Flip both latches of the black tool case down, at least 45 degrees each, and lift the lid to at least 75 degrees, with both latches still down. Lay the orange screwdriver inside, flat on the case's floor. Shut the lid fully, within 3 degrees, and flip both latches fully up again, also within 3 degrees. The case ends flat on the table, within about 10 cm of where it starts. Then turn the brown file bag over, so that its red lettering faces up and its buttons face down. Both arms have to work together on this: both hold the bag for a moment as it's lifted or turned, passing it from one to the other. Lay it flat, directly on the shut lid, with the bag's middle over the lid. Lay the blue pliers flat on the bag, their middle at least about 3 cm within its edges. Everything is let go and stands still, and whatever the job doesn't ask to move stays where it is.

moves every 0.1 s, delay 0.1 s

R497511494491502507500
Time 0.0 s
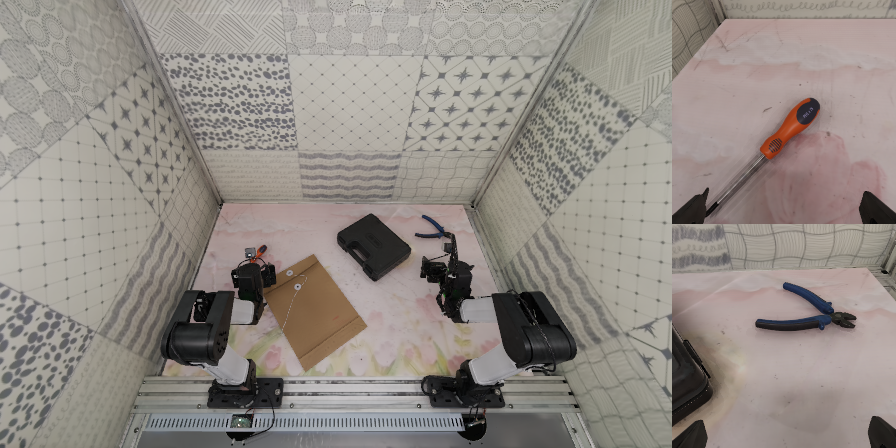C551 R593705378508538592600499492094 L433709372475547585597512522093

R495522487482504513500
R483516487475506520500
R472504490474508525500
R458495491471511527500
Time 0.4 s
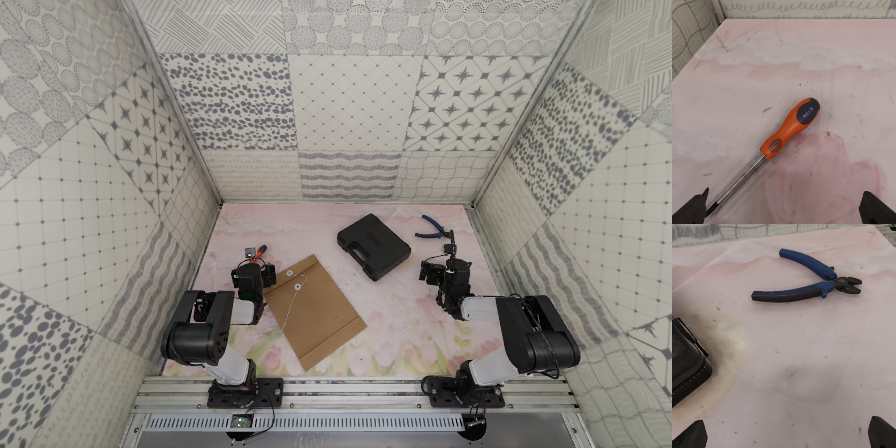C551 R592709376507552585599508487094 L433709372475547585597512522093

R451499485466514527500
R446503479460518525500
R444505474456522522500
R444507472454526516500
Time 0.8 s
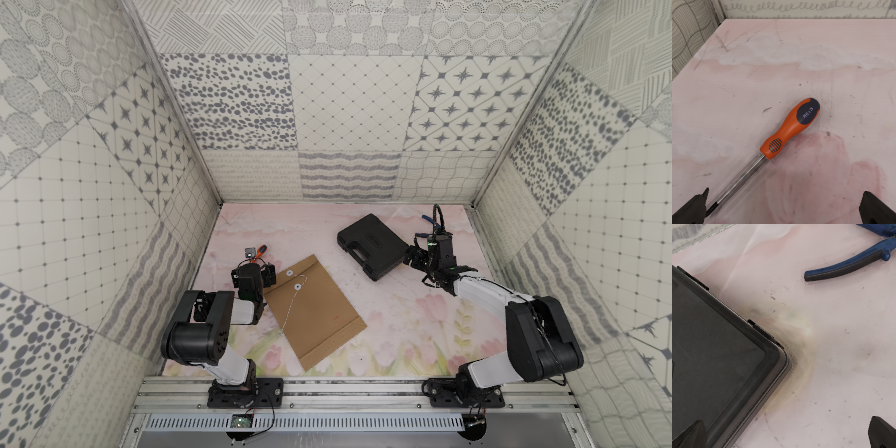C551 R570701379494574567591532473094 L433709372475547585597512522093

R446507470453528511500
R452505469456530504500
R457503469458530499500
R463504471463528495500
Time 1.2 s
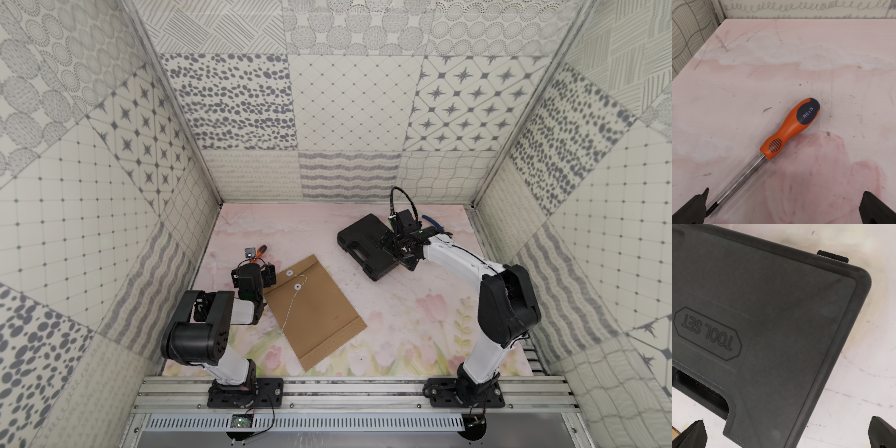C551 R548699379495593536578526443094 L433709372475547585597512522093

R467504475467526493500
R479509479474522492500
R489513483479518491500
R502515480483512492500
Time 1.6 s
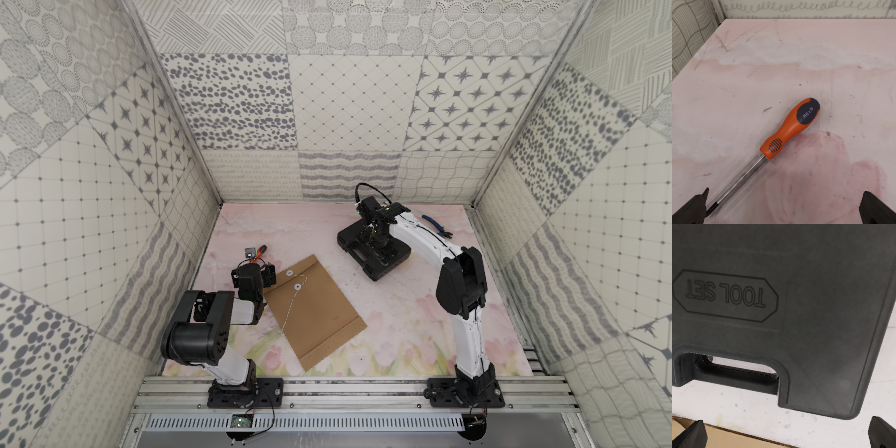C551 R535700380502599516565511425094 L433709372475547585597512522093

R508513480487508493500
R509508481491504494500
R507505485493502495500
R506504487494501496500
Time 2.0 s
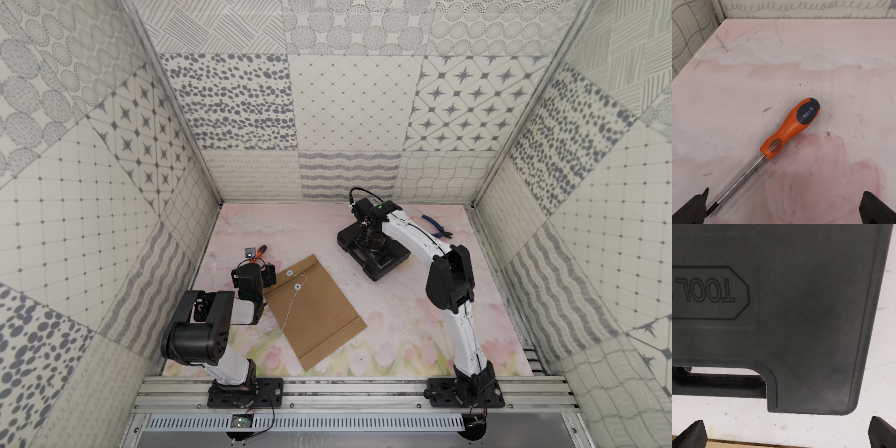C551 R535702378505599510561505421094 L433709372475547585597512522093

R506504487495501496500
R506504488495501496500
R506504488495501496500
R504502490496500497500
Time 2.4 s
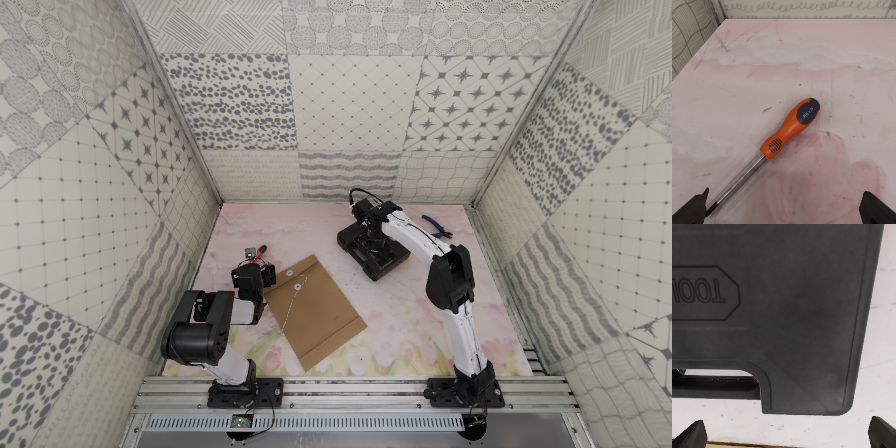C551 R536703377506599508560503420094 L433709372475547585597512522093

R503502492497500497500
R502502495498500498500
R502502498
R502502500
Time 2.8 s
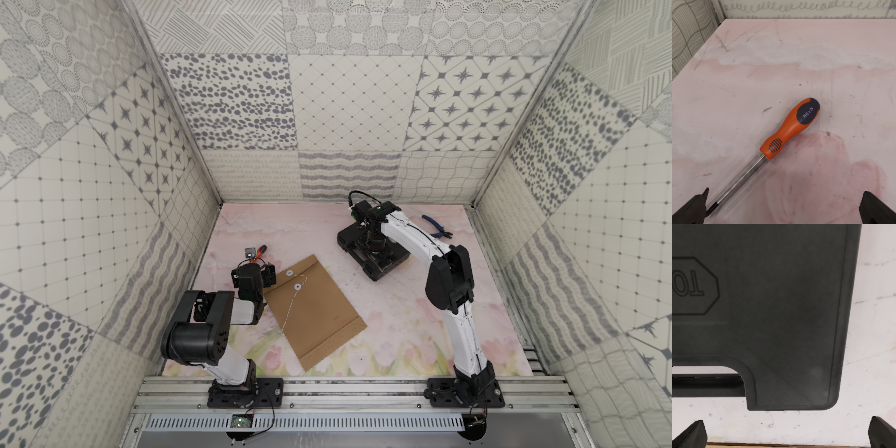C551 R536703375508600505560499420094 L433709372475547585597512522093

R501502501
R501502501
R501502501
R501502501
R501501502
R500500502
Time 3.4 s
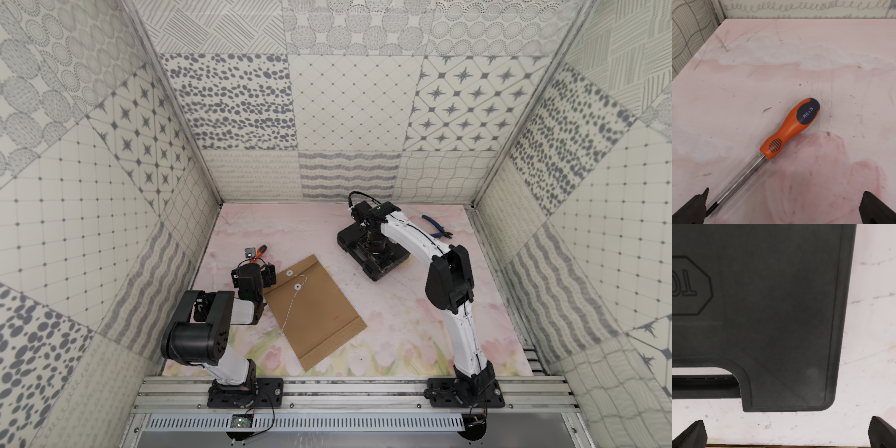C551 R537703375509600504560498420094 L433709372475547585597512522093

R500500502
R500499502
R500499502
R500499502
R500503502
R500507501
R500515500
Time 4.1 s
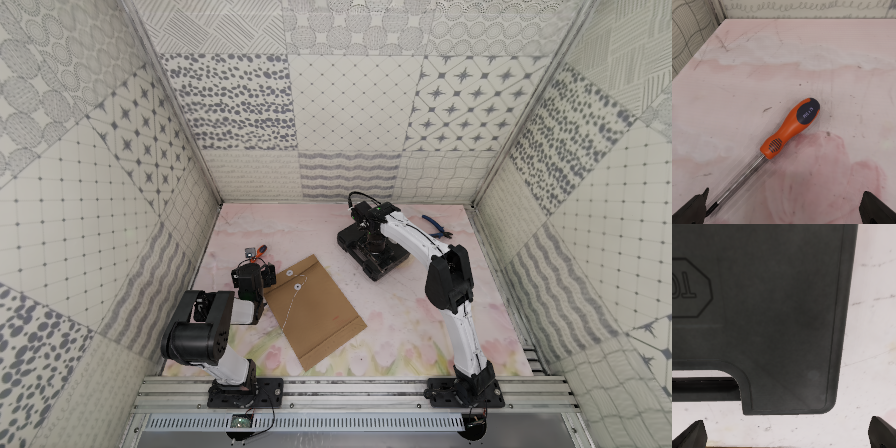C551 R537704375509599505560498420094 L433709372475547585597512522093

R501520500
R500520501
R498519503
R498514504503500502500
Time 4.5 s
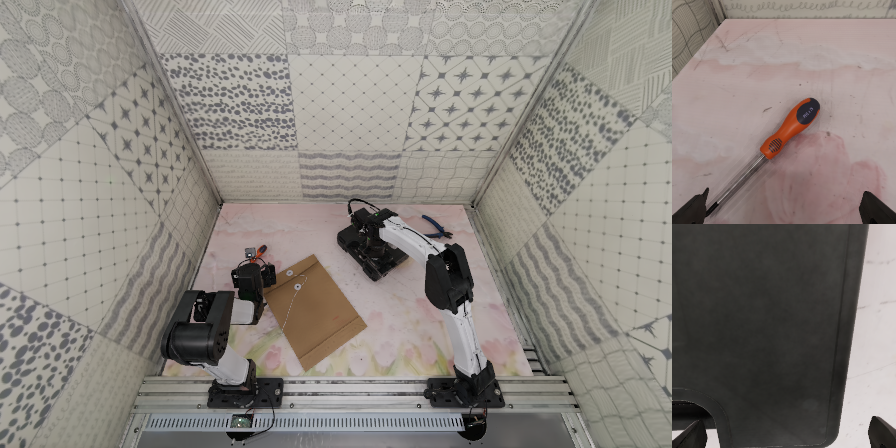C551 R538712373510599503560496420094 L433709372475547585597512522093

R498509504503500502500
R498504504
R498500504
R499500503502500501495
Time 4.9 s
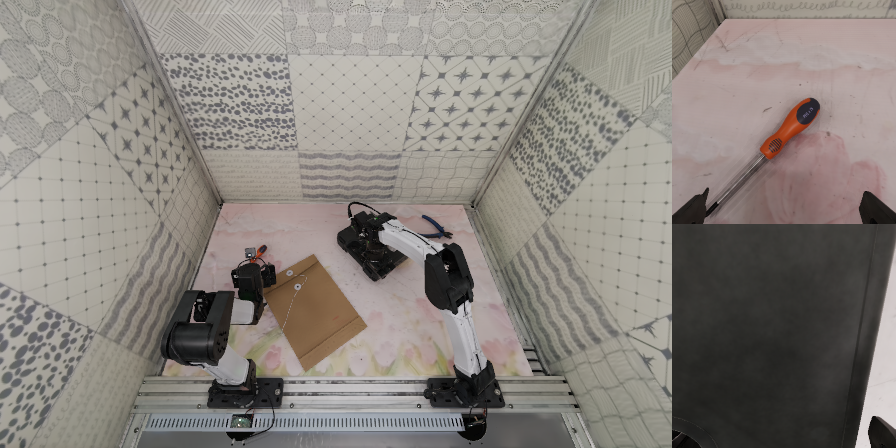C551 R537714374510599504560497420094 L433709372475547585597512522093

R499500502501500501495
R500499501500500501493
R501499499500500500493
R501498499500500500493
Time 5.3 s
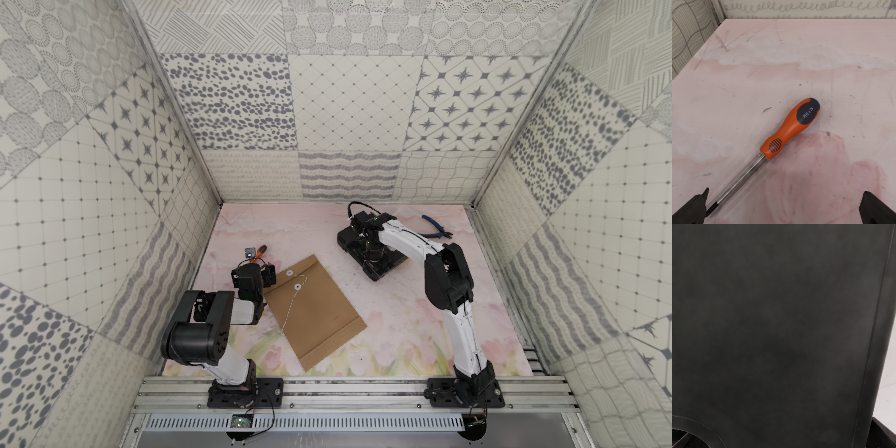C551 R537715375509599505560499420084 L433709372475547585597512522093

R500498499500500500493
R506497496500497500493
R511497492499495500493
R520497487499490500493
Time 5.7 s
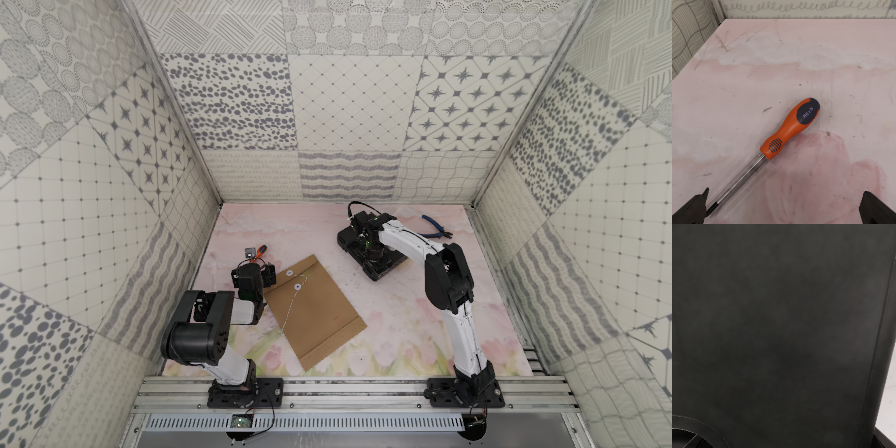C551 R537715375508599506560500420076 L433709372475547585597512522093

R526496483498486499493
R532496483498483499495
R534496484498480499495
R535496486498477499506
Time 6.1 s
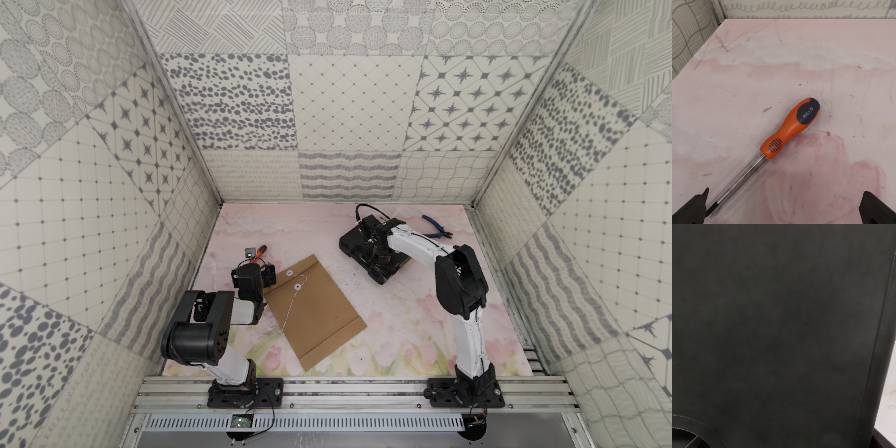C551 R544715370507599508570501428075 L433709372475547585597512522093

R535496487498475499500
R534495489499474499500
R532495490499473499500
R526495492499476499500
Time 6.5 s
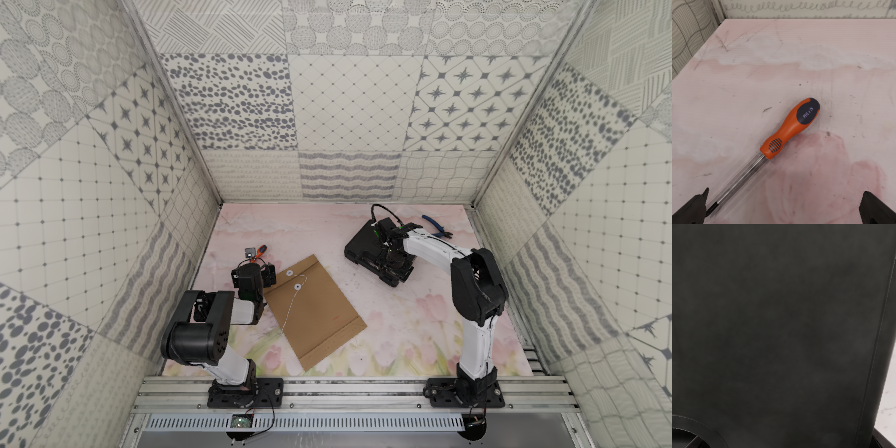C551 R555715367505599508582500443075 L433709372475547585597512522093

R520495494499479499500
R512495495499485499500
R507495495499489499500
R498495498499494499500
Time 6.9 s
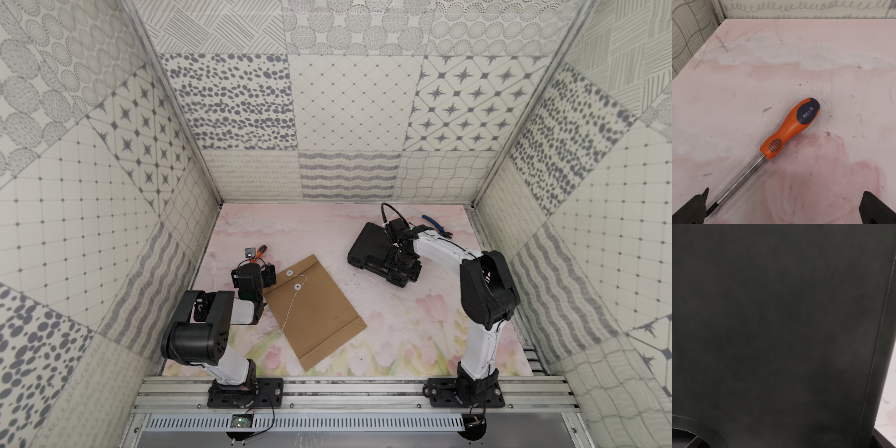C551 R559715367504599509588500453075 L433709372475547585597512522093

R491495502499498499500
R492495502499499499515
R492495501499500499515
R493493501500500500510
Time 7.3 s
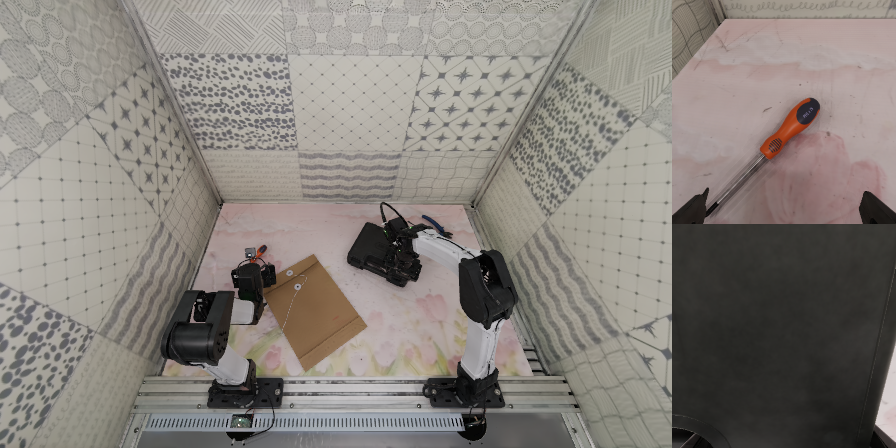C551 R558714367506600508589499454089 L433709372475547585597512522093

R495492501
R495484503
R495477504
R495468504
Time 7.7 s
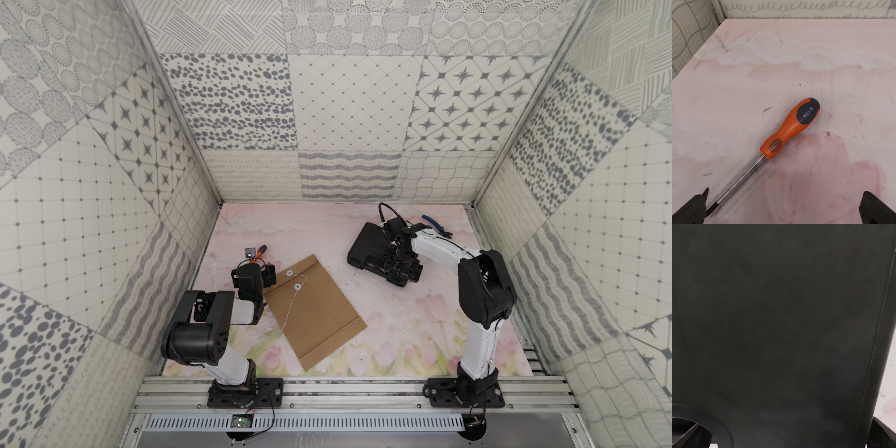C551 R558713366506600507589498454089 L433709372475547585597512522093

R496463502
R497471500
R497478499
R497484498
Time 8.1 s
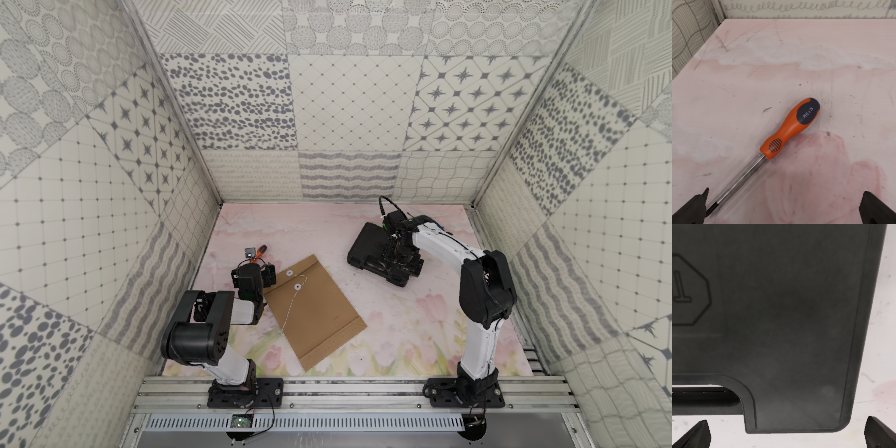C551 R558707367506600506589497454089 L433709372475547585597512522093

R497485500
R496485502503499501500
R495485503503499502500
R495486503503499502500
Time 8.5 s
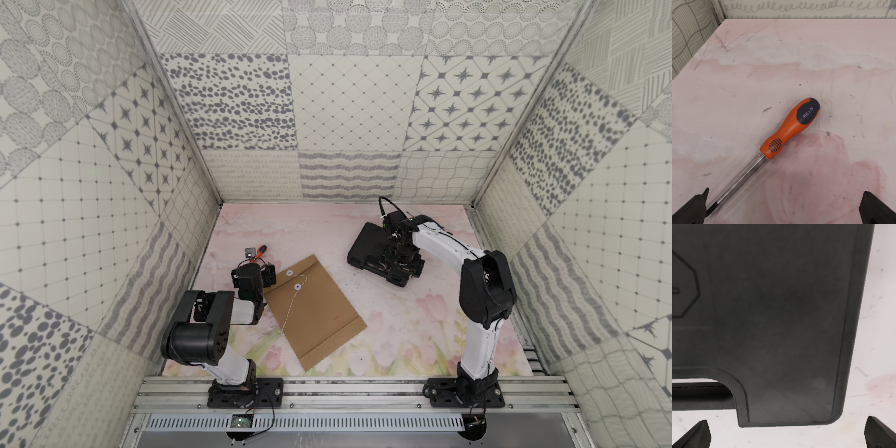C551 R558706367507600505589496454089 L433709372475547585597512522093

R497490502503500502500
R498495501
hold
R499502500
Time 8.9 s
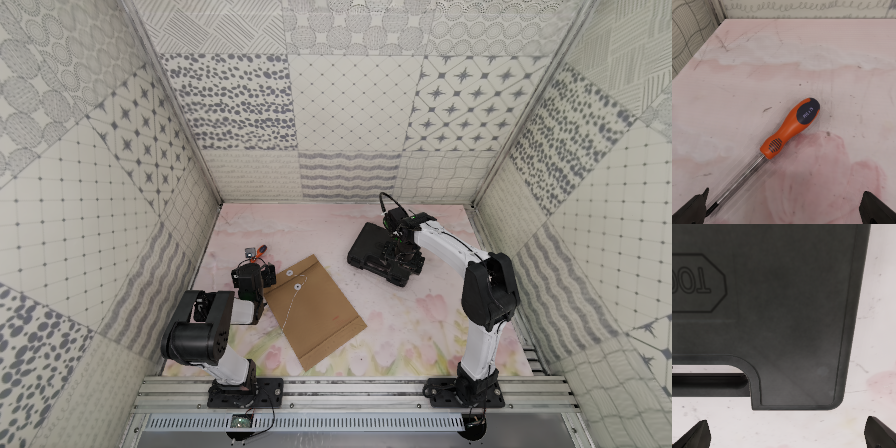C551 R557703367505599508589499454089 L433709372475547585597512522093

R499502500
R499502500
R499502500
R499502500
R500502500
R500502500
R500502500
R499502500
R492502503503503497495
R484501505507505494495
R457503509512504492493
R436506514515503490493
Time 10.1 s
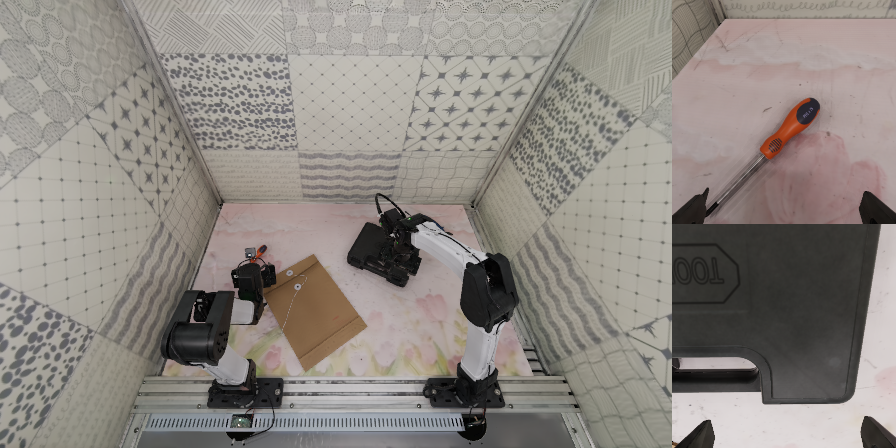C551 R551702367508599513588499453083 L433709372475547585597512522093

R423513519517503490493
R422519521517503491493
R442524522515504492493
R459525523514505493493
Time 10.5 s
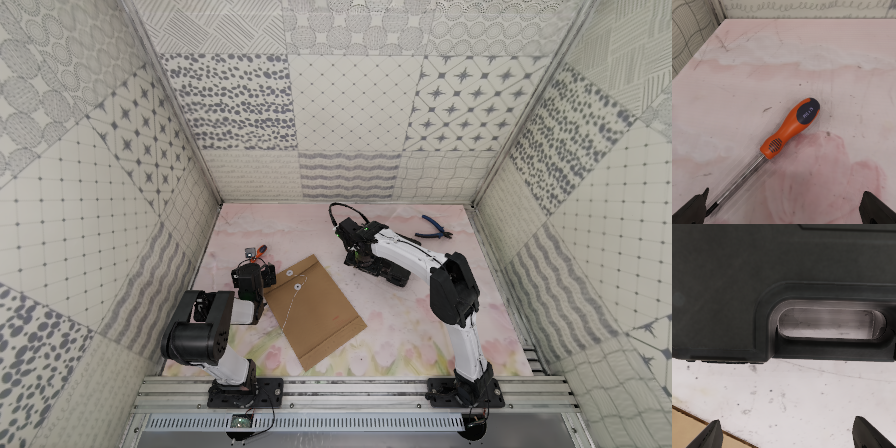C551 R525707370512596526590501457074 L433709372475547585597512522093

R485525520510505493493
R500523518507505494493
R509518515505504495493
R510515512504503496493
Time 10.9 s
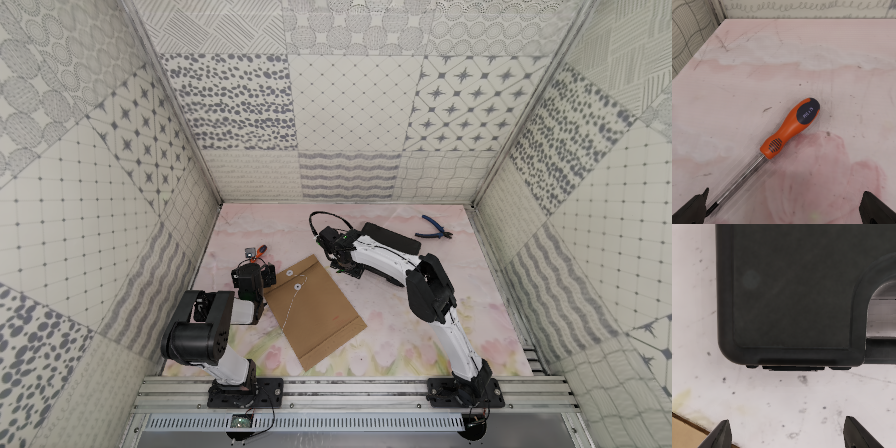C551 R516714373516593533589501455063 L433709372475547585597512522093

R510513509502502496493
R510513506501502495493
R510511505501502495495
R511511505501502495500
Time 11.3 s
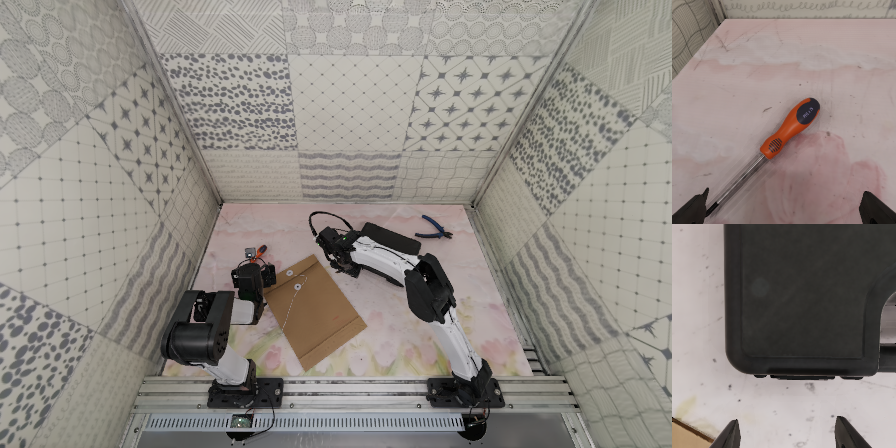C551 R516714374515593535589502455054 L433709372475547585597512522093

R510511505501502495500
R510511505500502495500
R510510504500502496500
R508507503500501497500
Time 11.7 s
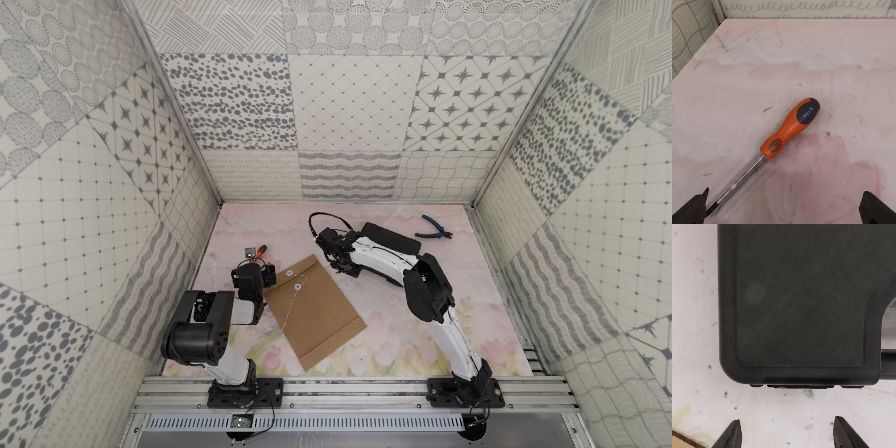C551 R517716375517592535589501454053 L433709372475547585597512522093

R505501502
hold
hold
hold
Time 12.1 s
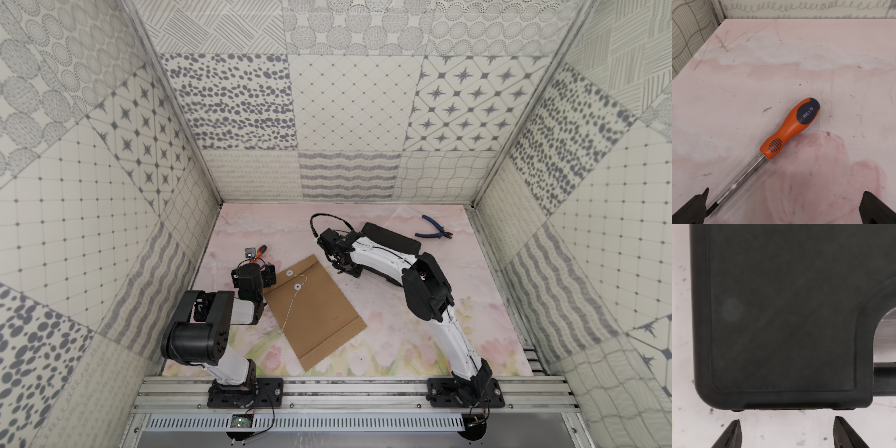C551 R519717376520592535588499453053 L433709372475547585597512522093

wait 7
R502501504500502500500
R504503509500503500500
R506503513500503500500
R508502516
R507501513
R503500509
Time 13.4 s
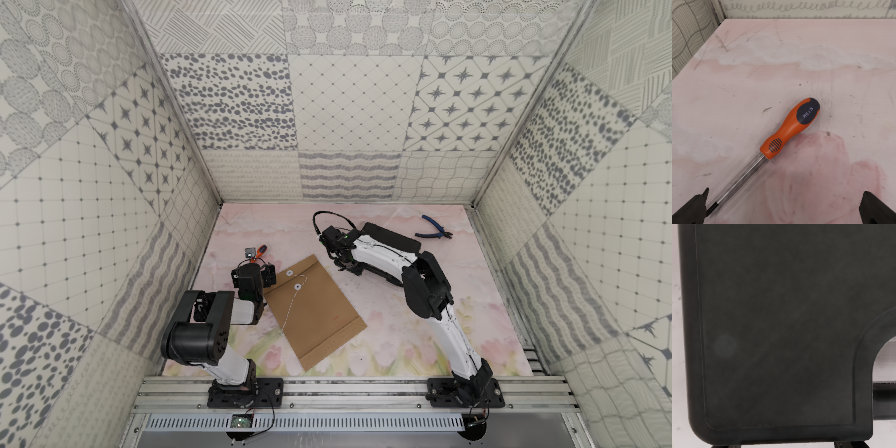C551 R521718379521591535587499450053 L433709372475547585597512522093

R500500506500499500493
R500500506500499500493
R500500506500500500486
R500500506500500500486
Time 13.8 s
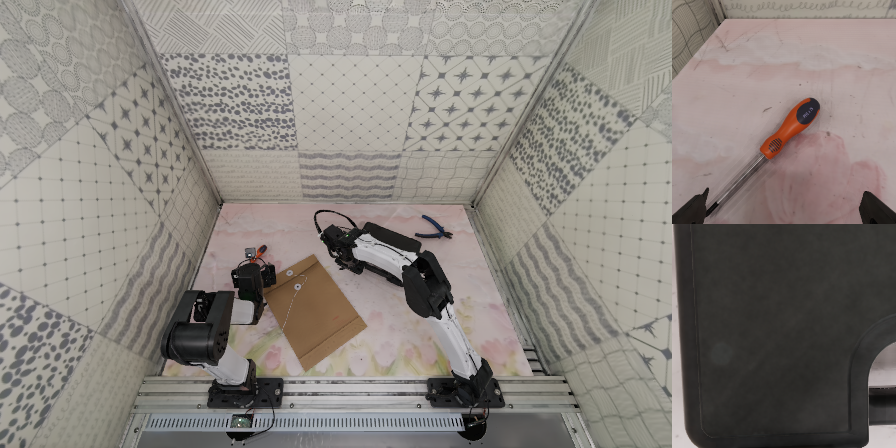C551 R521718379521591534587499451045 L433709372475547585597512522093

R500500506500500500486
R501501505500500500487
R500500502507500496488
R499500499514500493493
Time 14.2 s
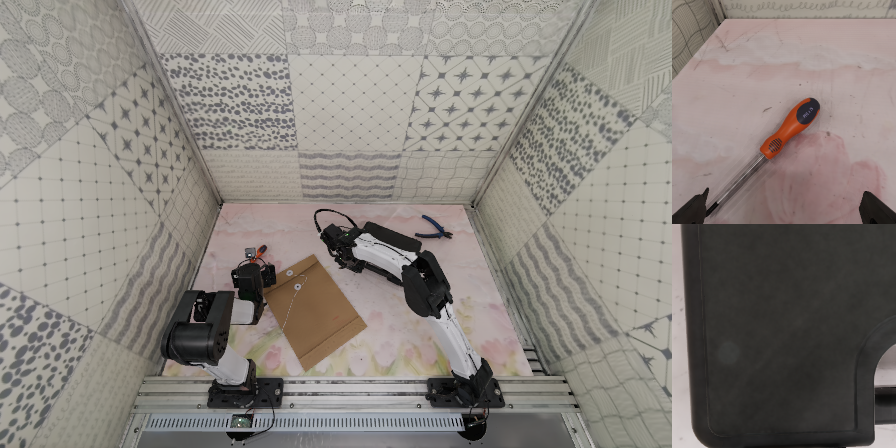C551 R521718380521591535587499450034 L433709372475547585597512522093

R498501496523500487493
R498500493530500484493
R497501492533500482490
R496501490535500482490
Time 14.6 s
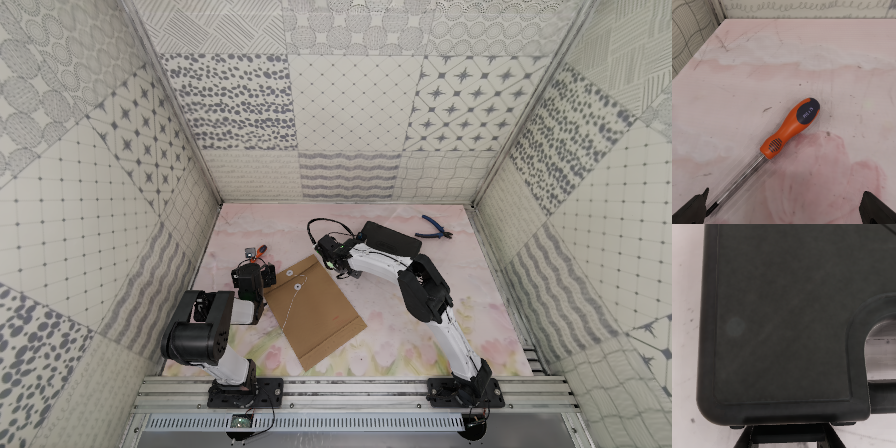C551 R521719380531579553587500451034 L433709372475547585597512522093

R496502490539500480490
R496504490543500477490
R497502493533501482517
R498500495521501489517
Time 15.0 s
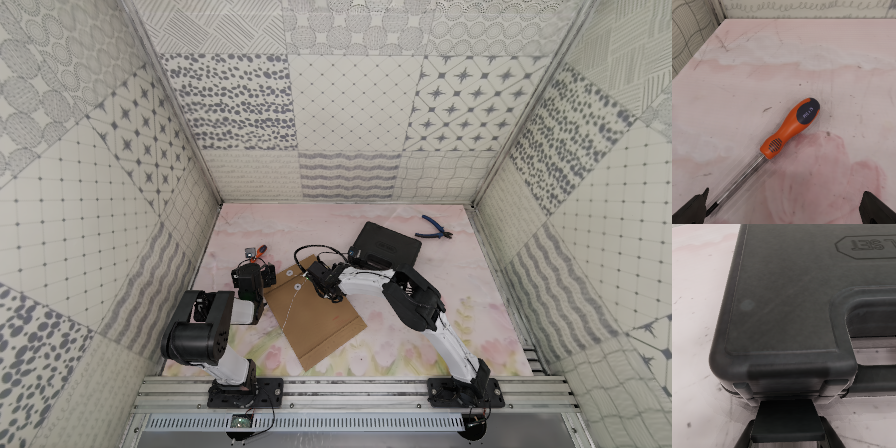C551 R520720378543547577587501451036 L433709372475547585597512522093

R500486497506499496509
R501469500499499501500
R503462502498498502500
R503454505499498502500
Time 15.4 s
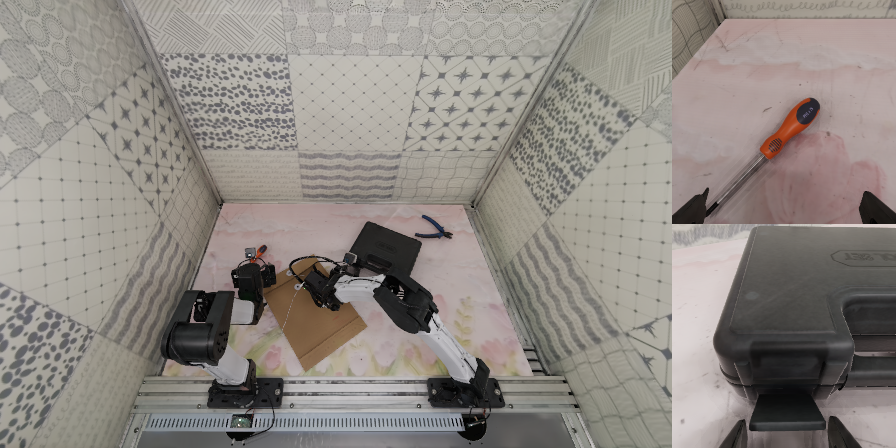C551 R520720377545538581588497452047 L433709372475547585597512522093

R503462506500499503493
R503476504499499502493
R501494501499499501486
R498502499499499502486
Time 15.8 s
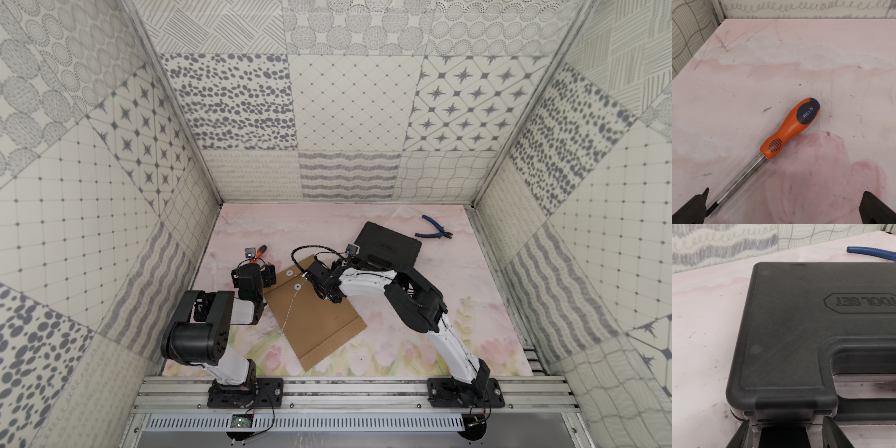C551 R521712380545538581588498452036 L433709372475547585597512522093

R497510497500499502486
R496518495499499502489
R496521492499499502493
R496523489
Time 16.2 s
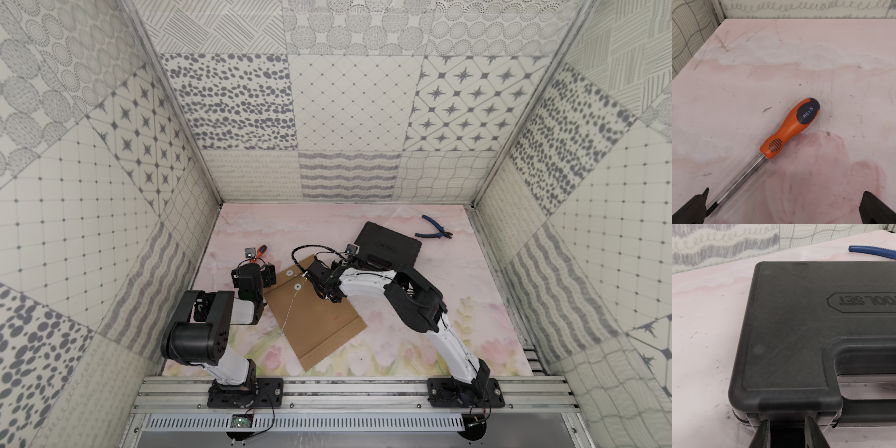C551 R520714380544538581588499452019 L433709372475547585597512522093

R496517489
R496514488
R497508485497499500500
R498501483496499499500
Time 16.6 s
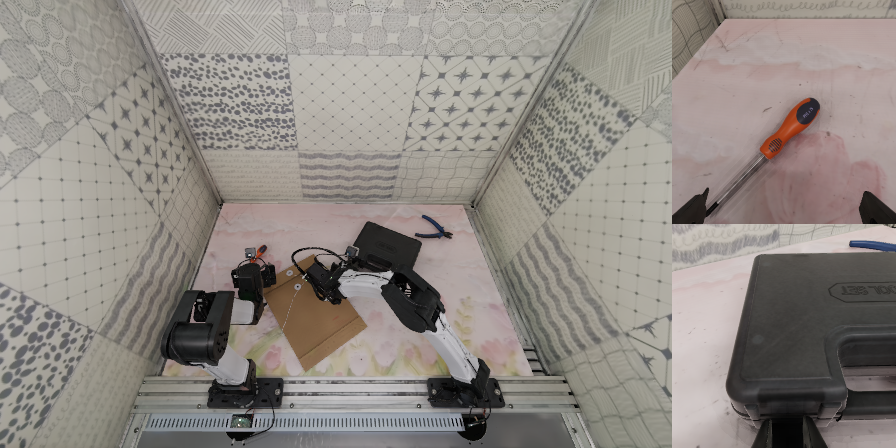C551 R520715380545538581587501452019 L433709372475547585597512522093

R495496482493498501533
R492492481491497504533
R501490476484497510519
R512486470478497516500
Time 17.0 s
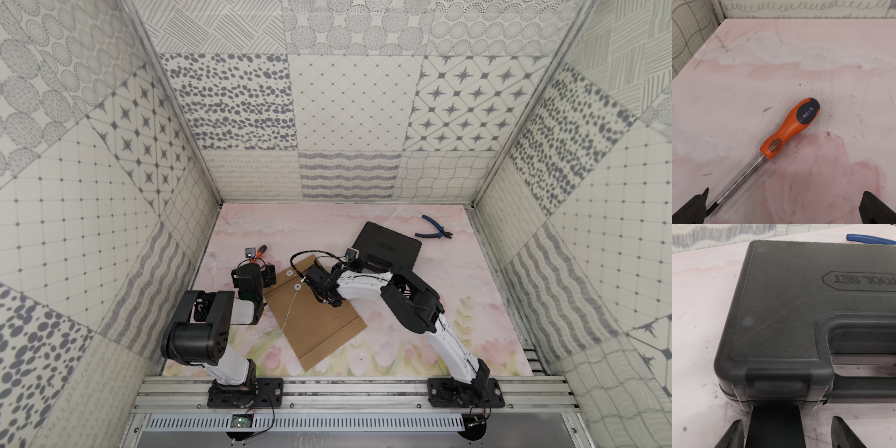C551 R521717376544544578588494453051 L433709372475547585597512522093

R537483461470498520500
R556485454465498522500
R566493456464500521500
R563501458465499521500
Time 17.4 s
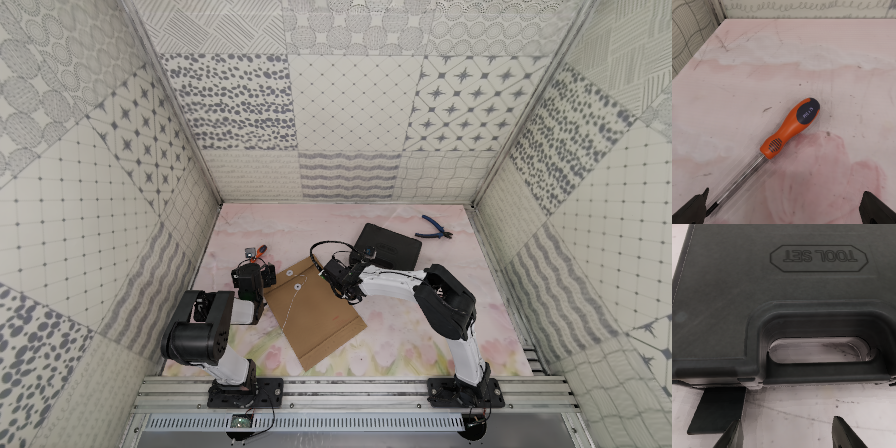C551 R534711367536568564588497453052 L433709372475547585597512522093

R544508467470498519500
R532511474475497516500
R514514484483496512500
R504516488489496508500
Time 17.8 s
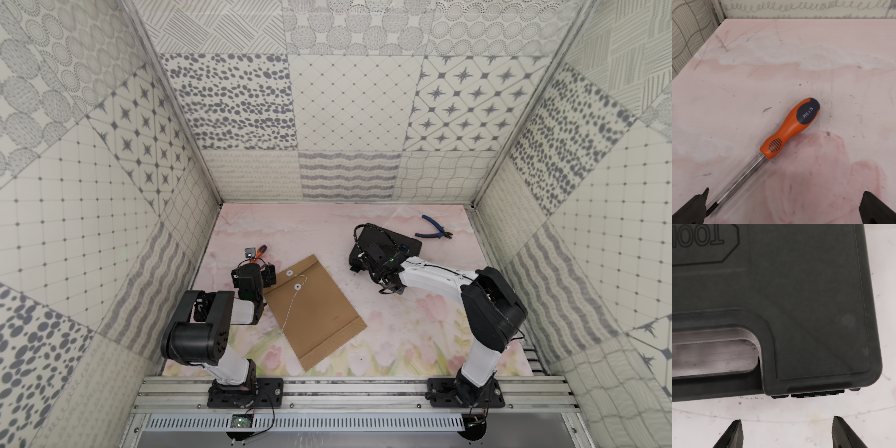C551 R553712361526587541586498450052 L433709372475547585597512522093

R498513490494496506500
R496510493497497504500
R495507495498498503500
R496505496498498503500
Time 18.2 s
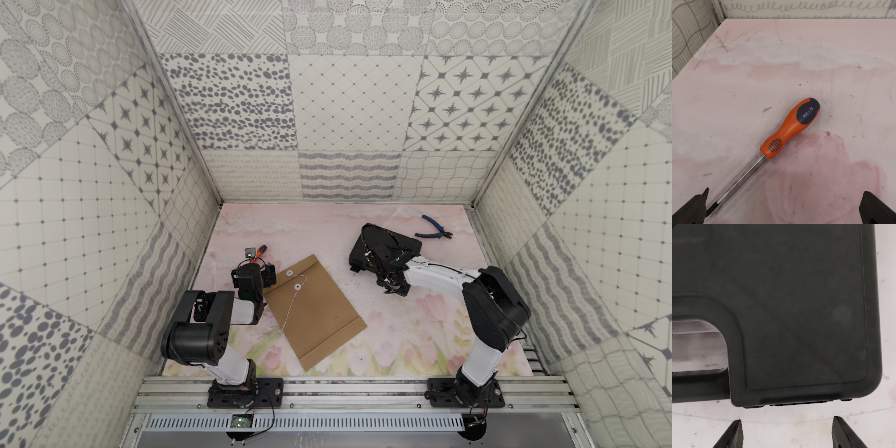C551 R555715359522591536588498452052 L433709372475547585597512522093

R497504495498499502500
R497504495
R498504495
R497504496
R498503496
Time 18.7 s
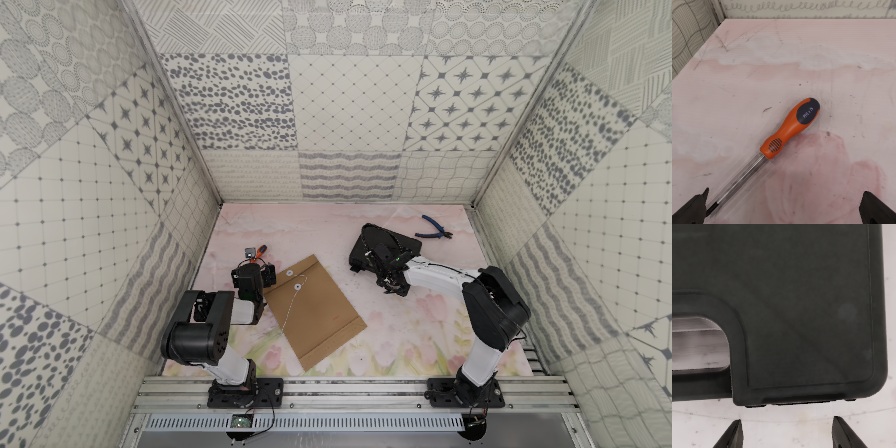C551 R554716359521591535588498452052 L433709372475547585597512522093

R499503496
R499502497
hold
hold
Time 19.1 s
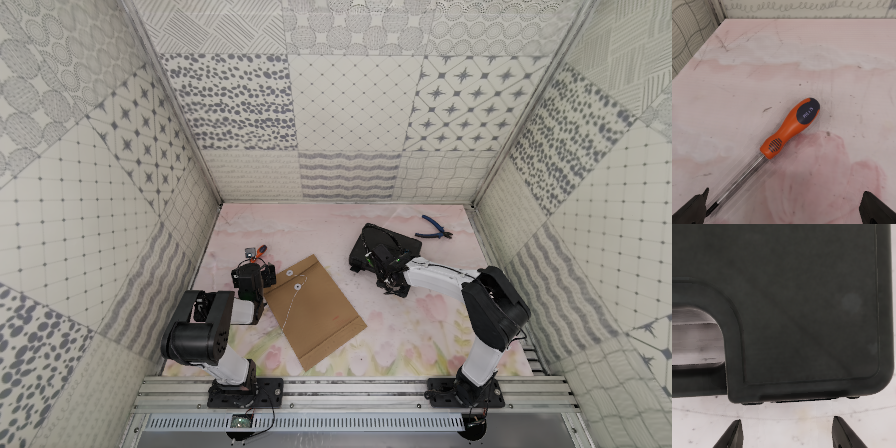C551 R554716358520592534588498452052 L433709372475547585597512522093

hold
R507502504501496500500
R513505507501493500500
R514504511501493500500
R510497517502495501500
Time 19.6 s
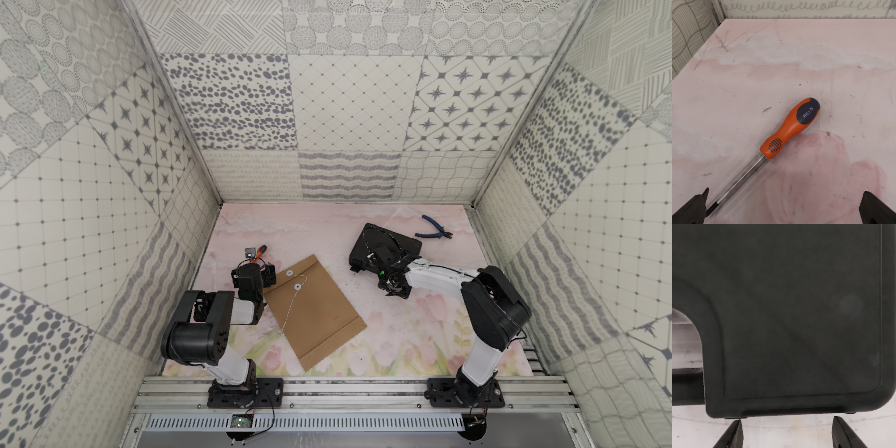C551 R557719358520592533589497455052 L433709372475547585597512522093

R502492517503496502500
R499492513503497502500
R497492511502497502494
R497492509502498502494
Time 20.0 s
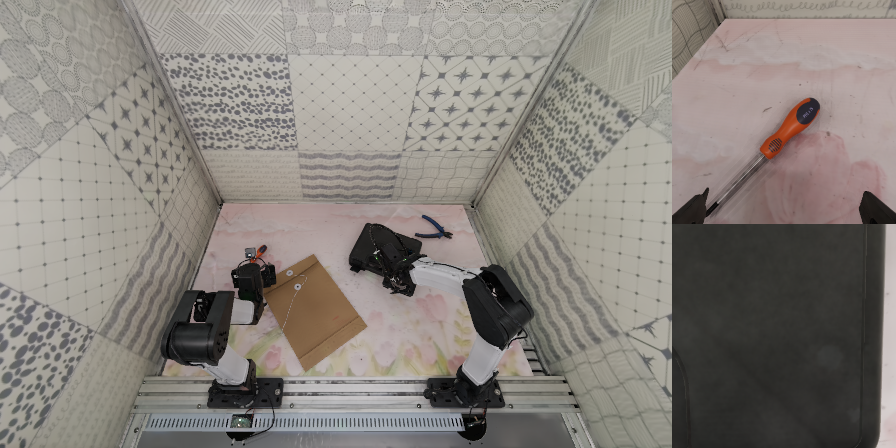C551 R559720360519592533590496457051 L433709372475547585597512522093

R497492510503499502486
R497492510503499501486
R498492509503499501486
R499493507502500500487
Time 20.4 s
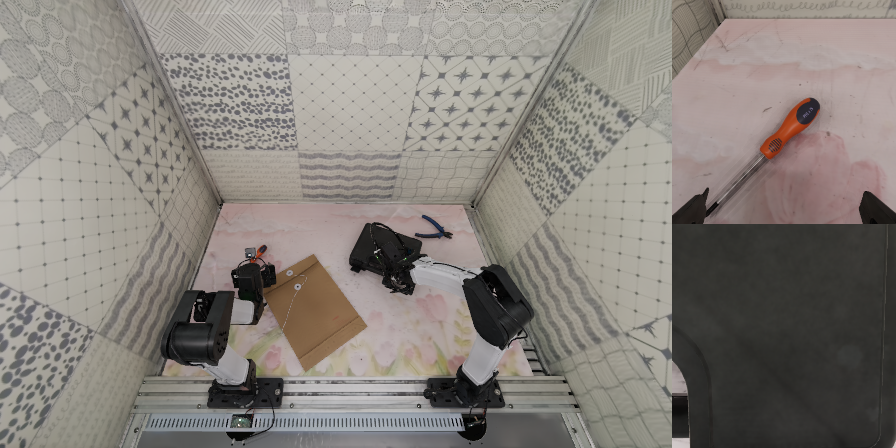C551 R559719361518592534591498458035 L433709372475547585597512522093

R499494504509500496488
R497494501517500493493
R498495499527501488493
R497494495533501485493
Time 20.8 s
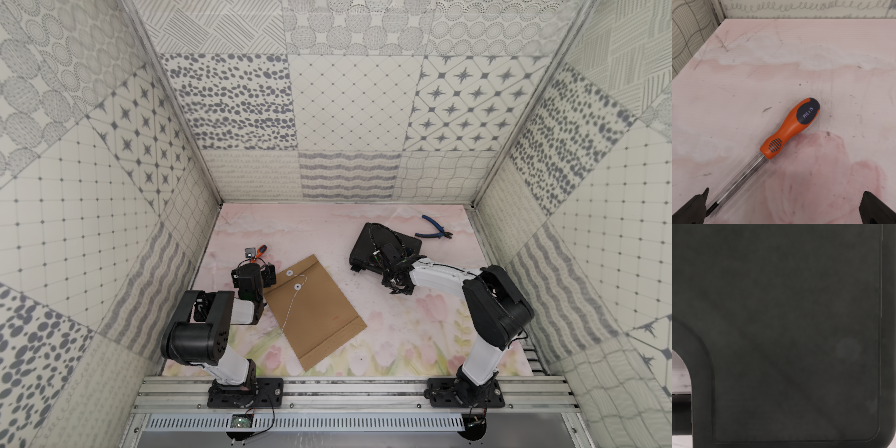C551 R558720361520589540591498459034 L433709372475547585597512522093

R497493495537501484490
R498494496538501483490
R500495497544502480490
R502498498548503478490
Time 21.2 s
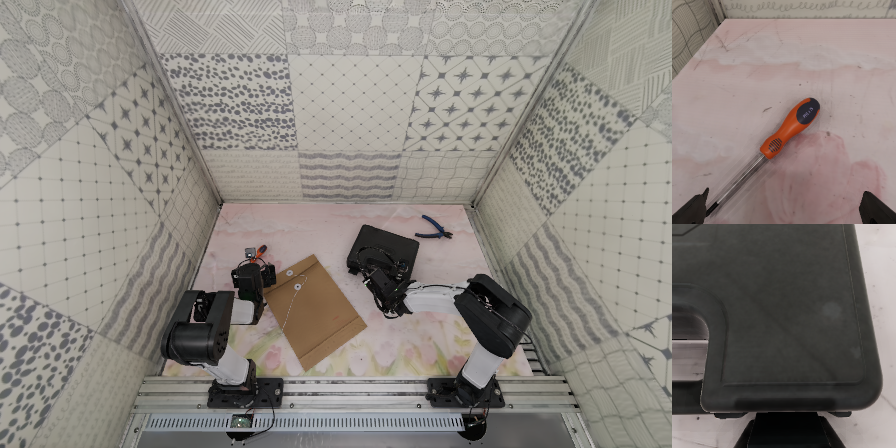C551 R556720358530568566592498460034 L433709372475547585597512522093

R504496499538503483517
R506493499524503489517
R506480501508503497509
R504468503502504503500
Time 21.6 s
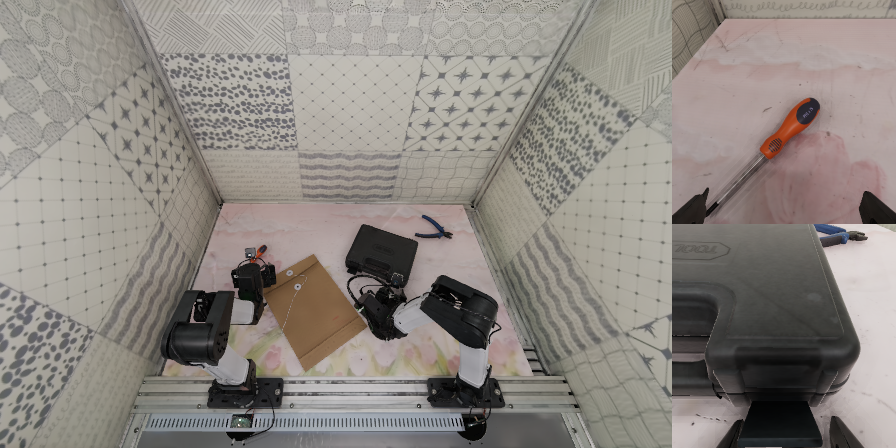C551 R556722358539539584591497459049 L433709372475547585597512522093

R506463504499503503500
R508463506499503503500
R510481502498501500493
R508496499496500498493
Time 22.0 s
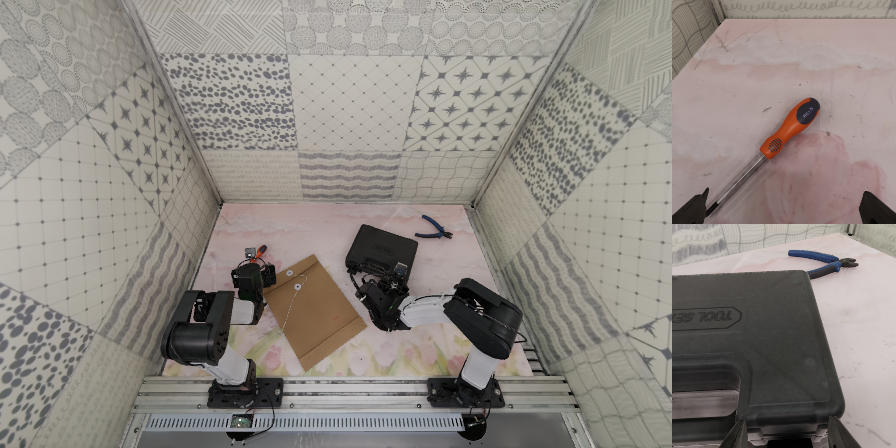C551 R556709361540538584590503456046 L433709372475547585597512522093

R505509498496499497486
R503515498497499498486
R501522496498499499486
R500529494499499499489
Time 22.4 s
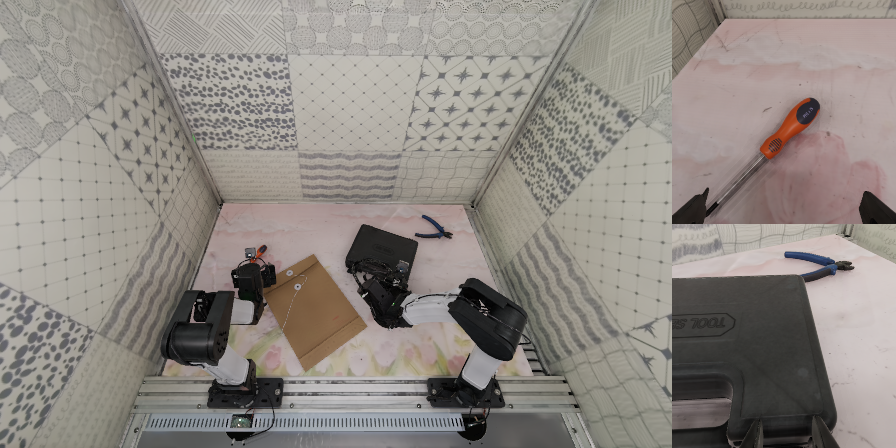C551 R557709362541538583590502456025 L433709372475547585597512522093

R500531489497499499493
R501534485495498498500
R503532483492497498500
R503532482490496498500
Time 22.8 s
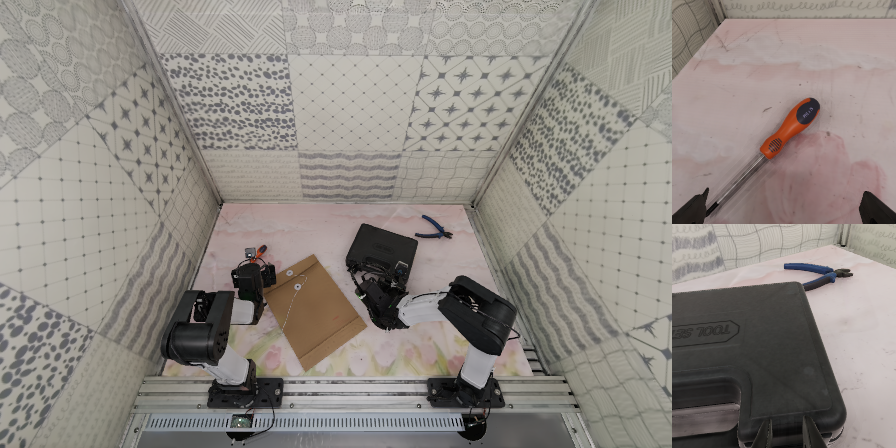C551 R556709364543532585588506453019 L433709372475547585597512522093

R504526479487496496500
R505521476486496495500
R503505479489497496540
R498493483492496498540
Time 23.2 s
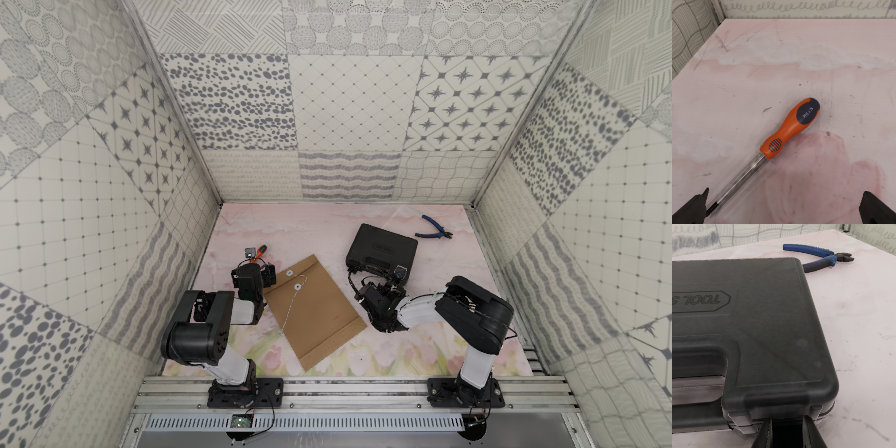C551 R557714359542539582589498455036 L433709372475547585597512522093

R500482494492497502540
R503475504493499505533
R506477509493500506524
R509482509494501505508
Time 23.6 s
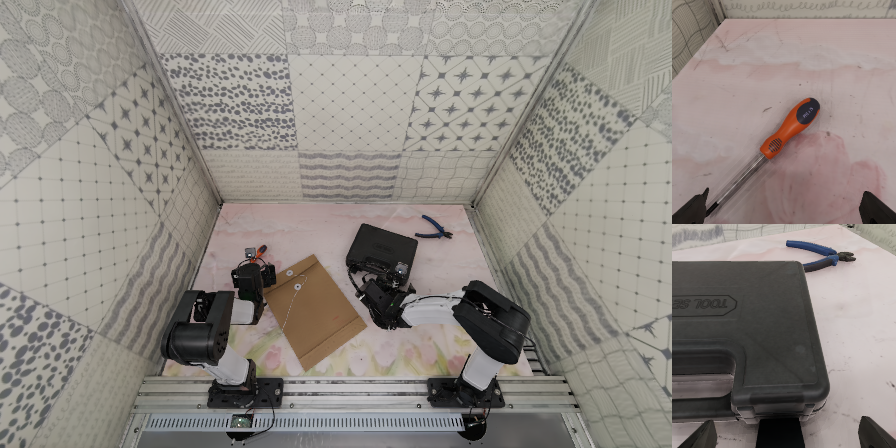C551 R557706361539544581590500456090 L433709372475547585597512522093

R505494503494499502500
R502501498495498500500
R500503496496498499500
R500501497
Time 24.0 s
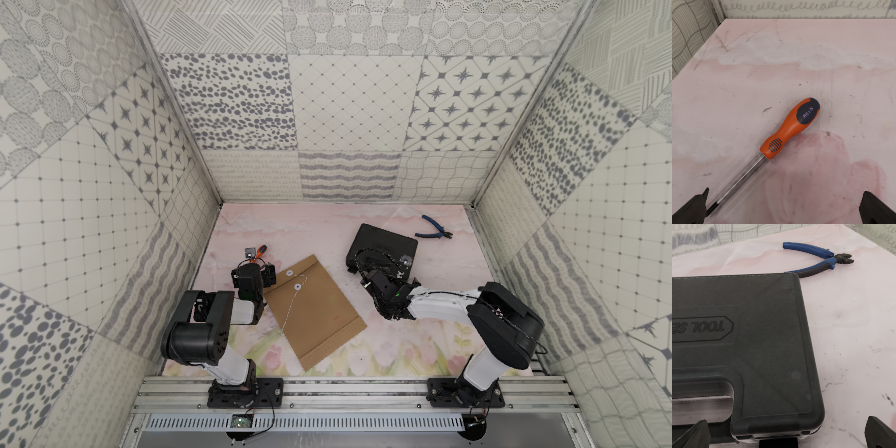C551 R558705362539548579590499456090 L433709372475547585597512522093

R500500497
R499499498
R499499498
R499499499
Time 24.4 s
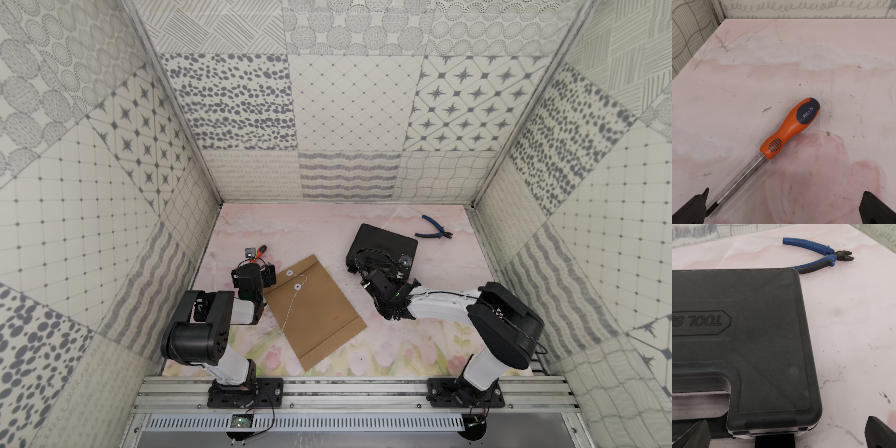C551 R559705362539549578590498456090 L433709372475547585597512522093

R499498499
hold
hold
hold
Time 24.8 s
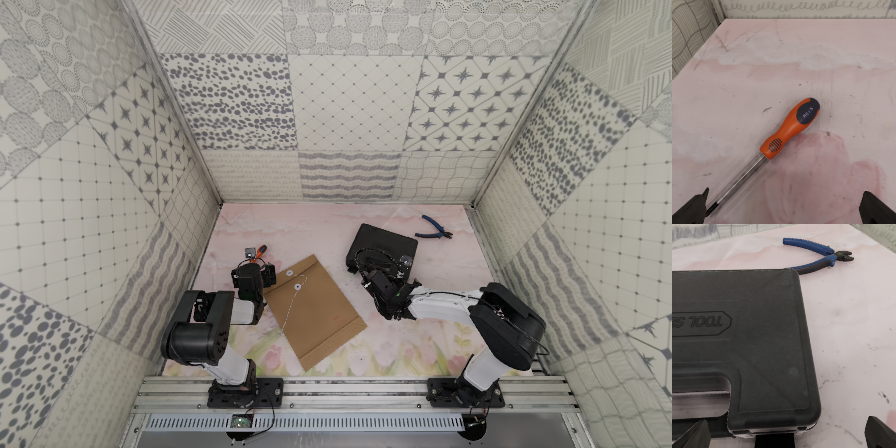C551 R559704361539549578590498456090 L433709372475547585597512522093

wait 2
R498499502503500501493
R496498504506500501493
R493503502507498500486
R493511498508497497486
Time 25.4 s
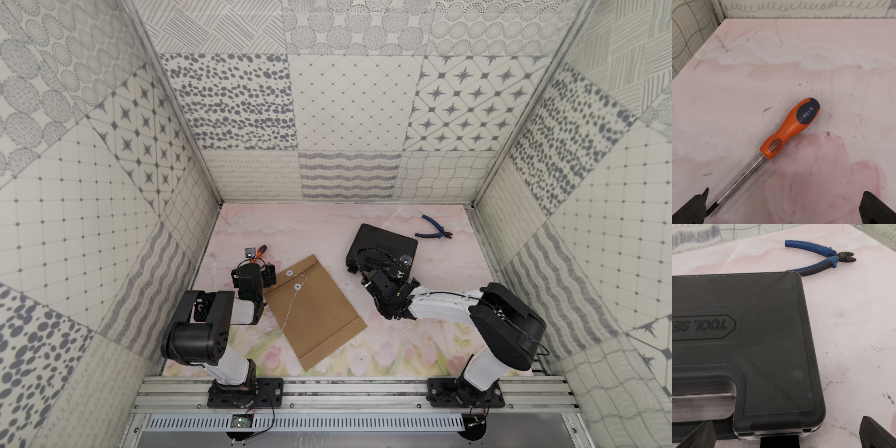C551 R557704363537548580590503457079 L433709372475547585597512522093

R495516495506496494486
R498518496505497493486
R500513498504498494486
R502509499504499495486
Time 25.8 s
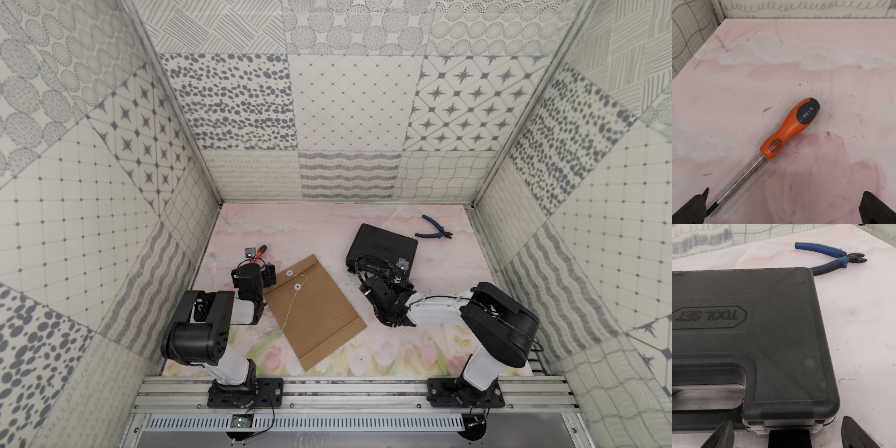C551 R556708362535544583592502460057 L433709372475547585597512522093

R502512499503499495486
R503518499502500495486
R502525496501500495486
R502528494501500495486
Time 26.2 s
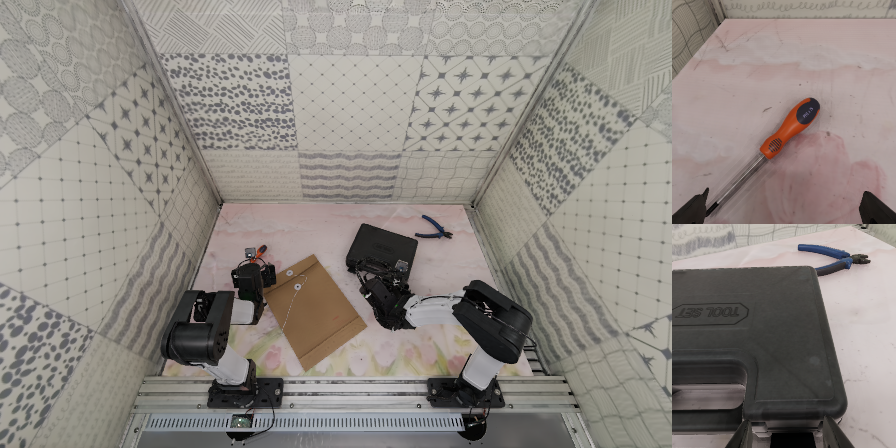C551 R556711362535542584592502461036 L433709372475547585597512522093

R501526491501500496486
R500523490502500497488
R500518490501501498493
R502518489
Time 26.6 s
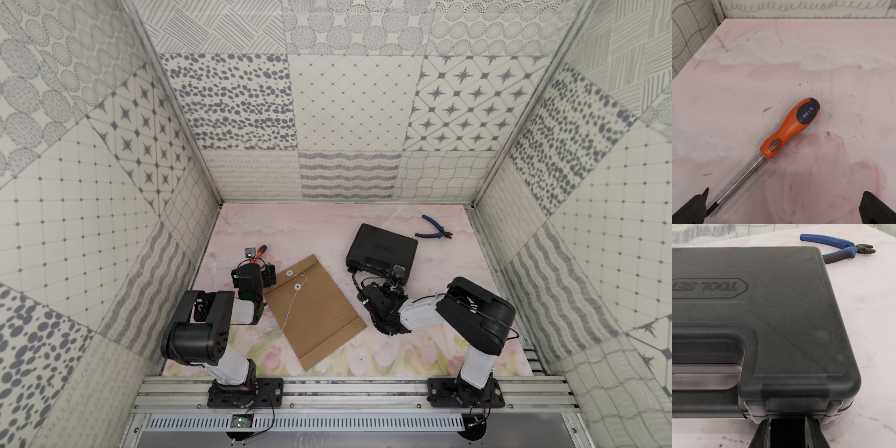C551 R554716361534540585592501462020 L433709372475547585597512522093

R504514490
R504511490499501497500
R506505488498501495500
R507500486497501493500
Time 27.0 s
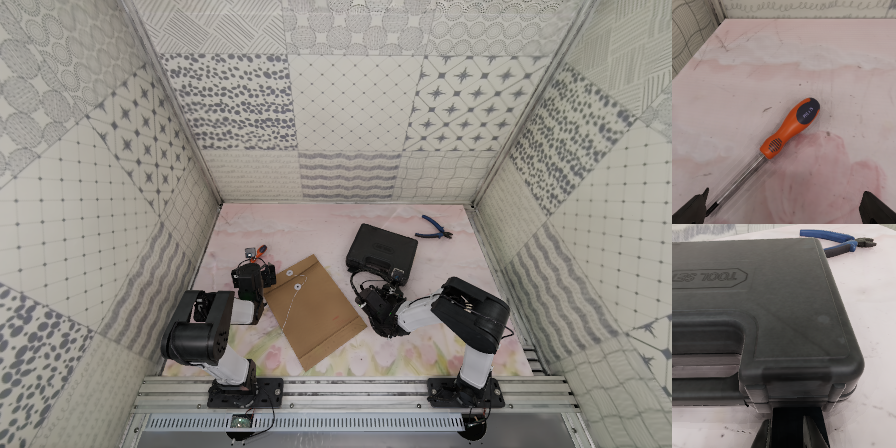C551 R554718359535540585592503461019 L433709372475547585597512522093

R505493486495499494540
R502484488495498495540
R503474500494499499540
R505470509493500502532
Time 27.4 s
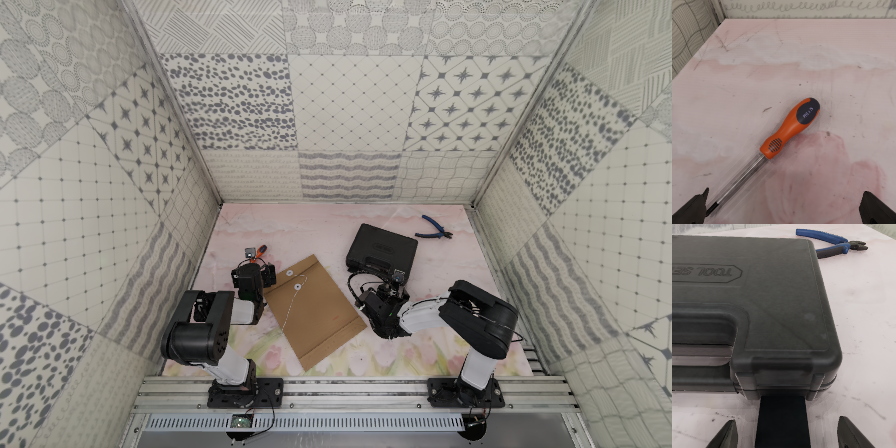C551 R554713357535542584593498462067 L433709372475547585597512522093

R508474514493501503523
R511480514493501502507
R507494506493499499500
R504501501494498497500
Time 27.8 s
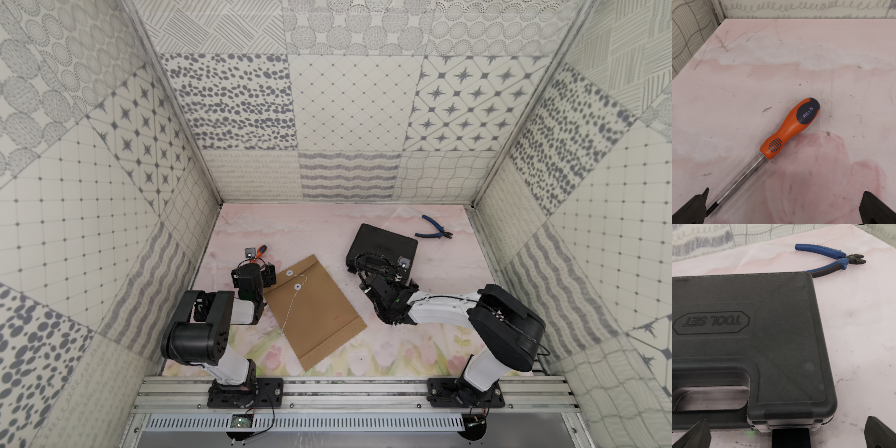C551 R556704361534547582591503460089 L433709372475547585597512522093

R501505498496498497500
R501503499498499498500
R500502500
hold
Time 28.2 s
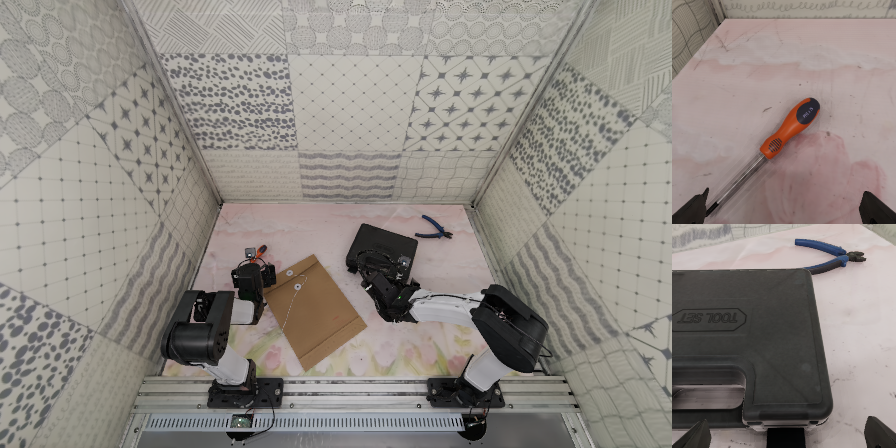C551 R556704361534549580592500461089 L433709372475547585597512522093

hold
hold
R501504509 L506510496491509502495
R502507517501500501500 L512520491481519504495
R504515519 L508518495476530504495
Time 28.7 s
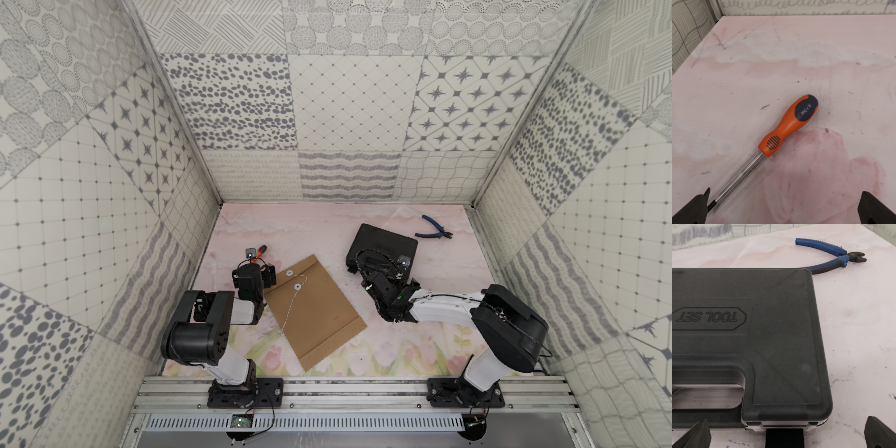C551 R557705362534549580592500461089 L434711371478550583597513518090

R504522517 L500509501474536503495
R502525509500499501500 L491499509478541498495
R503528502499499499500 L491497511481546494495
R502521499 L488503513486543489495
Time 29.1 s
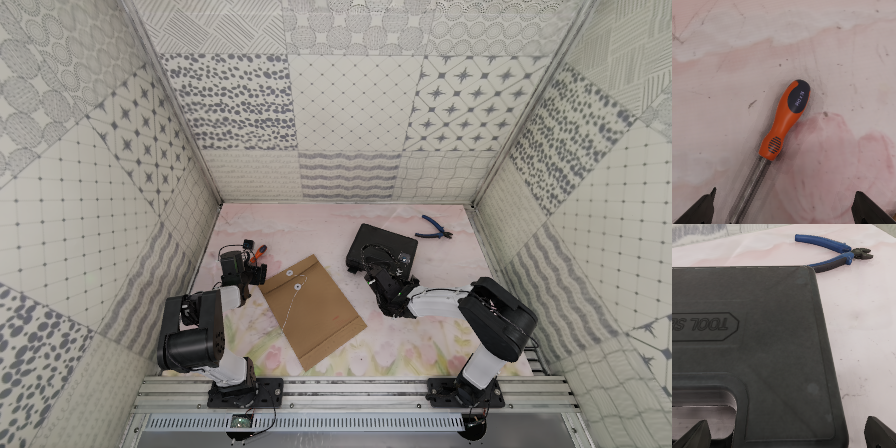C551 R558711367535549580592500460089 L426708377501566575597516485083

R502514498 L487511513490539485495
R502508498500500500495 L501517506493530486495
R502505498500501500495 L514516502496522488495
R502505497499501500495 L523512498498515491495
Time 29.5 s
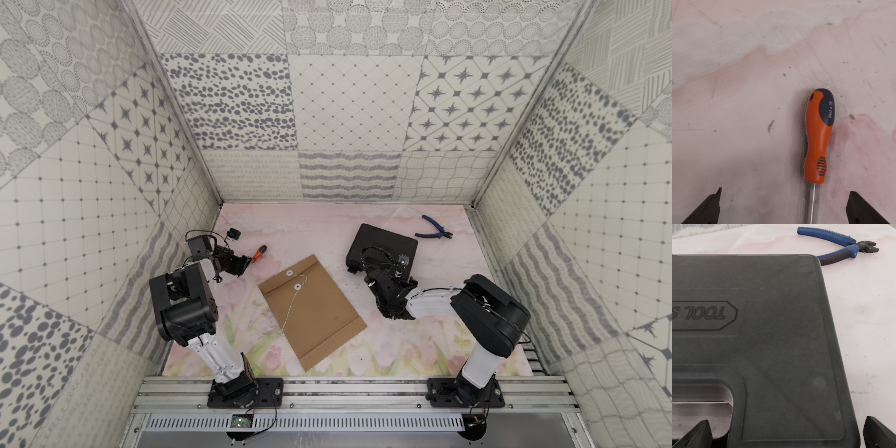C551 R558712367534549580592500461085 L418712383526570566591505459075

R502505497499501500495 L521509500498510494495
R502504497499501499495 L514504502499507496495
R502503497499500499495 L509501502500505497495
R502503497499501500495 L506499501500504497495
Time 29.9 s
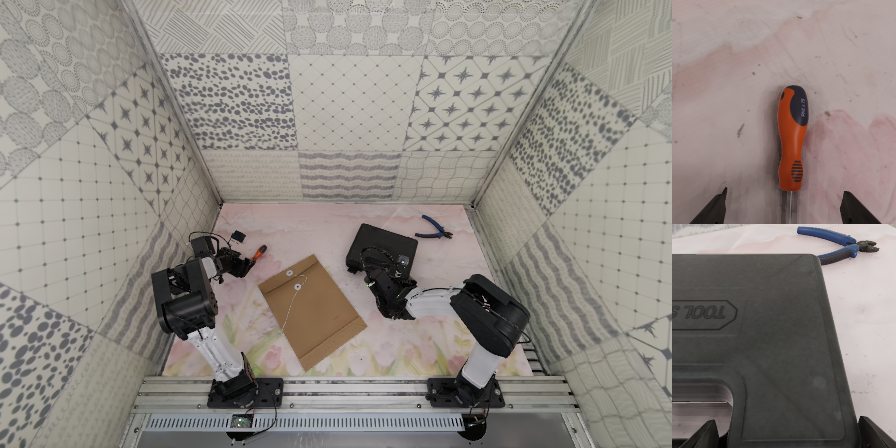C551 R558713367534549580592500461080 L421714383532570564588502453069

R502502497500501500495 L505500500500503497495
R504501494494500499495 L505500500499503497495
R505500491489499499495 L505500500499502497495
R505487492485499501495 L504501500499502498495
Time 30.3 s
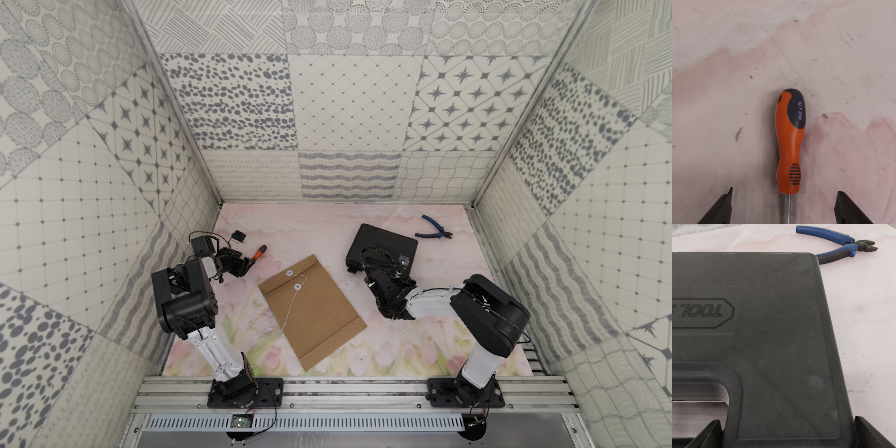C551 R558713367535550579592499460075 L422714383534570563588501452062

R505475494482498503495 L503501499499501498495
R506463499480498504508 L502502499499501499495
R507458502479498504500 L501501500500501500495
R508455507480498505500
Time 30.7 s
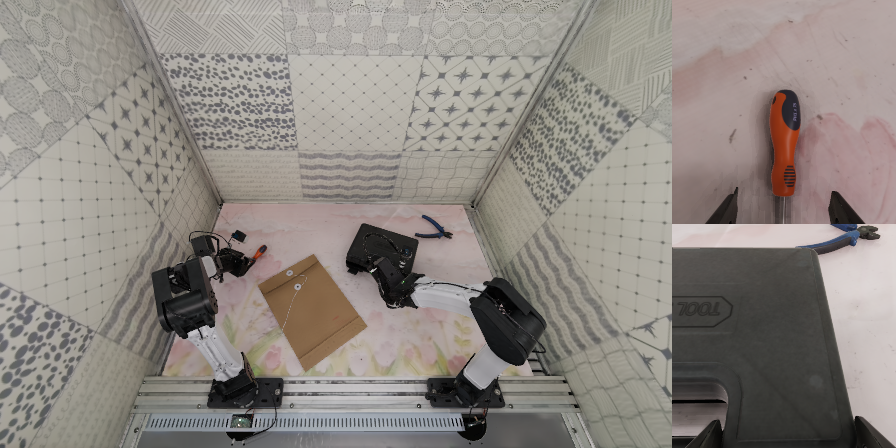C551 R559705368531566569592497461075 L423714383536569562587499451054

R510453510481498505500
R512453514482499506500
R513453517483499506500
R514460519482499505500
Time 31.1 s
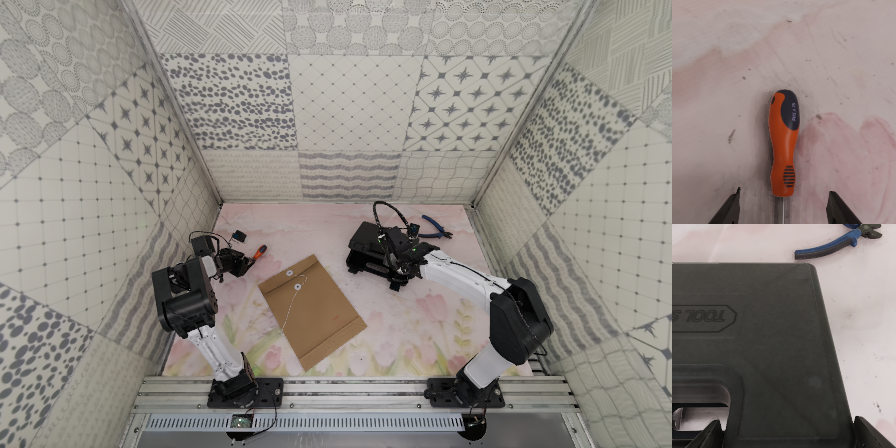C551 R562690375526579556592499460075 L423714383536569562587499450053

R514469519480498505500
R515473521480497505500
R517473523481498505500
R516475525484498505500
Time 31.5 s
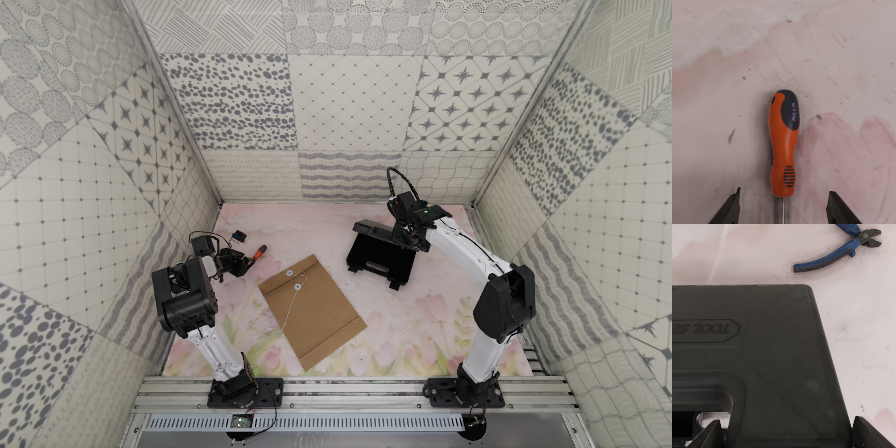C551 R566682384521588543591498460075 L423714383536569562587499450053

R515477525487499505500
R511482520492499504500
R507484515496499503500
R503487505498498502500
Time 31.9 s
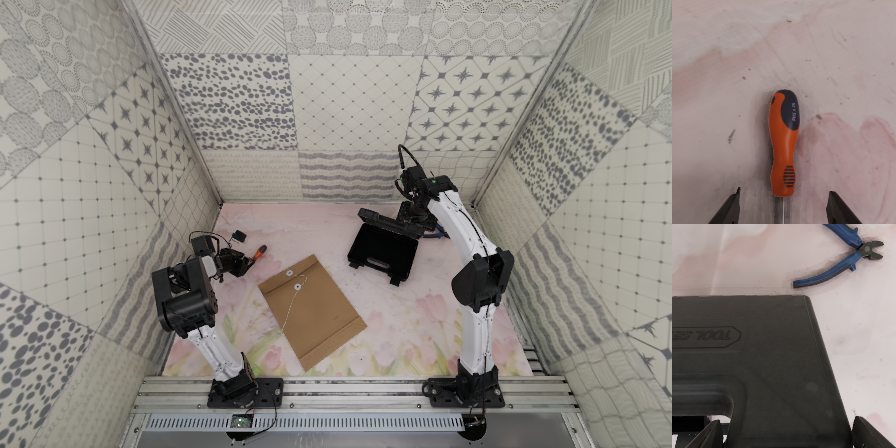C551 R570677395516594531591498459075 L423714383536569562587499450053

R501488500
R500489498
R500490498
R500490499
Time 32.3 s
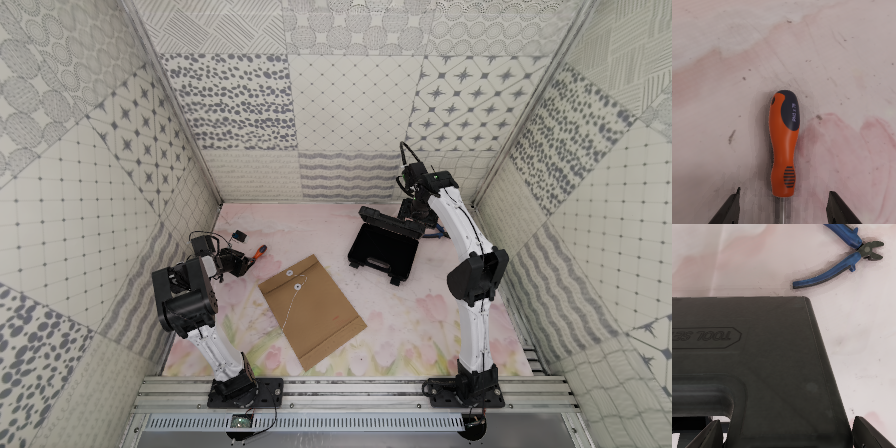C551 R570676395516594530591498459075 L423714383536569562587500450053

R500490499
R500490500
R500492501
R500494503
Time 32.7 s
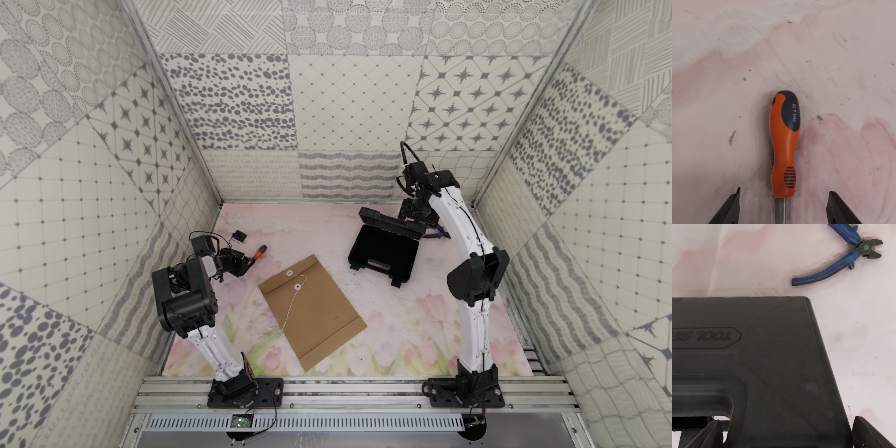C551 R570675395515594529592497461075 L423714383536569563587500450053

R500496503
R500496503
R499496503
R499496503
R499496503
R500496503
R500496502
R499497502
R500497502
R500497501
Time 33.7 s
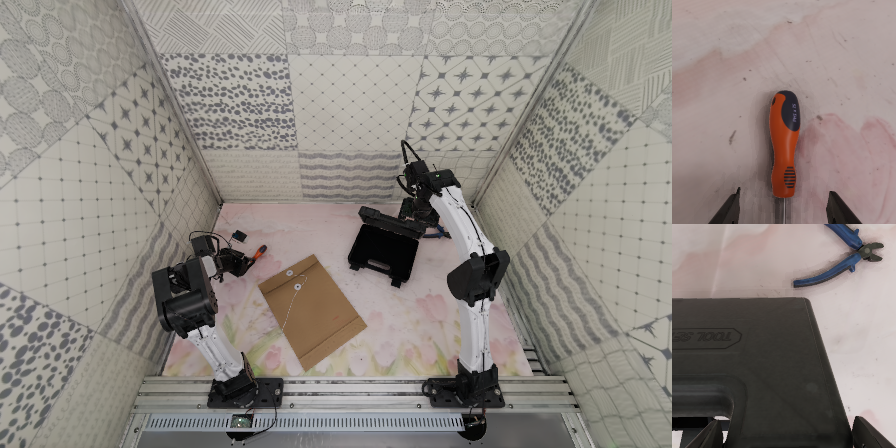C551 R570675395515594530592498461075 L423714383536569563587500450053

R500498501
R500498500
R500498500
R500498499
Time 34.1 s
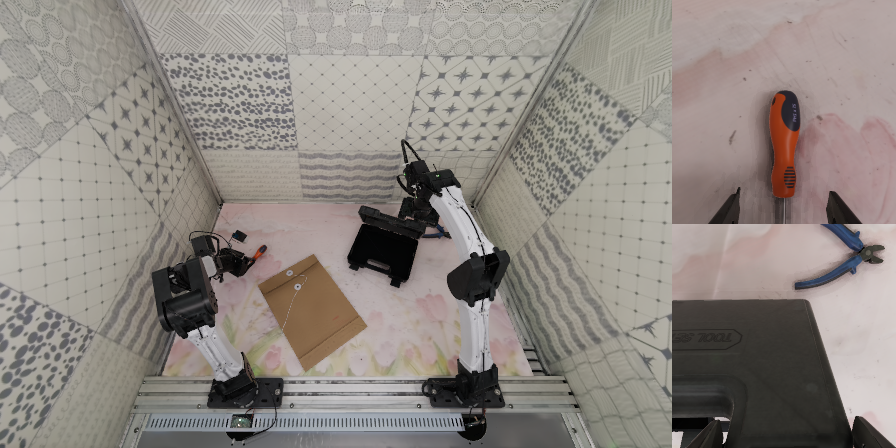C551 R570675395515594530592498461075 L423714383536569563587500450053

R500498499
R500498499
R500498499
R500498499
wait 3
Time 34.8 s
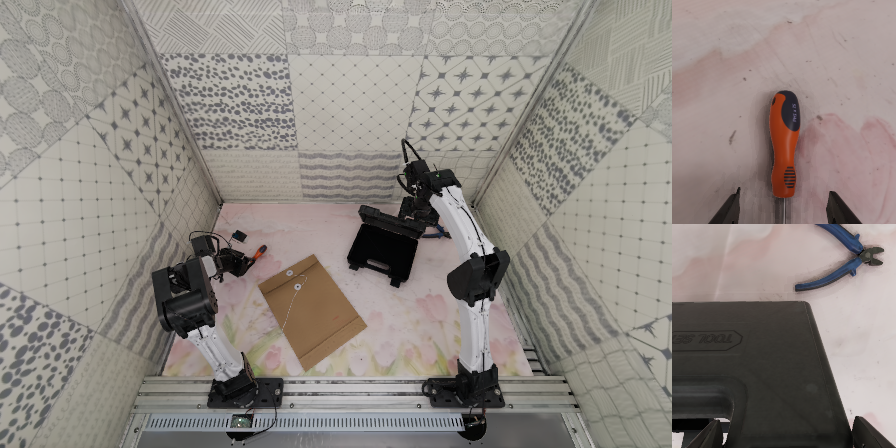C551 R570674396515594531592499461075 L423714383536569563587500450053

hold
R500501498
hold
R501500500500501499500
R502499502501500499500
R504497507503500498500
R505496511505500497500
R506494514507500497500
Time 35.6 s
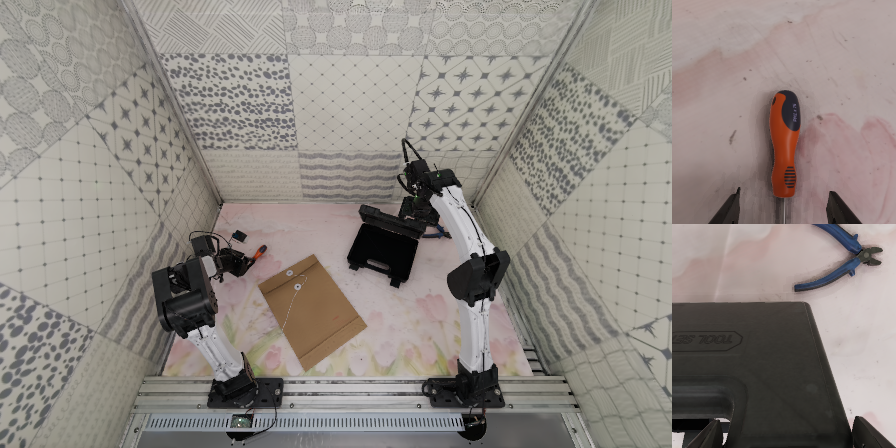C551 R571674396515594532592499460075 L423714383536569563587500450053

R507494517508499496500
R507494517508499496500
R507495515507499496500
R507496512505499497500
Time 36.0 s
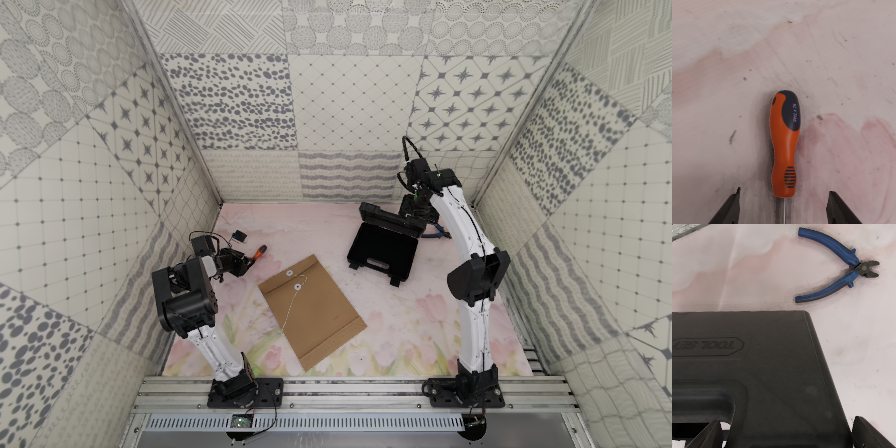C551 R571672398516592536592499460075 L423714383536569563587500450053

R507497510504499497500
R506498508504499498500
R505498508503499498500
R504499507503499498500
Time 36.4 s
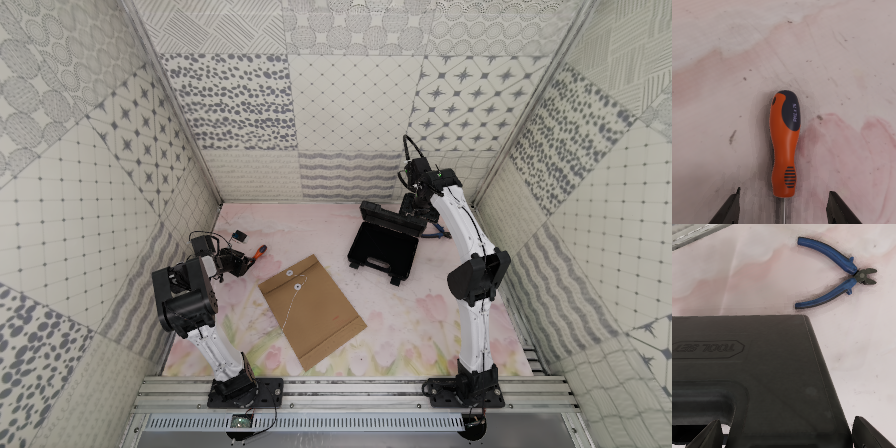C551 R572672399517591537592499460075 L423714383536569563587500450053

R504499507503499498500
R504500506
R503501504
R501501502
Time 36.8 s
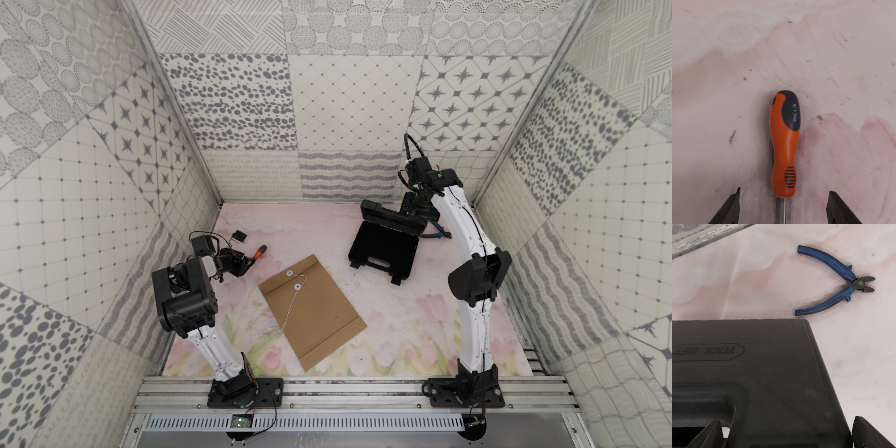C551 R573672401518590540592499461075 L423714383536569563587500450053

hold
hold
hold
R499501498
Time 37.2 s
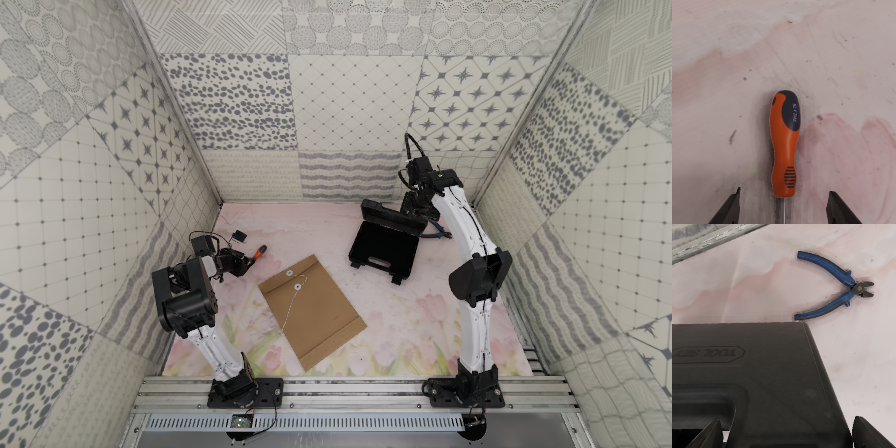C551 R573672402518589541592499461075 L423714383536569563587500450053

R499501498
R499501498
R499501498
R499501498
R500501498
R500500498499500500518 L502503502
R500500499499500500518 L504506504
R500499497499500499511 L507511509
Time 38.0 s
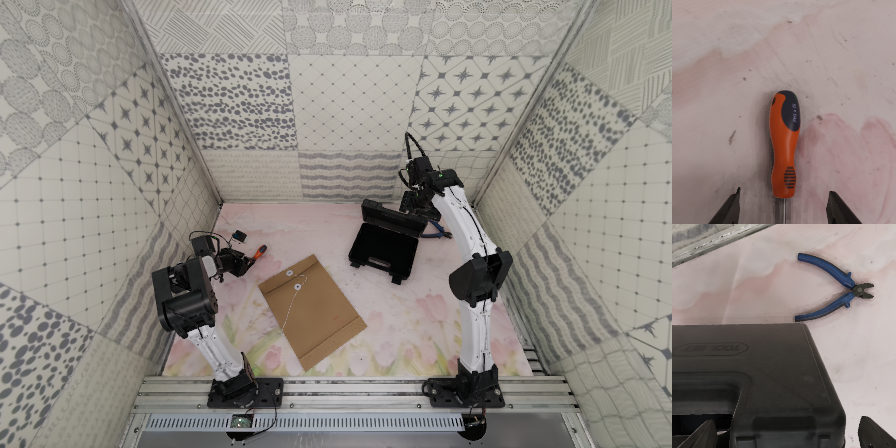C551 R573671402518589542592500461087 L423715383536569562587500450053

R500500496499501498500 L508515513
R499492496503501498500 L508516515
R498482498508502497500 L506514517
R489488486509502497500 L503507516
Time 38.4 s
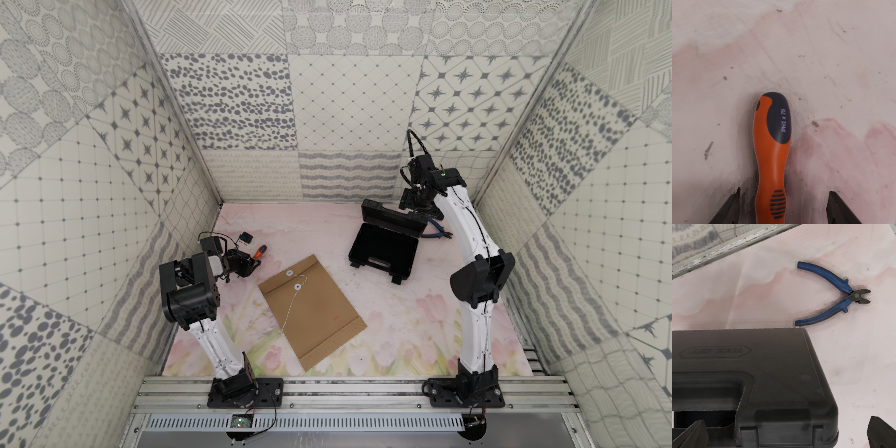C551 R573667402519587545592501460092 L427721385537571560586499449053

R481500475508501496500 L501503515502498500500
R476518470505500496500 L498498511502498500500
R476525476506500497500 L498498507
R485535486504500497495 L497497504501498500495
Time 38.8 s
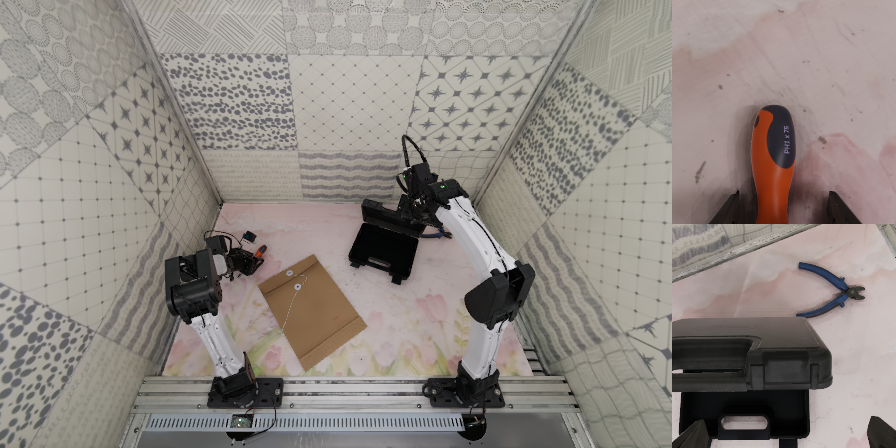C551 R567665390520582553592502462092 L428723389537570561586499449053

R493543492502500496495 L498497503501498500495
R501536504500501496490 L498497503501499499490
R505527513499501497490 L498497502501499499490
R507511524499500498490 L498497502501499499490
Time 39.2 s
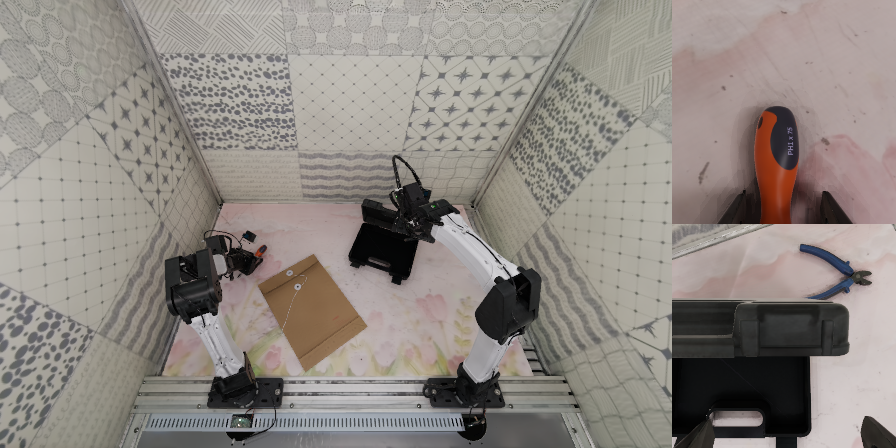C551 R566674387522581554593500462083 L428723389536570561586500449043

R511507529497500497490 L499497502501499499490
R514505535496500497490 L500491500500500499490
R514508532493499497490 L502485498499501499490
R513514529491498497491 L504477498501504500490
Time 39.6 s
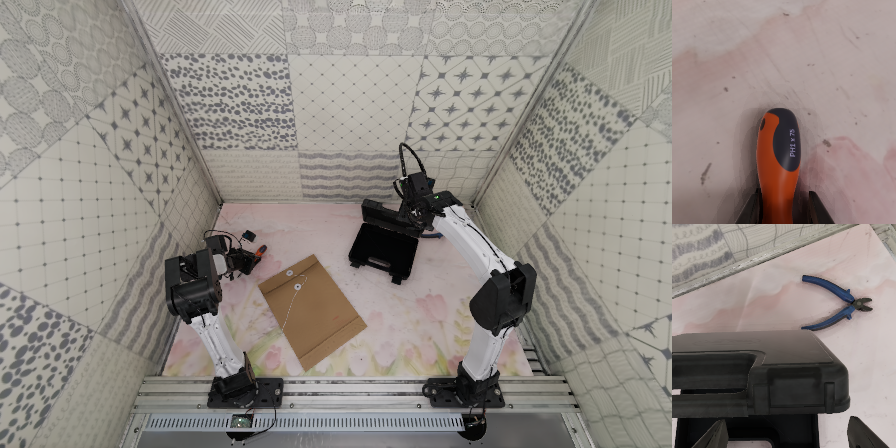C551 R569668397523578559592504460068 L428722389536570562586499450028

R512518528490497497494 L507470498503508501490
R512522530490497497500 L525465497508517502490
R513523532491497498500 L541465495511524502491
R508526521491497498500 L567468491513532502493
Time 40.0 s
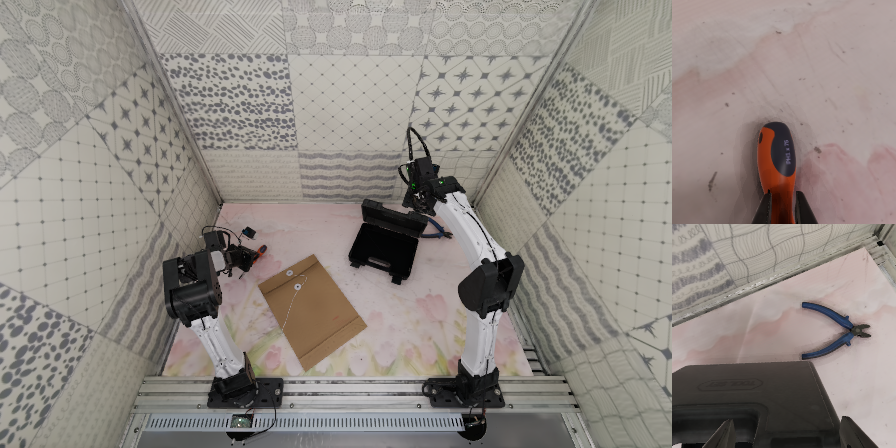C551 R574664410524576560591504459061 L431716390541568560581502442012

R504528509490497498500 L584471487514536502494
R493527488488494498500 L593473484515537502495
R485522477488492498500 L594476480515536501500
R476520463483479499500 L591478479515534500500
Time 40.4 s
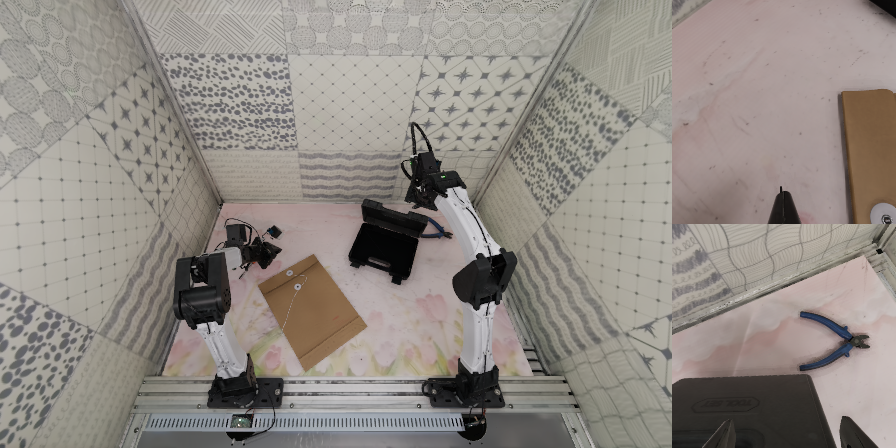C551 R576666411524578558591502460061 L455710388558563552559512420000

R466510453481467500500 L588479481515533499500
R462510444480448503500 L588479482516533498500
R462518437478435506500 L588477484517533497500
R463532433480426509500 L588478487517533496500
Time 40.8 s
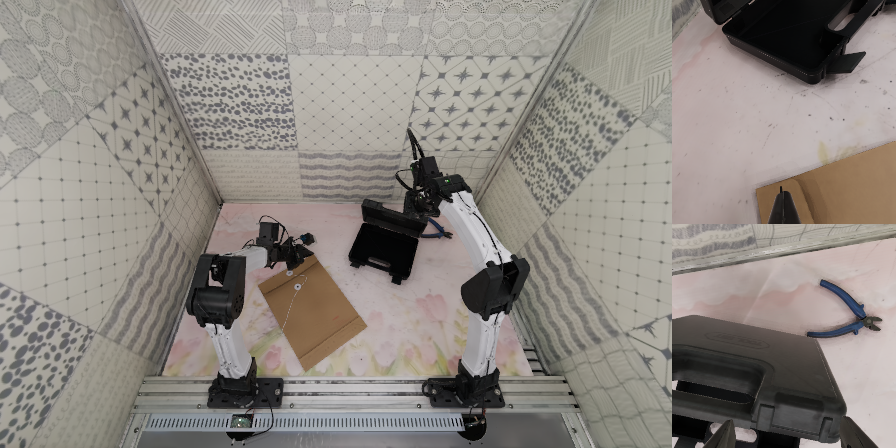C551 R568665395502587550600499497061 L489704382576556534524525406000

R463538436485422513500 L587485486515532496500
R468545442491428517500 L586489483514533495500
R468544449497434522500 L585491481514533495500
R469539466500449521500 L581490482513533494500
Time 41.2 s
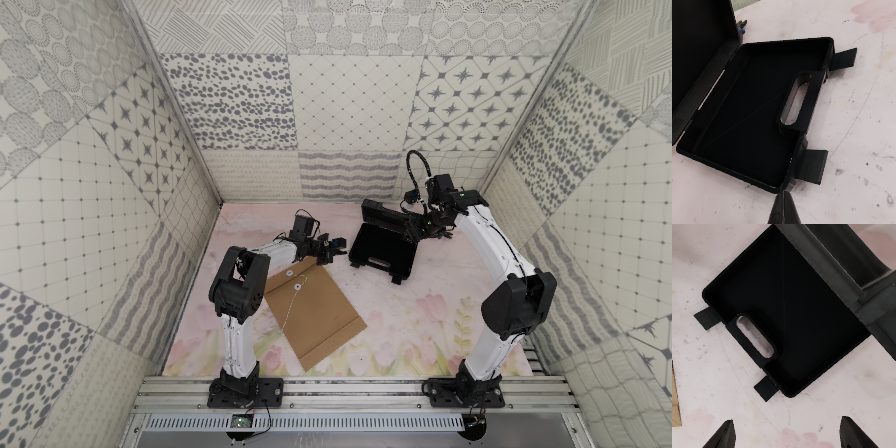C551 R563677376466590526581513558061 L518700379586548514493540409000

R471532480502463518500 L576490483513532493500
R475523491502476513500 L554493487510525494500
R480520493499485509500 L535497490507519496500
R485516494497491507500 L514502490502512498500
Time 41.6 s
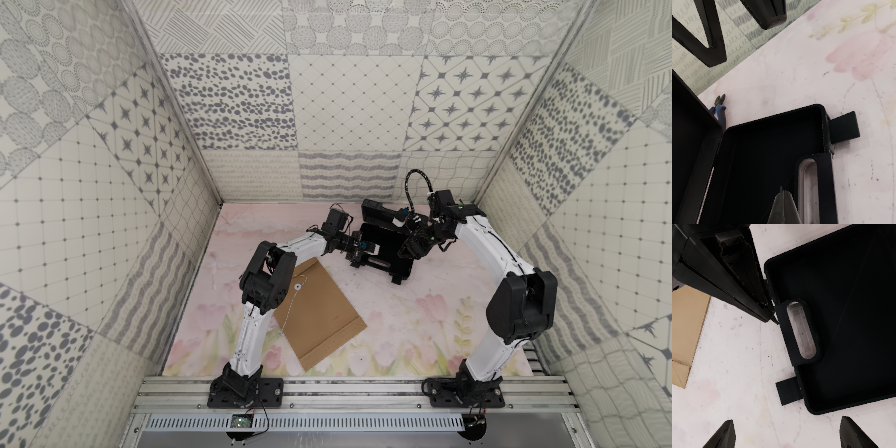C551 R558683372451585519560518578061 L541696377591542496472553420000

R489515494495494505500 L503504494500507499500
R491515492494495504500 L498505493498504500500
R492515492493496504500 L498505494498503500500
R492515491493496504500 L498505494498503501500
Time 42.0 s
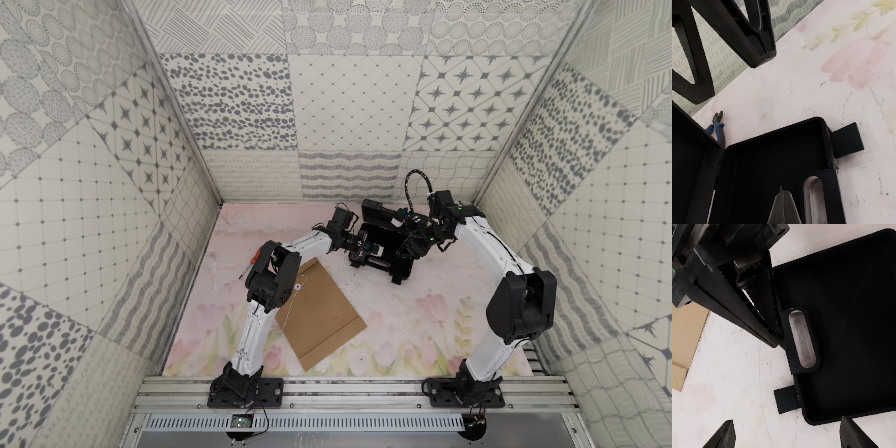C551 R558683373449584520559517579061 L542696377591541493469555422000

R493515491492496504500 L498505495498503501500
R494515492493497503500 L498504496498502501500
R496512494494498502500 L498503498
R498508494496499501500
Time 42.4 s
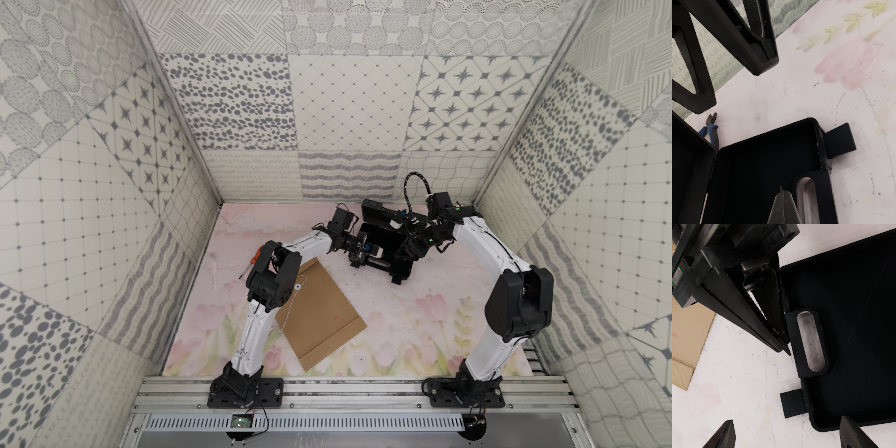C551 R556686372446583514556522580061 L542697376590542490467554422000

R499502497
hold
hold
hold
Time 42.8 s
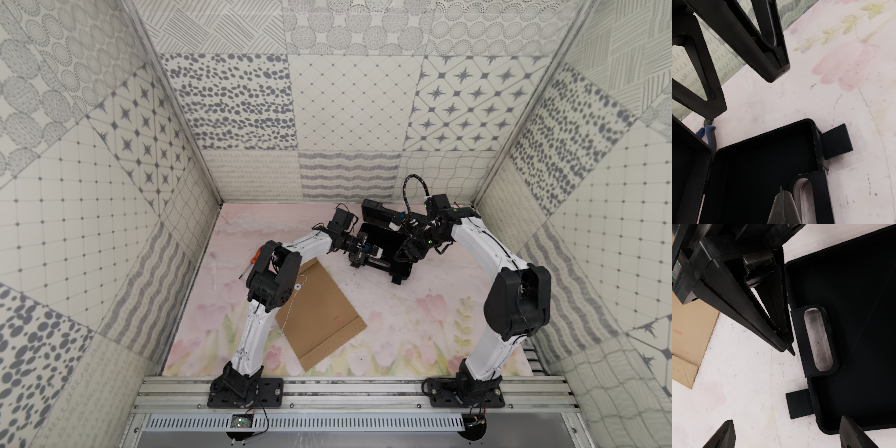C551 R556686371445583513555524580061 L542697376590541490467554422000

R505497506500506498500 L493497501
R510494511500511497500 L487494502499500500500
R518489516501529493500 L468487505497495499540
R525485520503546490500 L453480507496490499540
R530481524507562487500 L431478506493483500535
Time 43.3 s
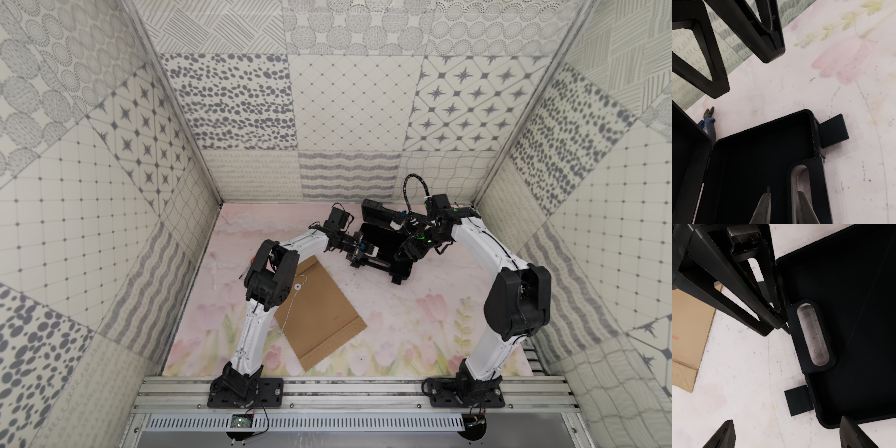C551 R557687372450585516565524572061 L536698377590542491468551420028

R530476528510571486500 L420472506493477499513
R530476535512577486500 L414477504492473499507
R532480538513580486500 L414486503490471499500
R525481542514573488500 L416497503489470500500
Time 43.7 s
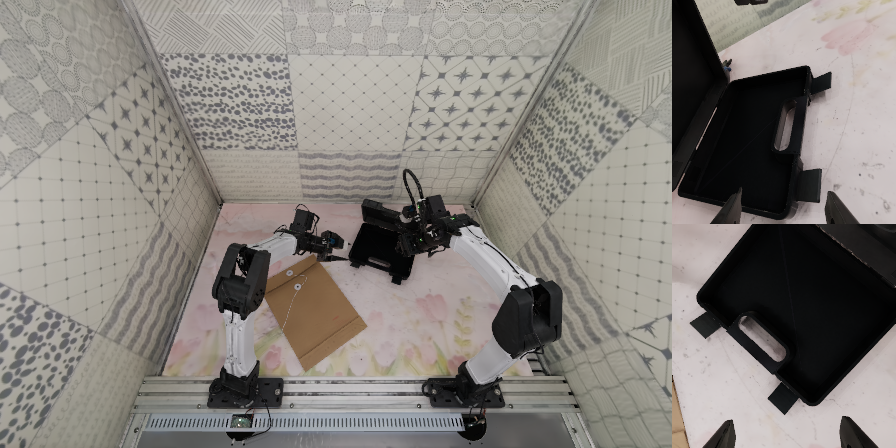C551 R561684376485590542598508517061 L505695378589543511492539408051

R517480547517565489500 L416505502487469501500
R518491537513546492500 L415509502487468502500
R523501524510531494500 L414510502487467503500
R527495519507520495500 L414511502487466503500
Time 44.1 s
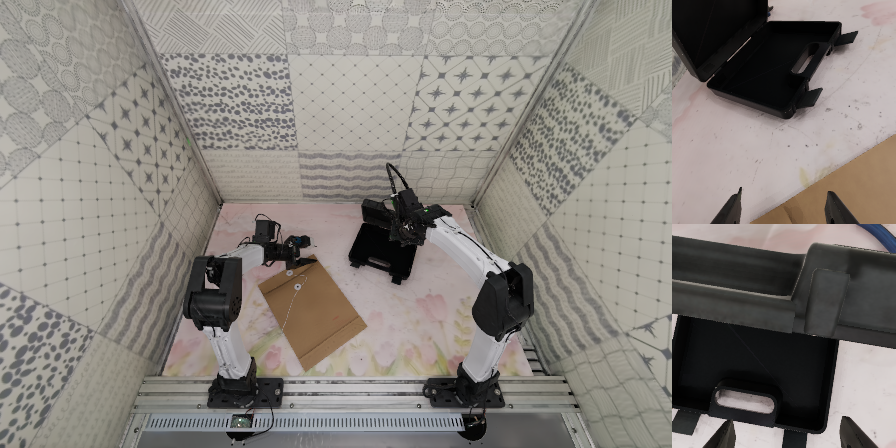C551 R561684387513586548596500473061 L477700378582548532524523406051

R525485523507513496500 L413513501486466504500
R525479533506510497500 L413515500485465504500
R526474538506508497500 L412517500484464504500
R527474541506506497500 L416518499483463503500
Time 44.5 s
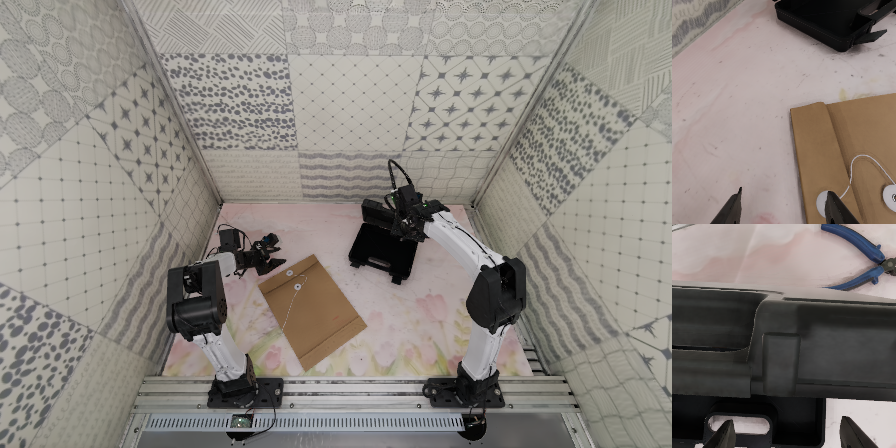C551 R564682393517585549594500467061 L452704379567554550553513416051

R527479540504504496500 L420518499483463503500
R527484540503503496500 L435517500485468503500
R527487542502503497500 L448516503487472502500
R521490528502502497500 L470516507490480502500
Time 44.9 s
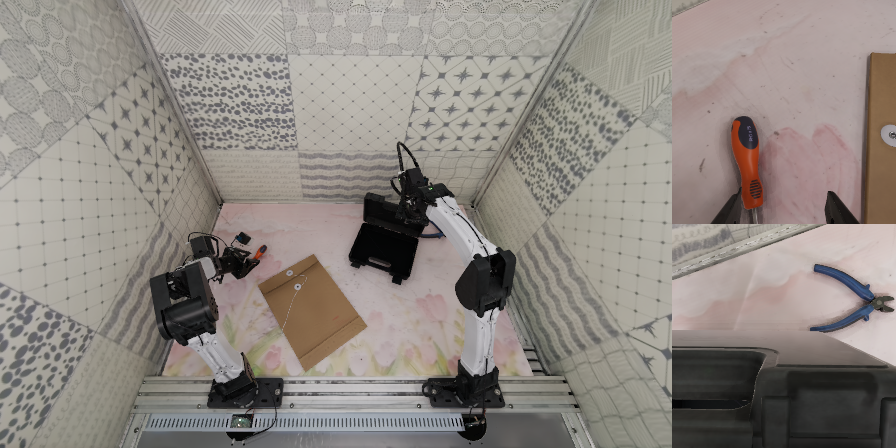C551 R569677406519584551593501464061 L428709379547564561578503438051

R516493514501502497500 L485515511493486502500
R503490495501498498500 L494511512497492502500
R494482490504496499500 L498508512499495503500
R483478476504482502500 L499502511501497503500
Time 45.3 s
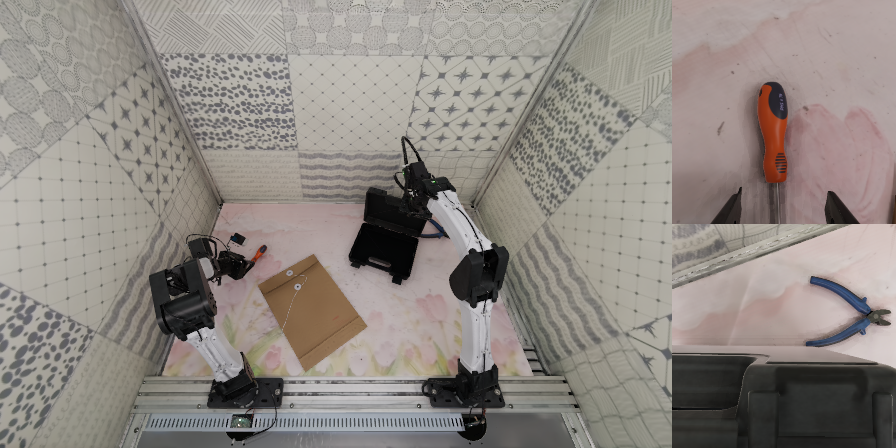C551 R572678409519585548593499464061 L423714380540569561585497448051

R474470464504469505500 L499498509501498503500
R472470451505451509500 L497496508502498503500
R473474446506439512500 L497496507502498503500
R476489443504432514500 L498498505501498503500
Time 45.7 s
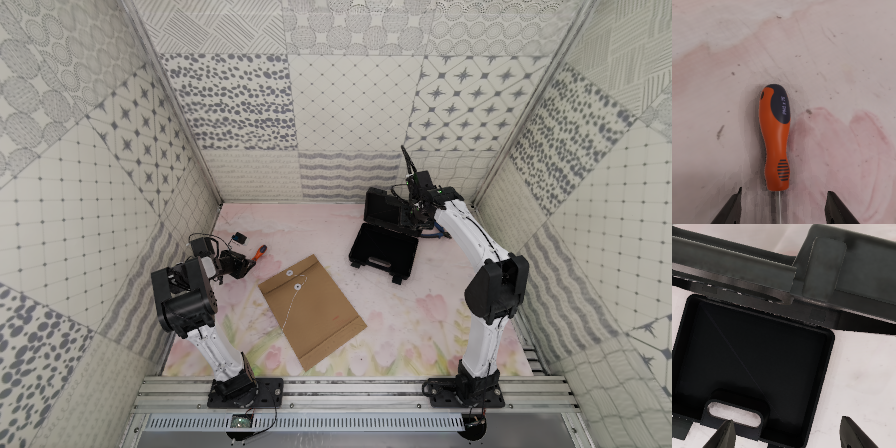C551 R564678390493590544600506504061 L424715381539569561586497448051

R479499446504429514500 L498498505501498503500
R479507458504435514500 L498498504
R478511462504440514500 L498498503
R479511476504455511500 L498498502
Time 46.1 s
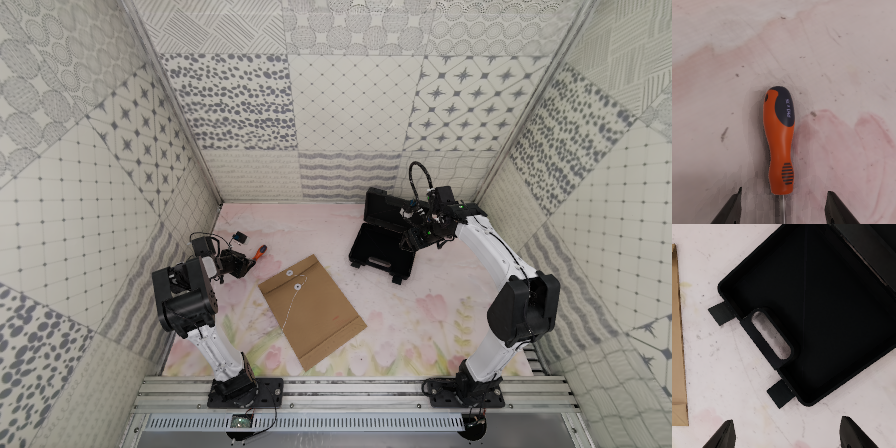C551 R560681374457587524577520561061 L423715382537570562586499450051

R482514487503468508500 L500498501
R487516495501481505500 L500498500
R492513497501490503500 L501498500
R496506499501495502500
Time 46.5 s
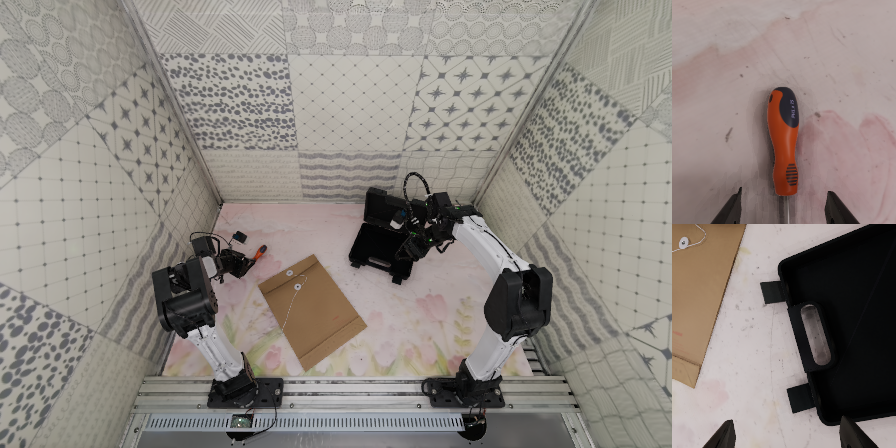C551 R556686371447584512557525578061 L423715382536570562587500450051

R498501501502498501500
R499498503
R499499503
R499499503
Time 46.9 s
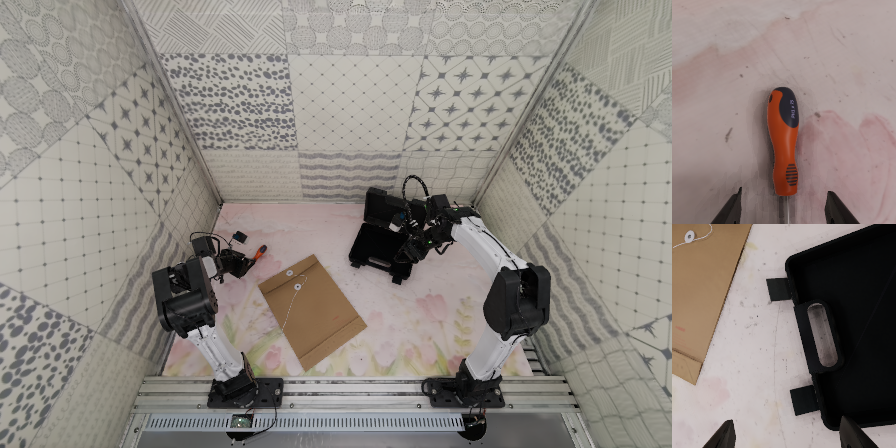C551 R556687370446583511556525579061 L423715382536570562587500450051

R499499503
R499499502
hold
hold
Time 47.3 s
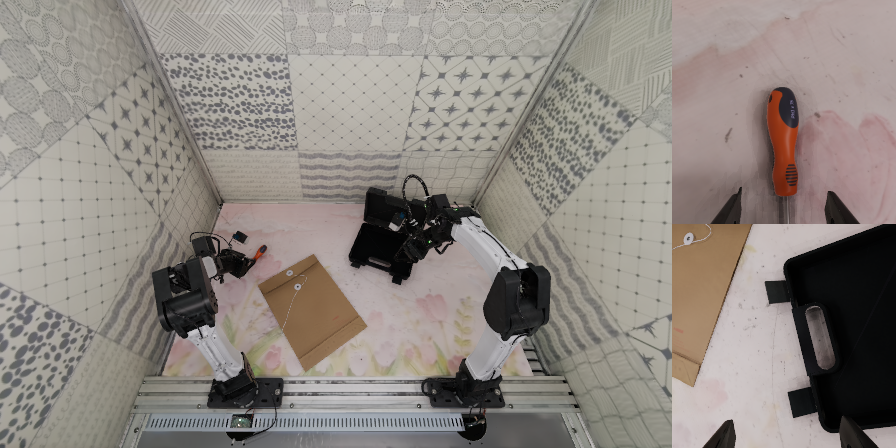C551 R556686371446583512555524580061 L423715382536570562587500450051

hold
hold
hold
hold
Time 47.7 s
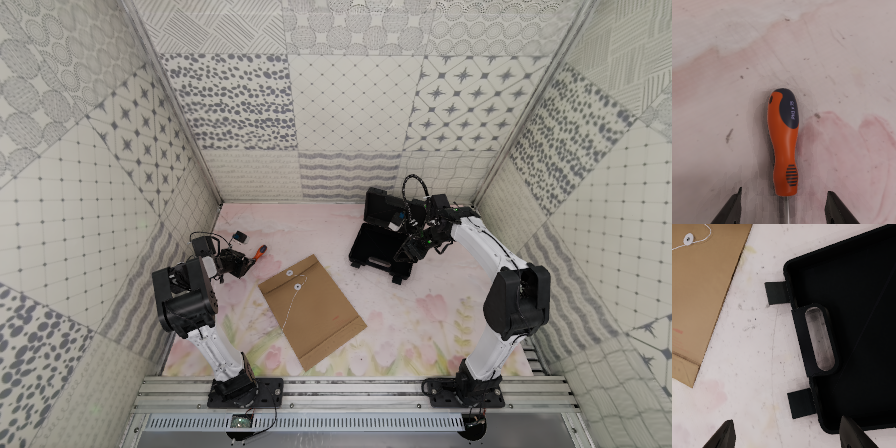C551 R556687371446583512555524580061 L423714382536569562587500450051

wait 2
L502504502
L504507504
L507513509500499499500
L508519513499498499500
L507525515498497499500
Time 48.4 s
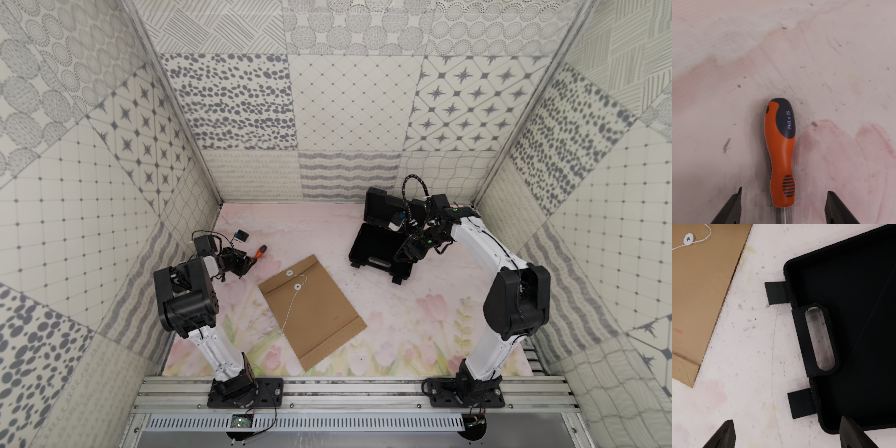C551 R556687371446583512555524580061 L426714385537568564586501449051

L506530514497496500500
L503525513498496500500
L500519512499496501500
L497514508499496501500
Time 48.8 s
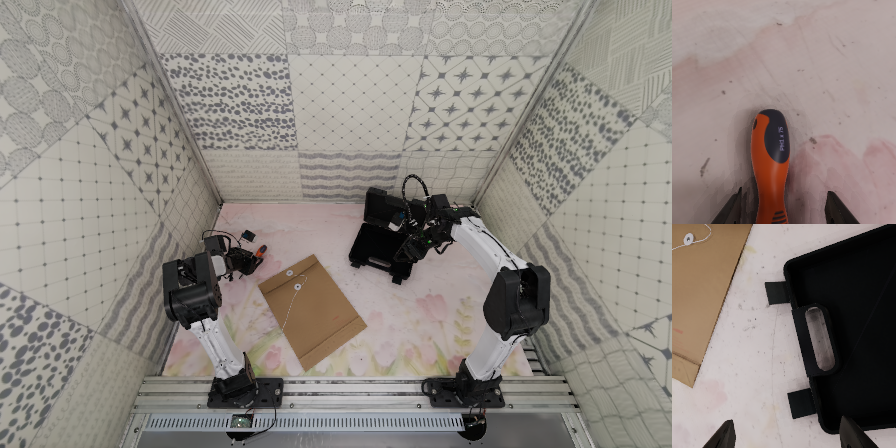C551 R556687371446583512555524580061 L429720388536569563587499450051

L495511505499497501500
L495510503499498500495
L496510502499498500495
L496510502498498500490
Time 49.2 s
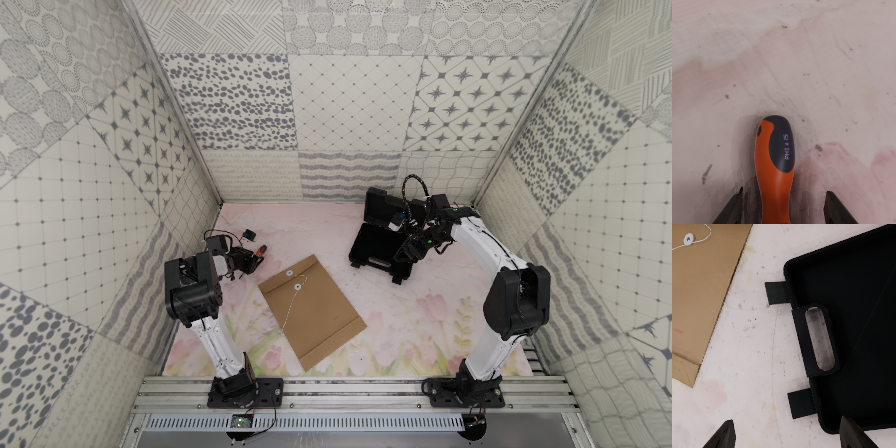C551 R556687371446583512555524580061 L429720389535568564587500451049

L497511501498498500490
L497510500498499500490
L497505500499499500490
L498501501500500500490
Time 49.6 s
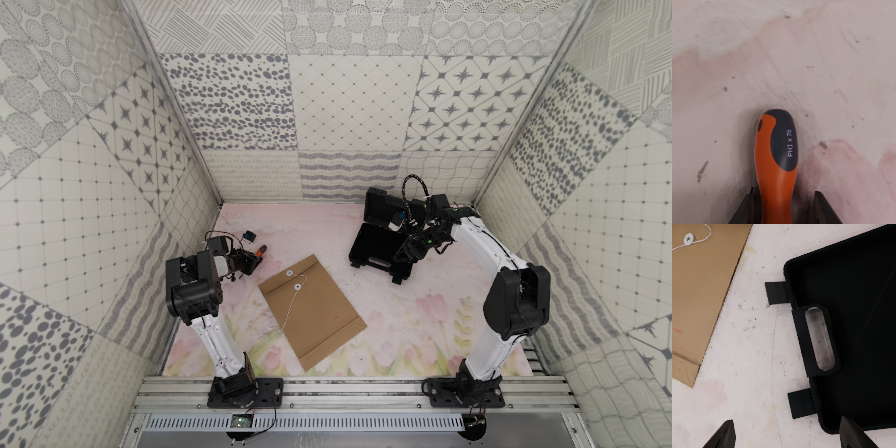C551 R556687371446583512555524580061 L428722389535570563588499452035

L499498502501500501490
L499499501501500501490
L500500500500500500490
L500500500500500500490
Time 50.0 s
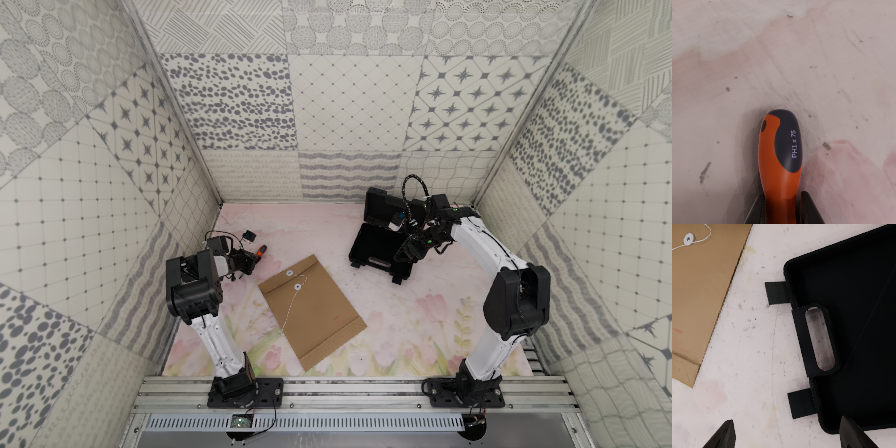C551 R556687371446583512555524580061 L428722389534569563588500453020

L501500499500500500491
L501500499500500500495
L502494498499501499495
L502488496498501499495
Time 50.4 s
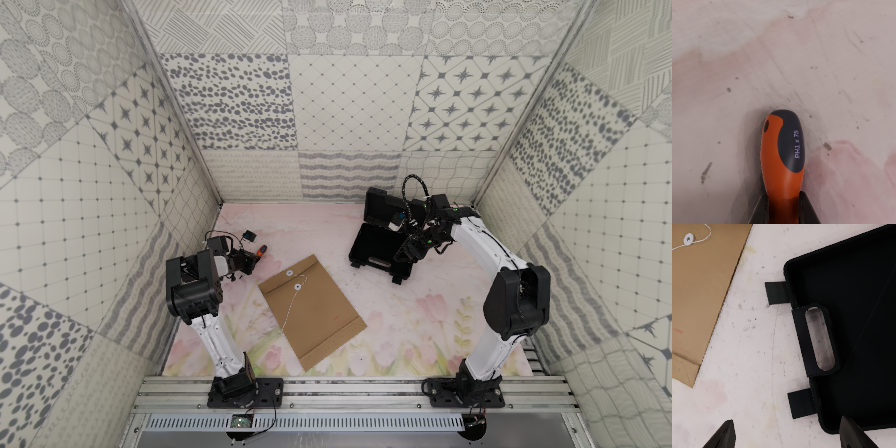C551 R556687371446583512555524580061 L428722389534569563588500453018

L505480496500505500505
L508472497503509501500
L526466496508518502500
L542462497512526503500
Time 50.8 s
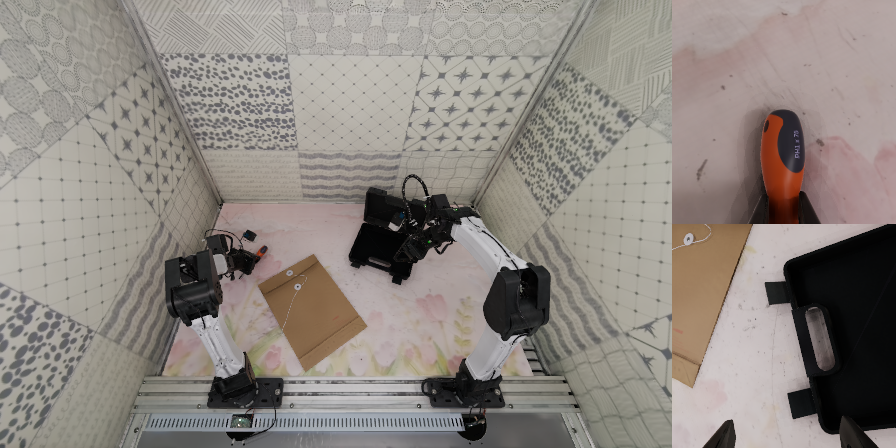C551 R556687371446583512555524580061 L429721388536571561587499450018

L566462495515533502500
L584464492516538502500
L593466489517540501500
L594468486517539500500
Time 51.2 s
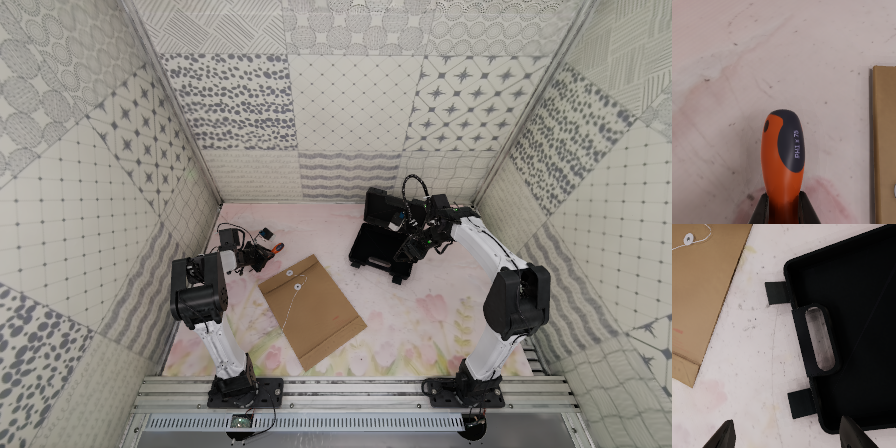C551 R556687371446583512555524580061 L451713387554565553564509424018

L592470484517537499500
L591471484517536498500
L590469486518535497500
L590469488519535496500
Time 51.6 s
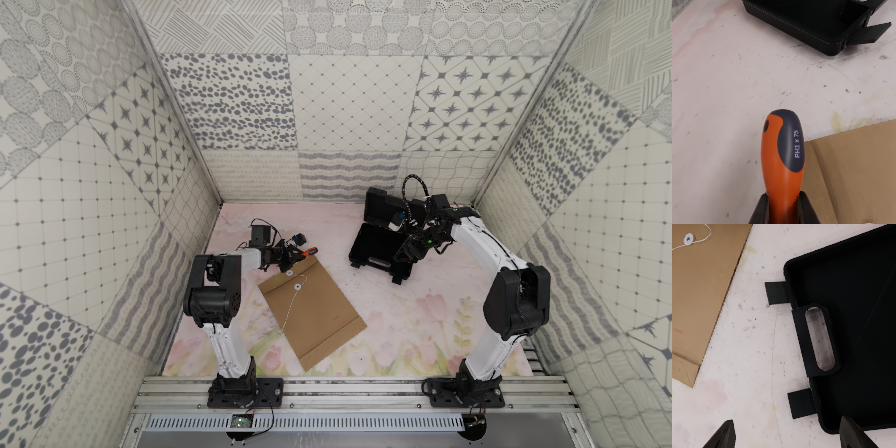C551 R556687371446583512555524580061 L481708383571559537531521407018

L590474487518535494500
L589482485516535494500
L588486482514534493500
L587485481514535493500
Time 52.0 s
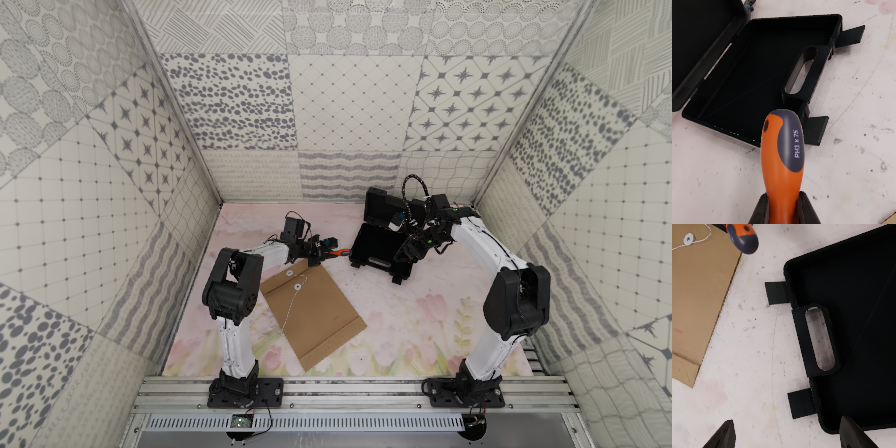C551 R556687371446583512555524580061 L506702380583552521503534406018

L583483483514533492500
L578484485513532492500
L557488487509525493500
L539492489506519494500
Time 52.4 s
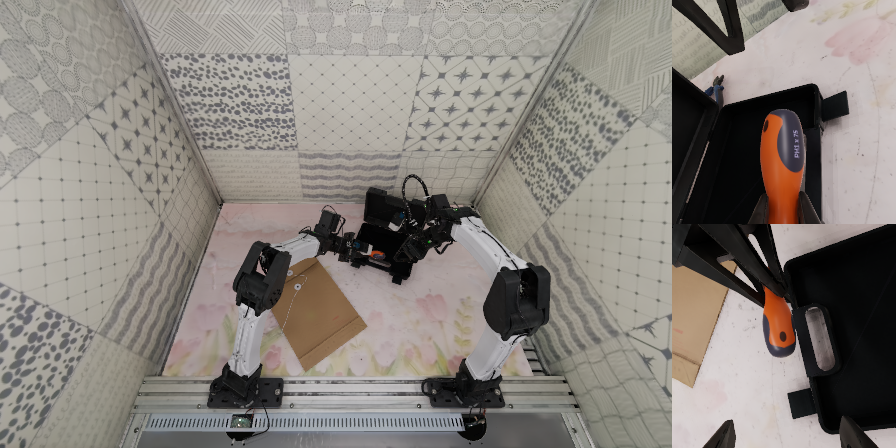C551 R556687371446583512555524580061 L537698379590544499474552418018

L517497488502512497500
L505498492499507498500
L500499493498504499500
L500498494498503498500
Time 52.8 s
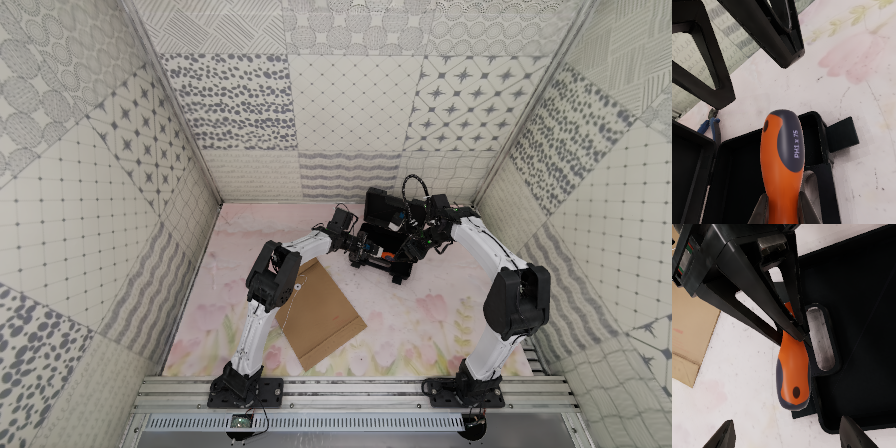C551 R556686371446583512555524580061 L542697377590543493469554422018

L500498494499503498500
L500498495499503498500
L500499495499503499500
L499499496
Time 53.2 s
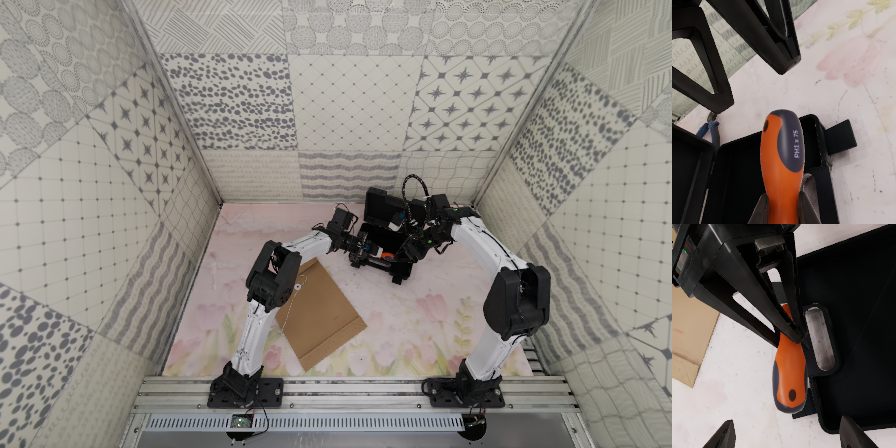C551 R556686371446583512555524580061 L542697376591542492468554422018

L500500498
hold
hold
hold
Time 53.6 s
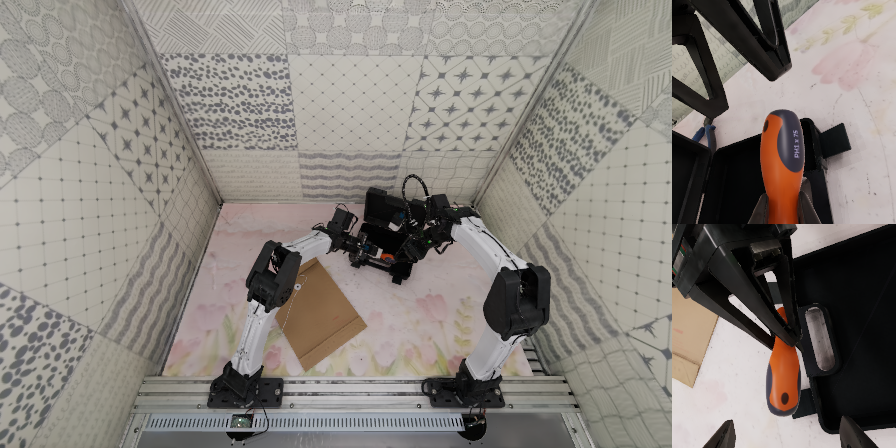C551 R556686371446583512555524580061 L542697376590541490467553422018

hold
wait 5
R498504501
R495508501
R490515502500502499500
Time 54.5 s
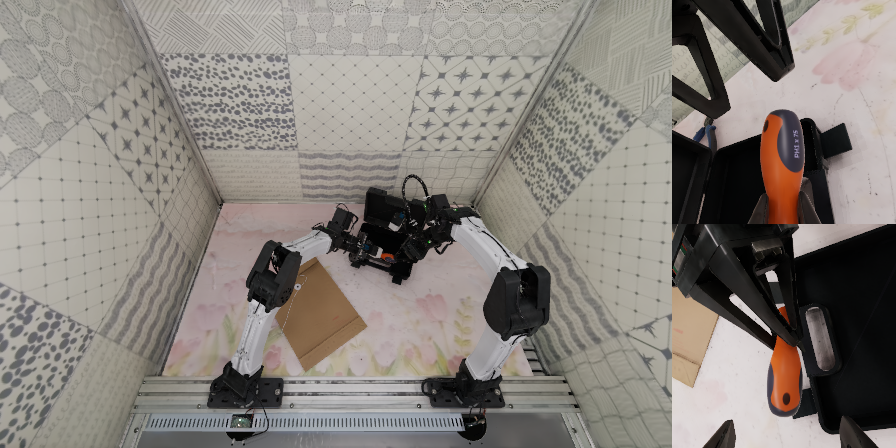C551 R555687371446583512555525580061 L542697376590541490467553422018

R485520505
R484522508501504499500
R486522511502504498500
R490520511502505498500
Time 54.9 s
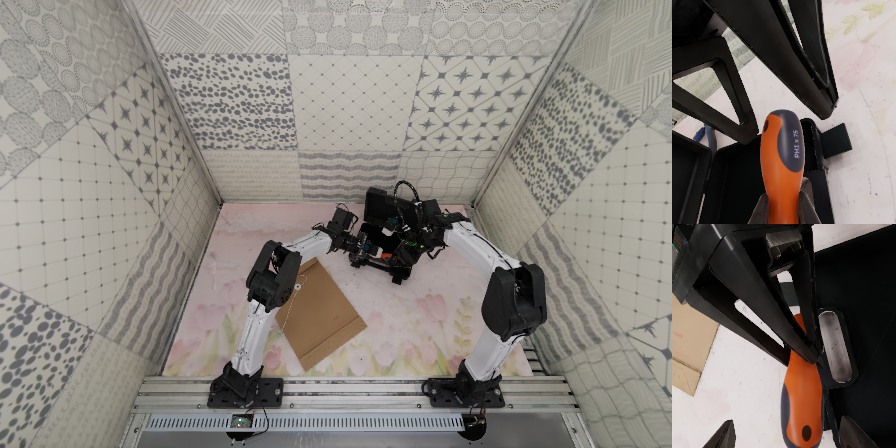C551 R550692369446583511555525580061 L542697376590541490467553422018

R493518511501504498500
R497514510500504498500
R500511509500503499500
R501511508499502498495
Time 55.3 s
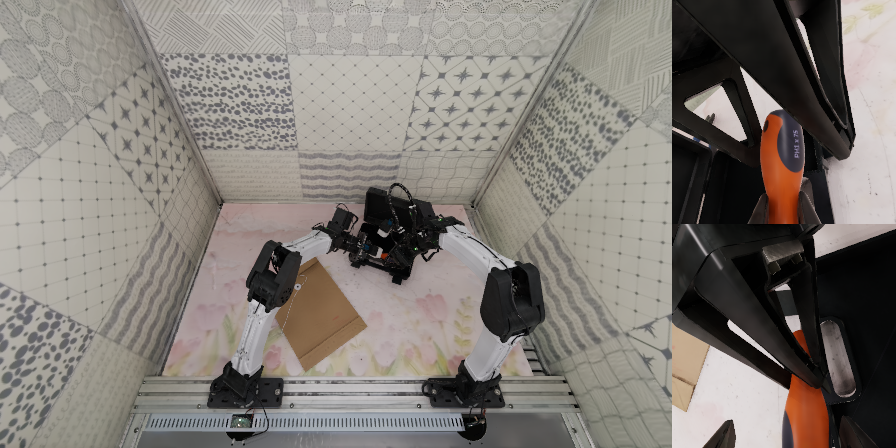C551 R548694371446583514557523579061 L542697376590541490467553422018

R502511506499502498495
R502511505499502498490
R502511505499501498490
R502510504499501499490
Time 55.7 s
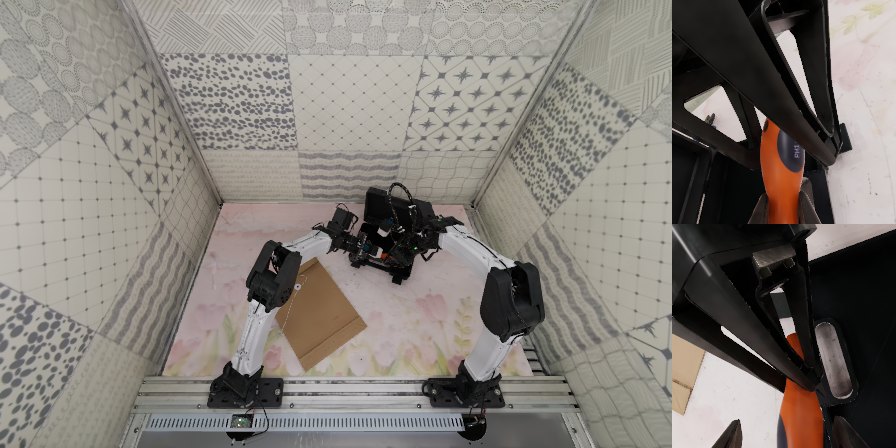C551 R548694371447583515558523578051 L542697376590541490467553422018

R501507502499501499490
R501503501500501500490
R501499501500500500490
R501499500500500500490
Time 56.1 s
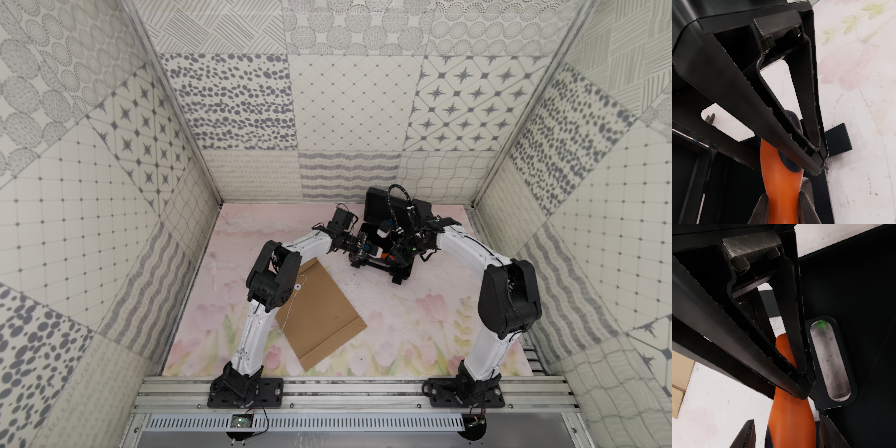C551 R548697372448584515559523578034 L542697376590541490467553422018

R501499500500500500490
R501499500500500500490
R499499499499499501490
R499498499499499501495
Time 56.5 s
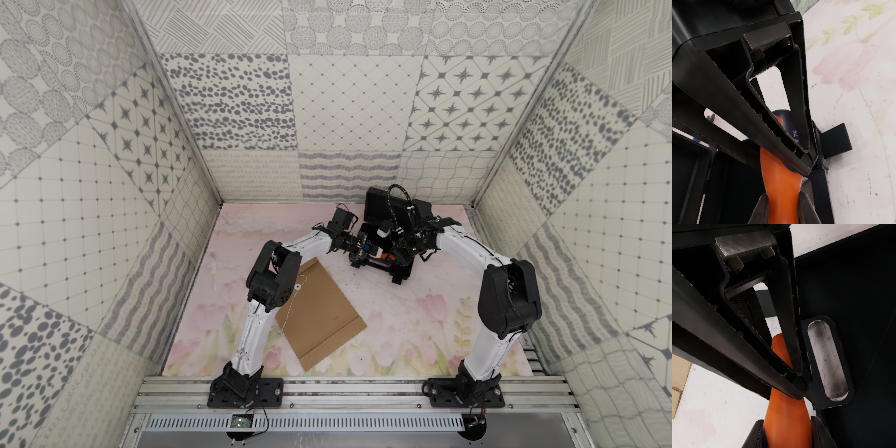C551 R548697372448584515559522578027 L542697376590541490467554422018

R499498499499500501495
R499498499499500501495
R499498500500500501505
R499498500
R499498499
R499498500
R499498500 L500500500500500500533
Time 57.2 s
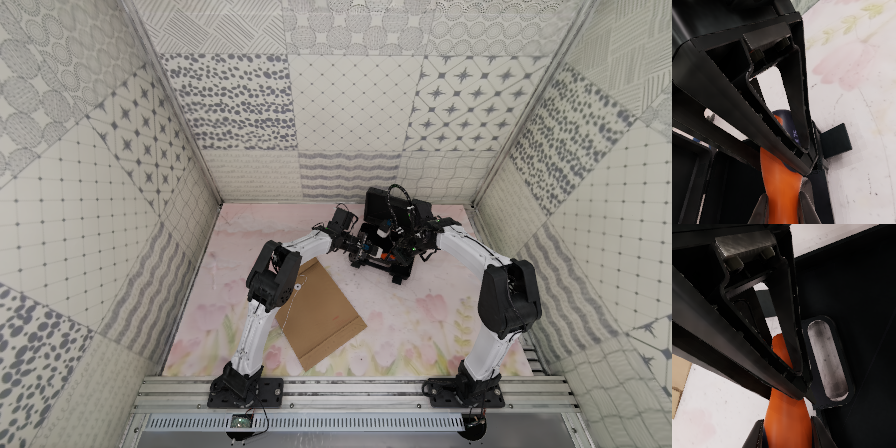C551 R548697372448584515559522578027 L542697376590541490467554422018

R499498500 L499500500500500500533
R499498500 L489497498499501500520
R499498503 L479495496498502501500
R502500515509497501500 L462490501497499503495
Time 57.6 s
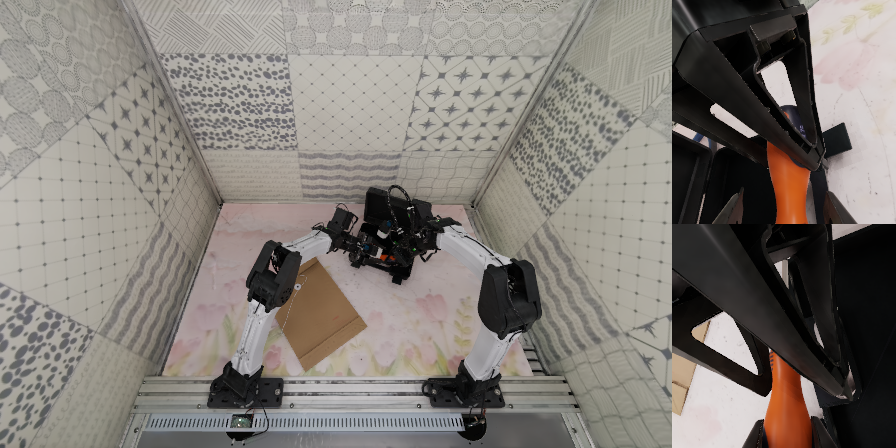C551 R548697371448584513559524577027 L541697376590542490467554422050

R505502528516495503500 L450482505496496504495
R516514545520495503500 L440478497492489509490
R529527557522496503500 L436476485488483514490
R534537558520496502500 L429486463483477521490
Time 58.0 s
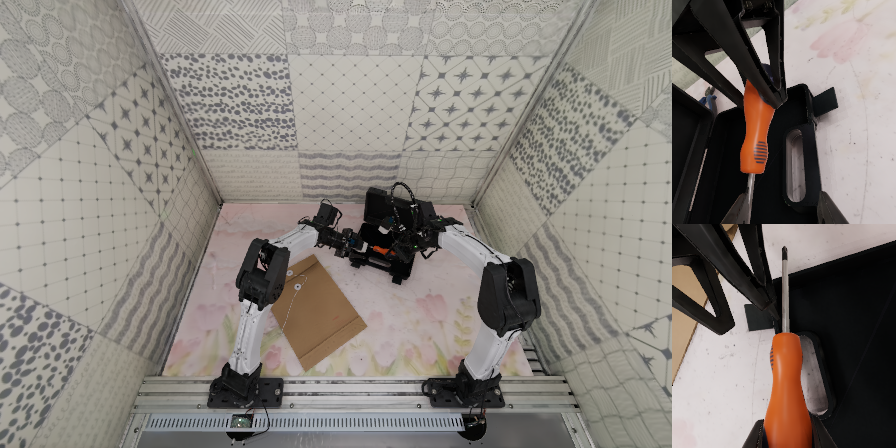C551 R550698379445580522556517581027 L526696379588547495470547417040

R533539555520496502500 L423496452479472526490
R523533542518495502500 L418507442476469529490
R516527533517495501500 L415513442475467530490
R507522520513496501500 L414518440474466531490
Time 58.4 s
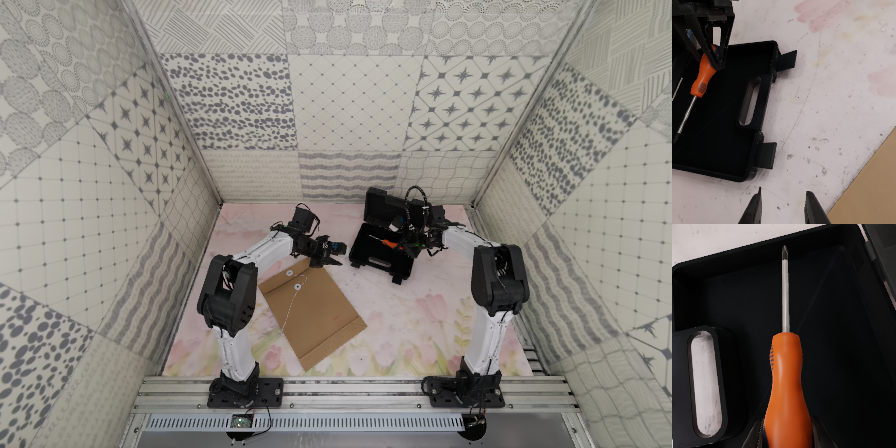C551 R562712395443575533556506583027 L501692364572569508487525404023

R503522510509497500500 L414520437474466531490
R501523503505498500500 L416521435474465531491
R501523501503498500500 L416521433474465531492
R501520500 L422520436475465530494
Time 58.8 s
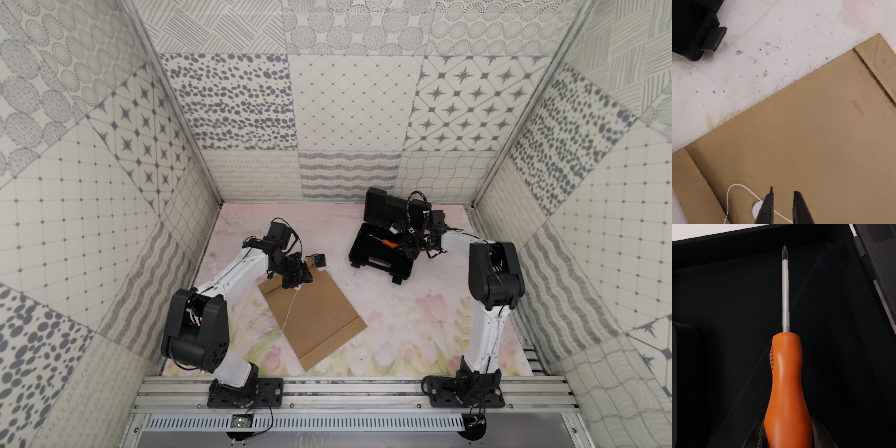C551 R562718398441573536554503584027 L477696347546588511516505401008

R502517499 L427520439476466529495
R502512499 L444521451479471525500
R502509499 L457520461483475521500
R502507499501499499519 L474522471487484514500
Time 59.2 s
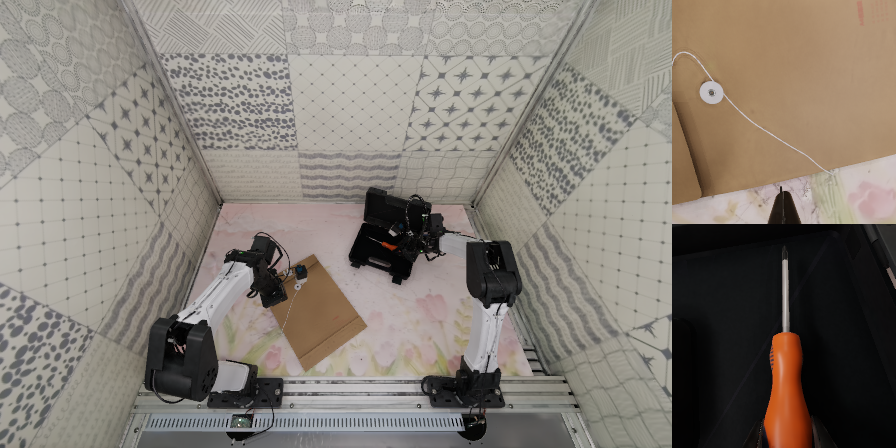C551 R562721398441572536554502584027 L462700336523597506541496409000

R503507498501500499519 L484523478491489509500
R503506497500500499512 L491521481493494505500
R503506497 L495518485495496503500
R503499494498500499500 L497512489496497502500
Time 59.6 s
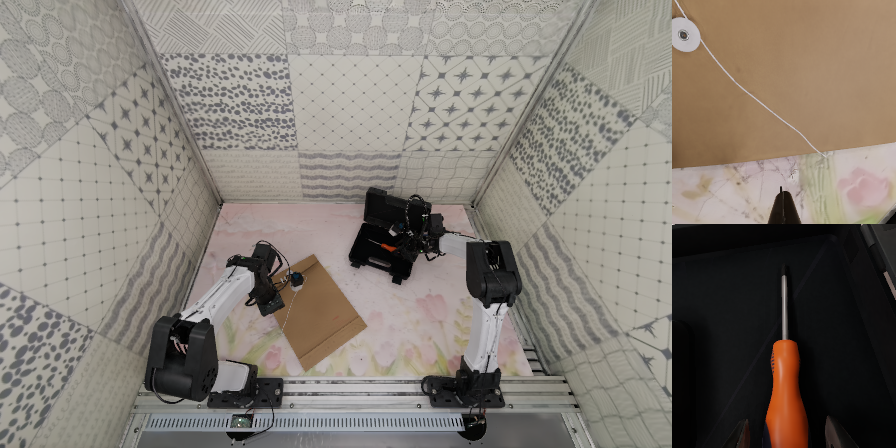C551 R561721398441572536554502584045 L458706332514599500550493414000

R503492491496500499500 L497508491497498502500
R506480493497501496500 L497506491497498502500
R510467496498502494500 L497505490497498502500
R512454494501503484540 L498505489496499501500
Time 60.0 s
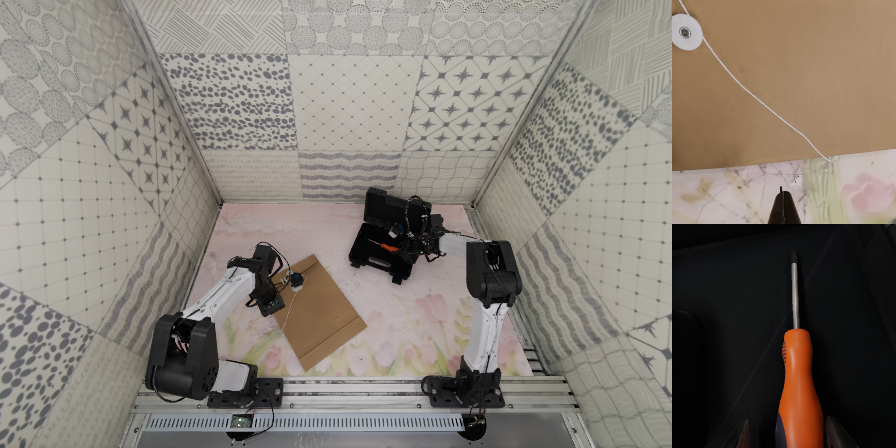C551 R562721396441574532554506584045 L458707332514599501551494414000

R515448488502504475540 L498505488496499501500
R513433480505503461522 L498504490496499501500
R509421474507501451500 L498502492
R512412484510500446500 L499500495
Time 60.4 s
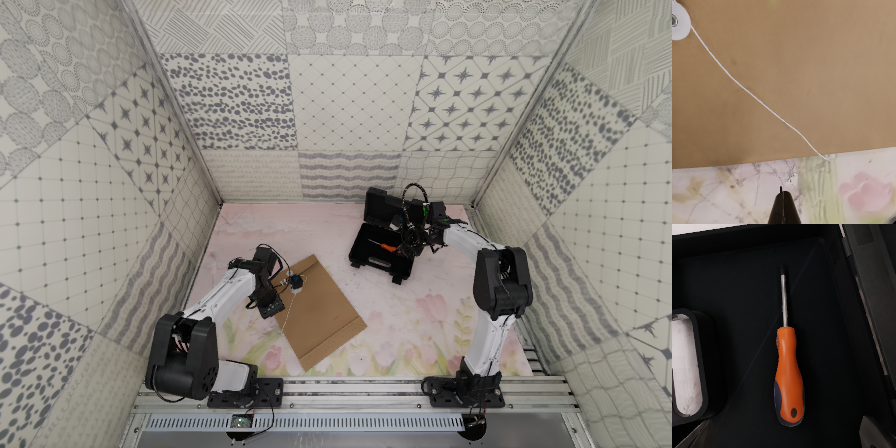C551 R563704394459583537555491583084 L457708331513599499552492415000

R522410493511501444500 L499500497
R536428509509503448500 L500500498
R544447518505504452500
R550475528500505463500
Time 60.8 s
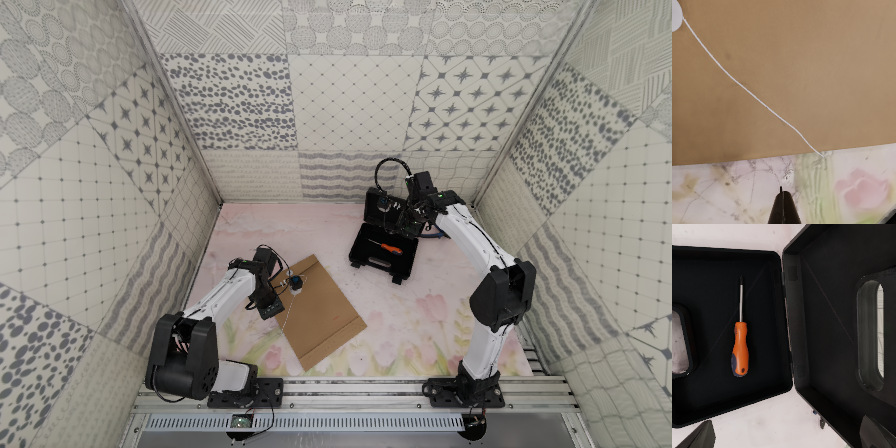C551 R563669399498584555539450577084 L457708330512599497553491416000

R552491534498505473500
R543497525497504483500
R538496518499504488500
R524496505499502491500
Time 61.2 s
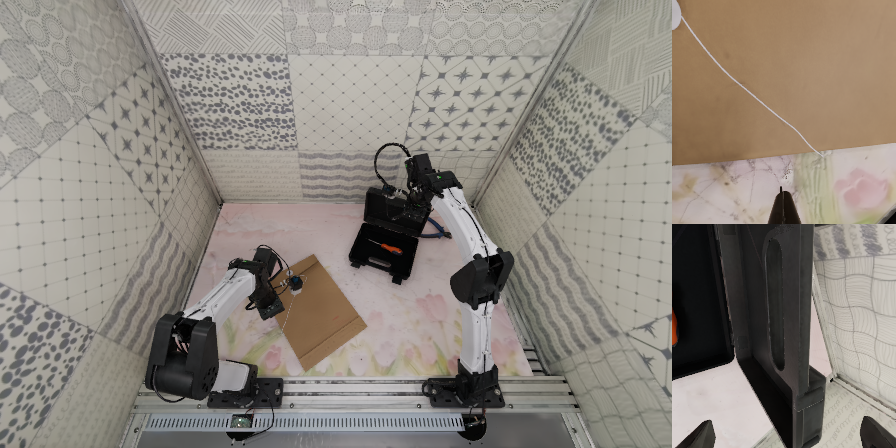C551 R574667410515583554533444576084 L457708330512599497553491416000

R513497499499501493500
R507498498499501494500
R507498500500501495500
R506499500500501495500
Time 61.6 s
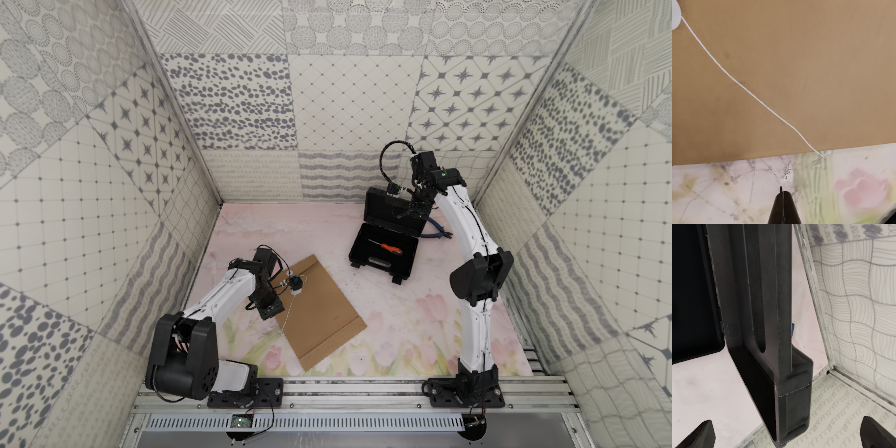C551 R575667410516583553532445577084 L457708330512599497553491416000

R507500500500501495500
R506500500500502496500
R504500500500501497500
hold
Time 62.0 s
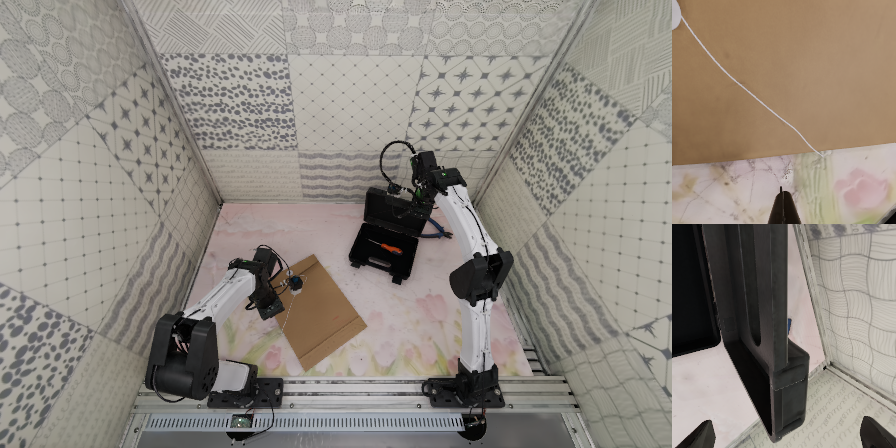C551 R577666410519583553531444577084 L457708330512599497553491416000

hold
hold
hold
hold
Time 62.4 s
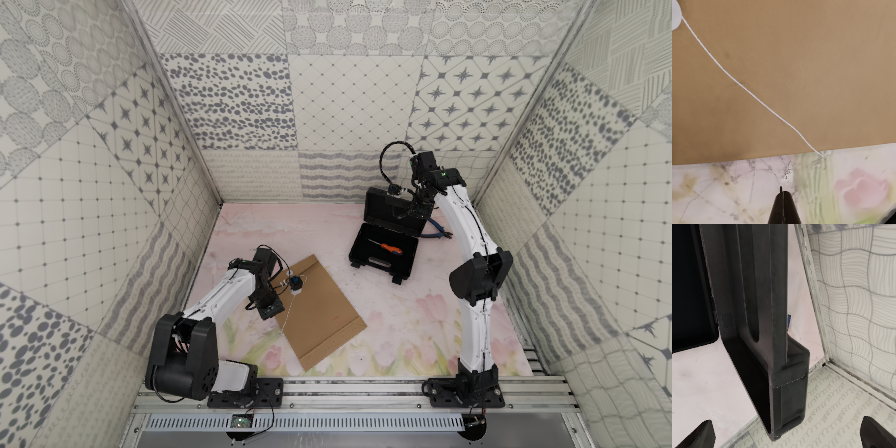C551 R577667410521582553530443577084 L457708330512599497553491416000

R500503503500500501494
R501507506500500501494
R504516511500500501493
R506522515
R507528518
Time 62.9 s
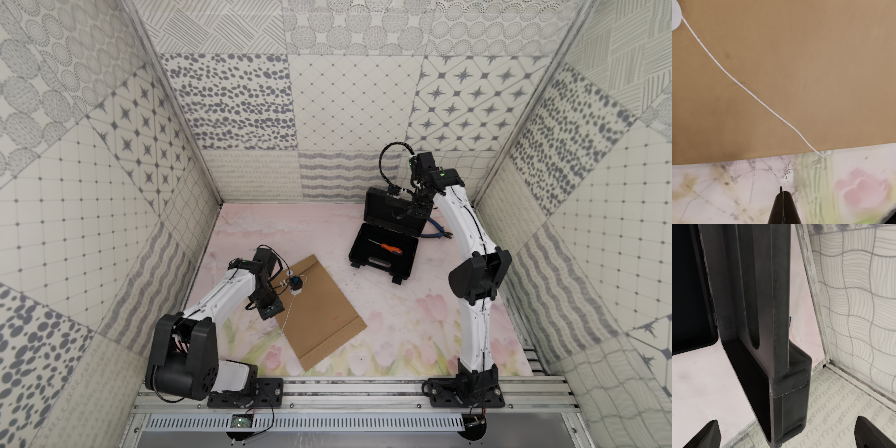C551 R577668411521582553530443577077 L457708330512599497553491416000

R510531521
R505523511502500501494
R498515499503500501494
R489507480506499500488
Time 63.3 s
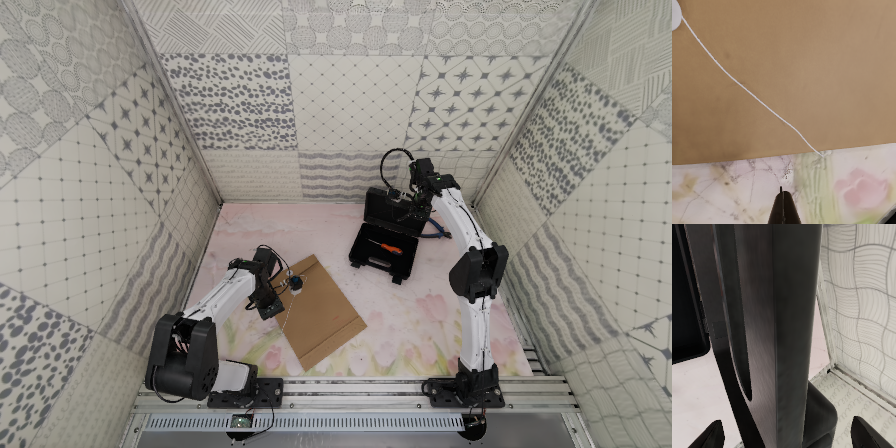C551 R580679415522583551530445578072 L457708330512599497553491416000

R486492466511500499488
R479500450512500498489
R476508447513501498495
R477518452515502499500
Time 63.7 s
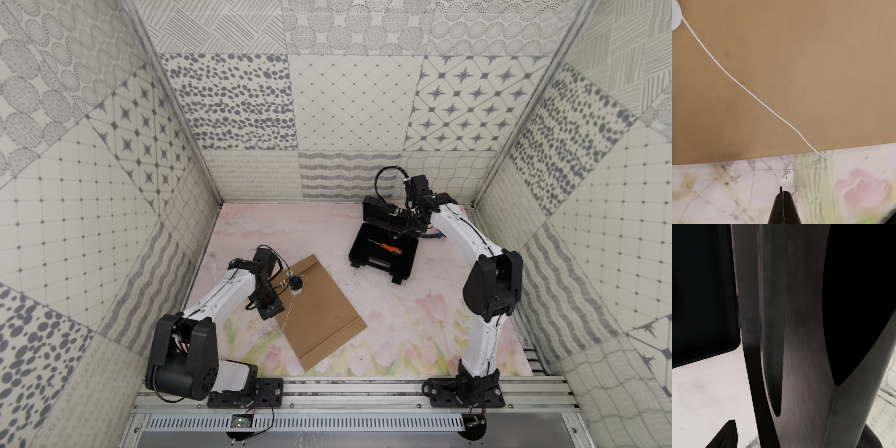C551 R576682402523580555525440576058 L457708330512599497553491416000

R479520458518503499500
R482524466521504500500
R484526470522504500500
R487530478523505501500
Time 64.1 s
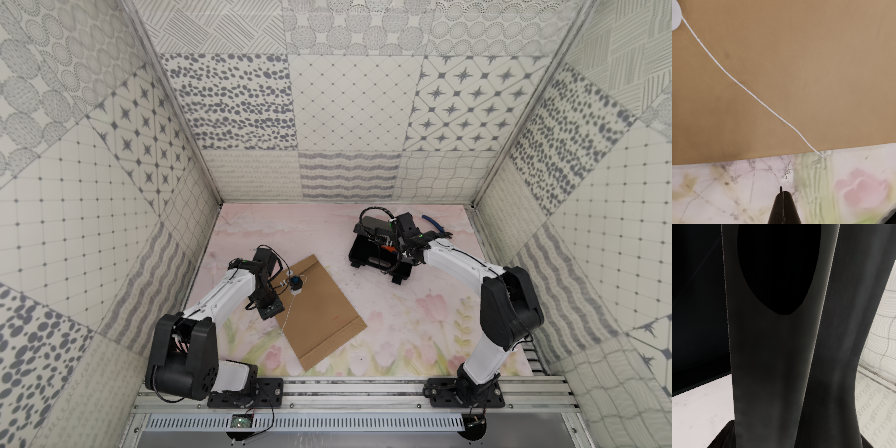C551 R568698382527574562518433572057 L457708330512599497553491416000

R488532484523505502500
R491523494522505503500
R493516502520505504500
R495504505517505505500
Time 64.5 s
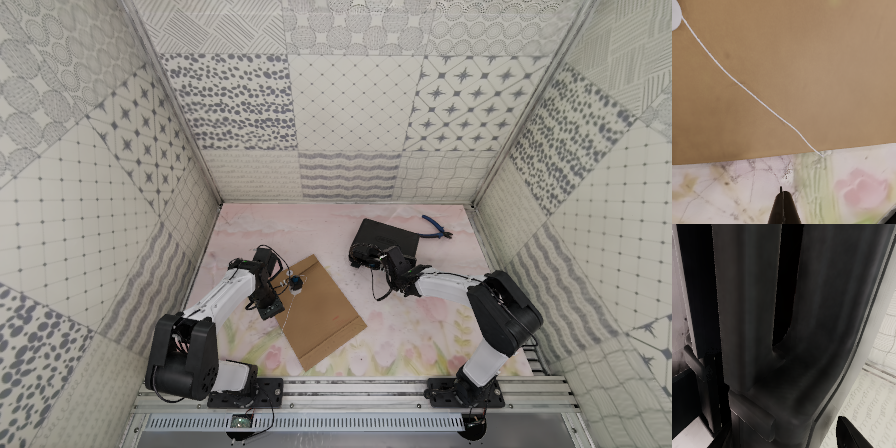C551 R566711374529566570515425564057 L457708330512599497553491416000

R495497502513504505500
R493498491508503505500
R490498483505502505500
R489497476504502504500
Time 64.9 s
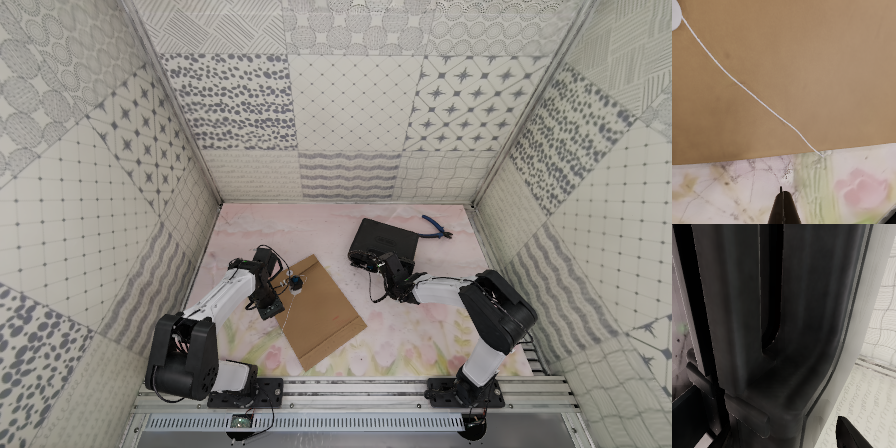C551 R564711374530558576517419555056 L457708330512599497553491416000

R490497471502502504500
R497494479493503507534
R502493488484504510534
R504494494481504511519
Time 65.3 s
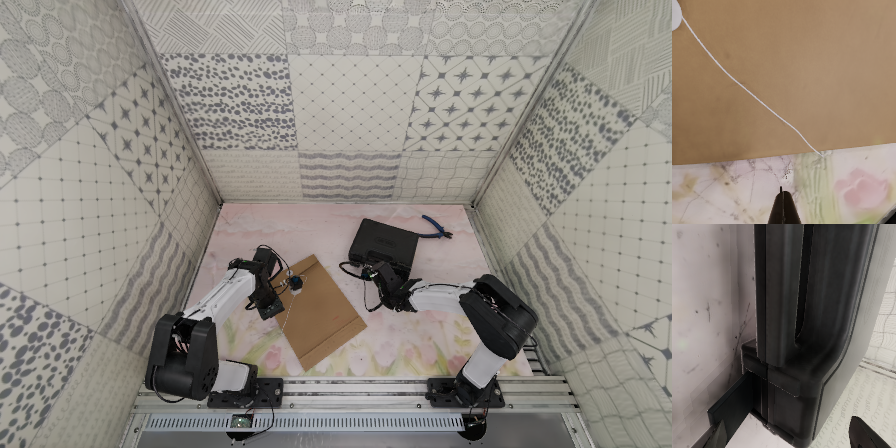C551 R559711368528561574518421558080 L457708330512599497553491416000

R503498494480503511500
R503503490485501508500
R502503489490501506500
R502502491495501504500
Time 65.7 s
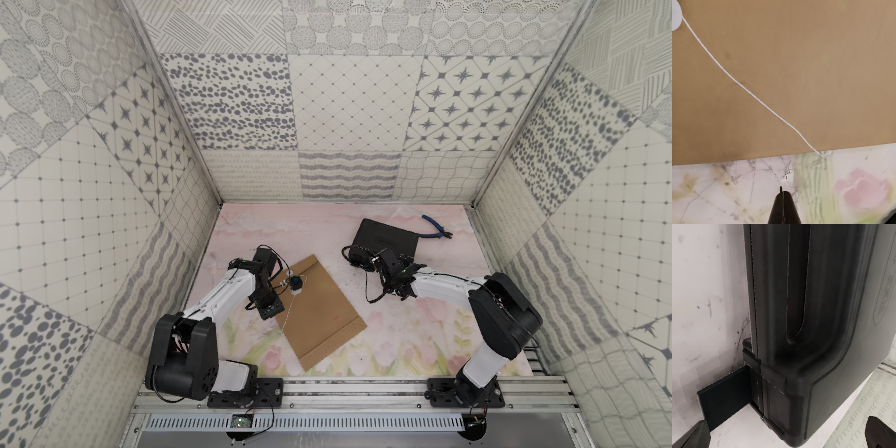C551 R560710368525574563525433570090 L457708330512599497553491416000

R501499495498502504500
R501496498500502504500
R500496499500502504500
R500495500501502504500
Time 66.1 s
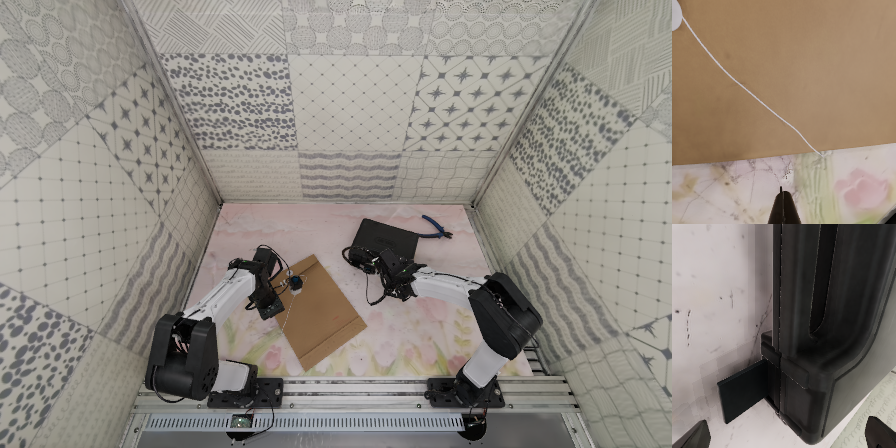C551 R560712366524577559525436573090 L457708330512599497553491416000

R501495501501501503500
R500496501
R500498501
hold
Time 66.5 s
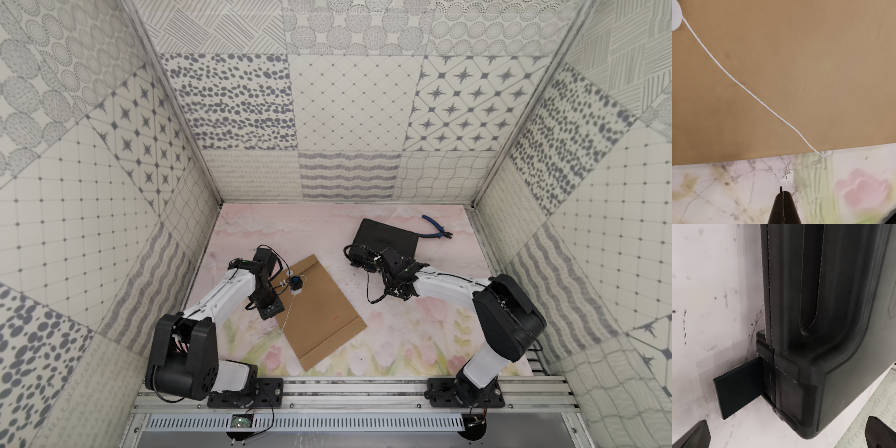C551 R560710367523577560528436572090 L457708330512599497553491416000

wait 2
R499508503
R498515506
R499520509
R502525510
R503523508
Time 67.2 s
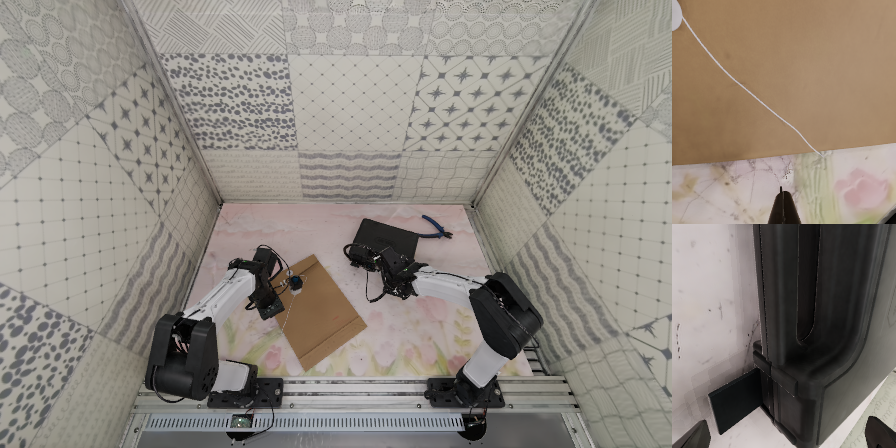C551 R560713369522577560530436570090 L457708330512599497553491416000

R503520507
R502516504
R503514503
R504510503499500497495
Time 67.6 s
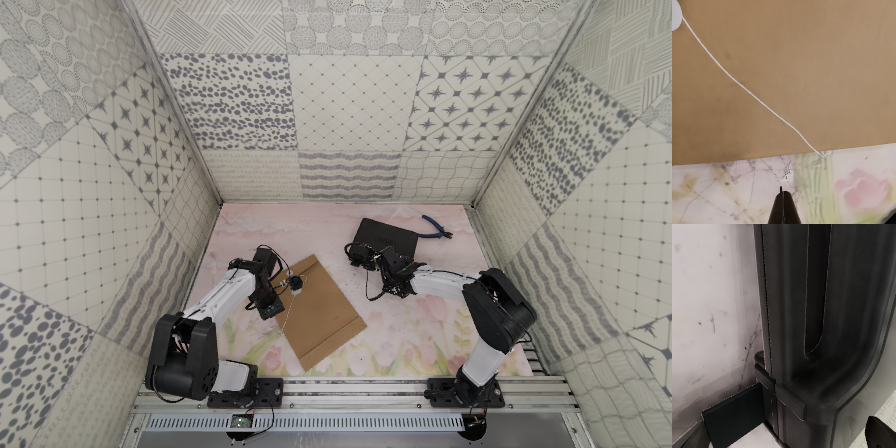C551 R560715371521576561530436570090 L457708330512599497553491416000

R505507504499500497495
R506504506499500497492
R506500509499500497492
R506499510499499497492
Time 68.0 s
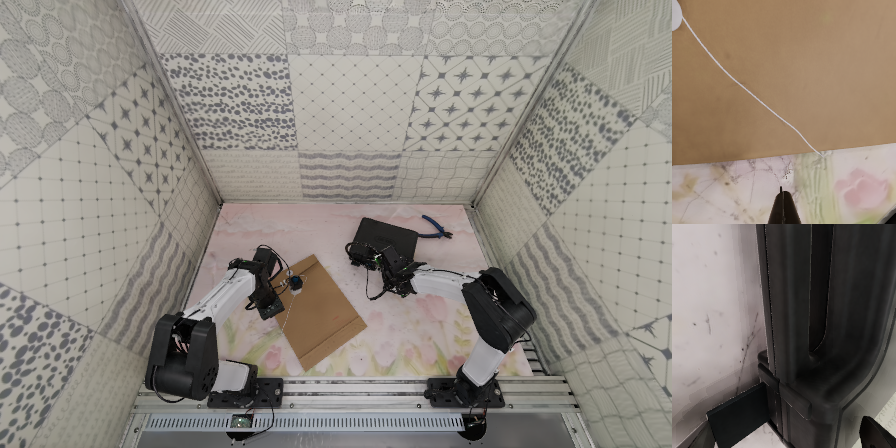C551 R561715372522577560531436570080 L457708330512599497553491416000

R504498510499499497492
R503503505498498497492
R501505502497498497492
R501507500497498497492
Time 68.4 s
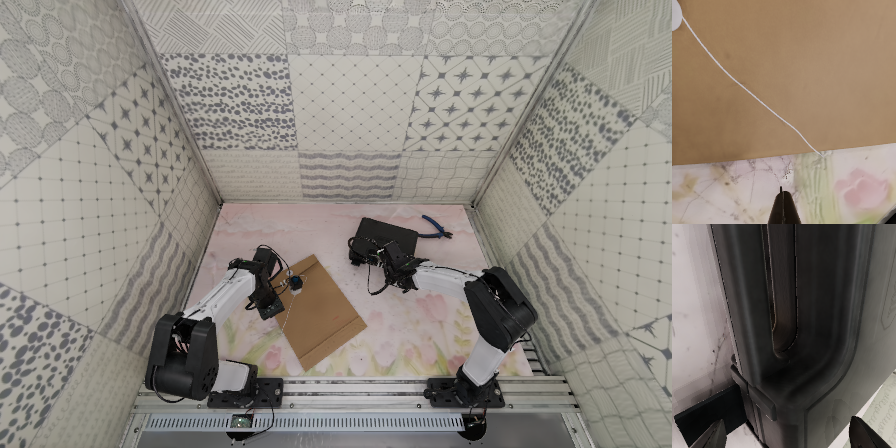C551 R562713374522576561531435569069 L457708330512599497553491416000

R500507500497498497492
R500507500497498497492
R500507500497498497492
R500506500498499498492
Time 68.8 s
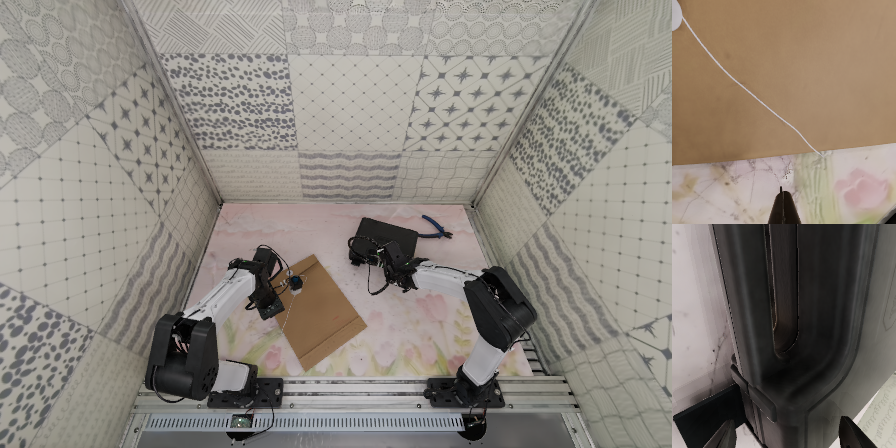C551 R562713374522576561530435570059 L457708330512599497553491416000

R501504500499499499492
R500501500500499499492
R500502499499499499492
R500503498499500500492
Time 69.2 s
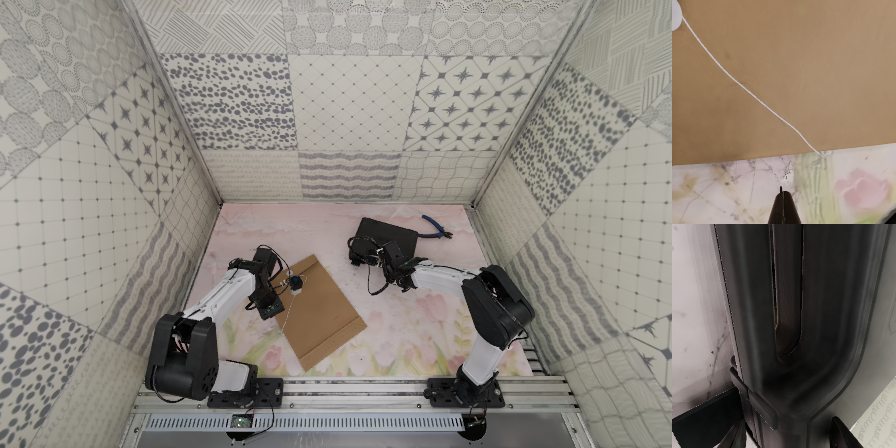C551 R562713375523576561529435570046 L457708330512599497553491416000

R500504497498500500492
R499504496498500500492
R500505496498499500492
R500505496498499500492
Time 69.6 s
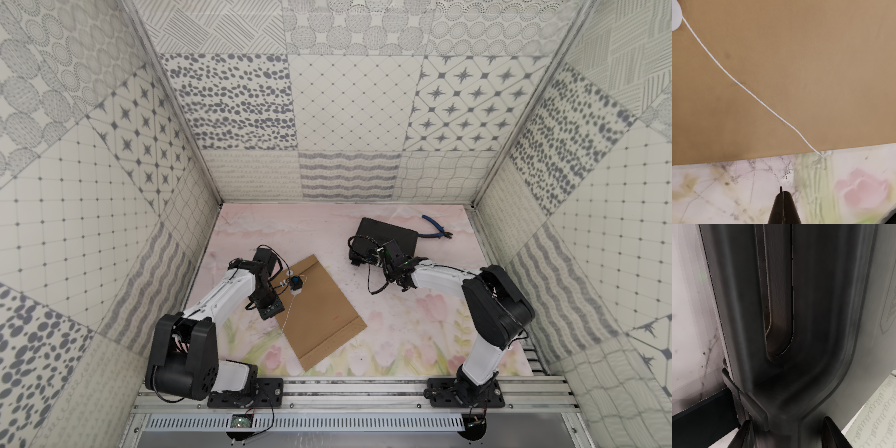C551 R562713376524575561529434569039 L457708330512599497553491416000

R501505496498500500495
R500505496498500500506
R500502495498500500531
R500499495498500500531
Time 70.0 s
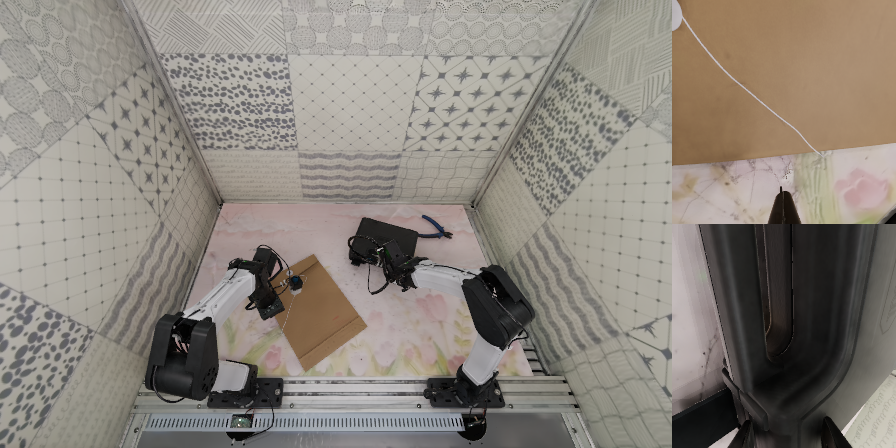C551 R562713375523576561529435570045 L457708330512599497553491416000

R499492494499500500540
R498482494502501500524
R492481489506500500514
R486483483508498500500
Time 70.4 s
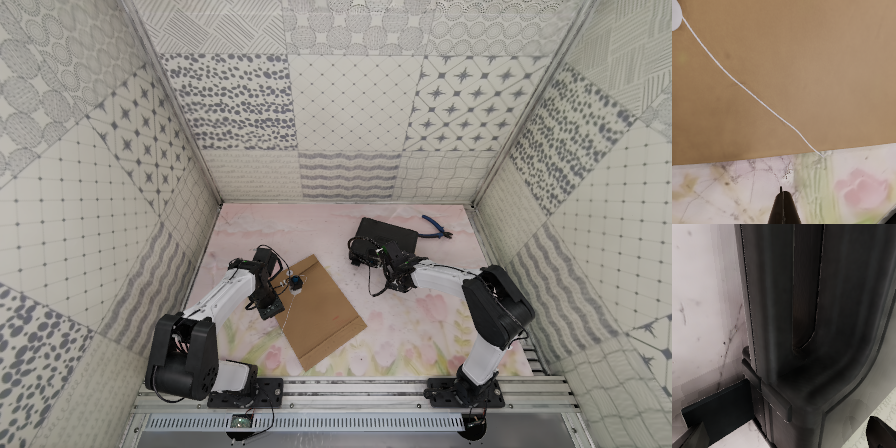C551 R563714373524579557527438574092 L457708330512599497553491416000

R488489485510499500500
R494493491512501499500
R500496503514504500500
R501497510514504501500
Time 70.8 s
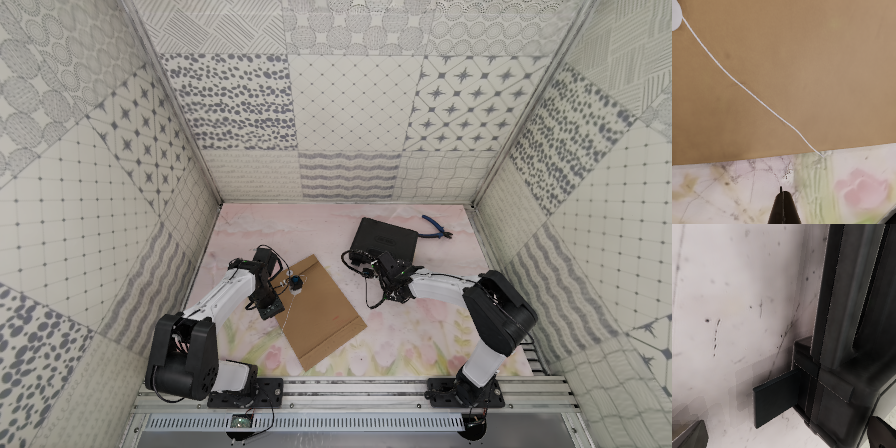C551 R559717365523577559521437575093 L457708330512599497553491416000

R502496517513504501500
R504498520510504501500
R505498522508503501500
R507497522506502501500
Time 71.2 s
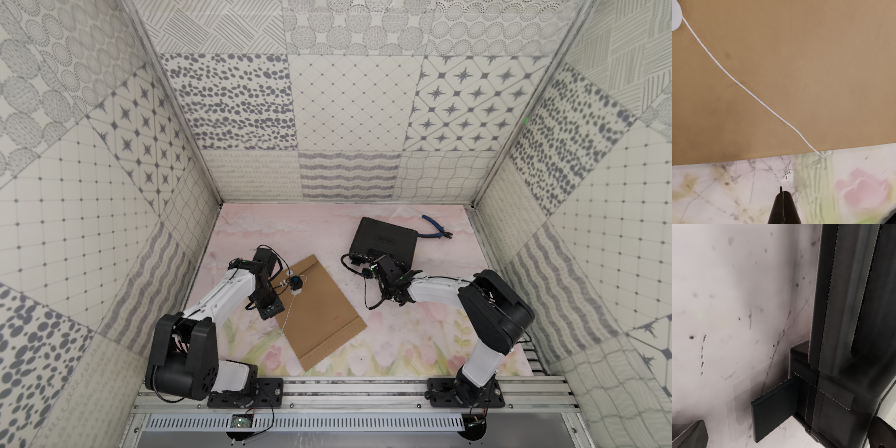C551 R559717368523574564523432570093 L457708330512599497553491416000

R508497521505502500500
R507497518503501500500
R505497513503501499500
R503497509
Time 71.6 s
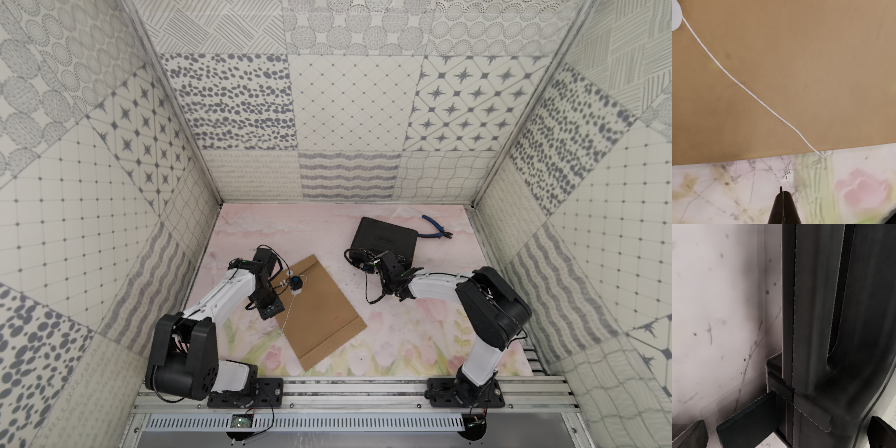C551 R560717372523572565524431568093 L457708330512599497553491416000

R503497506502501500495
R503497505501501500495
R503496506499502501492
R503496505497502502492
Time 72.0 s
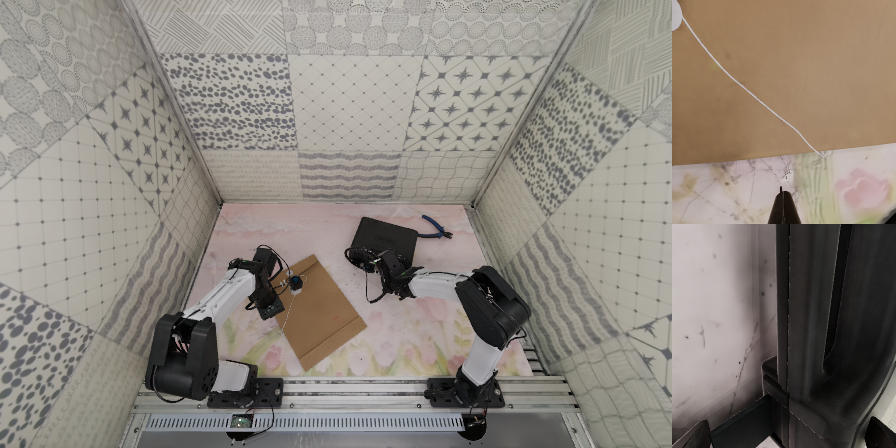C551 R560717373523572565524431568088 L457708330512599497553491416000

R504494507495501502492
R504493507495501502492
R504493508496501502492
R505493508498501501492
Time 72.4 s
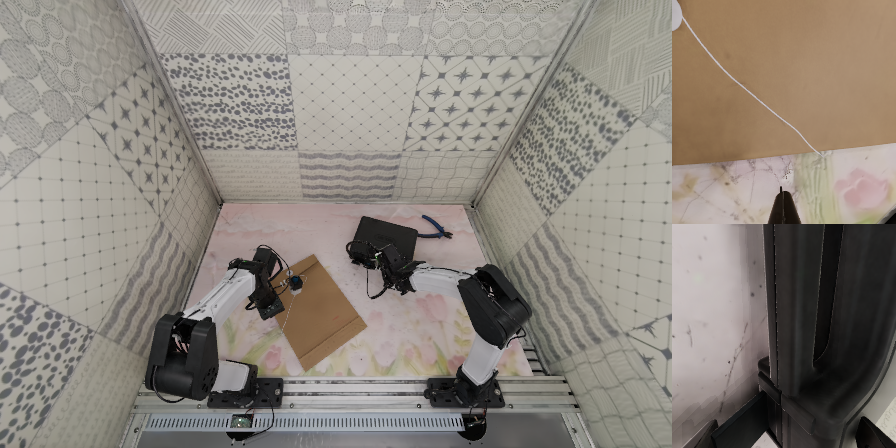C551 R561716374521576561525435572077 L457708330512599497553491416000

R504494507500501500492
R503495505501501500492
R503496504501501500492
R503497503501501500492
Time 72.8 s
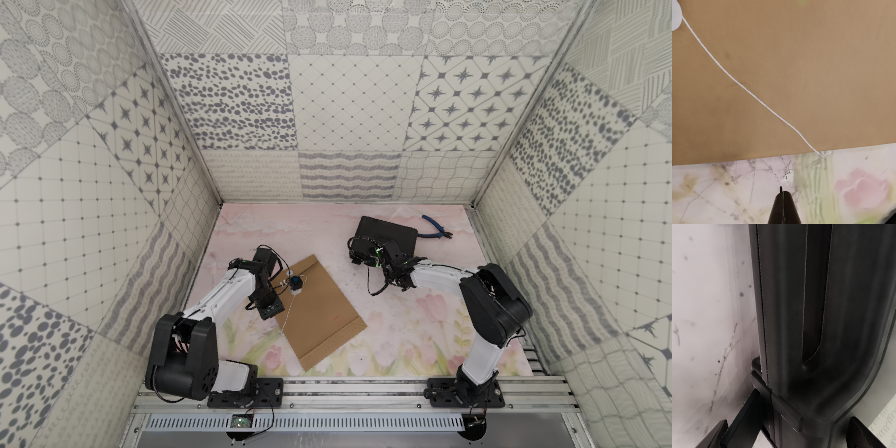C551 R561715376521577560526437573065 L457708330512599497553491416000

R503498503501501500492
R502499502501501500492
R502499500500501499492
R502500500500501499492
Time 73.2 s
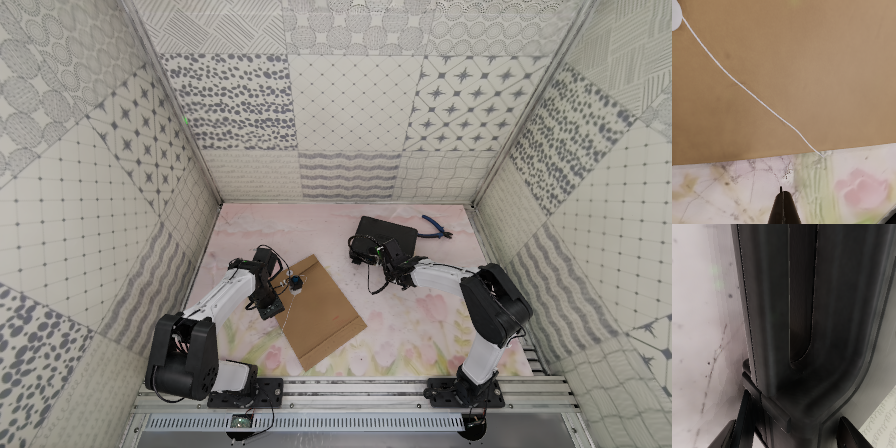C551 R561714377521576561527436572054 L457708330512599497553491416000

R501501499499500499492
R501501498499500500492
R500502498499500500492
R500502497499500500492
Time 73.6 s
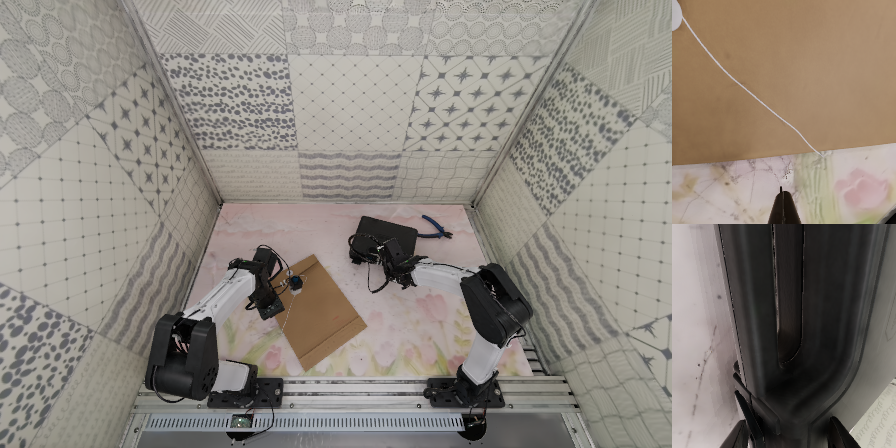C551 R562713378521576562527435571045 L457708330512599497553491416000

R500503496499500499492
R500503496498500500492
R501503496498500500495
R501501496498500500529
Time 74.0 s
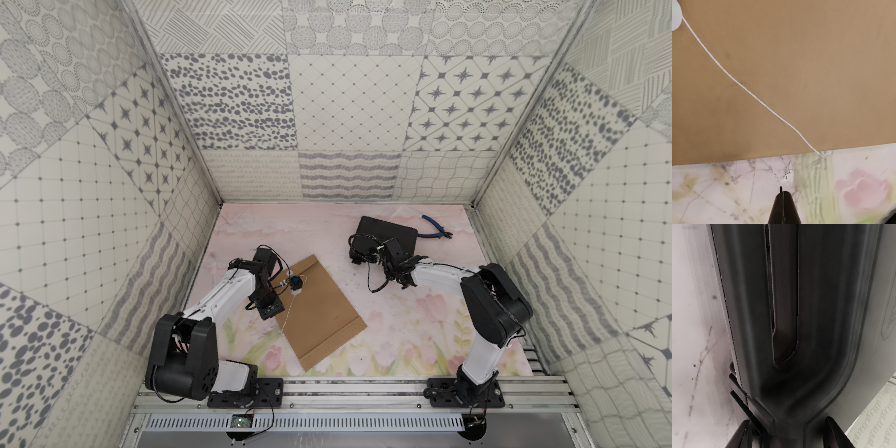C551 R562713378522575562527434570041 L457708330512599497553491416000

R500498495498500500529
R498488492500500500528
R495476494504501501511
R494471492504502501516
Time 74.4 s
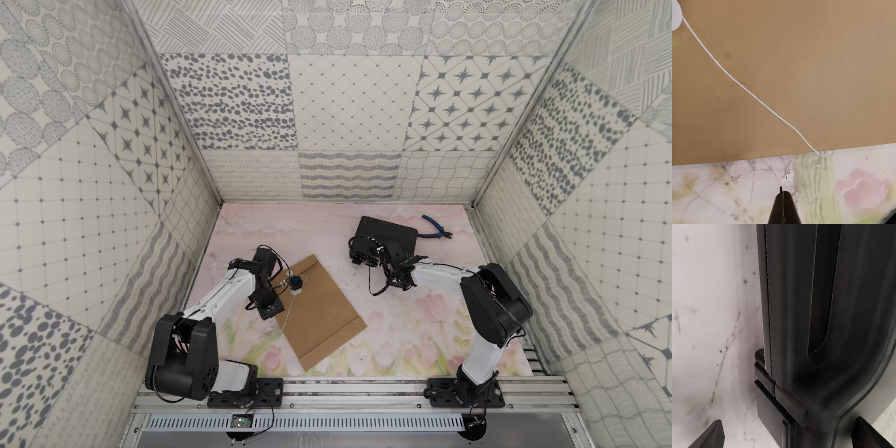C551 R563715374523579557525439575077 L457708330512599497553491416000

R492467492506503502511
R476468502507503502506
R460468513509503502500
R438471528511502503500
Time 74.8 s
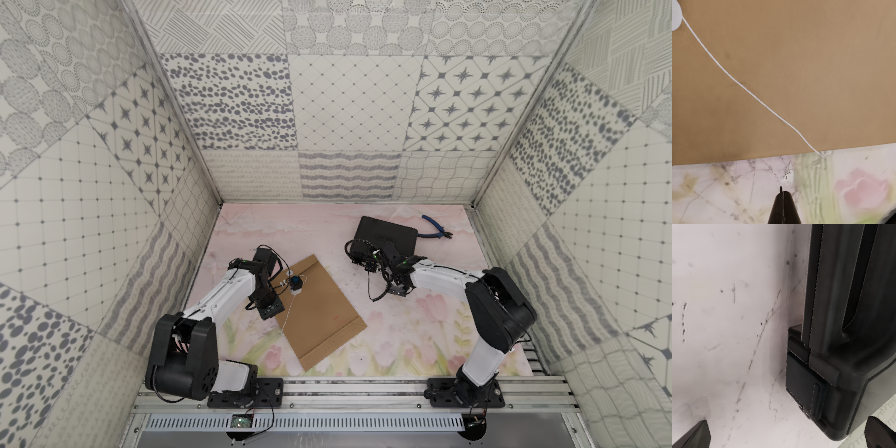C551 R560712368524582552524443579090 L457708330512599497553491416000

R426480535510501502500
R428487537509501502500
R433488538509502503500
R449488533510502503500
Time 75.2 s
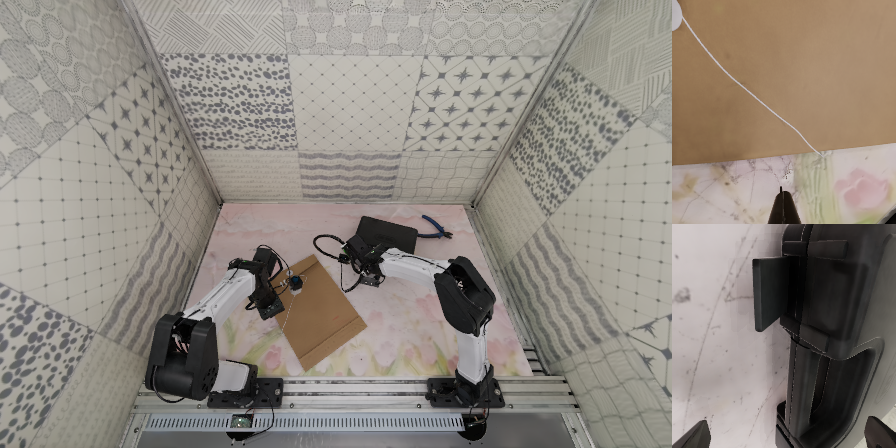C551 R534712378521581554522442578090 L457708330512599497553491416000

R461490530510502503500
R479493519509502502500
R488494514509502502500
R492498512509502502500
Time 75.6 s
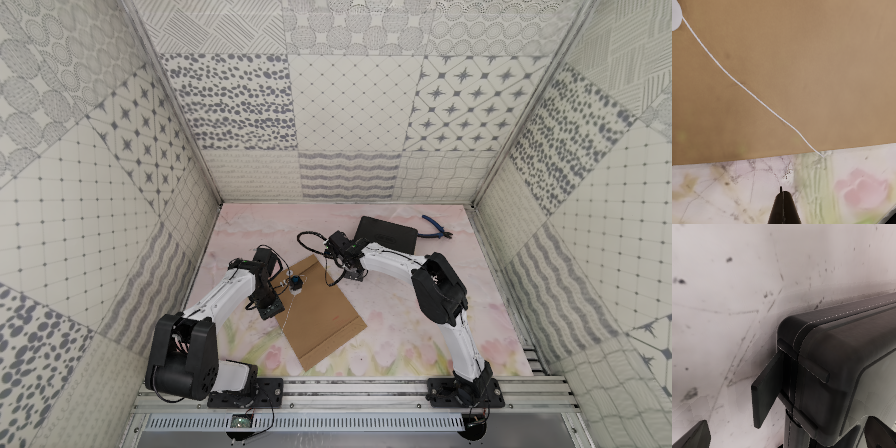C551 R527714382521581555522441578090 L457708330512599497553491416000

R491503512510502503500
R493508516509502503500
R495509519509502503500
R495509520508501503500
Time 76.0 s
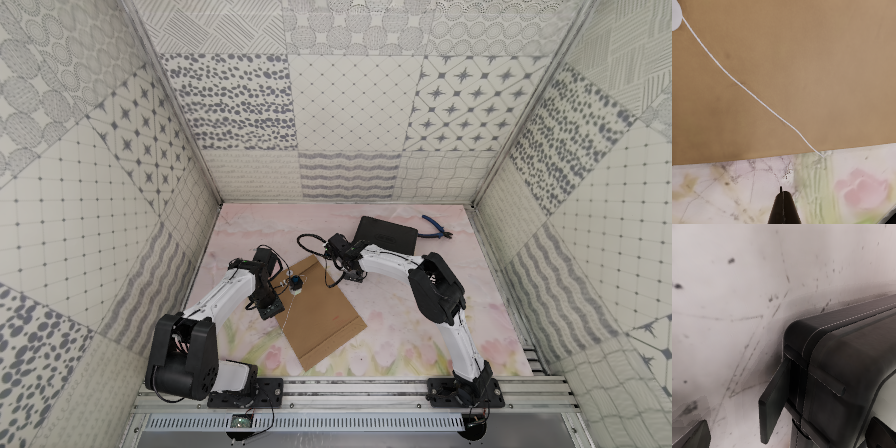C551 R526716383522579557522439576090 L457708330512599497553491416000

R495511519506500503500
R497509516505500503500
R498508513503500503500
R499505513502500502495
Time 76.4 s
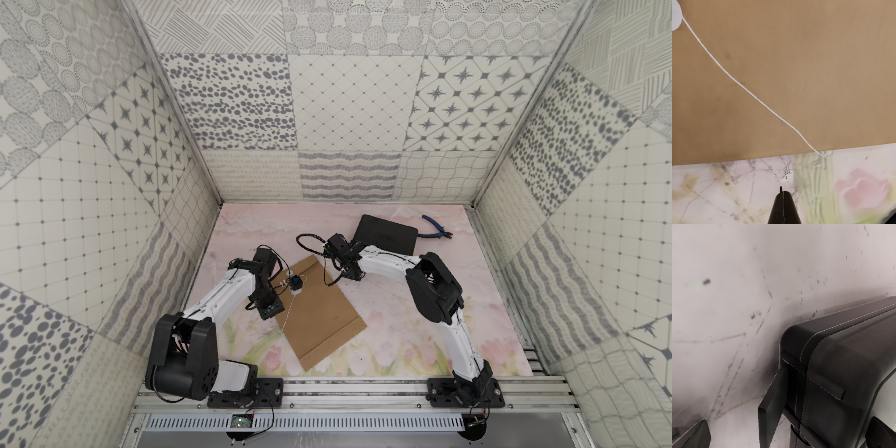C551 R526717386522577560524436573090 L457708330512599497553491416000

R500501514502500502495
R501499516501499502492
R501497517501499502492
R501496518501500502492
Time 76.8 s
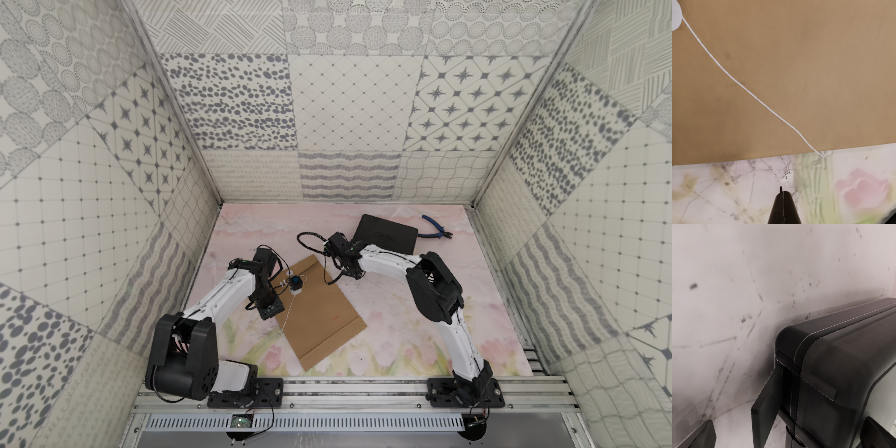C551 R526716387521577560524436573080 L457708330512599497553491416000

R501496518502500502492
R501497515502500502492
R501498513502500501492
R501499512503500501492
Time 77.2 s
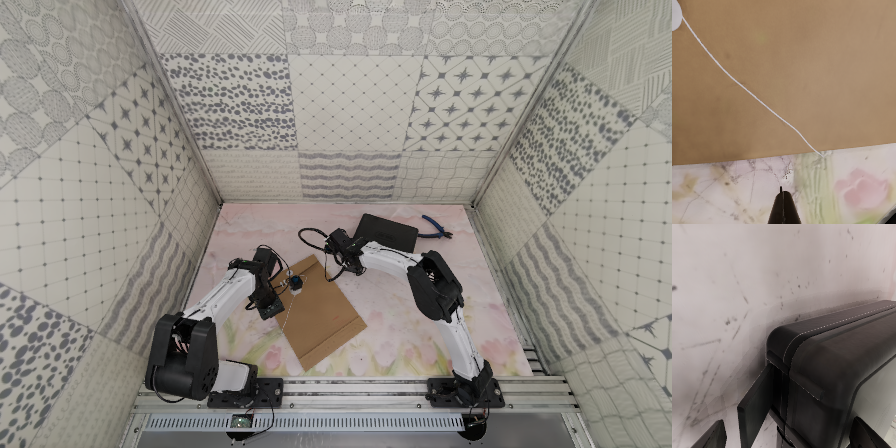C551 R526715389521577560524436573069 L457708330512599497553491416000

R500499512503500502492
R500500511503500502492
R499501509502500502492
R500502508501500501492
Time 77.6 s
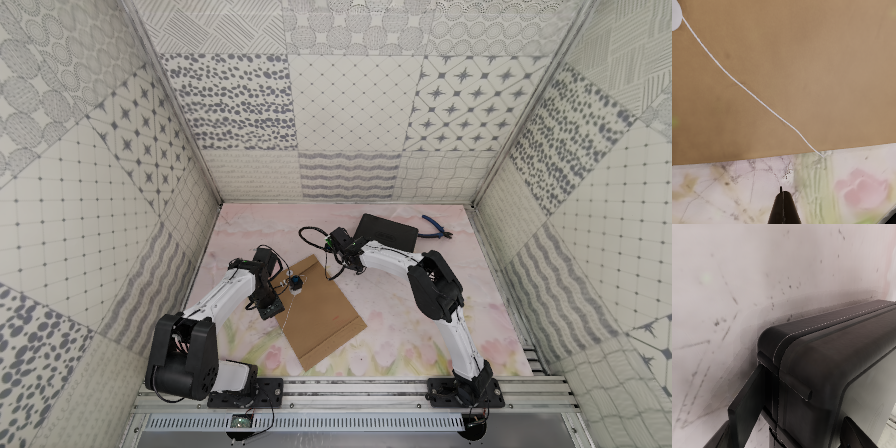C551 R527714390522576561524436573059 L457708330512599497553491416000

R499503507501500501492
R499504506500500501492
R499504505500499501492
R498505503500499501492
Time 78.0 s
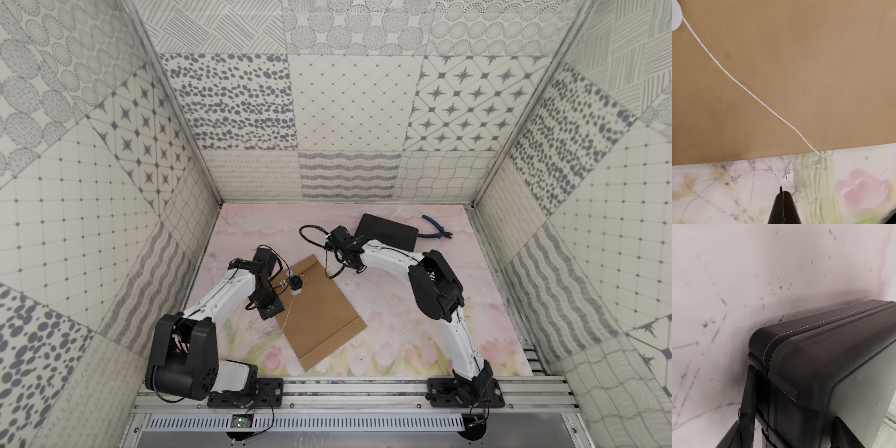C551 R527714391521576561524435572048 L457708330512599497553491416000

R498506501500499501492
R499507500499499501492
R498507498498499501492
R498508497498499500492
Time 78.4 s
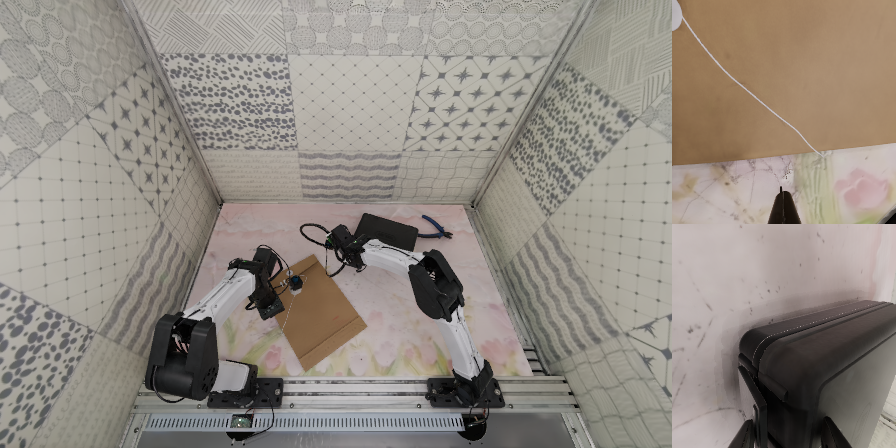C551 R527713393521574563525433570037 L457708330512599497553491416000

R498509496497499500492
R498510495497499500492
R498510495496499500492
R498510495496499500495
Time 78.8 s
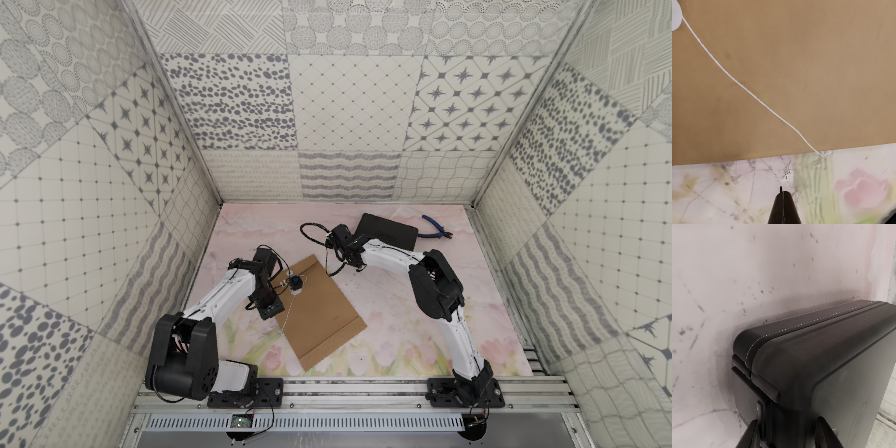C551 R527712393522574564525433570032 L457708330512599497553491416000

R497507494496499501539
R497504494497499501538
R496493491498499500533
R496479489501500500511
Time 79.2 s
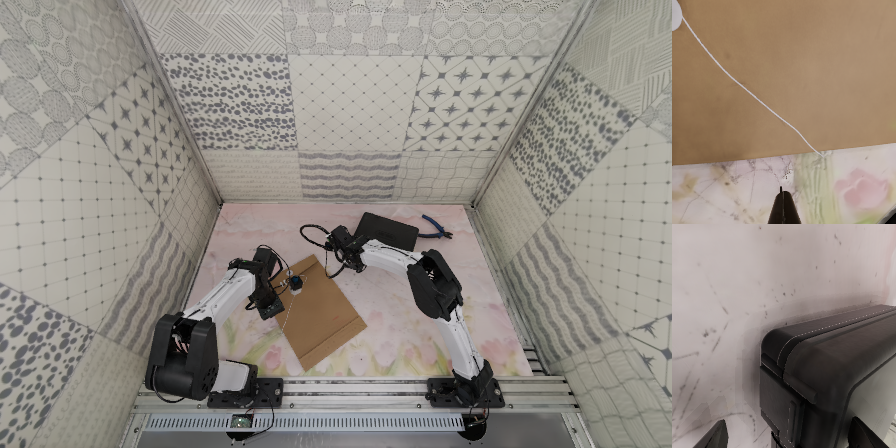C551 R526715391520577560525436573072 L457708330512599497553491416000

R491463482505499500492
R486447476509498501492
R484442451513491501492
R482439432518485501492
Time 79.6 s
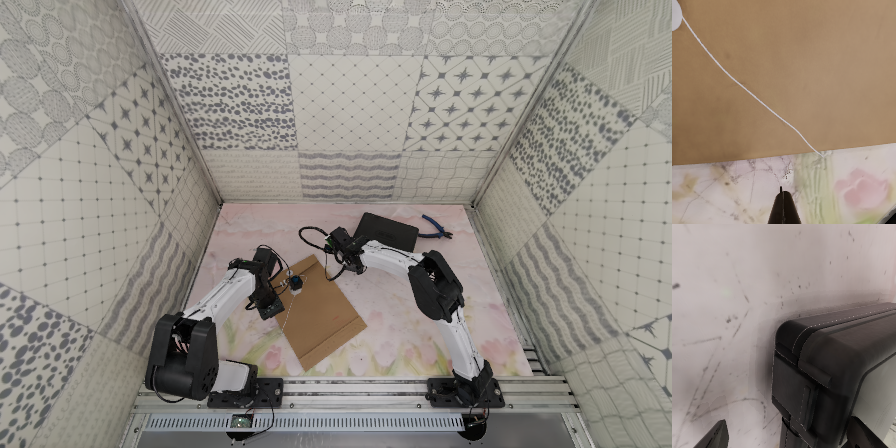C551 R525714384519579558520438576070 L457708330512599497553491416000

R486442421524480503495 L502507502502497499500
R485446424529478505492 L504514503504494499500
R488458426530478508492 L505526497502493499500
R488467427531478510492 L505533494500493499500
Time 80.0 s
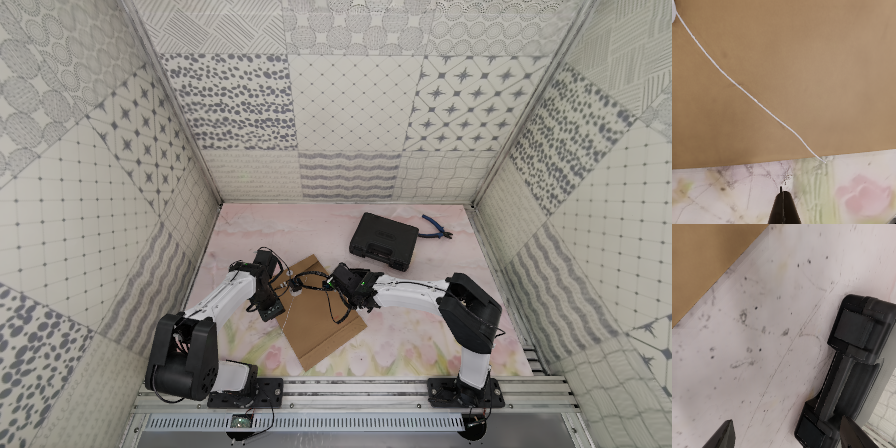C551 R525709352504572570496430572057 L458713328513599498555491417000

R489474426530479513492 L503528496500495499500
R488477425529479516492 L502522500500496499500
R488480431525480519494 L502514505
R488484435522481520500 L502511505
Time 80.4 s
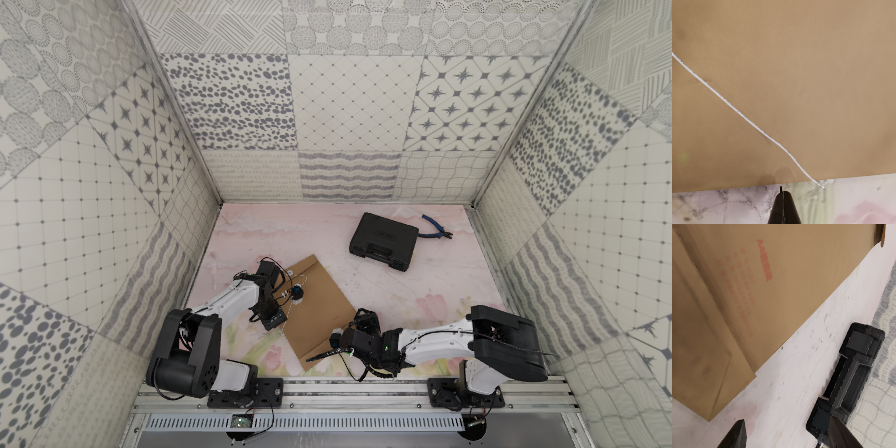C551 R526715323479559578475420554047 L458720326513599497558490419000

R486484452518486520500 L502510503
R482483464514490519500 L502511501
R481483490510498518500 L501511501
R484484507508502515500 L501510501
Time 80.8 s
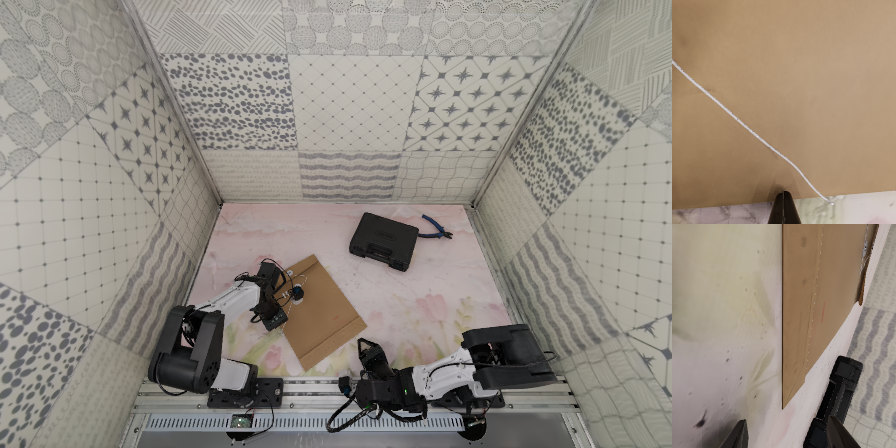C551 R525719309462551577470414542046 L458722327513599498558491419000

R488482515507505513500 L501507501
R490482516506505511500 L501505500
R493482511505504509500 L501505499
R494482506505503509500 L501505499
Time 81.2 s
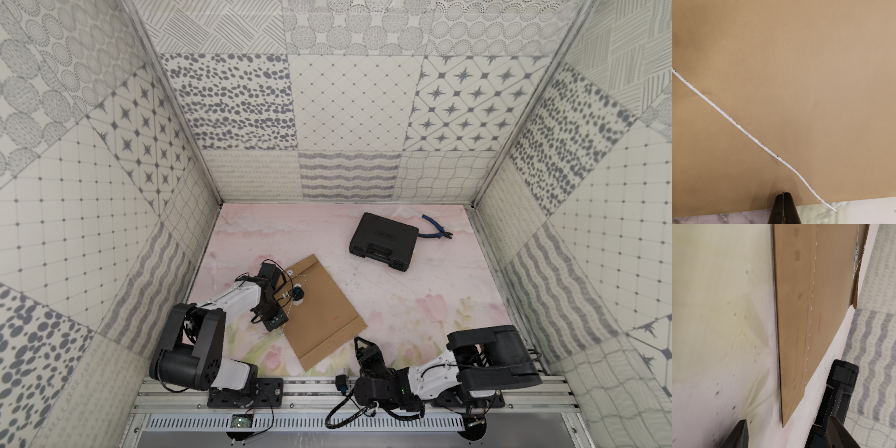C551 R522720311460547579474412540046 L458723327513599498558491419000

R495482503504502508500 L501505499
R495482502504502508500 L501504499
R495482502504503508500 L501503499
R495482502504503508500 L501503499
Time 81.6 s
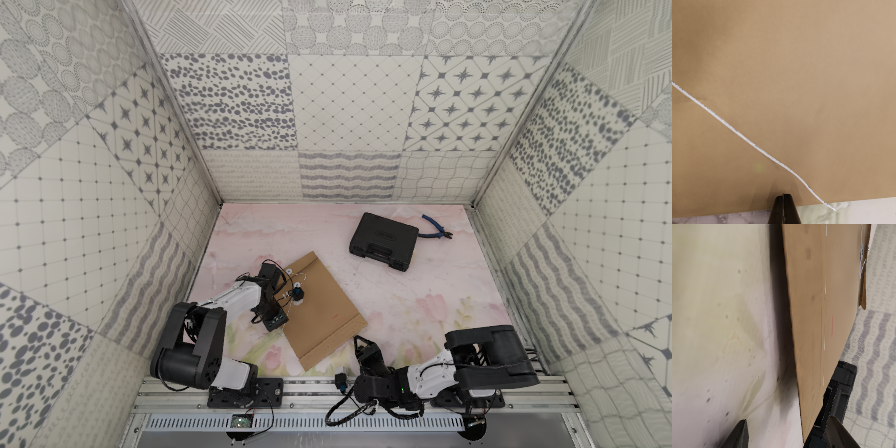C551 R522720312460546579475412539046 L458723327513599498558491419000

R496483502503503508500 L501503499
R497485503503503507500 L502503498
R497488502502502506500 L501503498
R498492501501501504500 L501503498
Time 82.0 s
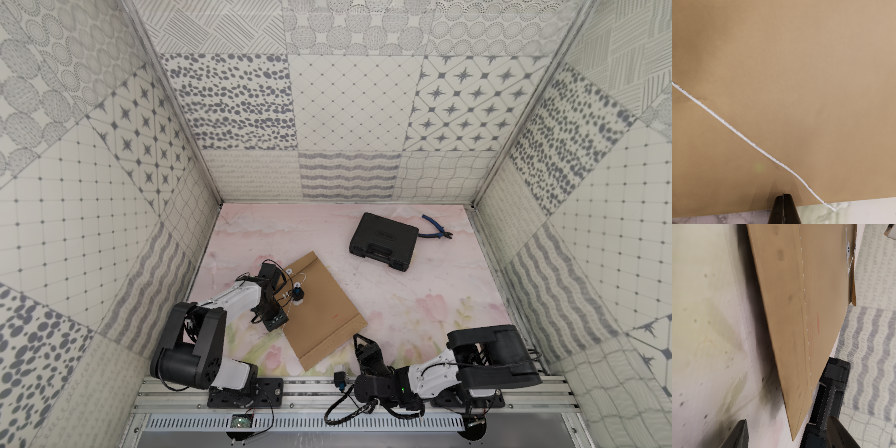C551 R521717313460543581479410538046 L458723327513599498558491419000

R500497500 L501503499
L501503498
L501503499
R501502499 L501503499
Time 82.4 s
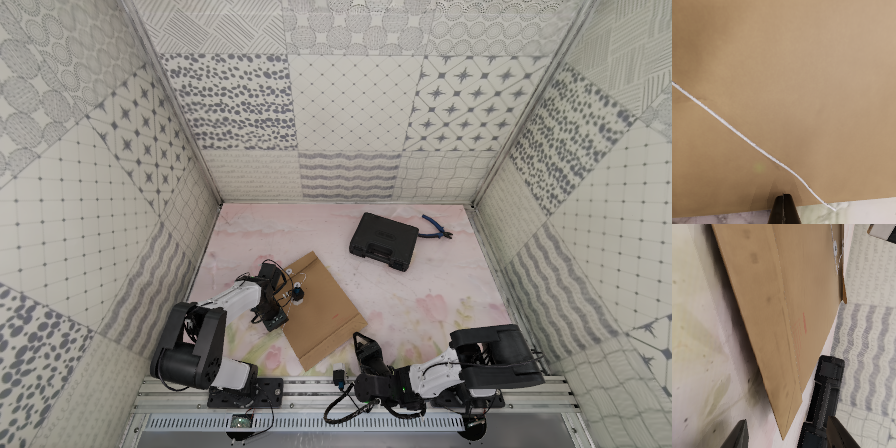C551 R521716313459541582482409537046 L458723327513599498558491419000

L501503499
L501503498
L501503498
R497502503 L501503498
R495503508 L501503499
R492506516 L501503498
R489510521 L501503498
R486512524500499497500 L502503499
R482511523500497498500 L501503499
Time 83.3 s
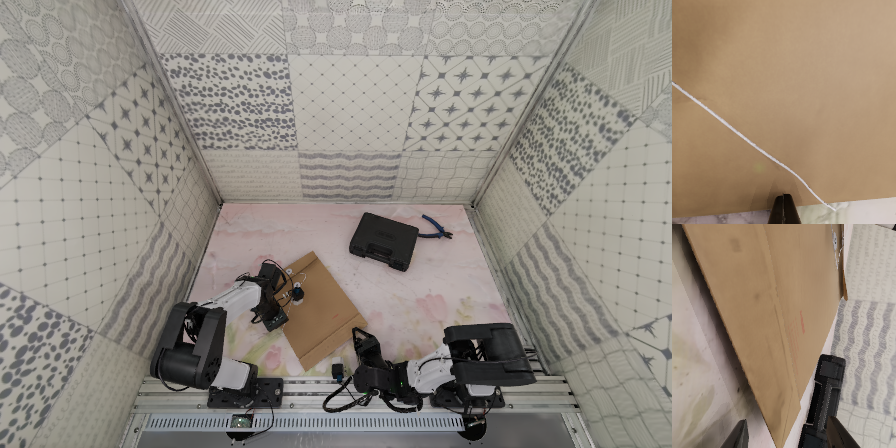C551 R520717318461541583483409537046 L458723327513599498558491419000

R480506520499496500500 L501503499
R480503517499496501500 L501503499
R484500508500496502492 L501503498
R488499500501496501492 L501503499
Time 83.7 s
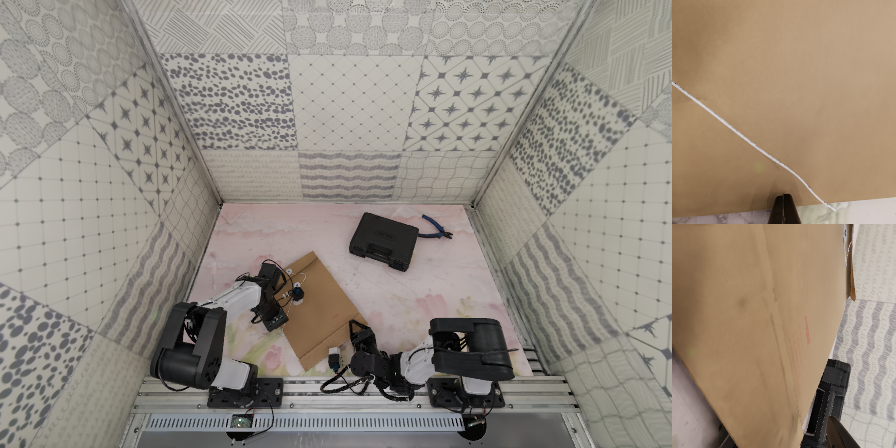C551 R518719324462541583482409537044 L458723327513599498558491419000

R491497498503497502473 L501503498
R493494499505498503477 L501503498
R495490498508498504472 L496496488496502500500
R495485498511499507481 L491489478494503500500
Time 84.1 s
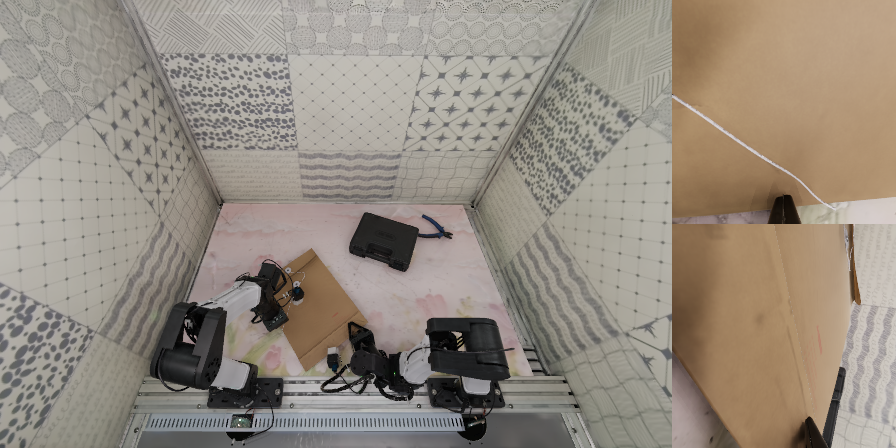C551 R517718324460539583481408534018 L458723327513599498558491419000

R494480498512499510484 L482473476497499497540
R493476500512500514489 L473463475500495495540
R494478502510501512493 L468459477501486489540
R497488501509500505500 L472457484504481484536
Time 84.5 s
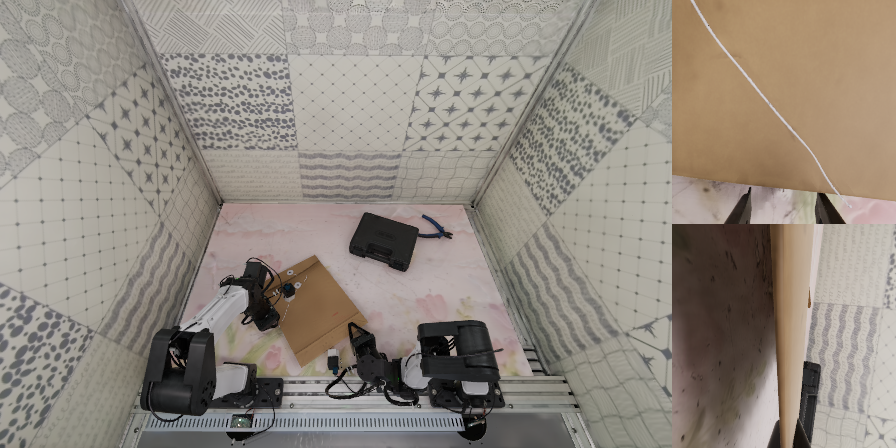C551 R516712324457525587490403522003 L452715325518598504564492424043

R502497499505499498500 L475457506509473476528
R502492499502500497500 L479456524513468471510
R499480500497502508500 L485459545514463463500
R497470500493503518499 L490462559513461456500
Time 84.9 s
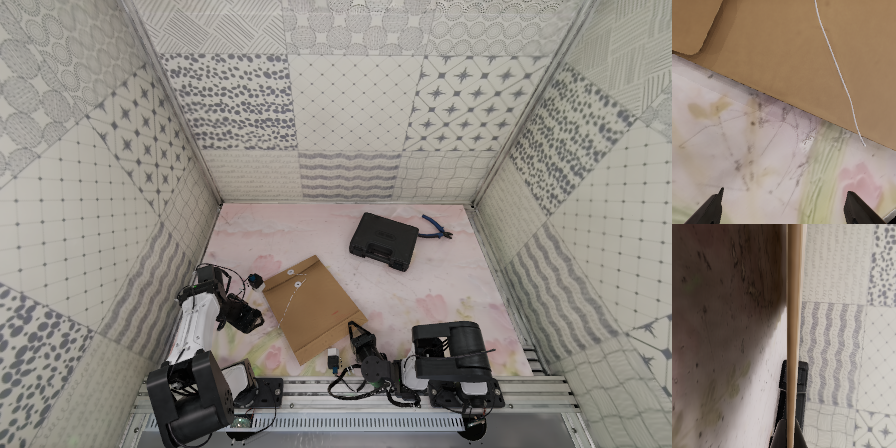C551 R516710324457520588491402518002 L440704327533592521585481450075

R499472507485508537499 L503466573510465450500
R501479514478512550499 L511466583508468447500
R503486523473515560499 L523466584505476450500
R504487530471516566499 L531465582503482452500
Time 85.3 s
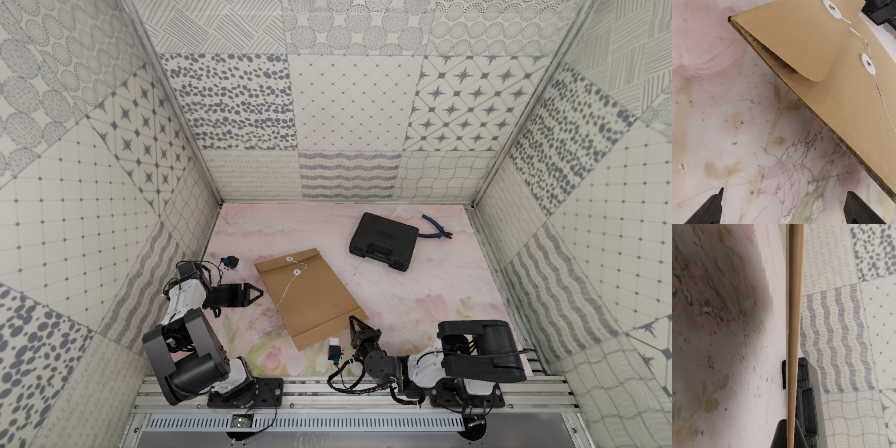C551 R517702325458517589525408530002 L440700345559569541580442482075

R502484533472516571499 L536465575502489458500
R500482534473515574499 L536466569501492463500
R498481535474515576499 L535467562500496468500
R498480536475514578499 L535468558500498471500
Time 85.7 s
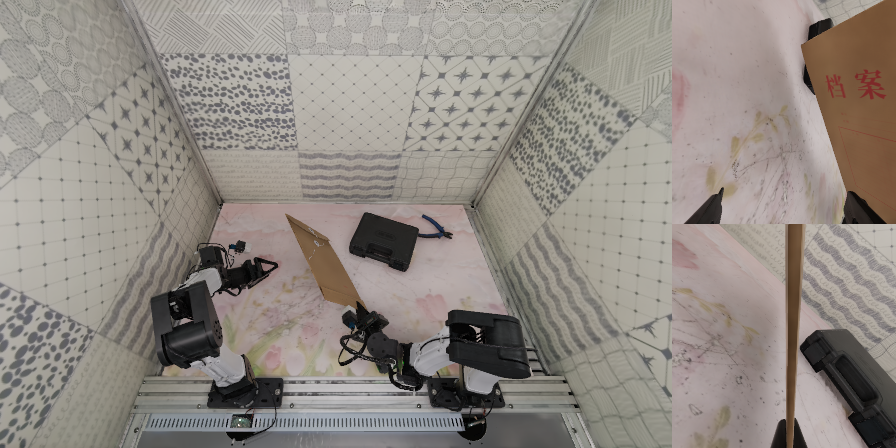C551 R521699337467517593583459537002 L453697366578541547548413495075

R498479536477514579499 L536469555499500474500
R499480537479513579499 L538469554499501476500
R499479537480513579499 L545469554499502478500
R499479537482512580499 L552470554498504478500
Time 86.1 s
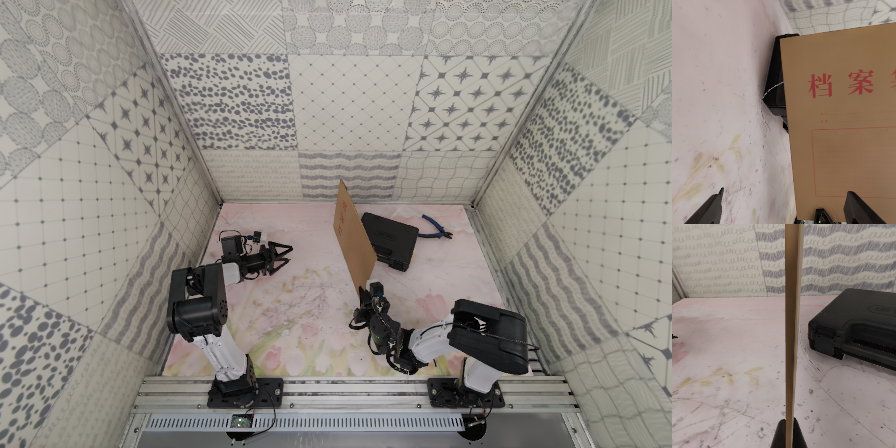C551 R524695349473515595593532521002 L466696380587525543525403504075

R499480536484512579499 L559472553498505480500
R500482535485511578499 L563474552498506481500
R499485532487510572499 L560476546499505485500
R499489529489509566499 L556478540500503488500
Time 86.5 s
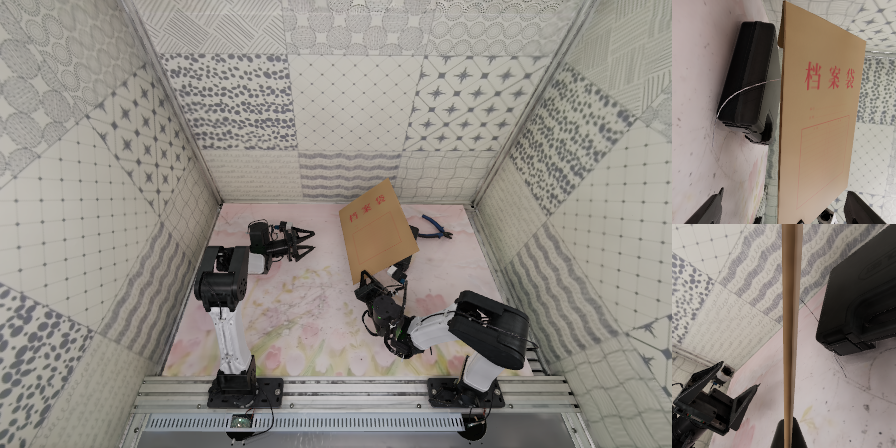C551 R526690358478512597555583502002 L485695392593513533510401511075

R496493520492506551499 L543480530502501492500
R495495514495503539499 L533483524504499495500
R494496508498501525499 L520485518505497497500
R494496507499500515499 L513488516505497498500
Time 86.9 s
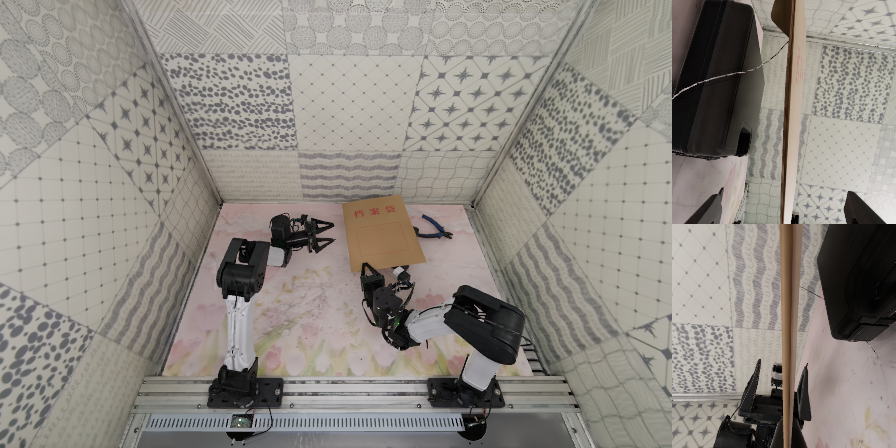C551 R527689363481511598507599490002 L501694399596506527503401514075

R494496507500499508499 L505489513505496499500
R494496506501499504499 L503489512506497499500
R495496506501499502499 L501490510506497499500
R495496506 L501489509506497499500
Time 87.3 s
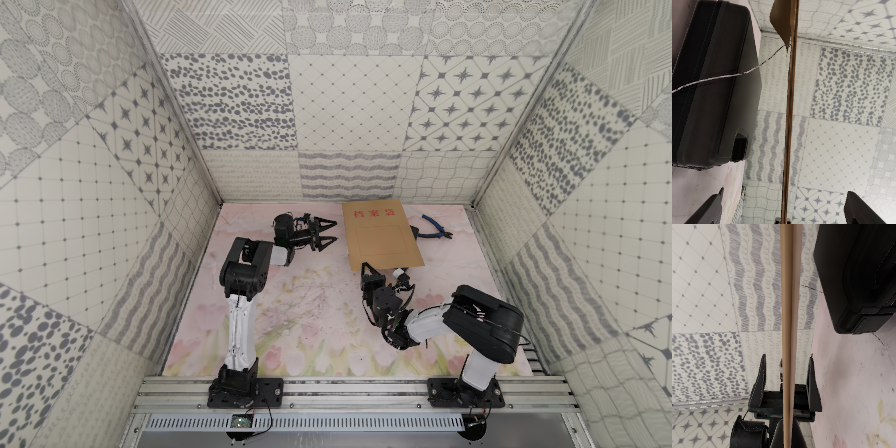C551 R526688363481511598501599489002 L502693400596506528502401515075

R496497505 L501489509506498499500
R497499503 L501490509506498499500
R498500501 L501491507505498500500
L501494504504499500500
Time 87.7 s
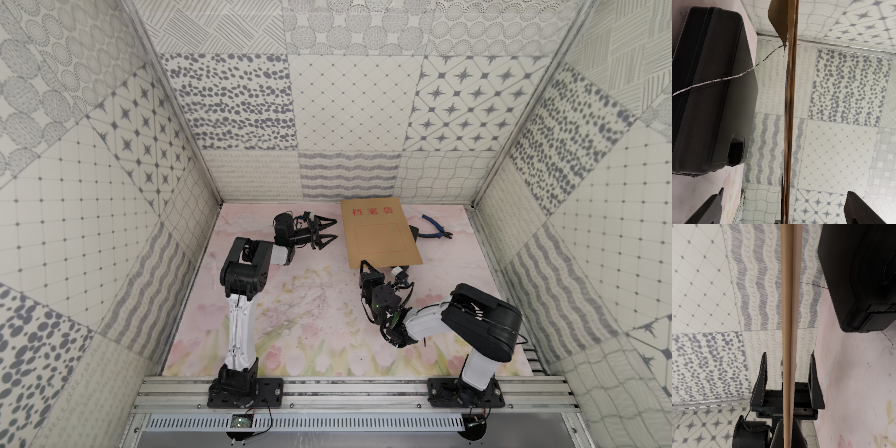C551 R525688365480510598500599490002 L502692402595505529501401512075

L501498502
L501498501
hold
hold
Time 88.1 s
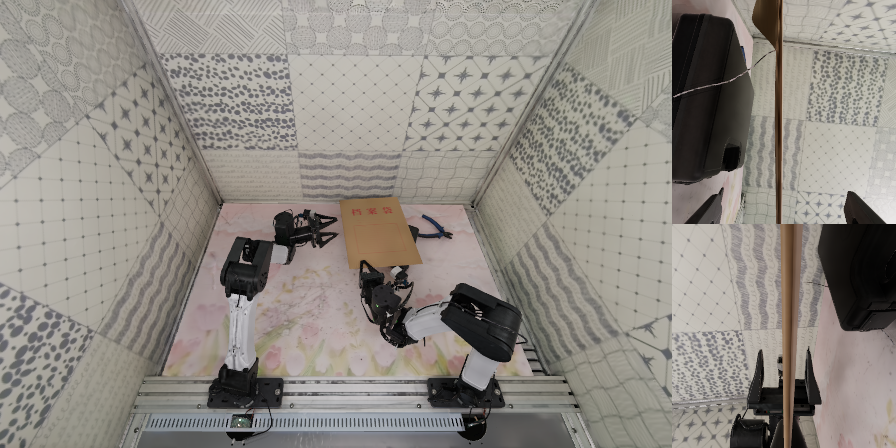C551 R525688365480510597500599490002 L502691403595504530501401510075

hold
hold
L505501500499499500500
L510502501
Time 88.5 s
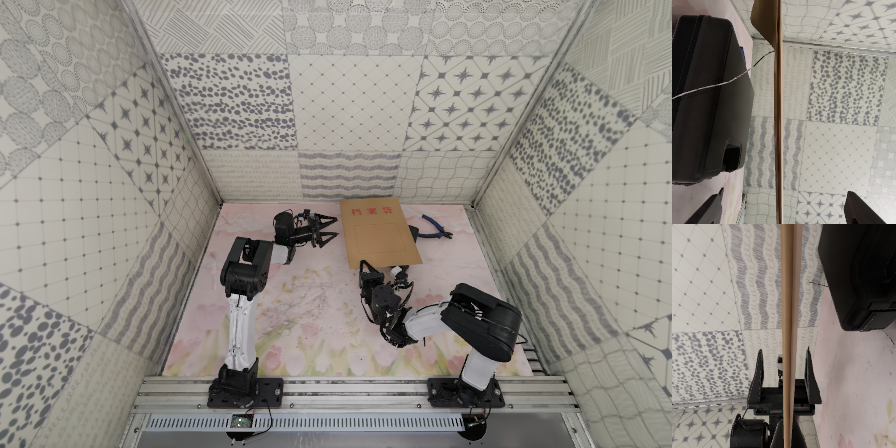C551 R525688365480510597500599490002 L503691403595504531501400509075

L518502503
L524502505498498499500
L525501506497497499500
L524501506496496499500
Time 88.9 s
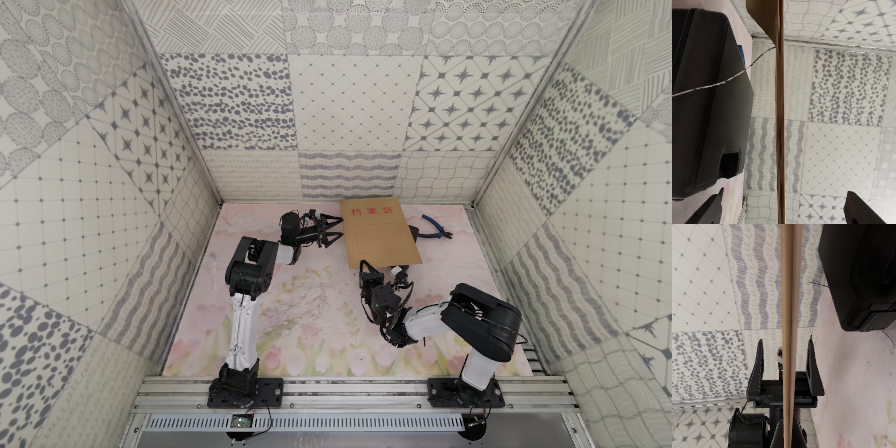C551 R525688365480510597501599490002 L510691403595504530501400509075

L518501507496496499500
L512501507496496499500
L505503506496497499500
L500503504496498499500
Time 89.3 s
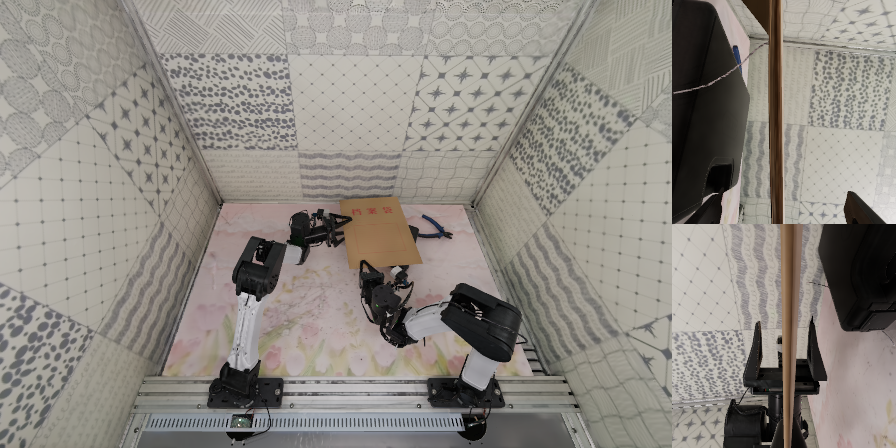C551 R525688365480510597501599490002 L516691404595503532501400509075

L498502503496498499460
L498501502497499499460
L498500502497499499460
L497500501497499499465
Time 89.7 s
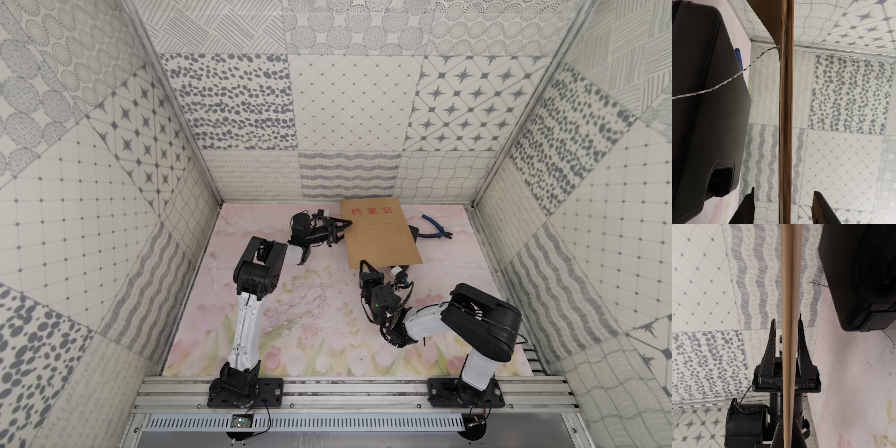C551 R525688365480510597501599490002 L516692405594504533500401510027

L497500501498499499474
L497500501498499500495
L498502500
L499503499
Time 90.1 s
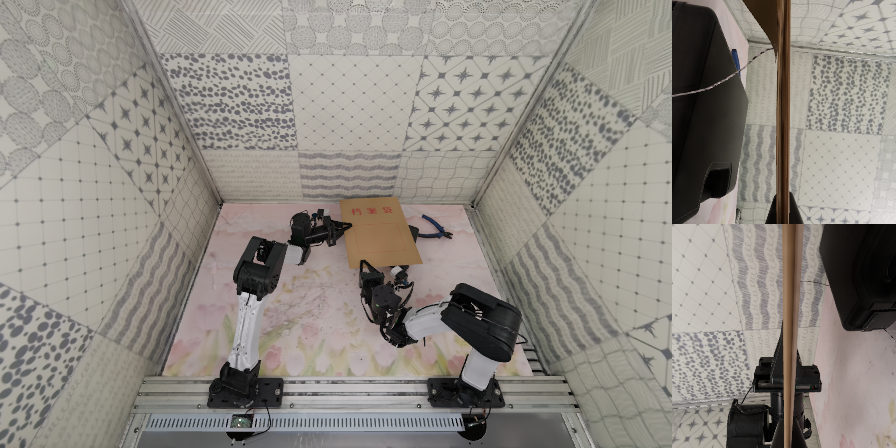C551 R525687365480509598500600490002 L516691405594503534499400510002

L499503499
L499503499
L499503499
L499503499
L499503499
L499503499
L499502499
L499502499
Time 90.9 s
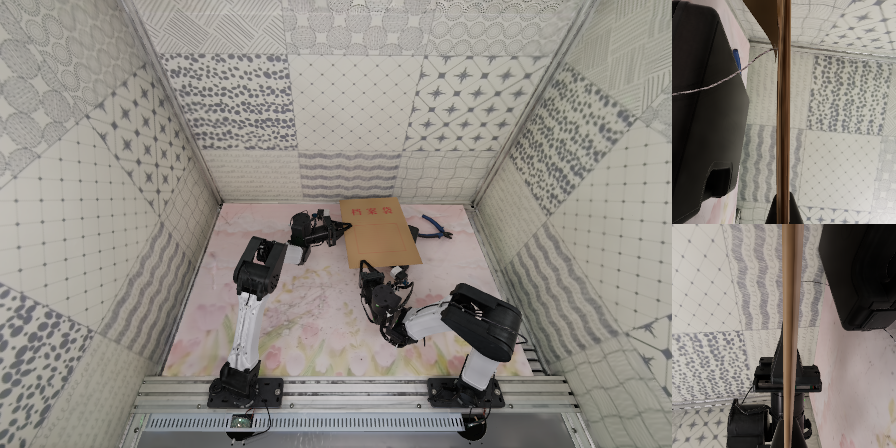C551 R525687365480510597499599490002 L516691405594503534500401510002

hold
hold
hold
hold
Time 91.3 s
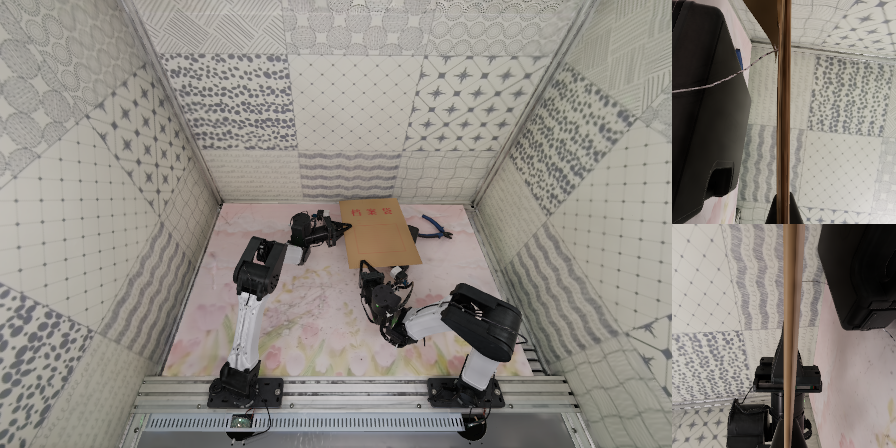C551 R525688365480510597499599490002 L516692405594504534500401511002

hold
hold
hold
R501500500501500499539
R501500500501500499539
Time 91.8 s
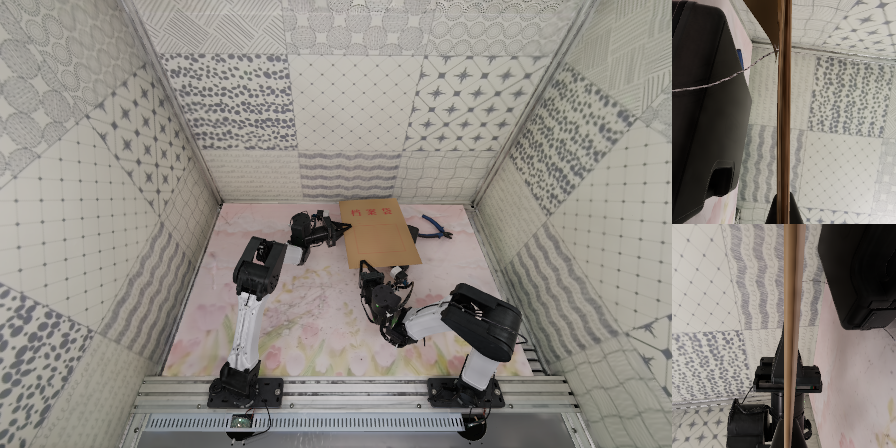C551 R525688365480510597500600490008 L515693405594505534500401514002

R505500491500502502526 L501493501504501499499
R508500483499503505500 L502484503511501498499
R511507467497501498540 L502482503513501498499
R510510453496498493540 L502482503512501498499
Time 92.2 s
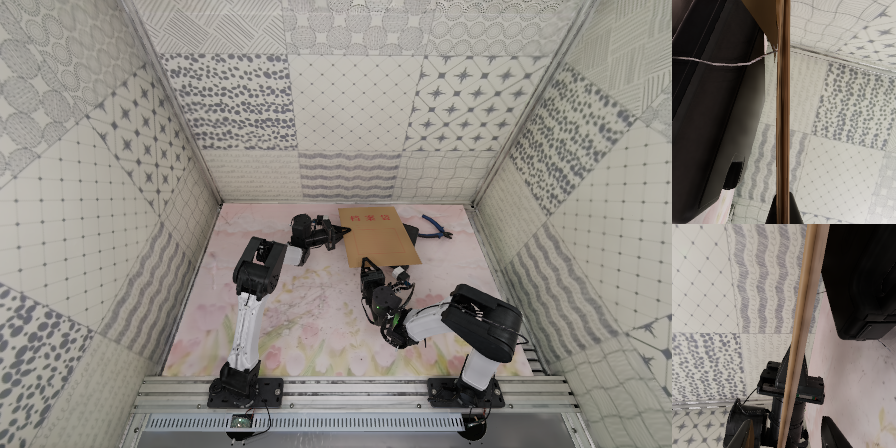C551 R527688363483510598506599491049 L515696404594509534501403523002

R512507456495496479534 L504485512514502499499
R516503466494495467513 L506489521514504500499
R524499481493494458507 L508495531514504500499
R528502487491492451500 L507510535511504501499
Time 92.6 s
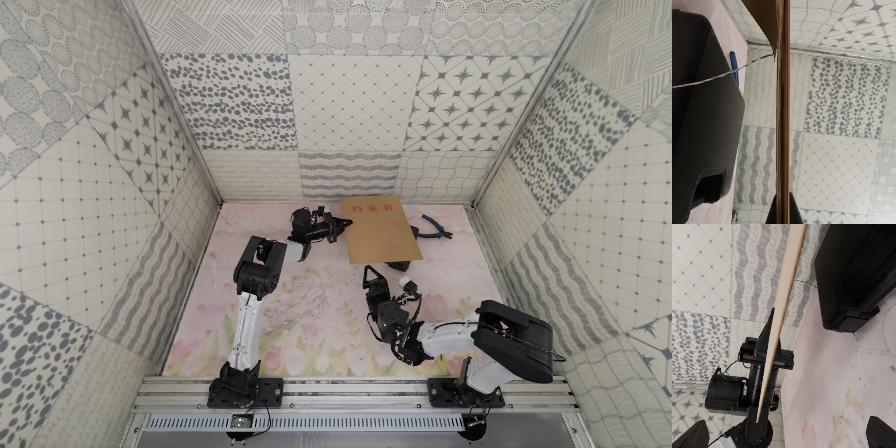C551 R530685351481514597525596491091 L517687409594502533499400508002

R531508494488488445500 L503532525504503503499
R531510499485484441500 L500543513499502503499
R535508505481479439500 L499544503496501503499
R537507506477474437500 L499539500496501502499
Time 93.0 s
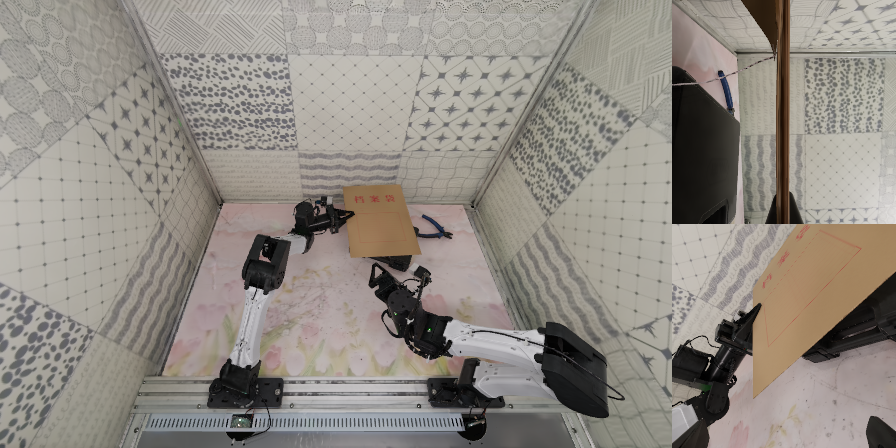C551 R540680352485528595569572490091 L518690417595499531499400499002

R543508512473468439500 L499528499497501502499
R547509514470464441500 L499521499
R550513517467459448500 L499517499
R547516518465455455500 L499517499
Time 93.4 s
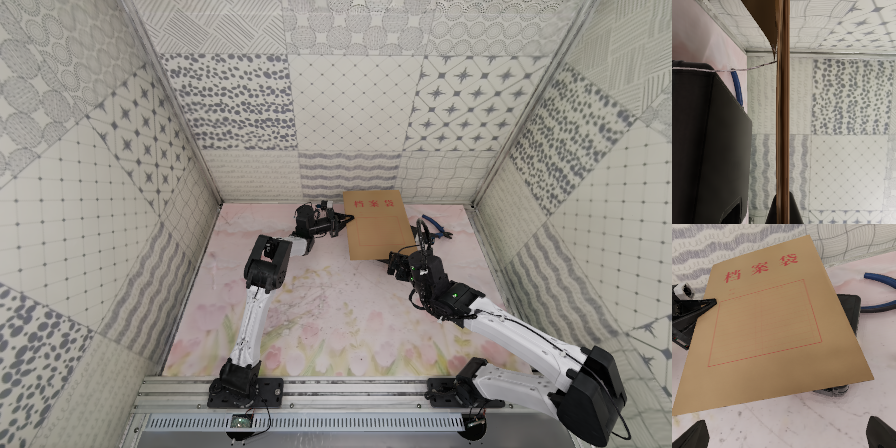C551 R558674363493552585598518497091 L518694417595501531500400501002

R546523523465452465500 L499517499
R545524525466451474500 L499517500
R544526529470452486500 L499516500
R541525532474453494500 L499513500
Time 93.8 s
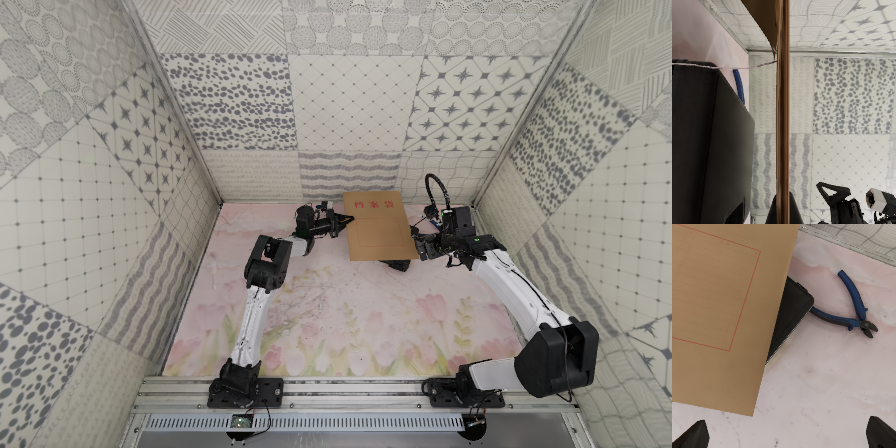C551 R581676378495579561593481532091 L518696416595501531501400502002

R539529533480457503500 L499505500
R536532534484460508500
R535537535488467512500 L500497500
R534540538492474514500 L500497500
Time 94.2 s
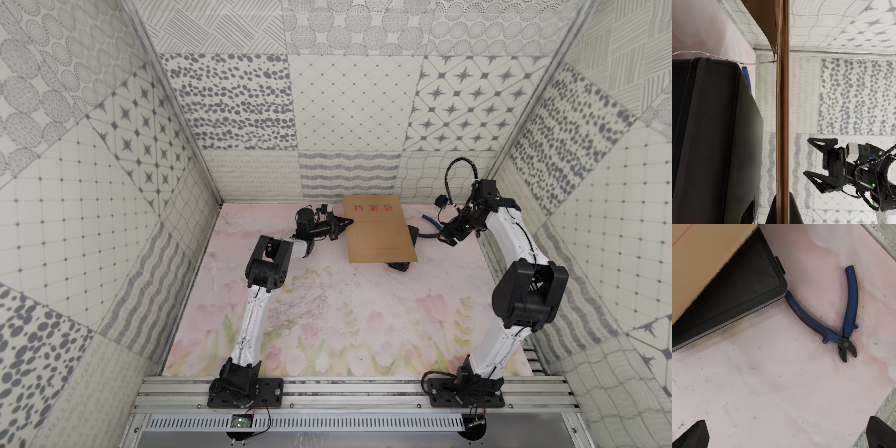C551 R605686398480590539570485569091 L518699416595503530502400503002

R529545536494483514500 L500497501
R525548535495490513500 L500497501
R513546530496495511500 L500497500
R504543527497499510500 L500497500
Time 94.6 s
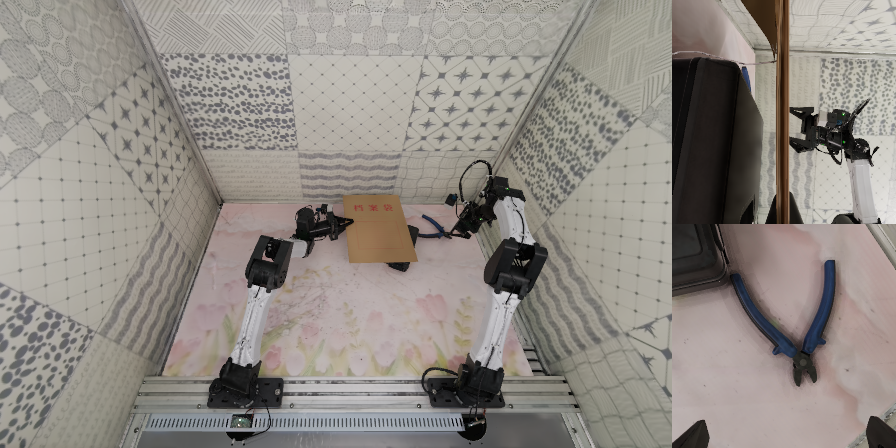C551 R620701414472589536559486579091 L518699416595503530502400503002

R490536512496501510500 L500498500
R482529504495502510500 L500498500
R480521498494502510500 L500498500
R481516500495503509500 L500498500
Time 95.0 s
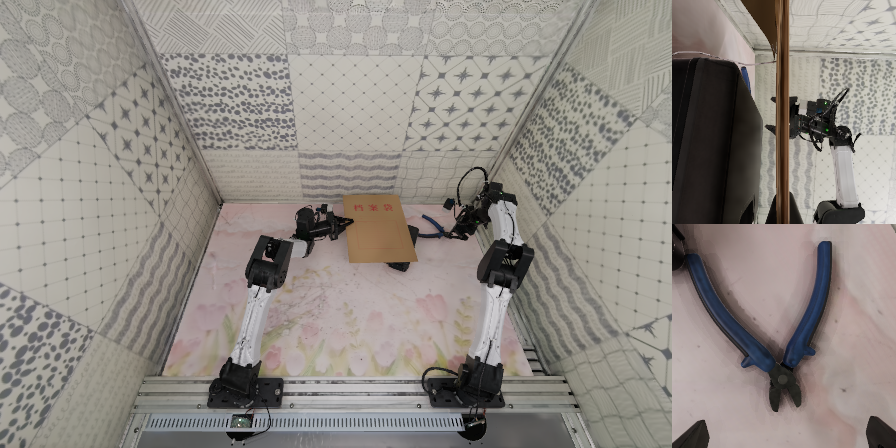C551 R621710418471589534558488581091 L518699416595502530502400503002

R481515499495503510500 L500498500
R482513499495503509500
R482510498495503509500
R483510497495504509500
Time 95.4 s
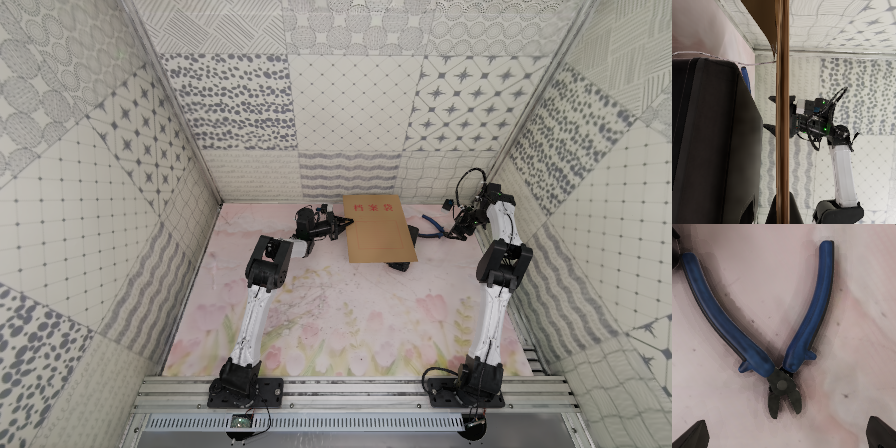C551 R621712418470589534558488581091 L518699416595502530502400503002

R483509497495504509500
R483508497495504509500
R485508496495503509500
R489508496496503507500
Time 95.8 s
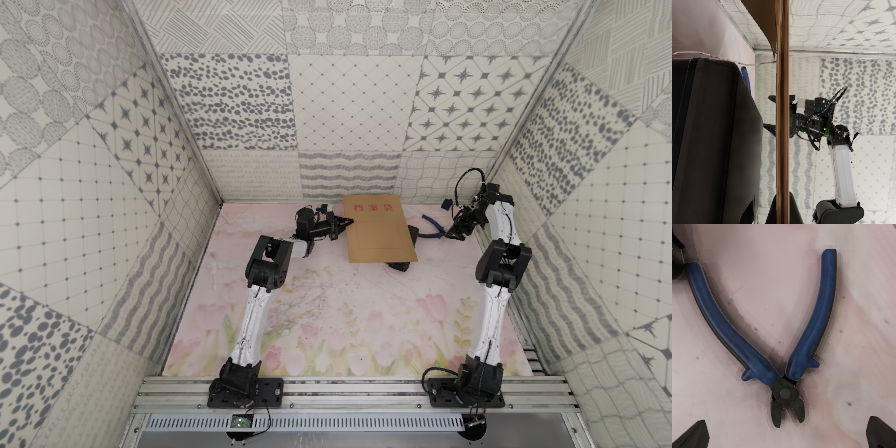C551 R618712419467588534558491581091 L518699416595502530502400503002

R495506496496503505500
R499502497498502502500
hold
R502497500
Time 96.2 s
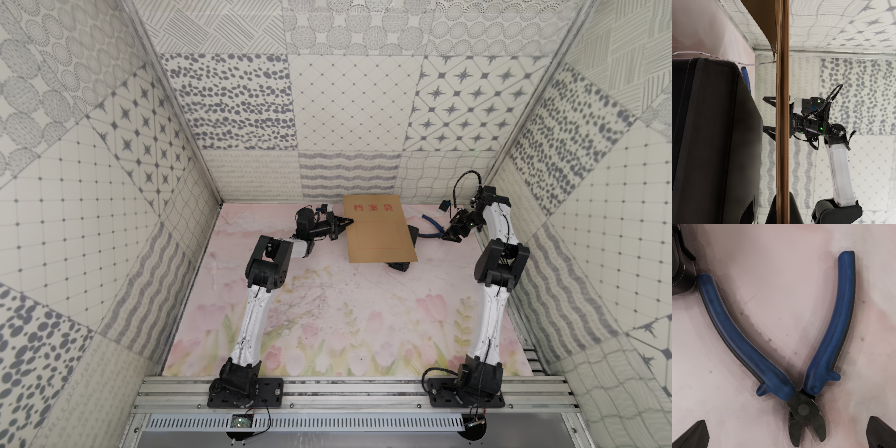C551 R616715418464588531560497580091 L518699416595502530502400503002

R502497500
R502497500
R502497500
R502498500
R501497500
R502496501
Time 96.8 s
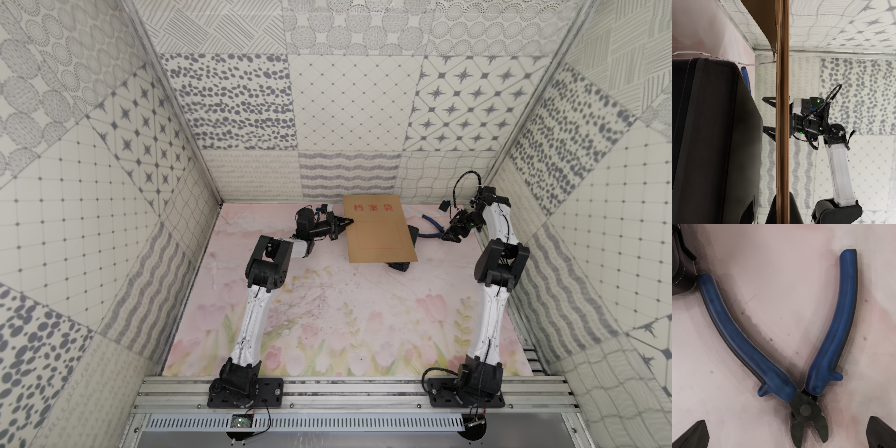C551 R616715417464588531561497580091 L518699416595502530502400503002

R502495502
R502494502
R501494502
R499500502501500500500 L500502501501500500499
R496507503 L500506502501501499499
R493513505 L501513503502501499499
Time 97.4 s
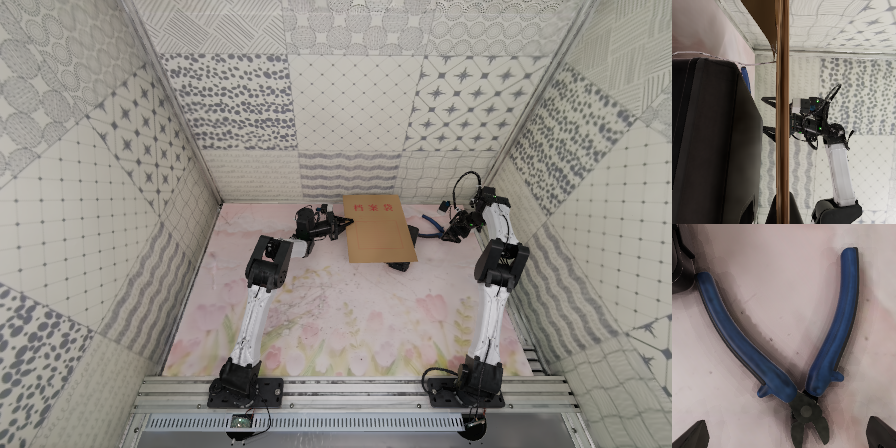C551 R616716418464588531561497580091 L518698416595502530501400502002

R490518508 L501520504502502499499
R489517511 L501531504501502499499
R488521512 L501542504498503500499
R490524509 L500542502496502500499
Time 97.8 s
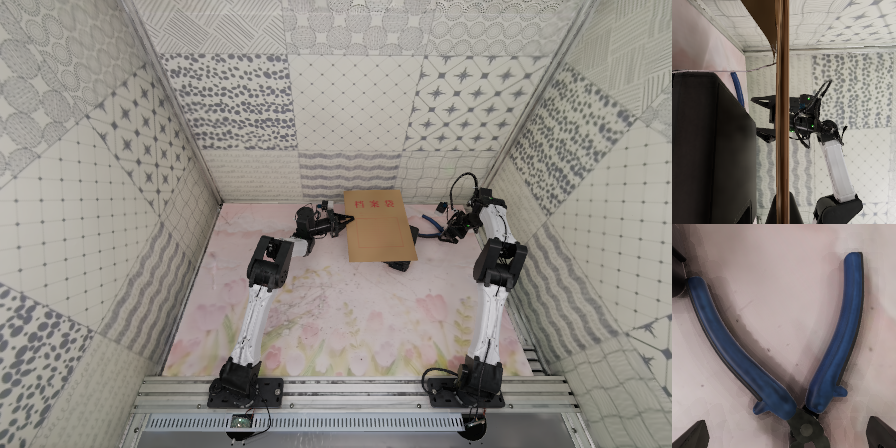C551 R614718419464587532560495580092 L519698418596498529500400496002

R492527507 L500535501496502500499
R495524504 L500524500497501500529
R497519503 L501518500498501500529
R498514502498501500493 L500517499497501500535
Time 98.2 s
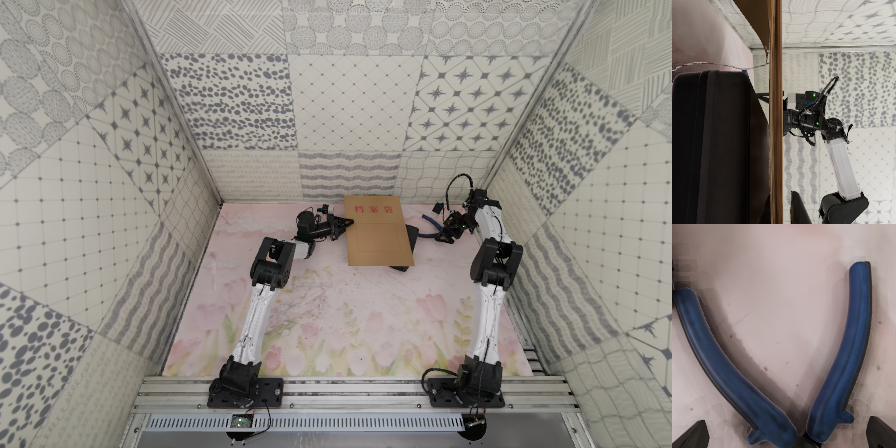C551 R612721421463587532560495580092 L519703419596498528499400496020

R498513501498501500493 L500519499496501501516
R497514501498501500486 L492520495496502501508
R497514500498501500486 L484519491497502500500
R498514499497501500486 L471520489497501501500
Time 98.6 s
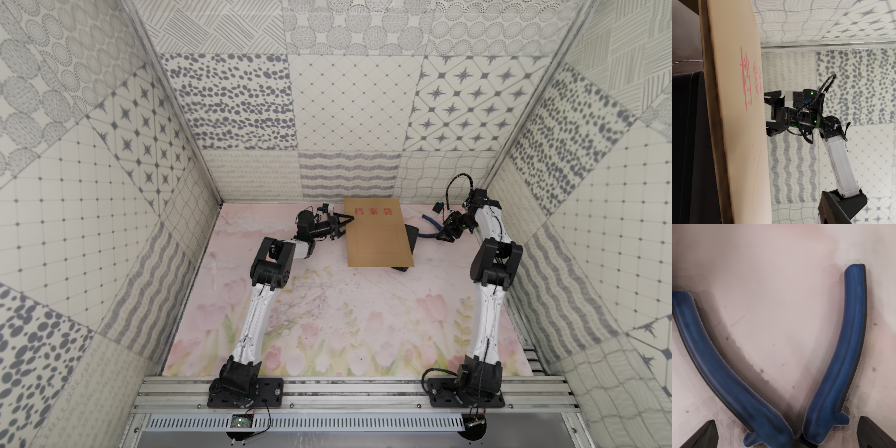C551 R612721422464587534560494580074 L518702418596497527499400494045

R498513497497501500486 L461520487495500501500
R499510496497500500486 L465508485496500501500
R500507496498500500486 L473491483
R499507495497500500486 L483470473
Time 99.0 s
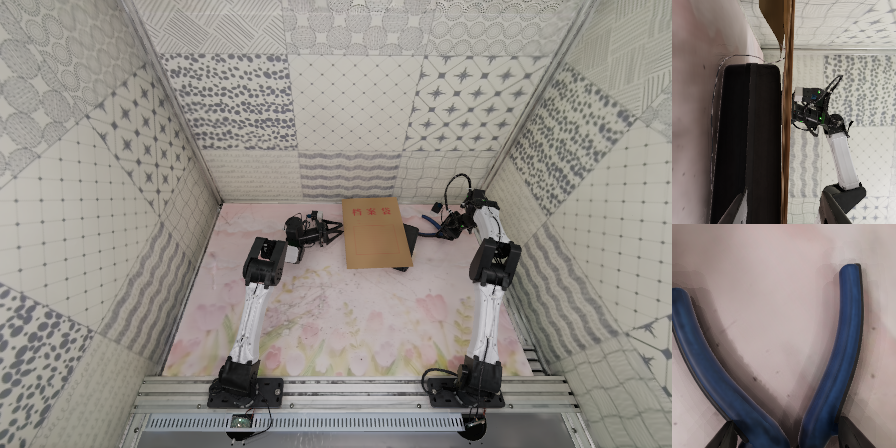C551 R612722423465587535561493579054 L505708415596500529500400500045

R499507494496500501486 L487458463
R499507493496500501486 L492464466
R499507492496500501487 L495473475
R499508492496500501491 L498492487
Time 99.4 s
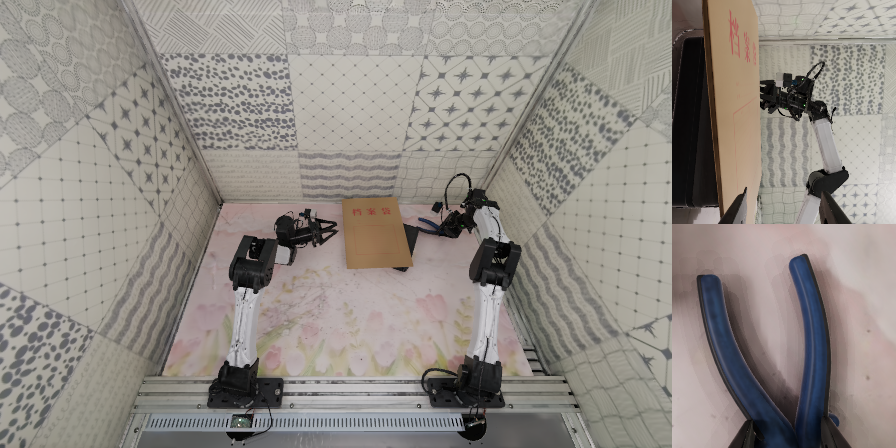C551 R612722424464586536561492579035 L502692405596497527499400494045

R499509492496500500495 L498509492495500500500
R500509492496500500500 L499514495494500500500
R500509492496500500500 L499512497494500500500
R500509492495500500500 L499511498495500500500
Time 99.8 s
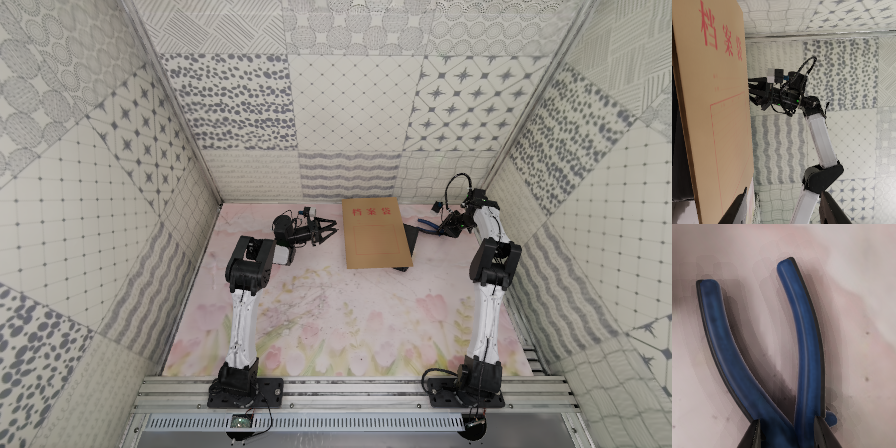C551 R612722424464586536561492579031 L502692404596497527499400494045

R500509492495500500500 L499512498495500501500
R500509492496500500500 L499511498495500501500
R500509492496500500500 L499510498496500501500
R499509492496500500500 L500508499497500500500
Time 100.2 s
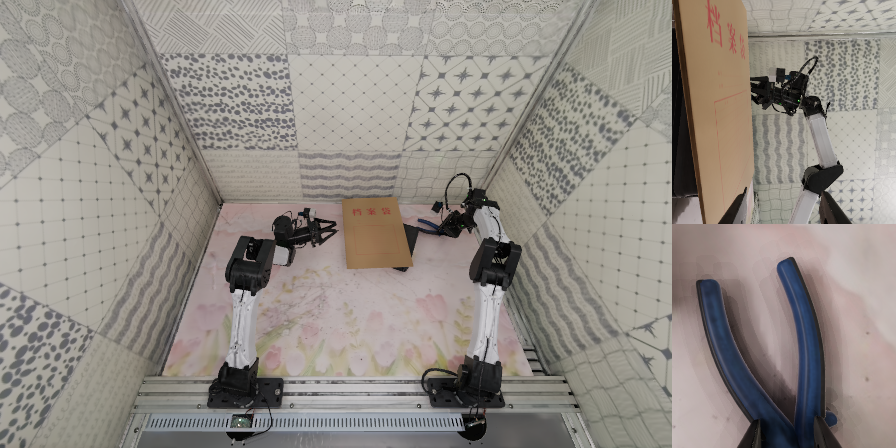C551 R612722424464586536561492579031 L502693404596498527499400497045

R499508493496500500500 L500506500
R499508493496500500500 L500504500
R499508493496500500500 L500504500
R499508493496500500500 L500504500
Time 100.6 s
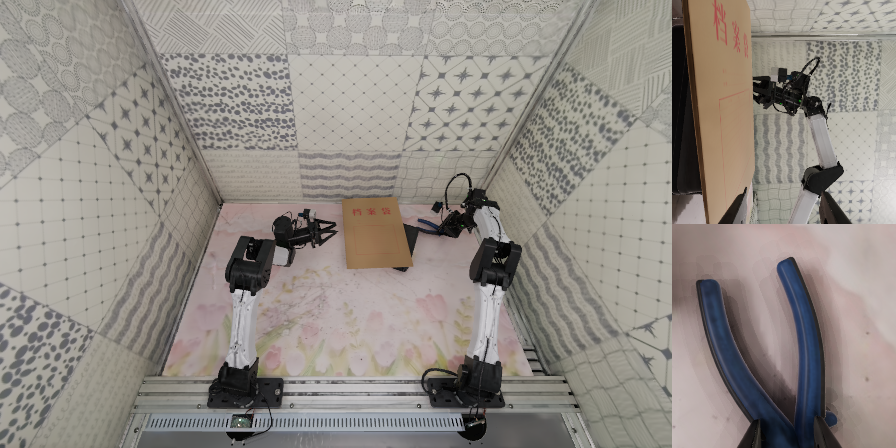C551 R612722424464586536561492579031 L501693403596498527499400498045

R499508493496500500500 L500504500
R499508493496500500500 L500504500
R499508493496500500500 L500504500
R499508493496500500500 L500504500
R499508493496500500500 L500503500
R499508493496500500500
R499508493496500500500
R499508493496500500500
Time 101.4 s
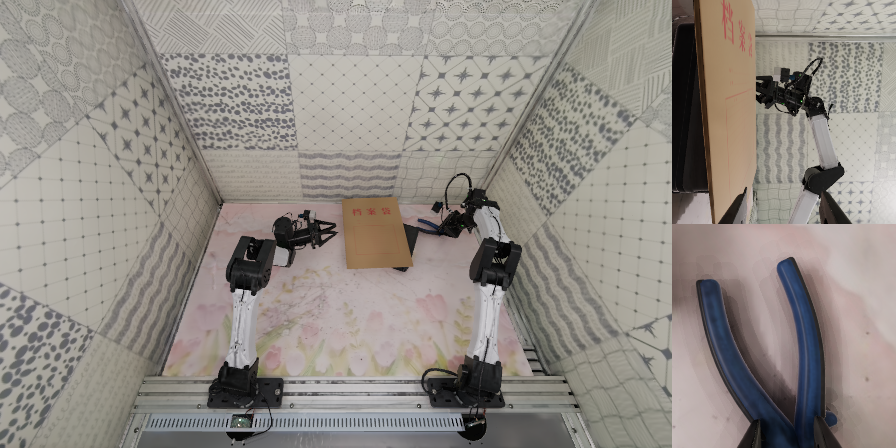C551 R612722424464586536561492579031 L501695403596499527499400499045

R499508493496500500500
R499508493496500500500
R499508493496500500500
R499504494496500500540
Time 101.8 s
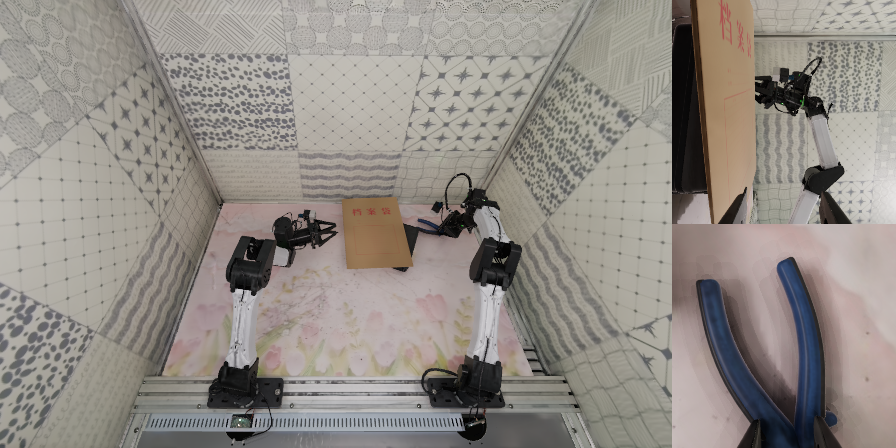C551 R612722424464586536561492579031 L501694403596498527499400498045

R498499495496501500540
R499499500498502499535
R500494507502502498514
R500495510504503498508
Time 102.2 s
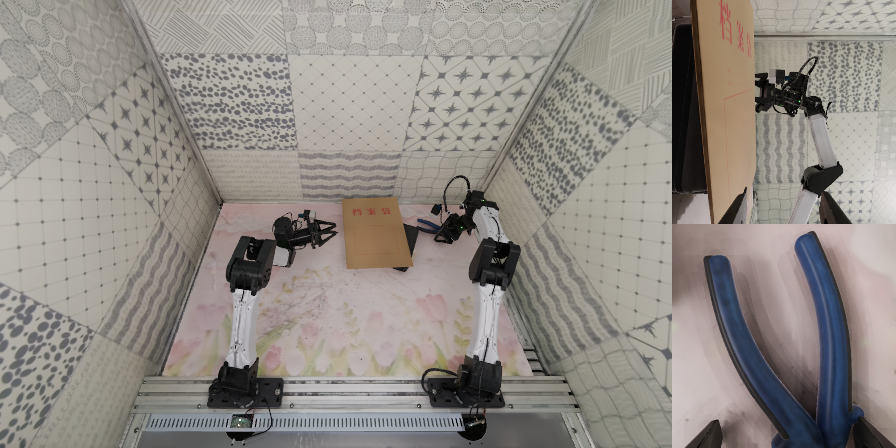C551 R612724420464589530561498579080 L501694403596498527499400498045

R500493515507502498500
R499495515507501498500
R499498515507500498500
R499498515507500498500
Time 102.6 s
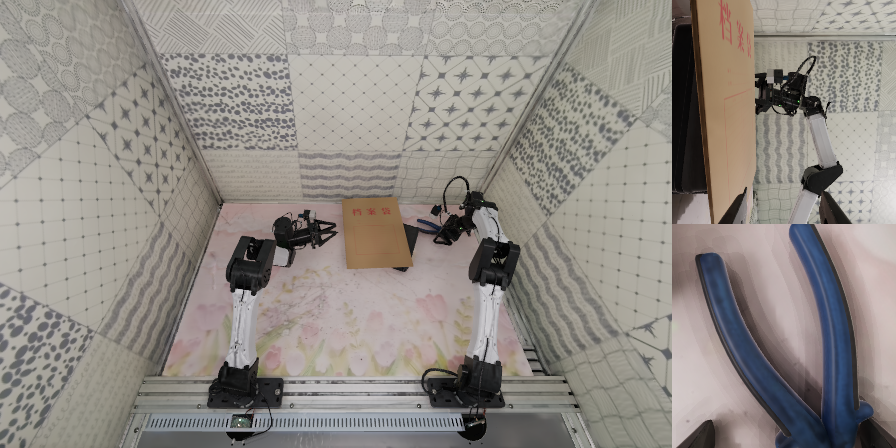C551 R612725420465589529563500577084 L501694403596498527499400498045

R499499514507499498500
R498499514507499498500
R499499514507499498500
R498499514507499498500
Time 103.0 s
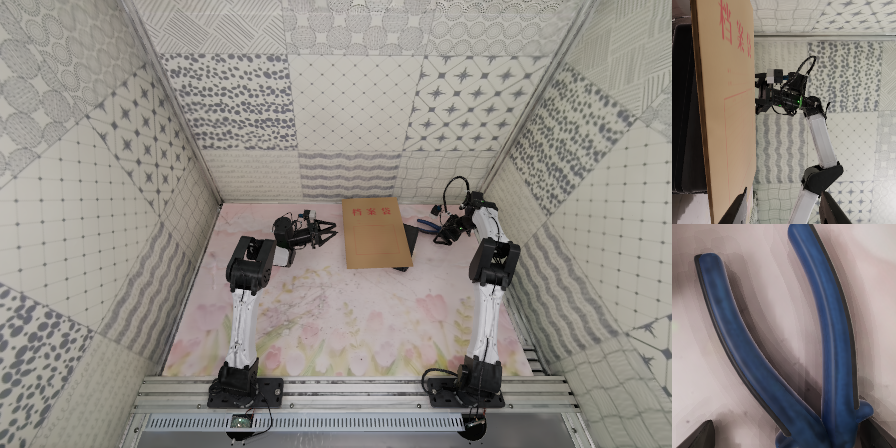C551 R612725420465589529564500577084 L501694403596498527499400498045

R498499514507499498500
R499499514506499498500
R499499514506499498500
R499499514507499498500
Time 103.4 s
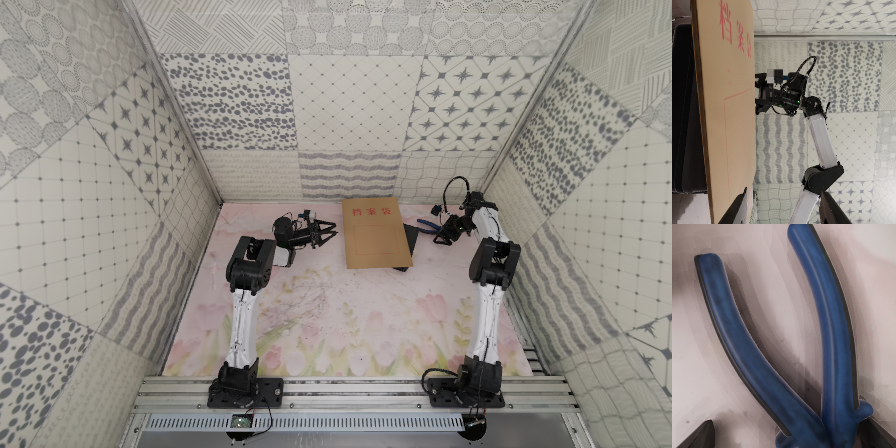C551 R612725420465589530564499577084 L501694403596498527499400498045

R499499515507499498500
R498499515507499498500
R498499514506499498500
R498499514506499498500
R498499514507499498500
R498499515507499498500
R499499508504499499493
R500500502501500500493
R500499503501500499486
R501499505502500499486
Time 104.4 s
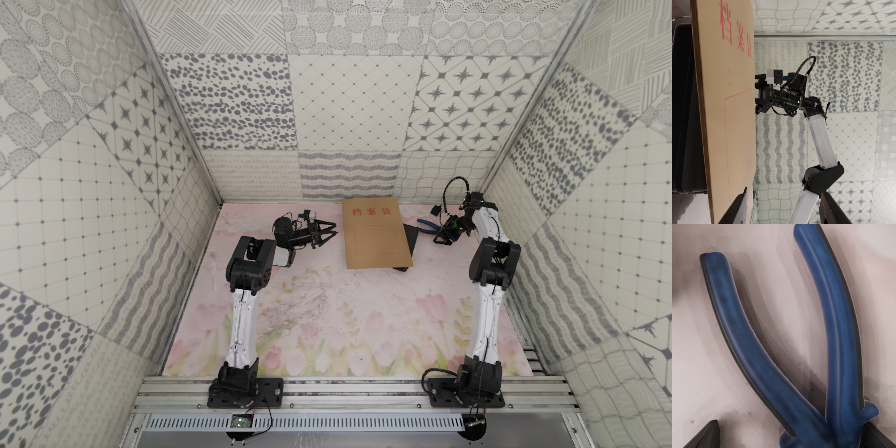C551 R611725419465589529564500577076 L501694403596498527499400498045

R501499505502500499486
R501499505503500499486
R501499505503499499486
R501499505503499499486
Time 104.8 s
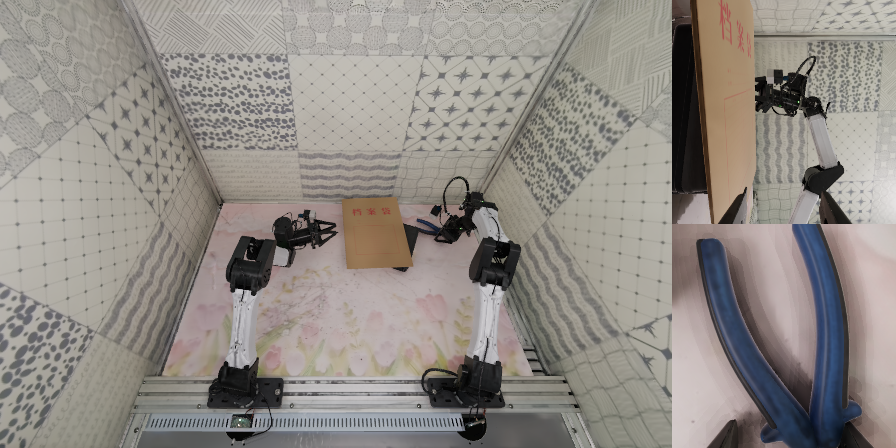C551 R611725419465589529564501577055 L501694403596498527499400498045

R501499505502499499486
R501499505502500499486
R501499505502500498486
R502499505502500498493
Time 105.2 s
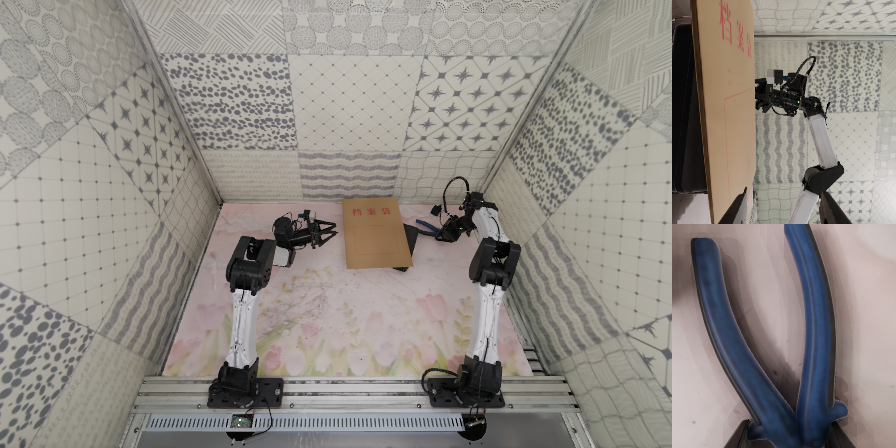C551 R611725419464589529564501577042 L501694403596498527499400498045

R501499505503500498493
R502499505502500498493
R502499505
R501499505
R502499505
R502499505
R502499505
R502499505
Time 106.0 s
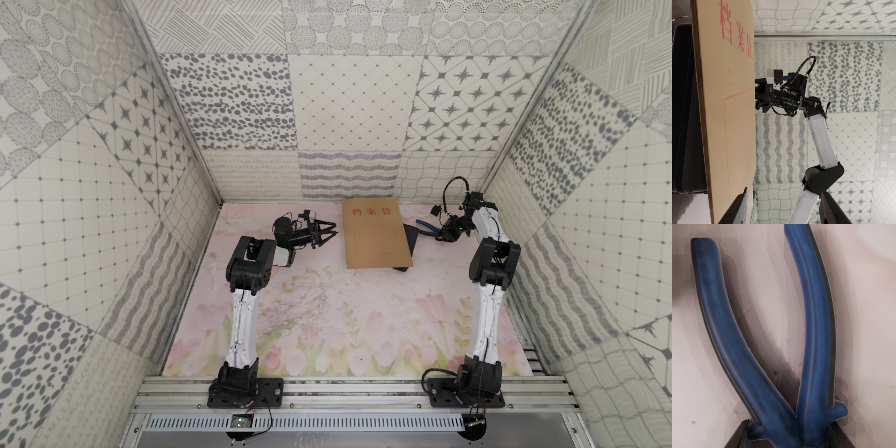C551 R611725419465589529564501577042 L501694403596498527499400498045

R502499504
R501500503
R501500503
R501500503
R501500503
R501500503
R501500503
R501499503
R501500503
R501500503
R501500503
R502494499501499500490
R502489495500499501490
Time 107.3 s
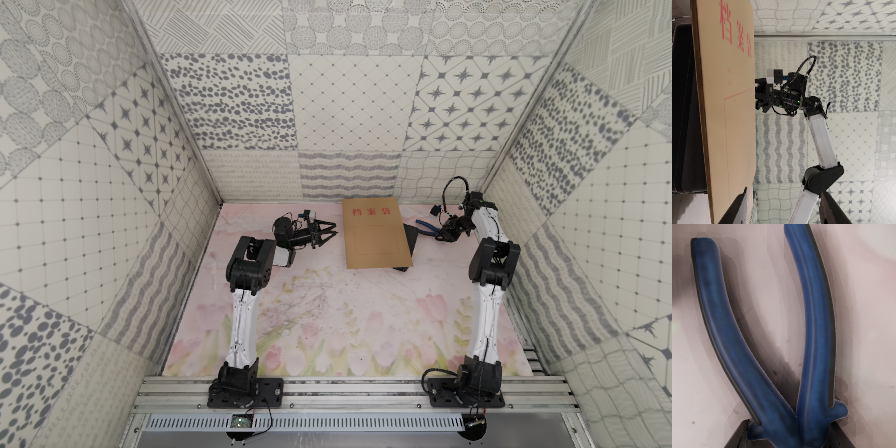C551 R611725419465589529564500577042 L501694403596498527499400498045

R504479492499500501490
R506468490
R508452491501500500490
R508437494504501501490
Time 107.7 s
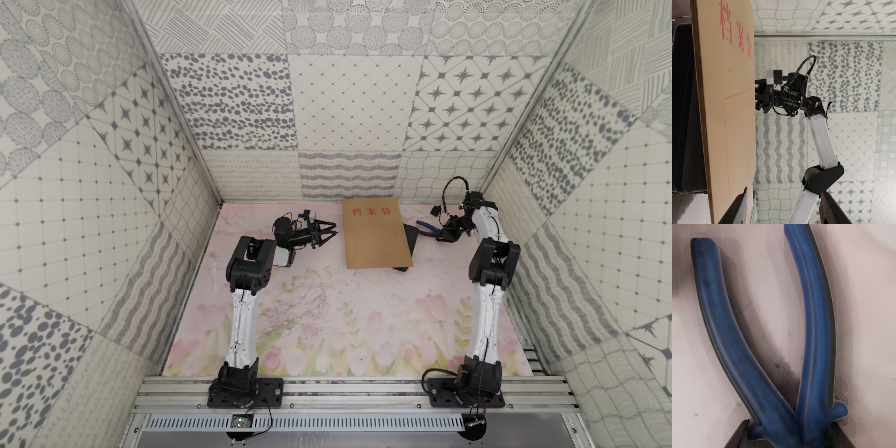C551 R612724417467591524564502577042 L501694403596498527499400498045

R496423497508502501490
R486416495510503502490
R465416487509503503490
R447409486511504503490
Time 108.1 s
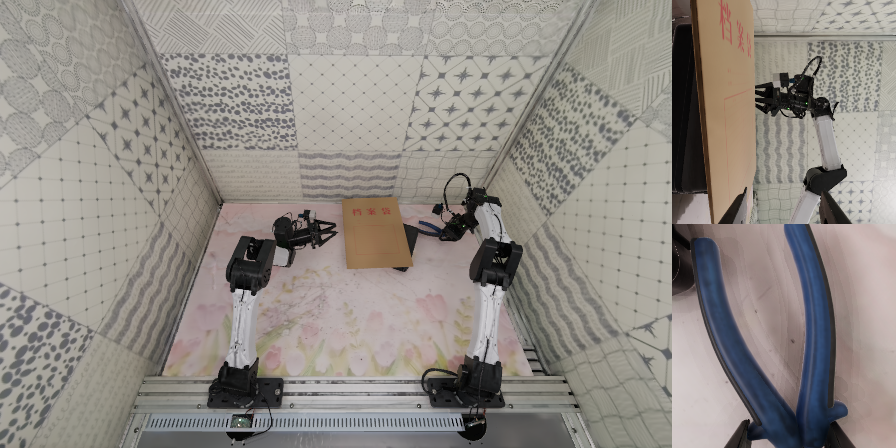C551 R611717412470593521566505575042 L501694403596498527499400498045

R431412490513503503490
R420421492514502505490
R419435493512503506490
R424445494511505506490
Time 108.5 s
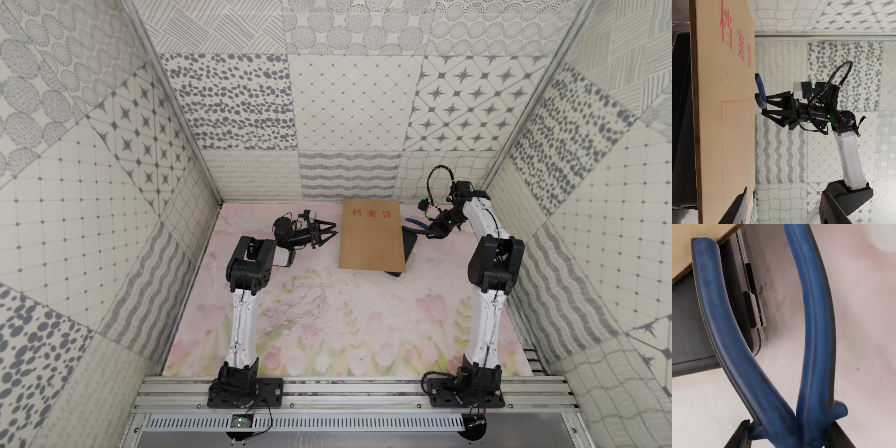C551 R587705405471594520565503576042 L501694403596498527499400498045

R430449499511506506490
R431449502512506506490
R437449507513505506490
R442451509514504507490
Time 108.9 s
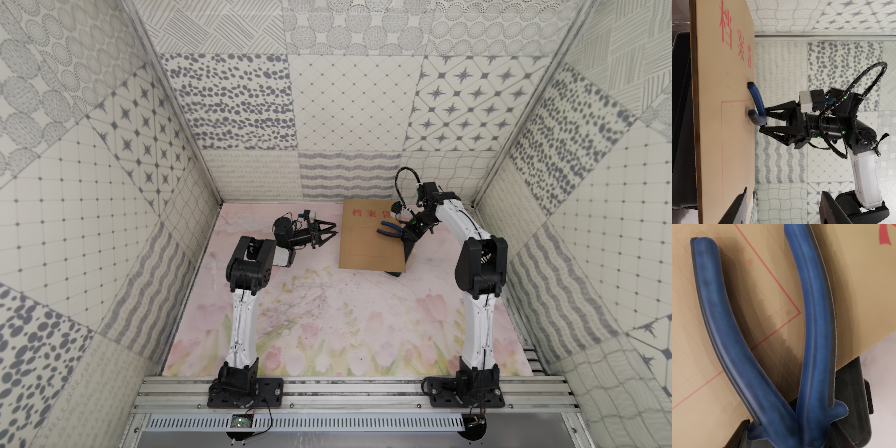C551 R567705402473594519566503575042 L501694403596498527499400498045

R462456511513505508490
R478462513513505508490
R491466513512504508490
R497469510510503507490
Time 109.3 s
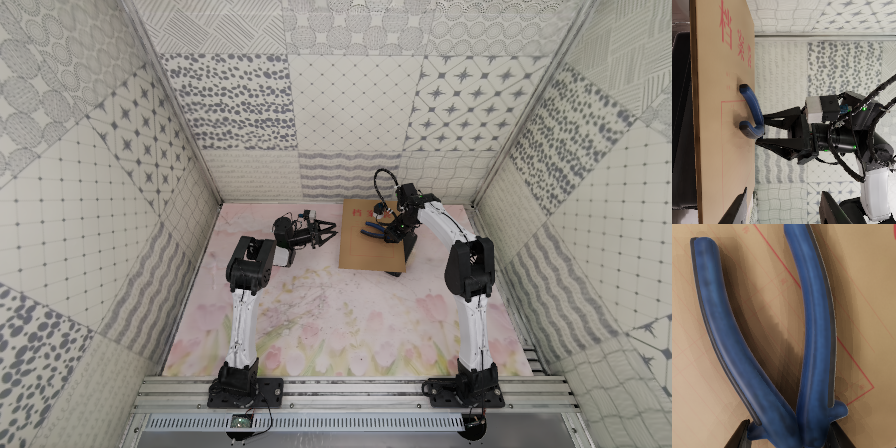C551 R554706401473594521566502575042 L501694403596498527499400498045

R498465509510502507490
R499464507509502507490
R500464506509502507490
R500463505508502507490
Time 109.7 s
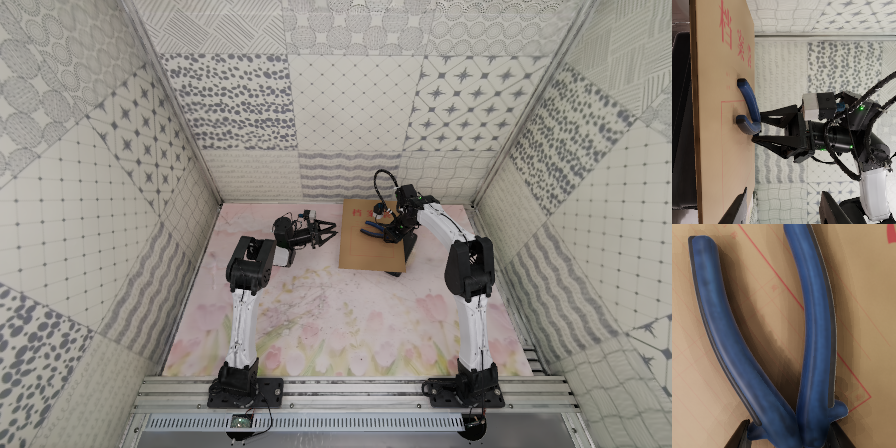C551 R554707403473593524567500574042 L501694403596498527499400498045

R500463505508502507490
R499463504507502506490
R498463504507501506490
R498464505508500506490
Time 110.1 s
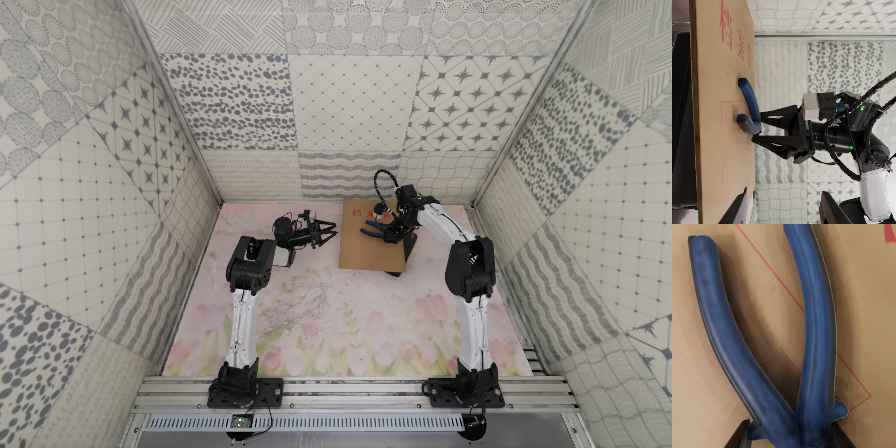C551 R554706402473593524568501573042 L501694403596498527499400498045

R498469505507500505490
R498478504505500504490
R497491504503499502490
R497500503
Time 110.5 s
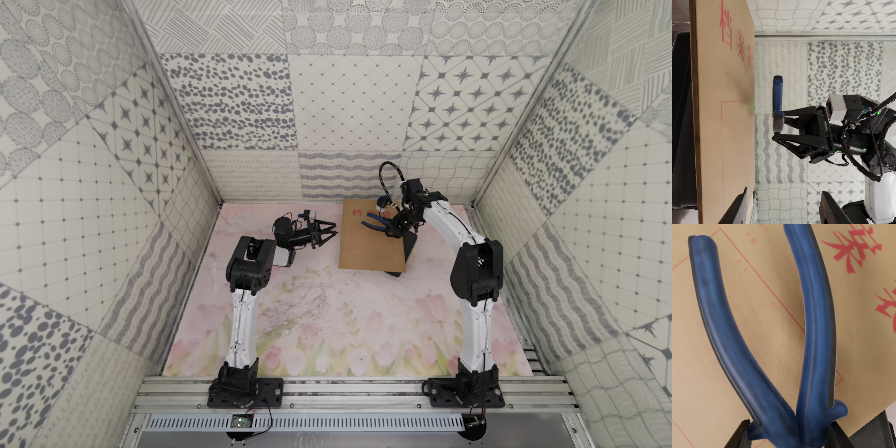C551 R554697403469590530569500573042 L501694403596498527499400498045

R498502503
R499502503
R499502503
R499502502
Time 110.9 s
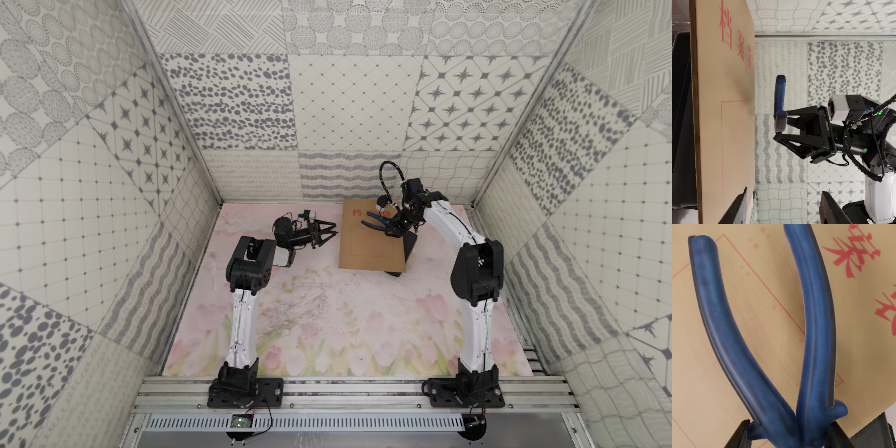C551 R554697403468590530569500573042 L501694403596498527499400498045

R499503502
R499503502
R499503501
R500504501
R500505500
R501505500
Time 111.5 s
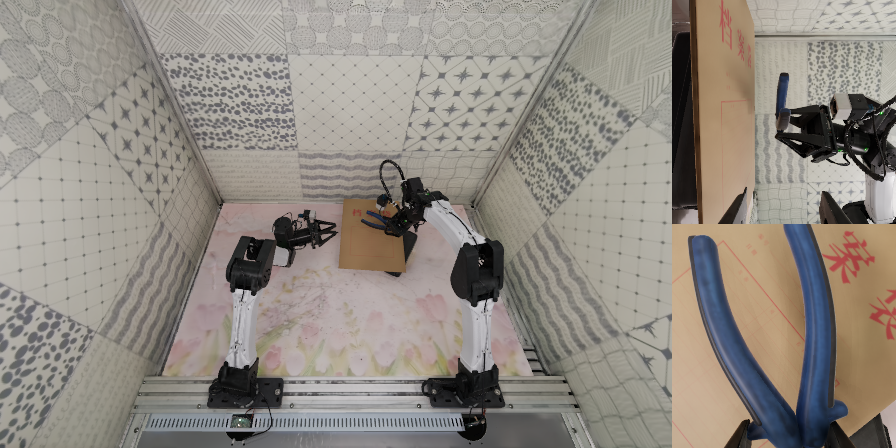C551 R553696404468589531569499573042 L501694403596498527499400498045

R500504500
R501503500
hold
hold
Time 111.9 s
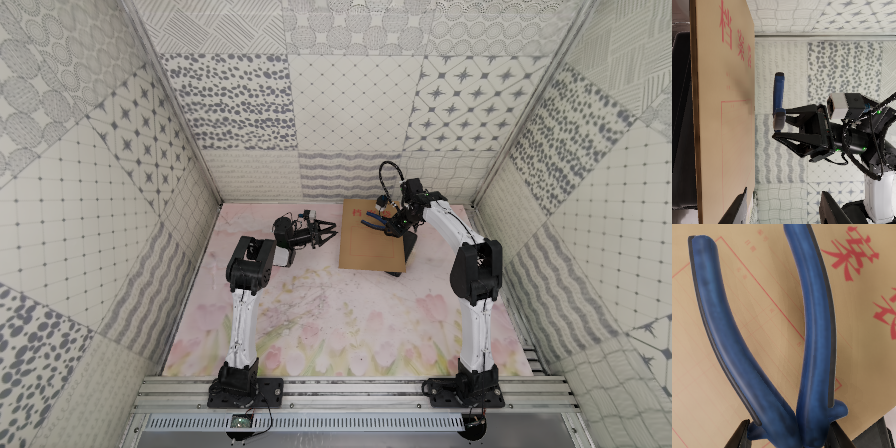C551 R553697404468590530568499573042 L501694403596498527499400498045

hold
R497501500501501500490
R494502501
R488508497
R482514492
R483520490
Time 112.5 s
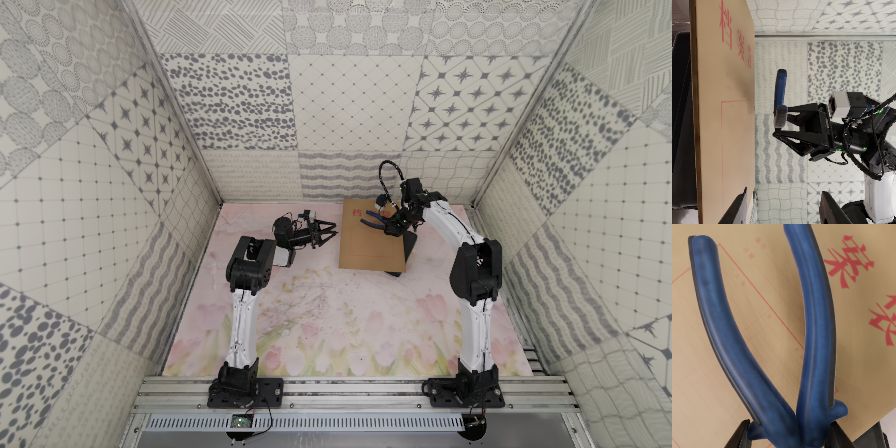C551 R552699405468589532568498573042 L501694403596498527499400498045

R489519491
R497513497
R502511499
R502509499500503500490
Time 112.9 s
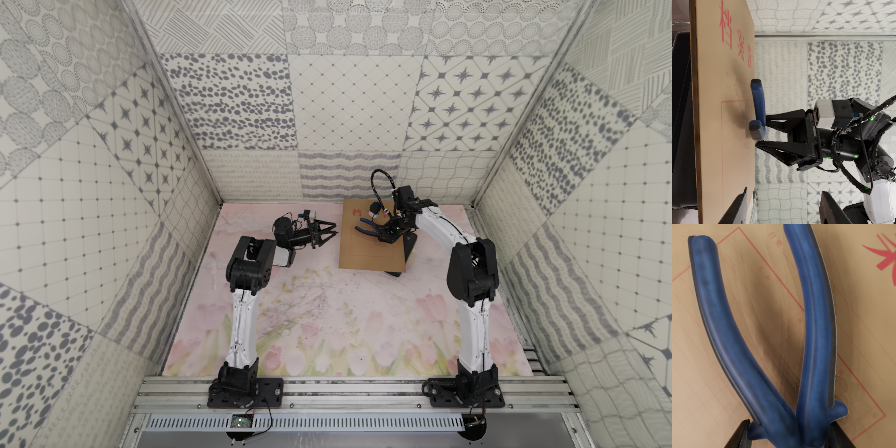C551 R548705402468590530567499574042 L501694403596498527499400498045

R502508497
R502504498
R503504497
R503504496499502500514
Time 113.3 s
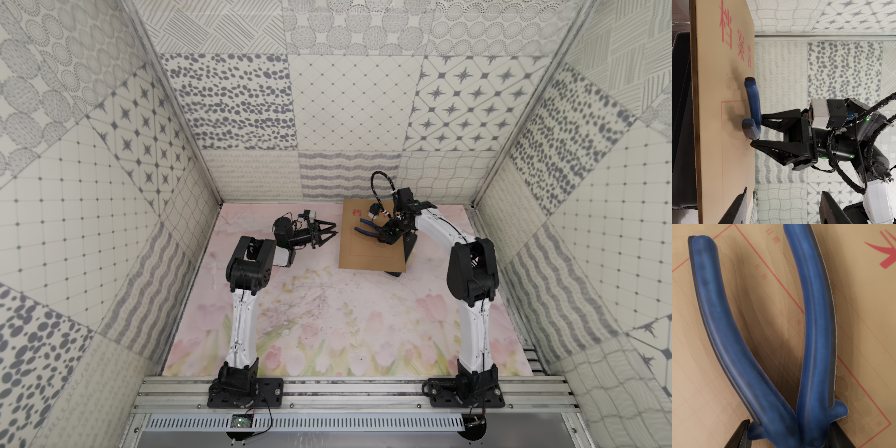C551 R548706403467589531567499574042 L501694403596498527499400498045

R503503496499502499514
R503503495498502499524
R503503493497502499514
R504502492497502499507
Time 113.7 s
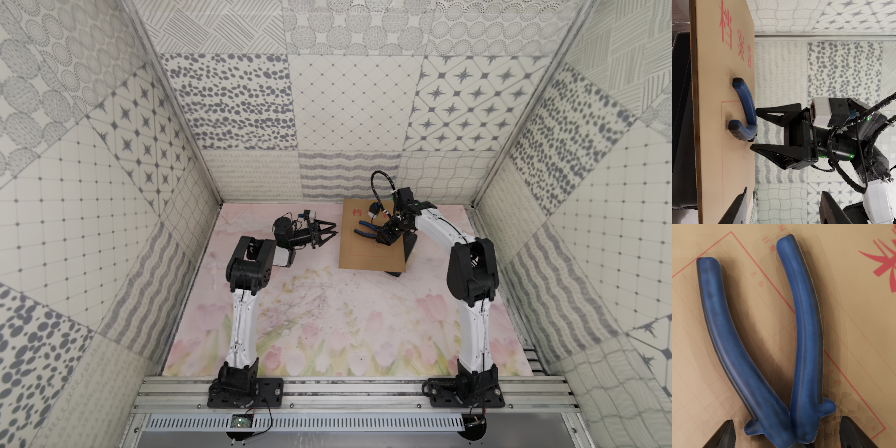C551 R548706404467589532567498574064 L501694403596498527499400498045

R504500493497502499500
R506493491497502499500
R508486489
R512472485
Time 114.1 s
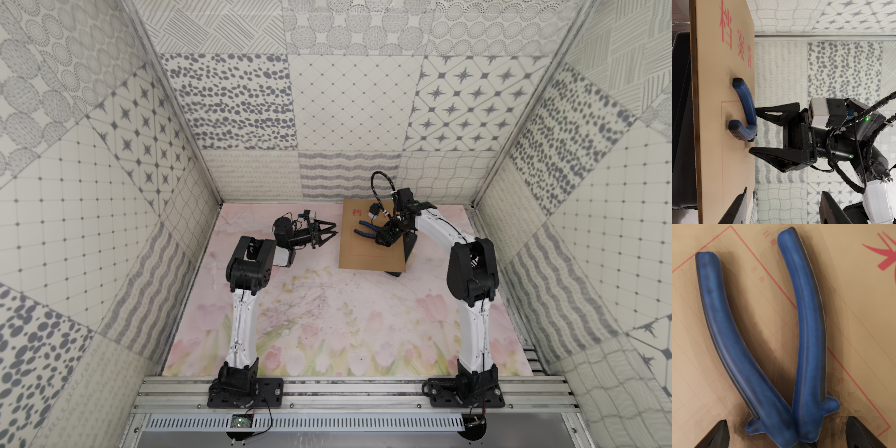C551 R548706403467589531568499574068 L501694403596498527499400498045

R515459482
R518452482
R519451483
R516461485
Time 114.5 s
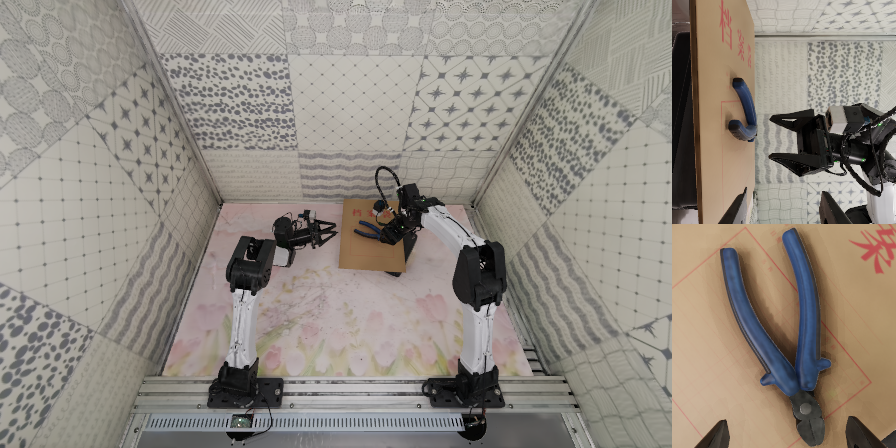C551 R552695399468589532569499572068 L501694403596498527499400498045

R512471485
R508483487
R505490490
R503492492
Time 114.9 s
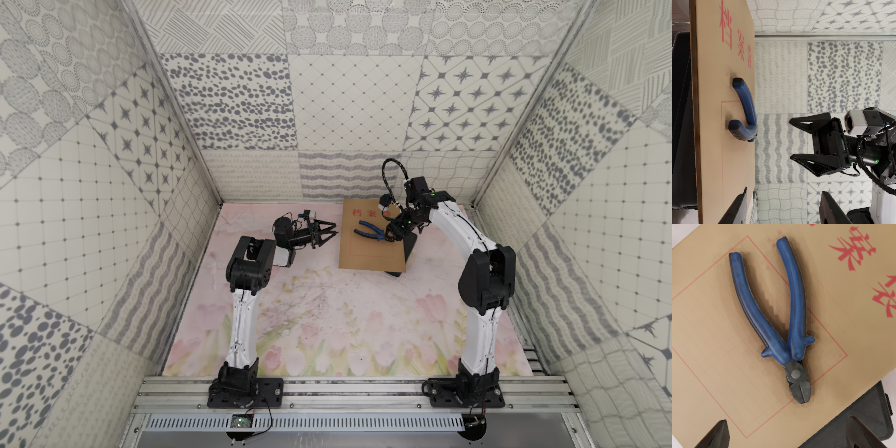C551 R554690397469590531569499572068 L501694403596498527499400498045

R503491494
R502490495
R502490495
R502491496
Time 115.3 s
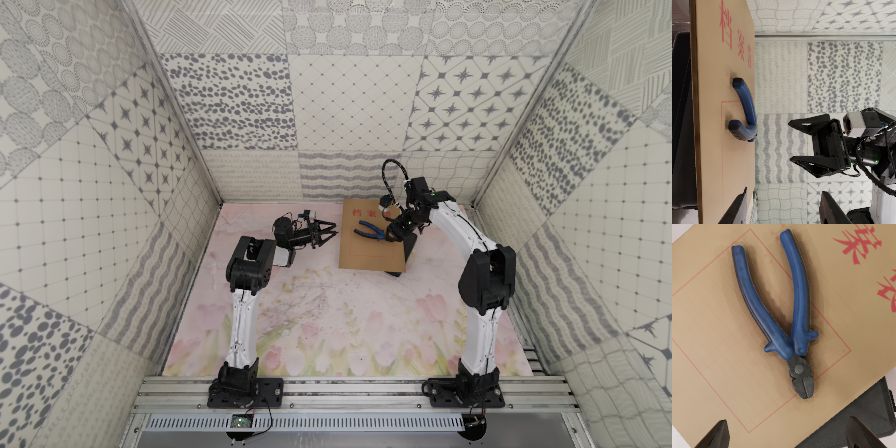C551 R555690396469590530569500572068 L501694403596498527499400498045

R501492498
R501496500
hold
hold
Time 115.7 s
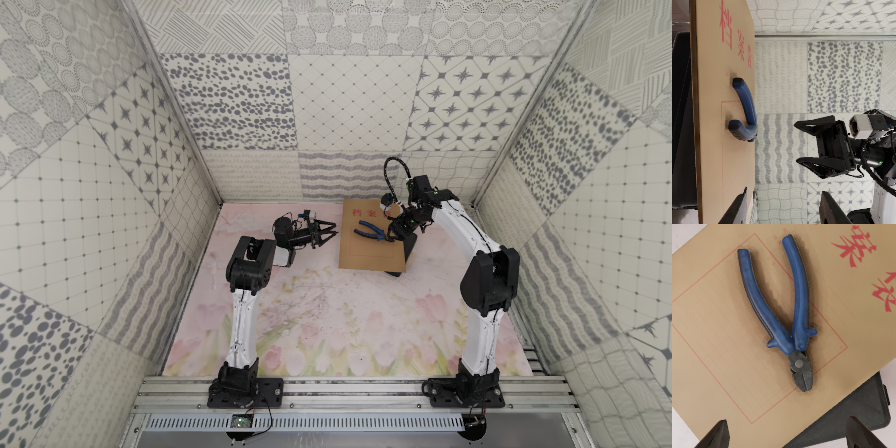C551 R555687395468590530568500573068 L501694403596498527499400498045

hold
hold
hold
hold
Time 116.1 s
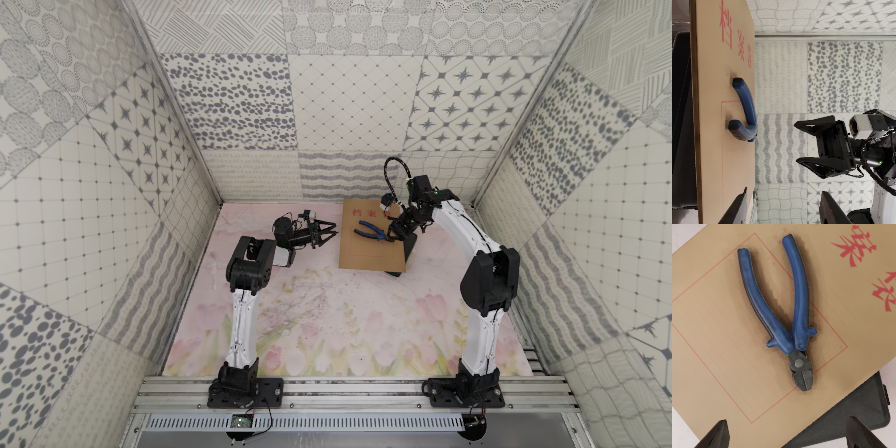C551 R555687395468590530568500573068 L501694403596498527499400498045

hold
hold
hold
hold
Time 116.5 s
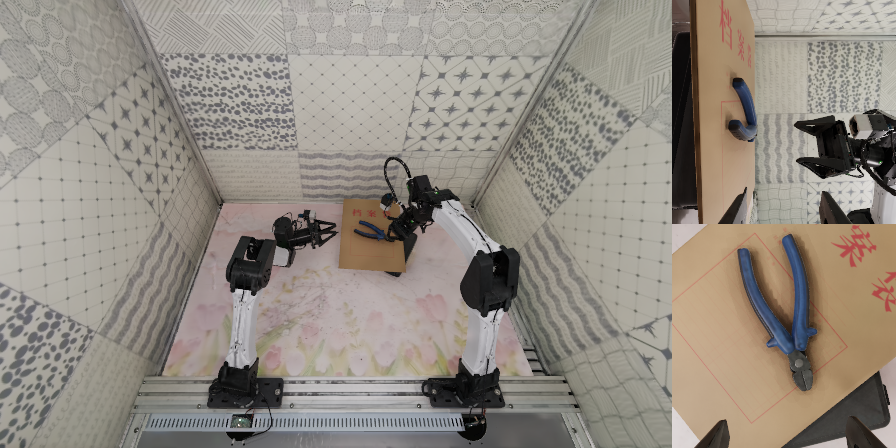C551 R555687395468590530568500573068 L501694403596498527499400498045

hold
hold
hold
hold
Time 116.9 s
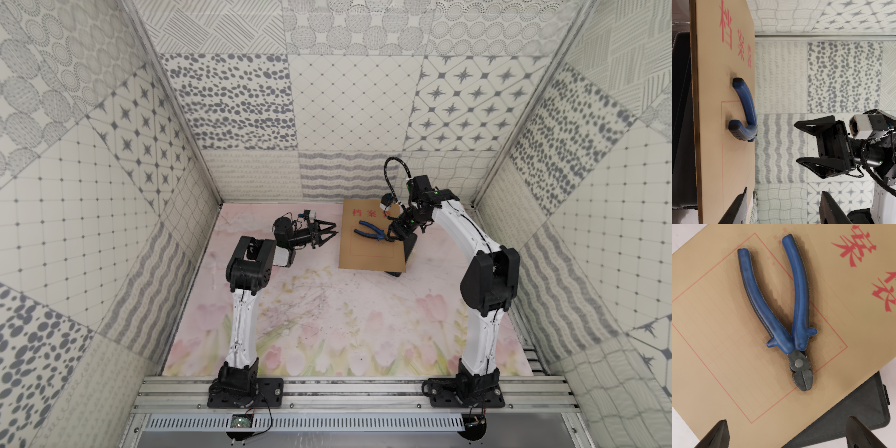C551 R555687395468590530568500573068 L501695403596498527499400498045

done
